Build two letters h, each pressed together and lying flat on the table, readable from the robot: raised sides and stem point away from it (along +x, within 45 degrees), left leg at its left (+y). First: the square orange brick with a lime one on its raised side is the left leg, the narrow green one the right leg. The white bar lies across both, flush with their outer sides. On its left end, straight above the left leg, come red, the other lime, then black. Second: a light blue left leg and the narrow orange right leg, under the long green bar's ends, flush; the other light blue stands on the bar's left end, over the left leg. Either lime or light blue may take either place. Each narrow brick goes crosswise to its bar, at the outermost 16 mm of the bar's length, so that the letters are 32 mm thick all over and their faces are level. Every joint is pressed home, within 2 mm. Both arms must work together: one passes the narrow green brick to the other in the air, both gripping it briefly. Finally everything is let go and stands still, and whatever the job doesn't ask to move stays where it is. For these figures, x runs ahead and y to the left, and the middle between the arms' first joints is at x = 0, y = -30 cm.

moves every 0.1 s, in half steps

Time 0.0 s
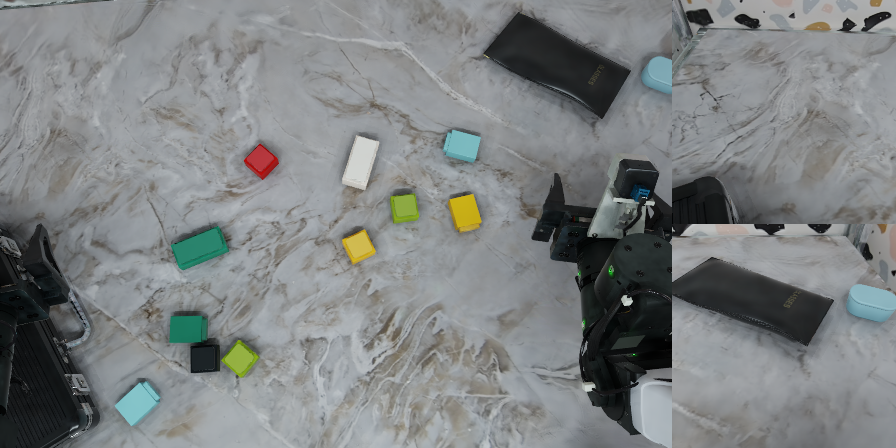C576 R578668308518538591598489485092 L406664291480536591598502520092

L502500494494502502460
L507498491486506503460
L525514488468524517477
L543524491453544530500
L569544486440574541500
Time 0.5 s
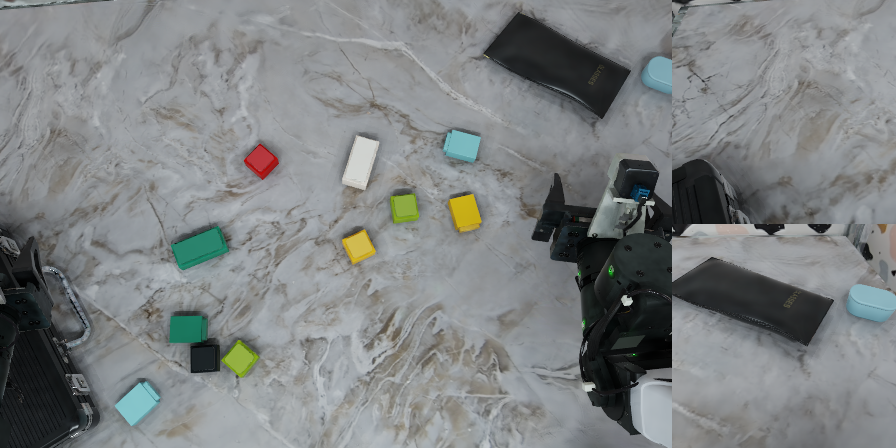C576 R578668308518538591598489485092 L409666290486549586599513509051

L588564473428594548500
L600568452428608544500
L606568436429618538500
L605558414433624529500
L606546400438628519500
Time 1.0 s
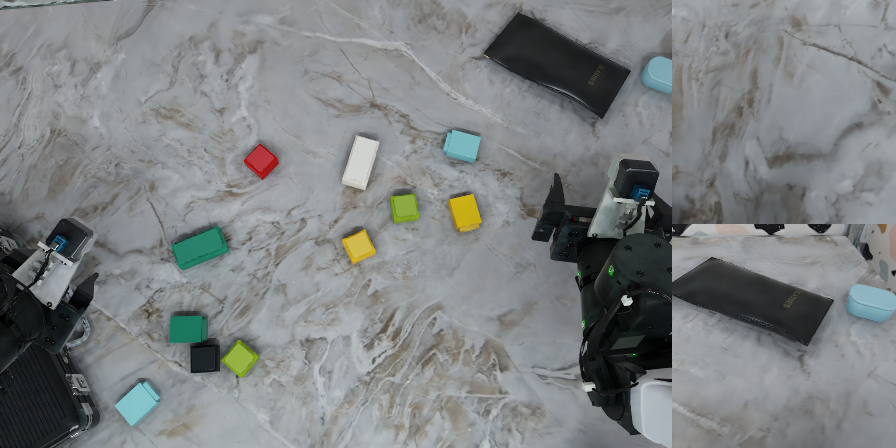C576 R578668308518538591598489485092 L425676284516580558576527442051

L608524386445630506500
L606506376448632494500
L598482380457622482500
L592464385462612475500
L569462417474580476500
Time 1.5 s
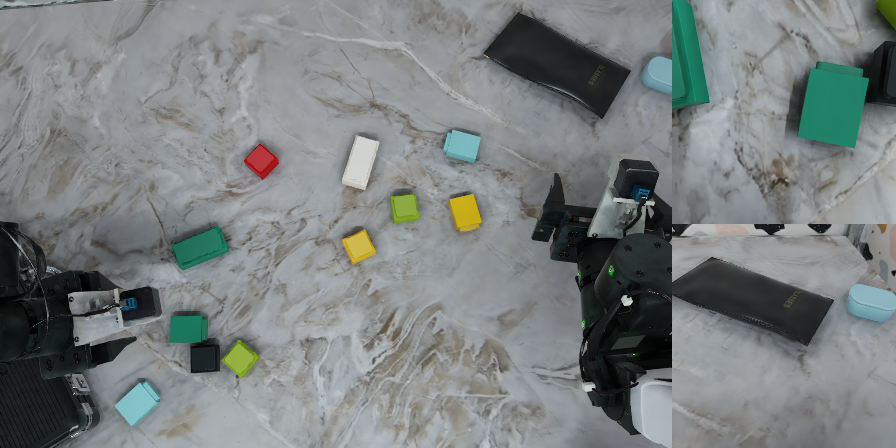C576 R578668308518538591598489485092 L441676269541590513516507402051

L548466448482552478500
L531476466487528483500
L522482476491516487500
L518486479493510489500
L517486483493506489500
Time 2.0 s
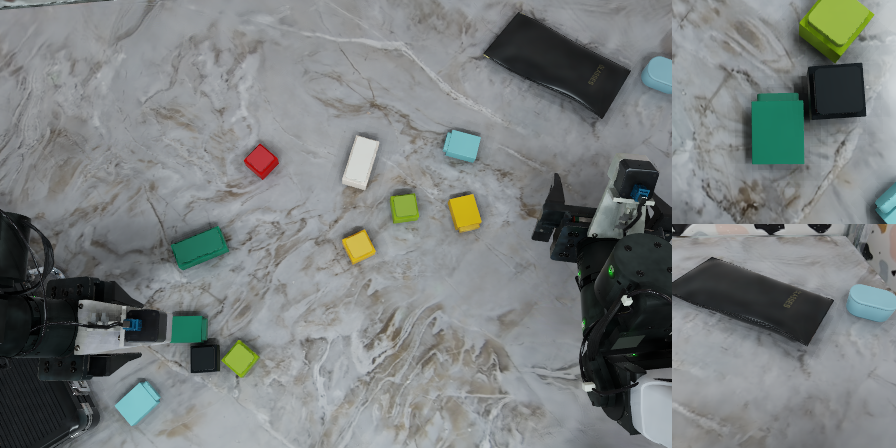C576 R578668308518538591598489485092 L444674265546589504500504400051

L515486487493504489500
L515486487493502489500
L513490491495502492500
L509494493497502494500
L506496497
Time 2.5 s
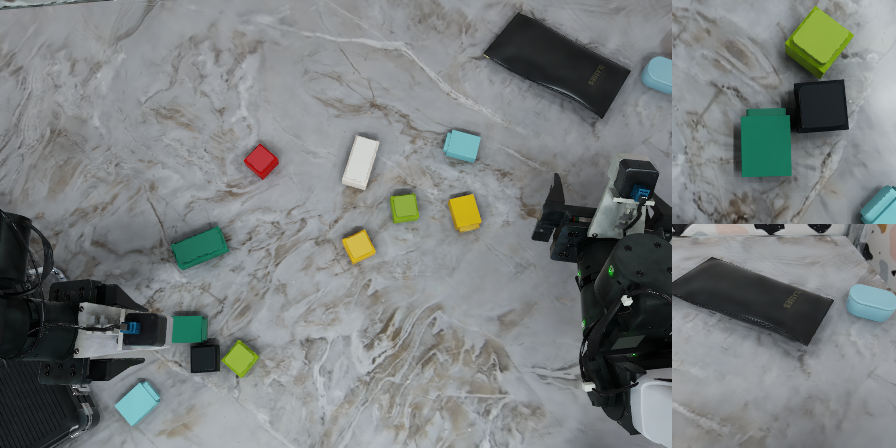C576 R578668308518538591598489485092 L445672264549587501499501400051

hold
hold
hold
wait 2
L501512516504498500500
L502520528508496501500
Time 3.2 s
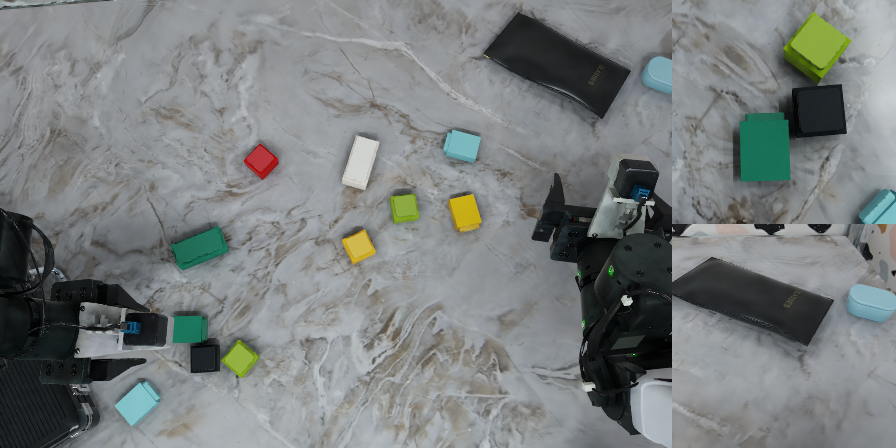C576 R578668308518538591598489485092 L446672264550586500499501400051

L511546539510494501500
L519564542510492501500
L524572524504494500500
L523570508500494502500
L518552499500496502500
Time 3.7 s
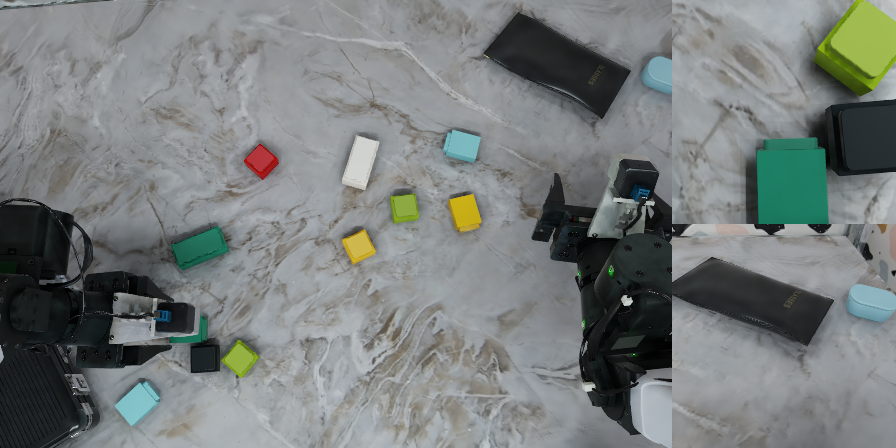C576 R578668308518538591598489485092 L450683268550586501498502400051

L513540491498496502500
L504526494
L498518496
L496512496
L497510494
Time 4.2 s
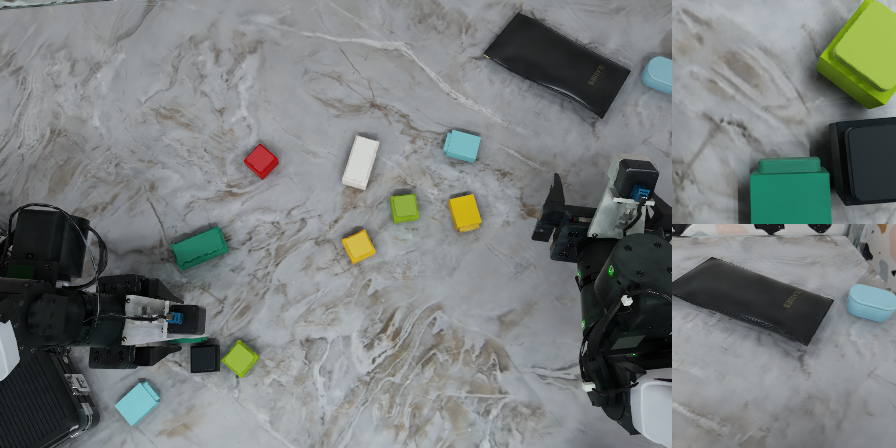C576 R578668308518538591598489485092 L452686268551586501499502400051

L497510494
L497510492
L497510494
L496506498
L496502500
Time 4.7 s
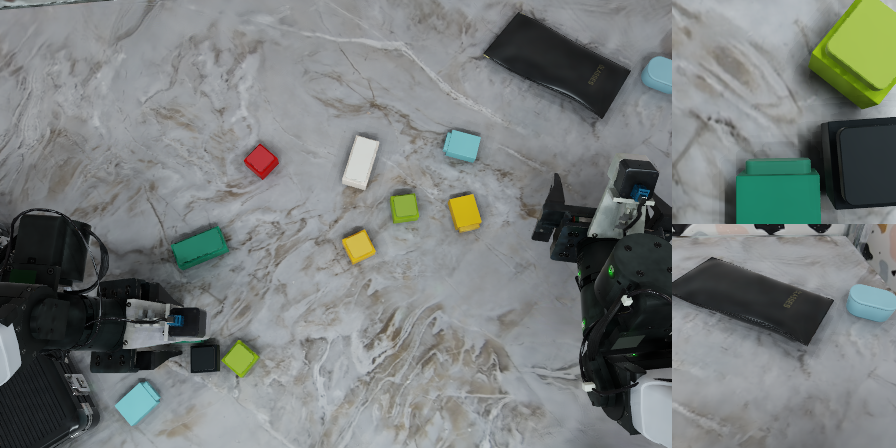C576 R578668308518538591598489485092 L452687267551586501500501400051

hold
hold
hold
hold
R468510501494480498460 L498500500500500502460
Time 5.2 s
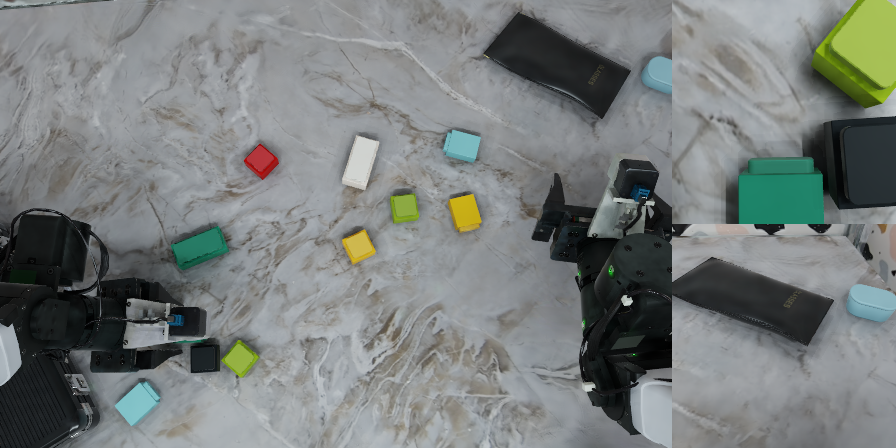C576 R578668308518538591598489485082 L452687267550586501500501400041

R436518501486460495460 L498500500500500502460
R388524497481434492477 L498500500500500500469
R352524492477414492500 L498500500500500500471
R321512475481394492500 L500500500500500500471
R307502456482384495500 L500500500500500500471
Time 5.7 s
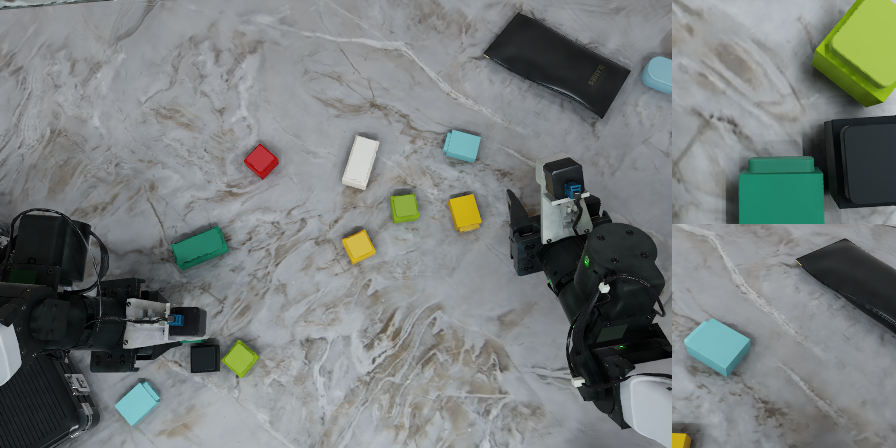C576 R556672307480548585595487530050 L452688267550587501500501400031

R305490428488378499500 L504484500500500498490
R309480408492376503500 L506468498498498496490
R327466388495378510500 L538448525504496480490
R340456373497380514500 L570428554513494465490
R366446373501392518500 L620412582521498440490
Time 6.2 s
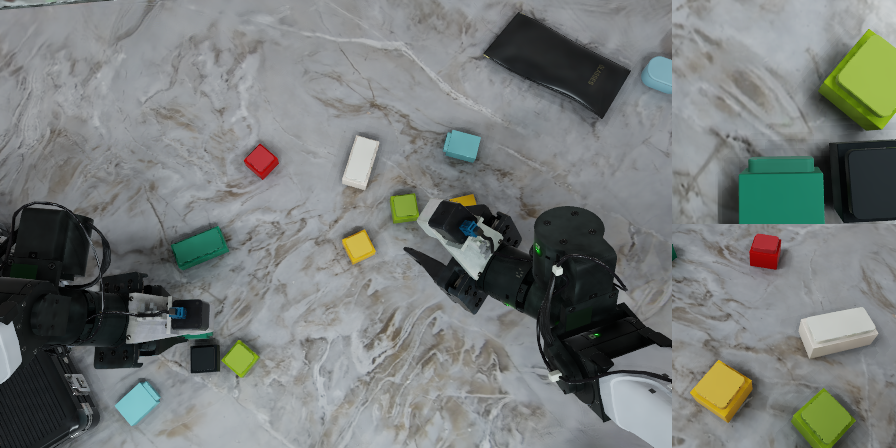C576 R522668292427550547550492586050 L456683269555583502502501400031

R388442376502402520500 L653404591522504422490
R423450405503430516500 L672404578515514411490
R447456433503450512500 L677408563509522408490
R473468460503470508500 L656416535505526418490
R486476475502482506500 L633422517502530428490
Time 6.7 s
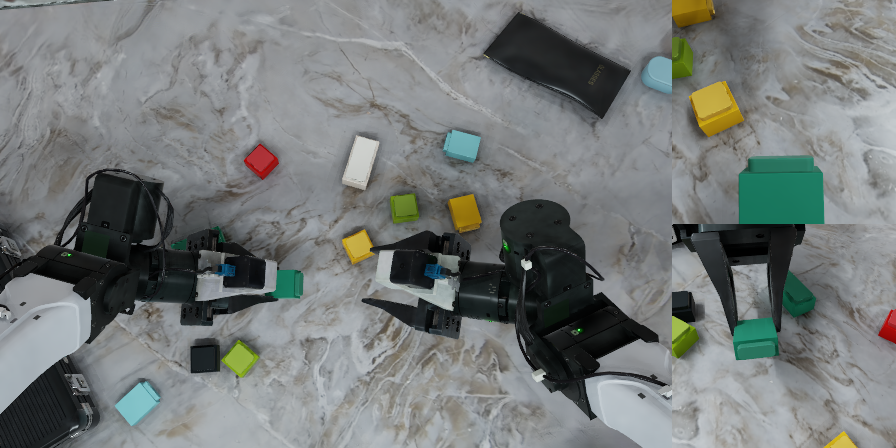C576 R509662279412543519517493598050 L485673279585553499495506400031

R493482483502490504500 L594438508500524448490
R495484488500492504500 L566456505501520462490
R495484490502494504500 L538466505502512474490
R495484490502494504500 L524472506503508482490
R495486492 L515474507503506484490
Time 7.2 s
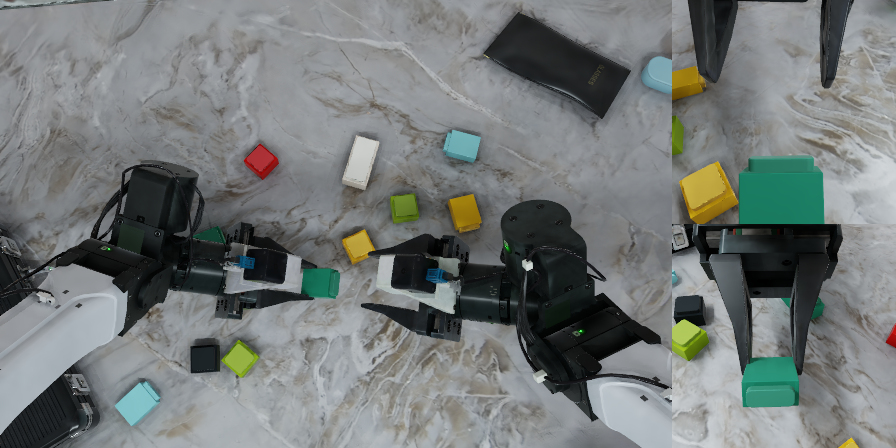C576 R509661278411542516515493599050 L494670279591540492489505401031

R497490494 L513476507505506486490
R498496498 L513478507505506488490
L511480507505506488490
L510482505503504490490
L508488503502504494490
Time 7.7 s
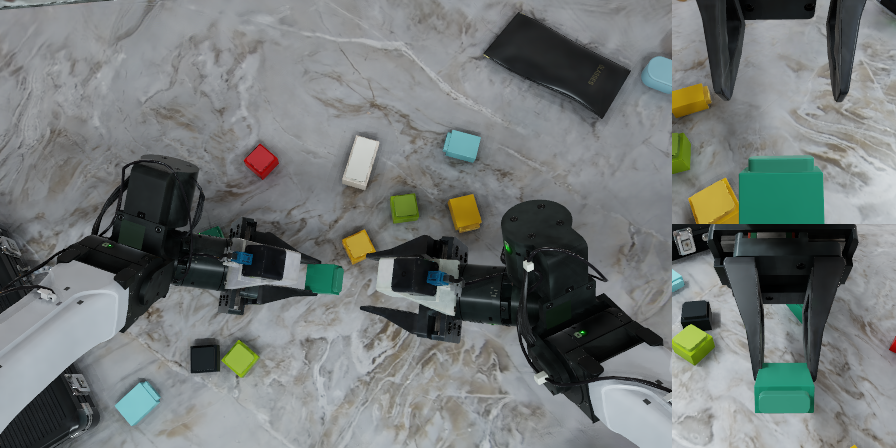C576 R508660277410541515513493599050 L495668279593536491487507401031

L504494500
hold
hold
L498504498
L498504500
L498504498
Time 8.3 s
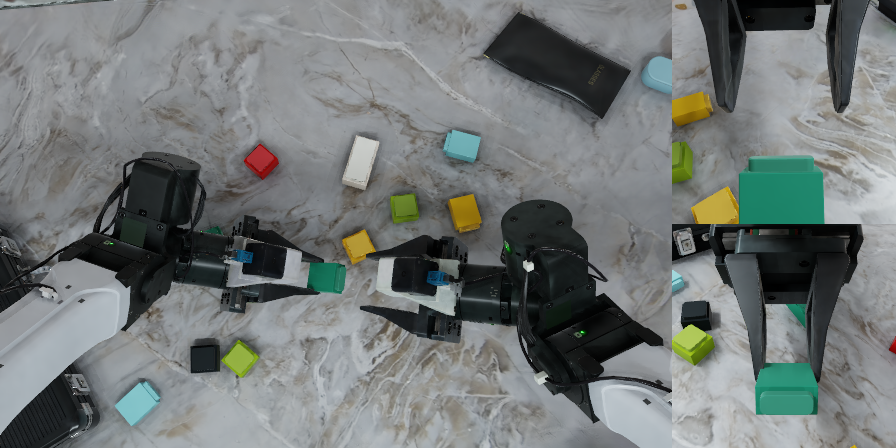C576 R508660277410541515513493599050 L496667280593535490486508401031

L498504498
hold
hold
R489500507
R477498514500504502500
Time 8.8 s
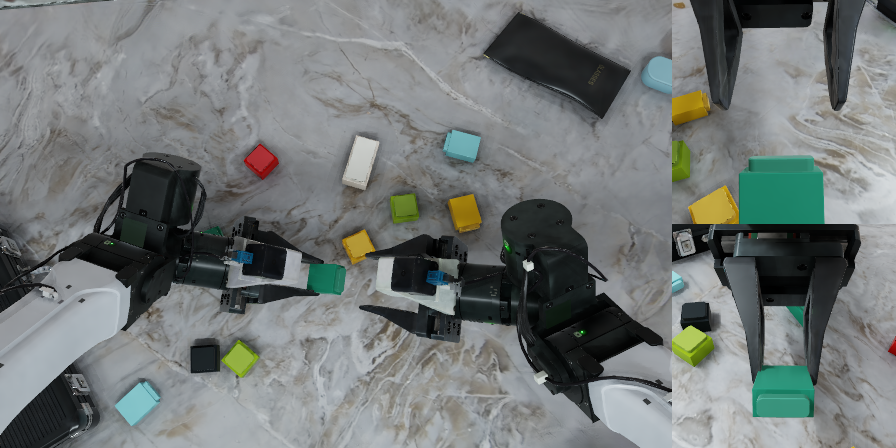C576 R508659277410540515513492599050 L496667279593535490486508401031

R463508515
R453522516
R461530513496504500500
R469528512496504500500
R485516513
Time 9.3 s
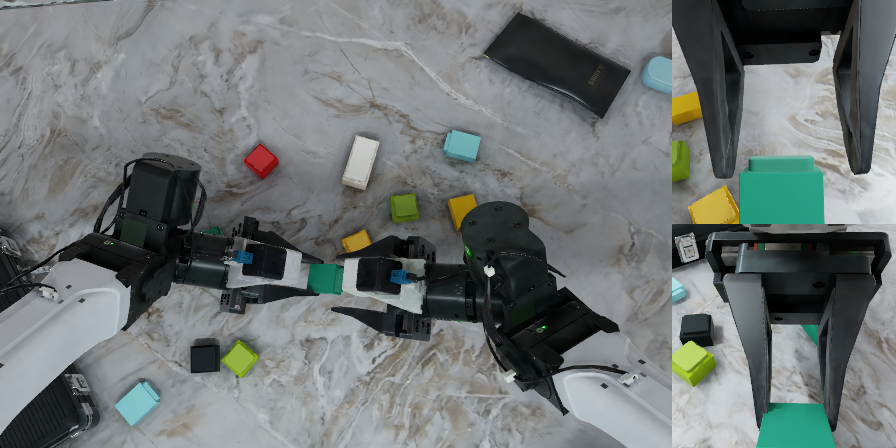C576 R500662277409541512511494599050 L496667279593535490486508401031

R493510511
R497506512
R497506510
R499508510
R499508508
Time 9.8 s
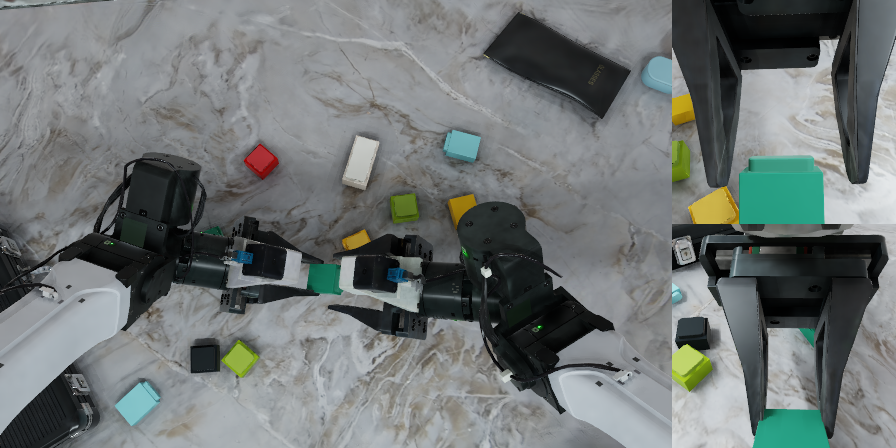C576 R500662278409540513512494599050 L496667279593535490486508401031

R499508508
R500506504
R498504502
hold
hold
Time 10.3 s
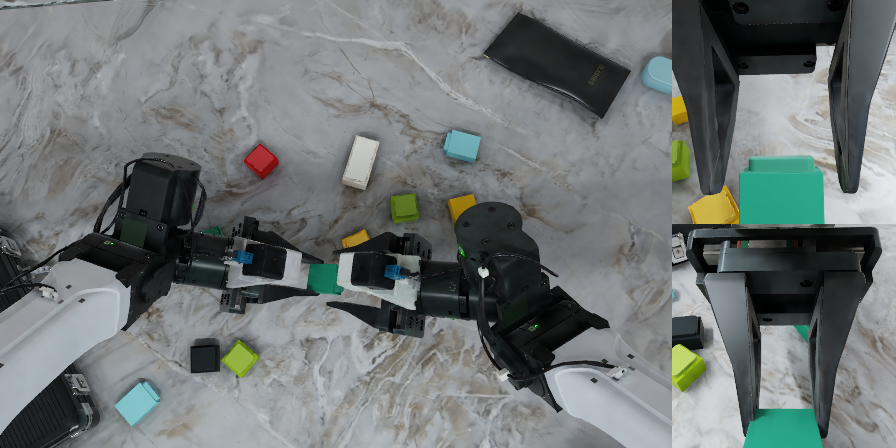C576 R499663279410540515513494599050 L496667279593535490486508401031

hold
hold
R500500498500500500460
R500502498500500500460
R500500500500500500469
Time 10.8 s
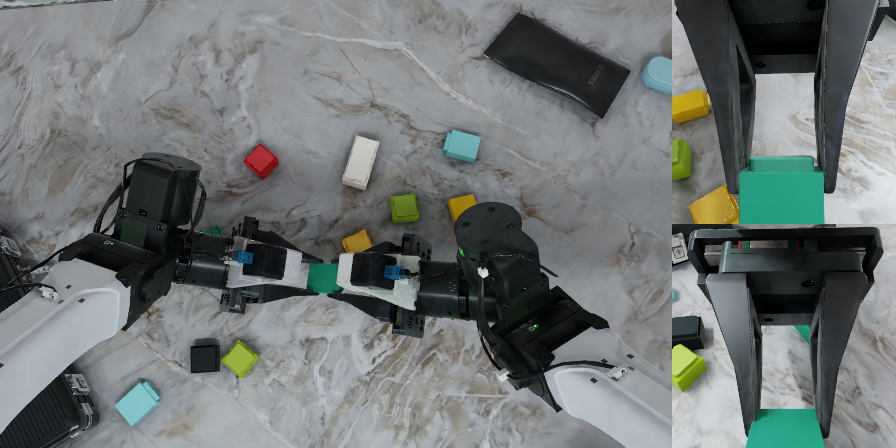C576 R499663279410540514513494599031 L496667279593535490486508401031

R502502500500500498470
R502500500500500500470
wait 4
L500500500500500500521
L500500500500500500521
L500500500500500500519
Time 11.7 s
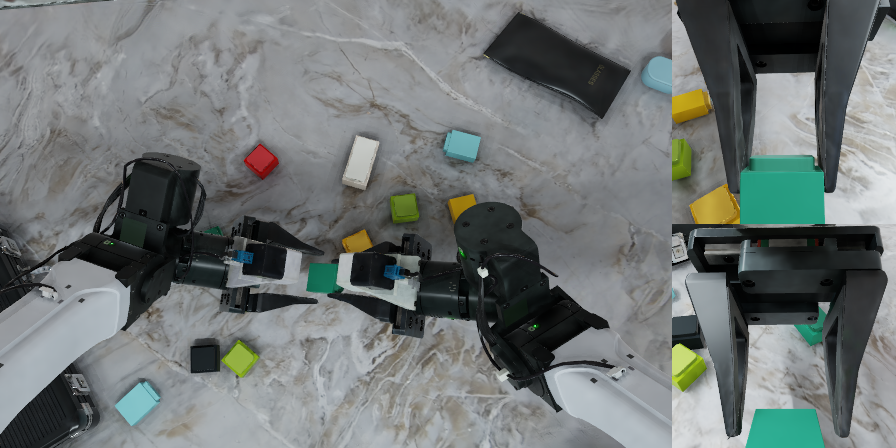C576 R499663279410541514513494599031 L495667280593535490487508401050

hold
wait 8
L488502495498502502500
L477504490496504504500
R500520496503494486490 L455500488494504505500
R500538494506490472490 L436492493491502507500
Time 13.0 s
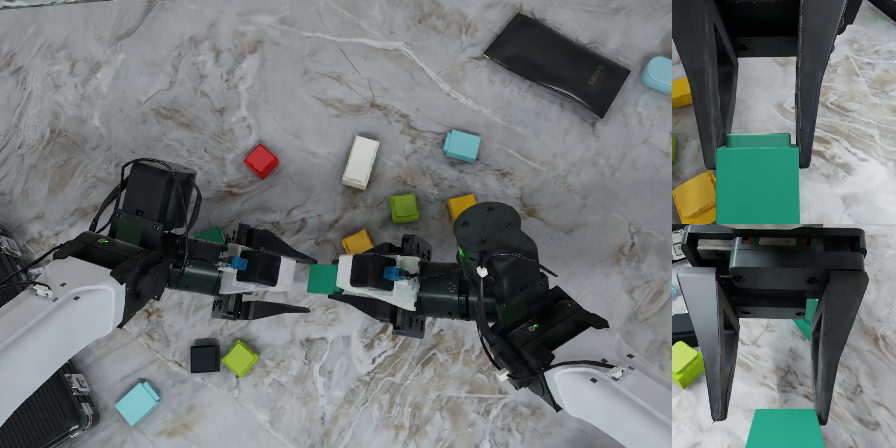C576 R499664278410542514512493599031 L492669277592538488485505401051

R499552492512482457490 L420488493478496520500
R497562488514474447490 L415490483467492533500
R502568474517462435490 L421506455447486562500
R511570463520452427490 L423520430433482585500
R522562450520440423490 L425522416430476599500
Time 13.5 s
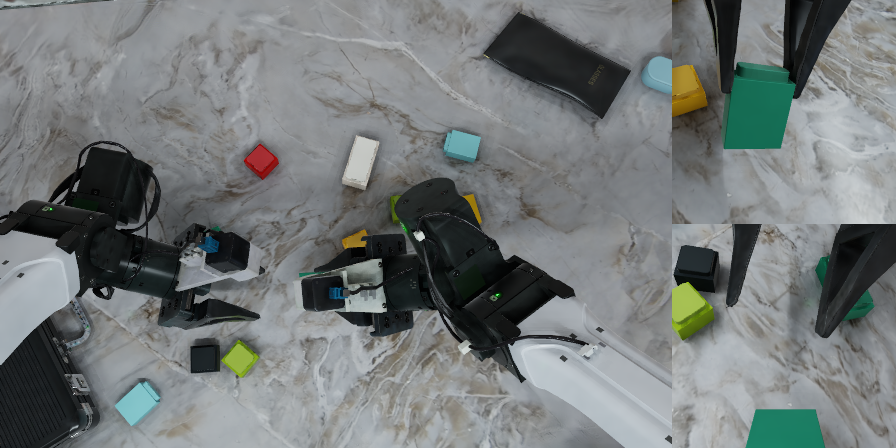C576 R496669278422562505491480598031 L478671275582555485494482402051

R533556440518430421490 L423522411433470607500
R548544430514422421490 L415518413443464614500
R561536421510414421490 L404512420452458619500
R573520412506408424490 L389498429468454622500
R582506410502402426490 L381484438480452625500
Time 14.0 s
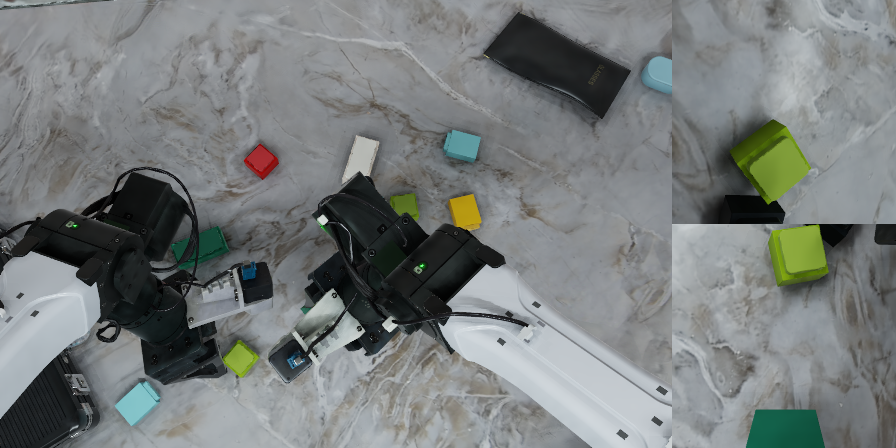C576 R496671268457590487435480573031 L464676258530590469536459416051

R575498422499412438490 L376470448496454622500
R565494435496420446490 L373460458508458619500
R548514456497446462490 L392462471518466598500
R530534474498468476490 L411466481522474578500
R526552482495484482490 L437488481512484549500
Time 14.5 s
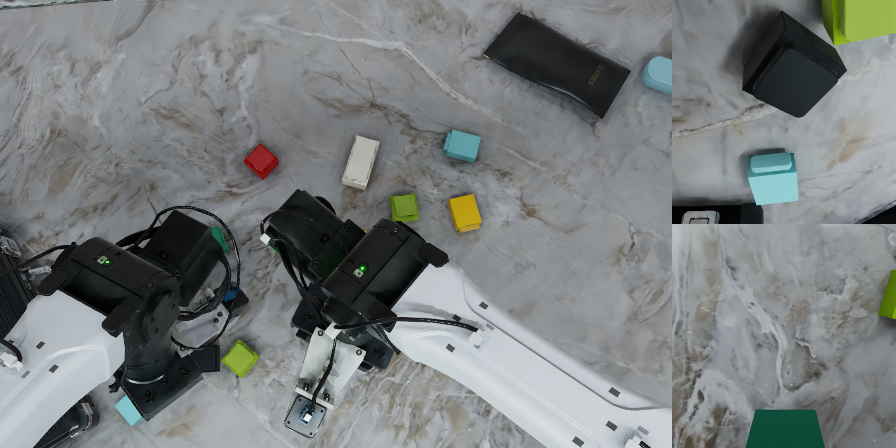C576 R499670262481596480410491544031 L449673252481595476565493425051

R523564488495494486490 L456506476504492528500
R521564486493496485490 L469506481499496516500
R521556486493496487490 L481498490501498510500
R521544486495496488490 L490492501505498506500
R526540482493498487490 L490490501506498504500
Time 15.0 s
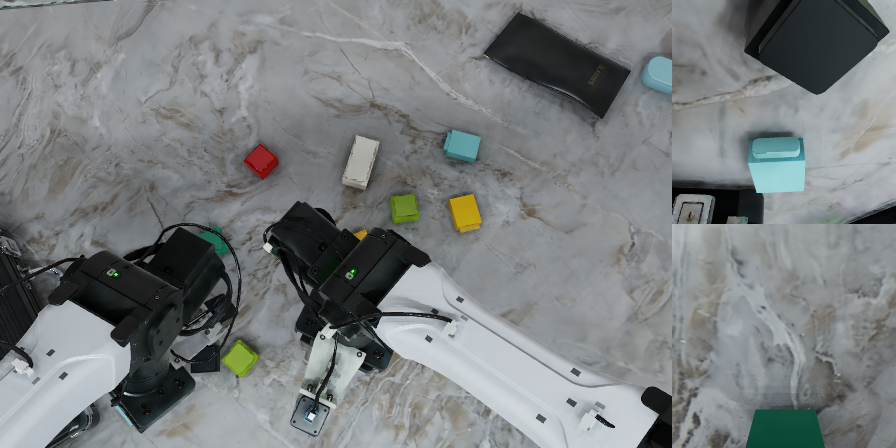C576 R500679261484596479410494542031 L446675249475593474567497426051

R525530484493498487490 L490490501504498504500
R523524484493498487490 L490490499503498506500
R521518486495498490490 L490490499502498504500
R521516486495498488490 L492492497
R523516486493498487490 L494494496
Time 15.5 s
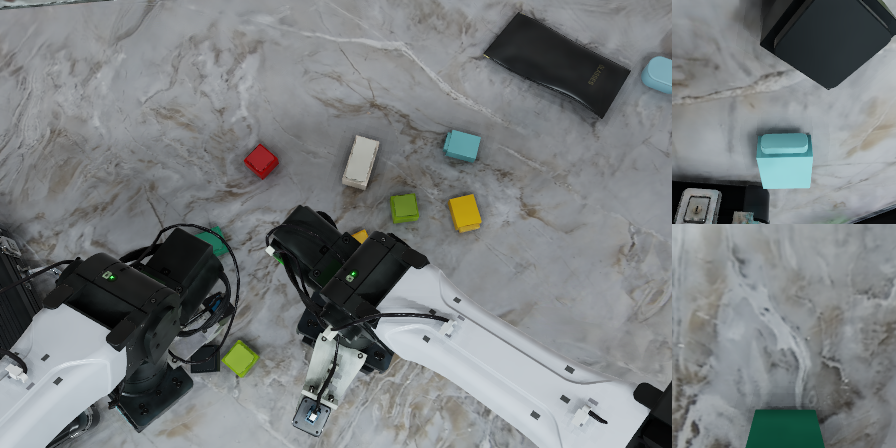C576 R500680261484596479410494542031 L445674249474594476567500426051

R521514486493498487490 L496496496
R521512486493498489490 L498498498
R517508487495498492490
R517506487495498492490
R515506489497500492490
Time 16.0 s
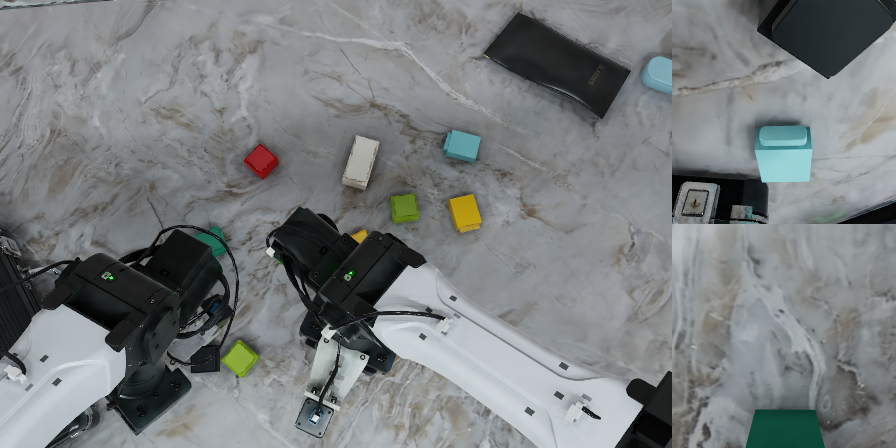C576 R502681260487596477409498542031 L445673249473593475567500426051

R511506491497500494490
R506506495
R506506495
R504506494
R504506496
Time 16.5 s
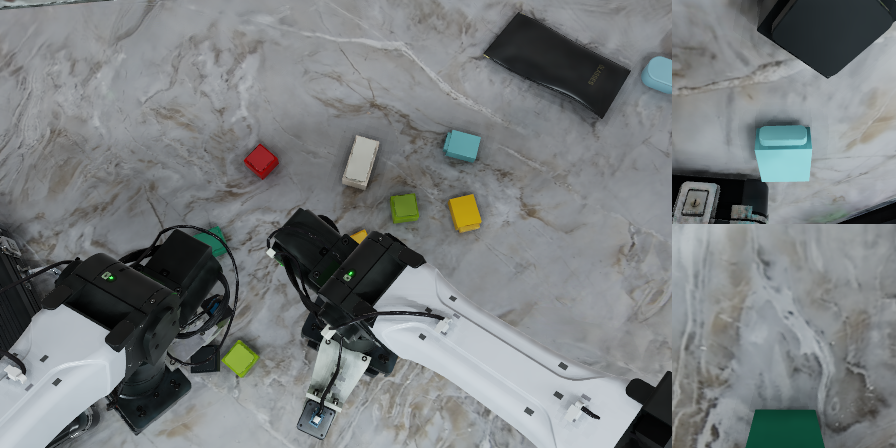C576 R503681260488596477409499542031 L445673249473593475567500426051

R504504496
R504504496
R502504498
R502504498
R502504498
R502504498
R502504498
R502504500
R502504498
R502504498
R502504498
R502504500500500500532 L502512504504498498500
R502504498500500500532 L503524510506496498500
R500502500500500500526 L498548506508494497500
R485484511505500508500 L490572497506492498500
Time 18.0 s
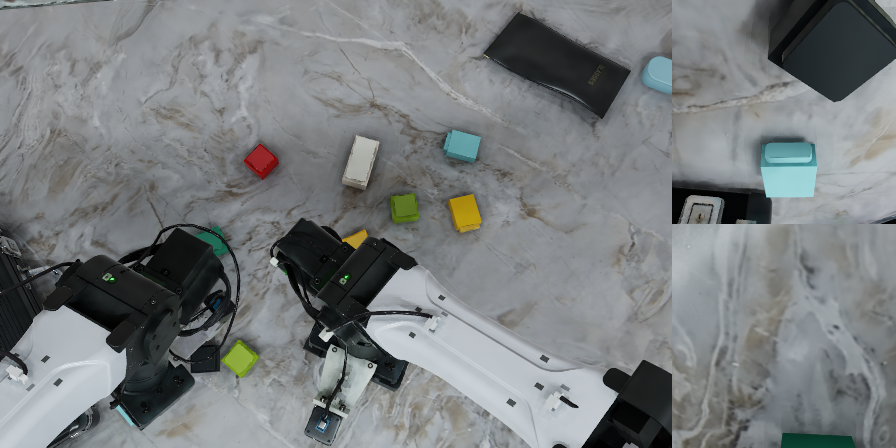C576 R506685257495596473409506541061 L445676250475594478568501426051

R482462519507502511500 L481576486500492500500
R486450521505504508500 L483568489500494502500
R485428539513516511500 L487550489500496502500
R486414553521528514500 L487538485498498502500
R491420586534564521500 L489526487
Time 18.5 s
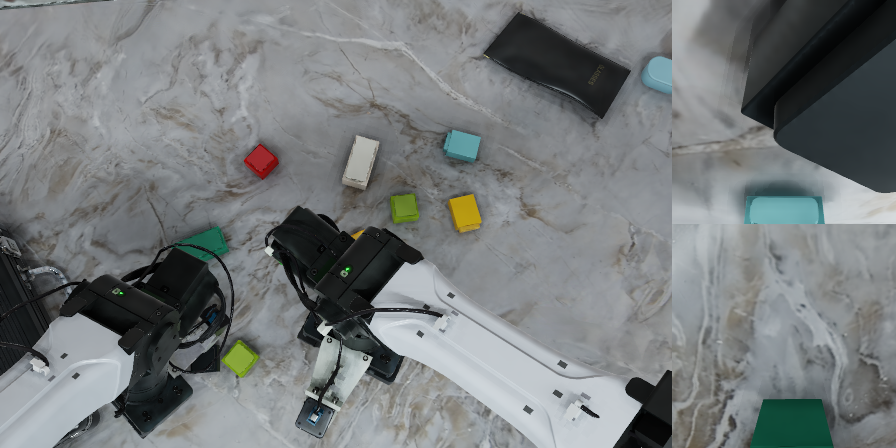C576 R504679261491597478412502547061 L442685247474593476569500428051

R495430614546594528500 L491518491
R508452627547618534500 L493514493
R514468630547628540500 L493512491
R520474626544632548500 L493512491
R520466624546632556500 L493512491
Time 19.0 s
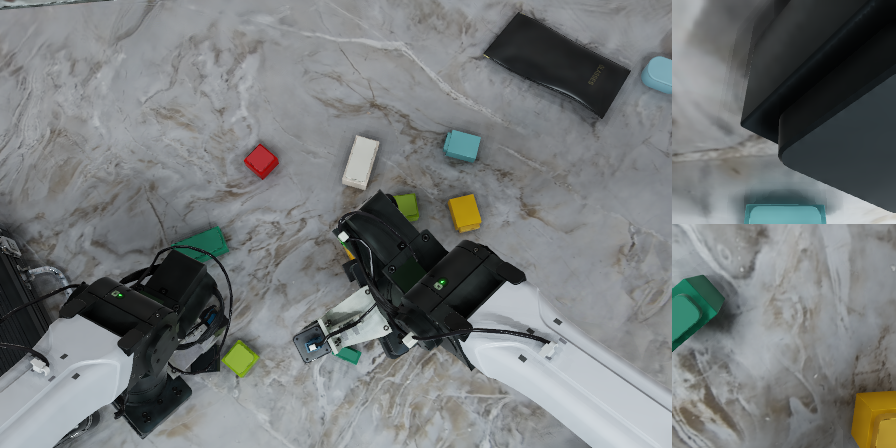C576 R513677276478597512462480591061 L442686246474594476570500428051

R526454619545630566500 L495510492
R529442617548628574500 L496506496
R537432611547626582500
R542424606549622588500
R548416596548618596500
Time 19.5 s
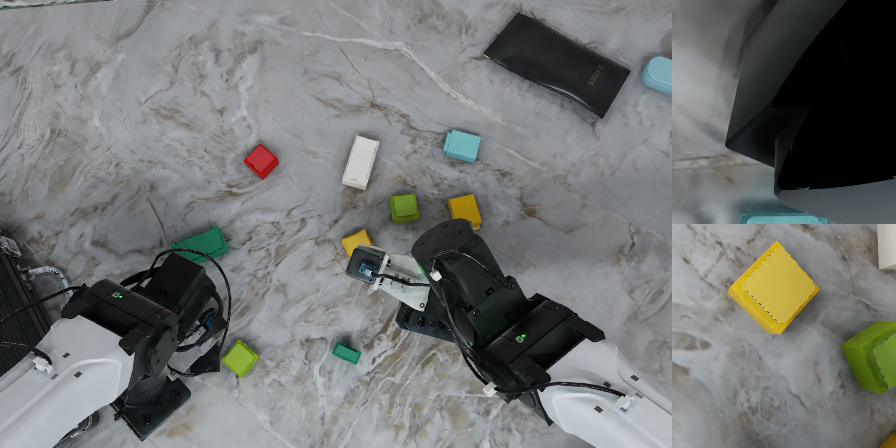C576 R526679286474584548542466584061 L442687246474593475570500428051

R555410589552614603500
R562406575554608607500
R567404566553602609500
R562414555552584597500
R554422547549570584500
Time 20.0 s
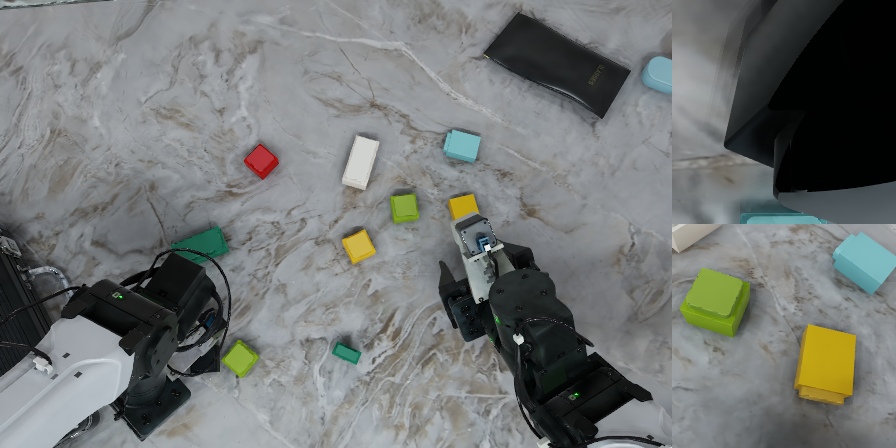C576 R540679289479565573591485539061 L442687246474593475570500428051

R531446543538542553500
R513464539528522530500
R501464540525510518500
R497460534523506514500
R496450530523506514500
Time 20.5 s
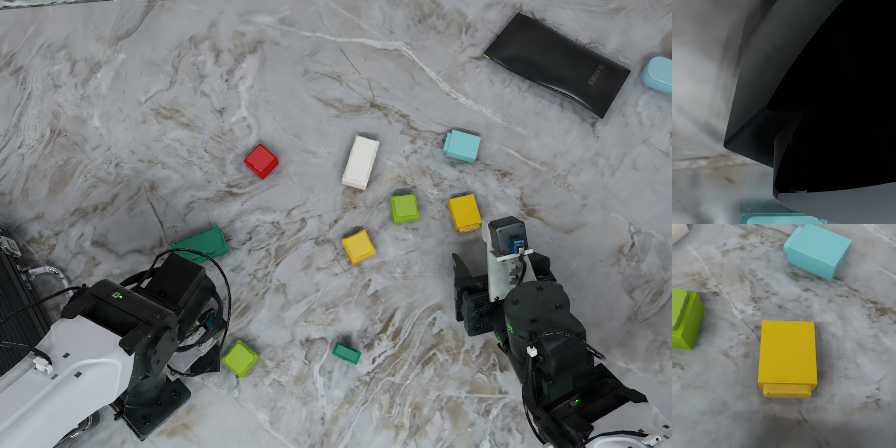C576 R545681291483559579597497524061 L442687246474593475570500428051

R496448530523506512500
R496450528523506512500
R496450528523506512500
R496454526521504512500
R496462520517502509500
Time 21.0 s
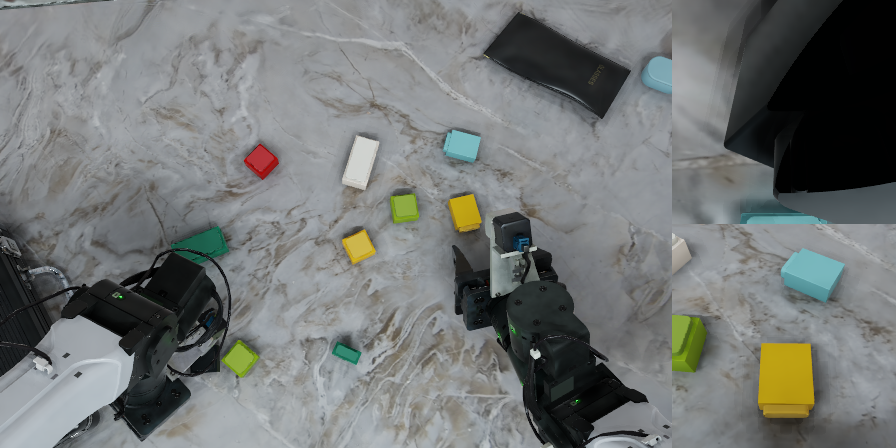C576 R544678293483554582598498522061 L441687246474593475570500428051

R499470516513502507500
R497478510508502505500
R500488504
hold
hold
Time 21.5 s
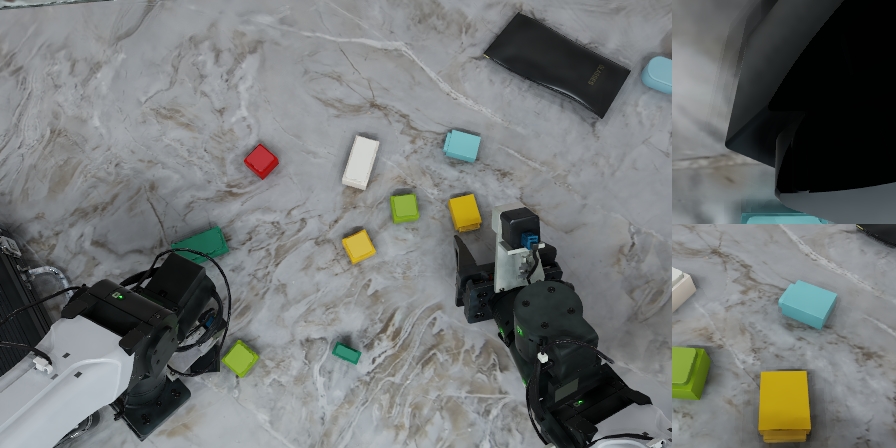C576 R544675294482549585598500521061 L441687246474593475570500428051

hold
hold
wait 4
R496500506502498500488
R493496513506498502488
R488502523508496503494
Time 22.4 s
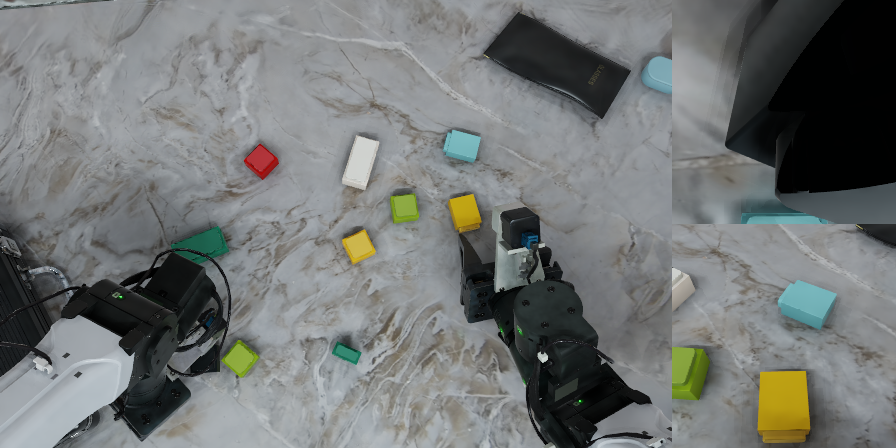C576 R544675294482549585598500521050 L441687246474593475570500428051

R485512531510496503500
R483522535508494503500
R483526537508494503500
R485526535508494503500
R485528531506494502500
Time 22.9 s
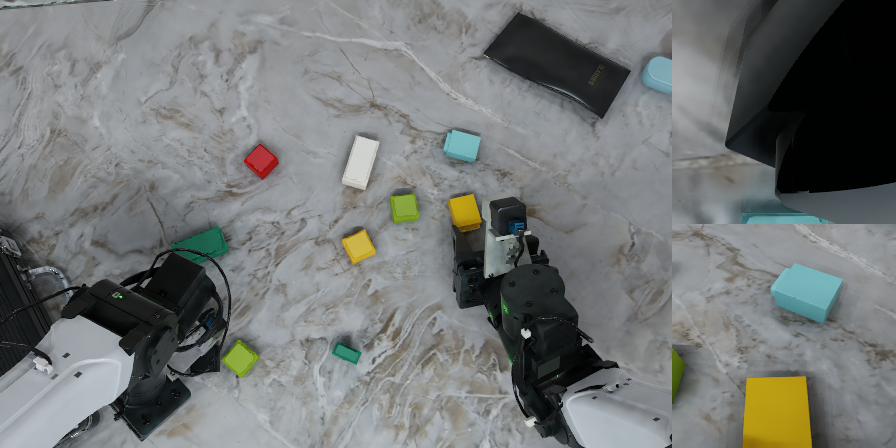C576 R544683299483551585598500519050 L441687246474593475570500428051

R488524521504494500500
R489520513502494500500
R489508507504494500500
R492504505504494500500
R492502503502494498500
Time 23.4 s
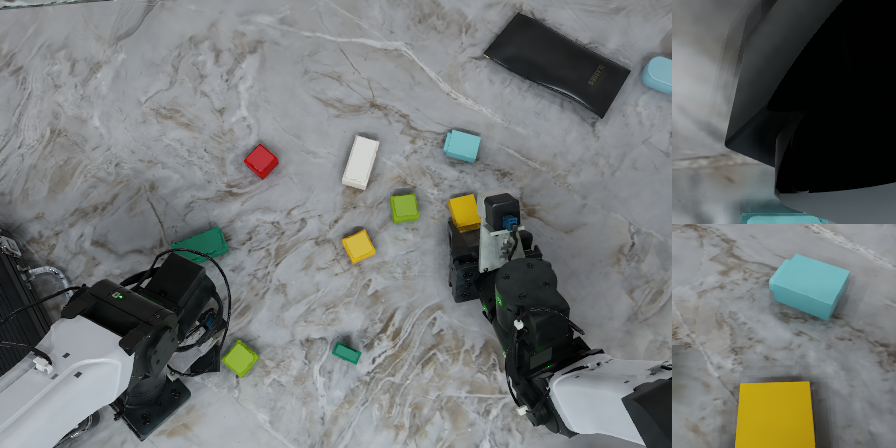C576 R544686301483550585598500520050 L441687246474593475570500428051

R492504501502494498500
R492504501
R492506501
R494506500
R494502500
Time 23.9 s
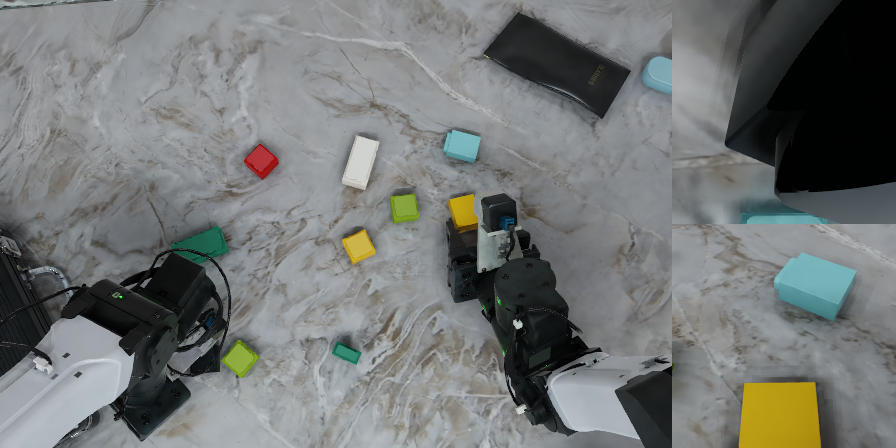C576 R543687302482550585598500521050 L441687246474593475570500428051

hold
hold
hold
hold
hold
L500500500500500500460
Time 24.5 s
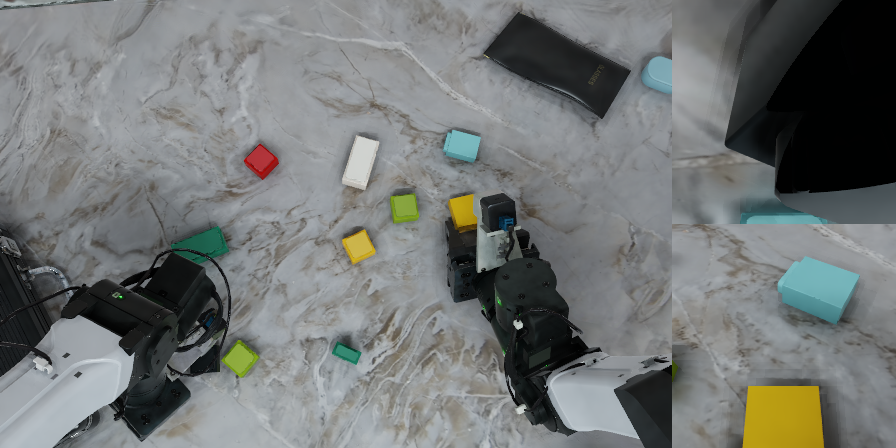C576 R543687302481550585598499522050 L441687246474593475570500428041

L500500500500500500460
L500500500500500500469
L500500500500500500471
L500500500500500500471
L500500500500500500471
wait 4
L497472492498500502490
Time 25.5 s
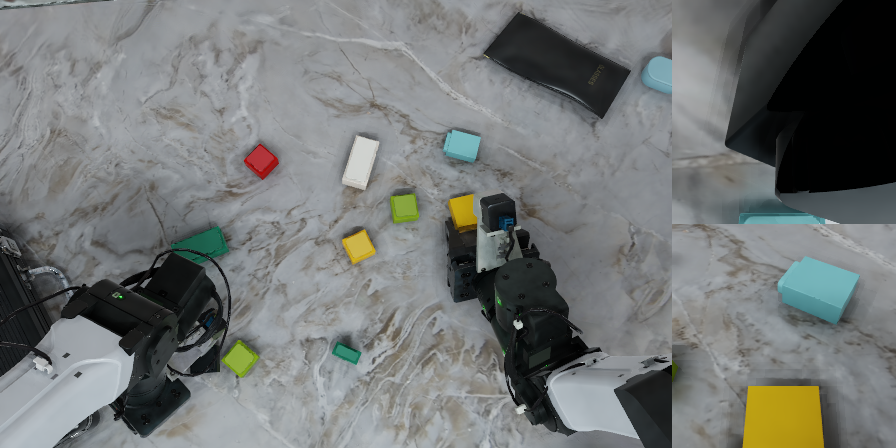C576 R543687302481550585598499522050 L441687245474593474570500428031

L491446483496500504490
L497394494506500500490
L505350512520498496490
L515336537539496491490
L516344545549494492490
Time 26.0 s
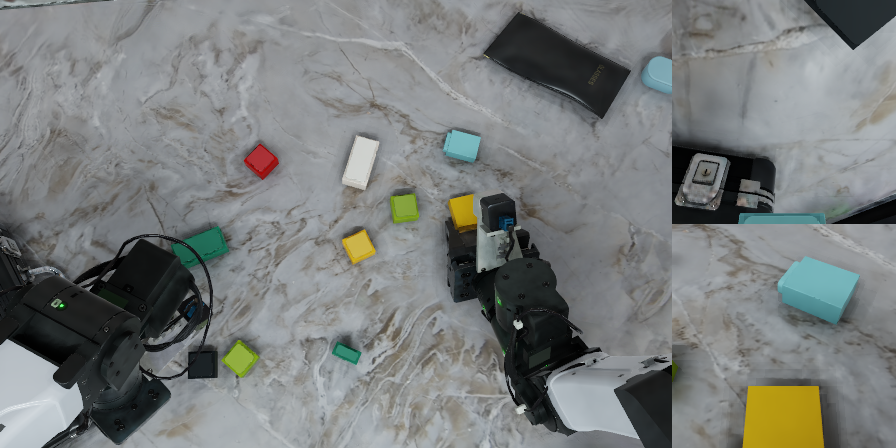C576 R543687302481550585598499522050 L442666249477596485571506430031

L545392582564492497490
L574430622582488499490
L618468648595484492490
L649488665604480484490
L676498655605476472490
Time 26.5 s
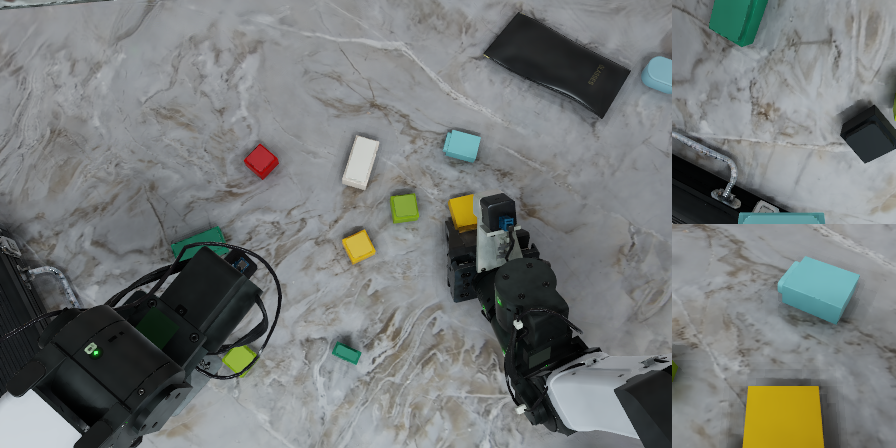C576 R543687302481550585598499522050 L458659265476593527571536439031

L695496644606474460490
L705492617605472446490
L709490595602472436490
L710492557596470426490
L704496529589470417490
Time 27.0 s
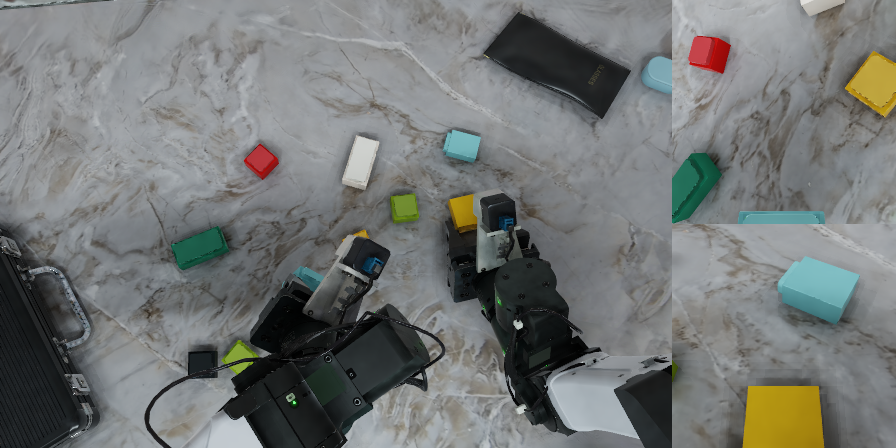C576 R543687302481550585598499522050 L492666277489575566582544463031

L691500492580472408490
L679502466574476402490
L646502452560480409490
L619504445549484418490
L584500457536486433490
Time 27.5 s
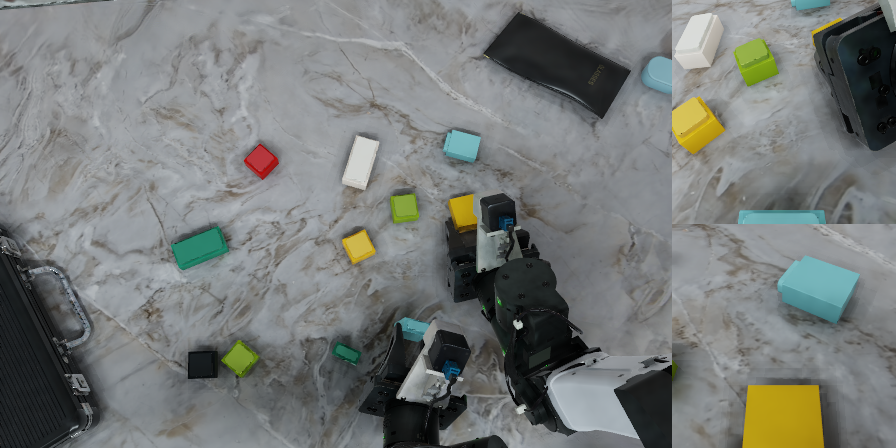C576 R543687302481550585598499522050 L524678264511546588596517479031

L559502465527490444490
L536506483517490459490
L521510492512494471490
L514510499510494481490
L510510501507496485490
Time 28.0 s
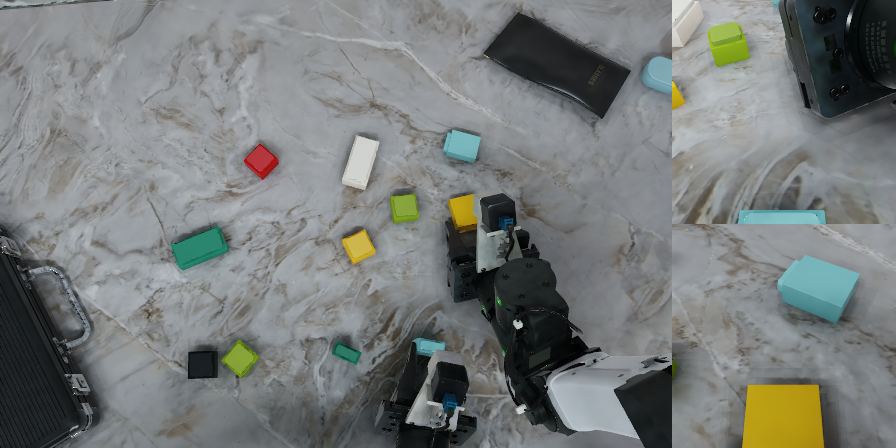C576 R543687302481550585598499522050 L528684261514539591598506482031

L510500503507496487490
L510500501505498488490
L510500499503498490490
L510500499503500490490
L510500497503500490490
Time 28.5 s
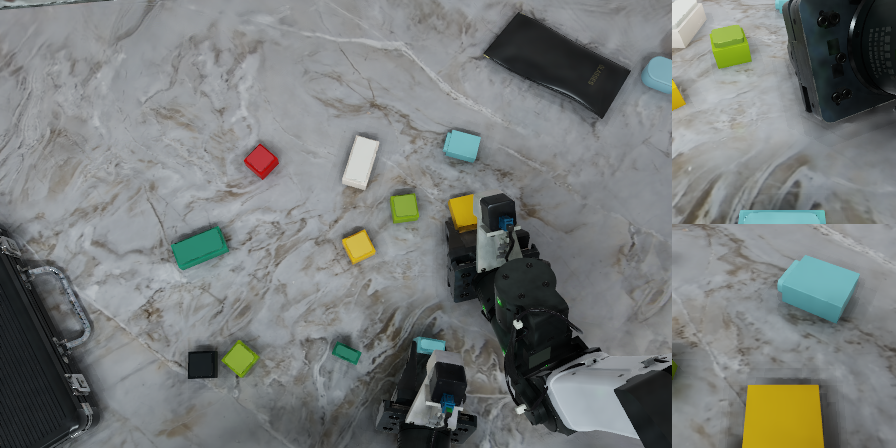C576 R543687302481550585598499522050 L528684261514538592598504483031

L510500497503500492490
L508498499503500492490
L506498498
L504498498
L502498498
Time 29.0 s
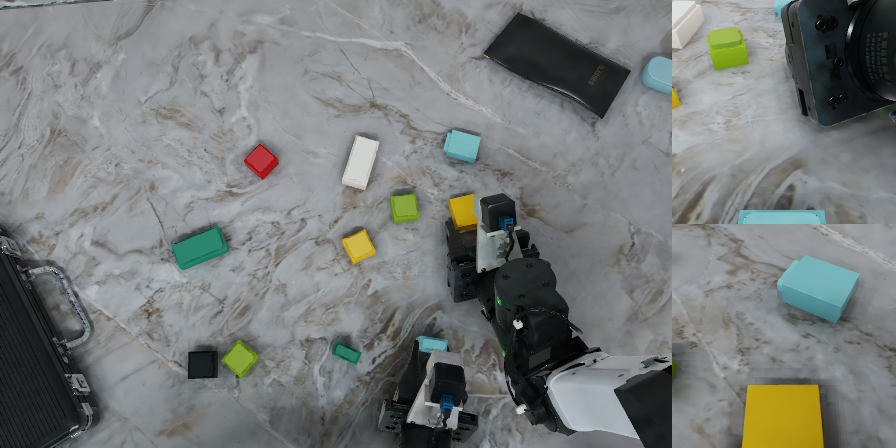C576 R543687302481550585598499522050 L529684262515536592599501483031

hold
hold
hold
hold
hold
R500500500500500500460 L500498500500500500533
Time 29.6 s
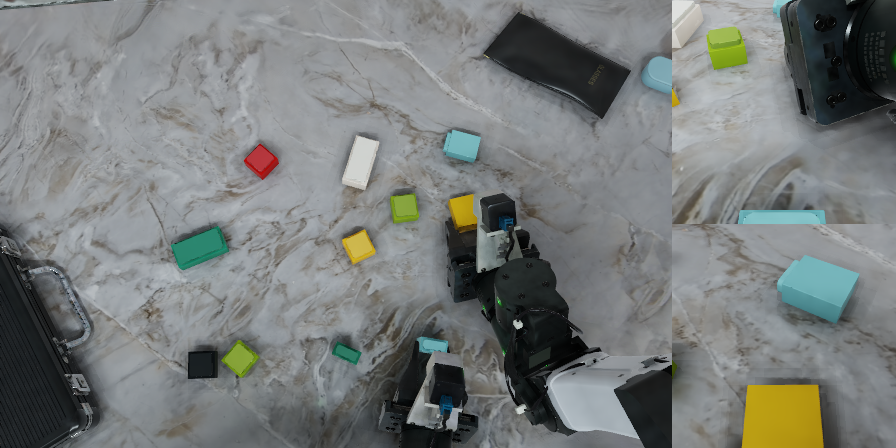C576 R543687302481550585598499522040 L529684261515536592599501483033

R500500500500500500460 L500498500500500500533
R500500500500500500469 L500498500500500500527
R500500500500500500470
R500500500500500500470
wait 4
L497490492500498500500
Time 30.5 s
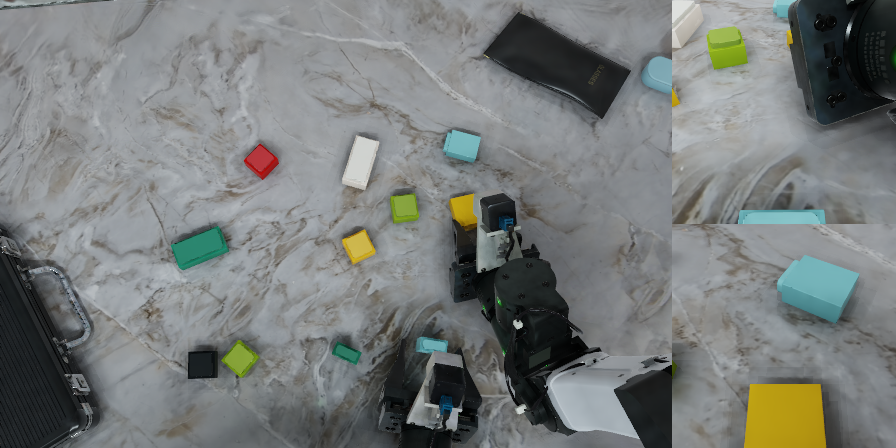C576 R543687302481550585598499522031 L529684261515536592599501483062

L491484483500496500500
R502490496496500500490 L485460465500496498500
R505480492494500498490 L478432452502494494500
R505454490490500495490 L444400443503494488500
R505432488491498493490 L413384441505494484500
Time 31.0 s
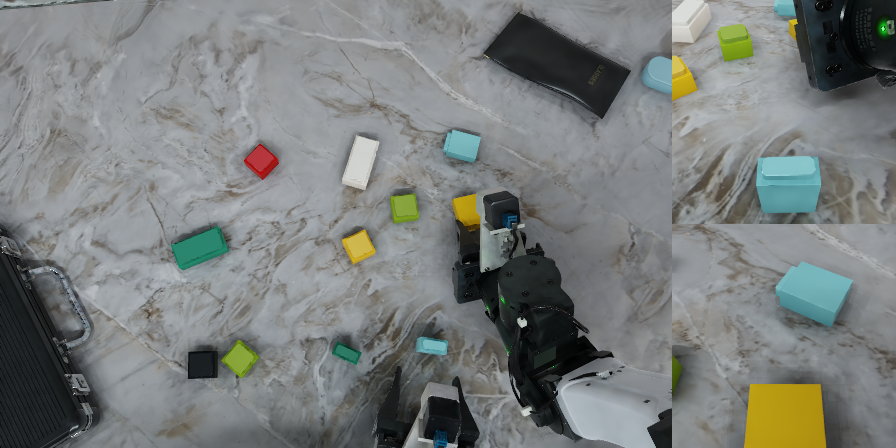C576 R543682301482551584598499522031 L525677252517537591598499482062

R498444494486492479490 L373412454505494492500
R493474493479484462490 L360444467504496498500
R465502505470464429490 L383484480503496506500
R443508515467446407490 L415506489503496510500
R420498526470430395490 L458502497503496506500
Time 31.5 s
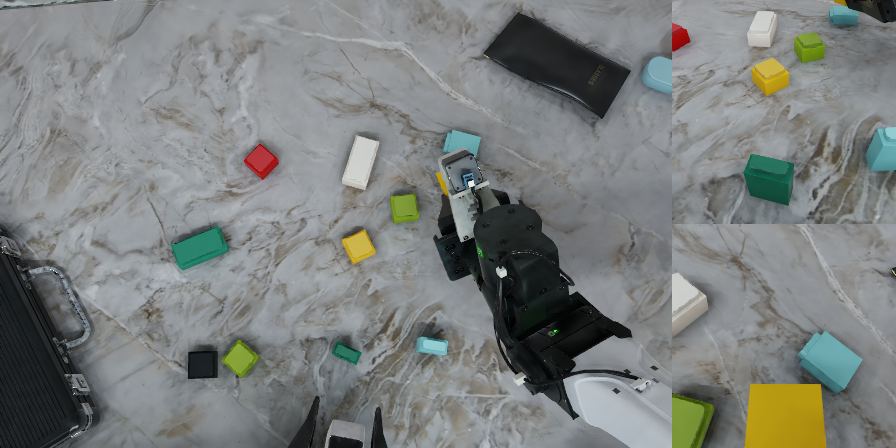C576 R535669308484561578588474539031 L503671245516538591598500482062

R416506523471424389490 L480494500
R421520506467420387490 L492484503
R426522494467418387490 L496482504
R431522482469414391490 L496482504
R434520477469412393490 L496482504
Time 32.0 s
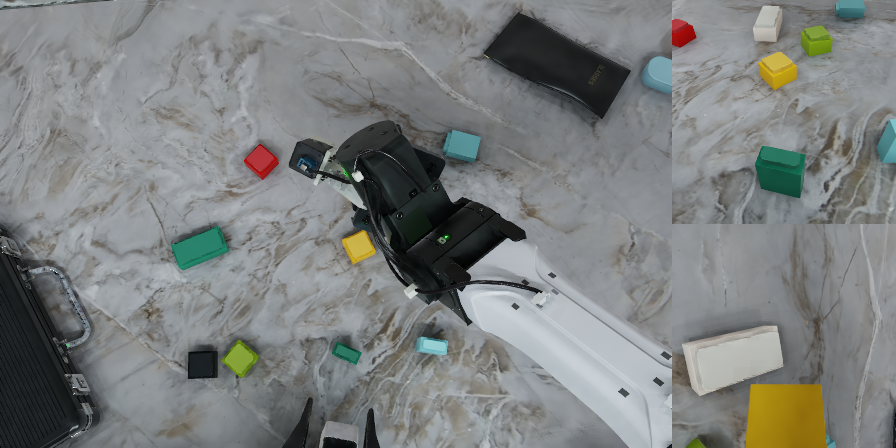C576 R512666315491577563531442575031 L502671245516537591598501483062

R441522465468410395490 L496484504
R445522459468408395490 L496488502
R452522448466406397490 L498494502
R459522442466406397490
R465520437466406399490
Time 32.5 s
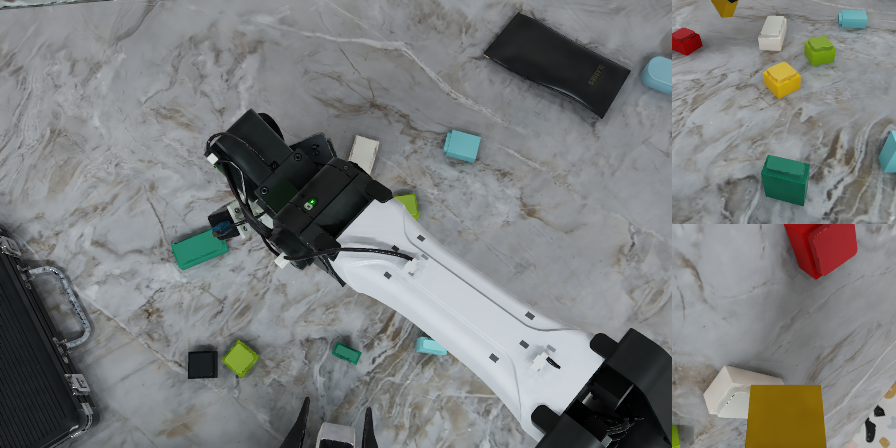C576 R494666311504585552455455577031 L501670245515536592599501484062

R471522431466404401490
R475524434467412411490
R475524436472420419490
R484536453481442442490
R488546469487462461490
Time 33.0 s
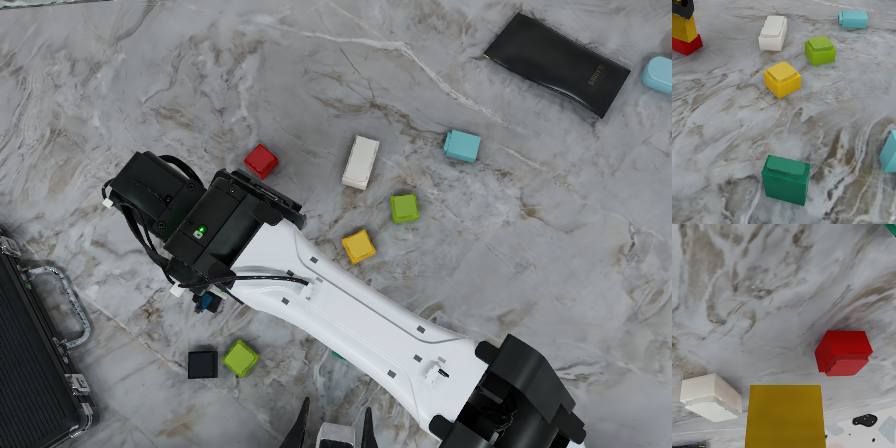C576 R481668302514586549412488546031 L501670245515536592599501484062

R503560482490480475490
R507568493493492485490
R512566495495496488490
R515564493495498488490
R517558491493498487490
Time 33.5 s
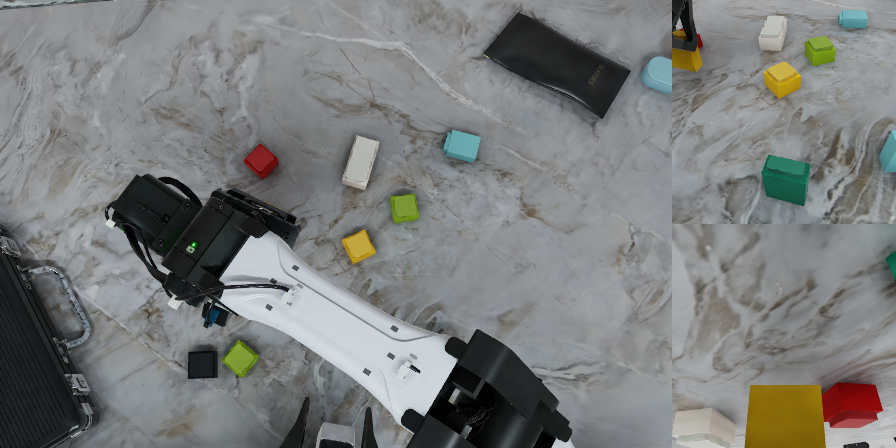C576 R480677301516586548409494542031 L501670245515536592599501484062

R519552490493498487490
R519540490493498487490
R517532489493498489490
R517526491495498490490
R517524491495498490490
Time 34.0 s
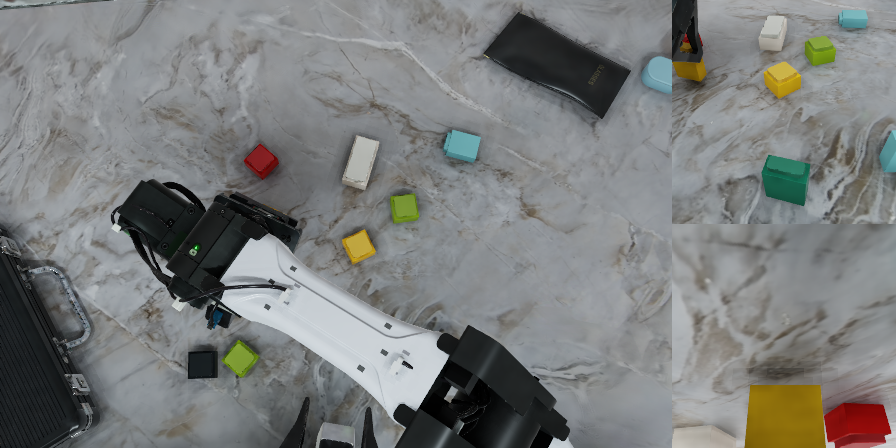C576 R480680301516586548409494542031 L501670245515536592599501484062

R519524490493498489490
R517520491493498489490
R517518491495498490490
R515516493495498492490
R513510493497500494490
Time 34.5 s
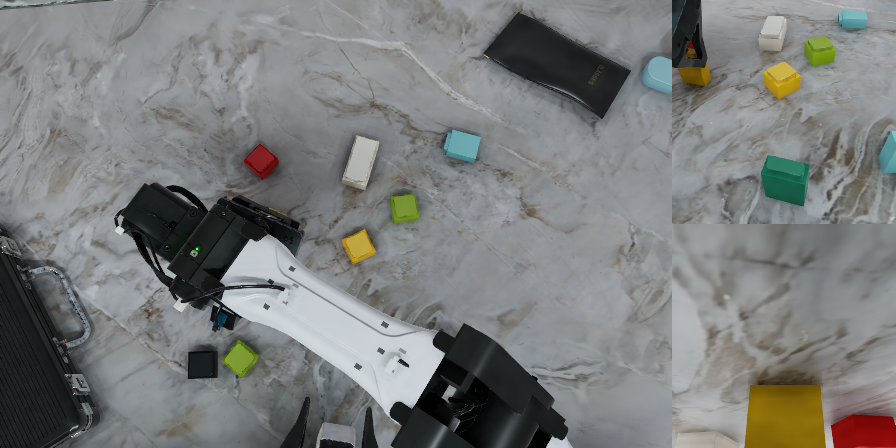C576 R481681301518586547409497541031 L501670245515536592599501484062

R511510493496500496490
R509508493496500496490
R507510493494500496490
R505508492494500498490
R505508492
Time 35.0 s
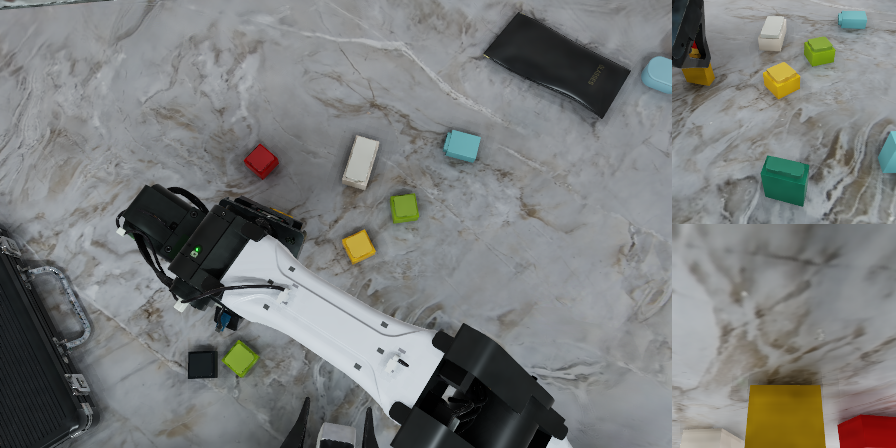C576 R482681300520586547409499541031 L501670245515536592599501484062

R500508494
R500508496
R500506496
R500506496
R500506496
R500506496
R500506496
R500506496
R500506496
R500506498
R500506498
R500506498498500500532 L500502500500500500520
R500506498498500500532 L500502500500500500520
R500504498498500500526 L500502500500500500511
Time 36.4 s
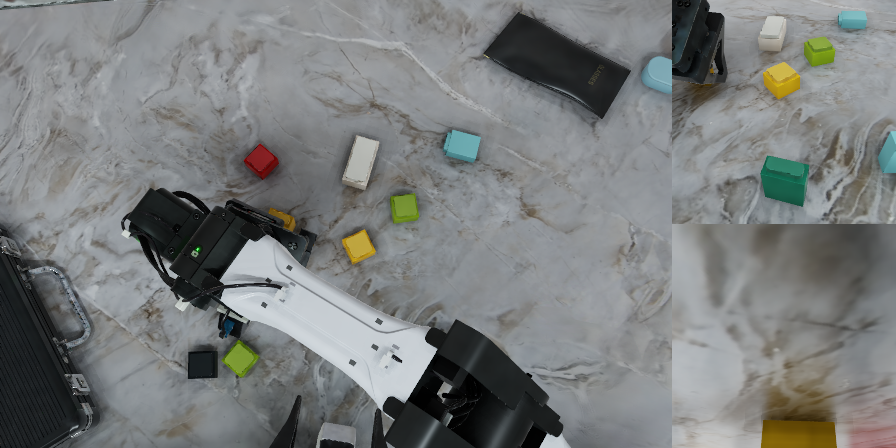C576 R484686298522589541409504541061 L501669245515536592599501484082

R495480512508500503500
R488460521515500507500
R488460523515502507500
R488460523515500507500
R488462519513500507500
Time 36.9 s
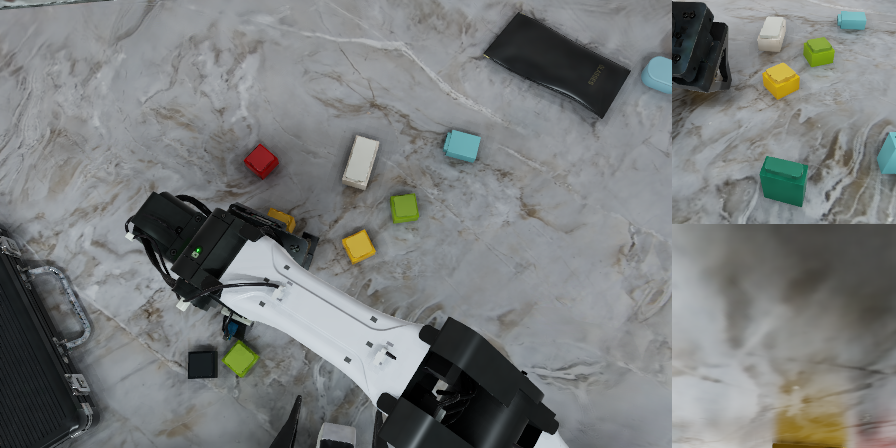C576 R484687298523588542409505541061 L501669245515536592599501484082

R491456509510502505500
R496452498506502502500
R499444486500506504500
R504444472494510503500
R529452492487534513500 L494494498496502506500
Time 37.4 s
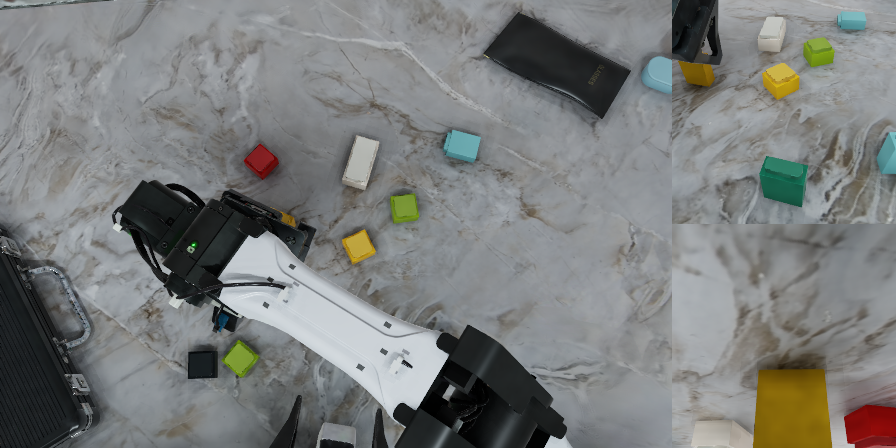C576 R483678299521587544410499544061 L501669245515536592599501484082

R553464514480556522500 L492486497493504511500
R593482544475582534500 L482496527474498522500
R625500566471600540500 L475508556456492526500
R643514568469608542500 L452524594436480527500
R635510561470610544500 L427542606421474528500
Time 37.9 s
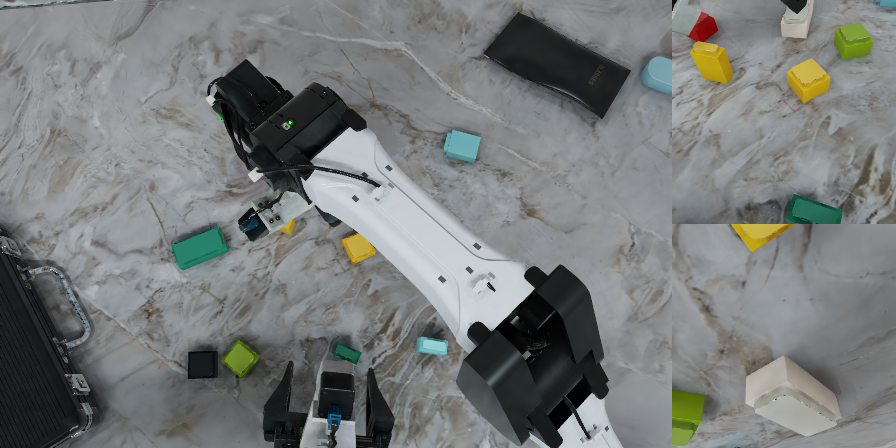C576 R506674315521595524449490585061 L498668258503554584600506493082

R624508550472608546500 L404550598412472521500
R619510542472606546500 L393558584407470512500
R614518529473598542500 L381556560404470500500
R610522523475590538500 L378546546404468490500
R577524510478564528500 L379528534415466479500
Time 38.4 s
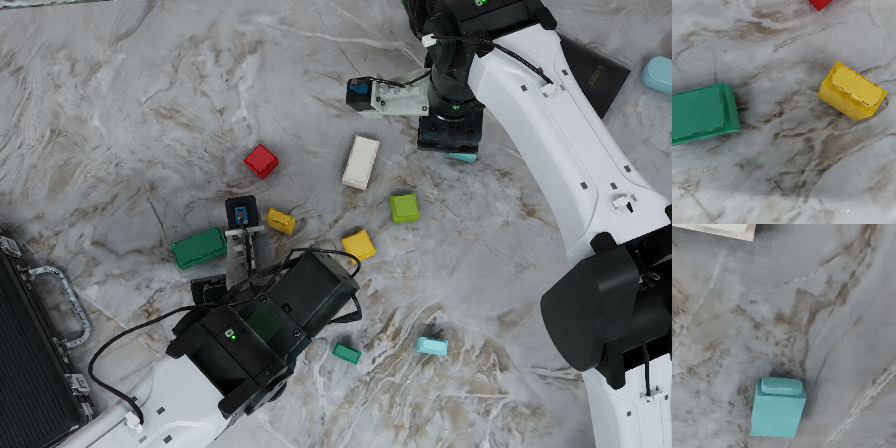C576 R537672329507599508515491599061 L475673283485587546598506521082

R548524502482542519500 L383512527424466470500
R511524493485520513500 L411504515448474474500
R483532483485508511500 L435500511465480481500
R476534480485502509500 L475504492479494490500
R478536480485502507500 L499508484484502495500
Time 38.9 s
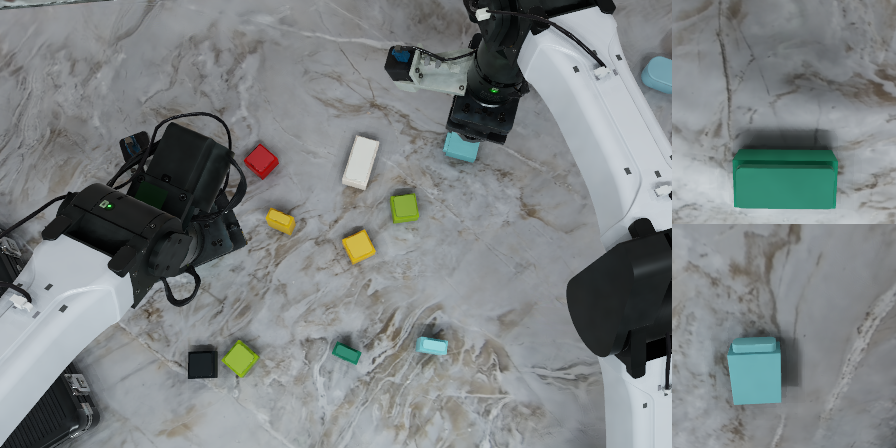C576 R543670331502600506528493596061 L457672292490597524592500540082

R479536482486502505500 L504508480486504497500
R481536482486500505500 L503506484490504497500
R483534485488500505500 L503506486490504499500
R487524489492500503500 L503504488492502499500
R493510493 L501504490494502500500
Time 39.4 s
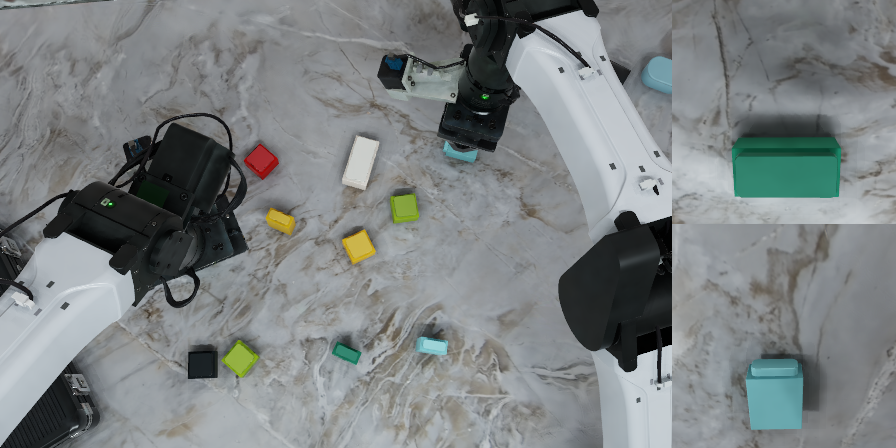C576 R541674329500600501529499596061 L458673290491598520592500539082

R498504496 L500502494
R502504496
R502504496
R502502498
hold
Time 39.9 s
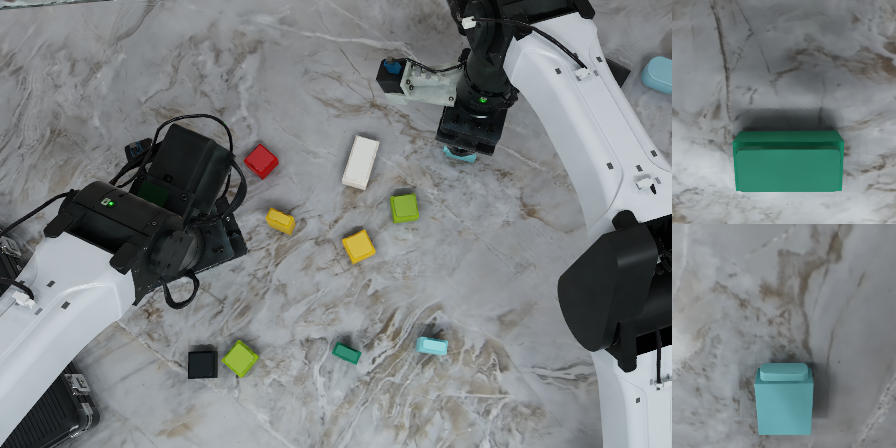C576 R540675328500600500529500596061 L458673290491598519592501538082

R502496504
R502496504
R502496504
R502496504
R502496504
R499502512506498500488 L503508508504500498500
R495510518508498501488 L507516517506500497500
R495532518508498501494 L506540521506500497500
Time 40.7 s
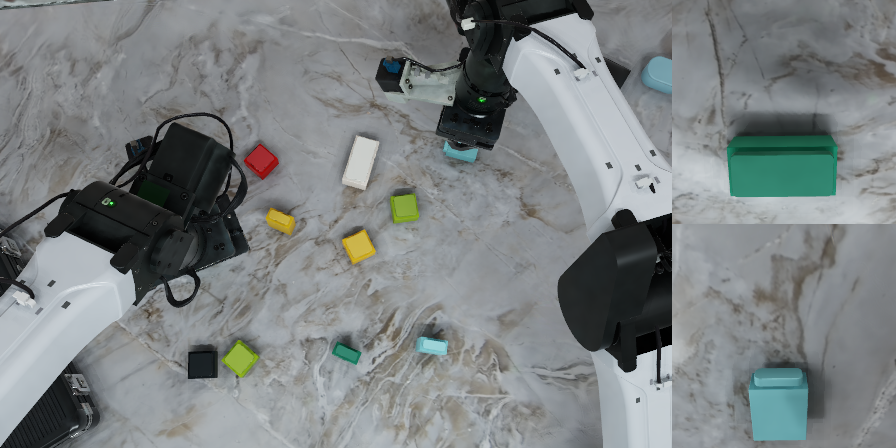C576 R540676329499600501529499596050 L459673291492597521592499538082

R493550513508498501500 L504564520
R496556506504498500500 L499574510
R495544508 L496572504498500500500
R495524510506498500500 L492552501498500500500
R498516506 L490538499498500500500
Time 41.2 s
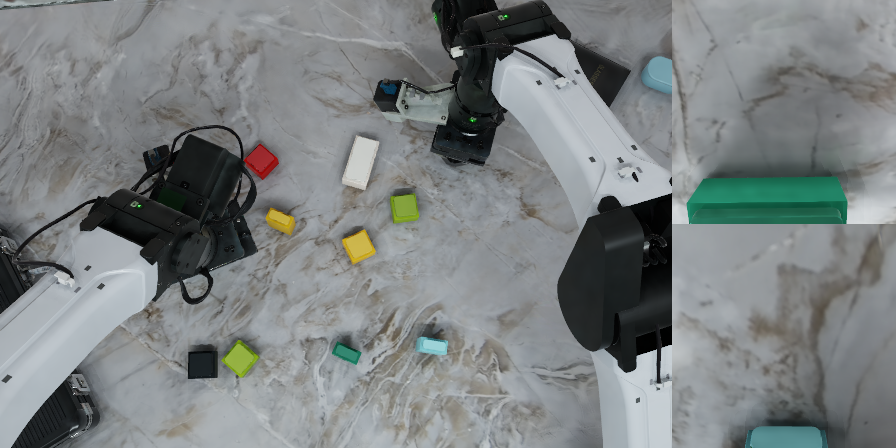C576 R540687328500600499529501596050 L459684292492598520593500538082

R498506504 L490526497
L493520493
R498492506 L495516494
R498492506 L495514494
R498492506 L493514491
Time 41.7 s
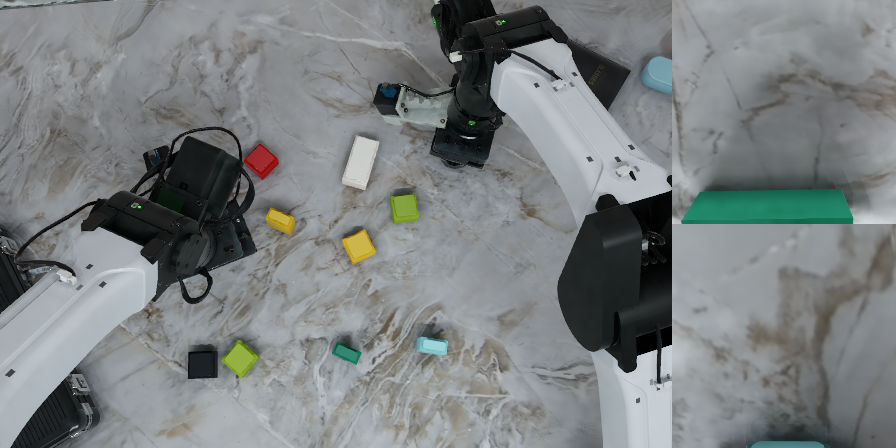C576 R540688328500600499529501596050 L459686293492598520593500537082

R498492506 L495512494
R498492506 L496508496
R498492504
R498492502
R498492502
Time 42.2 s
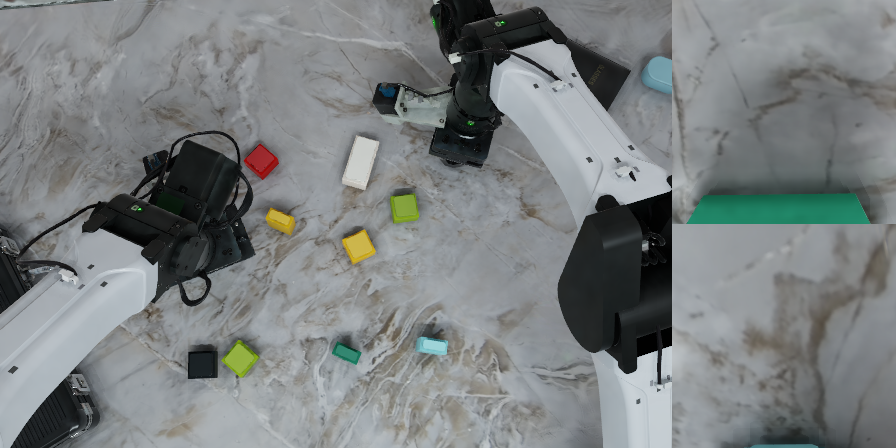C576 R540688328500600500529500596050 L458687292492598519593500538082

R500492502
R500492502
R502492500
R502492500
R502492500
R502494500
R502496498
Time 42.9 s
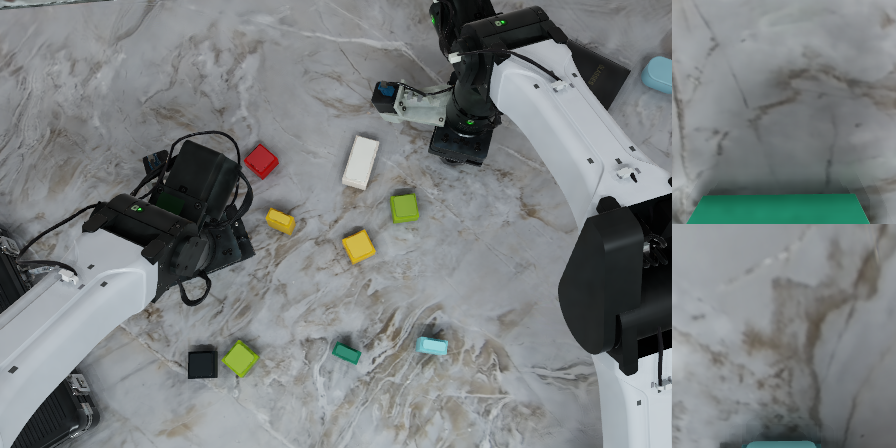C576 R540688328500600502528499596050 L458687292492598519593500538082

hold
hold
hold
hold
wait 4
R500500500498500500460 L500500500500500500460
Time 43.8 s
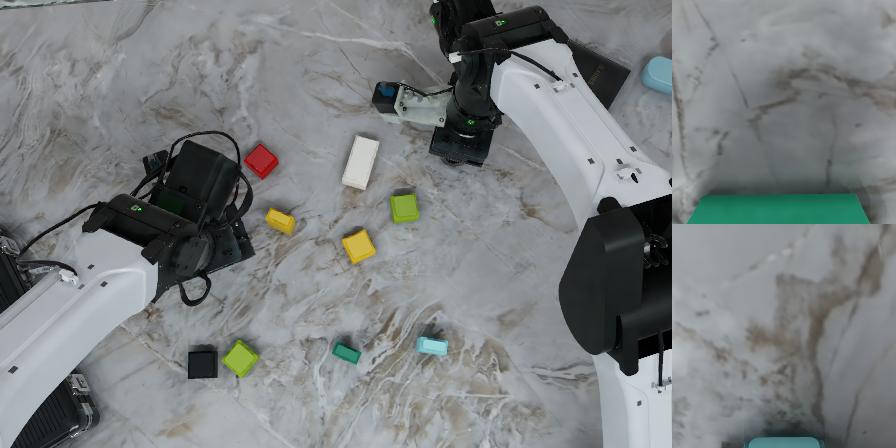C576 R540687328500600501528499596050 L458687292492598519593500538082

R500500500498500500460 L500498500500500500460
R500500502498500500469 L500498500500500500460
R498504504500500500470 L500500500500500500460
R498506502500500500470 L500500500500500500460
R500510500 L500500500500500500460
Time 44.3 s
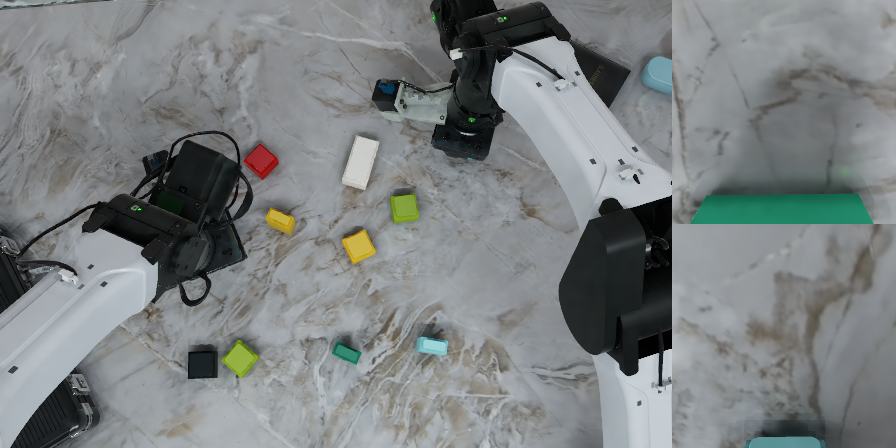C576 R540686328500600501528499596031 L458687292492598519593500538063

R500510500
R500510500
R500510500
R500508500
R503492492496494498490 L499484492496508504490
R505474486492488497490 L497470486492516505490
R516462497494464498490 L507458489485548507490
R525458510498442500490 L519446493484576505490
R535488517498434498490 L530442504484604503490
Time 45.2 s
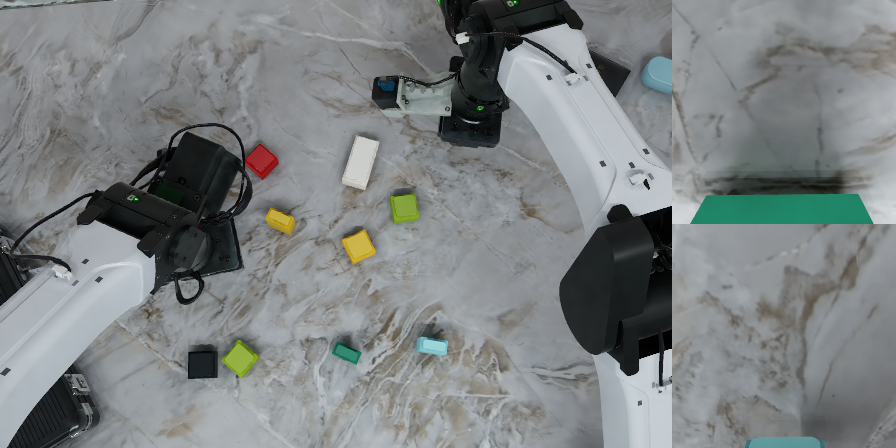C576 R540679330499600504511497599031 L459683291493599514599505516063

R547516520498436498490 L534448507482622501490
R539544511496458498490 L534458503482630501490
R526558504494478498490 L534470501482634501490
R510558495492490497490 L533478495482636499490
R505554490492496497490 L533476495484636495490
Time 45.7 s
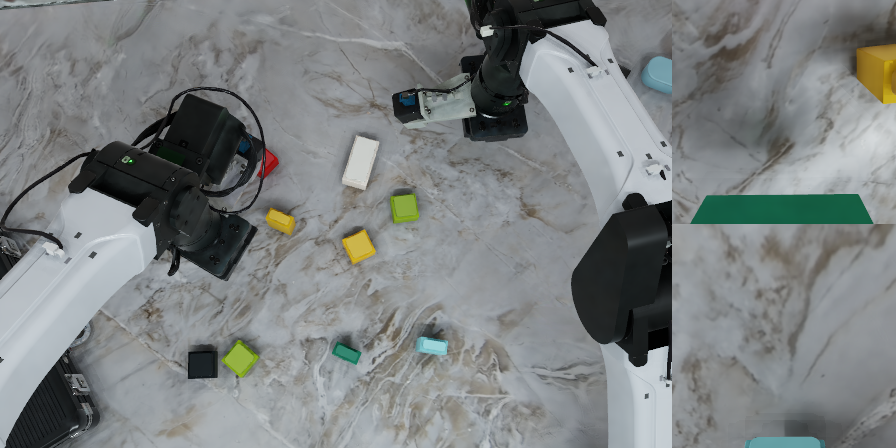C576 R546683332500600503491497600031 L464676293501600507582503443063

R505542490492498497490 L534474497489636491490
R505532492494500500490 L534472497491634487490
R502524496 L534474497493634485490
R502524494 L535476493493634483490
R503522492 L535478493496630480490
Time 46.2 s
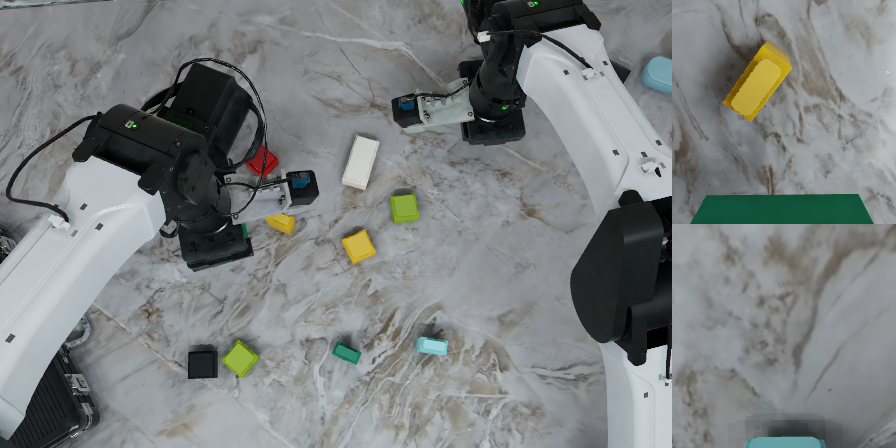C576 R546685332500600503490497599031 L470671295510600499516498401063

R503522492494500500490 L535478493498626478490
R502518494 L534486497502606478490
R502516494 L534490503504588480490
R502508496 L532506501501554486490
L532520499497528490490
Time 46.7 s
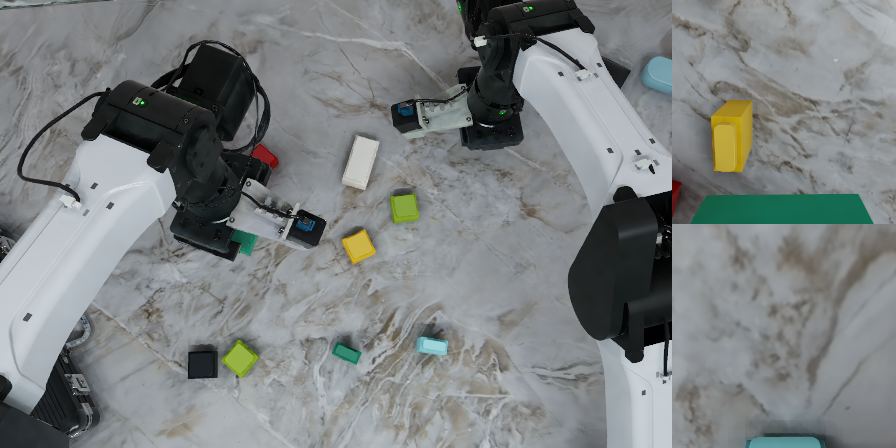C576 R546688331500600501490499599031 L474670296515599494462500407063

L531520494497514492490
L530518496497506492490
L530512496499504492490
L529512494497504494490
L527514492497502494490
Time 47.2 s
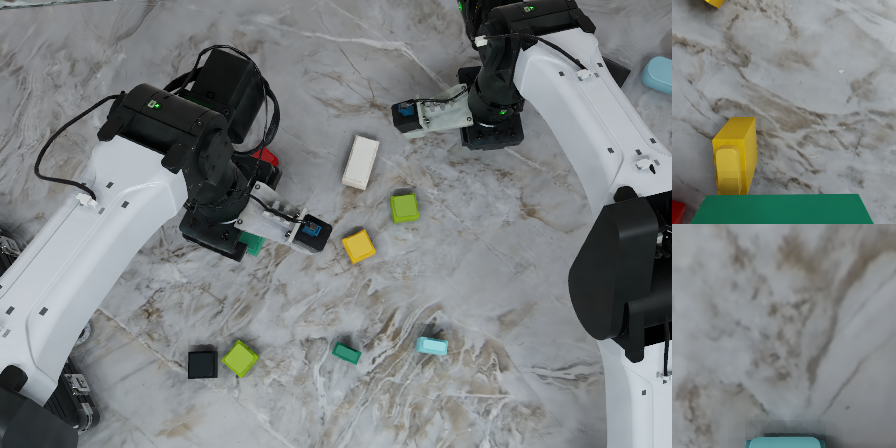C576 R546688331500600500490500599031 L476673296516599494459501409063

L523514492494502496490
L523510492497502494490
L519508491497500494490
L519506493497500494490
L517504493497500494490
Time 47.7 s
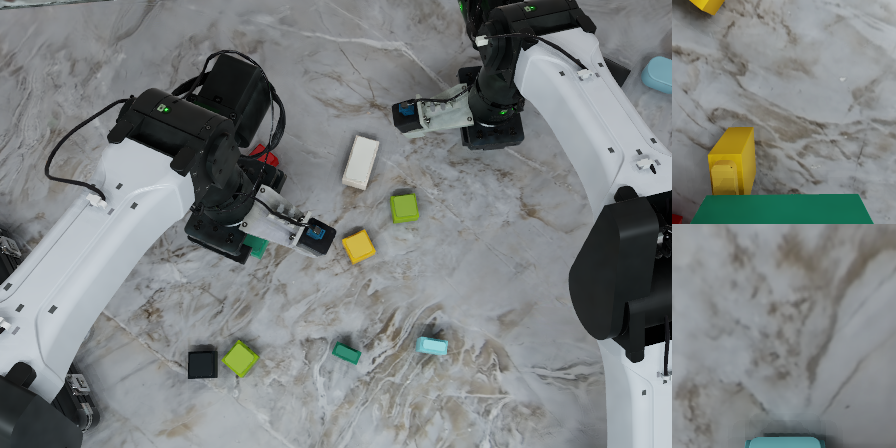C576 R546688331500600500490500600031 L477674296516598494458501409063

L517502493497500494490
L515502493496500496490
L510502495
L506502498
hold
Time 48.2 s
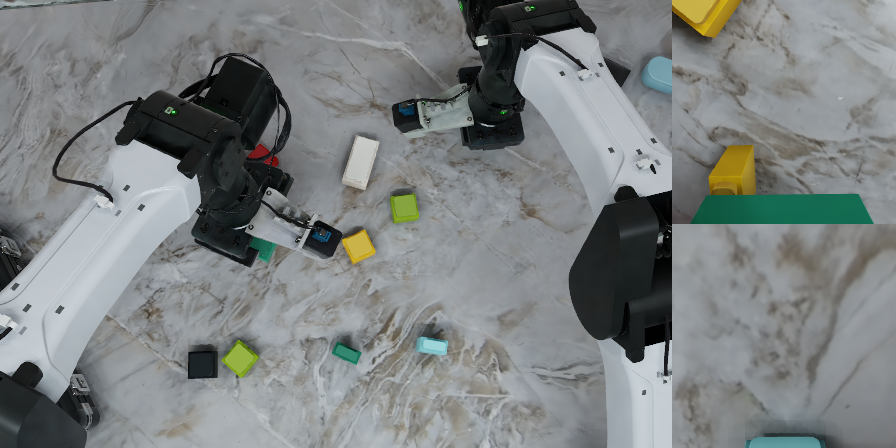C576 R546688331500600500490500600031 L479675295518598492458500409063

hold
L500494502
L500494504
L498494502
L498496500
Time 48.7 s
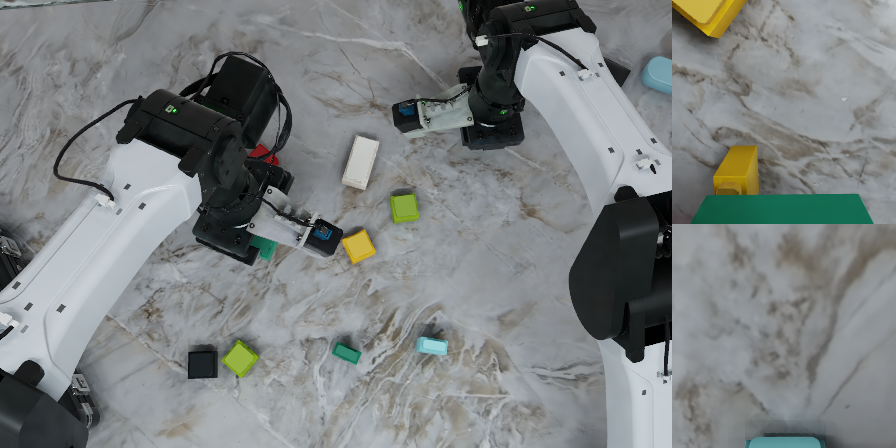C576 R546688331500600500490500600031 L480674295518598492458501409063

hold
hold
R500500500500500500532 L500500500
R500500500500500500532 L502500502502500500490
R500500500500500500526 L502502504
L504502504504500498490
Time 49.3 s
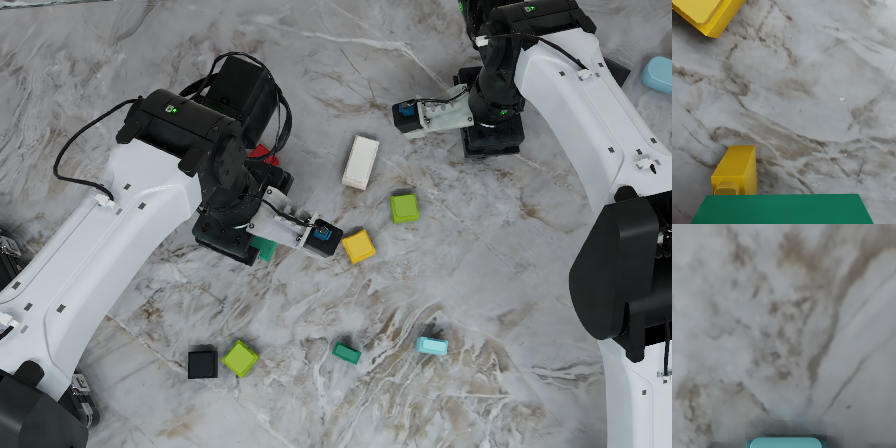C576 R546688331500600500490500600061 L479674295518598492458500409063

R502490494496500498500 L504504504
R503482486492500497500 L504506504
R509458483493502493500 L502510500500500500490
R513440483493502489500 L502512498
R511426489498502478500 L500512498
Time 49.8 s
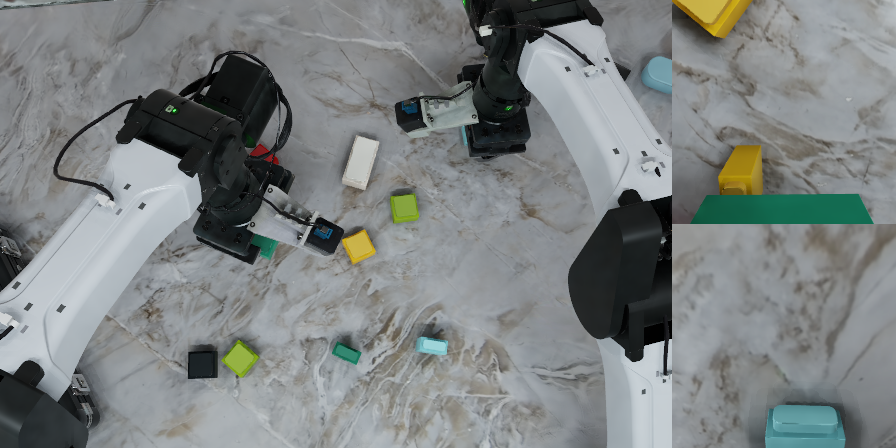C576 R548682330502600497490503599061 L480674296519598493458501409063

R508420495501500468500 L500514498
R496444500504500470500 L500516496
R484468501504498478500 L500518496498500502490
R489490491499498486500 L500518496
R496496496501500490500 L500518496
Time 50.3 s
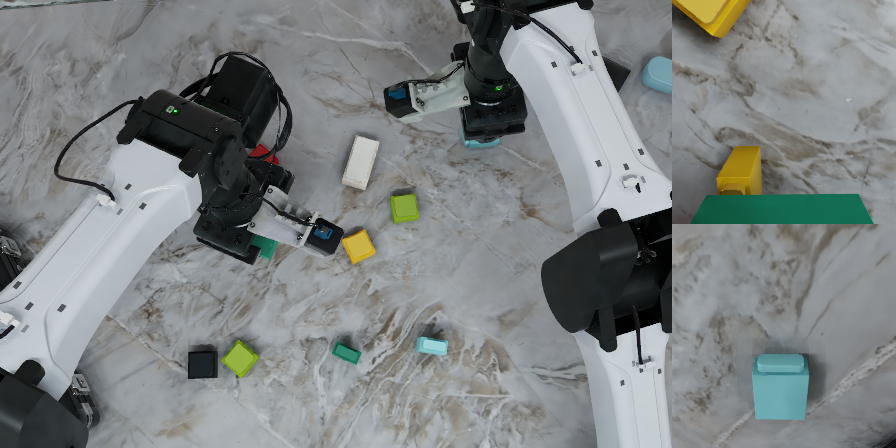C576 R546673332512599502489500599061 L480675296519598493458501409063

R500496494500502494500 L500518496
R502494496 L500516496
R500492498 L500516496
R498488502 L500516496
R498488502 L500516496
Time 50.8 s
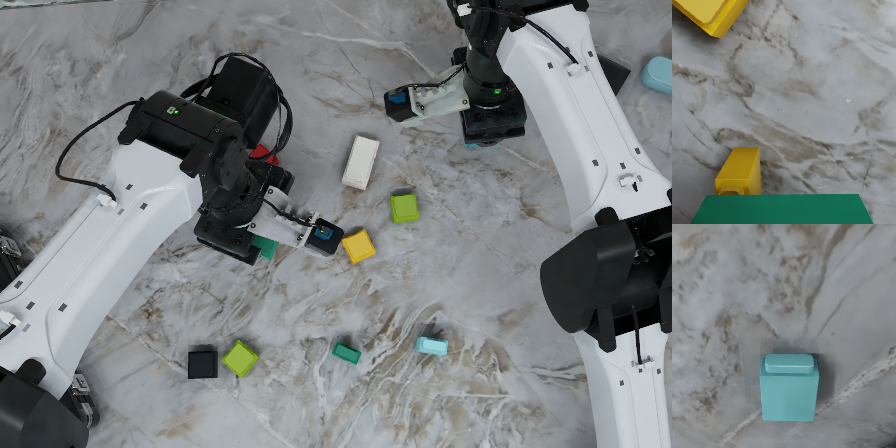C576 R546674331515599500489501599061 L480676295519598493459501409063

R498488502 L500514498
R498488502 L500510500
R498488502 L500504502
R498488502 L500504500
R498490502
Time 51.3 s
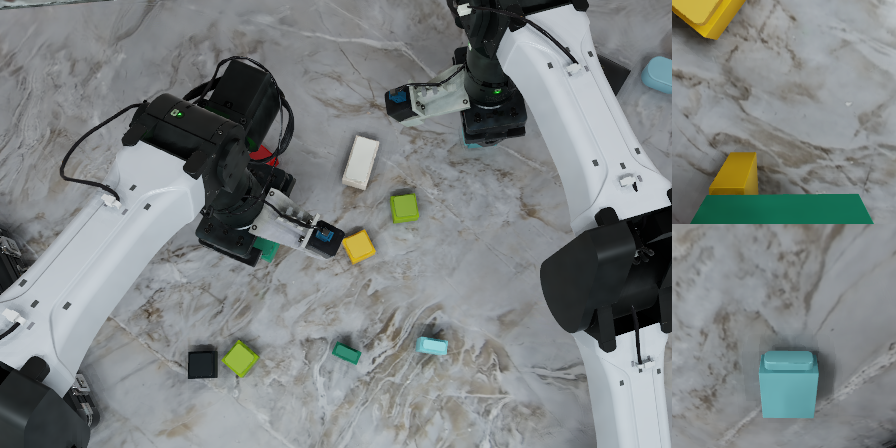C576 R547674331516599500490501600061 L480676295519598492458501409063

R498490502 L498504500
R498490502
R498490502
R498490502
R498490502
R498490502
R498494502
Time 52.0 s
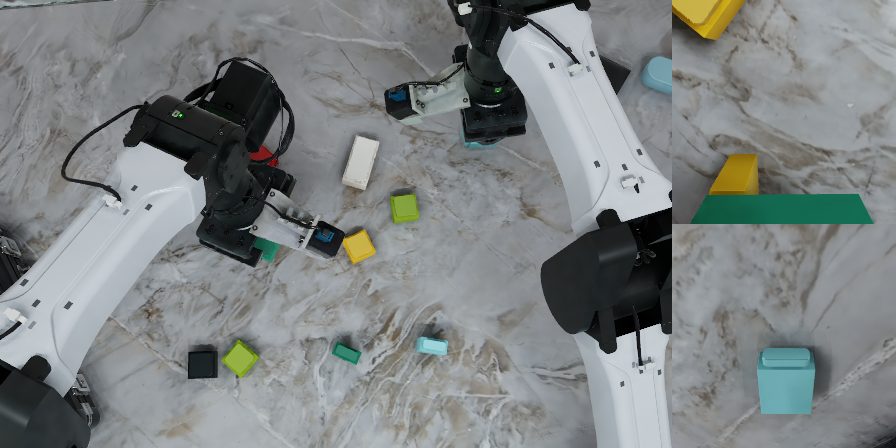C576 R546673331515599502490500600061 L480677295519598492458501409063

hold
hold
hold
hold
R499506508504500500488 L498500498
R495510518508500503488 L496502498498500502490
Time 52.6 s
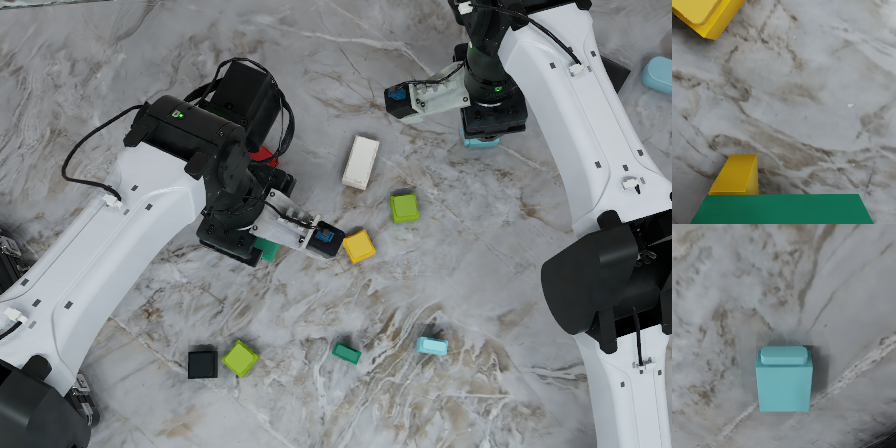C576 R546673331515599502490499600053 L480677295519598492458501409063

R496532522510500503494 L494506496
R496554522510500503500 L494508496496500504490
R503570514504500500500 L495510494
R509572513504500500500 L494512496
R511560509502502500500 L494512496
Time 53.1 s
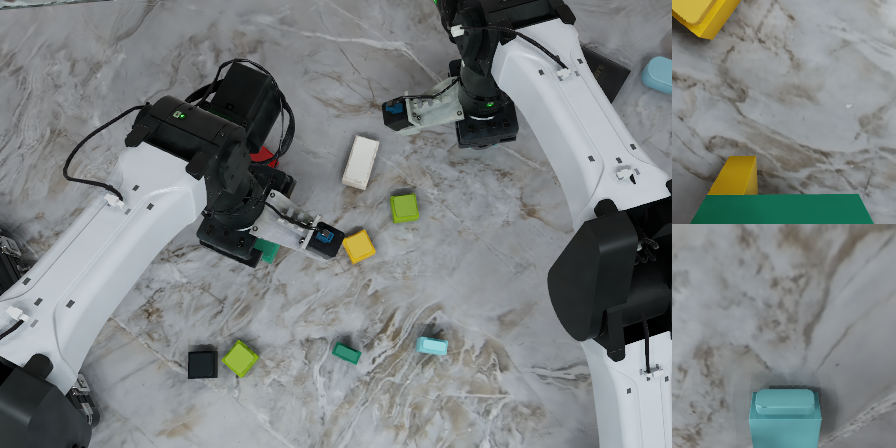C576 R547682331515599501490500599050 L480678295518598492458500409063

R512548501498500500500 L494514496
R507526507 L494514496
R507518507 L496514496
R508518505 L496514496
R510516503 L494514496
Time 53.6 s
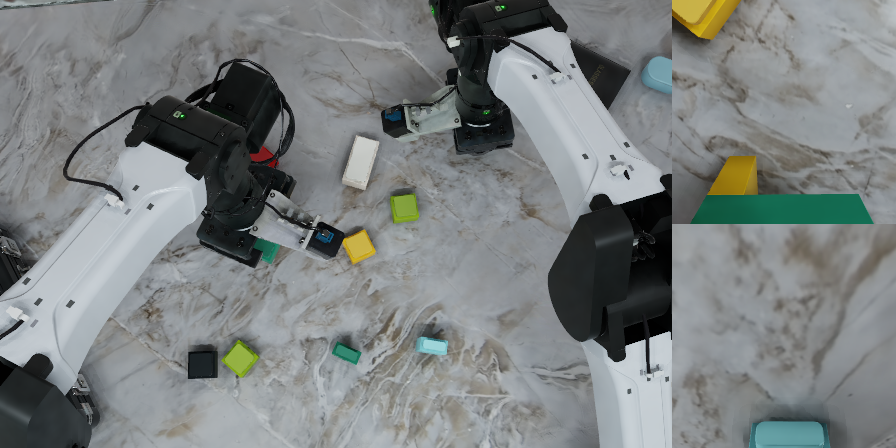C576 R547685331515599502490500599050 L480678295518598492458500409063

R510514503 L494514496
R508510503 L496514496
R504506502 L496512496
R500506498 L496512496
R498506498 L496512496
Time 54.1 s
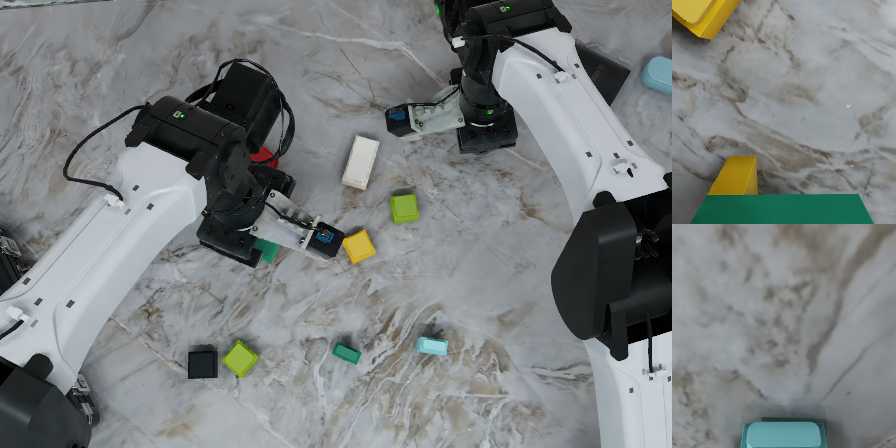C576 R548687331515599502490500599050 L480678295518598492458500409063

R498506496 L496514496
R498504498 L496514496
R498504498 L494512496
L494512496
L496512496
L496512496
L496512496
L496512496
L496512496
L496512496
L496514496
R500502498500502500460 L498506498500500502490
R502502498500502500460 L502500502500500500490
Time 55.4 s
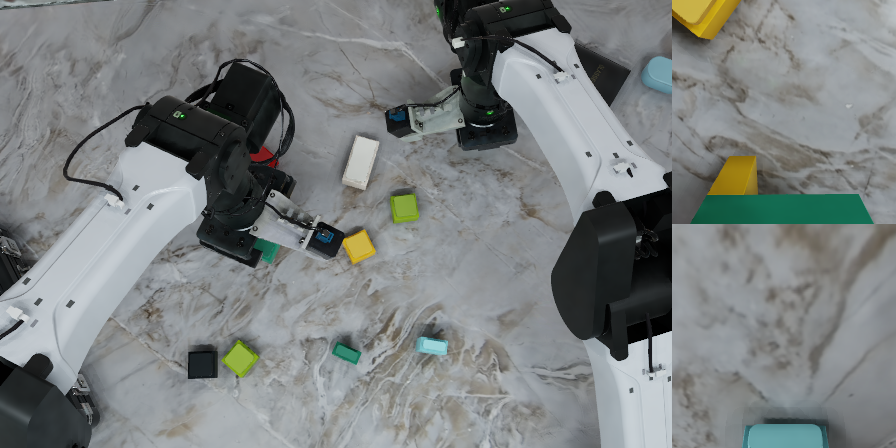C576 R548687331515599502490500599031 L480678295518598492458500409063

R502502498500502500469
R500502498500500500470
R500502498500500500470
hold
R505484488494502498490
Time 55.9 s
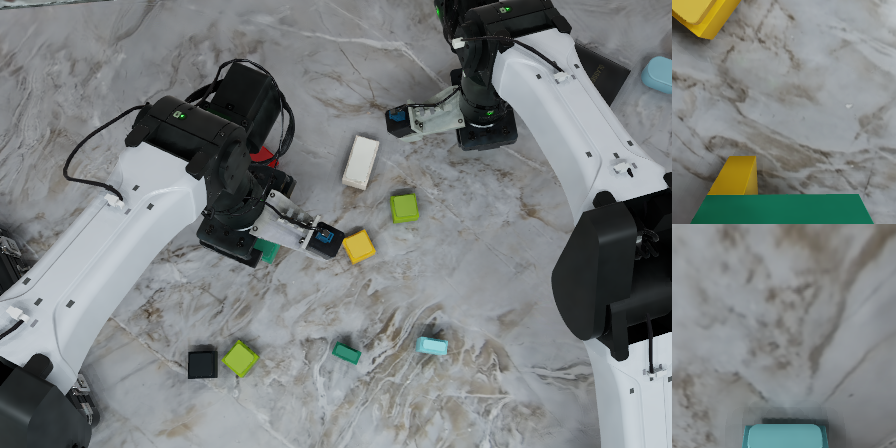C576 R548687331515599502490499599031 L480678295518598492458500409063

R506466478490502495490
R507436491498506496490
R505412512508512497490
R514414547535534495490
R522428570557556493490
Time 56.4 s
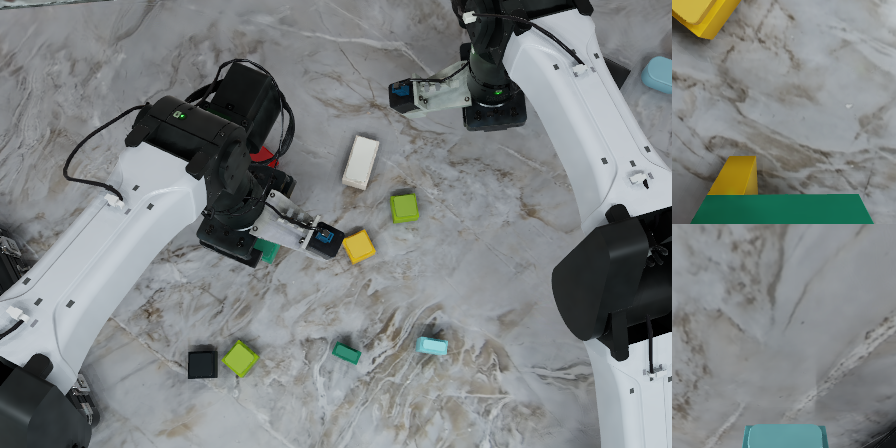C576 R549676334517598508499492600031 L480678295518598492458500409063

R537454565571580492490
R542444578591594493490
R546426576606602501490
R546418576616604505490
R550420556617602514490
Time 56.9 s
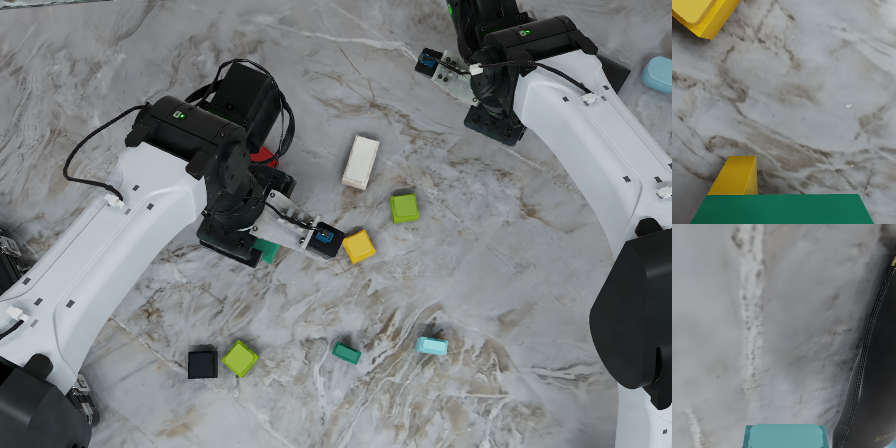C576 R558677337535590528541459581031 L480678295518598492458500409063

R551422542619600518490
R554422524623598522490
R555418515626594526490
R558412497630590531490
R559410485634588533490
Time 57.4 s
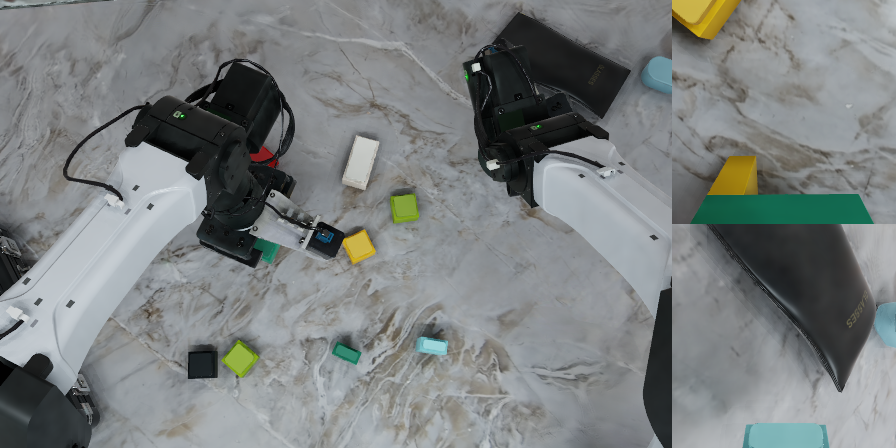C576 R571676329554568549575434509031 L480678295518598492458500409063

R561408469637584537490
R562410457639582537490
R563414439641578540490
R566418427641574540490
R563434417629564537490
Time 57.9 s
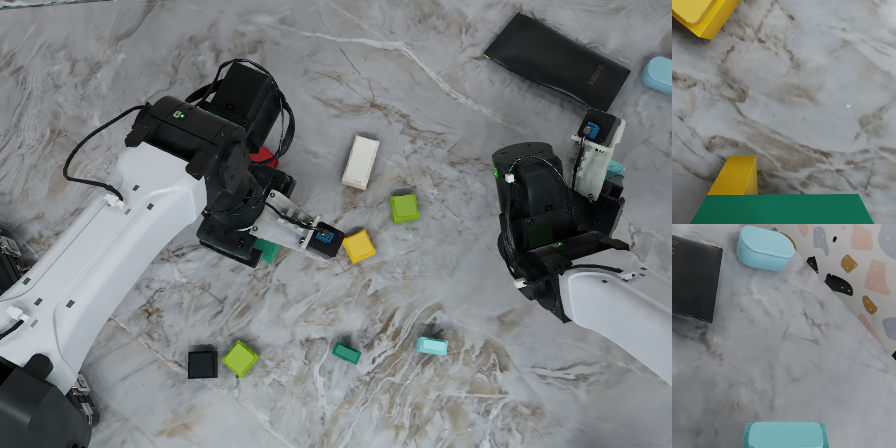C576 R584673310570543557571464439031 L480678295518598492458500409063

R557448412620556532490
R539466443590540523490
R524480472567526515490
R508494505547514510490
R503518512532508505490
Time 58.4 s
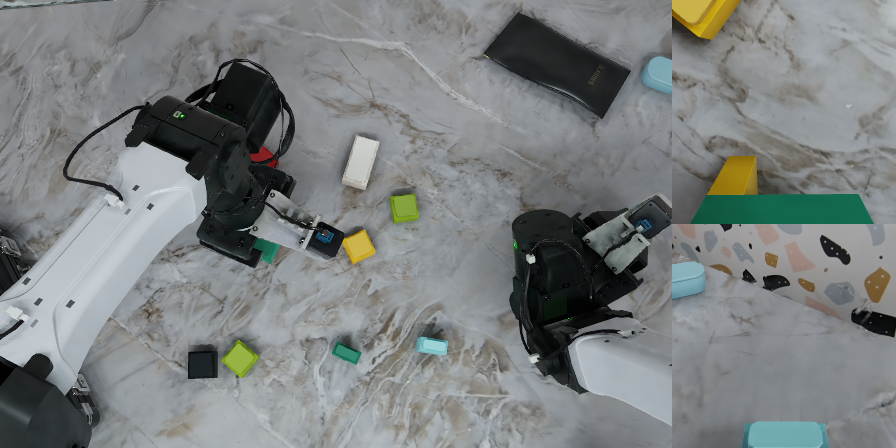C576 R591676297577531556561495421031 L480678295518598492458500409063

R501526512520506502490
R501520512516506501490
R501506510516506499490
R503506508514506499490
R503498508512506499490
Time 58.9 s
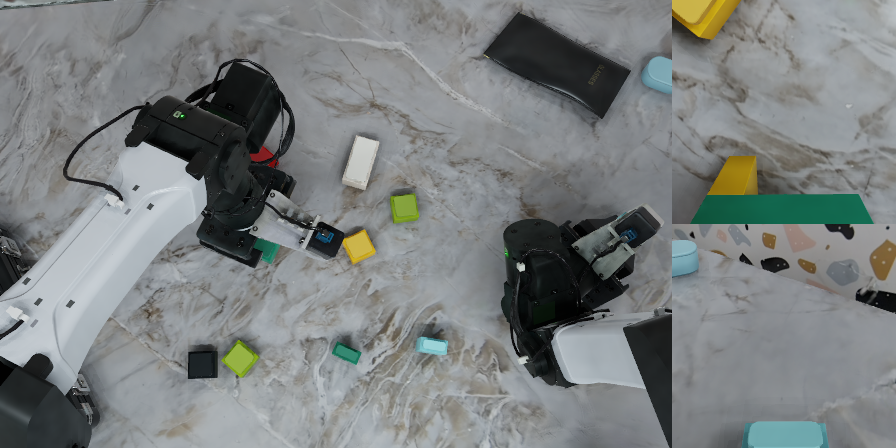C576 R591682297577529556560497420031 L480678295518598492458500409063

R502498506508504499490
R502496506506504500490
R502496506506504500490
R502496506
R500496506
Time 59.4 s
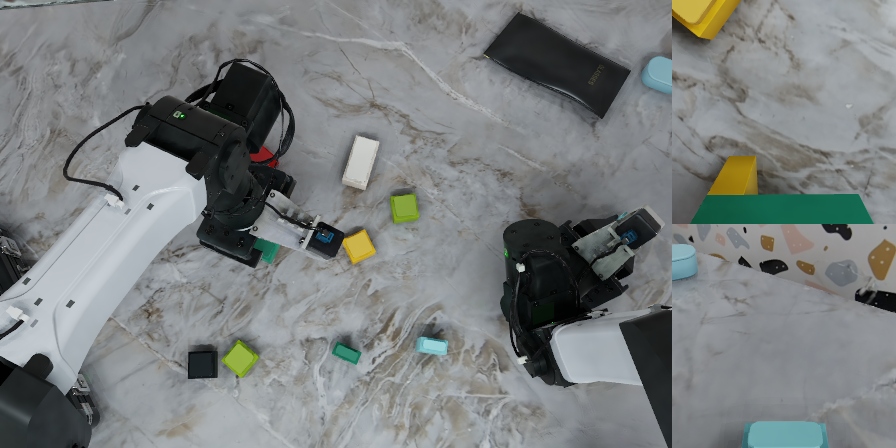C576 R591682297578528556559498419031 L480678295518598492458500409063

R500496506
R502496504
R502496504
R500496504
R500496504
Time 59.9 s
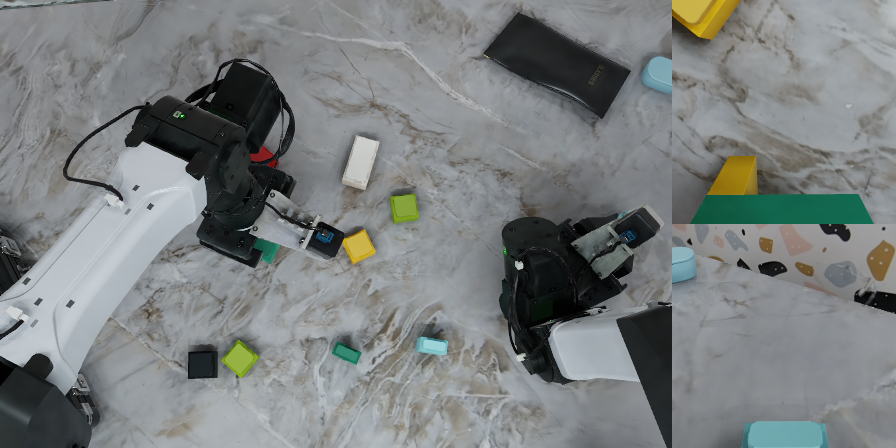C576 R591683298578528556558499419031 L480678295518598492458500409063

R500496502
hold
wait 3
R500498500500500500532
R500498500500500500531
R500498500500500500526
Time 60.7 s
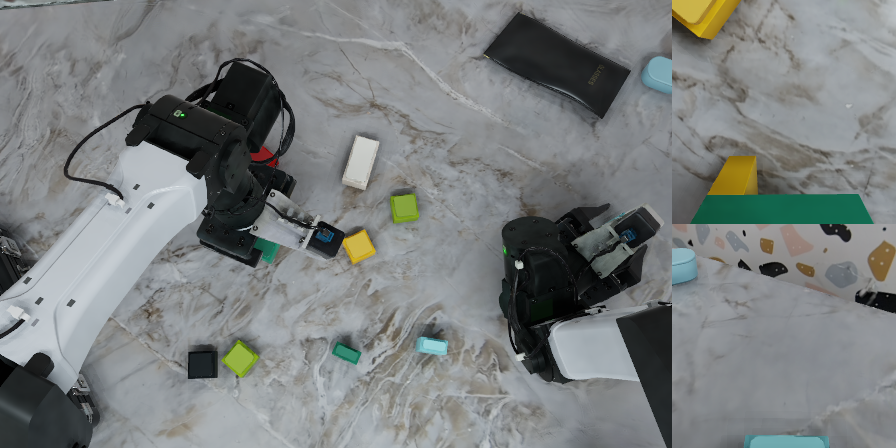C576 R591682298578528556558499419061 L480678295518598492458500409063

hold
hold
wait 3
R500484498498500498500 L497484494496498502490
R500468496496500498500 L491466483492496503490
R500440494492498497500 L510438479494488505490
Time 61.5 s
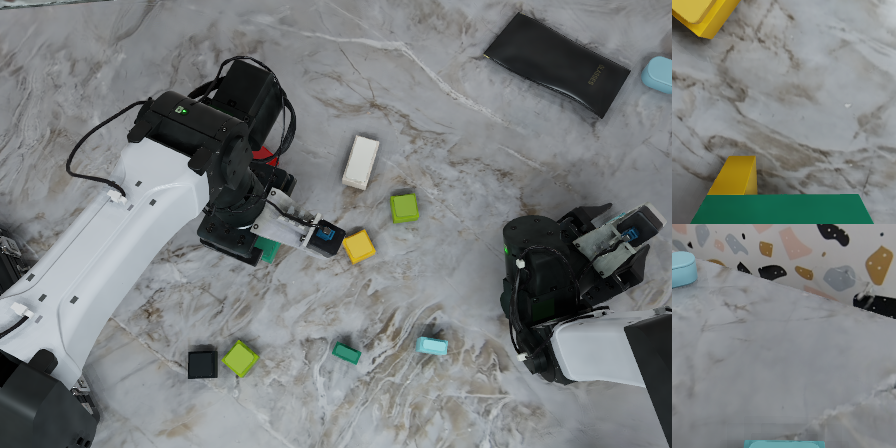C576 R591680298578528556558499419061 L480677295517598489459497409063

R503418492490498497500 L530408474496482506490
R498422494478490498500 L585396467504472502490
R496438496464484501500 L630400454508466499490
R493490493427462510500 L654424428506464497490
R491532489398442520500 L659442419504464494490
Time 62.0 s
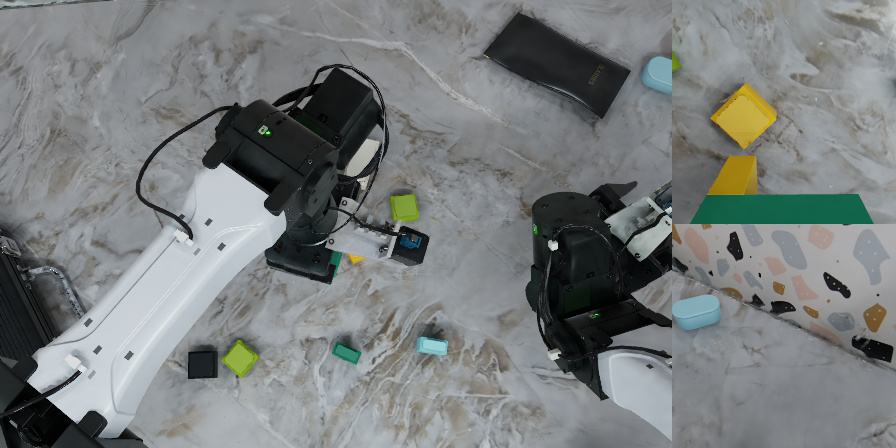C576 R591663299573536558564493424061 L502666286516598493471498404063

R487562465383426535500 L649460416505466492490
R473574440380414548500 L643466421507468489490
R451558416395408562500 L611488441509476487490
R432536400410408573500 L587506463511484485490
R429516412438422569500 L548516482509490489490
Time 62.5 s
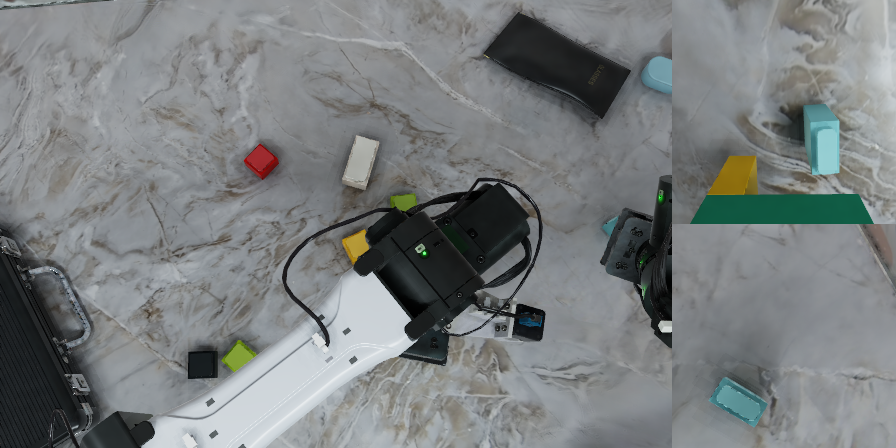C576 R593667290534583545592482464061 L525671268516599494479497402063

R432504428461438563500 L516516499507492493490
R450518452476460542500 L513496507507494491490
R468528473488478525500 L519478508509498489490
R477522490495486514500 L525468508511498487490
R483518493497492510500 L524470506509498487490
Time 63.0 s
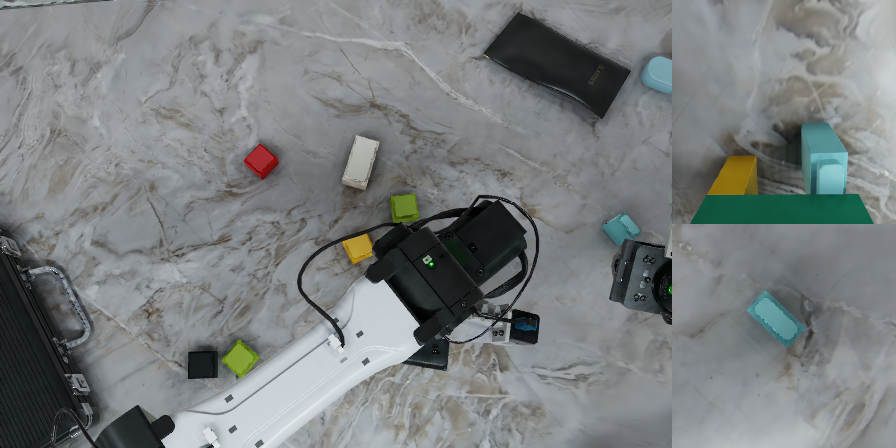C576 R589669283512592538598496480061 L526676267515599494482497402063

R486512497499492508500 L520472506509498489490
R488510499499494508500 L518472501507500491490
R488510499499494508500 L518474501507500491490
R488510499499494508500 L518474501507500491490
R490508499500494506500 L518474501507500491490
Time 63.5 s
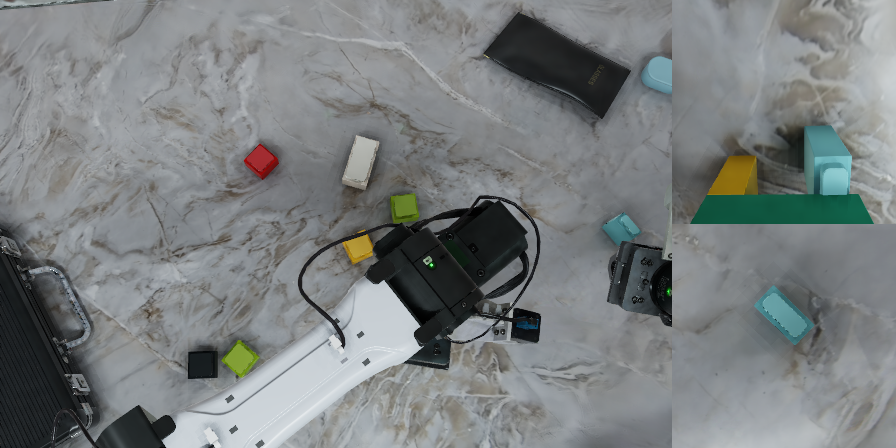C576 R588670283509592538598498482061 L526677268516599494483497402063

R492506499500496504500 L518474501507500491490
R496504502 L516474501507502491490
R498502500 L516474501507502491490
L512474501507500493490
L506474502505500492490
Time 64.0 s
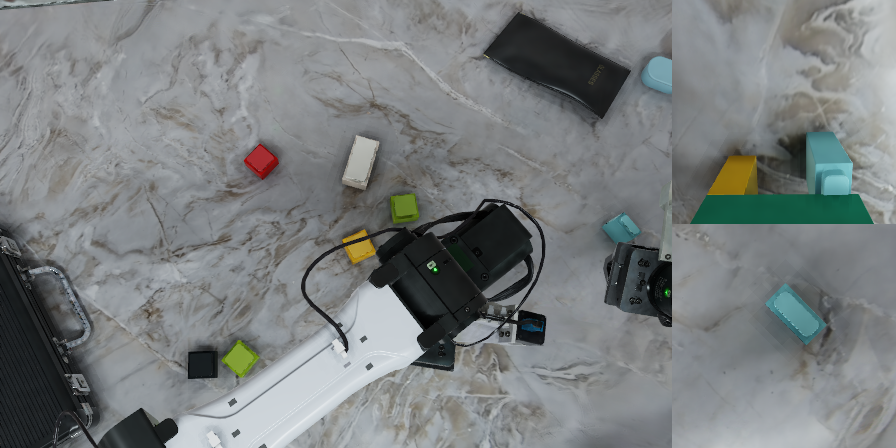C576 R587670283507592538599499484061 L528677267517598495482498402063

L504476502504500494490
L504476502504500494490
L504476502
L502478502
L500482502
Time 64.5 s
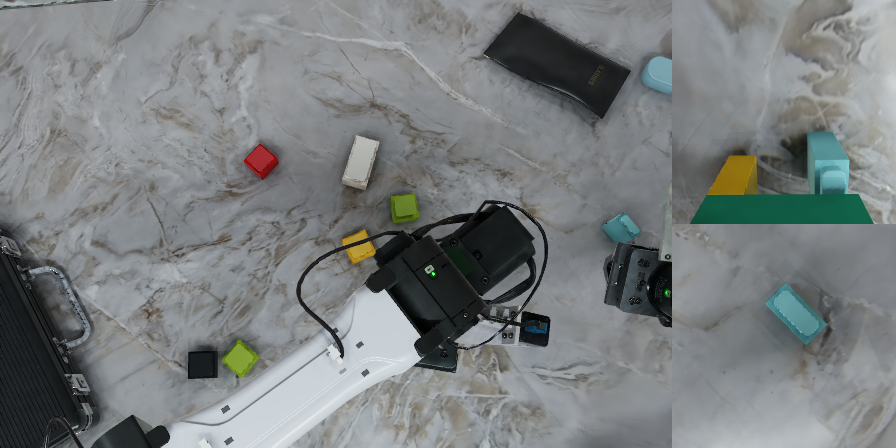C576 R587670283507592538599499484061 L528674267520598497482501402063

L500492502
hold
L498504502
L498506502
L498504500
L498504500
L498504500
L498504500
L498504500
L498504500
L498504500
L504504500
L508502499502498500490
L512504501
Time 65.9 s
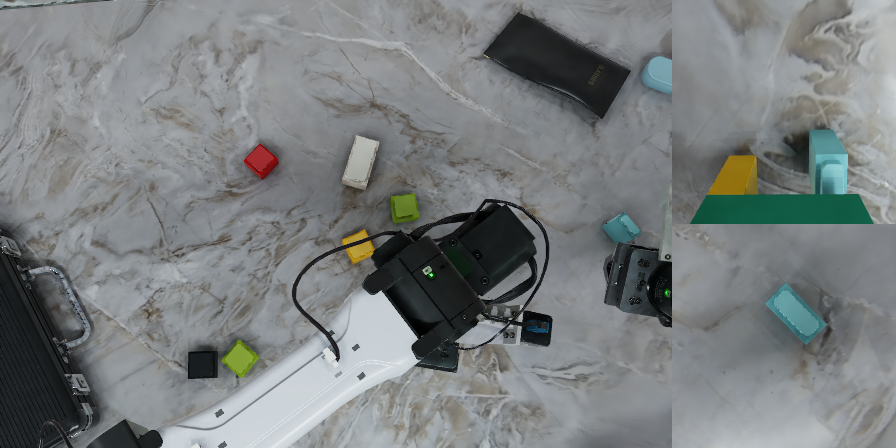C576 R587670283507592538599499484061 L528673268520598498483501402063

L516506503504496498490
L518510501502498498490
L516514501
L514516501500500500490
L510518503
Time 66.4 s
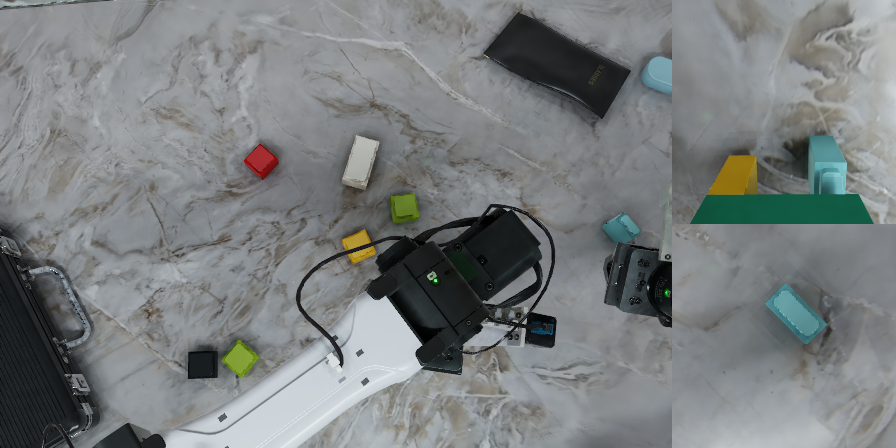C576 R587671283507592538599499484061 L529673267520598499484502401063

L510522503
L508524503
L508526503500500504490
L508528501
L506530500
L506526498
L506522500
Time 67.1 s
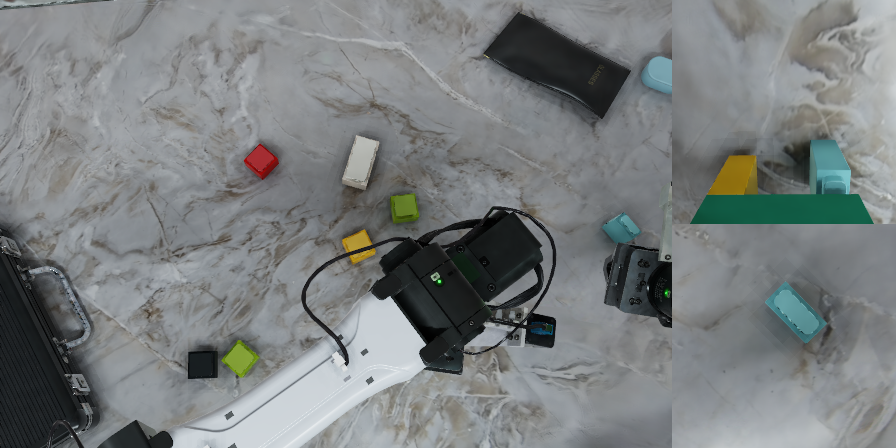C576 R587671283507592538599499484061 L530674267519598499484502401063

L504524500498500504490
L504522500
L506522500
L506520500
L506516500
L502514498
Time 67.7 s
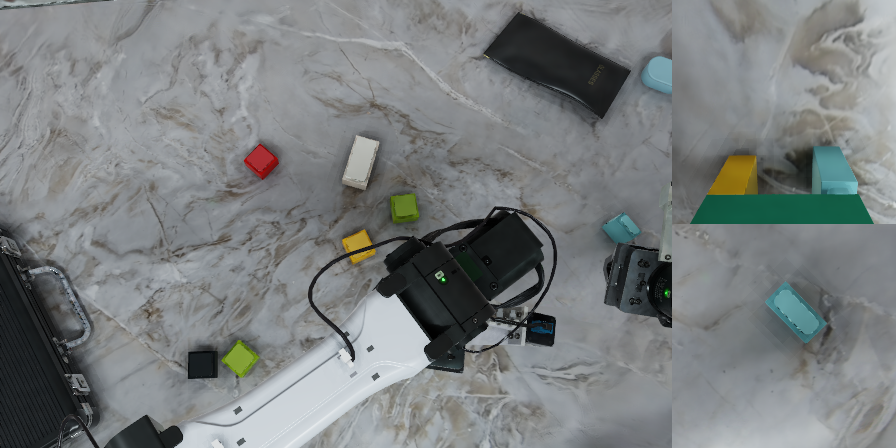C576 R587671283507592538599499484061 L530676268518598499484502401063

L500508498
L500508498
L500508498
L500508498
L498508498
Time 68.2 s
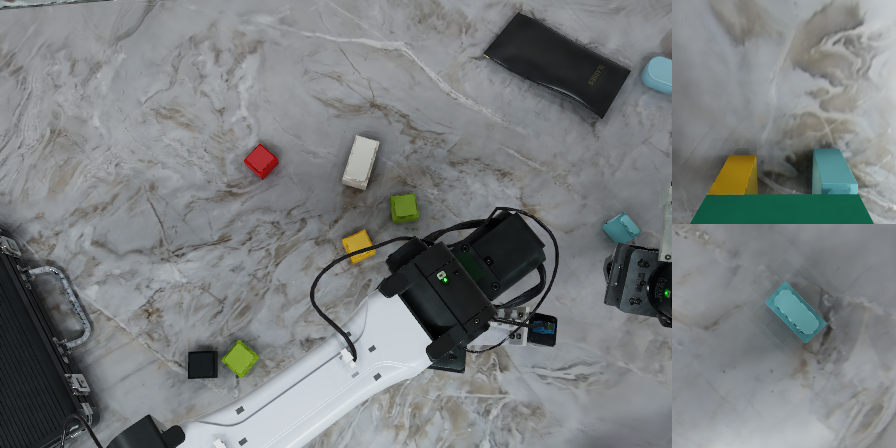C576 R587671283507592538599499484061 L530676267518598499484502401063

L498508498
L498508498
L498508498
L498506500
L498506500
L498506498
L502504498498502498490
L506500497498502496490
L506502497
L506504497
L504506496
L502510496496502498490
L500506496
L500506496
L500506496
L500506496
L500506496
L500506496
L500506496
L500504496
L500506496
L500506496
L500506496
L500506496
L500506496
L500506496
L500506496
L500502496
L500500496498500500490
L500502496
L498502496
L498506496
L496508496498502502490
L496506496
L498506498
L498506496
L498506496
L498506496
L498506498
L498506496
L498506498
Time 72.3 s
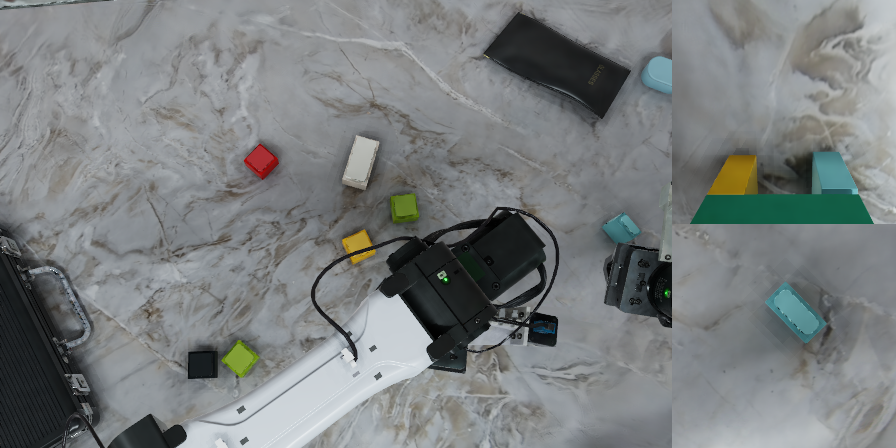C576 R587671283507592538599499484061 L531677267519598498484501401063

L498506498
L498506498
L498506498
L498504498
L498504498
L498506498
L498504498
L498504498
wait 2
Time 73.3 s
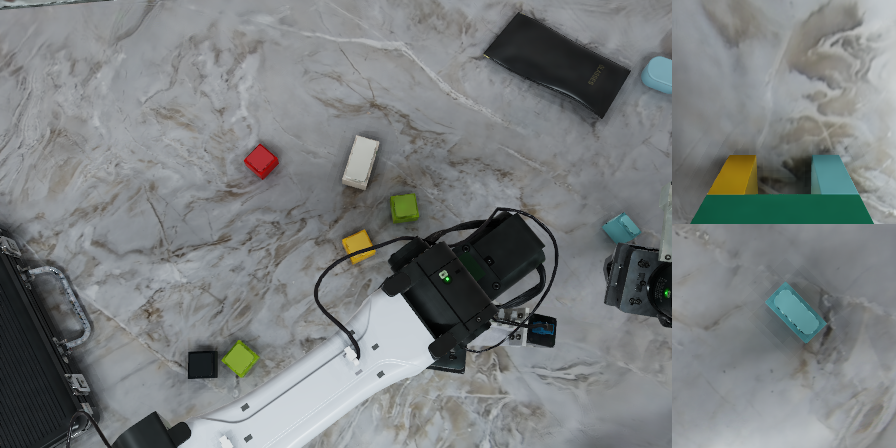C576 R587671283507592538599499484061 L531678267518598497484501401063

R487494513496486500520 L500496500502500498530
R472488524490472499520 L500494502502498498530
R450478552486452497511 L500494502502498498525
R430472577484436495500 L509478509504498494500
R402472592482422495500 L507456509504498494500
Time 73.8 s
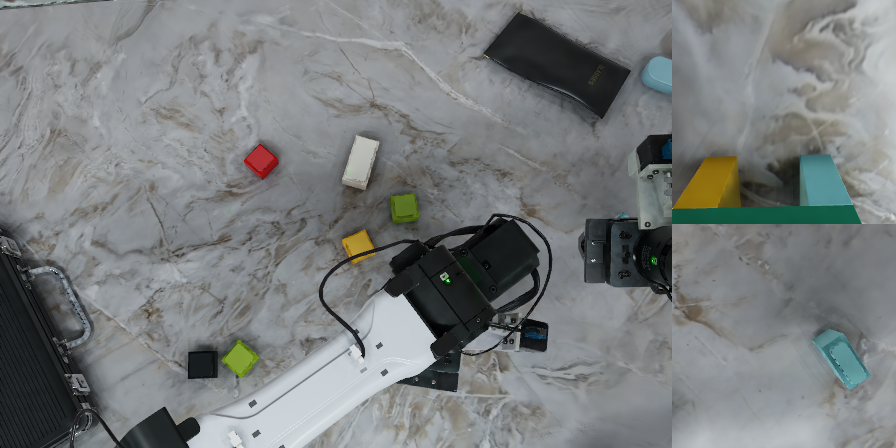C576 R579666292501594534600496506081 L529681266515599495483498401092

R384476599480414494500 L503444506504500494500
R366486593480408494500 L497410518509500491500
R357498583480408494500 L488382529511498485500
R348512562480408494500 L448364550516496479500
R343522551480410494500 L408348567520492476500
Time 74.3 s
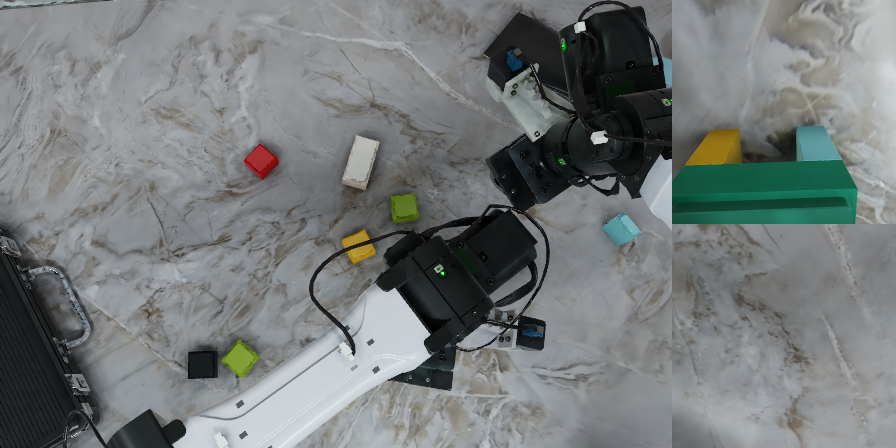C576 R555662313489596526583494555081 L527677266513599494482497402092

R337536533480412496500 L364354567522488474500
R336544523482414497500 L346370562524486474500
R351550504482424497500 L343412533522488478500
R368550495484434497500 L348444514520488480500
R401546488488452497500 L352472490518490481500
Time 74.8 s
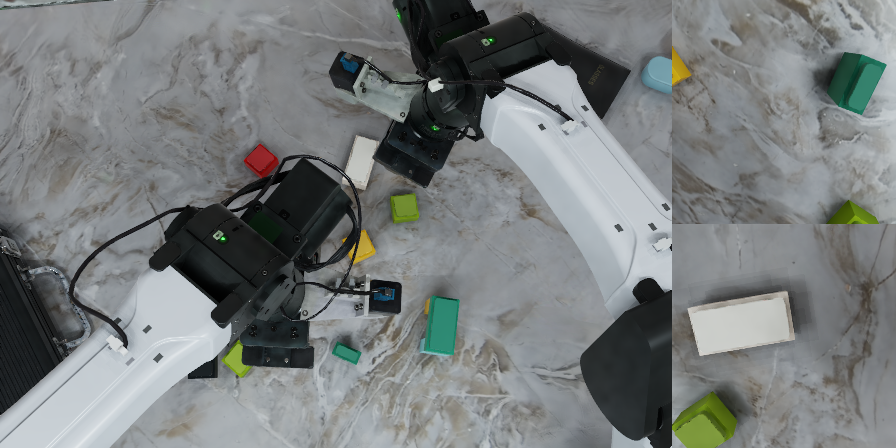C576 R519667322481597514542495591081 L487666271516599498495499400092

R421542488490464499500 L357484476520490482500
R455534488490478499500 L375496464517490483500
R477526492492486499500 L389506457517488485500
R495524492490494499500 L425508466513490489500
R499522492490496499500 L450508476509492491500
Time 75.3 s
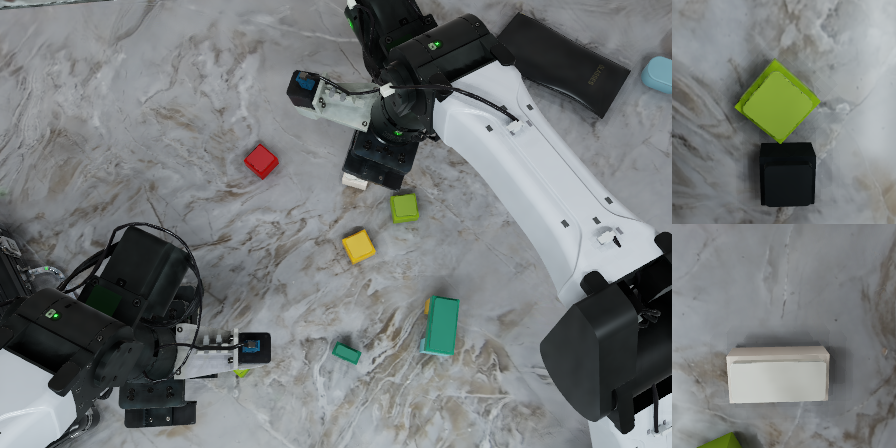C576 R511670321480597511531496595081 L459674257515599496504496400092

R498520494492496499500 L484490503511496491500
R496522496492496499500 L501476516515496489500
R498522494492498499500 L510466523517498487500
R500516496 L510466523517498487500
R500504498 L508466521515498489500
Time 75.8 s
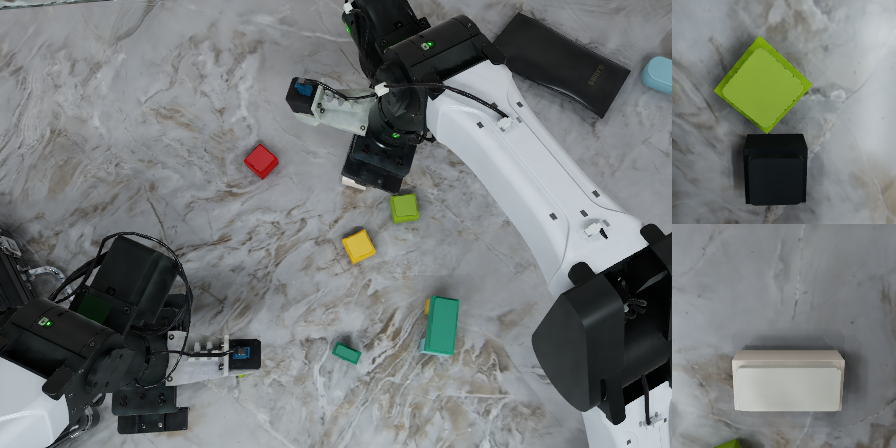C576 R511673320481598506529500596081 L457677256516599496505495400092

L509464519515498489500
R500496502 L507468517513498491500
L507478513508498495500
L505490508
L503494508
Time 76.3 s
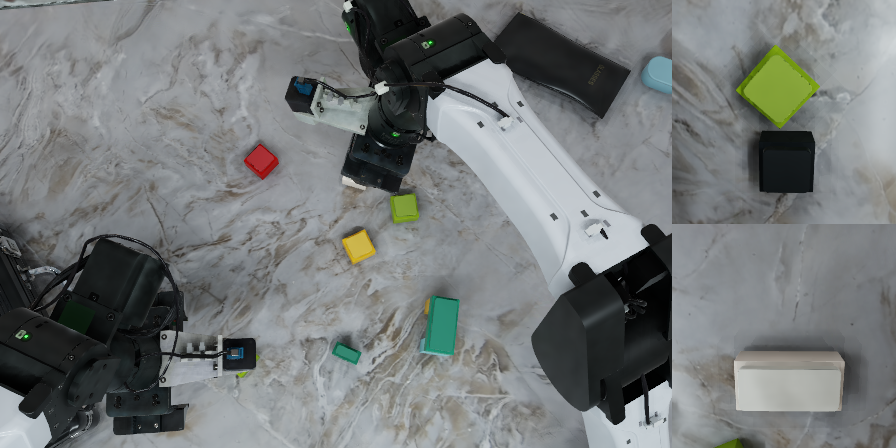C576 R511672320480598506529500596081 L457673257519598501506499400092

L503494508
L503496506
hold
hold
hold
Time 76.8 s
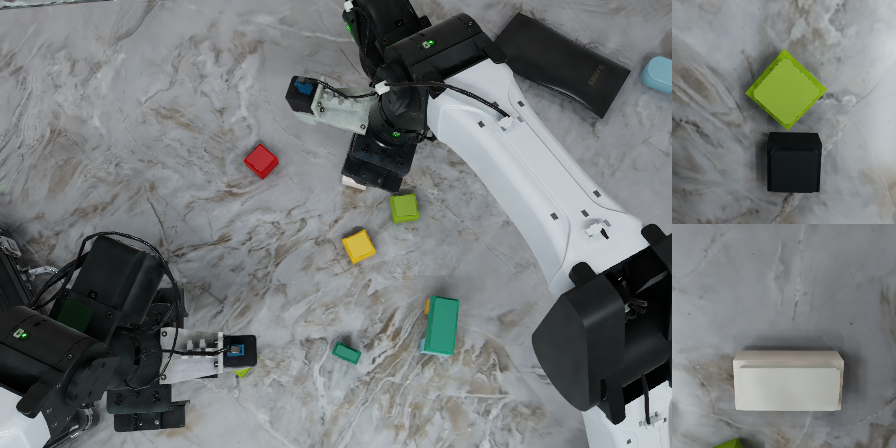C576 R511672320480598506529500596081 L458673258520598502506501400092

R496508506504500502500 L503510506502500498460
R493516513506500502500 L509518513506502497460
R489540515506500502500 L513542509506504497478
R485558517506502502500 L514568499504506498500
R485570509 L509582485496506502500
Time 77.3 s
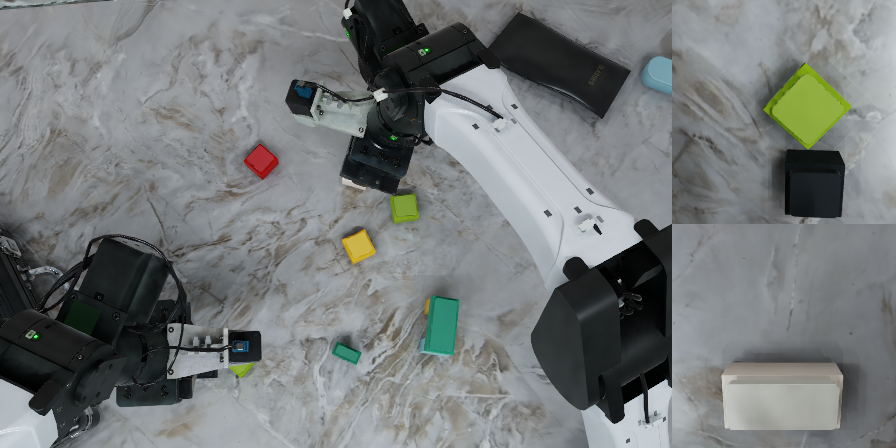C576 R510677321480598507529499596081 L459677259521598505505504400051

R486572505500500500500 L507576483494504502500
R488554501500500500500 L505556486496502502500
R488538501500500500500 L501546482494502502500
R490522497 L499532482494502502500
R490514497 L497526484494500503500
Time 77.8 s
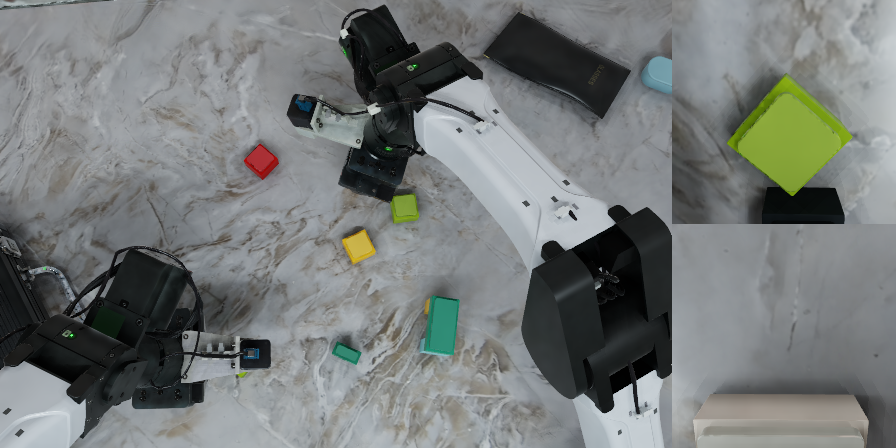C576 R510685321480598506529500596081 L460685258521598503504502400051

R492512497 L497520484
R492512497 L497518482494500503500
R492512495 L495518482494500503500
R494510496 L493518481494500503500
R496508496 L493516485494500503500
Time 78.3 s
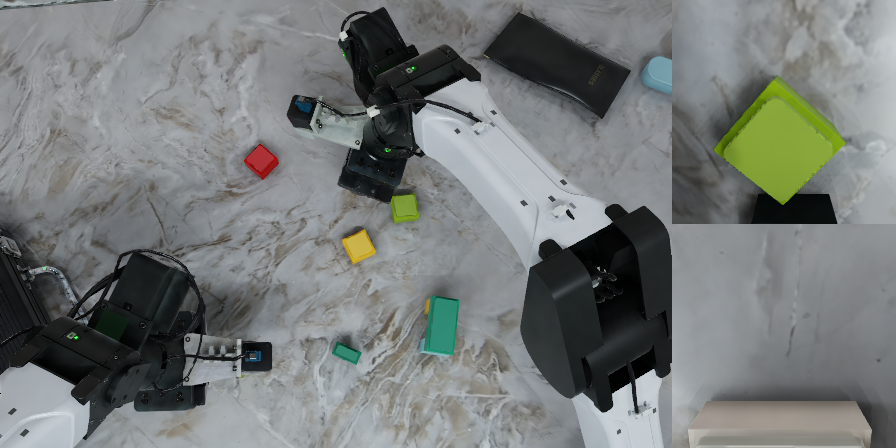C576 R510686321480598506530500595081 L460686257521598502504501400051

R496504498 L497510490
L498504496
hold
hold
hold
hold
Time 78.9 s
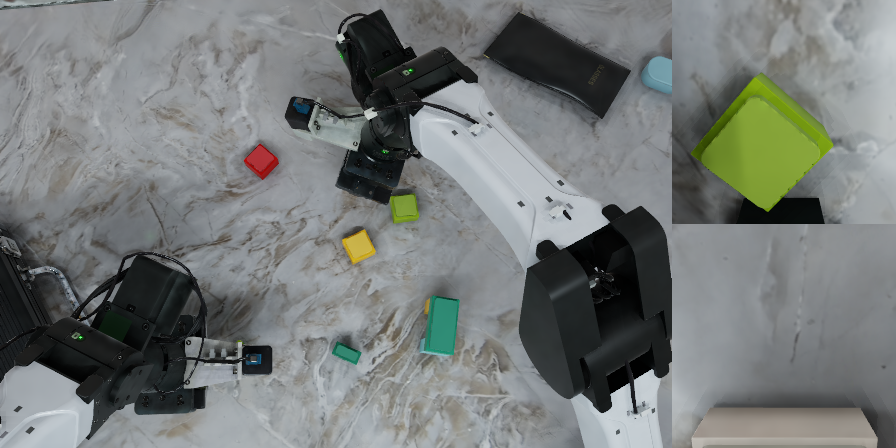C576 R509686321480598506530500595081 L460687256520598500504500400051

R500500498500500500460 L498500500502500500460
R500500500500500500460 L498500500502500500460
R500498500500500500460 L500500502502500500468
R500498500500500500460 L498498500500500500471
R500498500500500500460 L498498500500500500471
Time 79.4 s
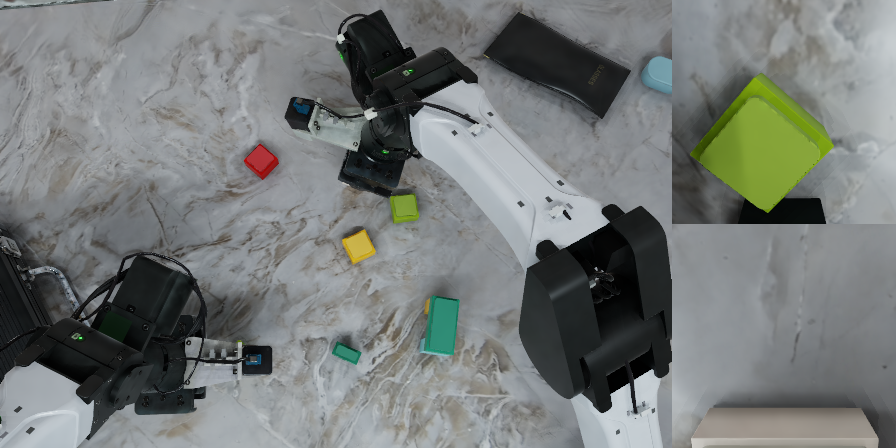C576 R509687321480598506530500595063 L460687256520598501504500400031

L498498500500500500471
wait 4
R502474498500508500490 L495482490496502502490
R506450498498518498490 L492464479494502503490
R514422495502552500490 L493434481494510503490
R523396492506582500490 L499410492498518502490
R536392477508610503490 L509416509502546500490
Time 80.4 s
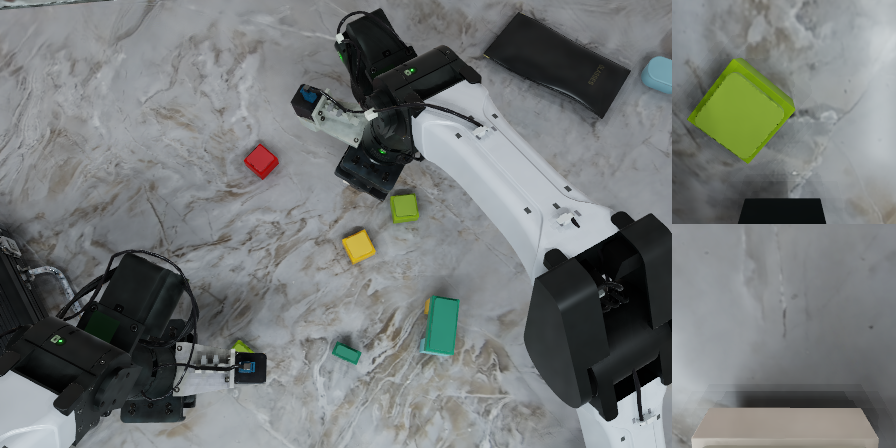C576 R511682319484598508552502585063 L459679255519598498499498400031

R542388471512628505490 L515438509504574500490
R547410464513632507490 L519464508500596500490
R549434464515632509490 L525482508498610500490
R545468468515610507490 L531500513498596500490
R538486475515592507490 L537508515498580496490
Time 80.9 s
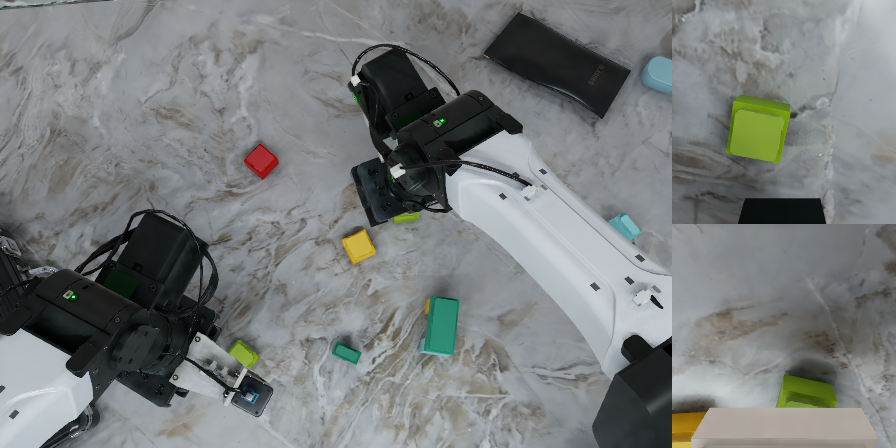C576 R520674306495599515595501530063 L463673259516598492449501414031

R527504490514556503490 L532520507496550496490
R518514497512528501490 L528528504496526498490
R503502510514512501490 L524524500496512498490
R495490516514506501490 L524518502498506496490
R488480521516504503490 L522516500
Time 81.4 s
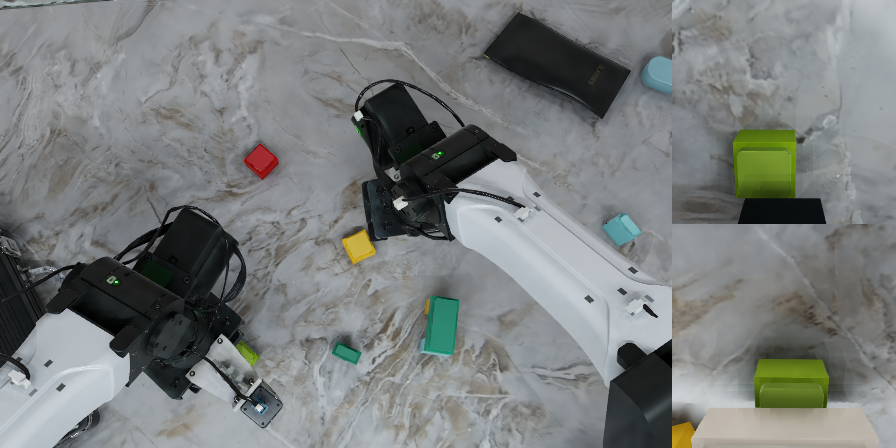C576 R522680302498599514599500515063 L467677259514598488437500422031

R490482519514502501490 L520516498
R493486517512502501490 L516516495
R497488514510502499490 L515516493
R499488514510502499490 L512512495
R501488514510502499490 L510512495
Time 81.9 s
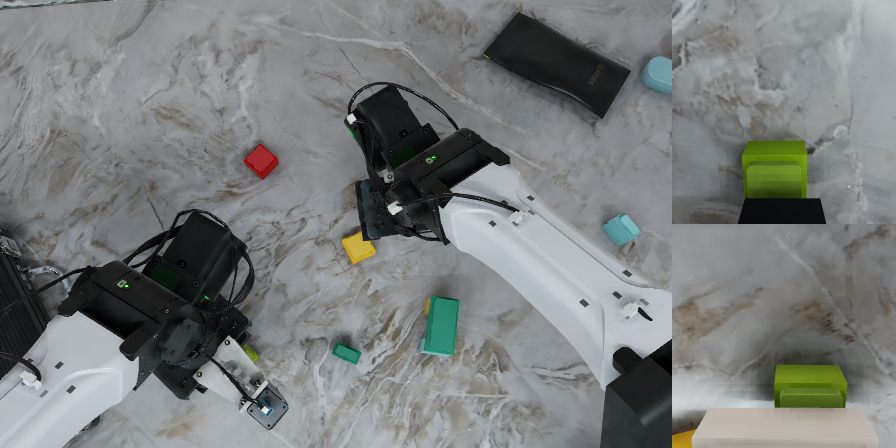C576 R520680302496599517599501514063 L469678259515598490436502423031

R503488514508502499490 L510510495
R503488512508502499490 L508510495494500500490
R503488512508502499490 L508510495494500500490
R503490510508502499490 L508508495494500500490
R503490508506502498490 L506506497
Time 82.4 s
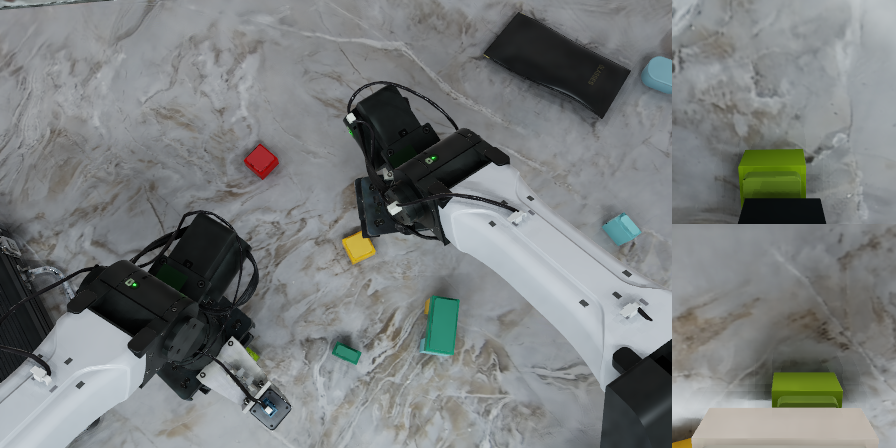C576 R520680304497598519599500514063 L469679258514598488436500424031

R502490504 L506500498
R500490502 L504498500
R498492502 L504498502
R498492500 L502498502
R498492500
R498492500 L502496504
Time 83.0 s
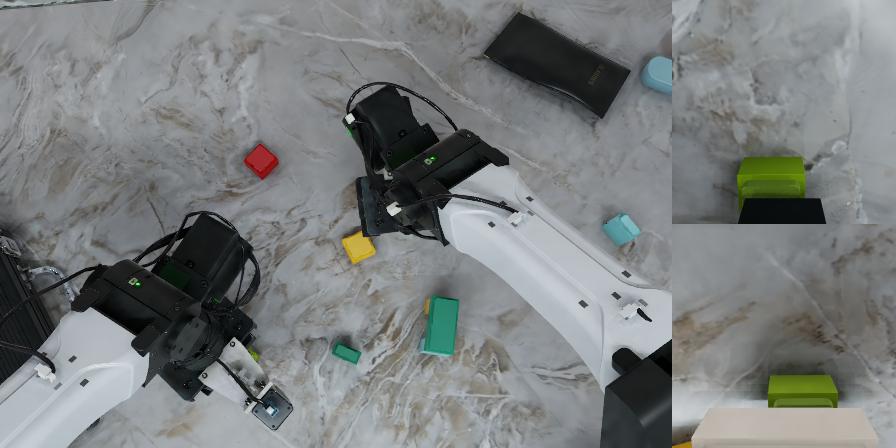C576 R520680304498598520599499513063 L470680258515598487436499423031

R500492502 L502496504
R500494502 L500496502
L500500500
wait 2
R496500502 L502500500502500500490
R494500502 L504500500
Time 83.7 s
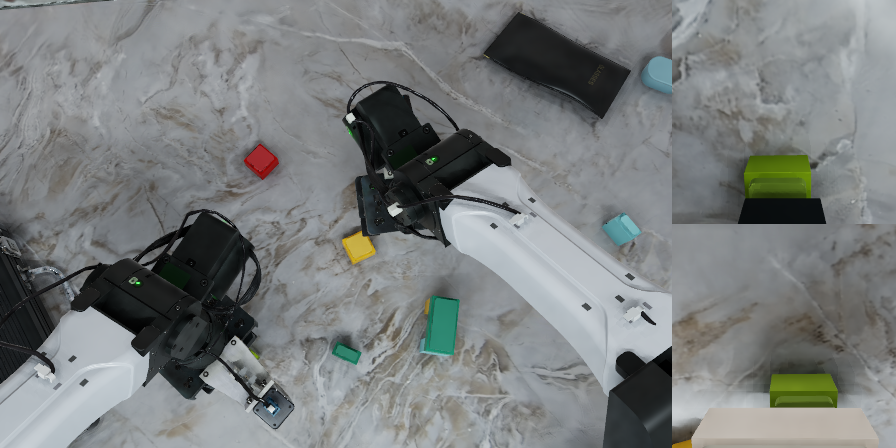C576 R520679304498598520599499513063 L470679258515598487436500423031

R490502503502500502490 L508502501504498498490
R486502505502500504490 L508504503
R488504503 L506504502
R490506503 L504506500
R492508501498500502490 L500510498500500500490
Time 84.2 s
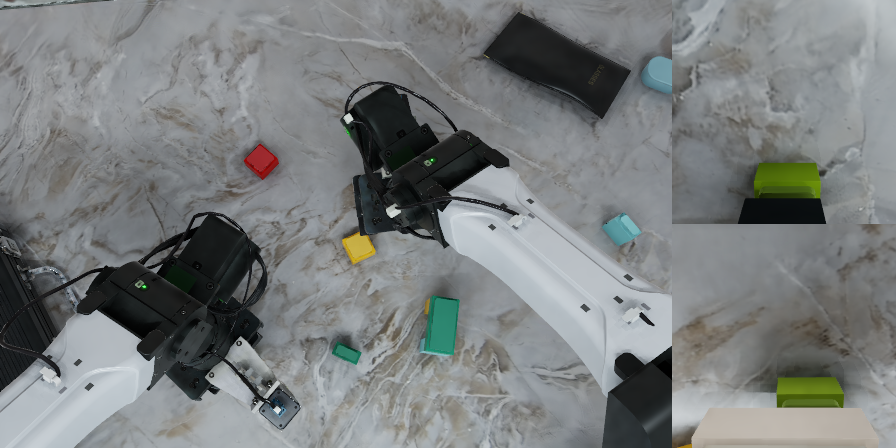C576 R519679304497598521599500513063 L472679259516598489436501423031

R494512500 L498512496
R494514498 L496514496498500502490
R494516498496498500490 L496516496
R494518498 L495516494
R494518496 L494514496498500502490
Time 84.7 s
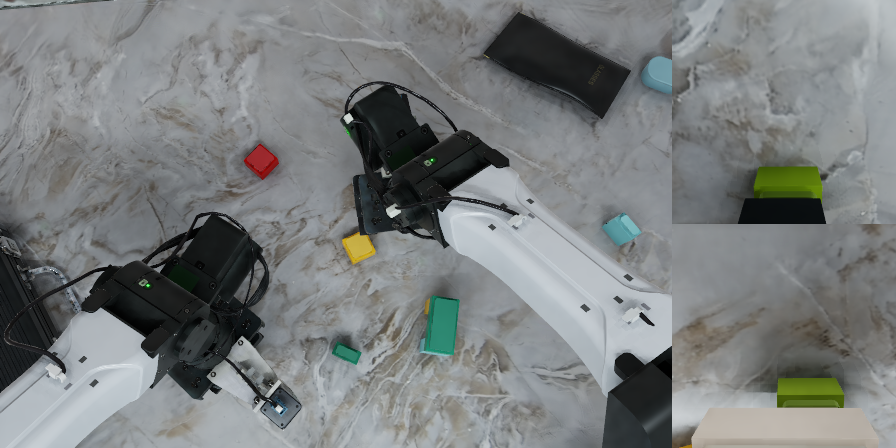C576 R519679304497598522599500513063 L472680259515598488436501423031

R494518496 L494512496
R494518496 L495512494
R496518496 L494510496
R496518496 L494508496
R496518496 L496508496
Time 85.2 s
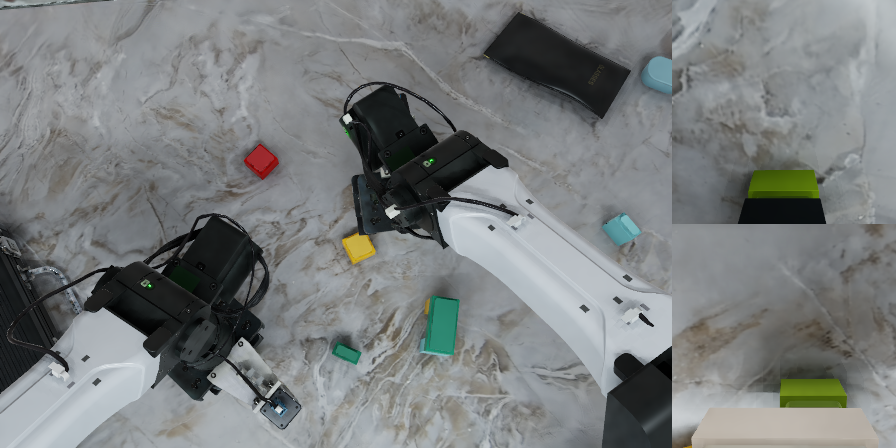C576 R519679305497598522599500513063 L471681258515598487436500423031

R498518496 L496506498
R498518496
R500516496
R500510496
hold
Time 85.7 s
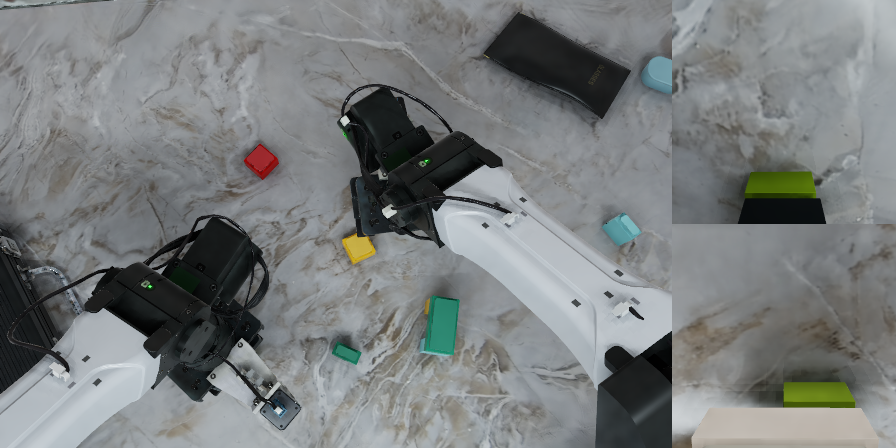C576 R519681304497598520599500514063 L471681258515598487436500423031

hold
R498504498 L498504502
R496504496498500502490 L498504502502500500490
R496504496 L498506502
R496506496 L498506500
R500506494496500502490 L498506500
R500506494 L496508500
R502504496 L498506498
R502504498498500500490 L498504498
R502504498 L498504498
R502504498 L496504498
R502504498 L496504498
R502504498 L498504498
R502504498 L498504500
L498504500
L496504500
L498504500
L498504500
L498504498
L498504500
L498504500
L496504500
R502504496 L498502498
R502506494498500498490 L498500498
R503510492496500498490 L500500502500500500490
R505514488494500496490 L501500508
R507518489494500496490 L501500508
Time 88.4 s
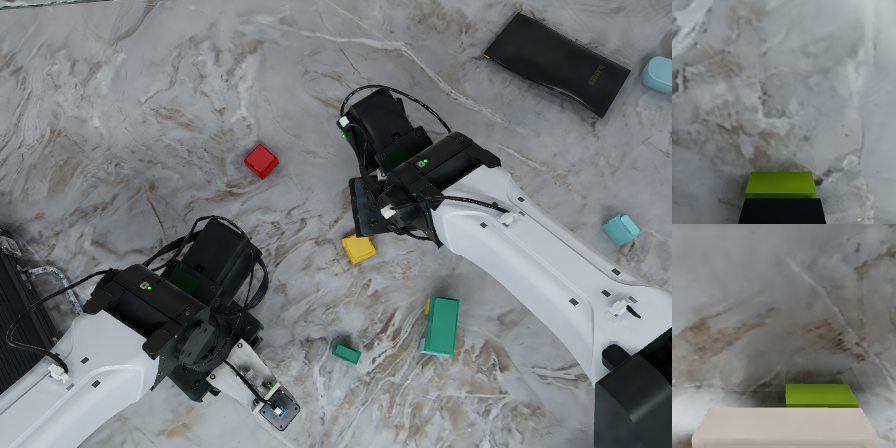C576 R518681304496598520599501514063 L471681258515598487436500423031

R507520487492500495490 L503502506
R507518489494500498490 L502504506
R507520489494500496490 L502504506
R507522489494500498490 L502504504
R507522489 L500502502
R507522489494500496490
R507522487494500496490
R509522487494500496490
R509522487494502496490
R509522487494500496490
R509522487494500496490
R509522487494500496490
R509522487494500496490
R509522487494500496490
R509522487494500496490
R509522487494502496490
R509522487494502496490
R509522487494500496490
R511492485494500496490 L500500500
R513460483495498494490 L500500498
R502410472496486496490
R493364461498474498490
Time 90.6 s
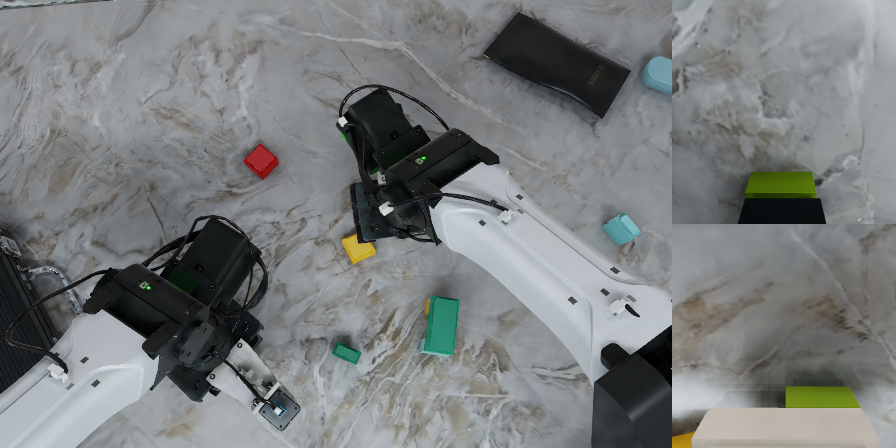C576 R519681302497599515599500515063 L471681258515598487436500423031

R461350457512458503490
R438350453521444510490
R439408463523454510490
R449466482521468510490
R476506494514486503490
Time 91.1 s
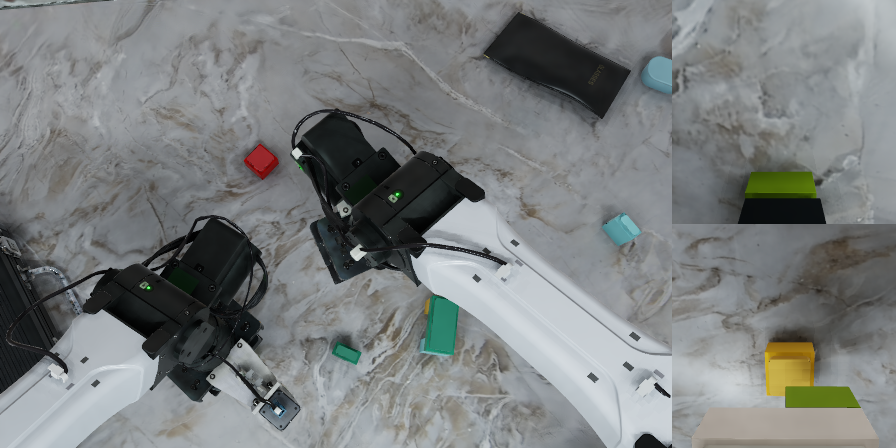C576 R508668291491599514591503541063 L471681258515598487436500423031

R496516502512496501490
R491498511514498503490 L502498502
R487490517514500503490 L503498506502500498490
R482484519516500503490 L502500506
R483484517514500503490 L502500506
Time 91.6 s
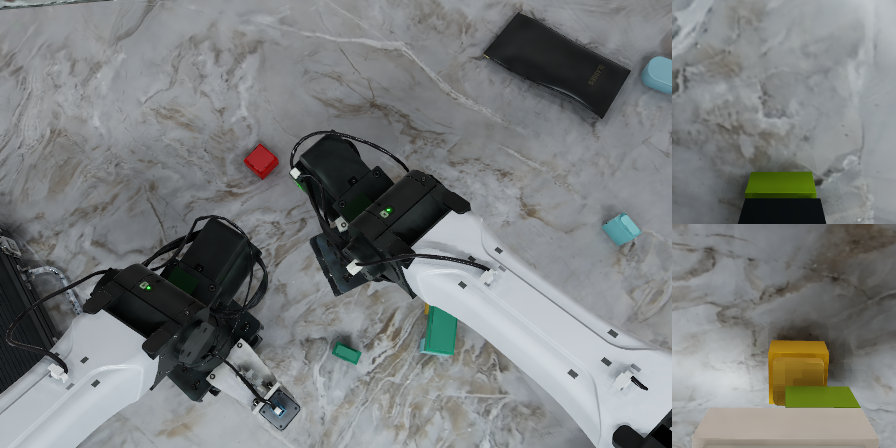C576 R508674288491599512590502544063 L471681258515598487436500423031

R485482517514500503490 L502502506
R489480517514502503490 L500504504500500500490
R491480515514502503490 L500502504
R493478515514504503490 L500502502
R495478516512504501490
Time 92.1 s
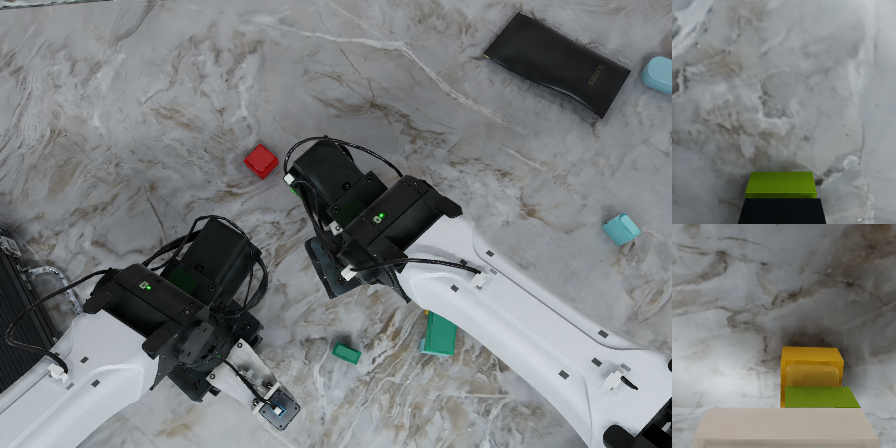C576 R506675288491599513590503544063 L471681258515598487436500423031

R497476518512504501490
R497474518512502501490
R497474518512502501490
R497474518512502501490
R495476518512502503490
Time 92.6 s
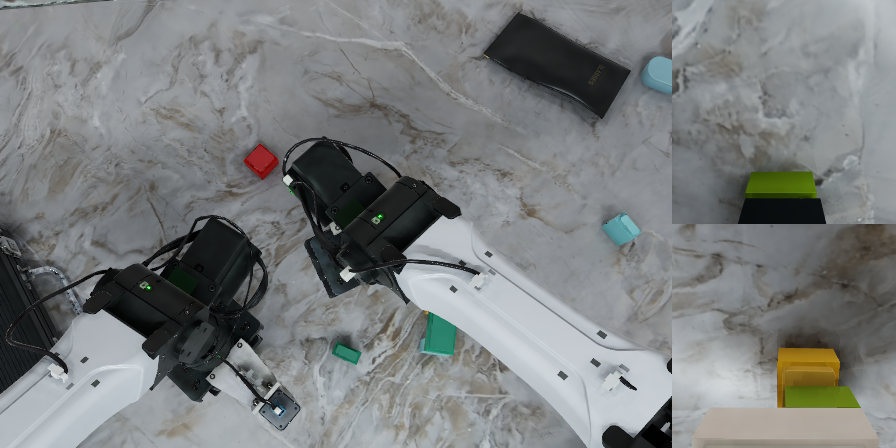C576 R506675289492599514590501543063 L471681258515598487436500423031

R495476514510502503490
R495478512508500505490
R496480506506500504490
R498484504
R498486502
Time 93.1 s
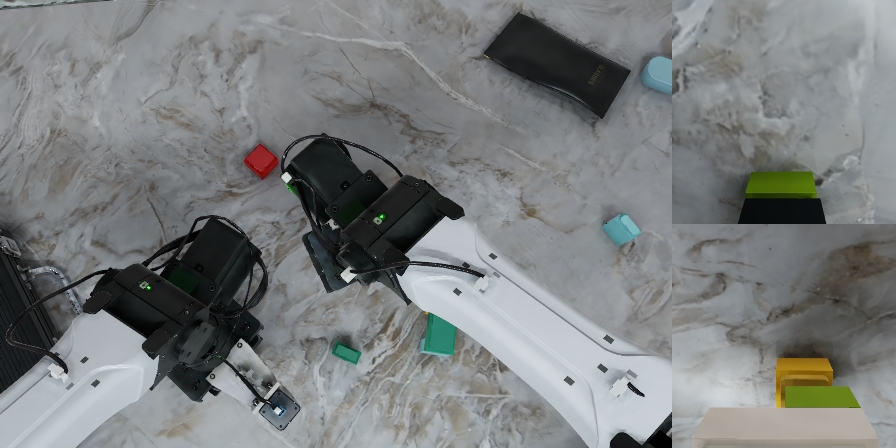C576 R506673290491598518590501543063 L471681258515598487436500423031

R500494500
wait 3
R502504498
hold
R502504498
R502502498
R502502498
R500502498
R500502496
R498502498 L500500502
R496502500500500500490 L498500500
R494504500
R492506501502502500490
R492508499 L500500502
R492512499500502500490 L502500502
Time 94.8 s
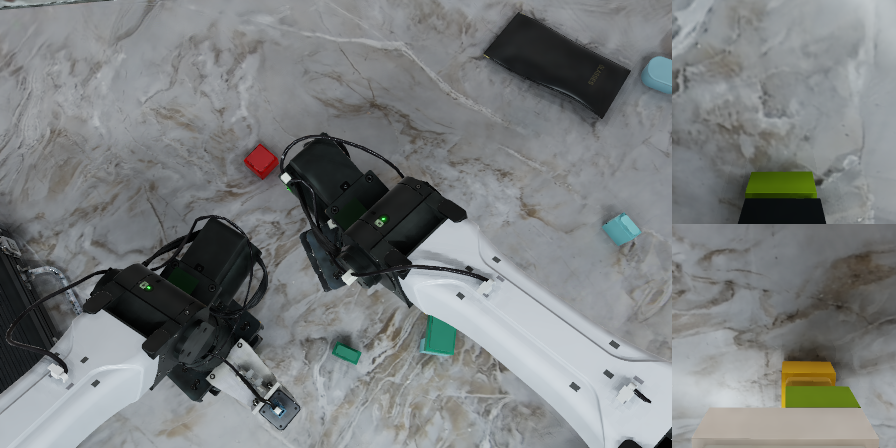C576 R505672291489597520590501543063 L471681258515598487436500423031

R496516498 L500502502
R498518498498502496490
R500520496 L496508502498500502490
R500522496496500496490 L492514499498500506490
R500524498496500496490 L492518499498500506490
R502526498495500494490 L488522497497500508490
R502528496495500494490 L488526497497500508490
R502530496495500494490 L488528495495500508490
R502532496495500494490 L488530495495500508490
R502532496495500494490 L489530493495500508490
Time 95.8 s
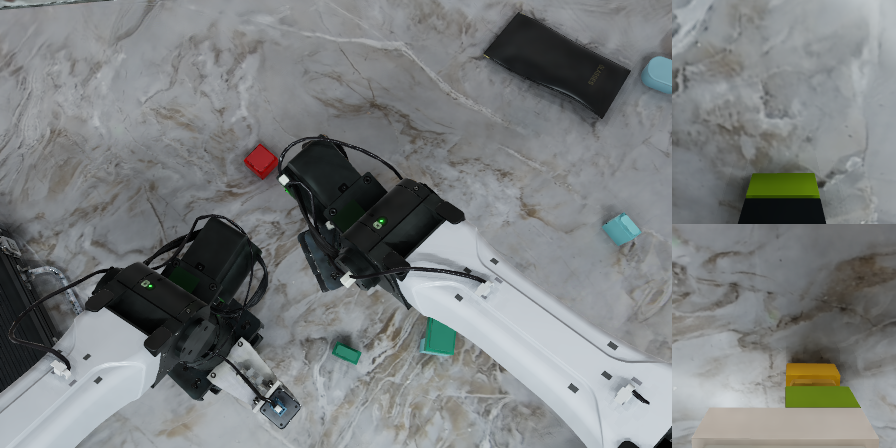C576 R504672291489597520590502543063 L471682258515598487436500423031

R502532496495500494490 L487526493495500508490
R500500500500500500490 L500500500500500500490
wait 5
R498502500500500498490
R498504500
R498508500
R498510500498500496490
R498512500
R500514500
R500518500
R500520500497500494490
R500522500497500494490
R502522500497500494490
R500520500497500494490
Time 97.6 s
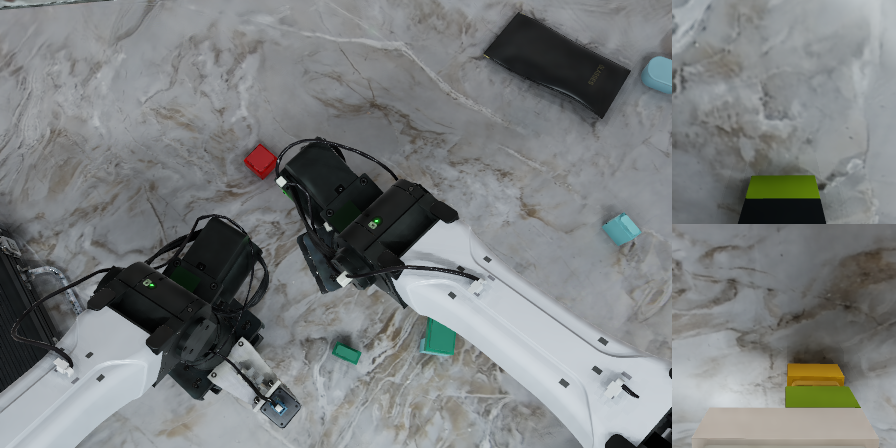C576 R504674290490598519590501543063 L471682258515598487436500423031

R500518500
R502518500
R502514500
R500512500
R500512500
R502514500
R500512500
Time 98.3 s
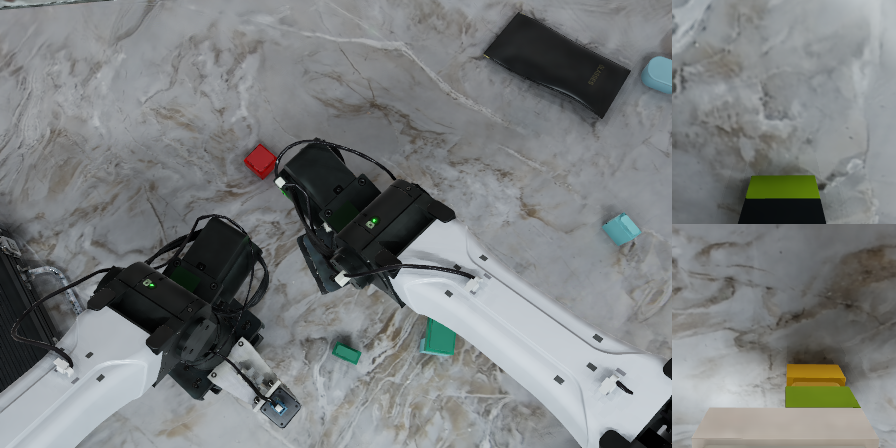C576 R504675290491598518590501543063 L471682258515598487436500423031

R500512500
R500506500
hold
hold
hold
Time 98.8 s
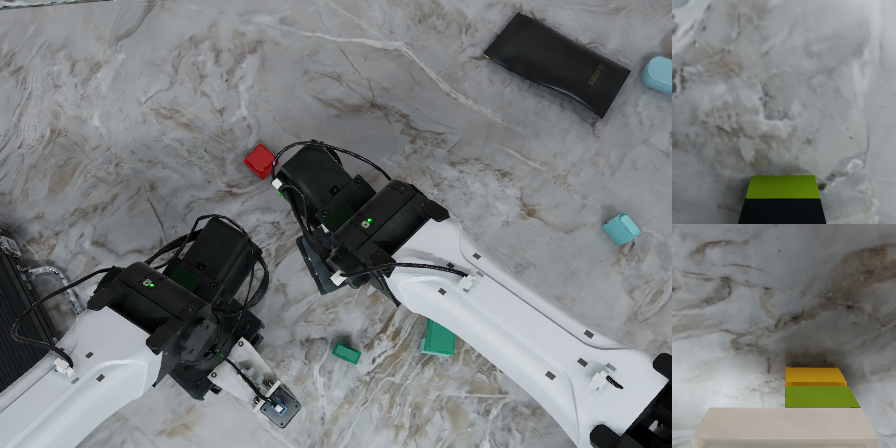C576 R504676290492598518590499543063 L471682258515598487436500423031

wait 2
R502504498
R502506496
R504510494496500498490
R507514491
R507518489494500496490
R509522487492500495490
R509526487492500495490
R507528487492500495490
R507528489492500497490
R507530489492500497490
R509530487492500497490
R507530487492500497490
R507530487492500497490
R507530487492500497490
R509530489492500495490
R509522489494500496490
R507520489494500496490
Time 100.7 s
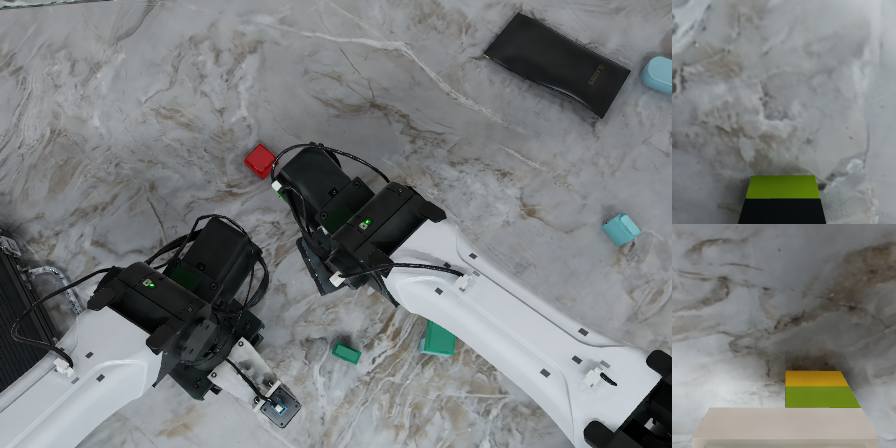C576 R504677290492598518590499543063 L471682258515598487436500423031

R509520489494500496490
R509520489494500496490
R509520489494500496490
R509520489494500496490
R509520489494500496490
R509520489494500496490
R509520489494500496490
R509520489494500496490
R509520489494500496490
R511490489494498496490 L495482492496500502490
R511462489496496496490 L489464483494500503490
R512418475498478498490 L486424479
R511374465502460500490 L482384472500502500490
R509356441509426509490 L471374464506502497490
R507346418517400517490 L454382448511500493490
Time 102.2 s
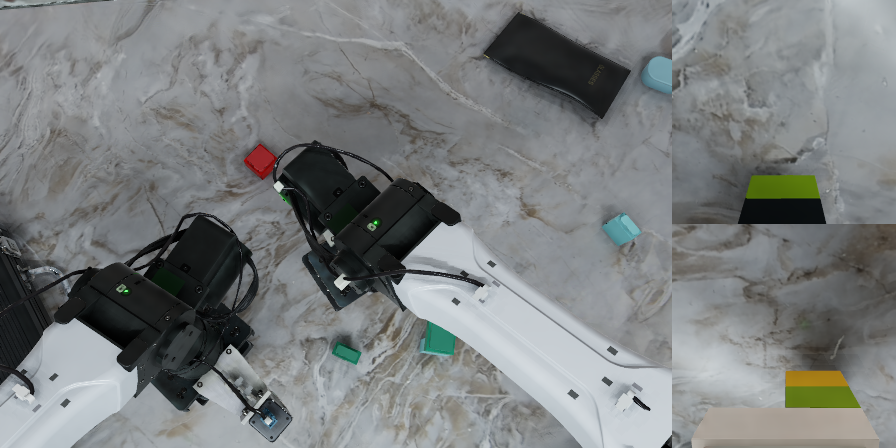C576 R507669284492599513580498560063 L469672255515598487436500423031

R510388404517396517490 L452426444
R514442403515400511490 L454466446498498502490
R504508430509428507490 L473486464494500503490
R494540455507452507490 L486486481
R484532481507474509490 L491478491
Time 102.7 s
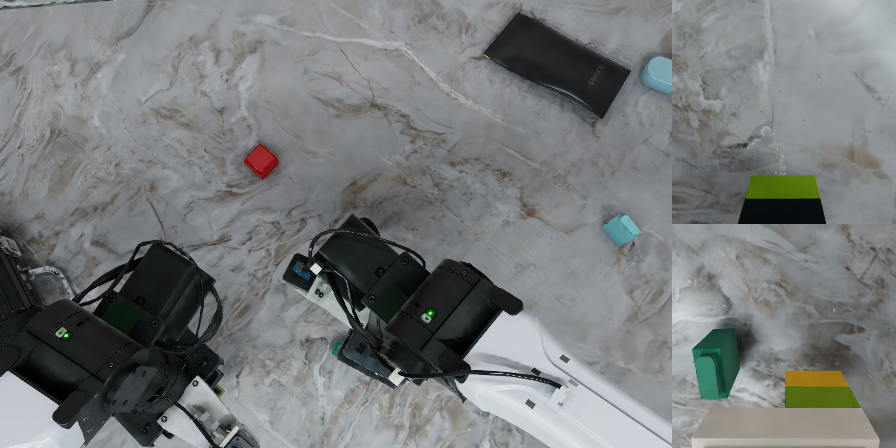C576 R512668267488599507546500589063 L464667249515598486436499423031

R483516493507486511490 L493478493
R476496502509492513490 L493478493
R474492504507494511490 L495478494
R474486504507496511490 L496480496
R474484502507496511490 L498482498
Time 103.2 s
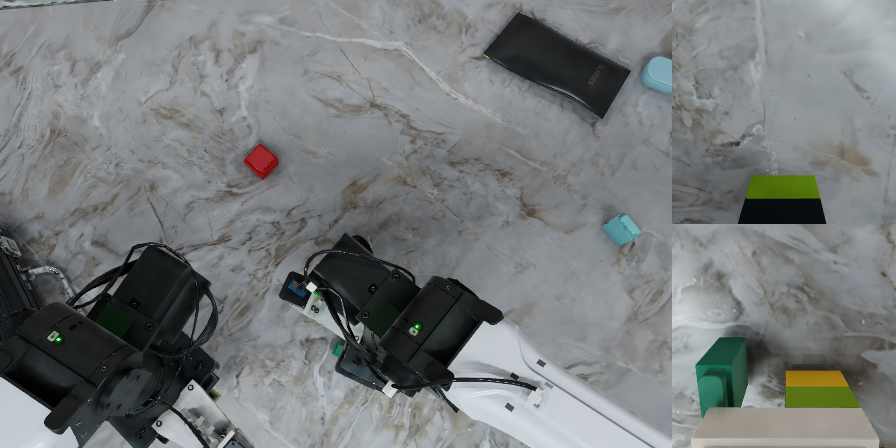C576 R511675265487599506541500591063 L463666247515598486436498423031

R478480502507498511490 L500488502
R480480502507498509490 L502492504
R482480503505500508490 L503496506
R484478505505500508490 L504496504
R488476505505500508490 L502500502
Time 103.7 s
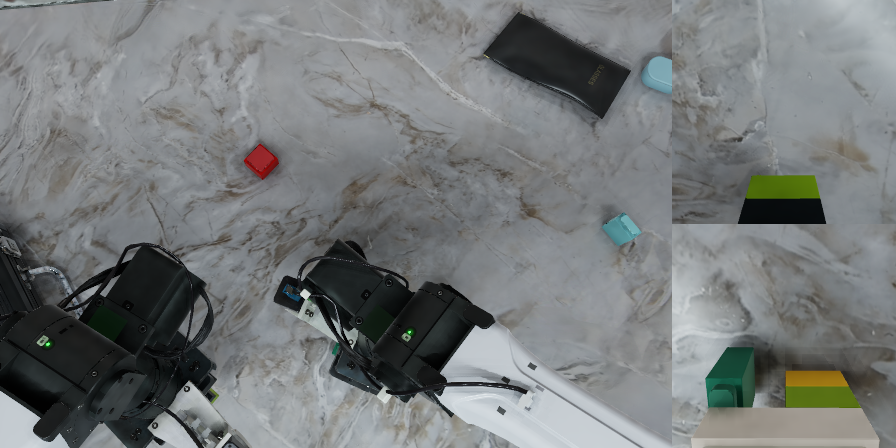C576 R509676264486599506541500591063 L463665247515598487436499423031

R488476505505500508490
R488476505505500508490
R488476505505500508490
R488476505505498508490
R490476505505498506490
R492476505505498506490
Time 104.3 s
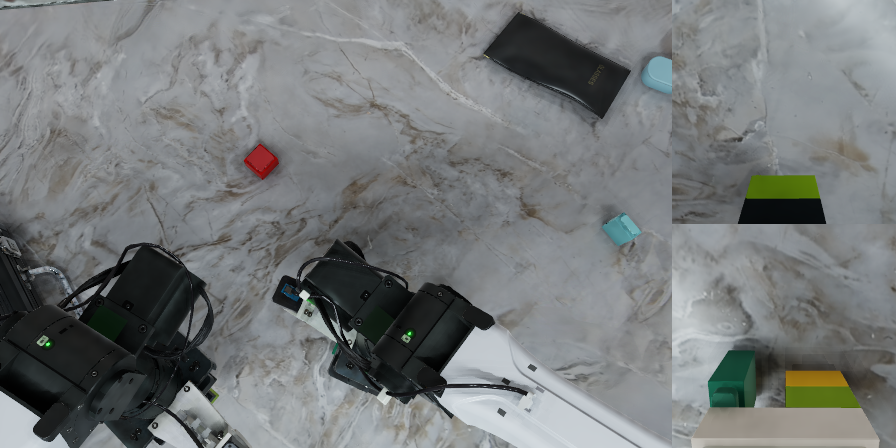C576 R509675264485599507541500591063 L463665247515598487436499423031

R492478505505498506490
R494482505504500504490
R494490503
R496496502
hold
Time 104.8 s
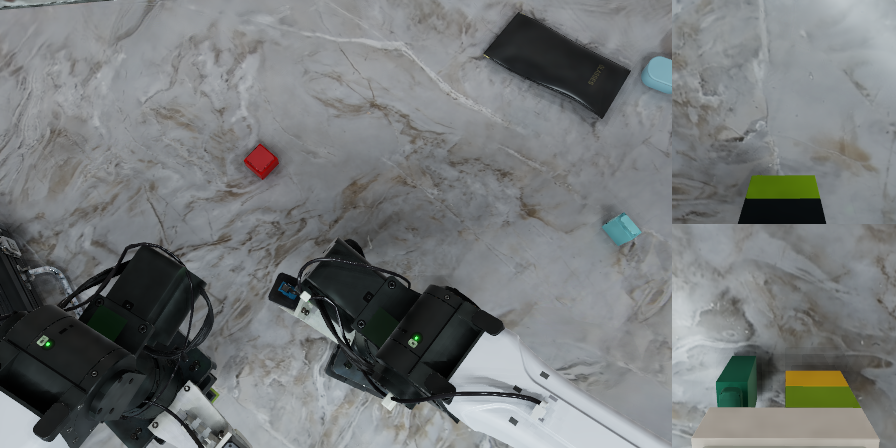C576 R507672265483598509541499591063 L463665248516598487436500423031

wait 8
R500502500502500502490
R496502500504502504490
R494504502503502506490
R494506500503502508490
R498510500
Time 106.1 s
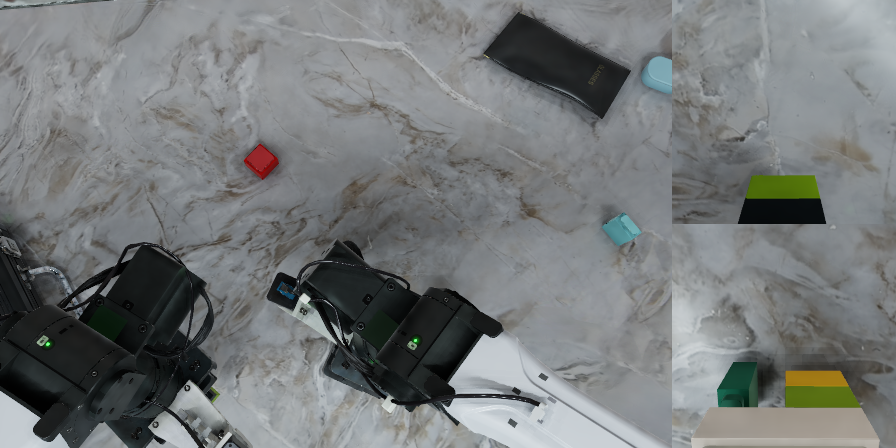C576 R507673265481598510542499591063 L463665248516598487436500423031

R500512498500500502490
R500512498
R500512498
R500514498
R502518496498500498490
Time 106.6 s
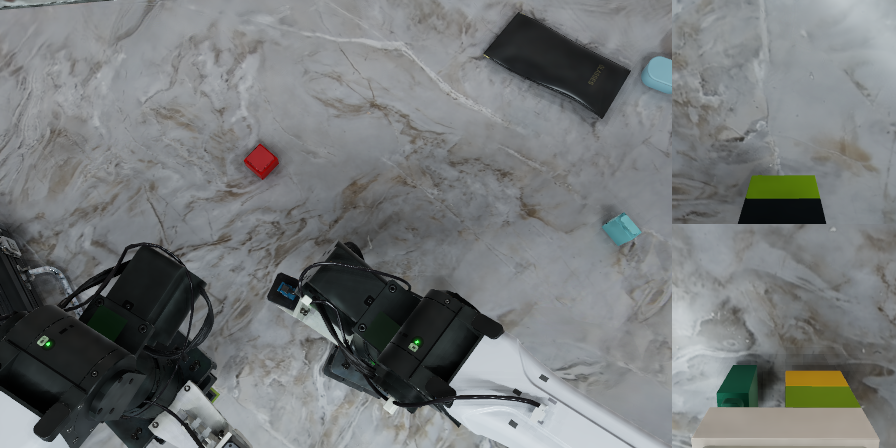C576 R506673265481598510542498591063 L463665248516598487436500423031

R502520496
R504524494
R504526494496500496490
R506528495494500496490
R506528495495500494490
R506528495495500494490
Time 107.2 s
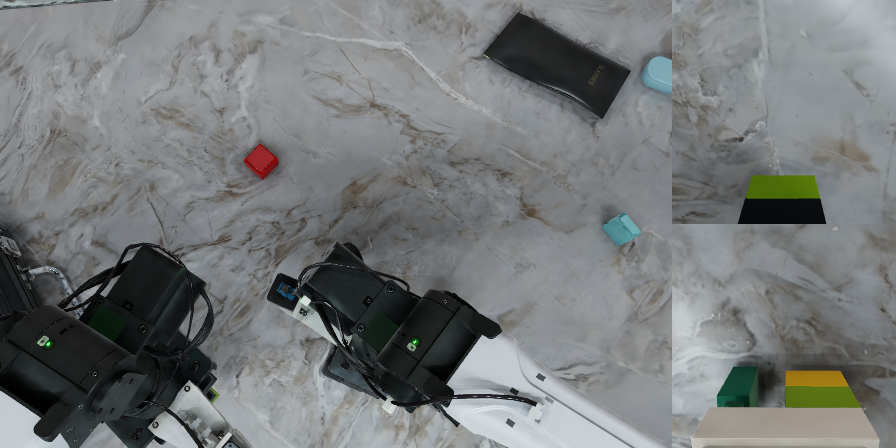C576 R506674265481598510542499591063 L463665248516598487436500423031

R506526495494500496490
R506522495
R506522495
R506522497
R506520497
R504514496
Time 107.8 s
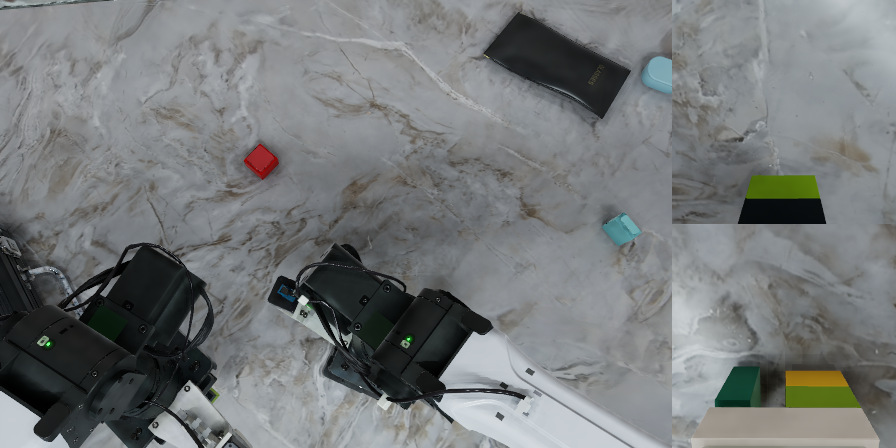C576 R507676264482598508542500591063 L463665248516598487436500423031

R502506498
R504506498
R504506498
R504506498
R504506498
R504506498
R504506498
R504506498
R504506498
R504506498
R504502502502500498490
R502500504504500498490
R504502504
R506502504
R510506505502502496490
R510508503502500494490
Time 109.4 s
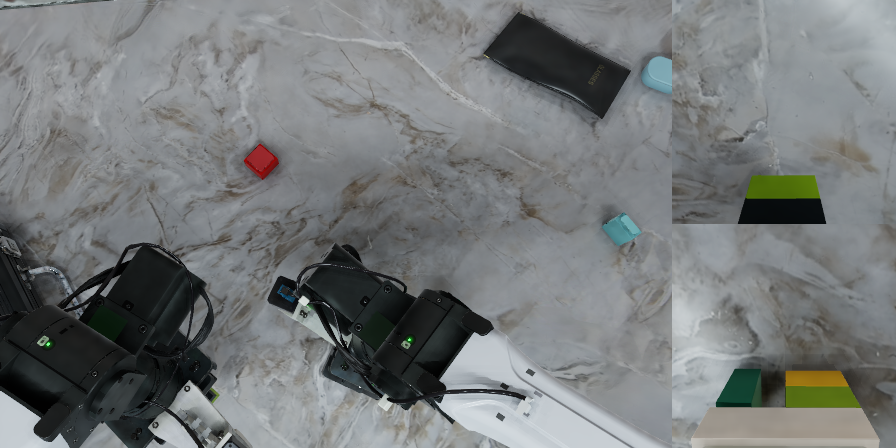C576 R506676264482598508541500591063 L463665248516598487436500423031

R508506501
R506506500500500496490
R506506500
R506506500
R506506500
R506506500
R508506503
R508506501
R506506500
R506506500
R508506501
R508506503
R506506500
R506506500
R506506500
R503500506504500498490
R499494510506502500490
R501496508
R501498508504502498490
R505502506504500496490
R510506505502500494490
R508504503
R504504500500500496490
R504504500
R506504502
R506504502
R506504502
R506504502
R506504502
R506504502
R506504502
R506504500
R506504500
R506504500
R506504502
R506504500
R504504502
R504502504502500498490
R506502502
R506504502
R512510499500500494490
R518516495499500490490
R518518495499500490490
R520522496499500490490
R518522495499500490490
R516522495499500492490
R518524495499500492490
R518522495499500490490
R518522495499500490490
R518522495497500490490
R518522495497500490490
R518522495497500490490
R518522495499500490490
R516522495499500492490
R518522495499500490490
R518522495497500490490
R518522495497500490490
R518522495497500490490
R518522495499500490490
R506506500500500496490
R495492508504500502490
R498494506
R500496506
R502498504502500500490
R506500502502500498490
R504500502
R502500502
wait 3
R502500504
R502498504
R502500504
R502500504
R502500504
R502500504
R502500504
R502500504
R502500504
R502500504
R504504500500500498490
R508508497498500496490
R510512495497500494490
R513516493497500492490
R515518493497500492490
R514522495497500492490
R514522495497500492490
R513524493497500494490
R513524493497500492490
R513524493497500492490
R515524493497500492490
R515524493497500492490
R515524493497500492490
R515524493497500492490
R515524493497500492490
R515524493497500492490
R515524493497500492490
R515524493497500492490
R515524493497500492490
R515524493497500492490
R515524493497500492490
R504508500500500498490
R495492508504500502490
R497494508
R500496506
R502500504502500498490
R504502504
R502500504
R500500502
hold
hold
R502500504
R502500504
R502500504
R502500504
R502500504
R502500504
R502500504
R502500504
R502500506
R502500504
R502500504
R500480506506500504490
R495462510509500511490
R495448510513500513490
R493436507515500517490
R502426498505498508490
R511424489496496498490
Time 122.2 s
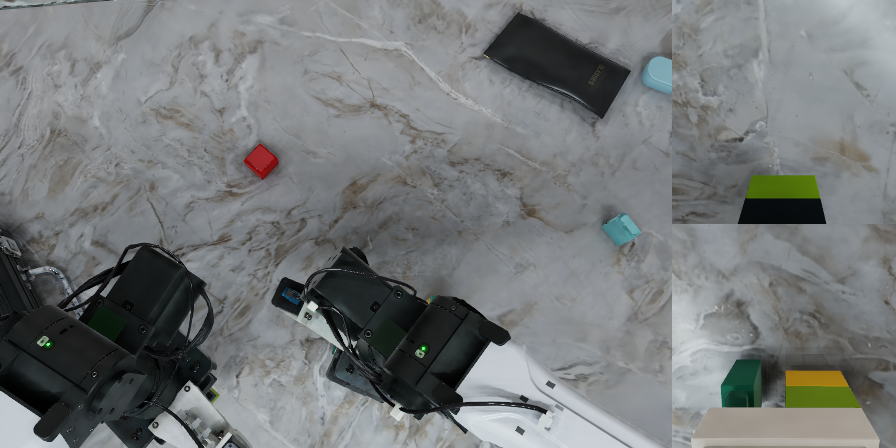C576 R508673264481598510541499591063 L463665248516598487436500423031

R524438504496496498490
R534456521
R520480524502502504490
R495490518503502508490
R480498502503498508490
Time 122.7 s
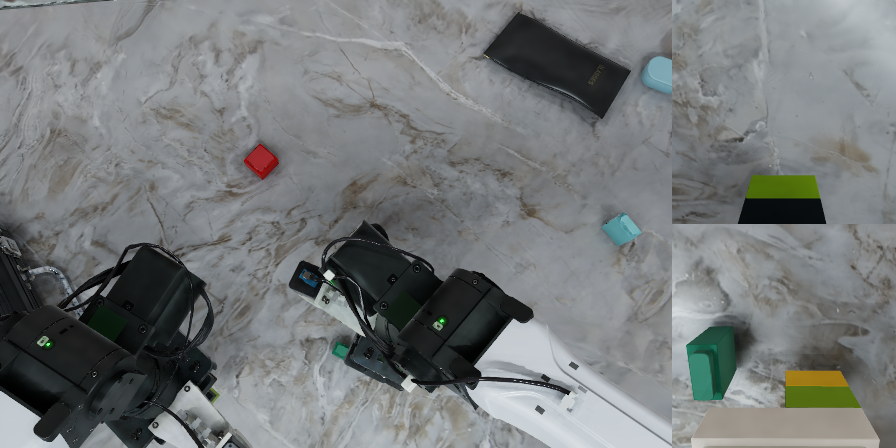C576 R513671267485599508543499590063 L463665248516598487436500423031

R478506496502498506490
R476504496502498506490
R474498498503498508490
R472492502505500510490
R474490502505502510490
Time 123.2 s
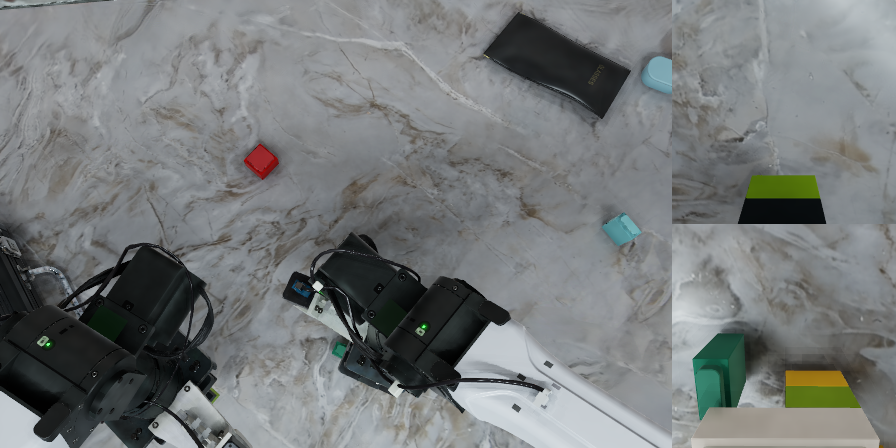C576 R511675265486599506541500591063 L463665248516598487436500423031

R476488502505502510490
R478488502503502508490
R480486502503502508490
R480484504503502508490
R481480507505502508490
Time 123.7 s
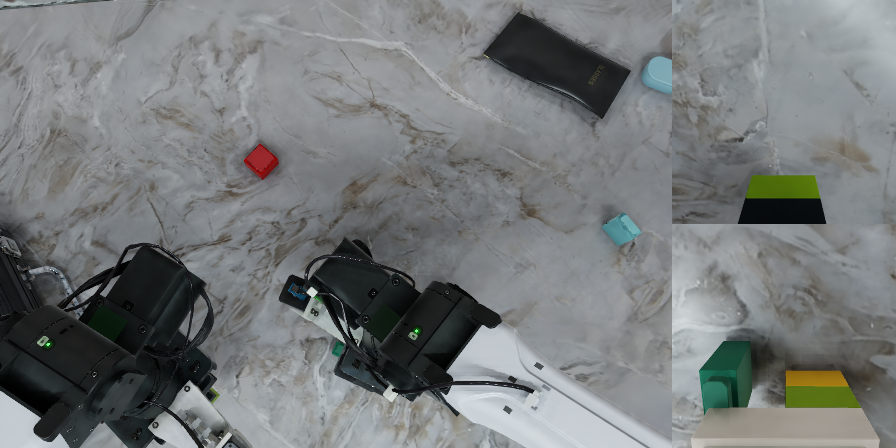C576 R510676264486599506542500591063 L463665248516598487436500423031

R481480507505500508490
R481480507505500508490
R481480507505500508490
R483480507505500508490
R487482507503502508490
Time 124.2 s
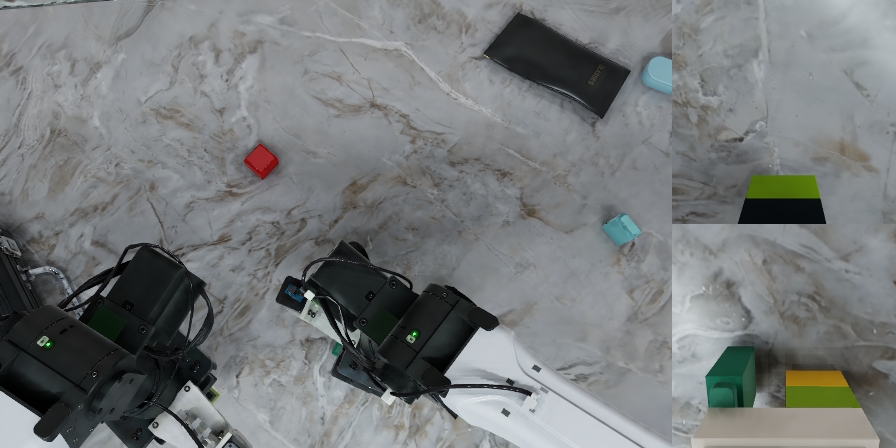C576 R509676264485599506542500591063 L463665248516598487436500423031

R489482507503502506490
R492482505503500506490
R492484503503500506490
R496488502
R498492500
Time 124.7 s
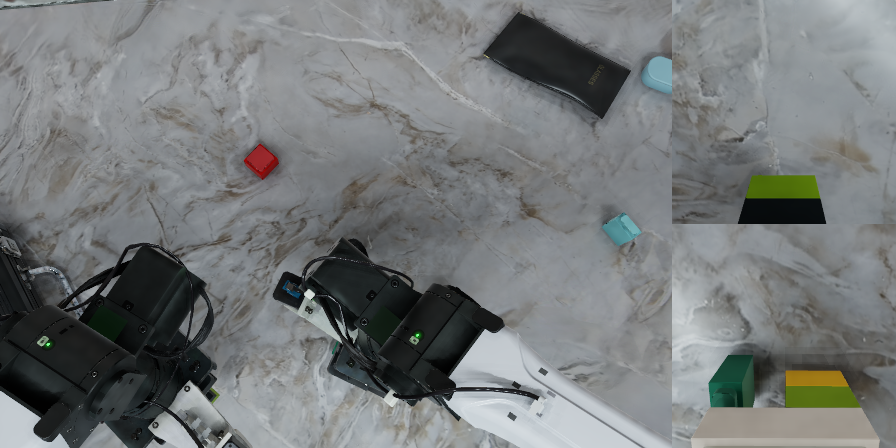C576 R508674265483598509542499591063 L463665248516598487436500423031

hold
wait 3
R498502498
R496502500502500502490
R494504500
R492506497502500504490
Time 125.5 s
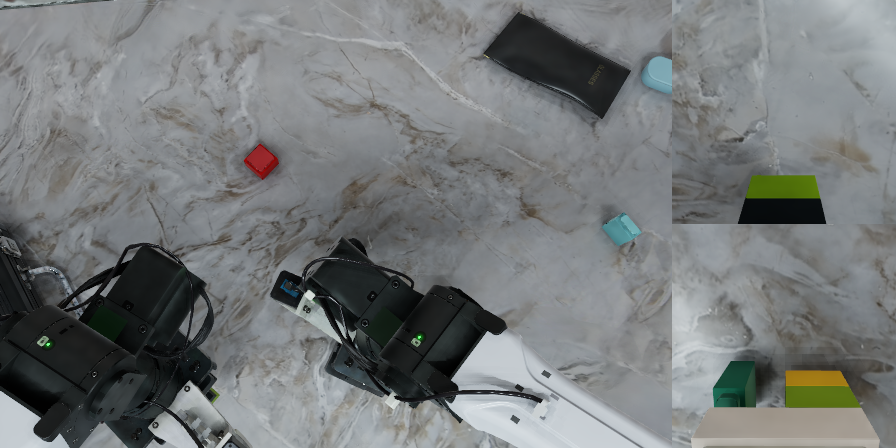C576 R507673265481598510542499591063 L463665248516598487436500423031

R496510496
R498514494500500498490
R503516492
R505518492496500496490
R508522495497500494490
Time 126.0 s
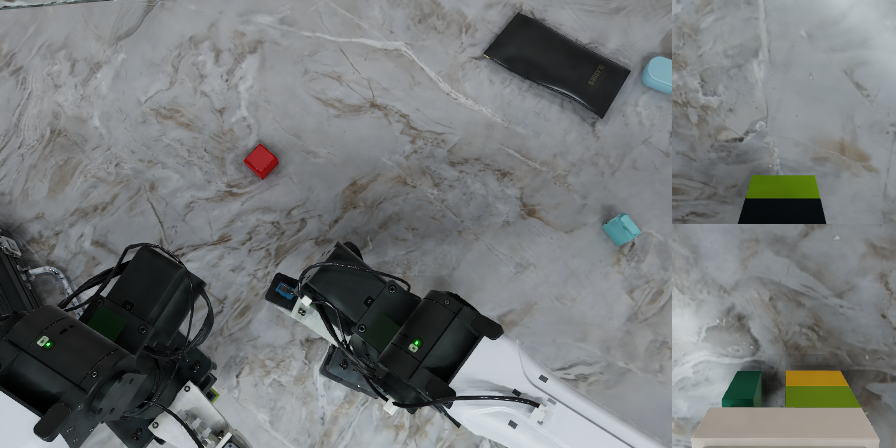C576 R505673265479597510542499591063 L463665248516598487436500423031

R510524495495500494490
R510528495495500492490
R510530495495500492490
R513530493495500492490
R513532493495500490490
R513532493495500490490
R513530493495500490490
R513530493495500490490
R513530493495500490490
R512526495495500492490
R510516497497500494490
R506506498
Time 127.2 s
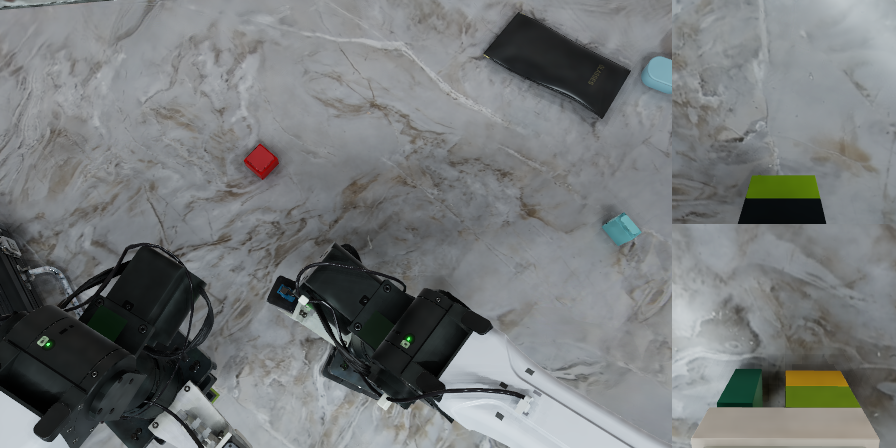C576 R506676264482598508542500591063 L463665248516598487436500423031

R506506498
R506506498
R504506498
R504506498
R504506498
R504506498
R504506498
R504506498
R502506498
R502506498
R502506498
R502506498
R502506498
R500498498500500500490
R500492500502500502490
R502492502
R504492504504502502490
R502492502
R504492502
R504496500504500500490
R504498500
R504500500502500498490
R506502500
R506504500
R506506500
R508506501500502496490
R508506501
R508506501
R508506501
R508506501
R506506500
R506506498
R506506500
R508506501
R508506501
R508506501
R508506501
R508506501
R508506501
R506506500
R504500500502500500490
R500492502502500502490
R502490502504500502490
R500486504
R502488504
R502488504
R500490504
R500490504
R500490502
R502490502
R502490502
R502490502
R502490502
R502490502
R502490502
R502490502
R502490502
R502490502
R502490502
R502490502
R502490502
R500484504506500502490
R498476504507500507490
R498476504507500507490
R500474506508500505490
R498478506506500504490
R498478506506500504490
R497480508506500504490
R498482506506500502490
R498482506506500502490
R498482506506500504490
R497482508506500504490
R497482508506500504490
R498482506506500502490
R498484506
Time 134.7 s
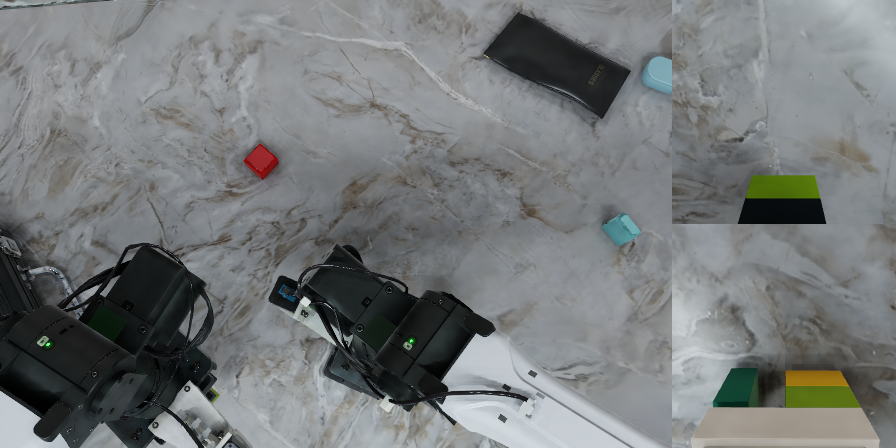C576 R507676265482598510542499591063 L463665248516598487436500423031

R496484504
R494484502
R492486499500500506490
R492490499500500506490
R492494499
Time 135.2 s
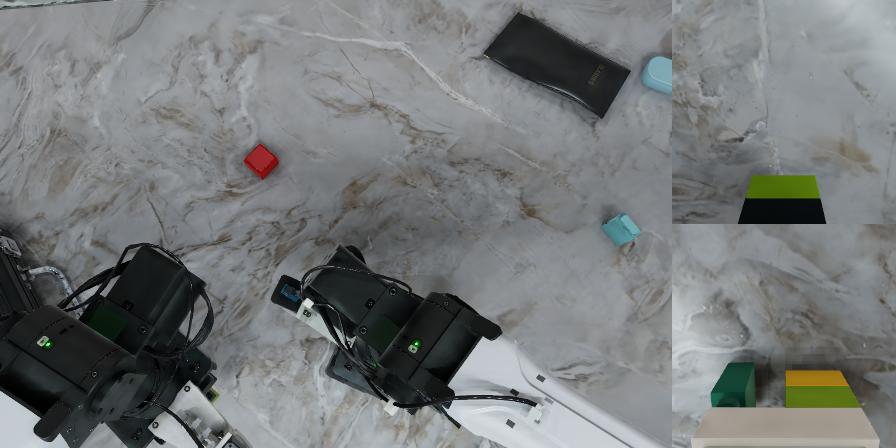C576 R508675265482598511542497591063 L463665248516598487436500423031

R492496499
R494496500
R494496500
R494496502
R494496502
R496496502
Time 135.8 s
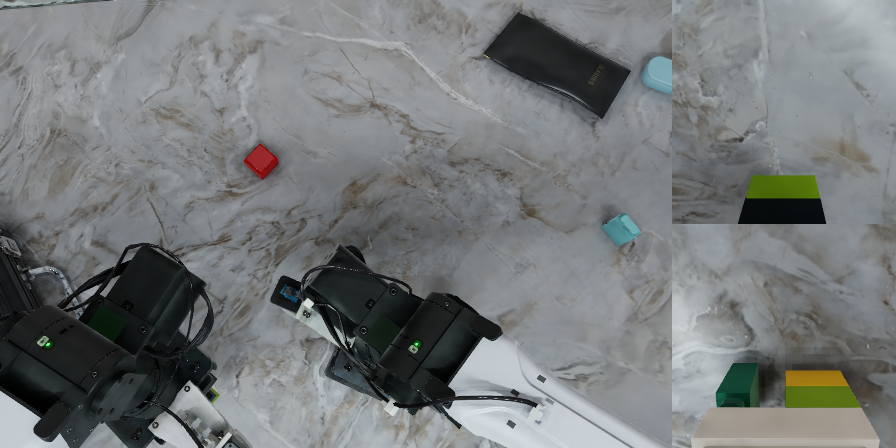C576 R507675265482598510542498591063 L463665248516598487436500423031

R496496502
R496496504
R496498504
R498498504
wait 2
R498502500
R498504500
R498508502500500500490
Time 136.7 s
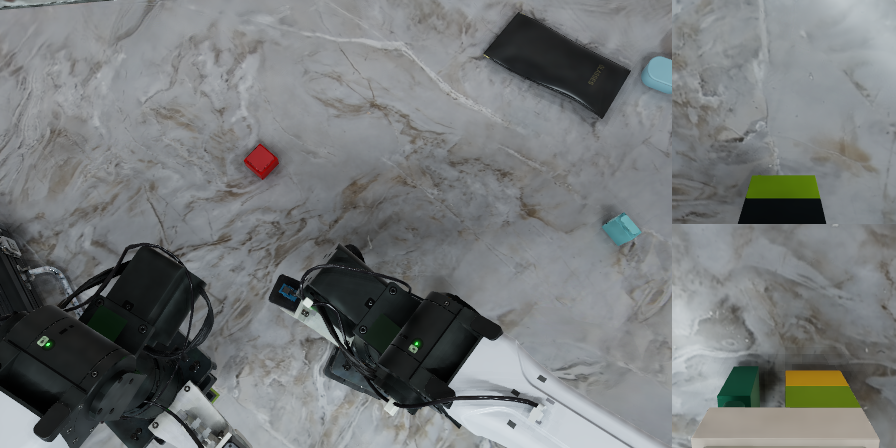C576 R507674265481598511542498591063 L463665248516598487436500423031

R500510500498500498490
R502512498
R502516498
R504518498496500496490
R504520496495500494490
R504520496495500494490
R504522496495500494490
R506524495495500494490
R506524495495500492490
R507524493495500492490
R508524495495500492490
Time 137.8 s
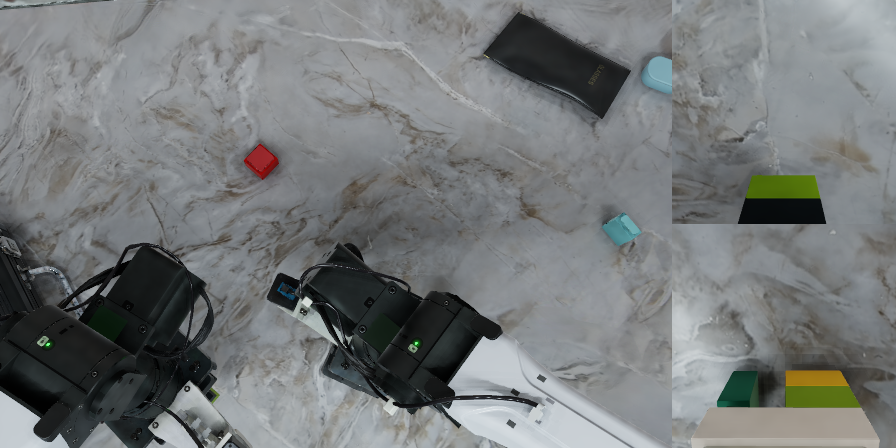C576 R506674265480597511542498591063 L463665248516598487436500423031

R508524497495500492490
R508520497495500494490
R506512497
R506508497
R504508494
R504508494
R504508496
R506508497
R504508496
R504508496
R504506496
R504506496
R502506496
R502506496
R502506498
R502506498
R502506498
R502506496
R502506498
R504504498
R504500498
R506502495
R506502495496500498490
R509504493
R511506491496500496490
R509506493
R506504495496500498490
R506504497
R506504495
R506504495
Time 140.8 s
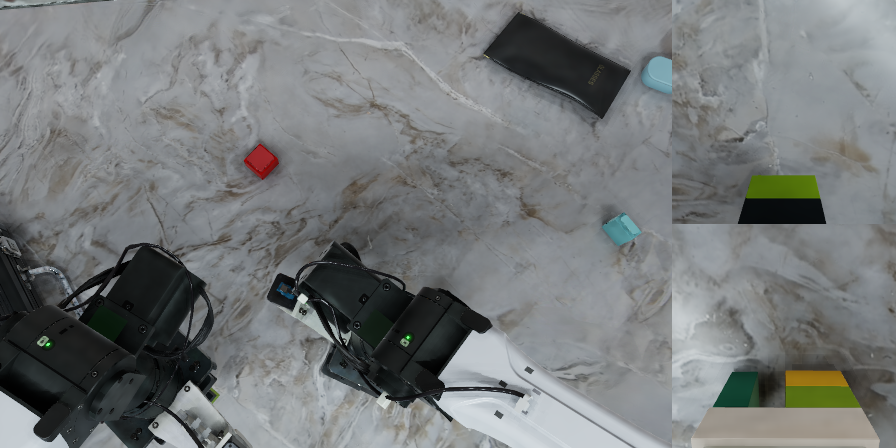C576 R506676265482598509542500591063 L463665248516598487436500423031

R506504495
R506504495
R506504495
R506504495
R506504495
R506504495
R506504495
R504504494
R504504496
R504504496
R500488500502500502490
R494474503505500508490
R496472504505500508490
R496470504507500509490
R498472502507500507490
R502474502507500507490
R502476502507500507490
R500478504508500505490
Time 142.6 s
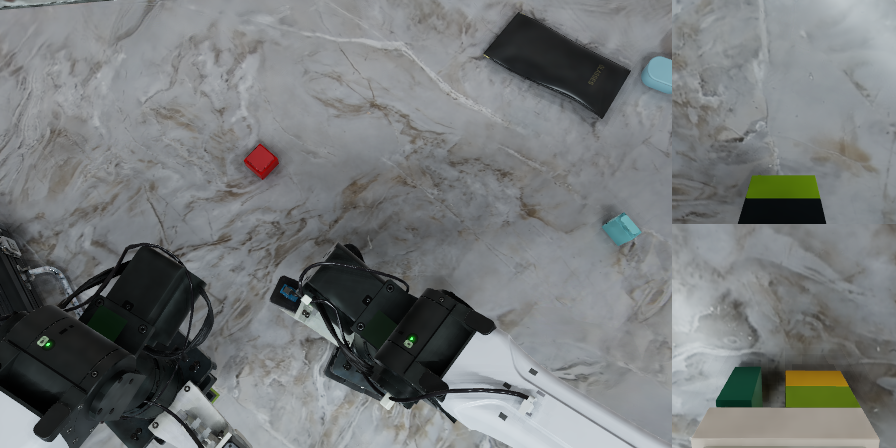C576 R507676264482598508542501591063 L463665248516598487436500423031

R500480506508500505490
R498482506506500504490
R498482506506500504490
R498482506506500504490
R498482506506500504490
R498482506508500505490
R498482506506500504490
R498482506506500504490
R493484509508500505490
R491484511507500507490
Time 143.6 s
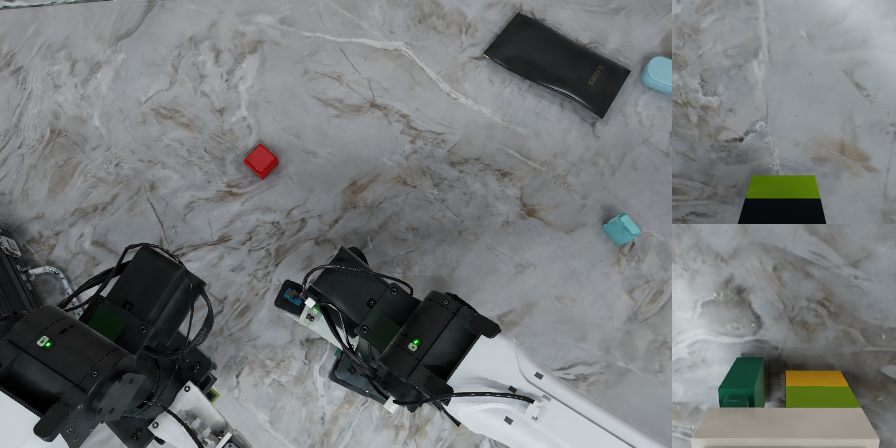C576 R509676263483598507542501591063 L463665248516598487436500423031

R489484511507500507490
R489488511506500504490
R491492509504502504490
R491496509
R491496507
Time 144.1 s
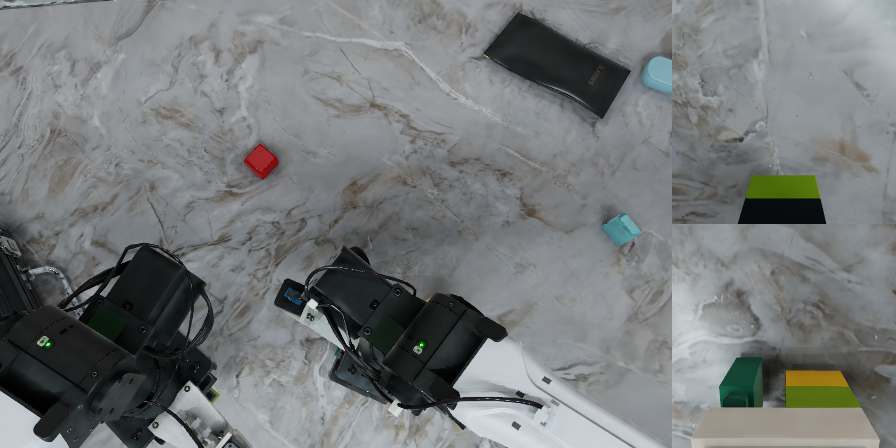C576 R508675263482598508542500591063 L463665248516598487436500423031

R491496507
R494496505
R496496504
R496498504
hold
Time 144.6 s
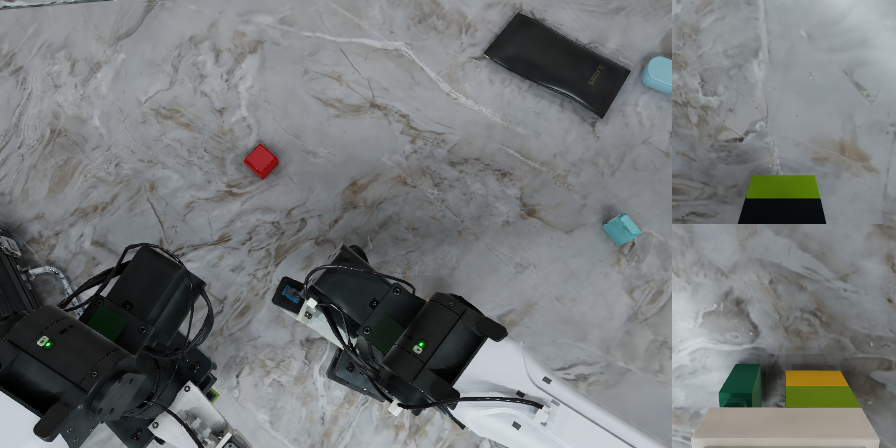C576 R507674264481598509542500591063 L463665248516598487436500423031

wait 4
R502506498
R502510498498500498490
R504512496
R504514496496498496490
R506518495497500494490
R506520495497500494490
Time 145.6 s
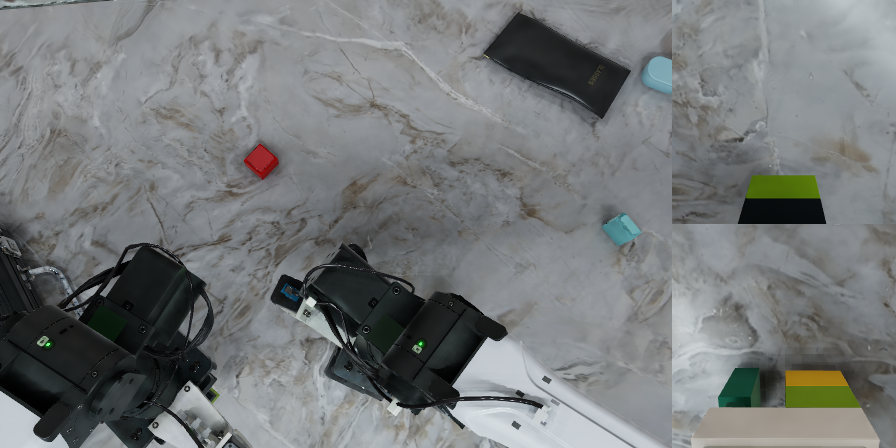C576 R507674264480598510542500591063 L463665248516598487436500423031

R506522495495500494490
R506522495495498494490
R506520495495498494490
R506518495497498494490
R506516495497498494490
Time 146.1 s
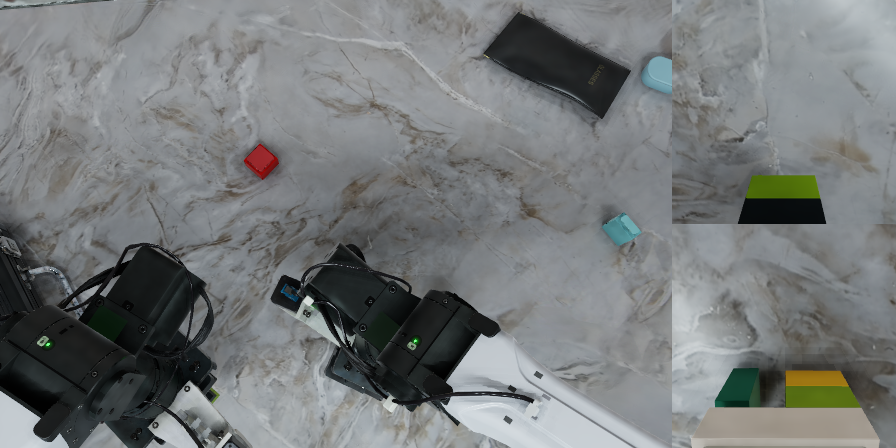C576 R507675264482598509542500591063 L463665248516598487436500423031

R506516495497498494490
R506514495496498496490
R506514495
R506514495
R506512495
R506512495
R506510495
R506508497
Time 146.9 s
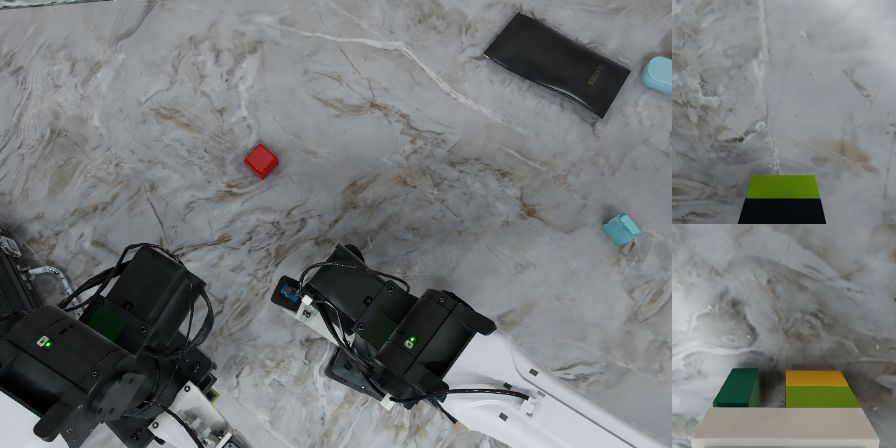C576 R507676264482598508542500591063 L463665248516598487436500423031

R506508497
R506508497
R506508497
R506508497
R506508497
R506506497
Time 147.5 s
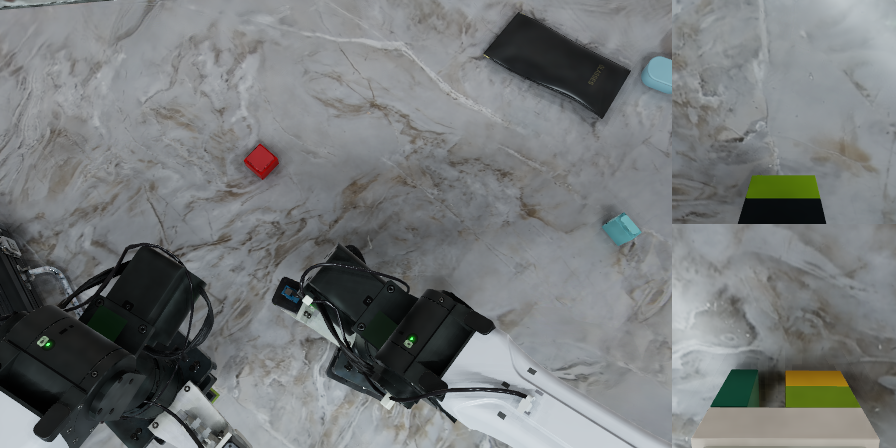C576 R508677264483598508542500591063 L463665248516598487436500423031

R504502498
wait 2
R504500496
R506502497
R508506495500500498490
R512508495498500496490
R513512493
R513514493
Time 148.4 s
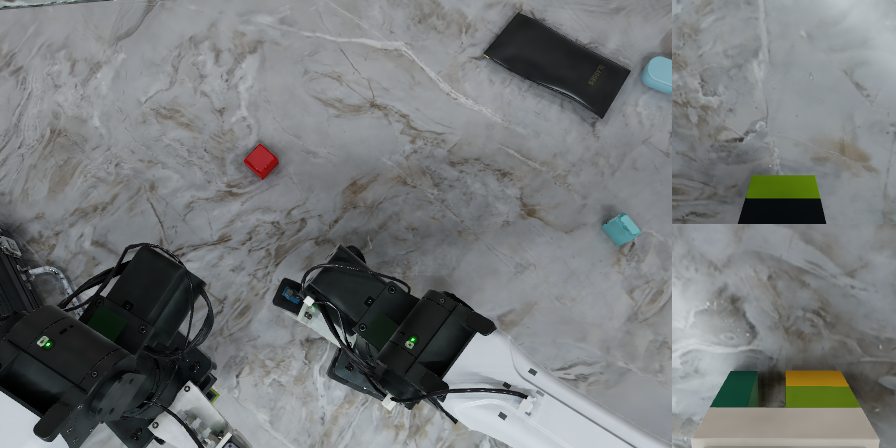C576 R508677264482598508541500591063 L463665248516598487436500423031

R513516493
R511516493
R511516493496500496490
R511516493497500494490
R513518493497500494490
R511516493496500496490
R511516493496500496490
R511516493497502494490
R513516493497502494490
R511516493496502496490
R511516493496502496490
R511516493496502496490
R513516493497500494490
R513518493497500494490
R513516493497502494490
R504510496498502498529
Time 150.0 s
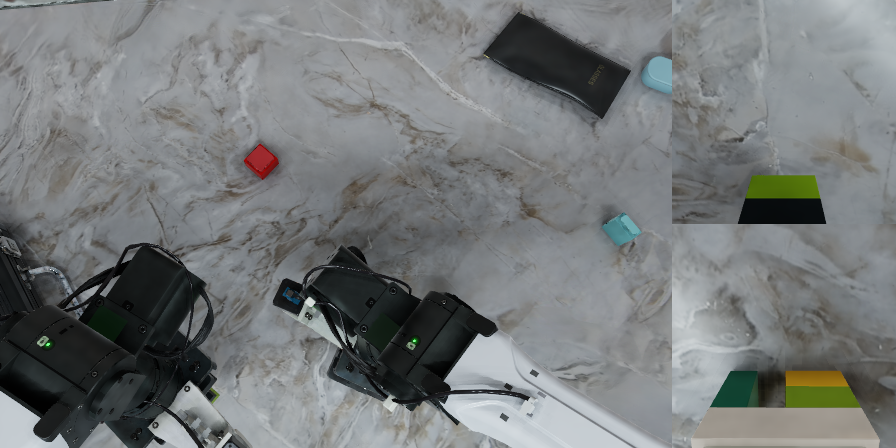C576 R508677264482598508541500591064 L463665248516598487436500423031

R498504500500502502529
R498502502500502502525
R490490505
R494476503502500504500
R500466500502500502500
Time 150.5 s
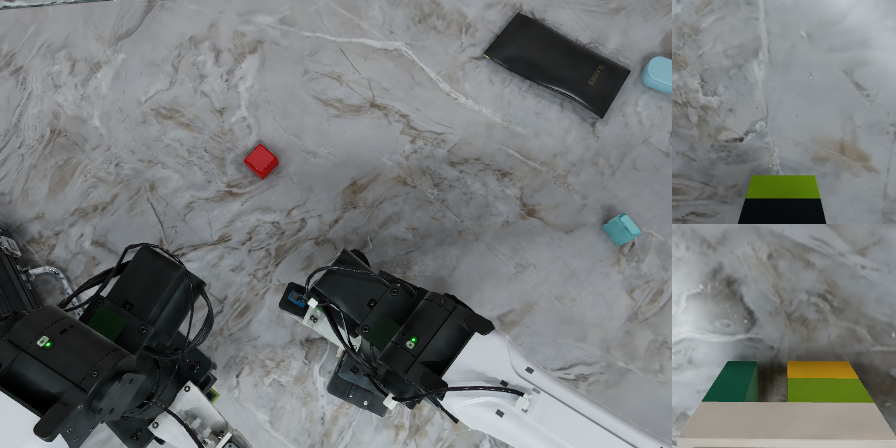C576 R510679263485599506541501591091 L463665248516598487436500423031

R508444505500508502500
R511422511502516502500
R532410549506548504500 L508494523500480504490
R558410577507578507500 L514488545500460506490
R590426600506604504500 L527480584499434510490
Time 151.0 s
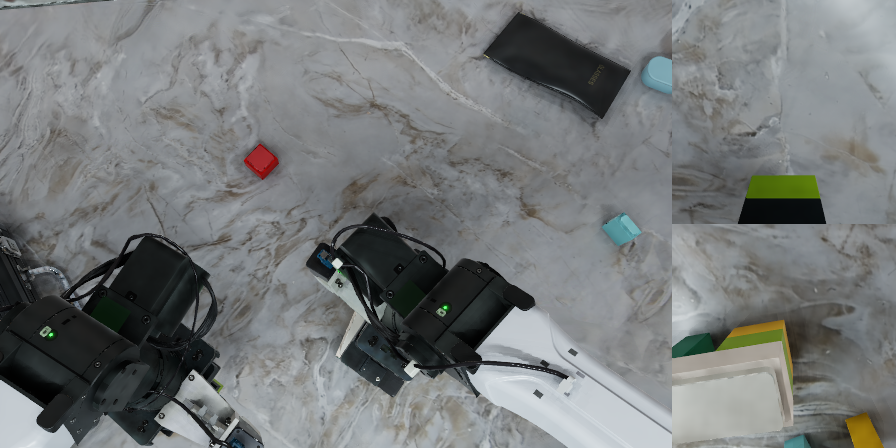C576 R516672268488599506557502582091 L464664250516598488441500419031

R608440607506618502500 L533478611499418512490
R618450600508622503500 L536480643499396512490
R623456592508622503500 L537484662499382512490
R632464581508622501500 L536496674499372510490
R634468573510622501500 L534508677502366506490
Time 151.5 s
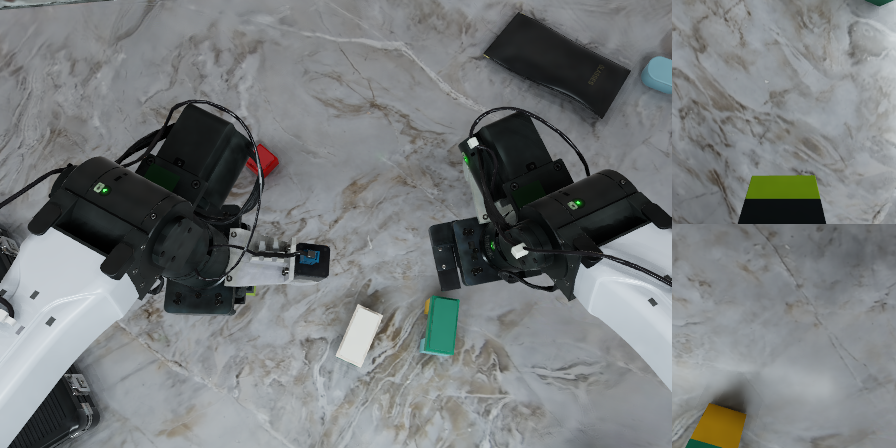C576 R545667288498599513599500511091 L475659282517599501503500400031

R641474562510622499500 L524524673500366502490
R646480552510622499500 L518536670502366498490
R651482540510620497500 L509548657502382496490
R654482533512616495500 L502558643504398494490
R634488525512600495500 L492558596502434498490
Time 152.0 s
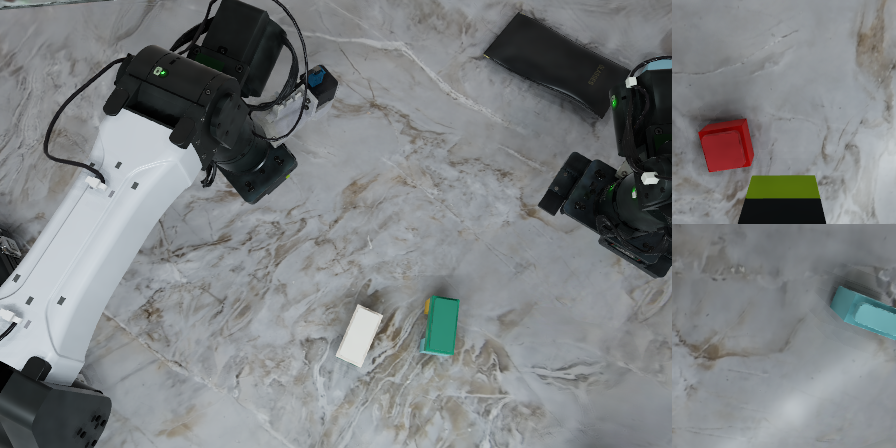C576 R577667295510599510579499438091 L481666314516598514567500426031

R617492520512582495500 L485556557502466502490
R571502516510550495500 L482540529502484504490
R537508517508526495500 L486526527504492502490
R512502519508510495500 L488526527504494502490
R503498516508504497500 L486530525504496502490
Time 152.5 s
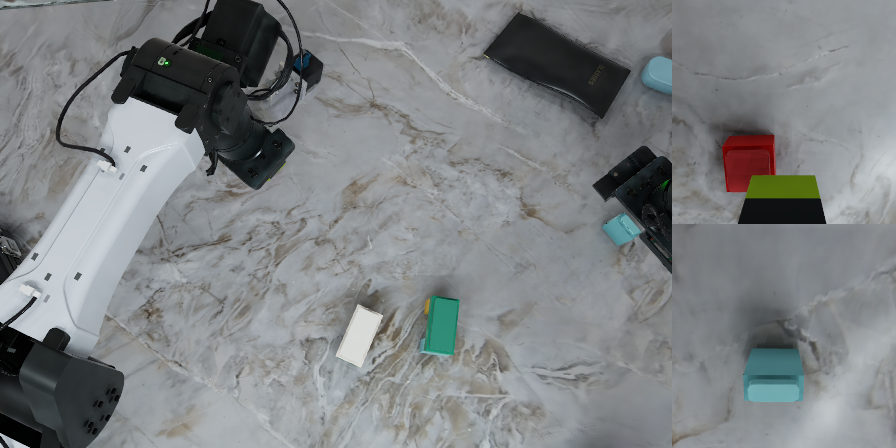C576 R589670295513599507559498420091 L479670317515598514573499432031

R503492514508504497500 L488530525504496502490
R501488514508502497500 L490526523504496502490
R501488514508502497500 L492526519
R501488514508502497500 L495526518
R501488512506502497500 L495526518
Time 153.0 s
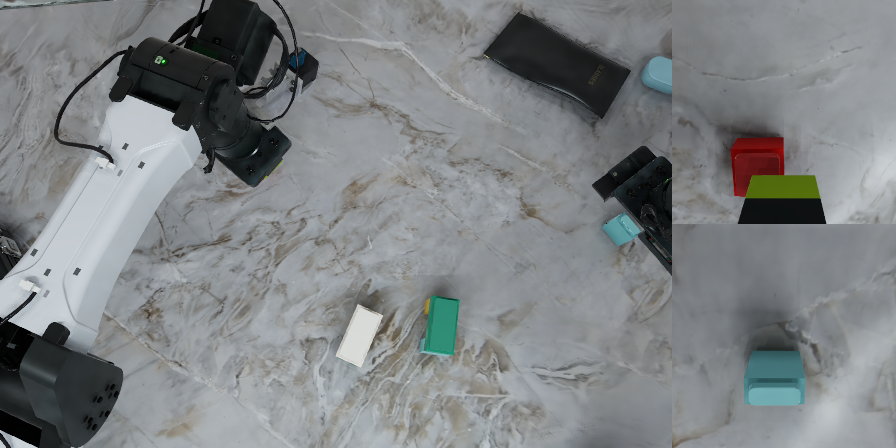C576 R589671295513599508559498419091 L478672318515598514574499433031

R503488510506502497500 L495522518
R501488508 L495520518
R500490506 L495518516
R500490506 L495510514
R500490504 L497500510
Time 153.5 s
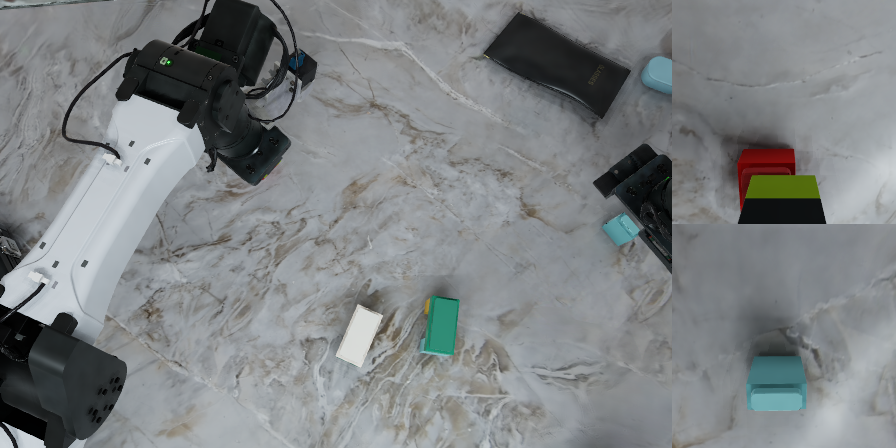C576 R589671296515599508558498418091 L477675320514598514575499433031

R500490504 L500496506
R500490504 L502496502
R500492504
R500494502
hold
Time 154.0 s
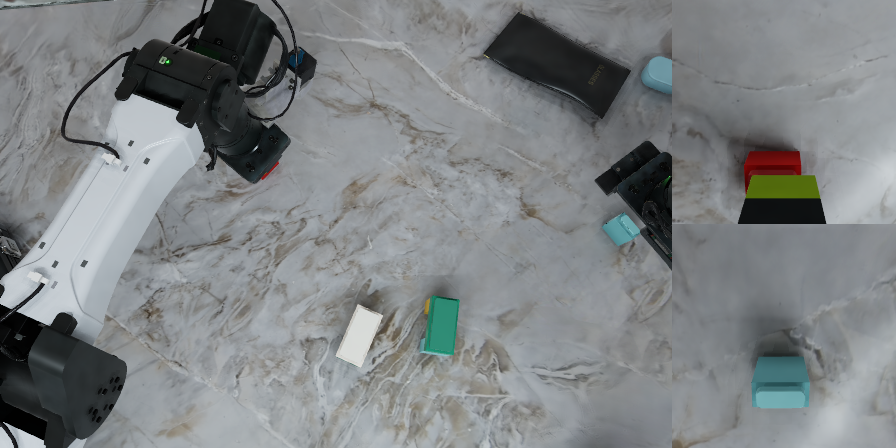C576 R590670296515598510558500419091 L477675321513598516575501434031

hold
hold
hold
R499508508502500500460 L500500500
R501516516506500500460 L498500504
R503540518506500500478 L496502504500498502490
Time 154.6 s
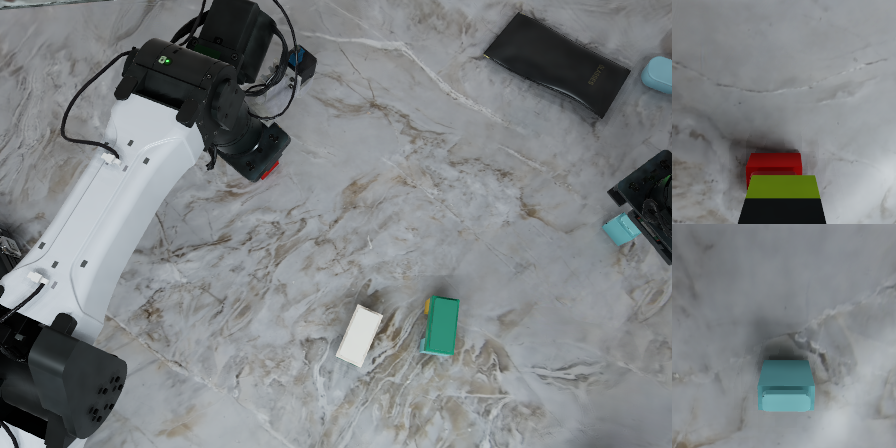C576 R590669298515598513558502419051 L477674321513598517575501434031

R503564516 L494504503
R504580502 L490508499
R504586494492500501500 L490510497
R505574488490500501500 L490512495
R503562486488500501500 L490514495494498502490
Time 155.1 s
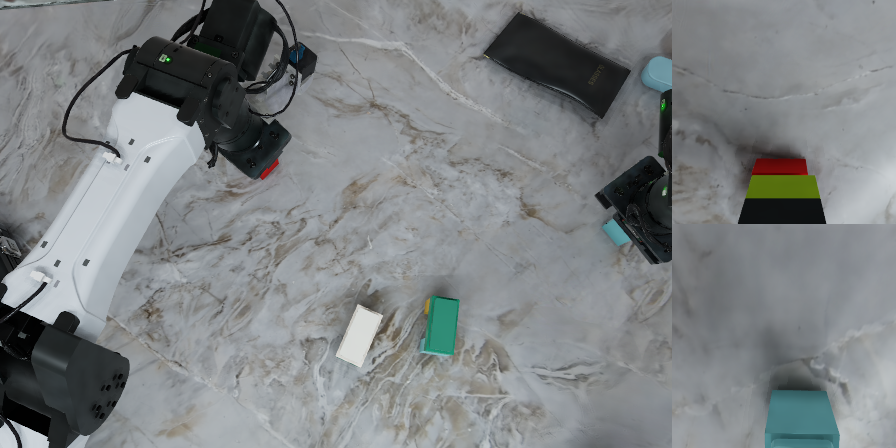C576 R590678299515598514558503419050 L477674322513598517575502434031

R503548486490498501500 L490516495494498502490
R503540484490498501500 L491518493494498503490
R503536482490500501500 L491514493494498502490
R503534482488500501500 L493510493
R503534482488500501500 L493508493
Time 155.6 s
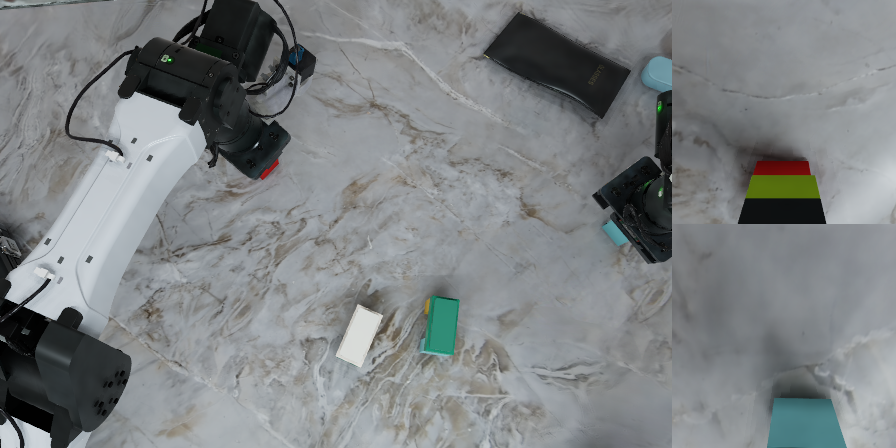C576 R590679300515598514558503419050 L477676322513598516575501434031

R503534482488500501500 L493508493
R503530482490500501500 L493510491
R503518488494500502500 L493508493
R502506496 L495508492
L499508492
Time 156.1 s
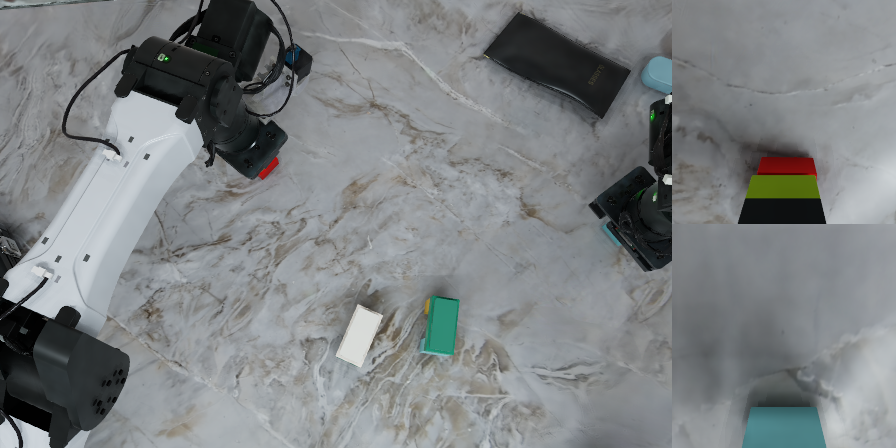C576 R590683297515598510558499419050 L476676322512598516576501435031

L501508492
L502504496
L502504496
L500504496
L500504496
L500504496
L500504496
L500504496
L500504496
L500504496
L500504496
R498500500500500500460 L502502496
R500500500500500500460 L502500496
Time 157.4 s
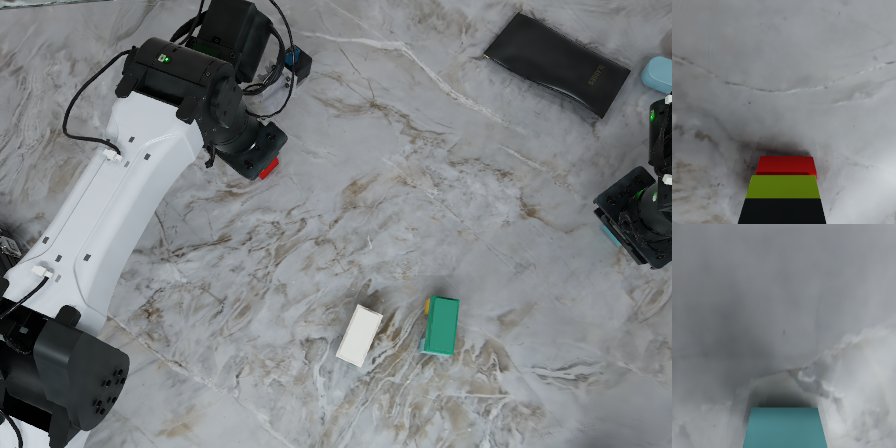C576 R590683297515598510558499419031 L476676322512598515576501435031

R500500500500500500469
R500500500500500500469
R500500500500500500469
hold
R497480494
R491460487496498500490
R453436482498486500490
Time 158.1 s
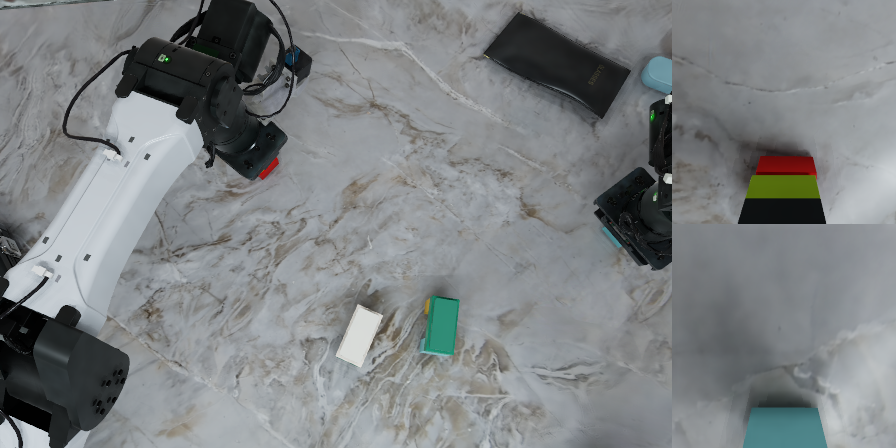C576 R590683296514599508559498419031 L476676322512598515576501435031

R415414479502474500490
R366402465506458500490
R342402449506450500490
R340416423504444500490 L500498504
R346428401500444500490 L500498504
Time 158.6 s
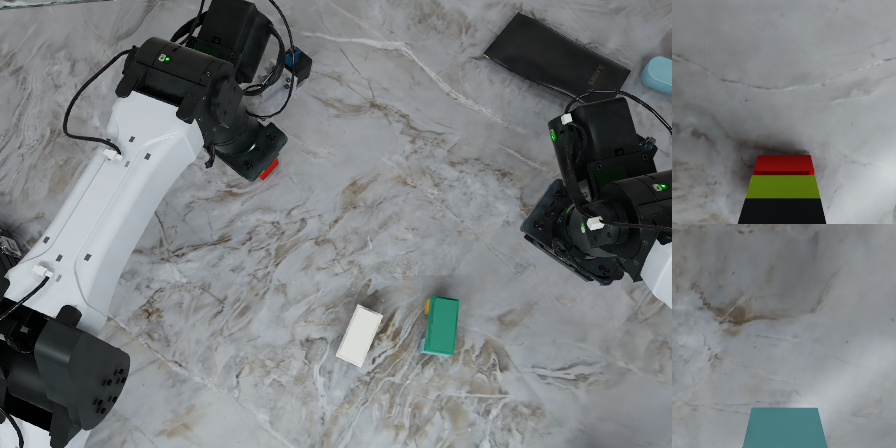C576 R561668289510598516583501444031 L476676321512598515576500435031

R363442378498442500490 L500498504
R377454364498442500490 L502498504
R402474372498448500490 L502498504
R421486387498456500490
R452508426498474498490
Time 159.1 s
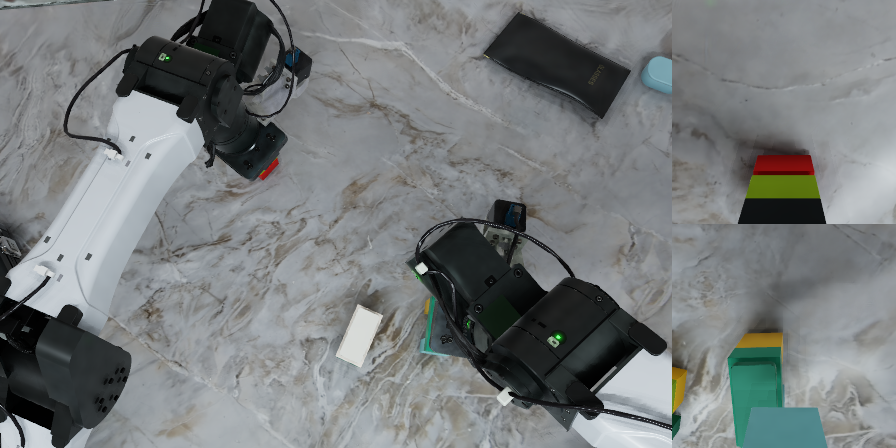C576 R535661267502598518599501483031 L476676321512598514576500435031

R476522456498488498490
R490520479 L500498500
R491514491
R488508497 L498500498
R486508495 L498502498498500500490
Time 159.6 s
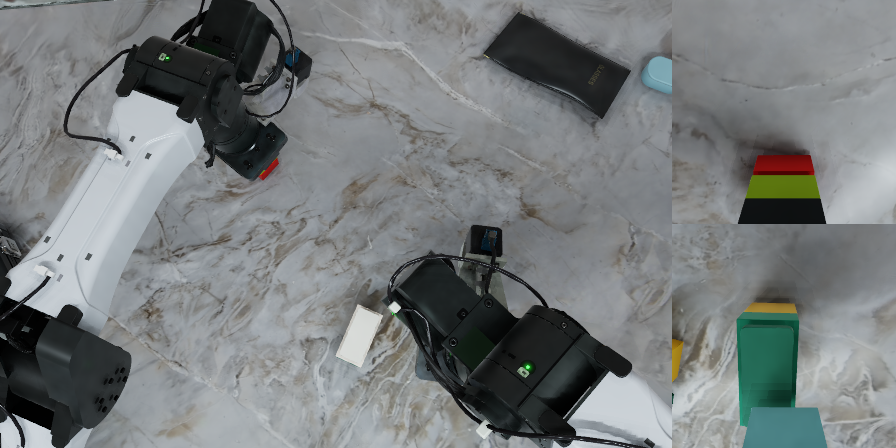C576 R533665262503599517599500486031 L476676321512598514576500435031

R491508493 L498502496
R493508493 L498504494
R497506494 L500504496
R496504496 L500502498
R498502496
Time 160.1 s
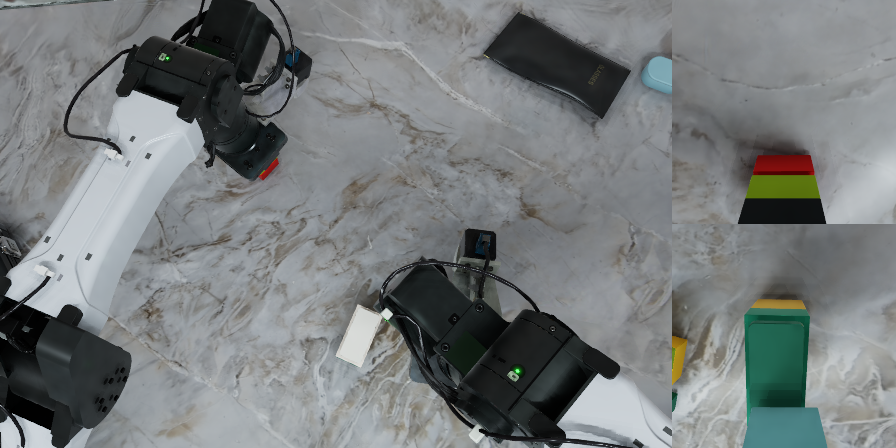C576 R531666262502599517599500486031 L476676321512598514576500435031

R498502496
hold
hold
hold
hold
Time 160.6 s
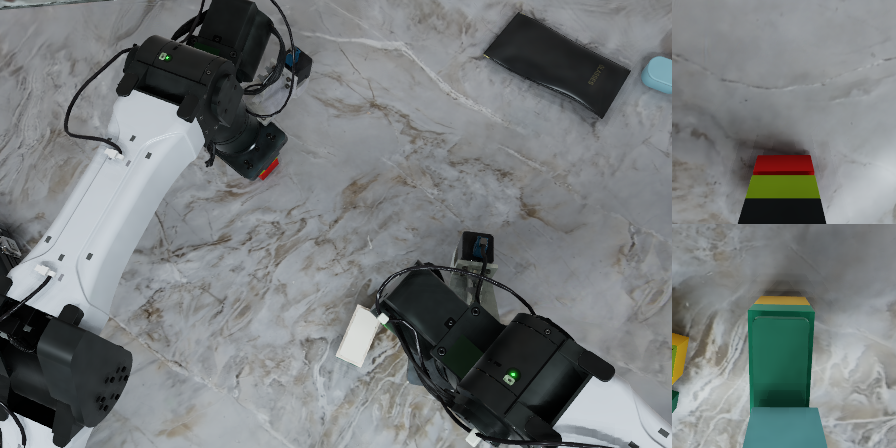C576 R531666261502599517599500486031 L476676321512598514576500435031

hold
R502498502
R502498502
hold
hold
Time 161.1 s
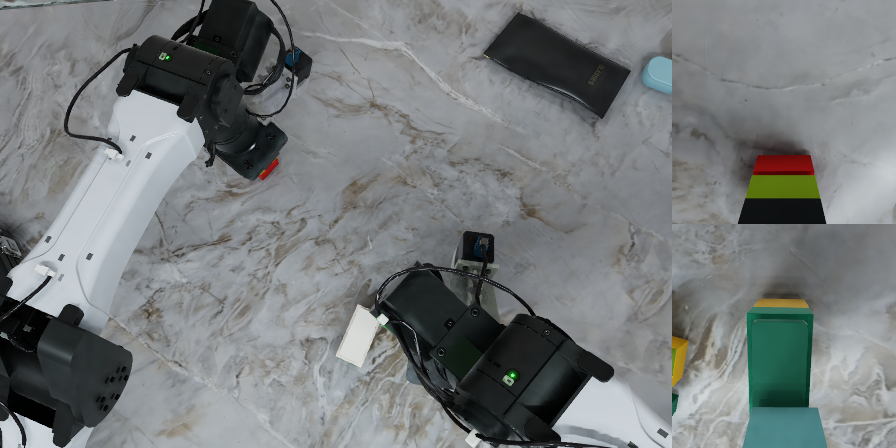C576 R531666261503598517599500486031 L476676321512598514576500435031

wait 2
R498498498 L500500502502500500490
R496500496502502502490 L500498504
R494500496 L500502498
R494500496502506502490 L498506494
R494498498 L497510492500500502490
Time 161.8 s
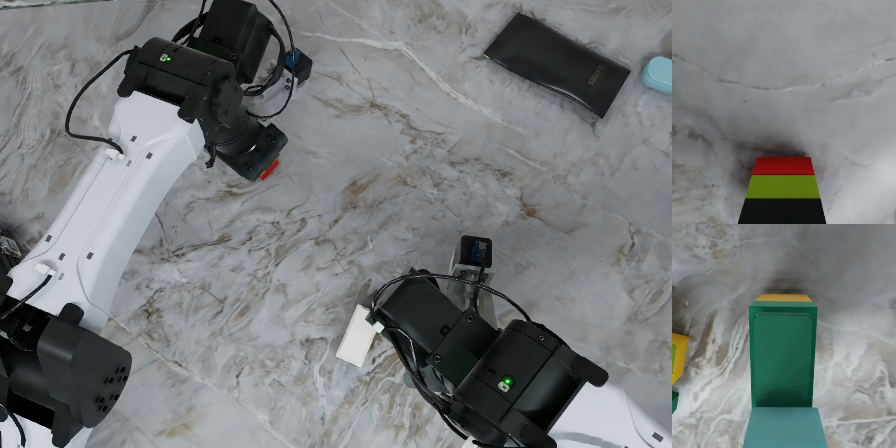C576 R530667261503598518599500485031 L476677321512598514576500435031

R496500498502502500490 L497510492498500504490
R498502500 L495510492
R500506500498500498490 L493516489496500504490
R500506500 L493518491496500504490
R500508500 L493520489496500504490
R502510500 L495522490496500504490
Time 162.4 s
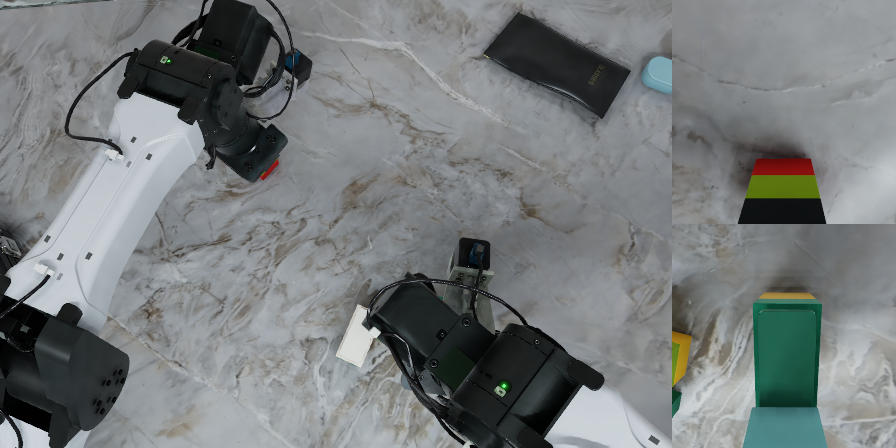C576 R530667260503598518599500485031 L476678321512598514576500435031

R502510498496502496490 L495522490496500504490
R502508498 L495522490496500504490
R502508500 L495524490496500504490
R500506500 L495522490496500504490
R500506500 L495522490496500504490
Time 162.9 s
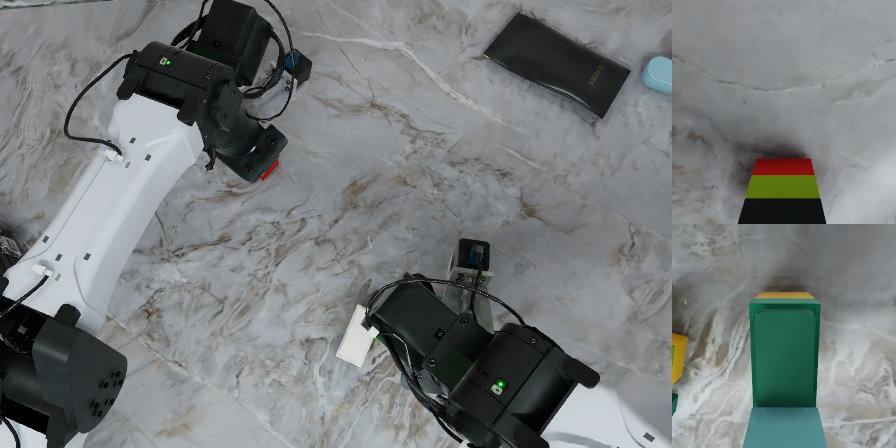C576 R530668260503598518599499484031 L476678321513598515576500435031

L495522490494500503490
L495522490494500505490
L495522490494500505490
L495522492496500504490
L493522493496500504490
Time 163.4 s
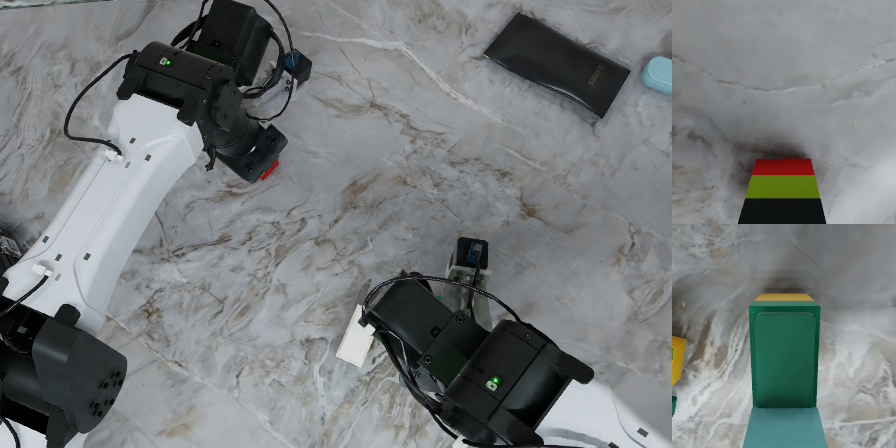C576 R530668260505598517599498484031 L476678321513598515576500435031

L495522492496500504490
L495522490494500503490
L495522490494500503490
L495522490494500503490
L495522490494500503490
L495522490494500503490
L495522490494500503490
R502502496 L498512494498500504490
R502506494498498502490 L500500498500500502490
R505508492496498500490
R507512489494498500490
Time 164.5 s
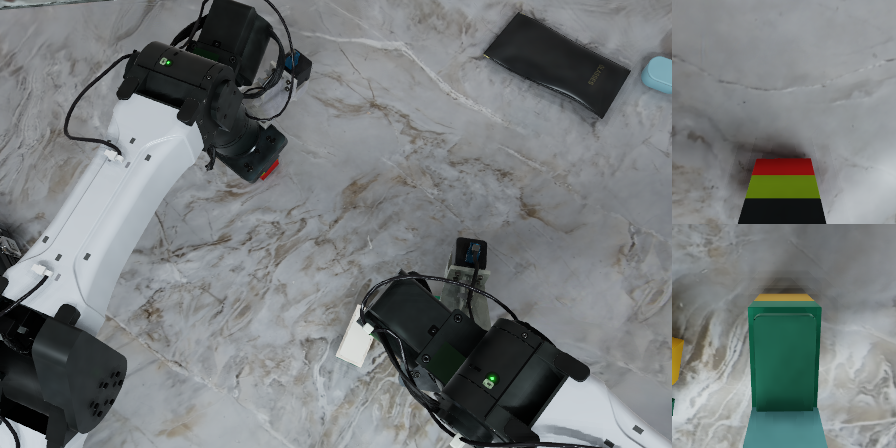C576 R530669260505598517599498484031 L476678321513598515576500435031

R507514489494498500490
R507518487494500498490
R505516488494498500490
R507518489494498500490
R507518489494498500490
R507516489494498498490
R507516489494498498490
R507516489494498498490
R507518489494500498490
R507518489494500498490
R507516489494498498490
R507516489494498498490
R507516489494498498490
R507518489494498498490
R507516489494498498490
R507516489494498498490
R507518489494498498490
R507512489494498498490
R507508489494498498490
R509514487492498497490
R509520487492498497490
R509522485492498497490
R509524485492498497490
R509524485492498497490
R509522487492500497490
R509524485492498497490
R509524485492498497490
R509524485492498497490
R509522485492498497490
R509522485490498495490
R509522485490498495490
R509522485490500495490
R509522485490500497490
R509522487492498497490
R509522485490498495490
R507522485490498495490
R503514492496498500540
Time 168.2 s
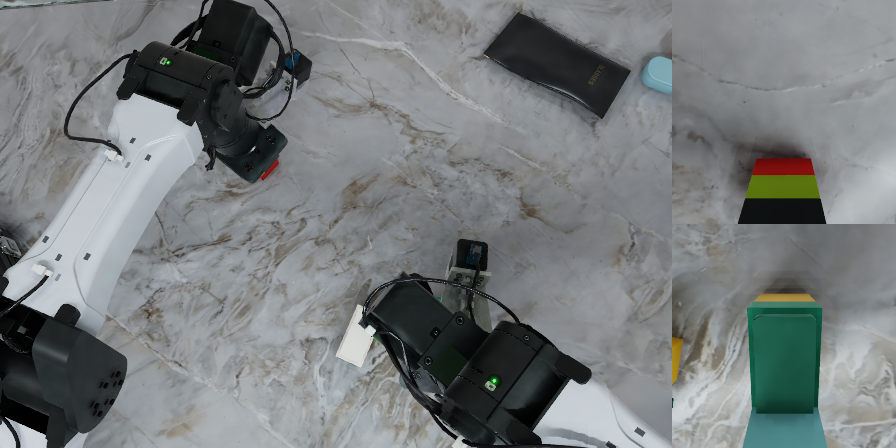C576 R530669260504598517599498484034 L476678321513598515576500435031

R498504502500498502540
R498502502500498502540
R493494507504500504513
R498484500502500502508
R504474494498500498500
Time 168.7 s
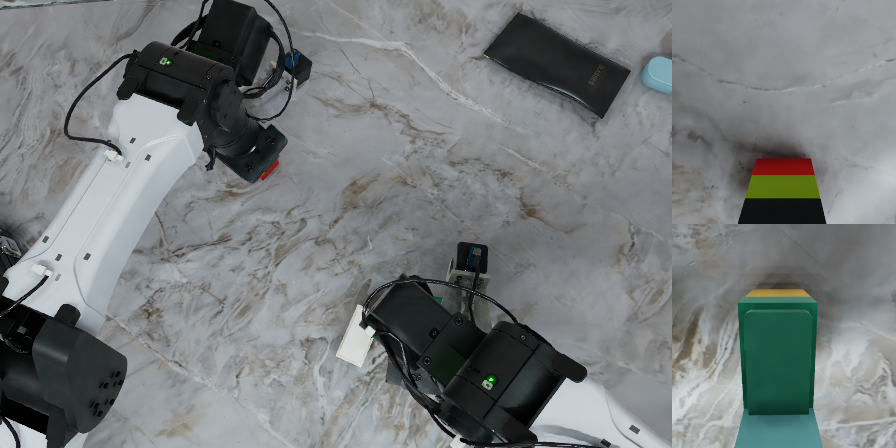C576 R531670259506599516599497484081 L476678321513598515576500435031

R507448489
R507422485498500498500
R499406484498494502500
R495396484498488504500
R497430484487468509500
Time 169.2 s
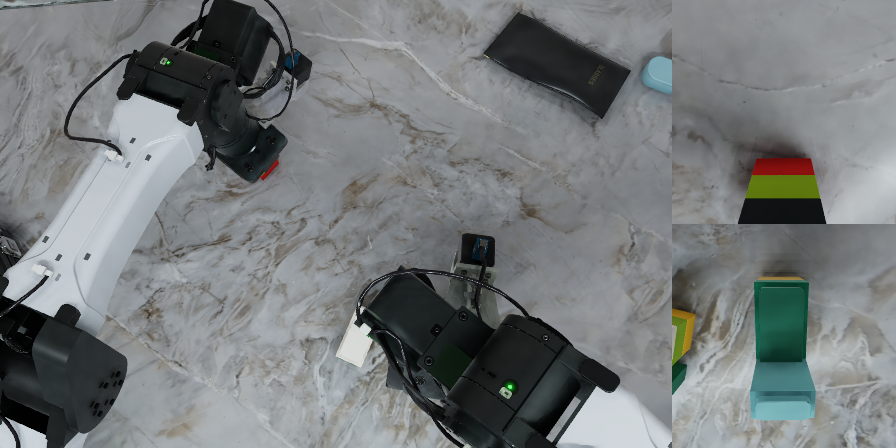C576 R530657258506599514599496486081 L476678321513598515576500435031

R501468482477446514500
R514506477464424521500 L500472498504504498490
R520522480457408533500 L500442496508506497490
R520530476460402545500 L523402470512532497490
R512530473465398557500 L545362443516556497490
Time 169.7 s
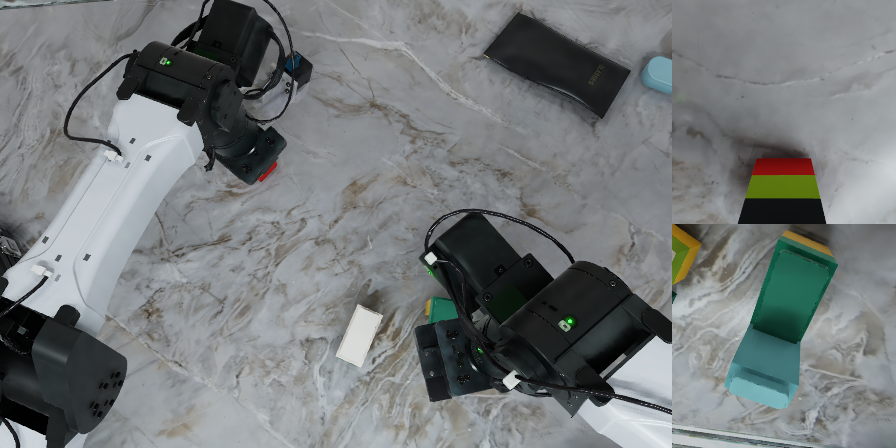C576 R535659257494600494598507520081 L476677321512598514575501434031

R504526476478400572500 L576338400518590497490
R495518484489406583500 L605324370521616494490
R491510493506414595500 L611338343517632491490
R484500501520420602500 L606364332511638491490
R483492509540428606500 L588400329505634490490
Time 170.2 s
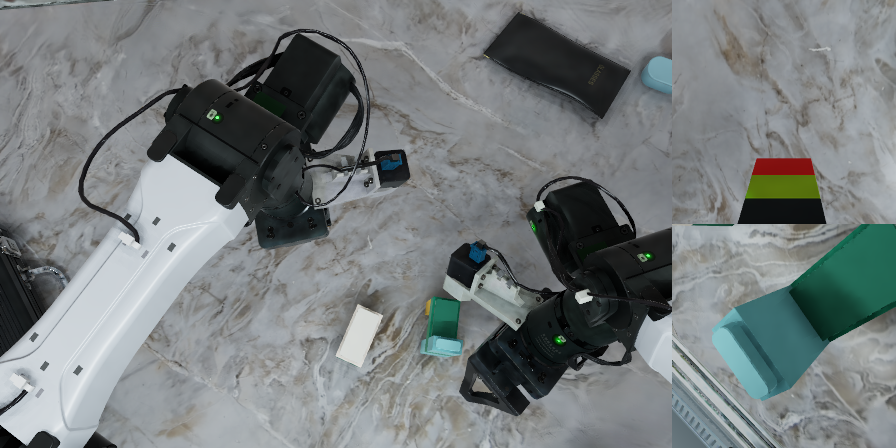C576 R541666255458586471562551559081 L494656294515599507511506401031

R483484517555438609500 L576422330503628490490
R488476525576450606500 L562458359499600490490
R491468535588460605500 L555480394497574490490
R500464544603472595500 L539498439495542490490
R508460551613484586500 L525506468495520490490
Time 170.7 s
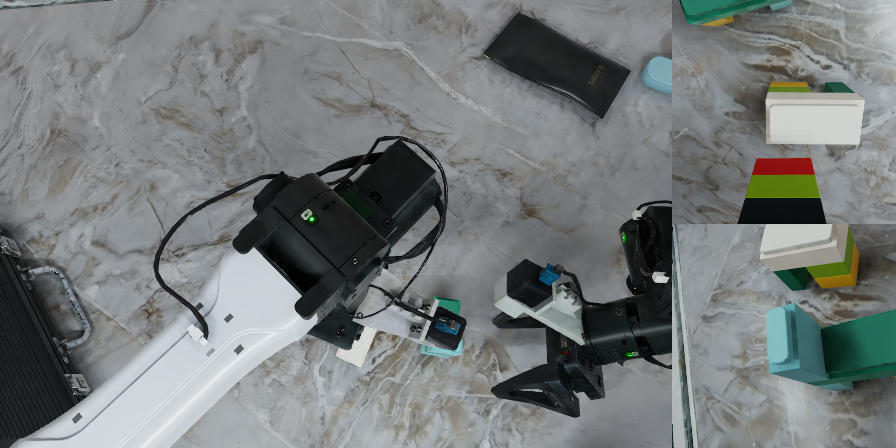C576 R543666258423562483520548585081 L503657271511599495461499408031

R516466549609498567500 L521502484495508488490
R520472548598508552500 L525498486497504486490
R513494543571510536500 L529490488499504484490
R503514538548512524500 L529488488499504484490
R484518529535508519500 L529484486499504484490
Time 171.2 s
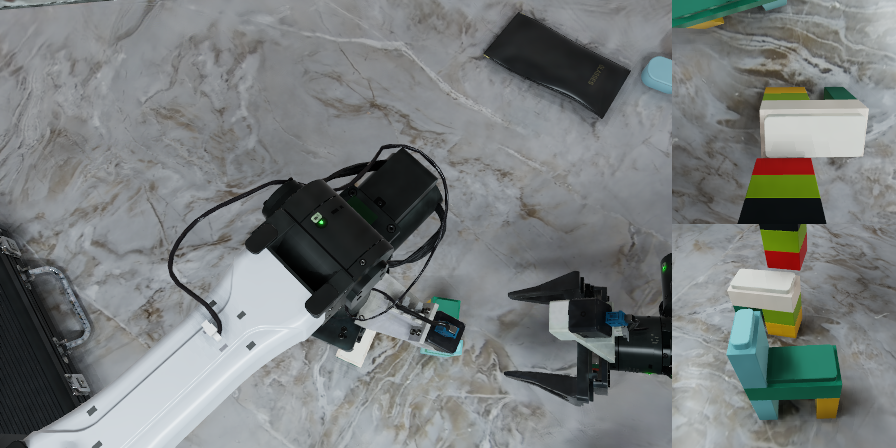C576 R547668264409540511516508598081 L504661271509599494459498409031

R470514524529506518500 L527484484499504484490
R467502513521502518500 L525484486497502486490
R470494504513500515500 L523480488497502484490
R483484507509502513500 L523476490499502484490
R489480507507502513500 L523476490499502484490
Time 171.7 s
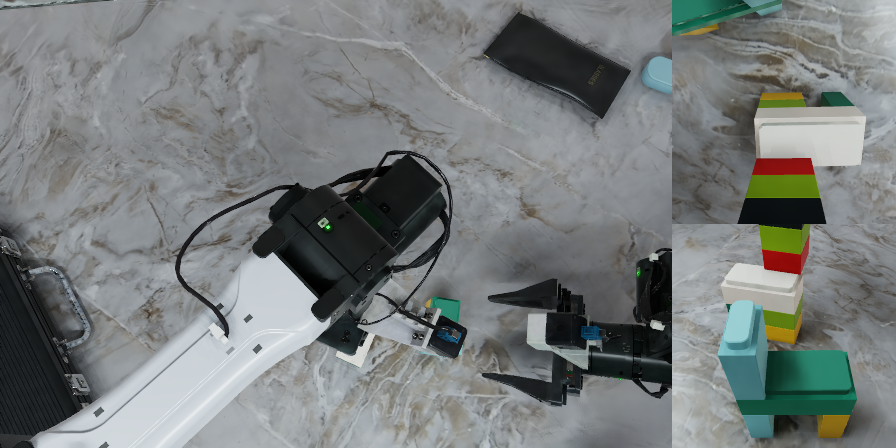C576 R543672264408536513515503599081 L504662270509599493458498409031

R493476507509502513500 L523476490499502484490
R494476505507502511500 L521476490499502486490
R494478503507502511500 L515476491499500488490
R494478503507502511500 L506478495501500492490
R494482502505500508500 L502478498502500494490
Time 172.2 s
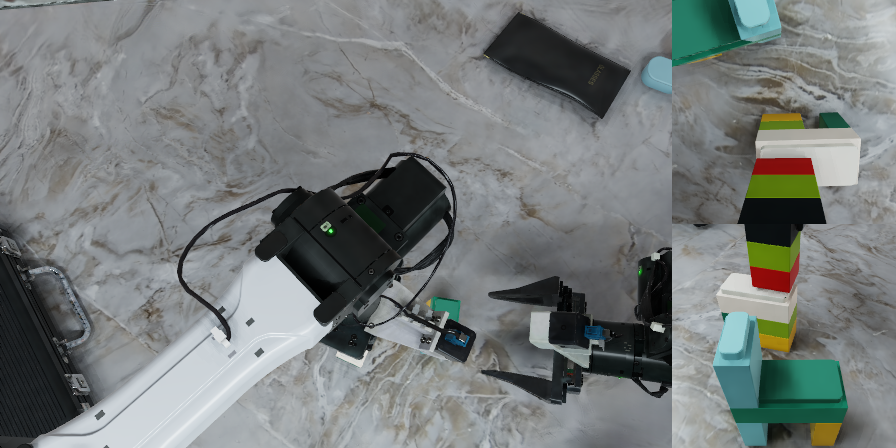C576 R543671265407534515516501599081 L507661269514599491458498409031

R496486502503500506500 L498480500
R498492500 L498488502
R500496500
L498504502
L498504502
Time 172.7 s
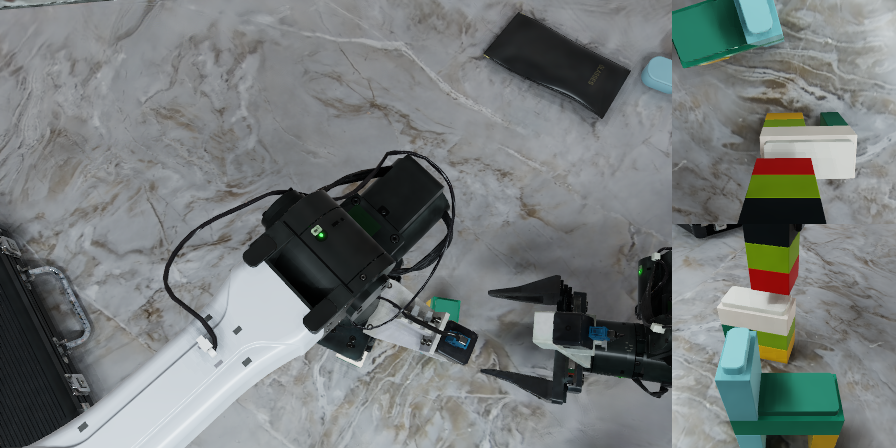C576 R542669265406531515516500599081 L508658268516598492458500409031

L498504502
L498504502
L498504502
L498504502
hold
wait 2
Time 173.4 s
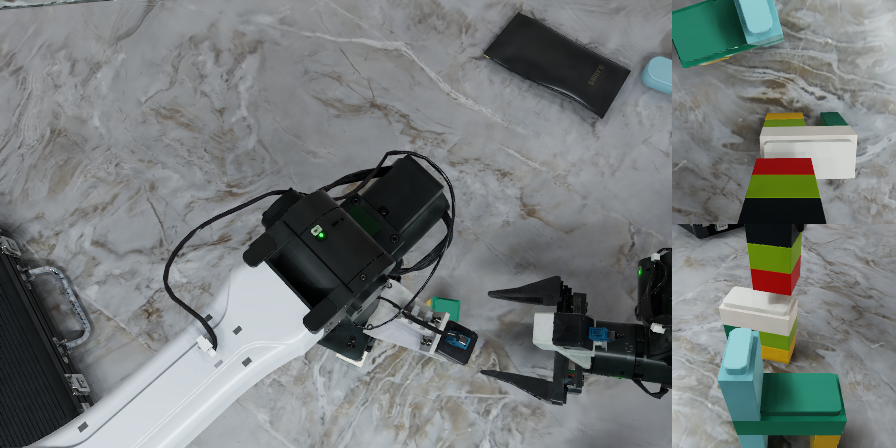C576 R542669265406531515516501599081 L508658268516598492458500409031

L502502500502500498490
L504502498502498496490
L506504497502498494490
L508498499505496492490
L510492501505496492490
L512490501505496492490
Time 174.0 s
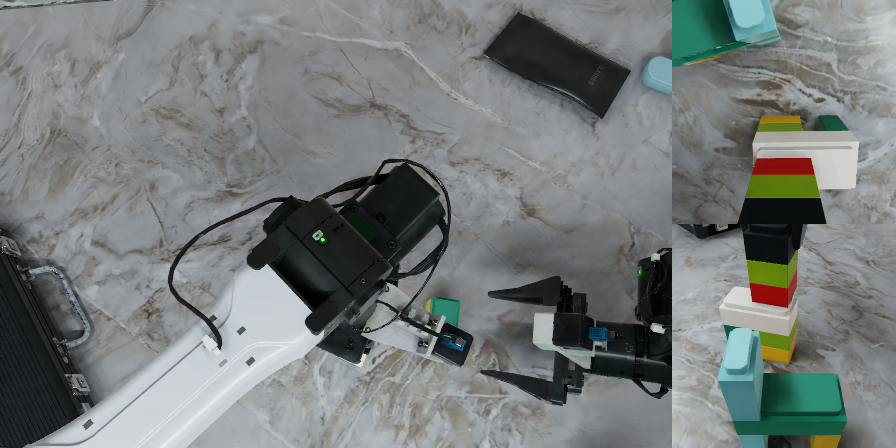C576 R542669265406531515516501599081 L507662268516598492459500409031

L512492499502498494490
L508494497
L506494497
L506496497
L504498496498498498490
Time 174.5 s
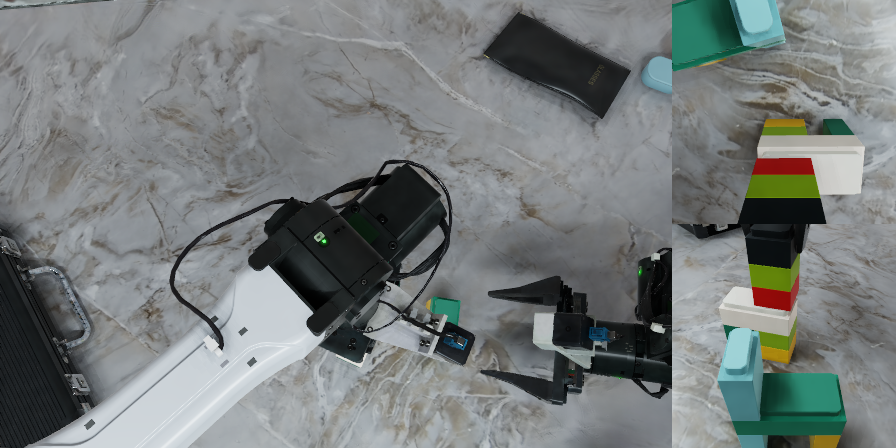C576 R542669265406531515516500599081 L508662268517598493459500409031

L504500496
L504502496
L506504497
L504506496498500500490
L504506496
L504506496
L504506496
L504506496
L504506496
L504506496
L502506496
L502506498
L500504498
L498504498
L498504500
L498504500
L498504500
L498504500
L498504500
L498504500
L498504498
L502506498498500500490
L504506496496500498490
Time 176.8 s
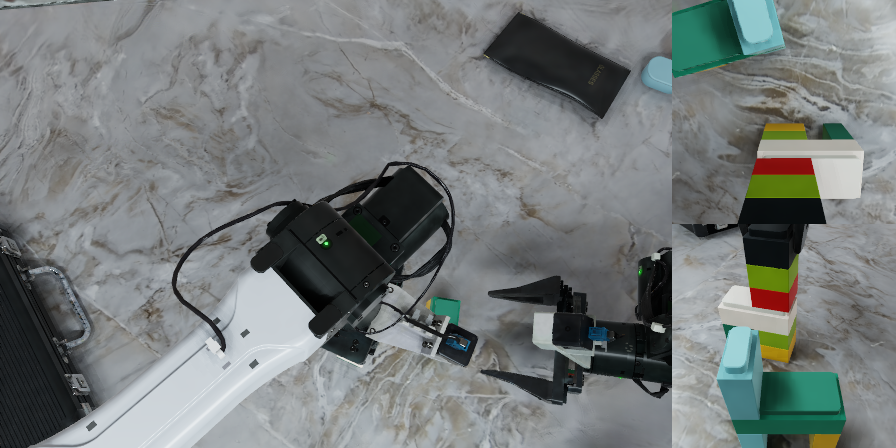C576 R542669265406531515516500599081 L509662268518598492459500409031

L504506496
L504506496
L502508496
L502508496
L500506498
L500504500
L500504500
L500504500
L502504498
L502504498
L502504498
L500504500
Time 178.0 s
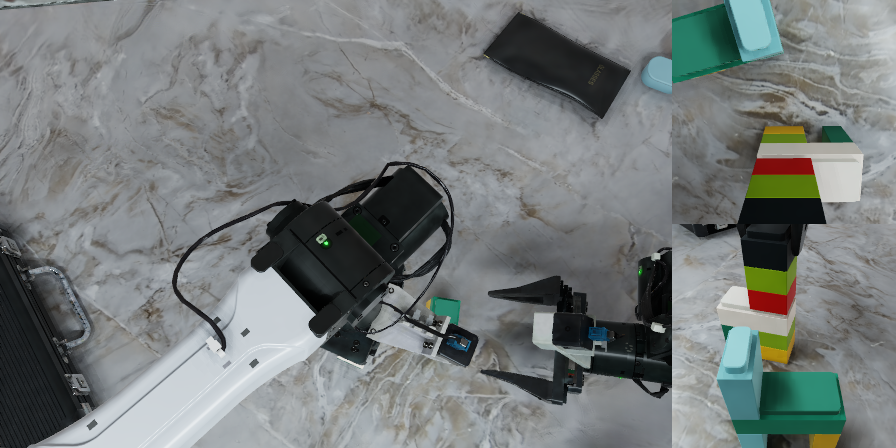C576 R542669265406531515516500599081 L509662268519598491459500409031

hold
hold
hold
L500504498
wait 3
L498506500502500504490
L496508498
L494512498502500506490
L494514498499500508490
L492518497499500508490
L492516497501500508490
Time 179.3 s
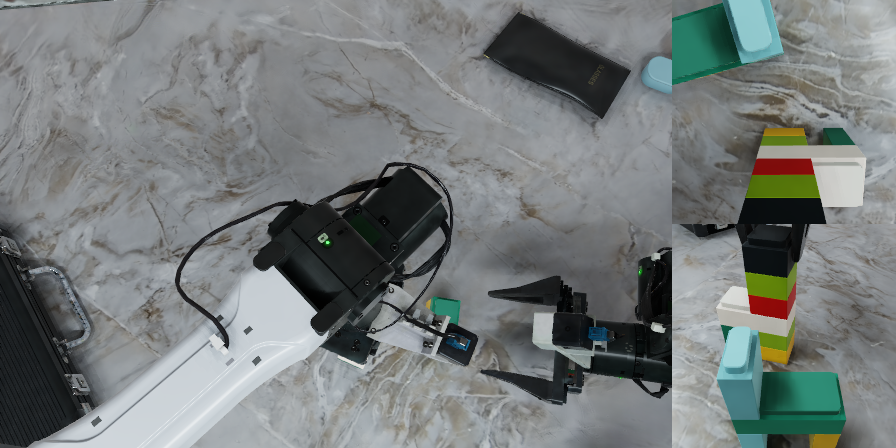C576 R542669265406531515516500599081 L509663268519598491459499409031

L492520497501500508490
L490522497499500510490
L490522497499500510490
L490524495499500508490
L490524497499500508490
L490524495499500510490
L490524497499500510490
L490524497499500510490
L490524497499500510490
L490524497499500510490
L490524497499500510490
L490524497499500510490
L490524497499500510490
L490524497499500510490
L490524497499500510490
L490524497499500510490
L490524497499500510490
R500504506 L494512498502500506540
R499508514502502498500 L498500500502500502540
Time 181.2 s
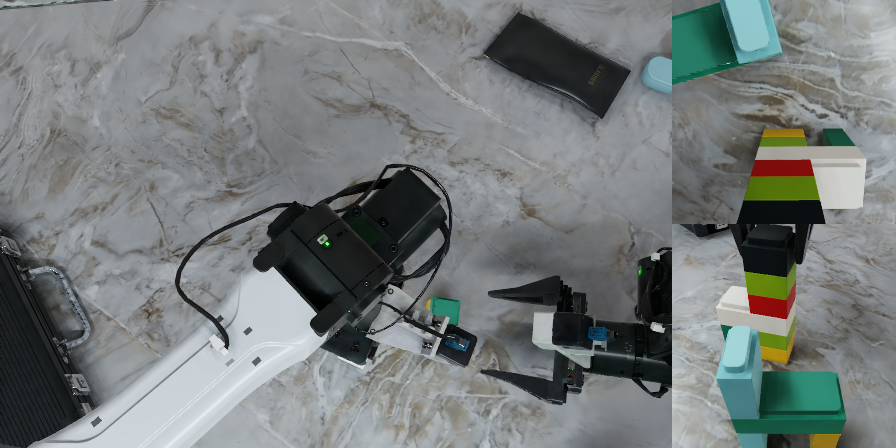C576 R542670265406531515516501599081 L509665267518598490459498409053

R494512520504504498500 L500498500504500502540
R488516521506504498500 L505474508508500497515
R481520514 L498454504508500499509
R479520514 L490444499506500500500
R479518516 L488418503506500500500
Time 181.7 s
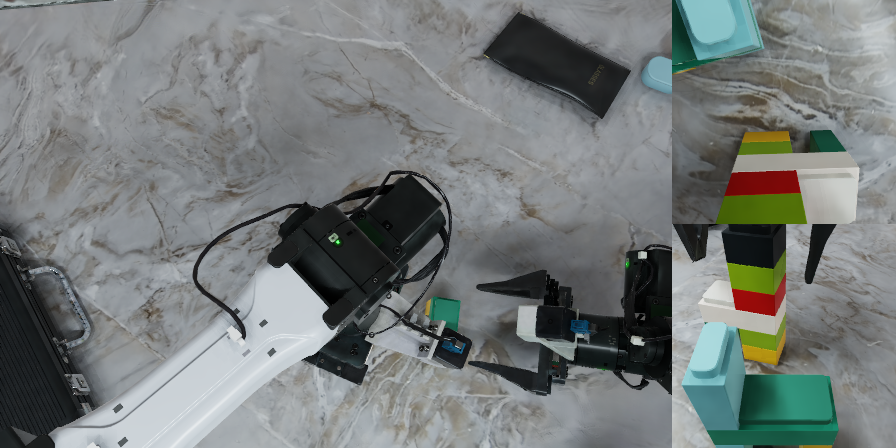C576 R540672267406532516517499599081 L508668266515598487459494409082

R479516516504504498500 L485394509508498499500
R477516514 L495368514513500487500
R477514514504504500500 L499360508514504479500
R477510516504504500500 L506388498501512460500
R475508514504504500500 L513410491489518443500
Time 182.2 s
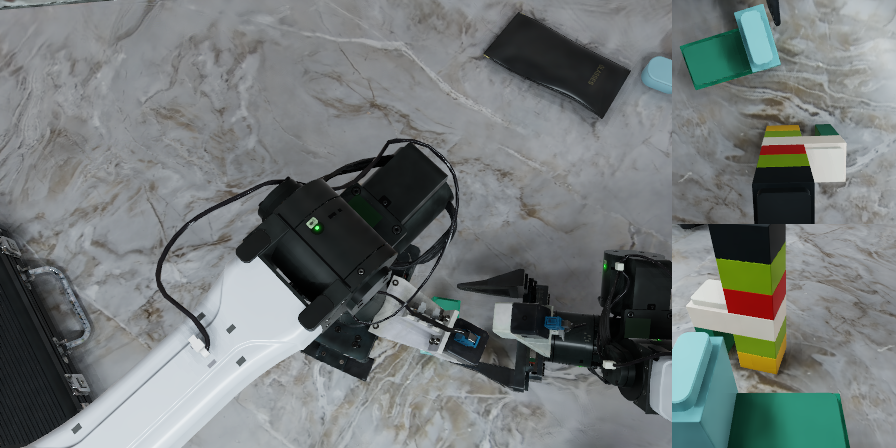C576 R534676268406532516517500599081 L510654267524596485457497410082

R475504510506504500500 L501432490471520417500
R475504506504504500500 L497438494460522396500
R482504503502502500500 L483436509466512381500
R488504499 L478430522474502373500
R494502500 L476442526491494389500
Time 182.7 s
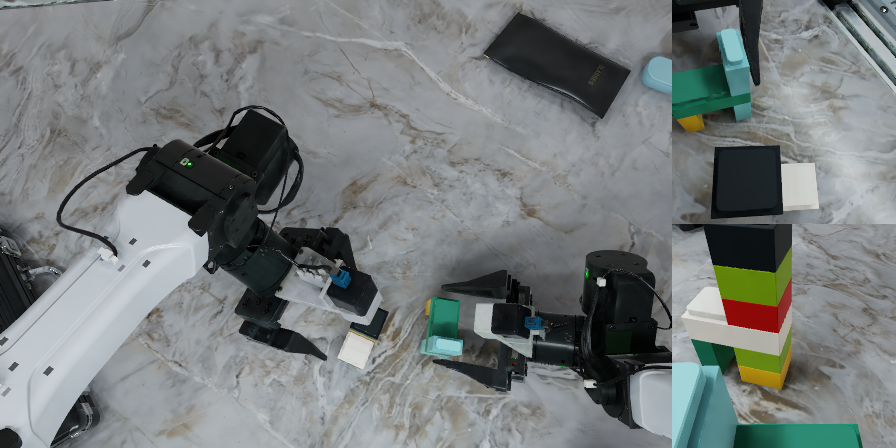C576 R530677267406531515516501599081 L500659267566562458455487411082

R496502498 L475452532506488404500
L488494525517492437500
L499532516521496466500
L507534509517500483500
L506534504509502491500
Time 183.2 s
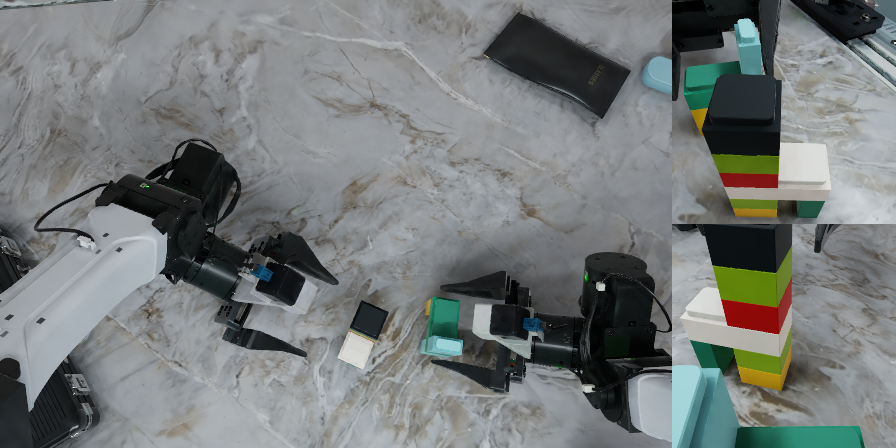C576 R530677267406531516517501599081 L496668268583541461460495409082

L505508508509502493500
L505486508511502493500
L505470510513500493500
L505468508511500493500
L505466508511500493500
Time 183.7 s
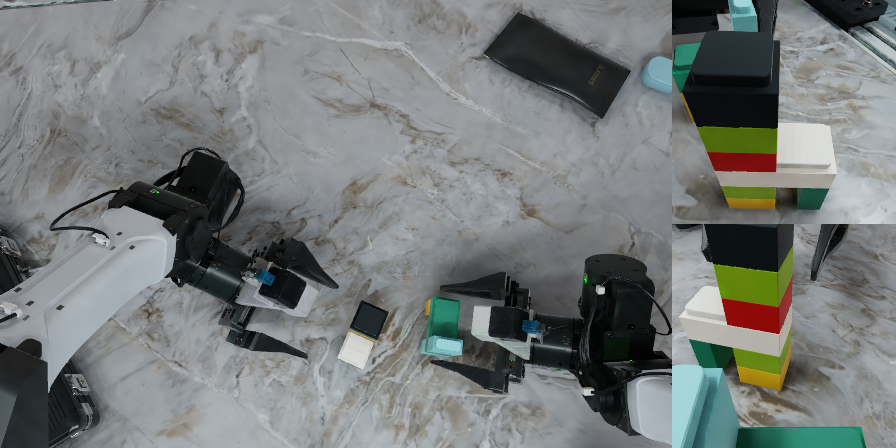C576 R530677267407531517517499598081 L496673268583540461459495409082

L505464508509500493500
L503466508508500495500
L503466508510500495500
L503470508508500497500
L503478506506500497500
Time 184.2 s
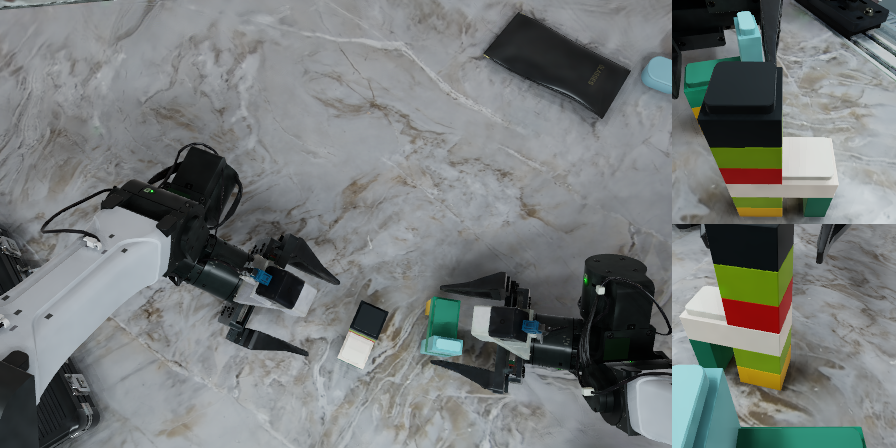C576 R530677267407531517517499598081 L496670269584540462459498409082

L502492504
hold
hold
hold
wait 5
R500500500500498500460 L506508502
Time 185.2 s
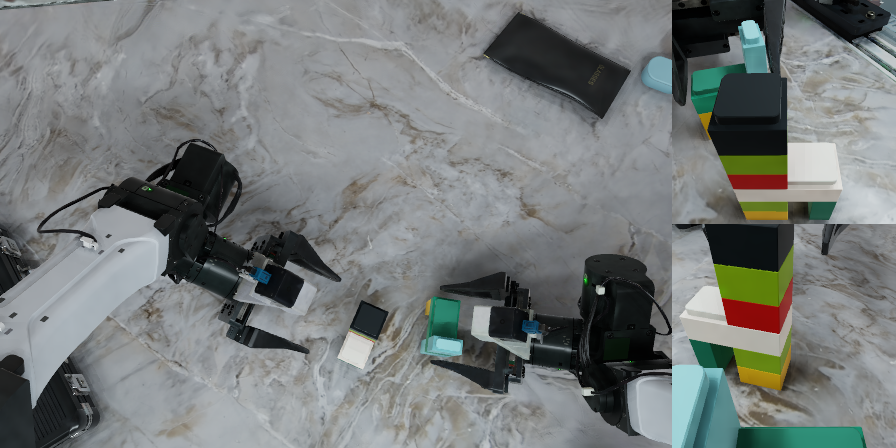C576 R530677267407531517517500598072 L497669269584539463459500409082

R500500500498498500460 L514512505502498500500
R500500500500500500460 L528522502
R500500502500500502460 L540532499504498500500
R500500502500500502460 L547540488
L549544484
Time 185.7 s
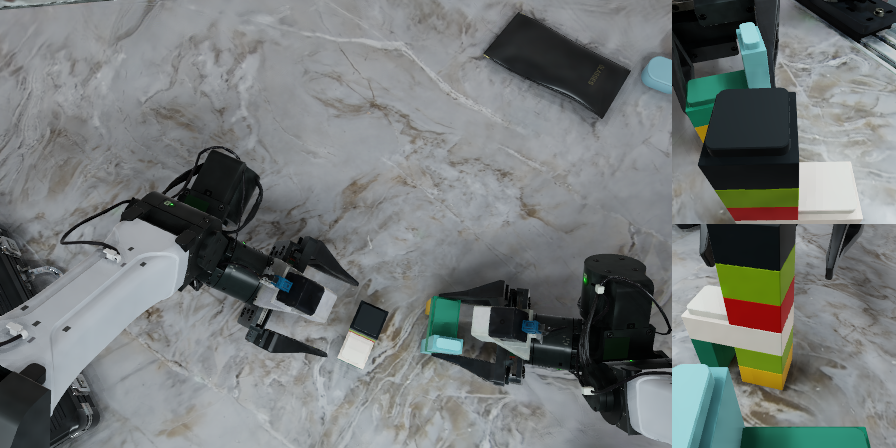C576 R530677267406531516517500599063 L502672268584540463458503409082

R500486498496500500490 L543542483
R500474494492500499490 L539538485498496500500
R503442492490500499490 L527530488498498502500
R500416494492500499490 L519524490
R502408494492502499490 L508520495
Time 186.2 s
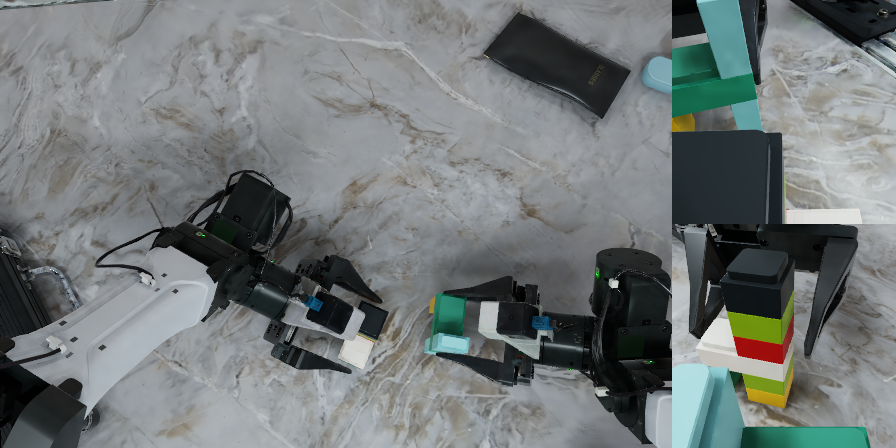C576 R530668267407532516517500599063 L508675264584539462458502409082

R503418488486502497490 L502522494
R509464493461512487490 L500518498
R516498503442522477490 L500516498
R528530506417538461490 L500516498
R540544505402548448490 L500516498
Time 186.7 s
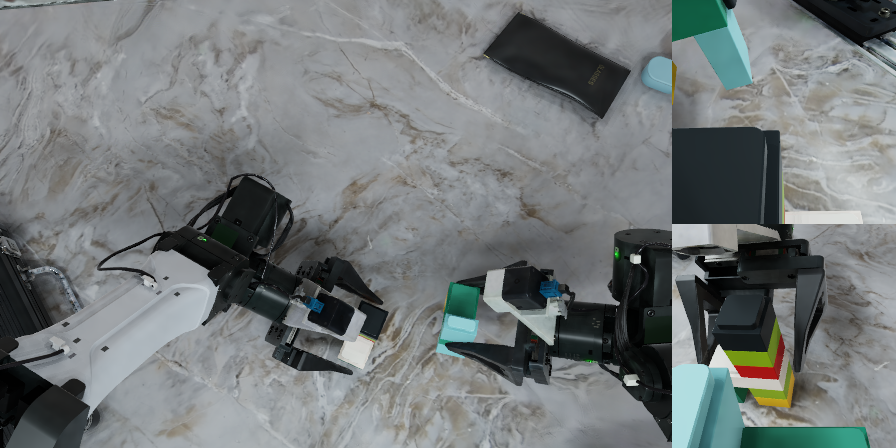C576 R532661269411542516525517595063 L509676264584539462458501409082

R552550496395556439490 L500516498
R563550485393558433490 L500514498
R577542466398560425490 L500512498
R586532455402560420490 L498510500
R597516444411560412490 L498510500
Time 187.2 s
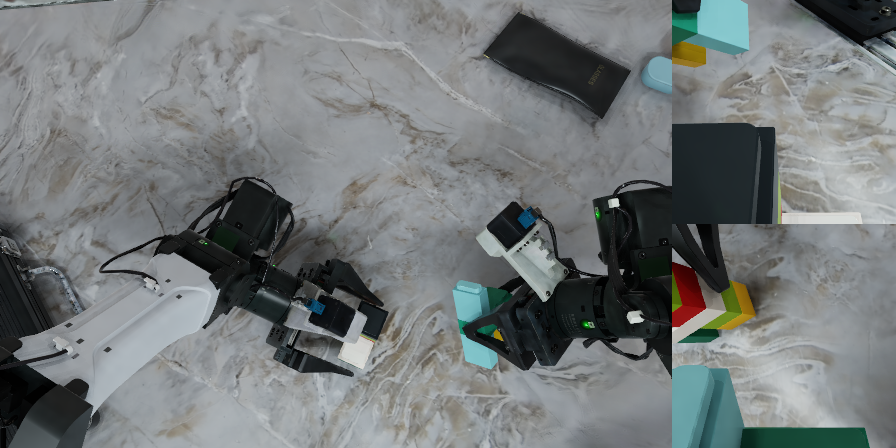C576 R542667269443582502569547555063 L509677263584539462459501409082

R606502434415558409490 L498508502
R612486433425554406490 L498504502
R616474435434550402490 L500502502
R602472450451540412490
R589474465464532421490
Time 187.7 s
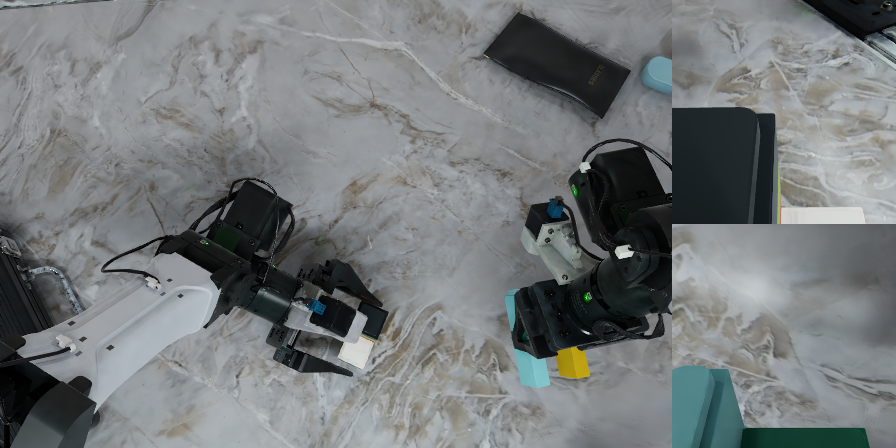C576 R557665263484596479596520519063 L509678263584540462459500409082

R562504481480520446490
R536530497490512469490
R520548500495506484490
R512558501499502490490
R510556503500500494490
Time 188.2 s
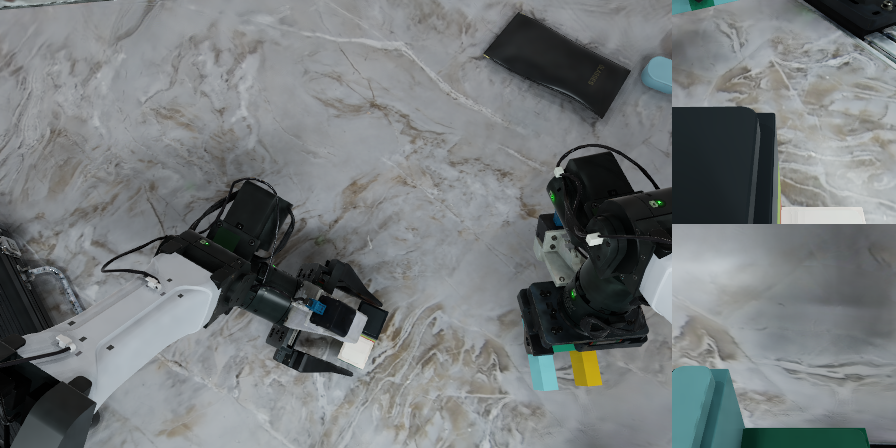C576 R562672261500596470600503509063 L509678263584540462459500409082

R508552503502500494490
R508548505
R508546503
R508542501500498494490
R508538501
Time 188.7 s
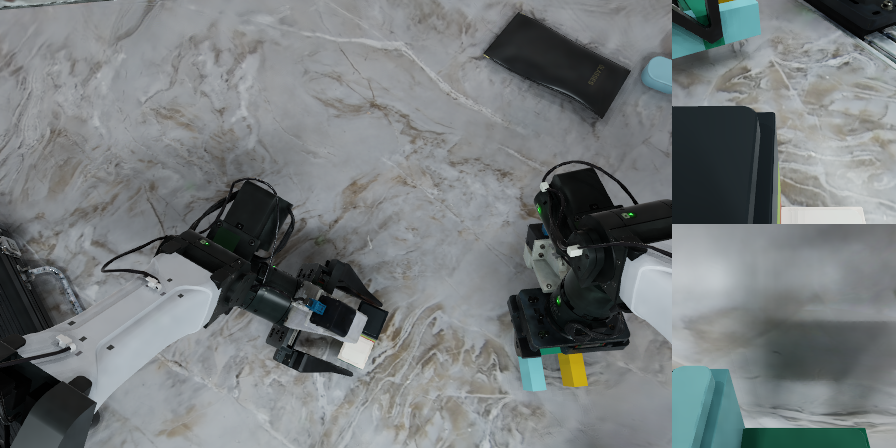C576 R562681261500596471600503509063 L509678263584540462459500409082

R508534499
R510530497
R511526491497500494490
R511522489495500494490
R511514491497500494490
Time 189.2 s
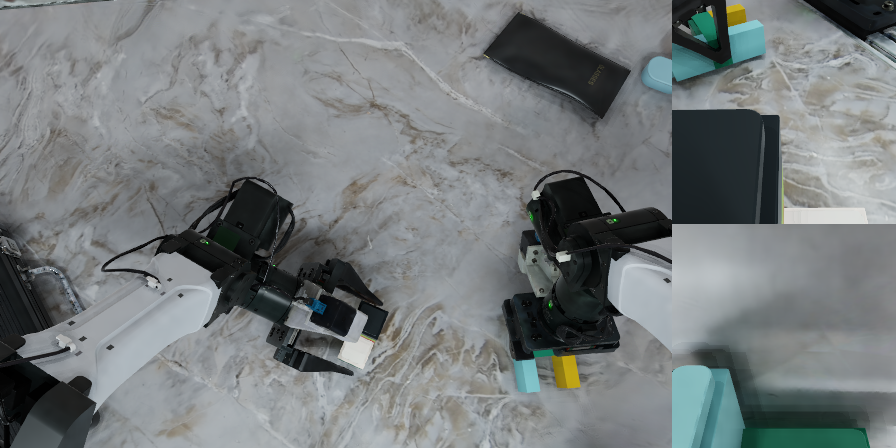C576 R562686260500595470600503509063 L509678263584540462459501409082

R511508491497500494490
R511502493498500494490
R511502493498500494490
R511502493498500494490
R511502493498500494490
R508502495
R508502495
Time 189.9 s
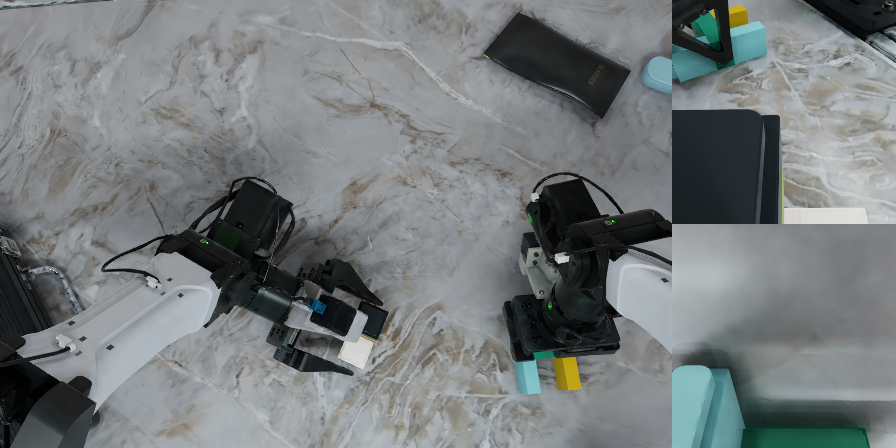C576 R563686260501595469600501509063 L509678263584540462459501409082

R506502497
R504502496
R502502496
hold
hold
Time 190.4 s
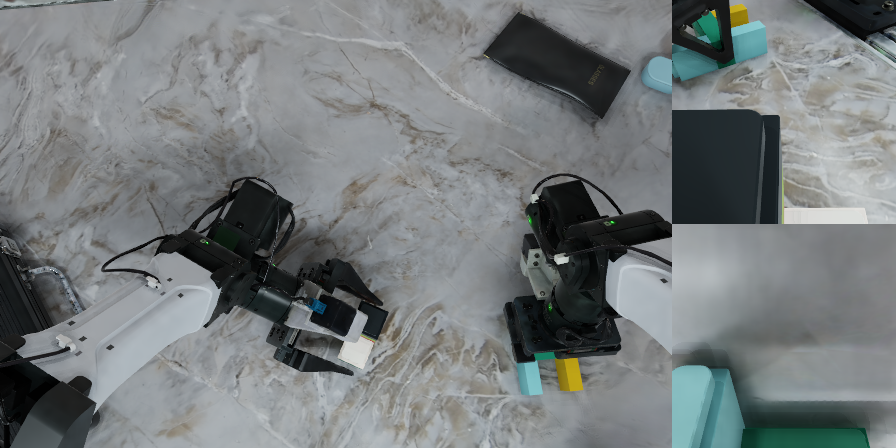C576 R563687260503595469600500509063 L509678263584540462459501409082

R502500498500498500529 L498500500498500500460
R502500498498498500529 L500500500498500500460
R502500498498498500525 L500500500500500500460
R498496506 L500500498500500500460
R498496506 L498500498500500500460
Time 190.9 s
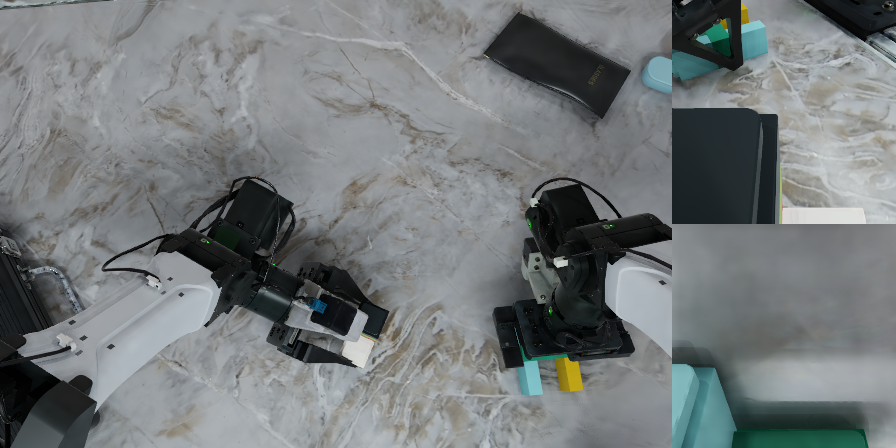C576 R564687259504595468600499510091 L509678263584540462459500409063

R496496506 L498500498500500500460
R496496506
R498496506
R498480494496500502500
R501464482492502499500
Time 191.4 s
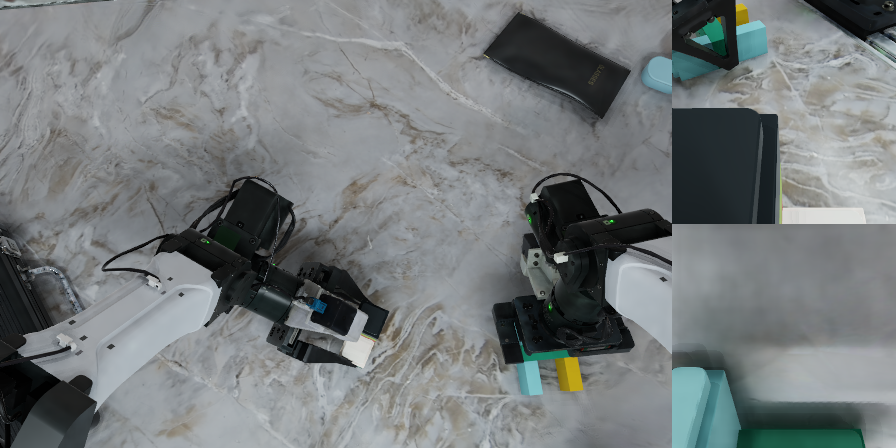C576 R564687260504595469599500510091 L509678263584540462459500409063

R502436478492502499500 L497480494494500503490
R504410480 L493458491489498507490
R500410494502502500500 L485440493478488524490
R498422504506500502500 L478422498469480538490
R498454496 L463430507455462559490
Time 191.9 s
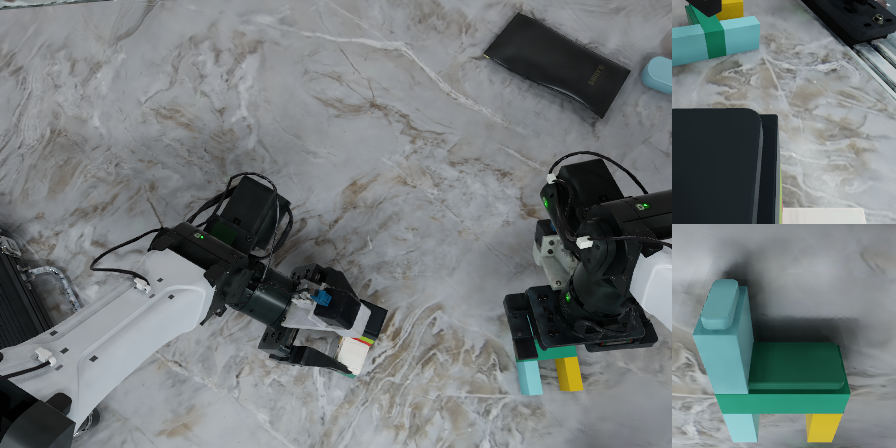C576 R564673261503595469599500510091 L507673262580545461464484408063

R501476490 L449452510444448574490
R501486488 L432484500433438587490
R501488492 L420500499430432593490
R500488494 L412502497434428593490
R500490496 L408494493440426593490
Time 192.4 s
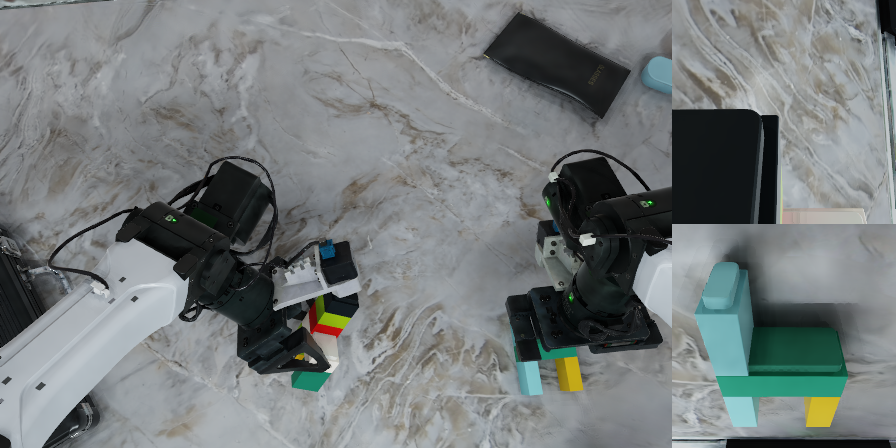C576 R564672260504595468599500511091 L495672262563568463517442420063

R500490496 L403488488446422594490
R498494498 L399482488452422594490
L391480483458418595490
L385476481462418597490
L383470478468418596490
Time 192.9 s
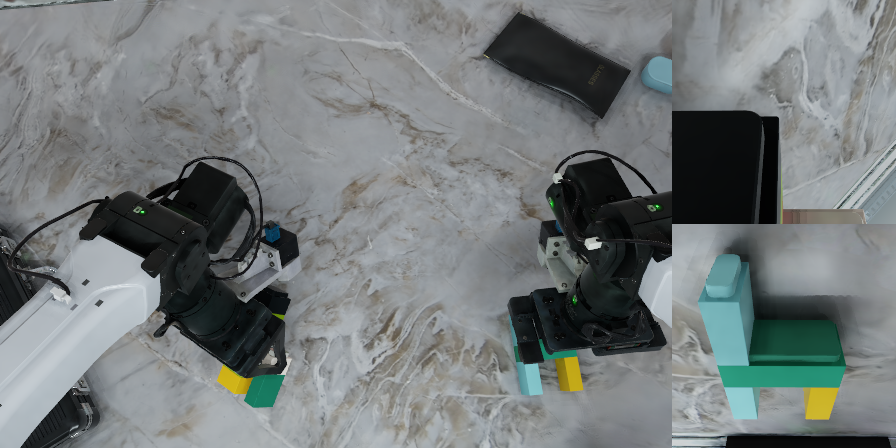C576 R564671260504595469599500511091 L480672259538584462573448456063

L383466478474420596490
L391464481483426589490
L397462482487432581490
L419472489497446564490
L436482497502458548490
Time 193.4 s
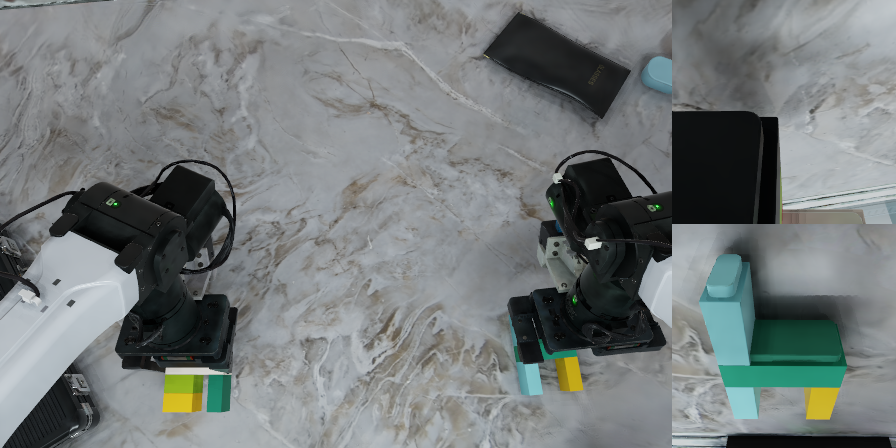C576 R564671260503595469599500510091 L462670256509591460600491501063

L461506505506476529490
L477526508507490515490
L484540505505496508490
L488546505505498506490
L488546505503498506490
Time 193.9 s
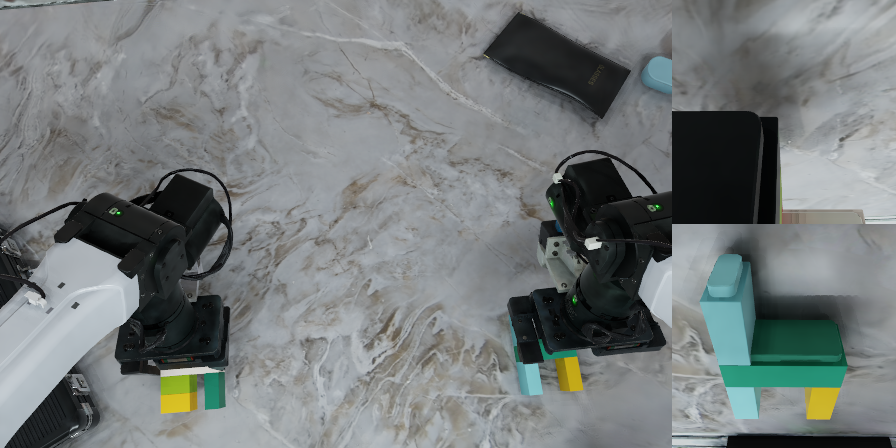C576 R564671260503595469599500510091 L460675256506592462600497507063

L488548505502498506490
L488546503501498508490
L486542503501498508490
L486536501501498508490
L486534501501498508490
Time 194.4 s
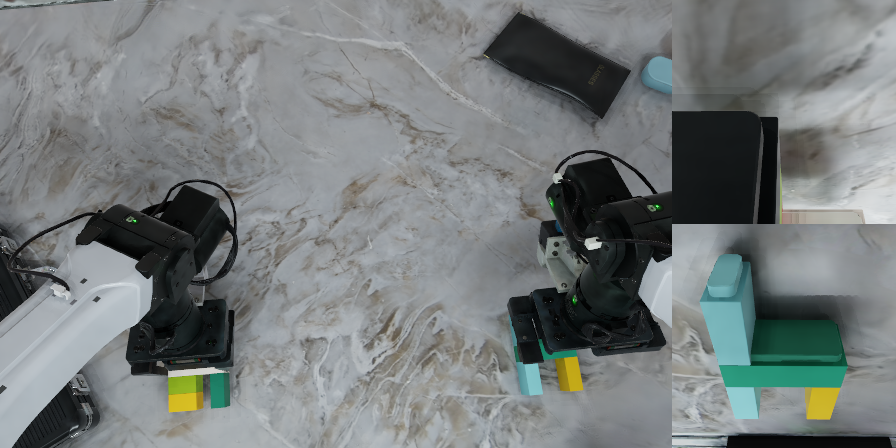C576 R564671260503595469599500510091 L460683255506592462600497508063

L484530497499500508490
L483526493497500508490
L483518493497500508490
L484510497499500508490
L484506499499500508490
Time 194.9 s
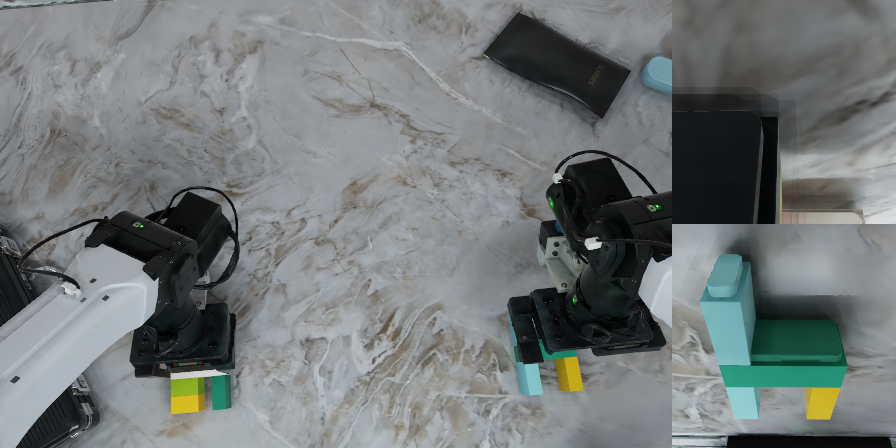C576 R564671260503595469599500510091 L460686255506592461600497508063

L484504499499500508490
L484504497499500508490
L484504497499500508490
L486504497498500506490
L490502497
L492502495
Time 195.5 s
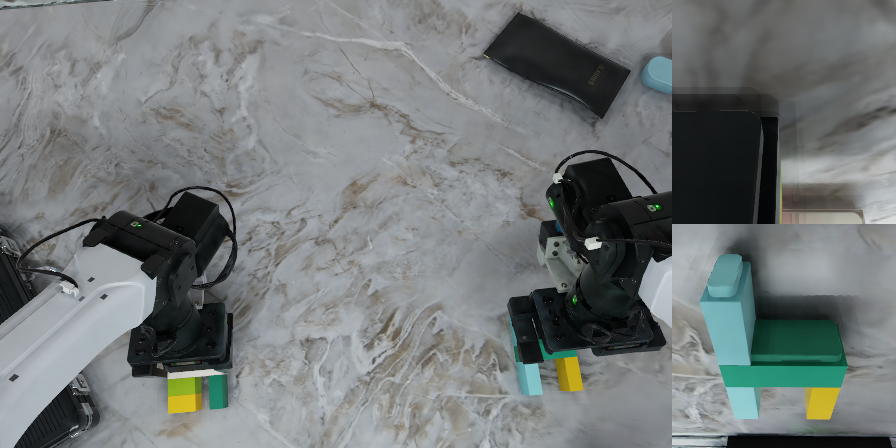C576 R564671260503595469599500510091 L459686255504592461600499508063

L494502496
L496502498
L496502498
hold
hold
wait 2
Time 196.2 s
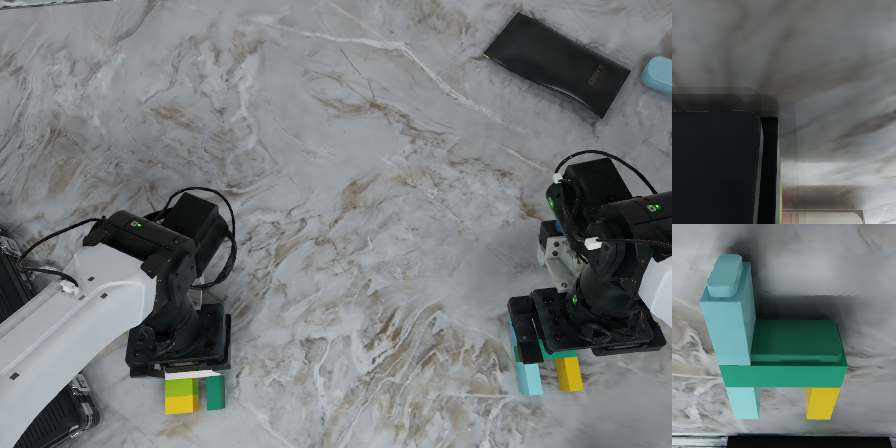C576 R564671260503595469599500510091 L458686255503592461600500508063

L502500498500500500530
L502502498500500500530
L502500500500500500525
L504498502
L506494504
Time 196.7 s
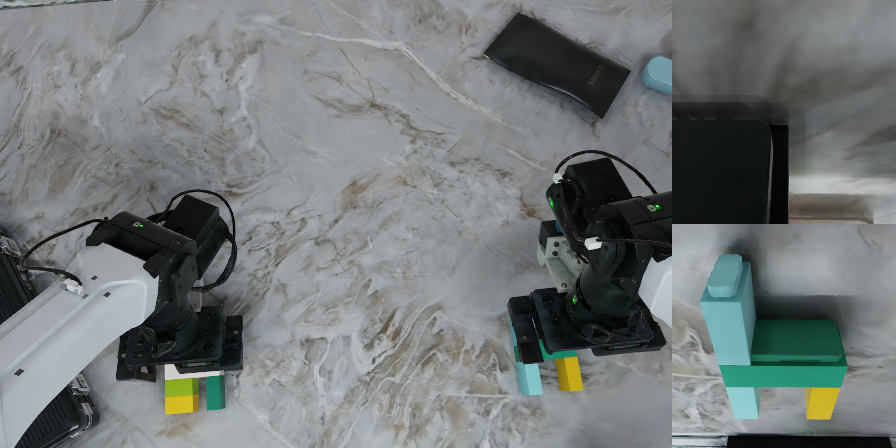C576 R564671260503595469599500510091 L458687254502591460600501508092

L506494504
L504494504
L504494504
L502476498500500500500
L499458492498500502500
L495424488
L493394485
L491400487504498498500
L489422483504498498500
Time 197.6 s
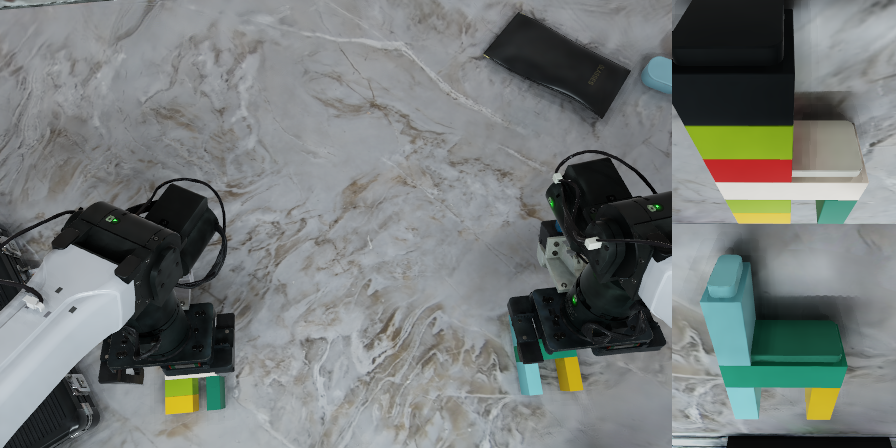C576 R564671260503595469599500510091 L457676254503592461600501508092

L490456481
L493478487
L497486492
L496488496
L498490498
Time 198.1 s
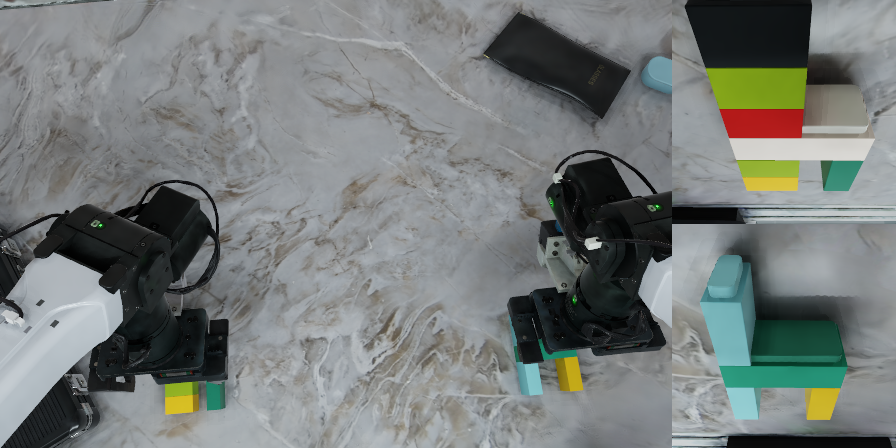C576 R564671260503595469599500510091 L456672251502592460600501508092

L498490498
L498490500
L500492500
L500494502
L500496502
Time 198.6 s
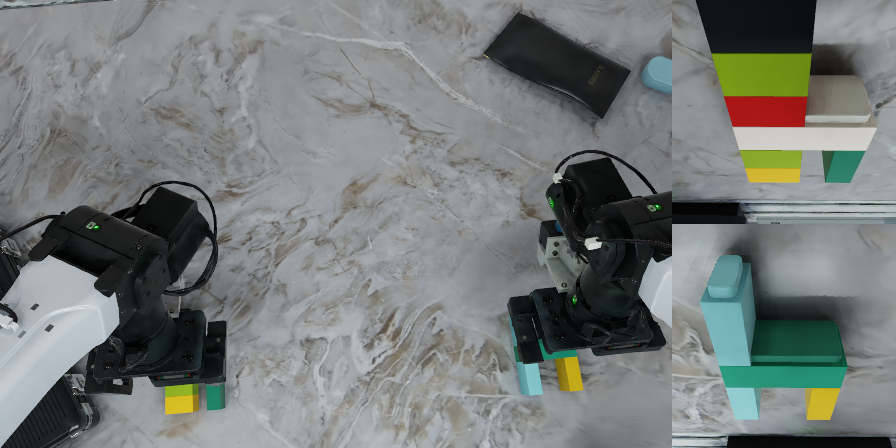C576 R564671260503595469599500510091 L456671251502592460600501508092

hold
hold
hold
hold
hold
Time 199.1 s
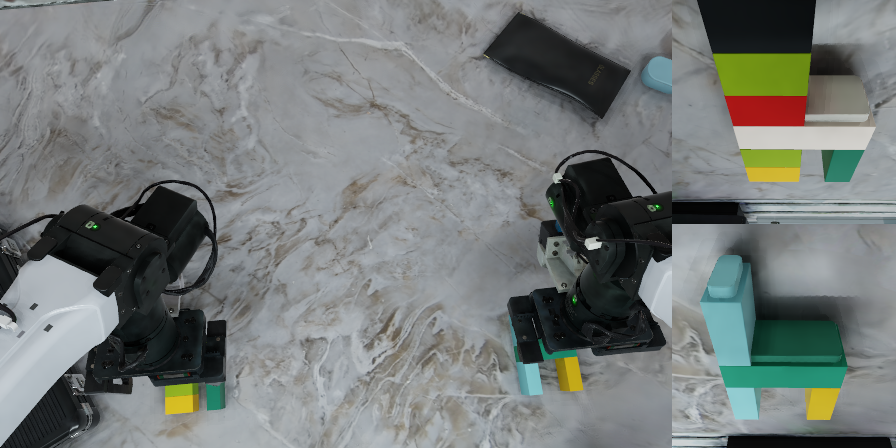C576 R564671260503595469599500510091 L456671251503592460600501508092

hold
hold
hold
hold
hold
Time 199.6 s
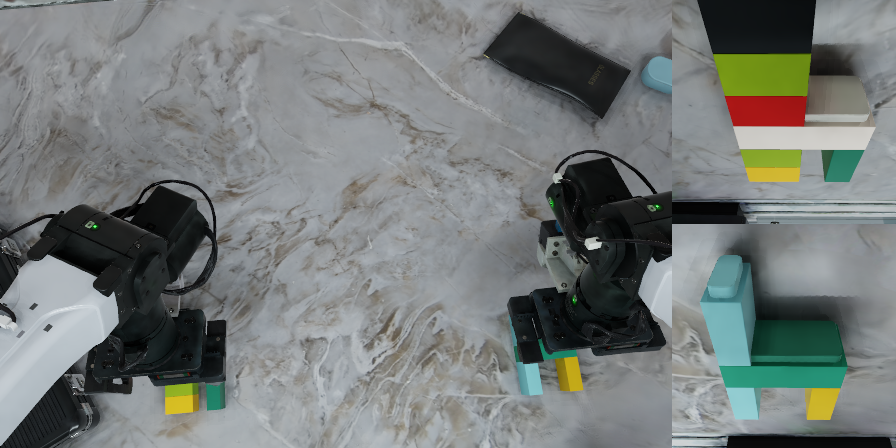C576 R564671260503595469599500510091 L456671251503592461600501509092

hold
hold
hold
hold
hold
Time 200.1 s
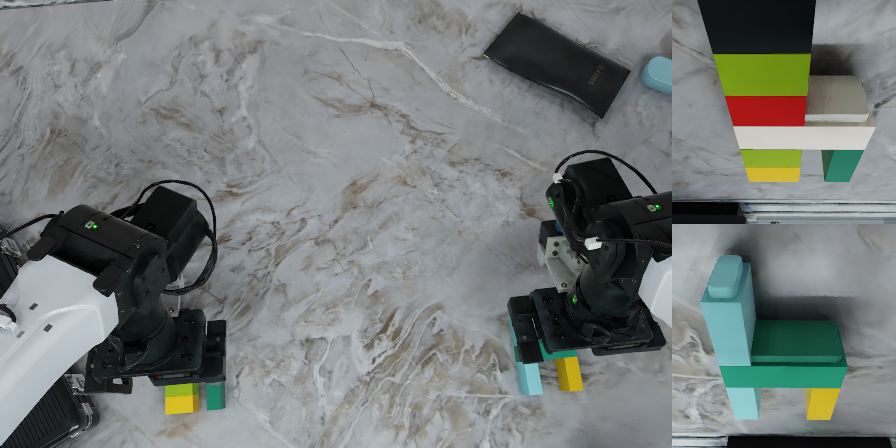C576 R564671260503595469599500510091 L456671251503592461600501509092

done
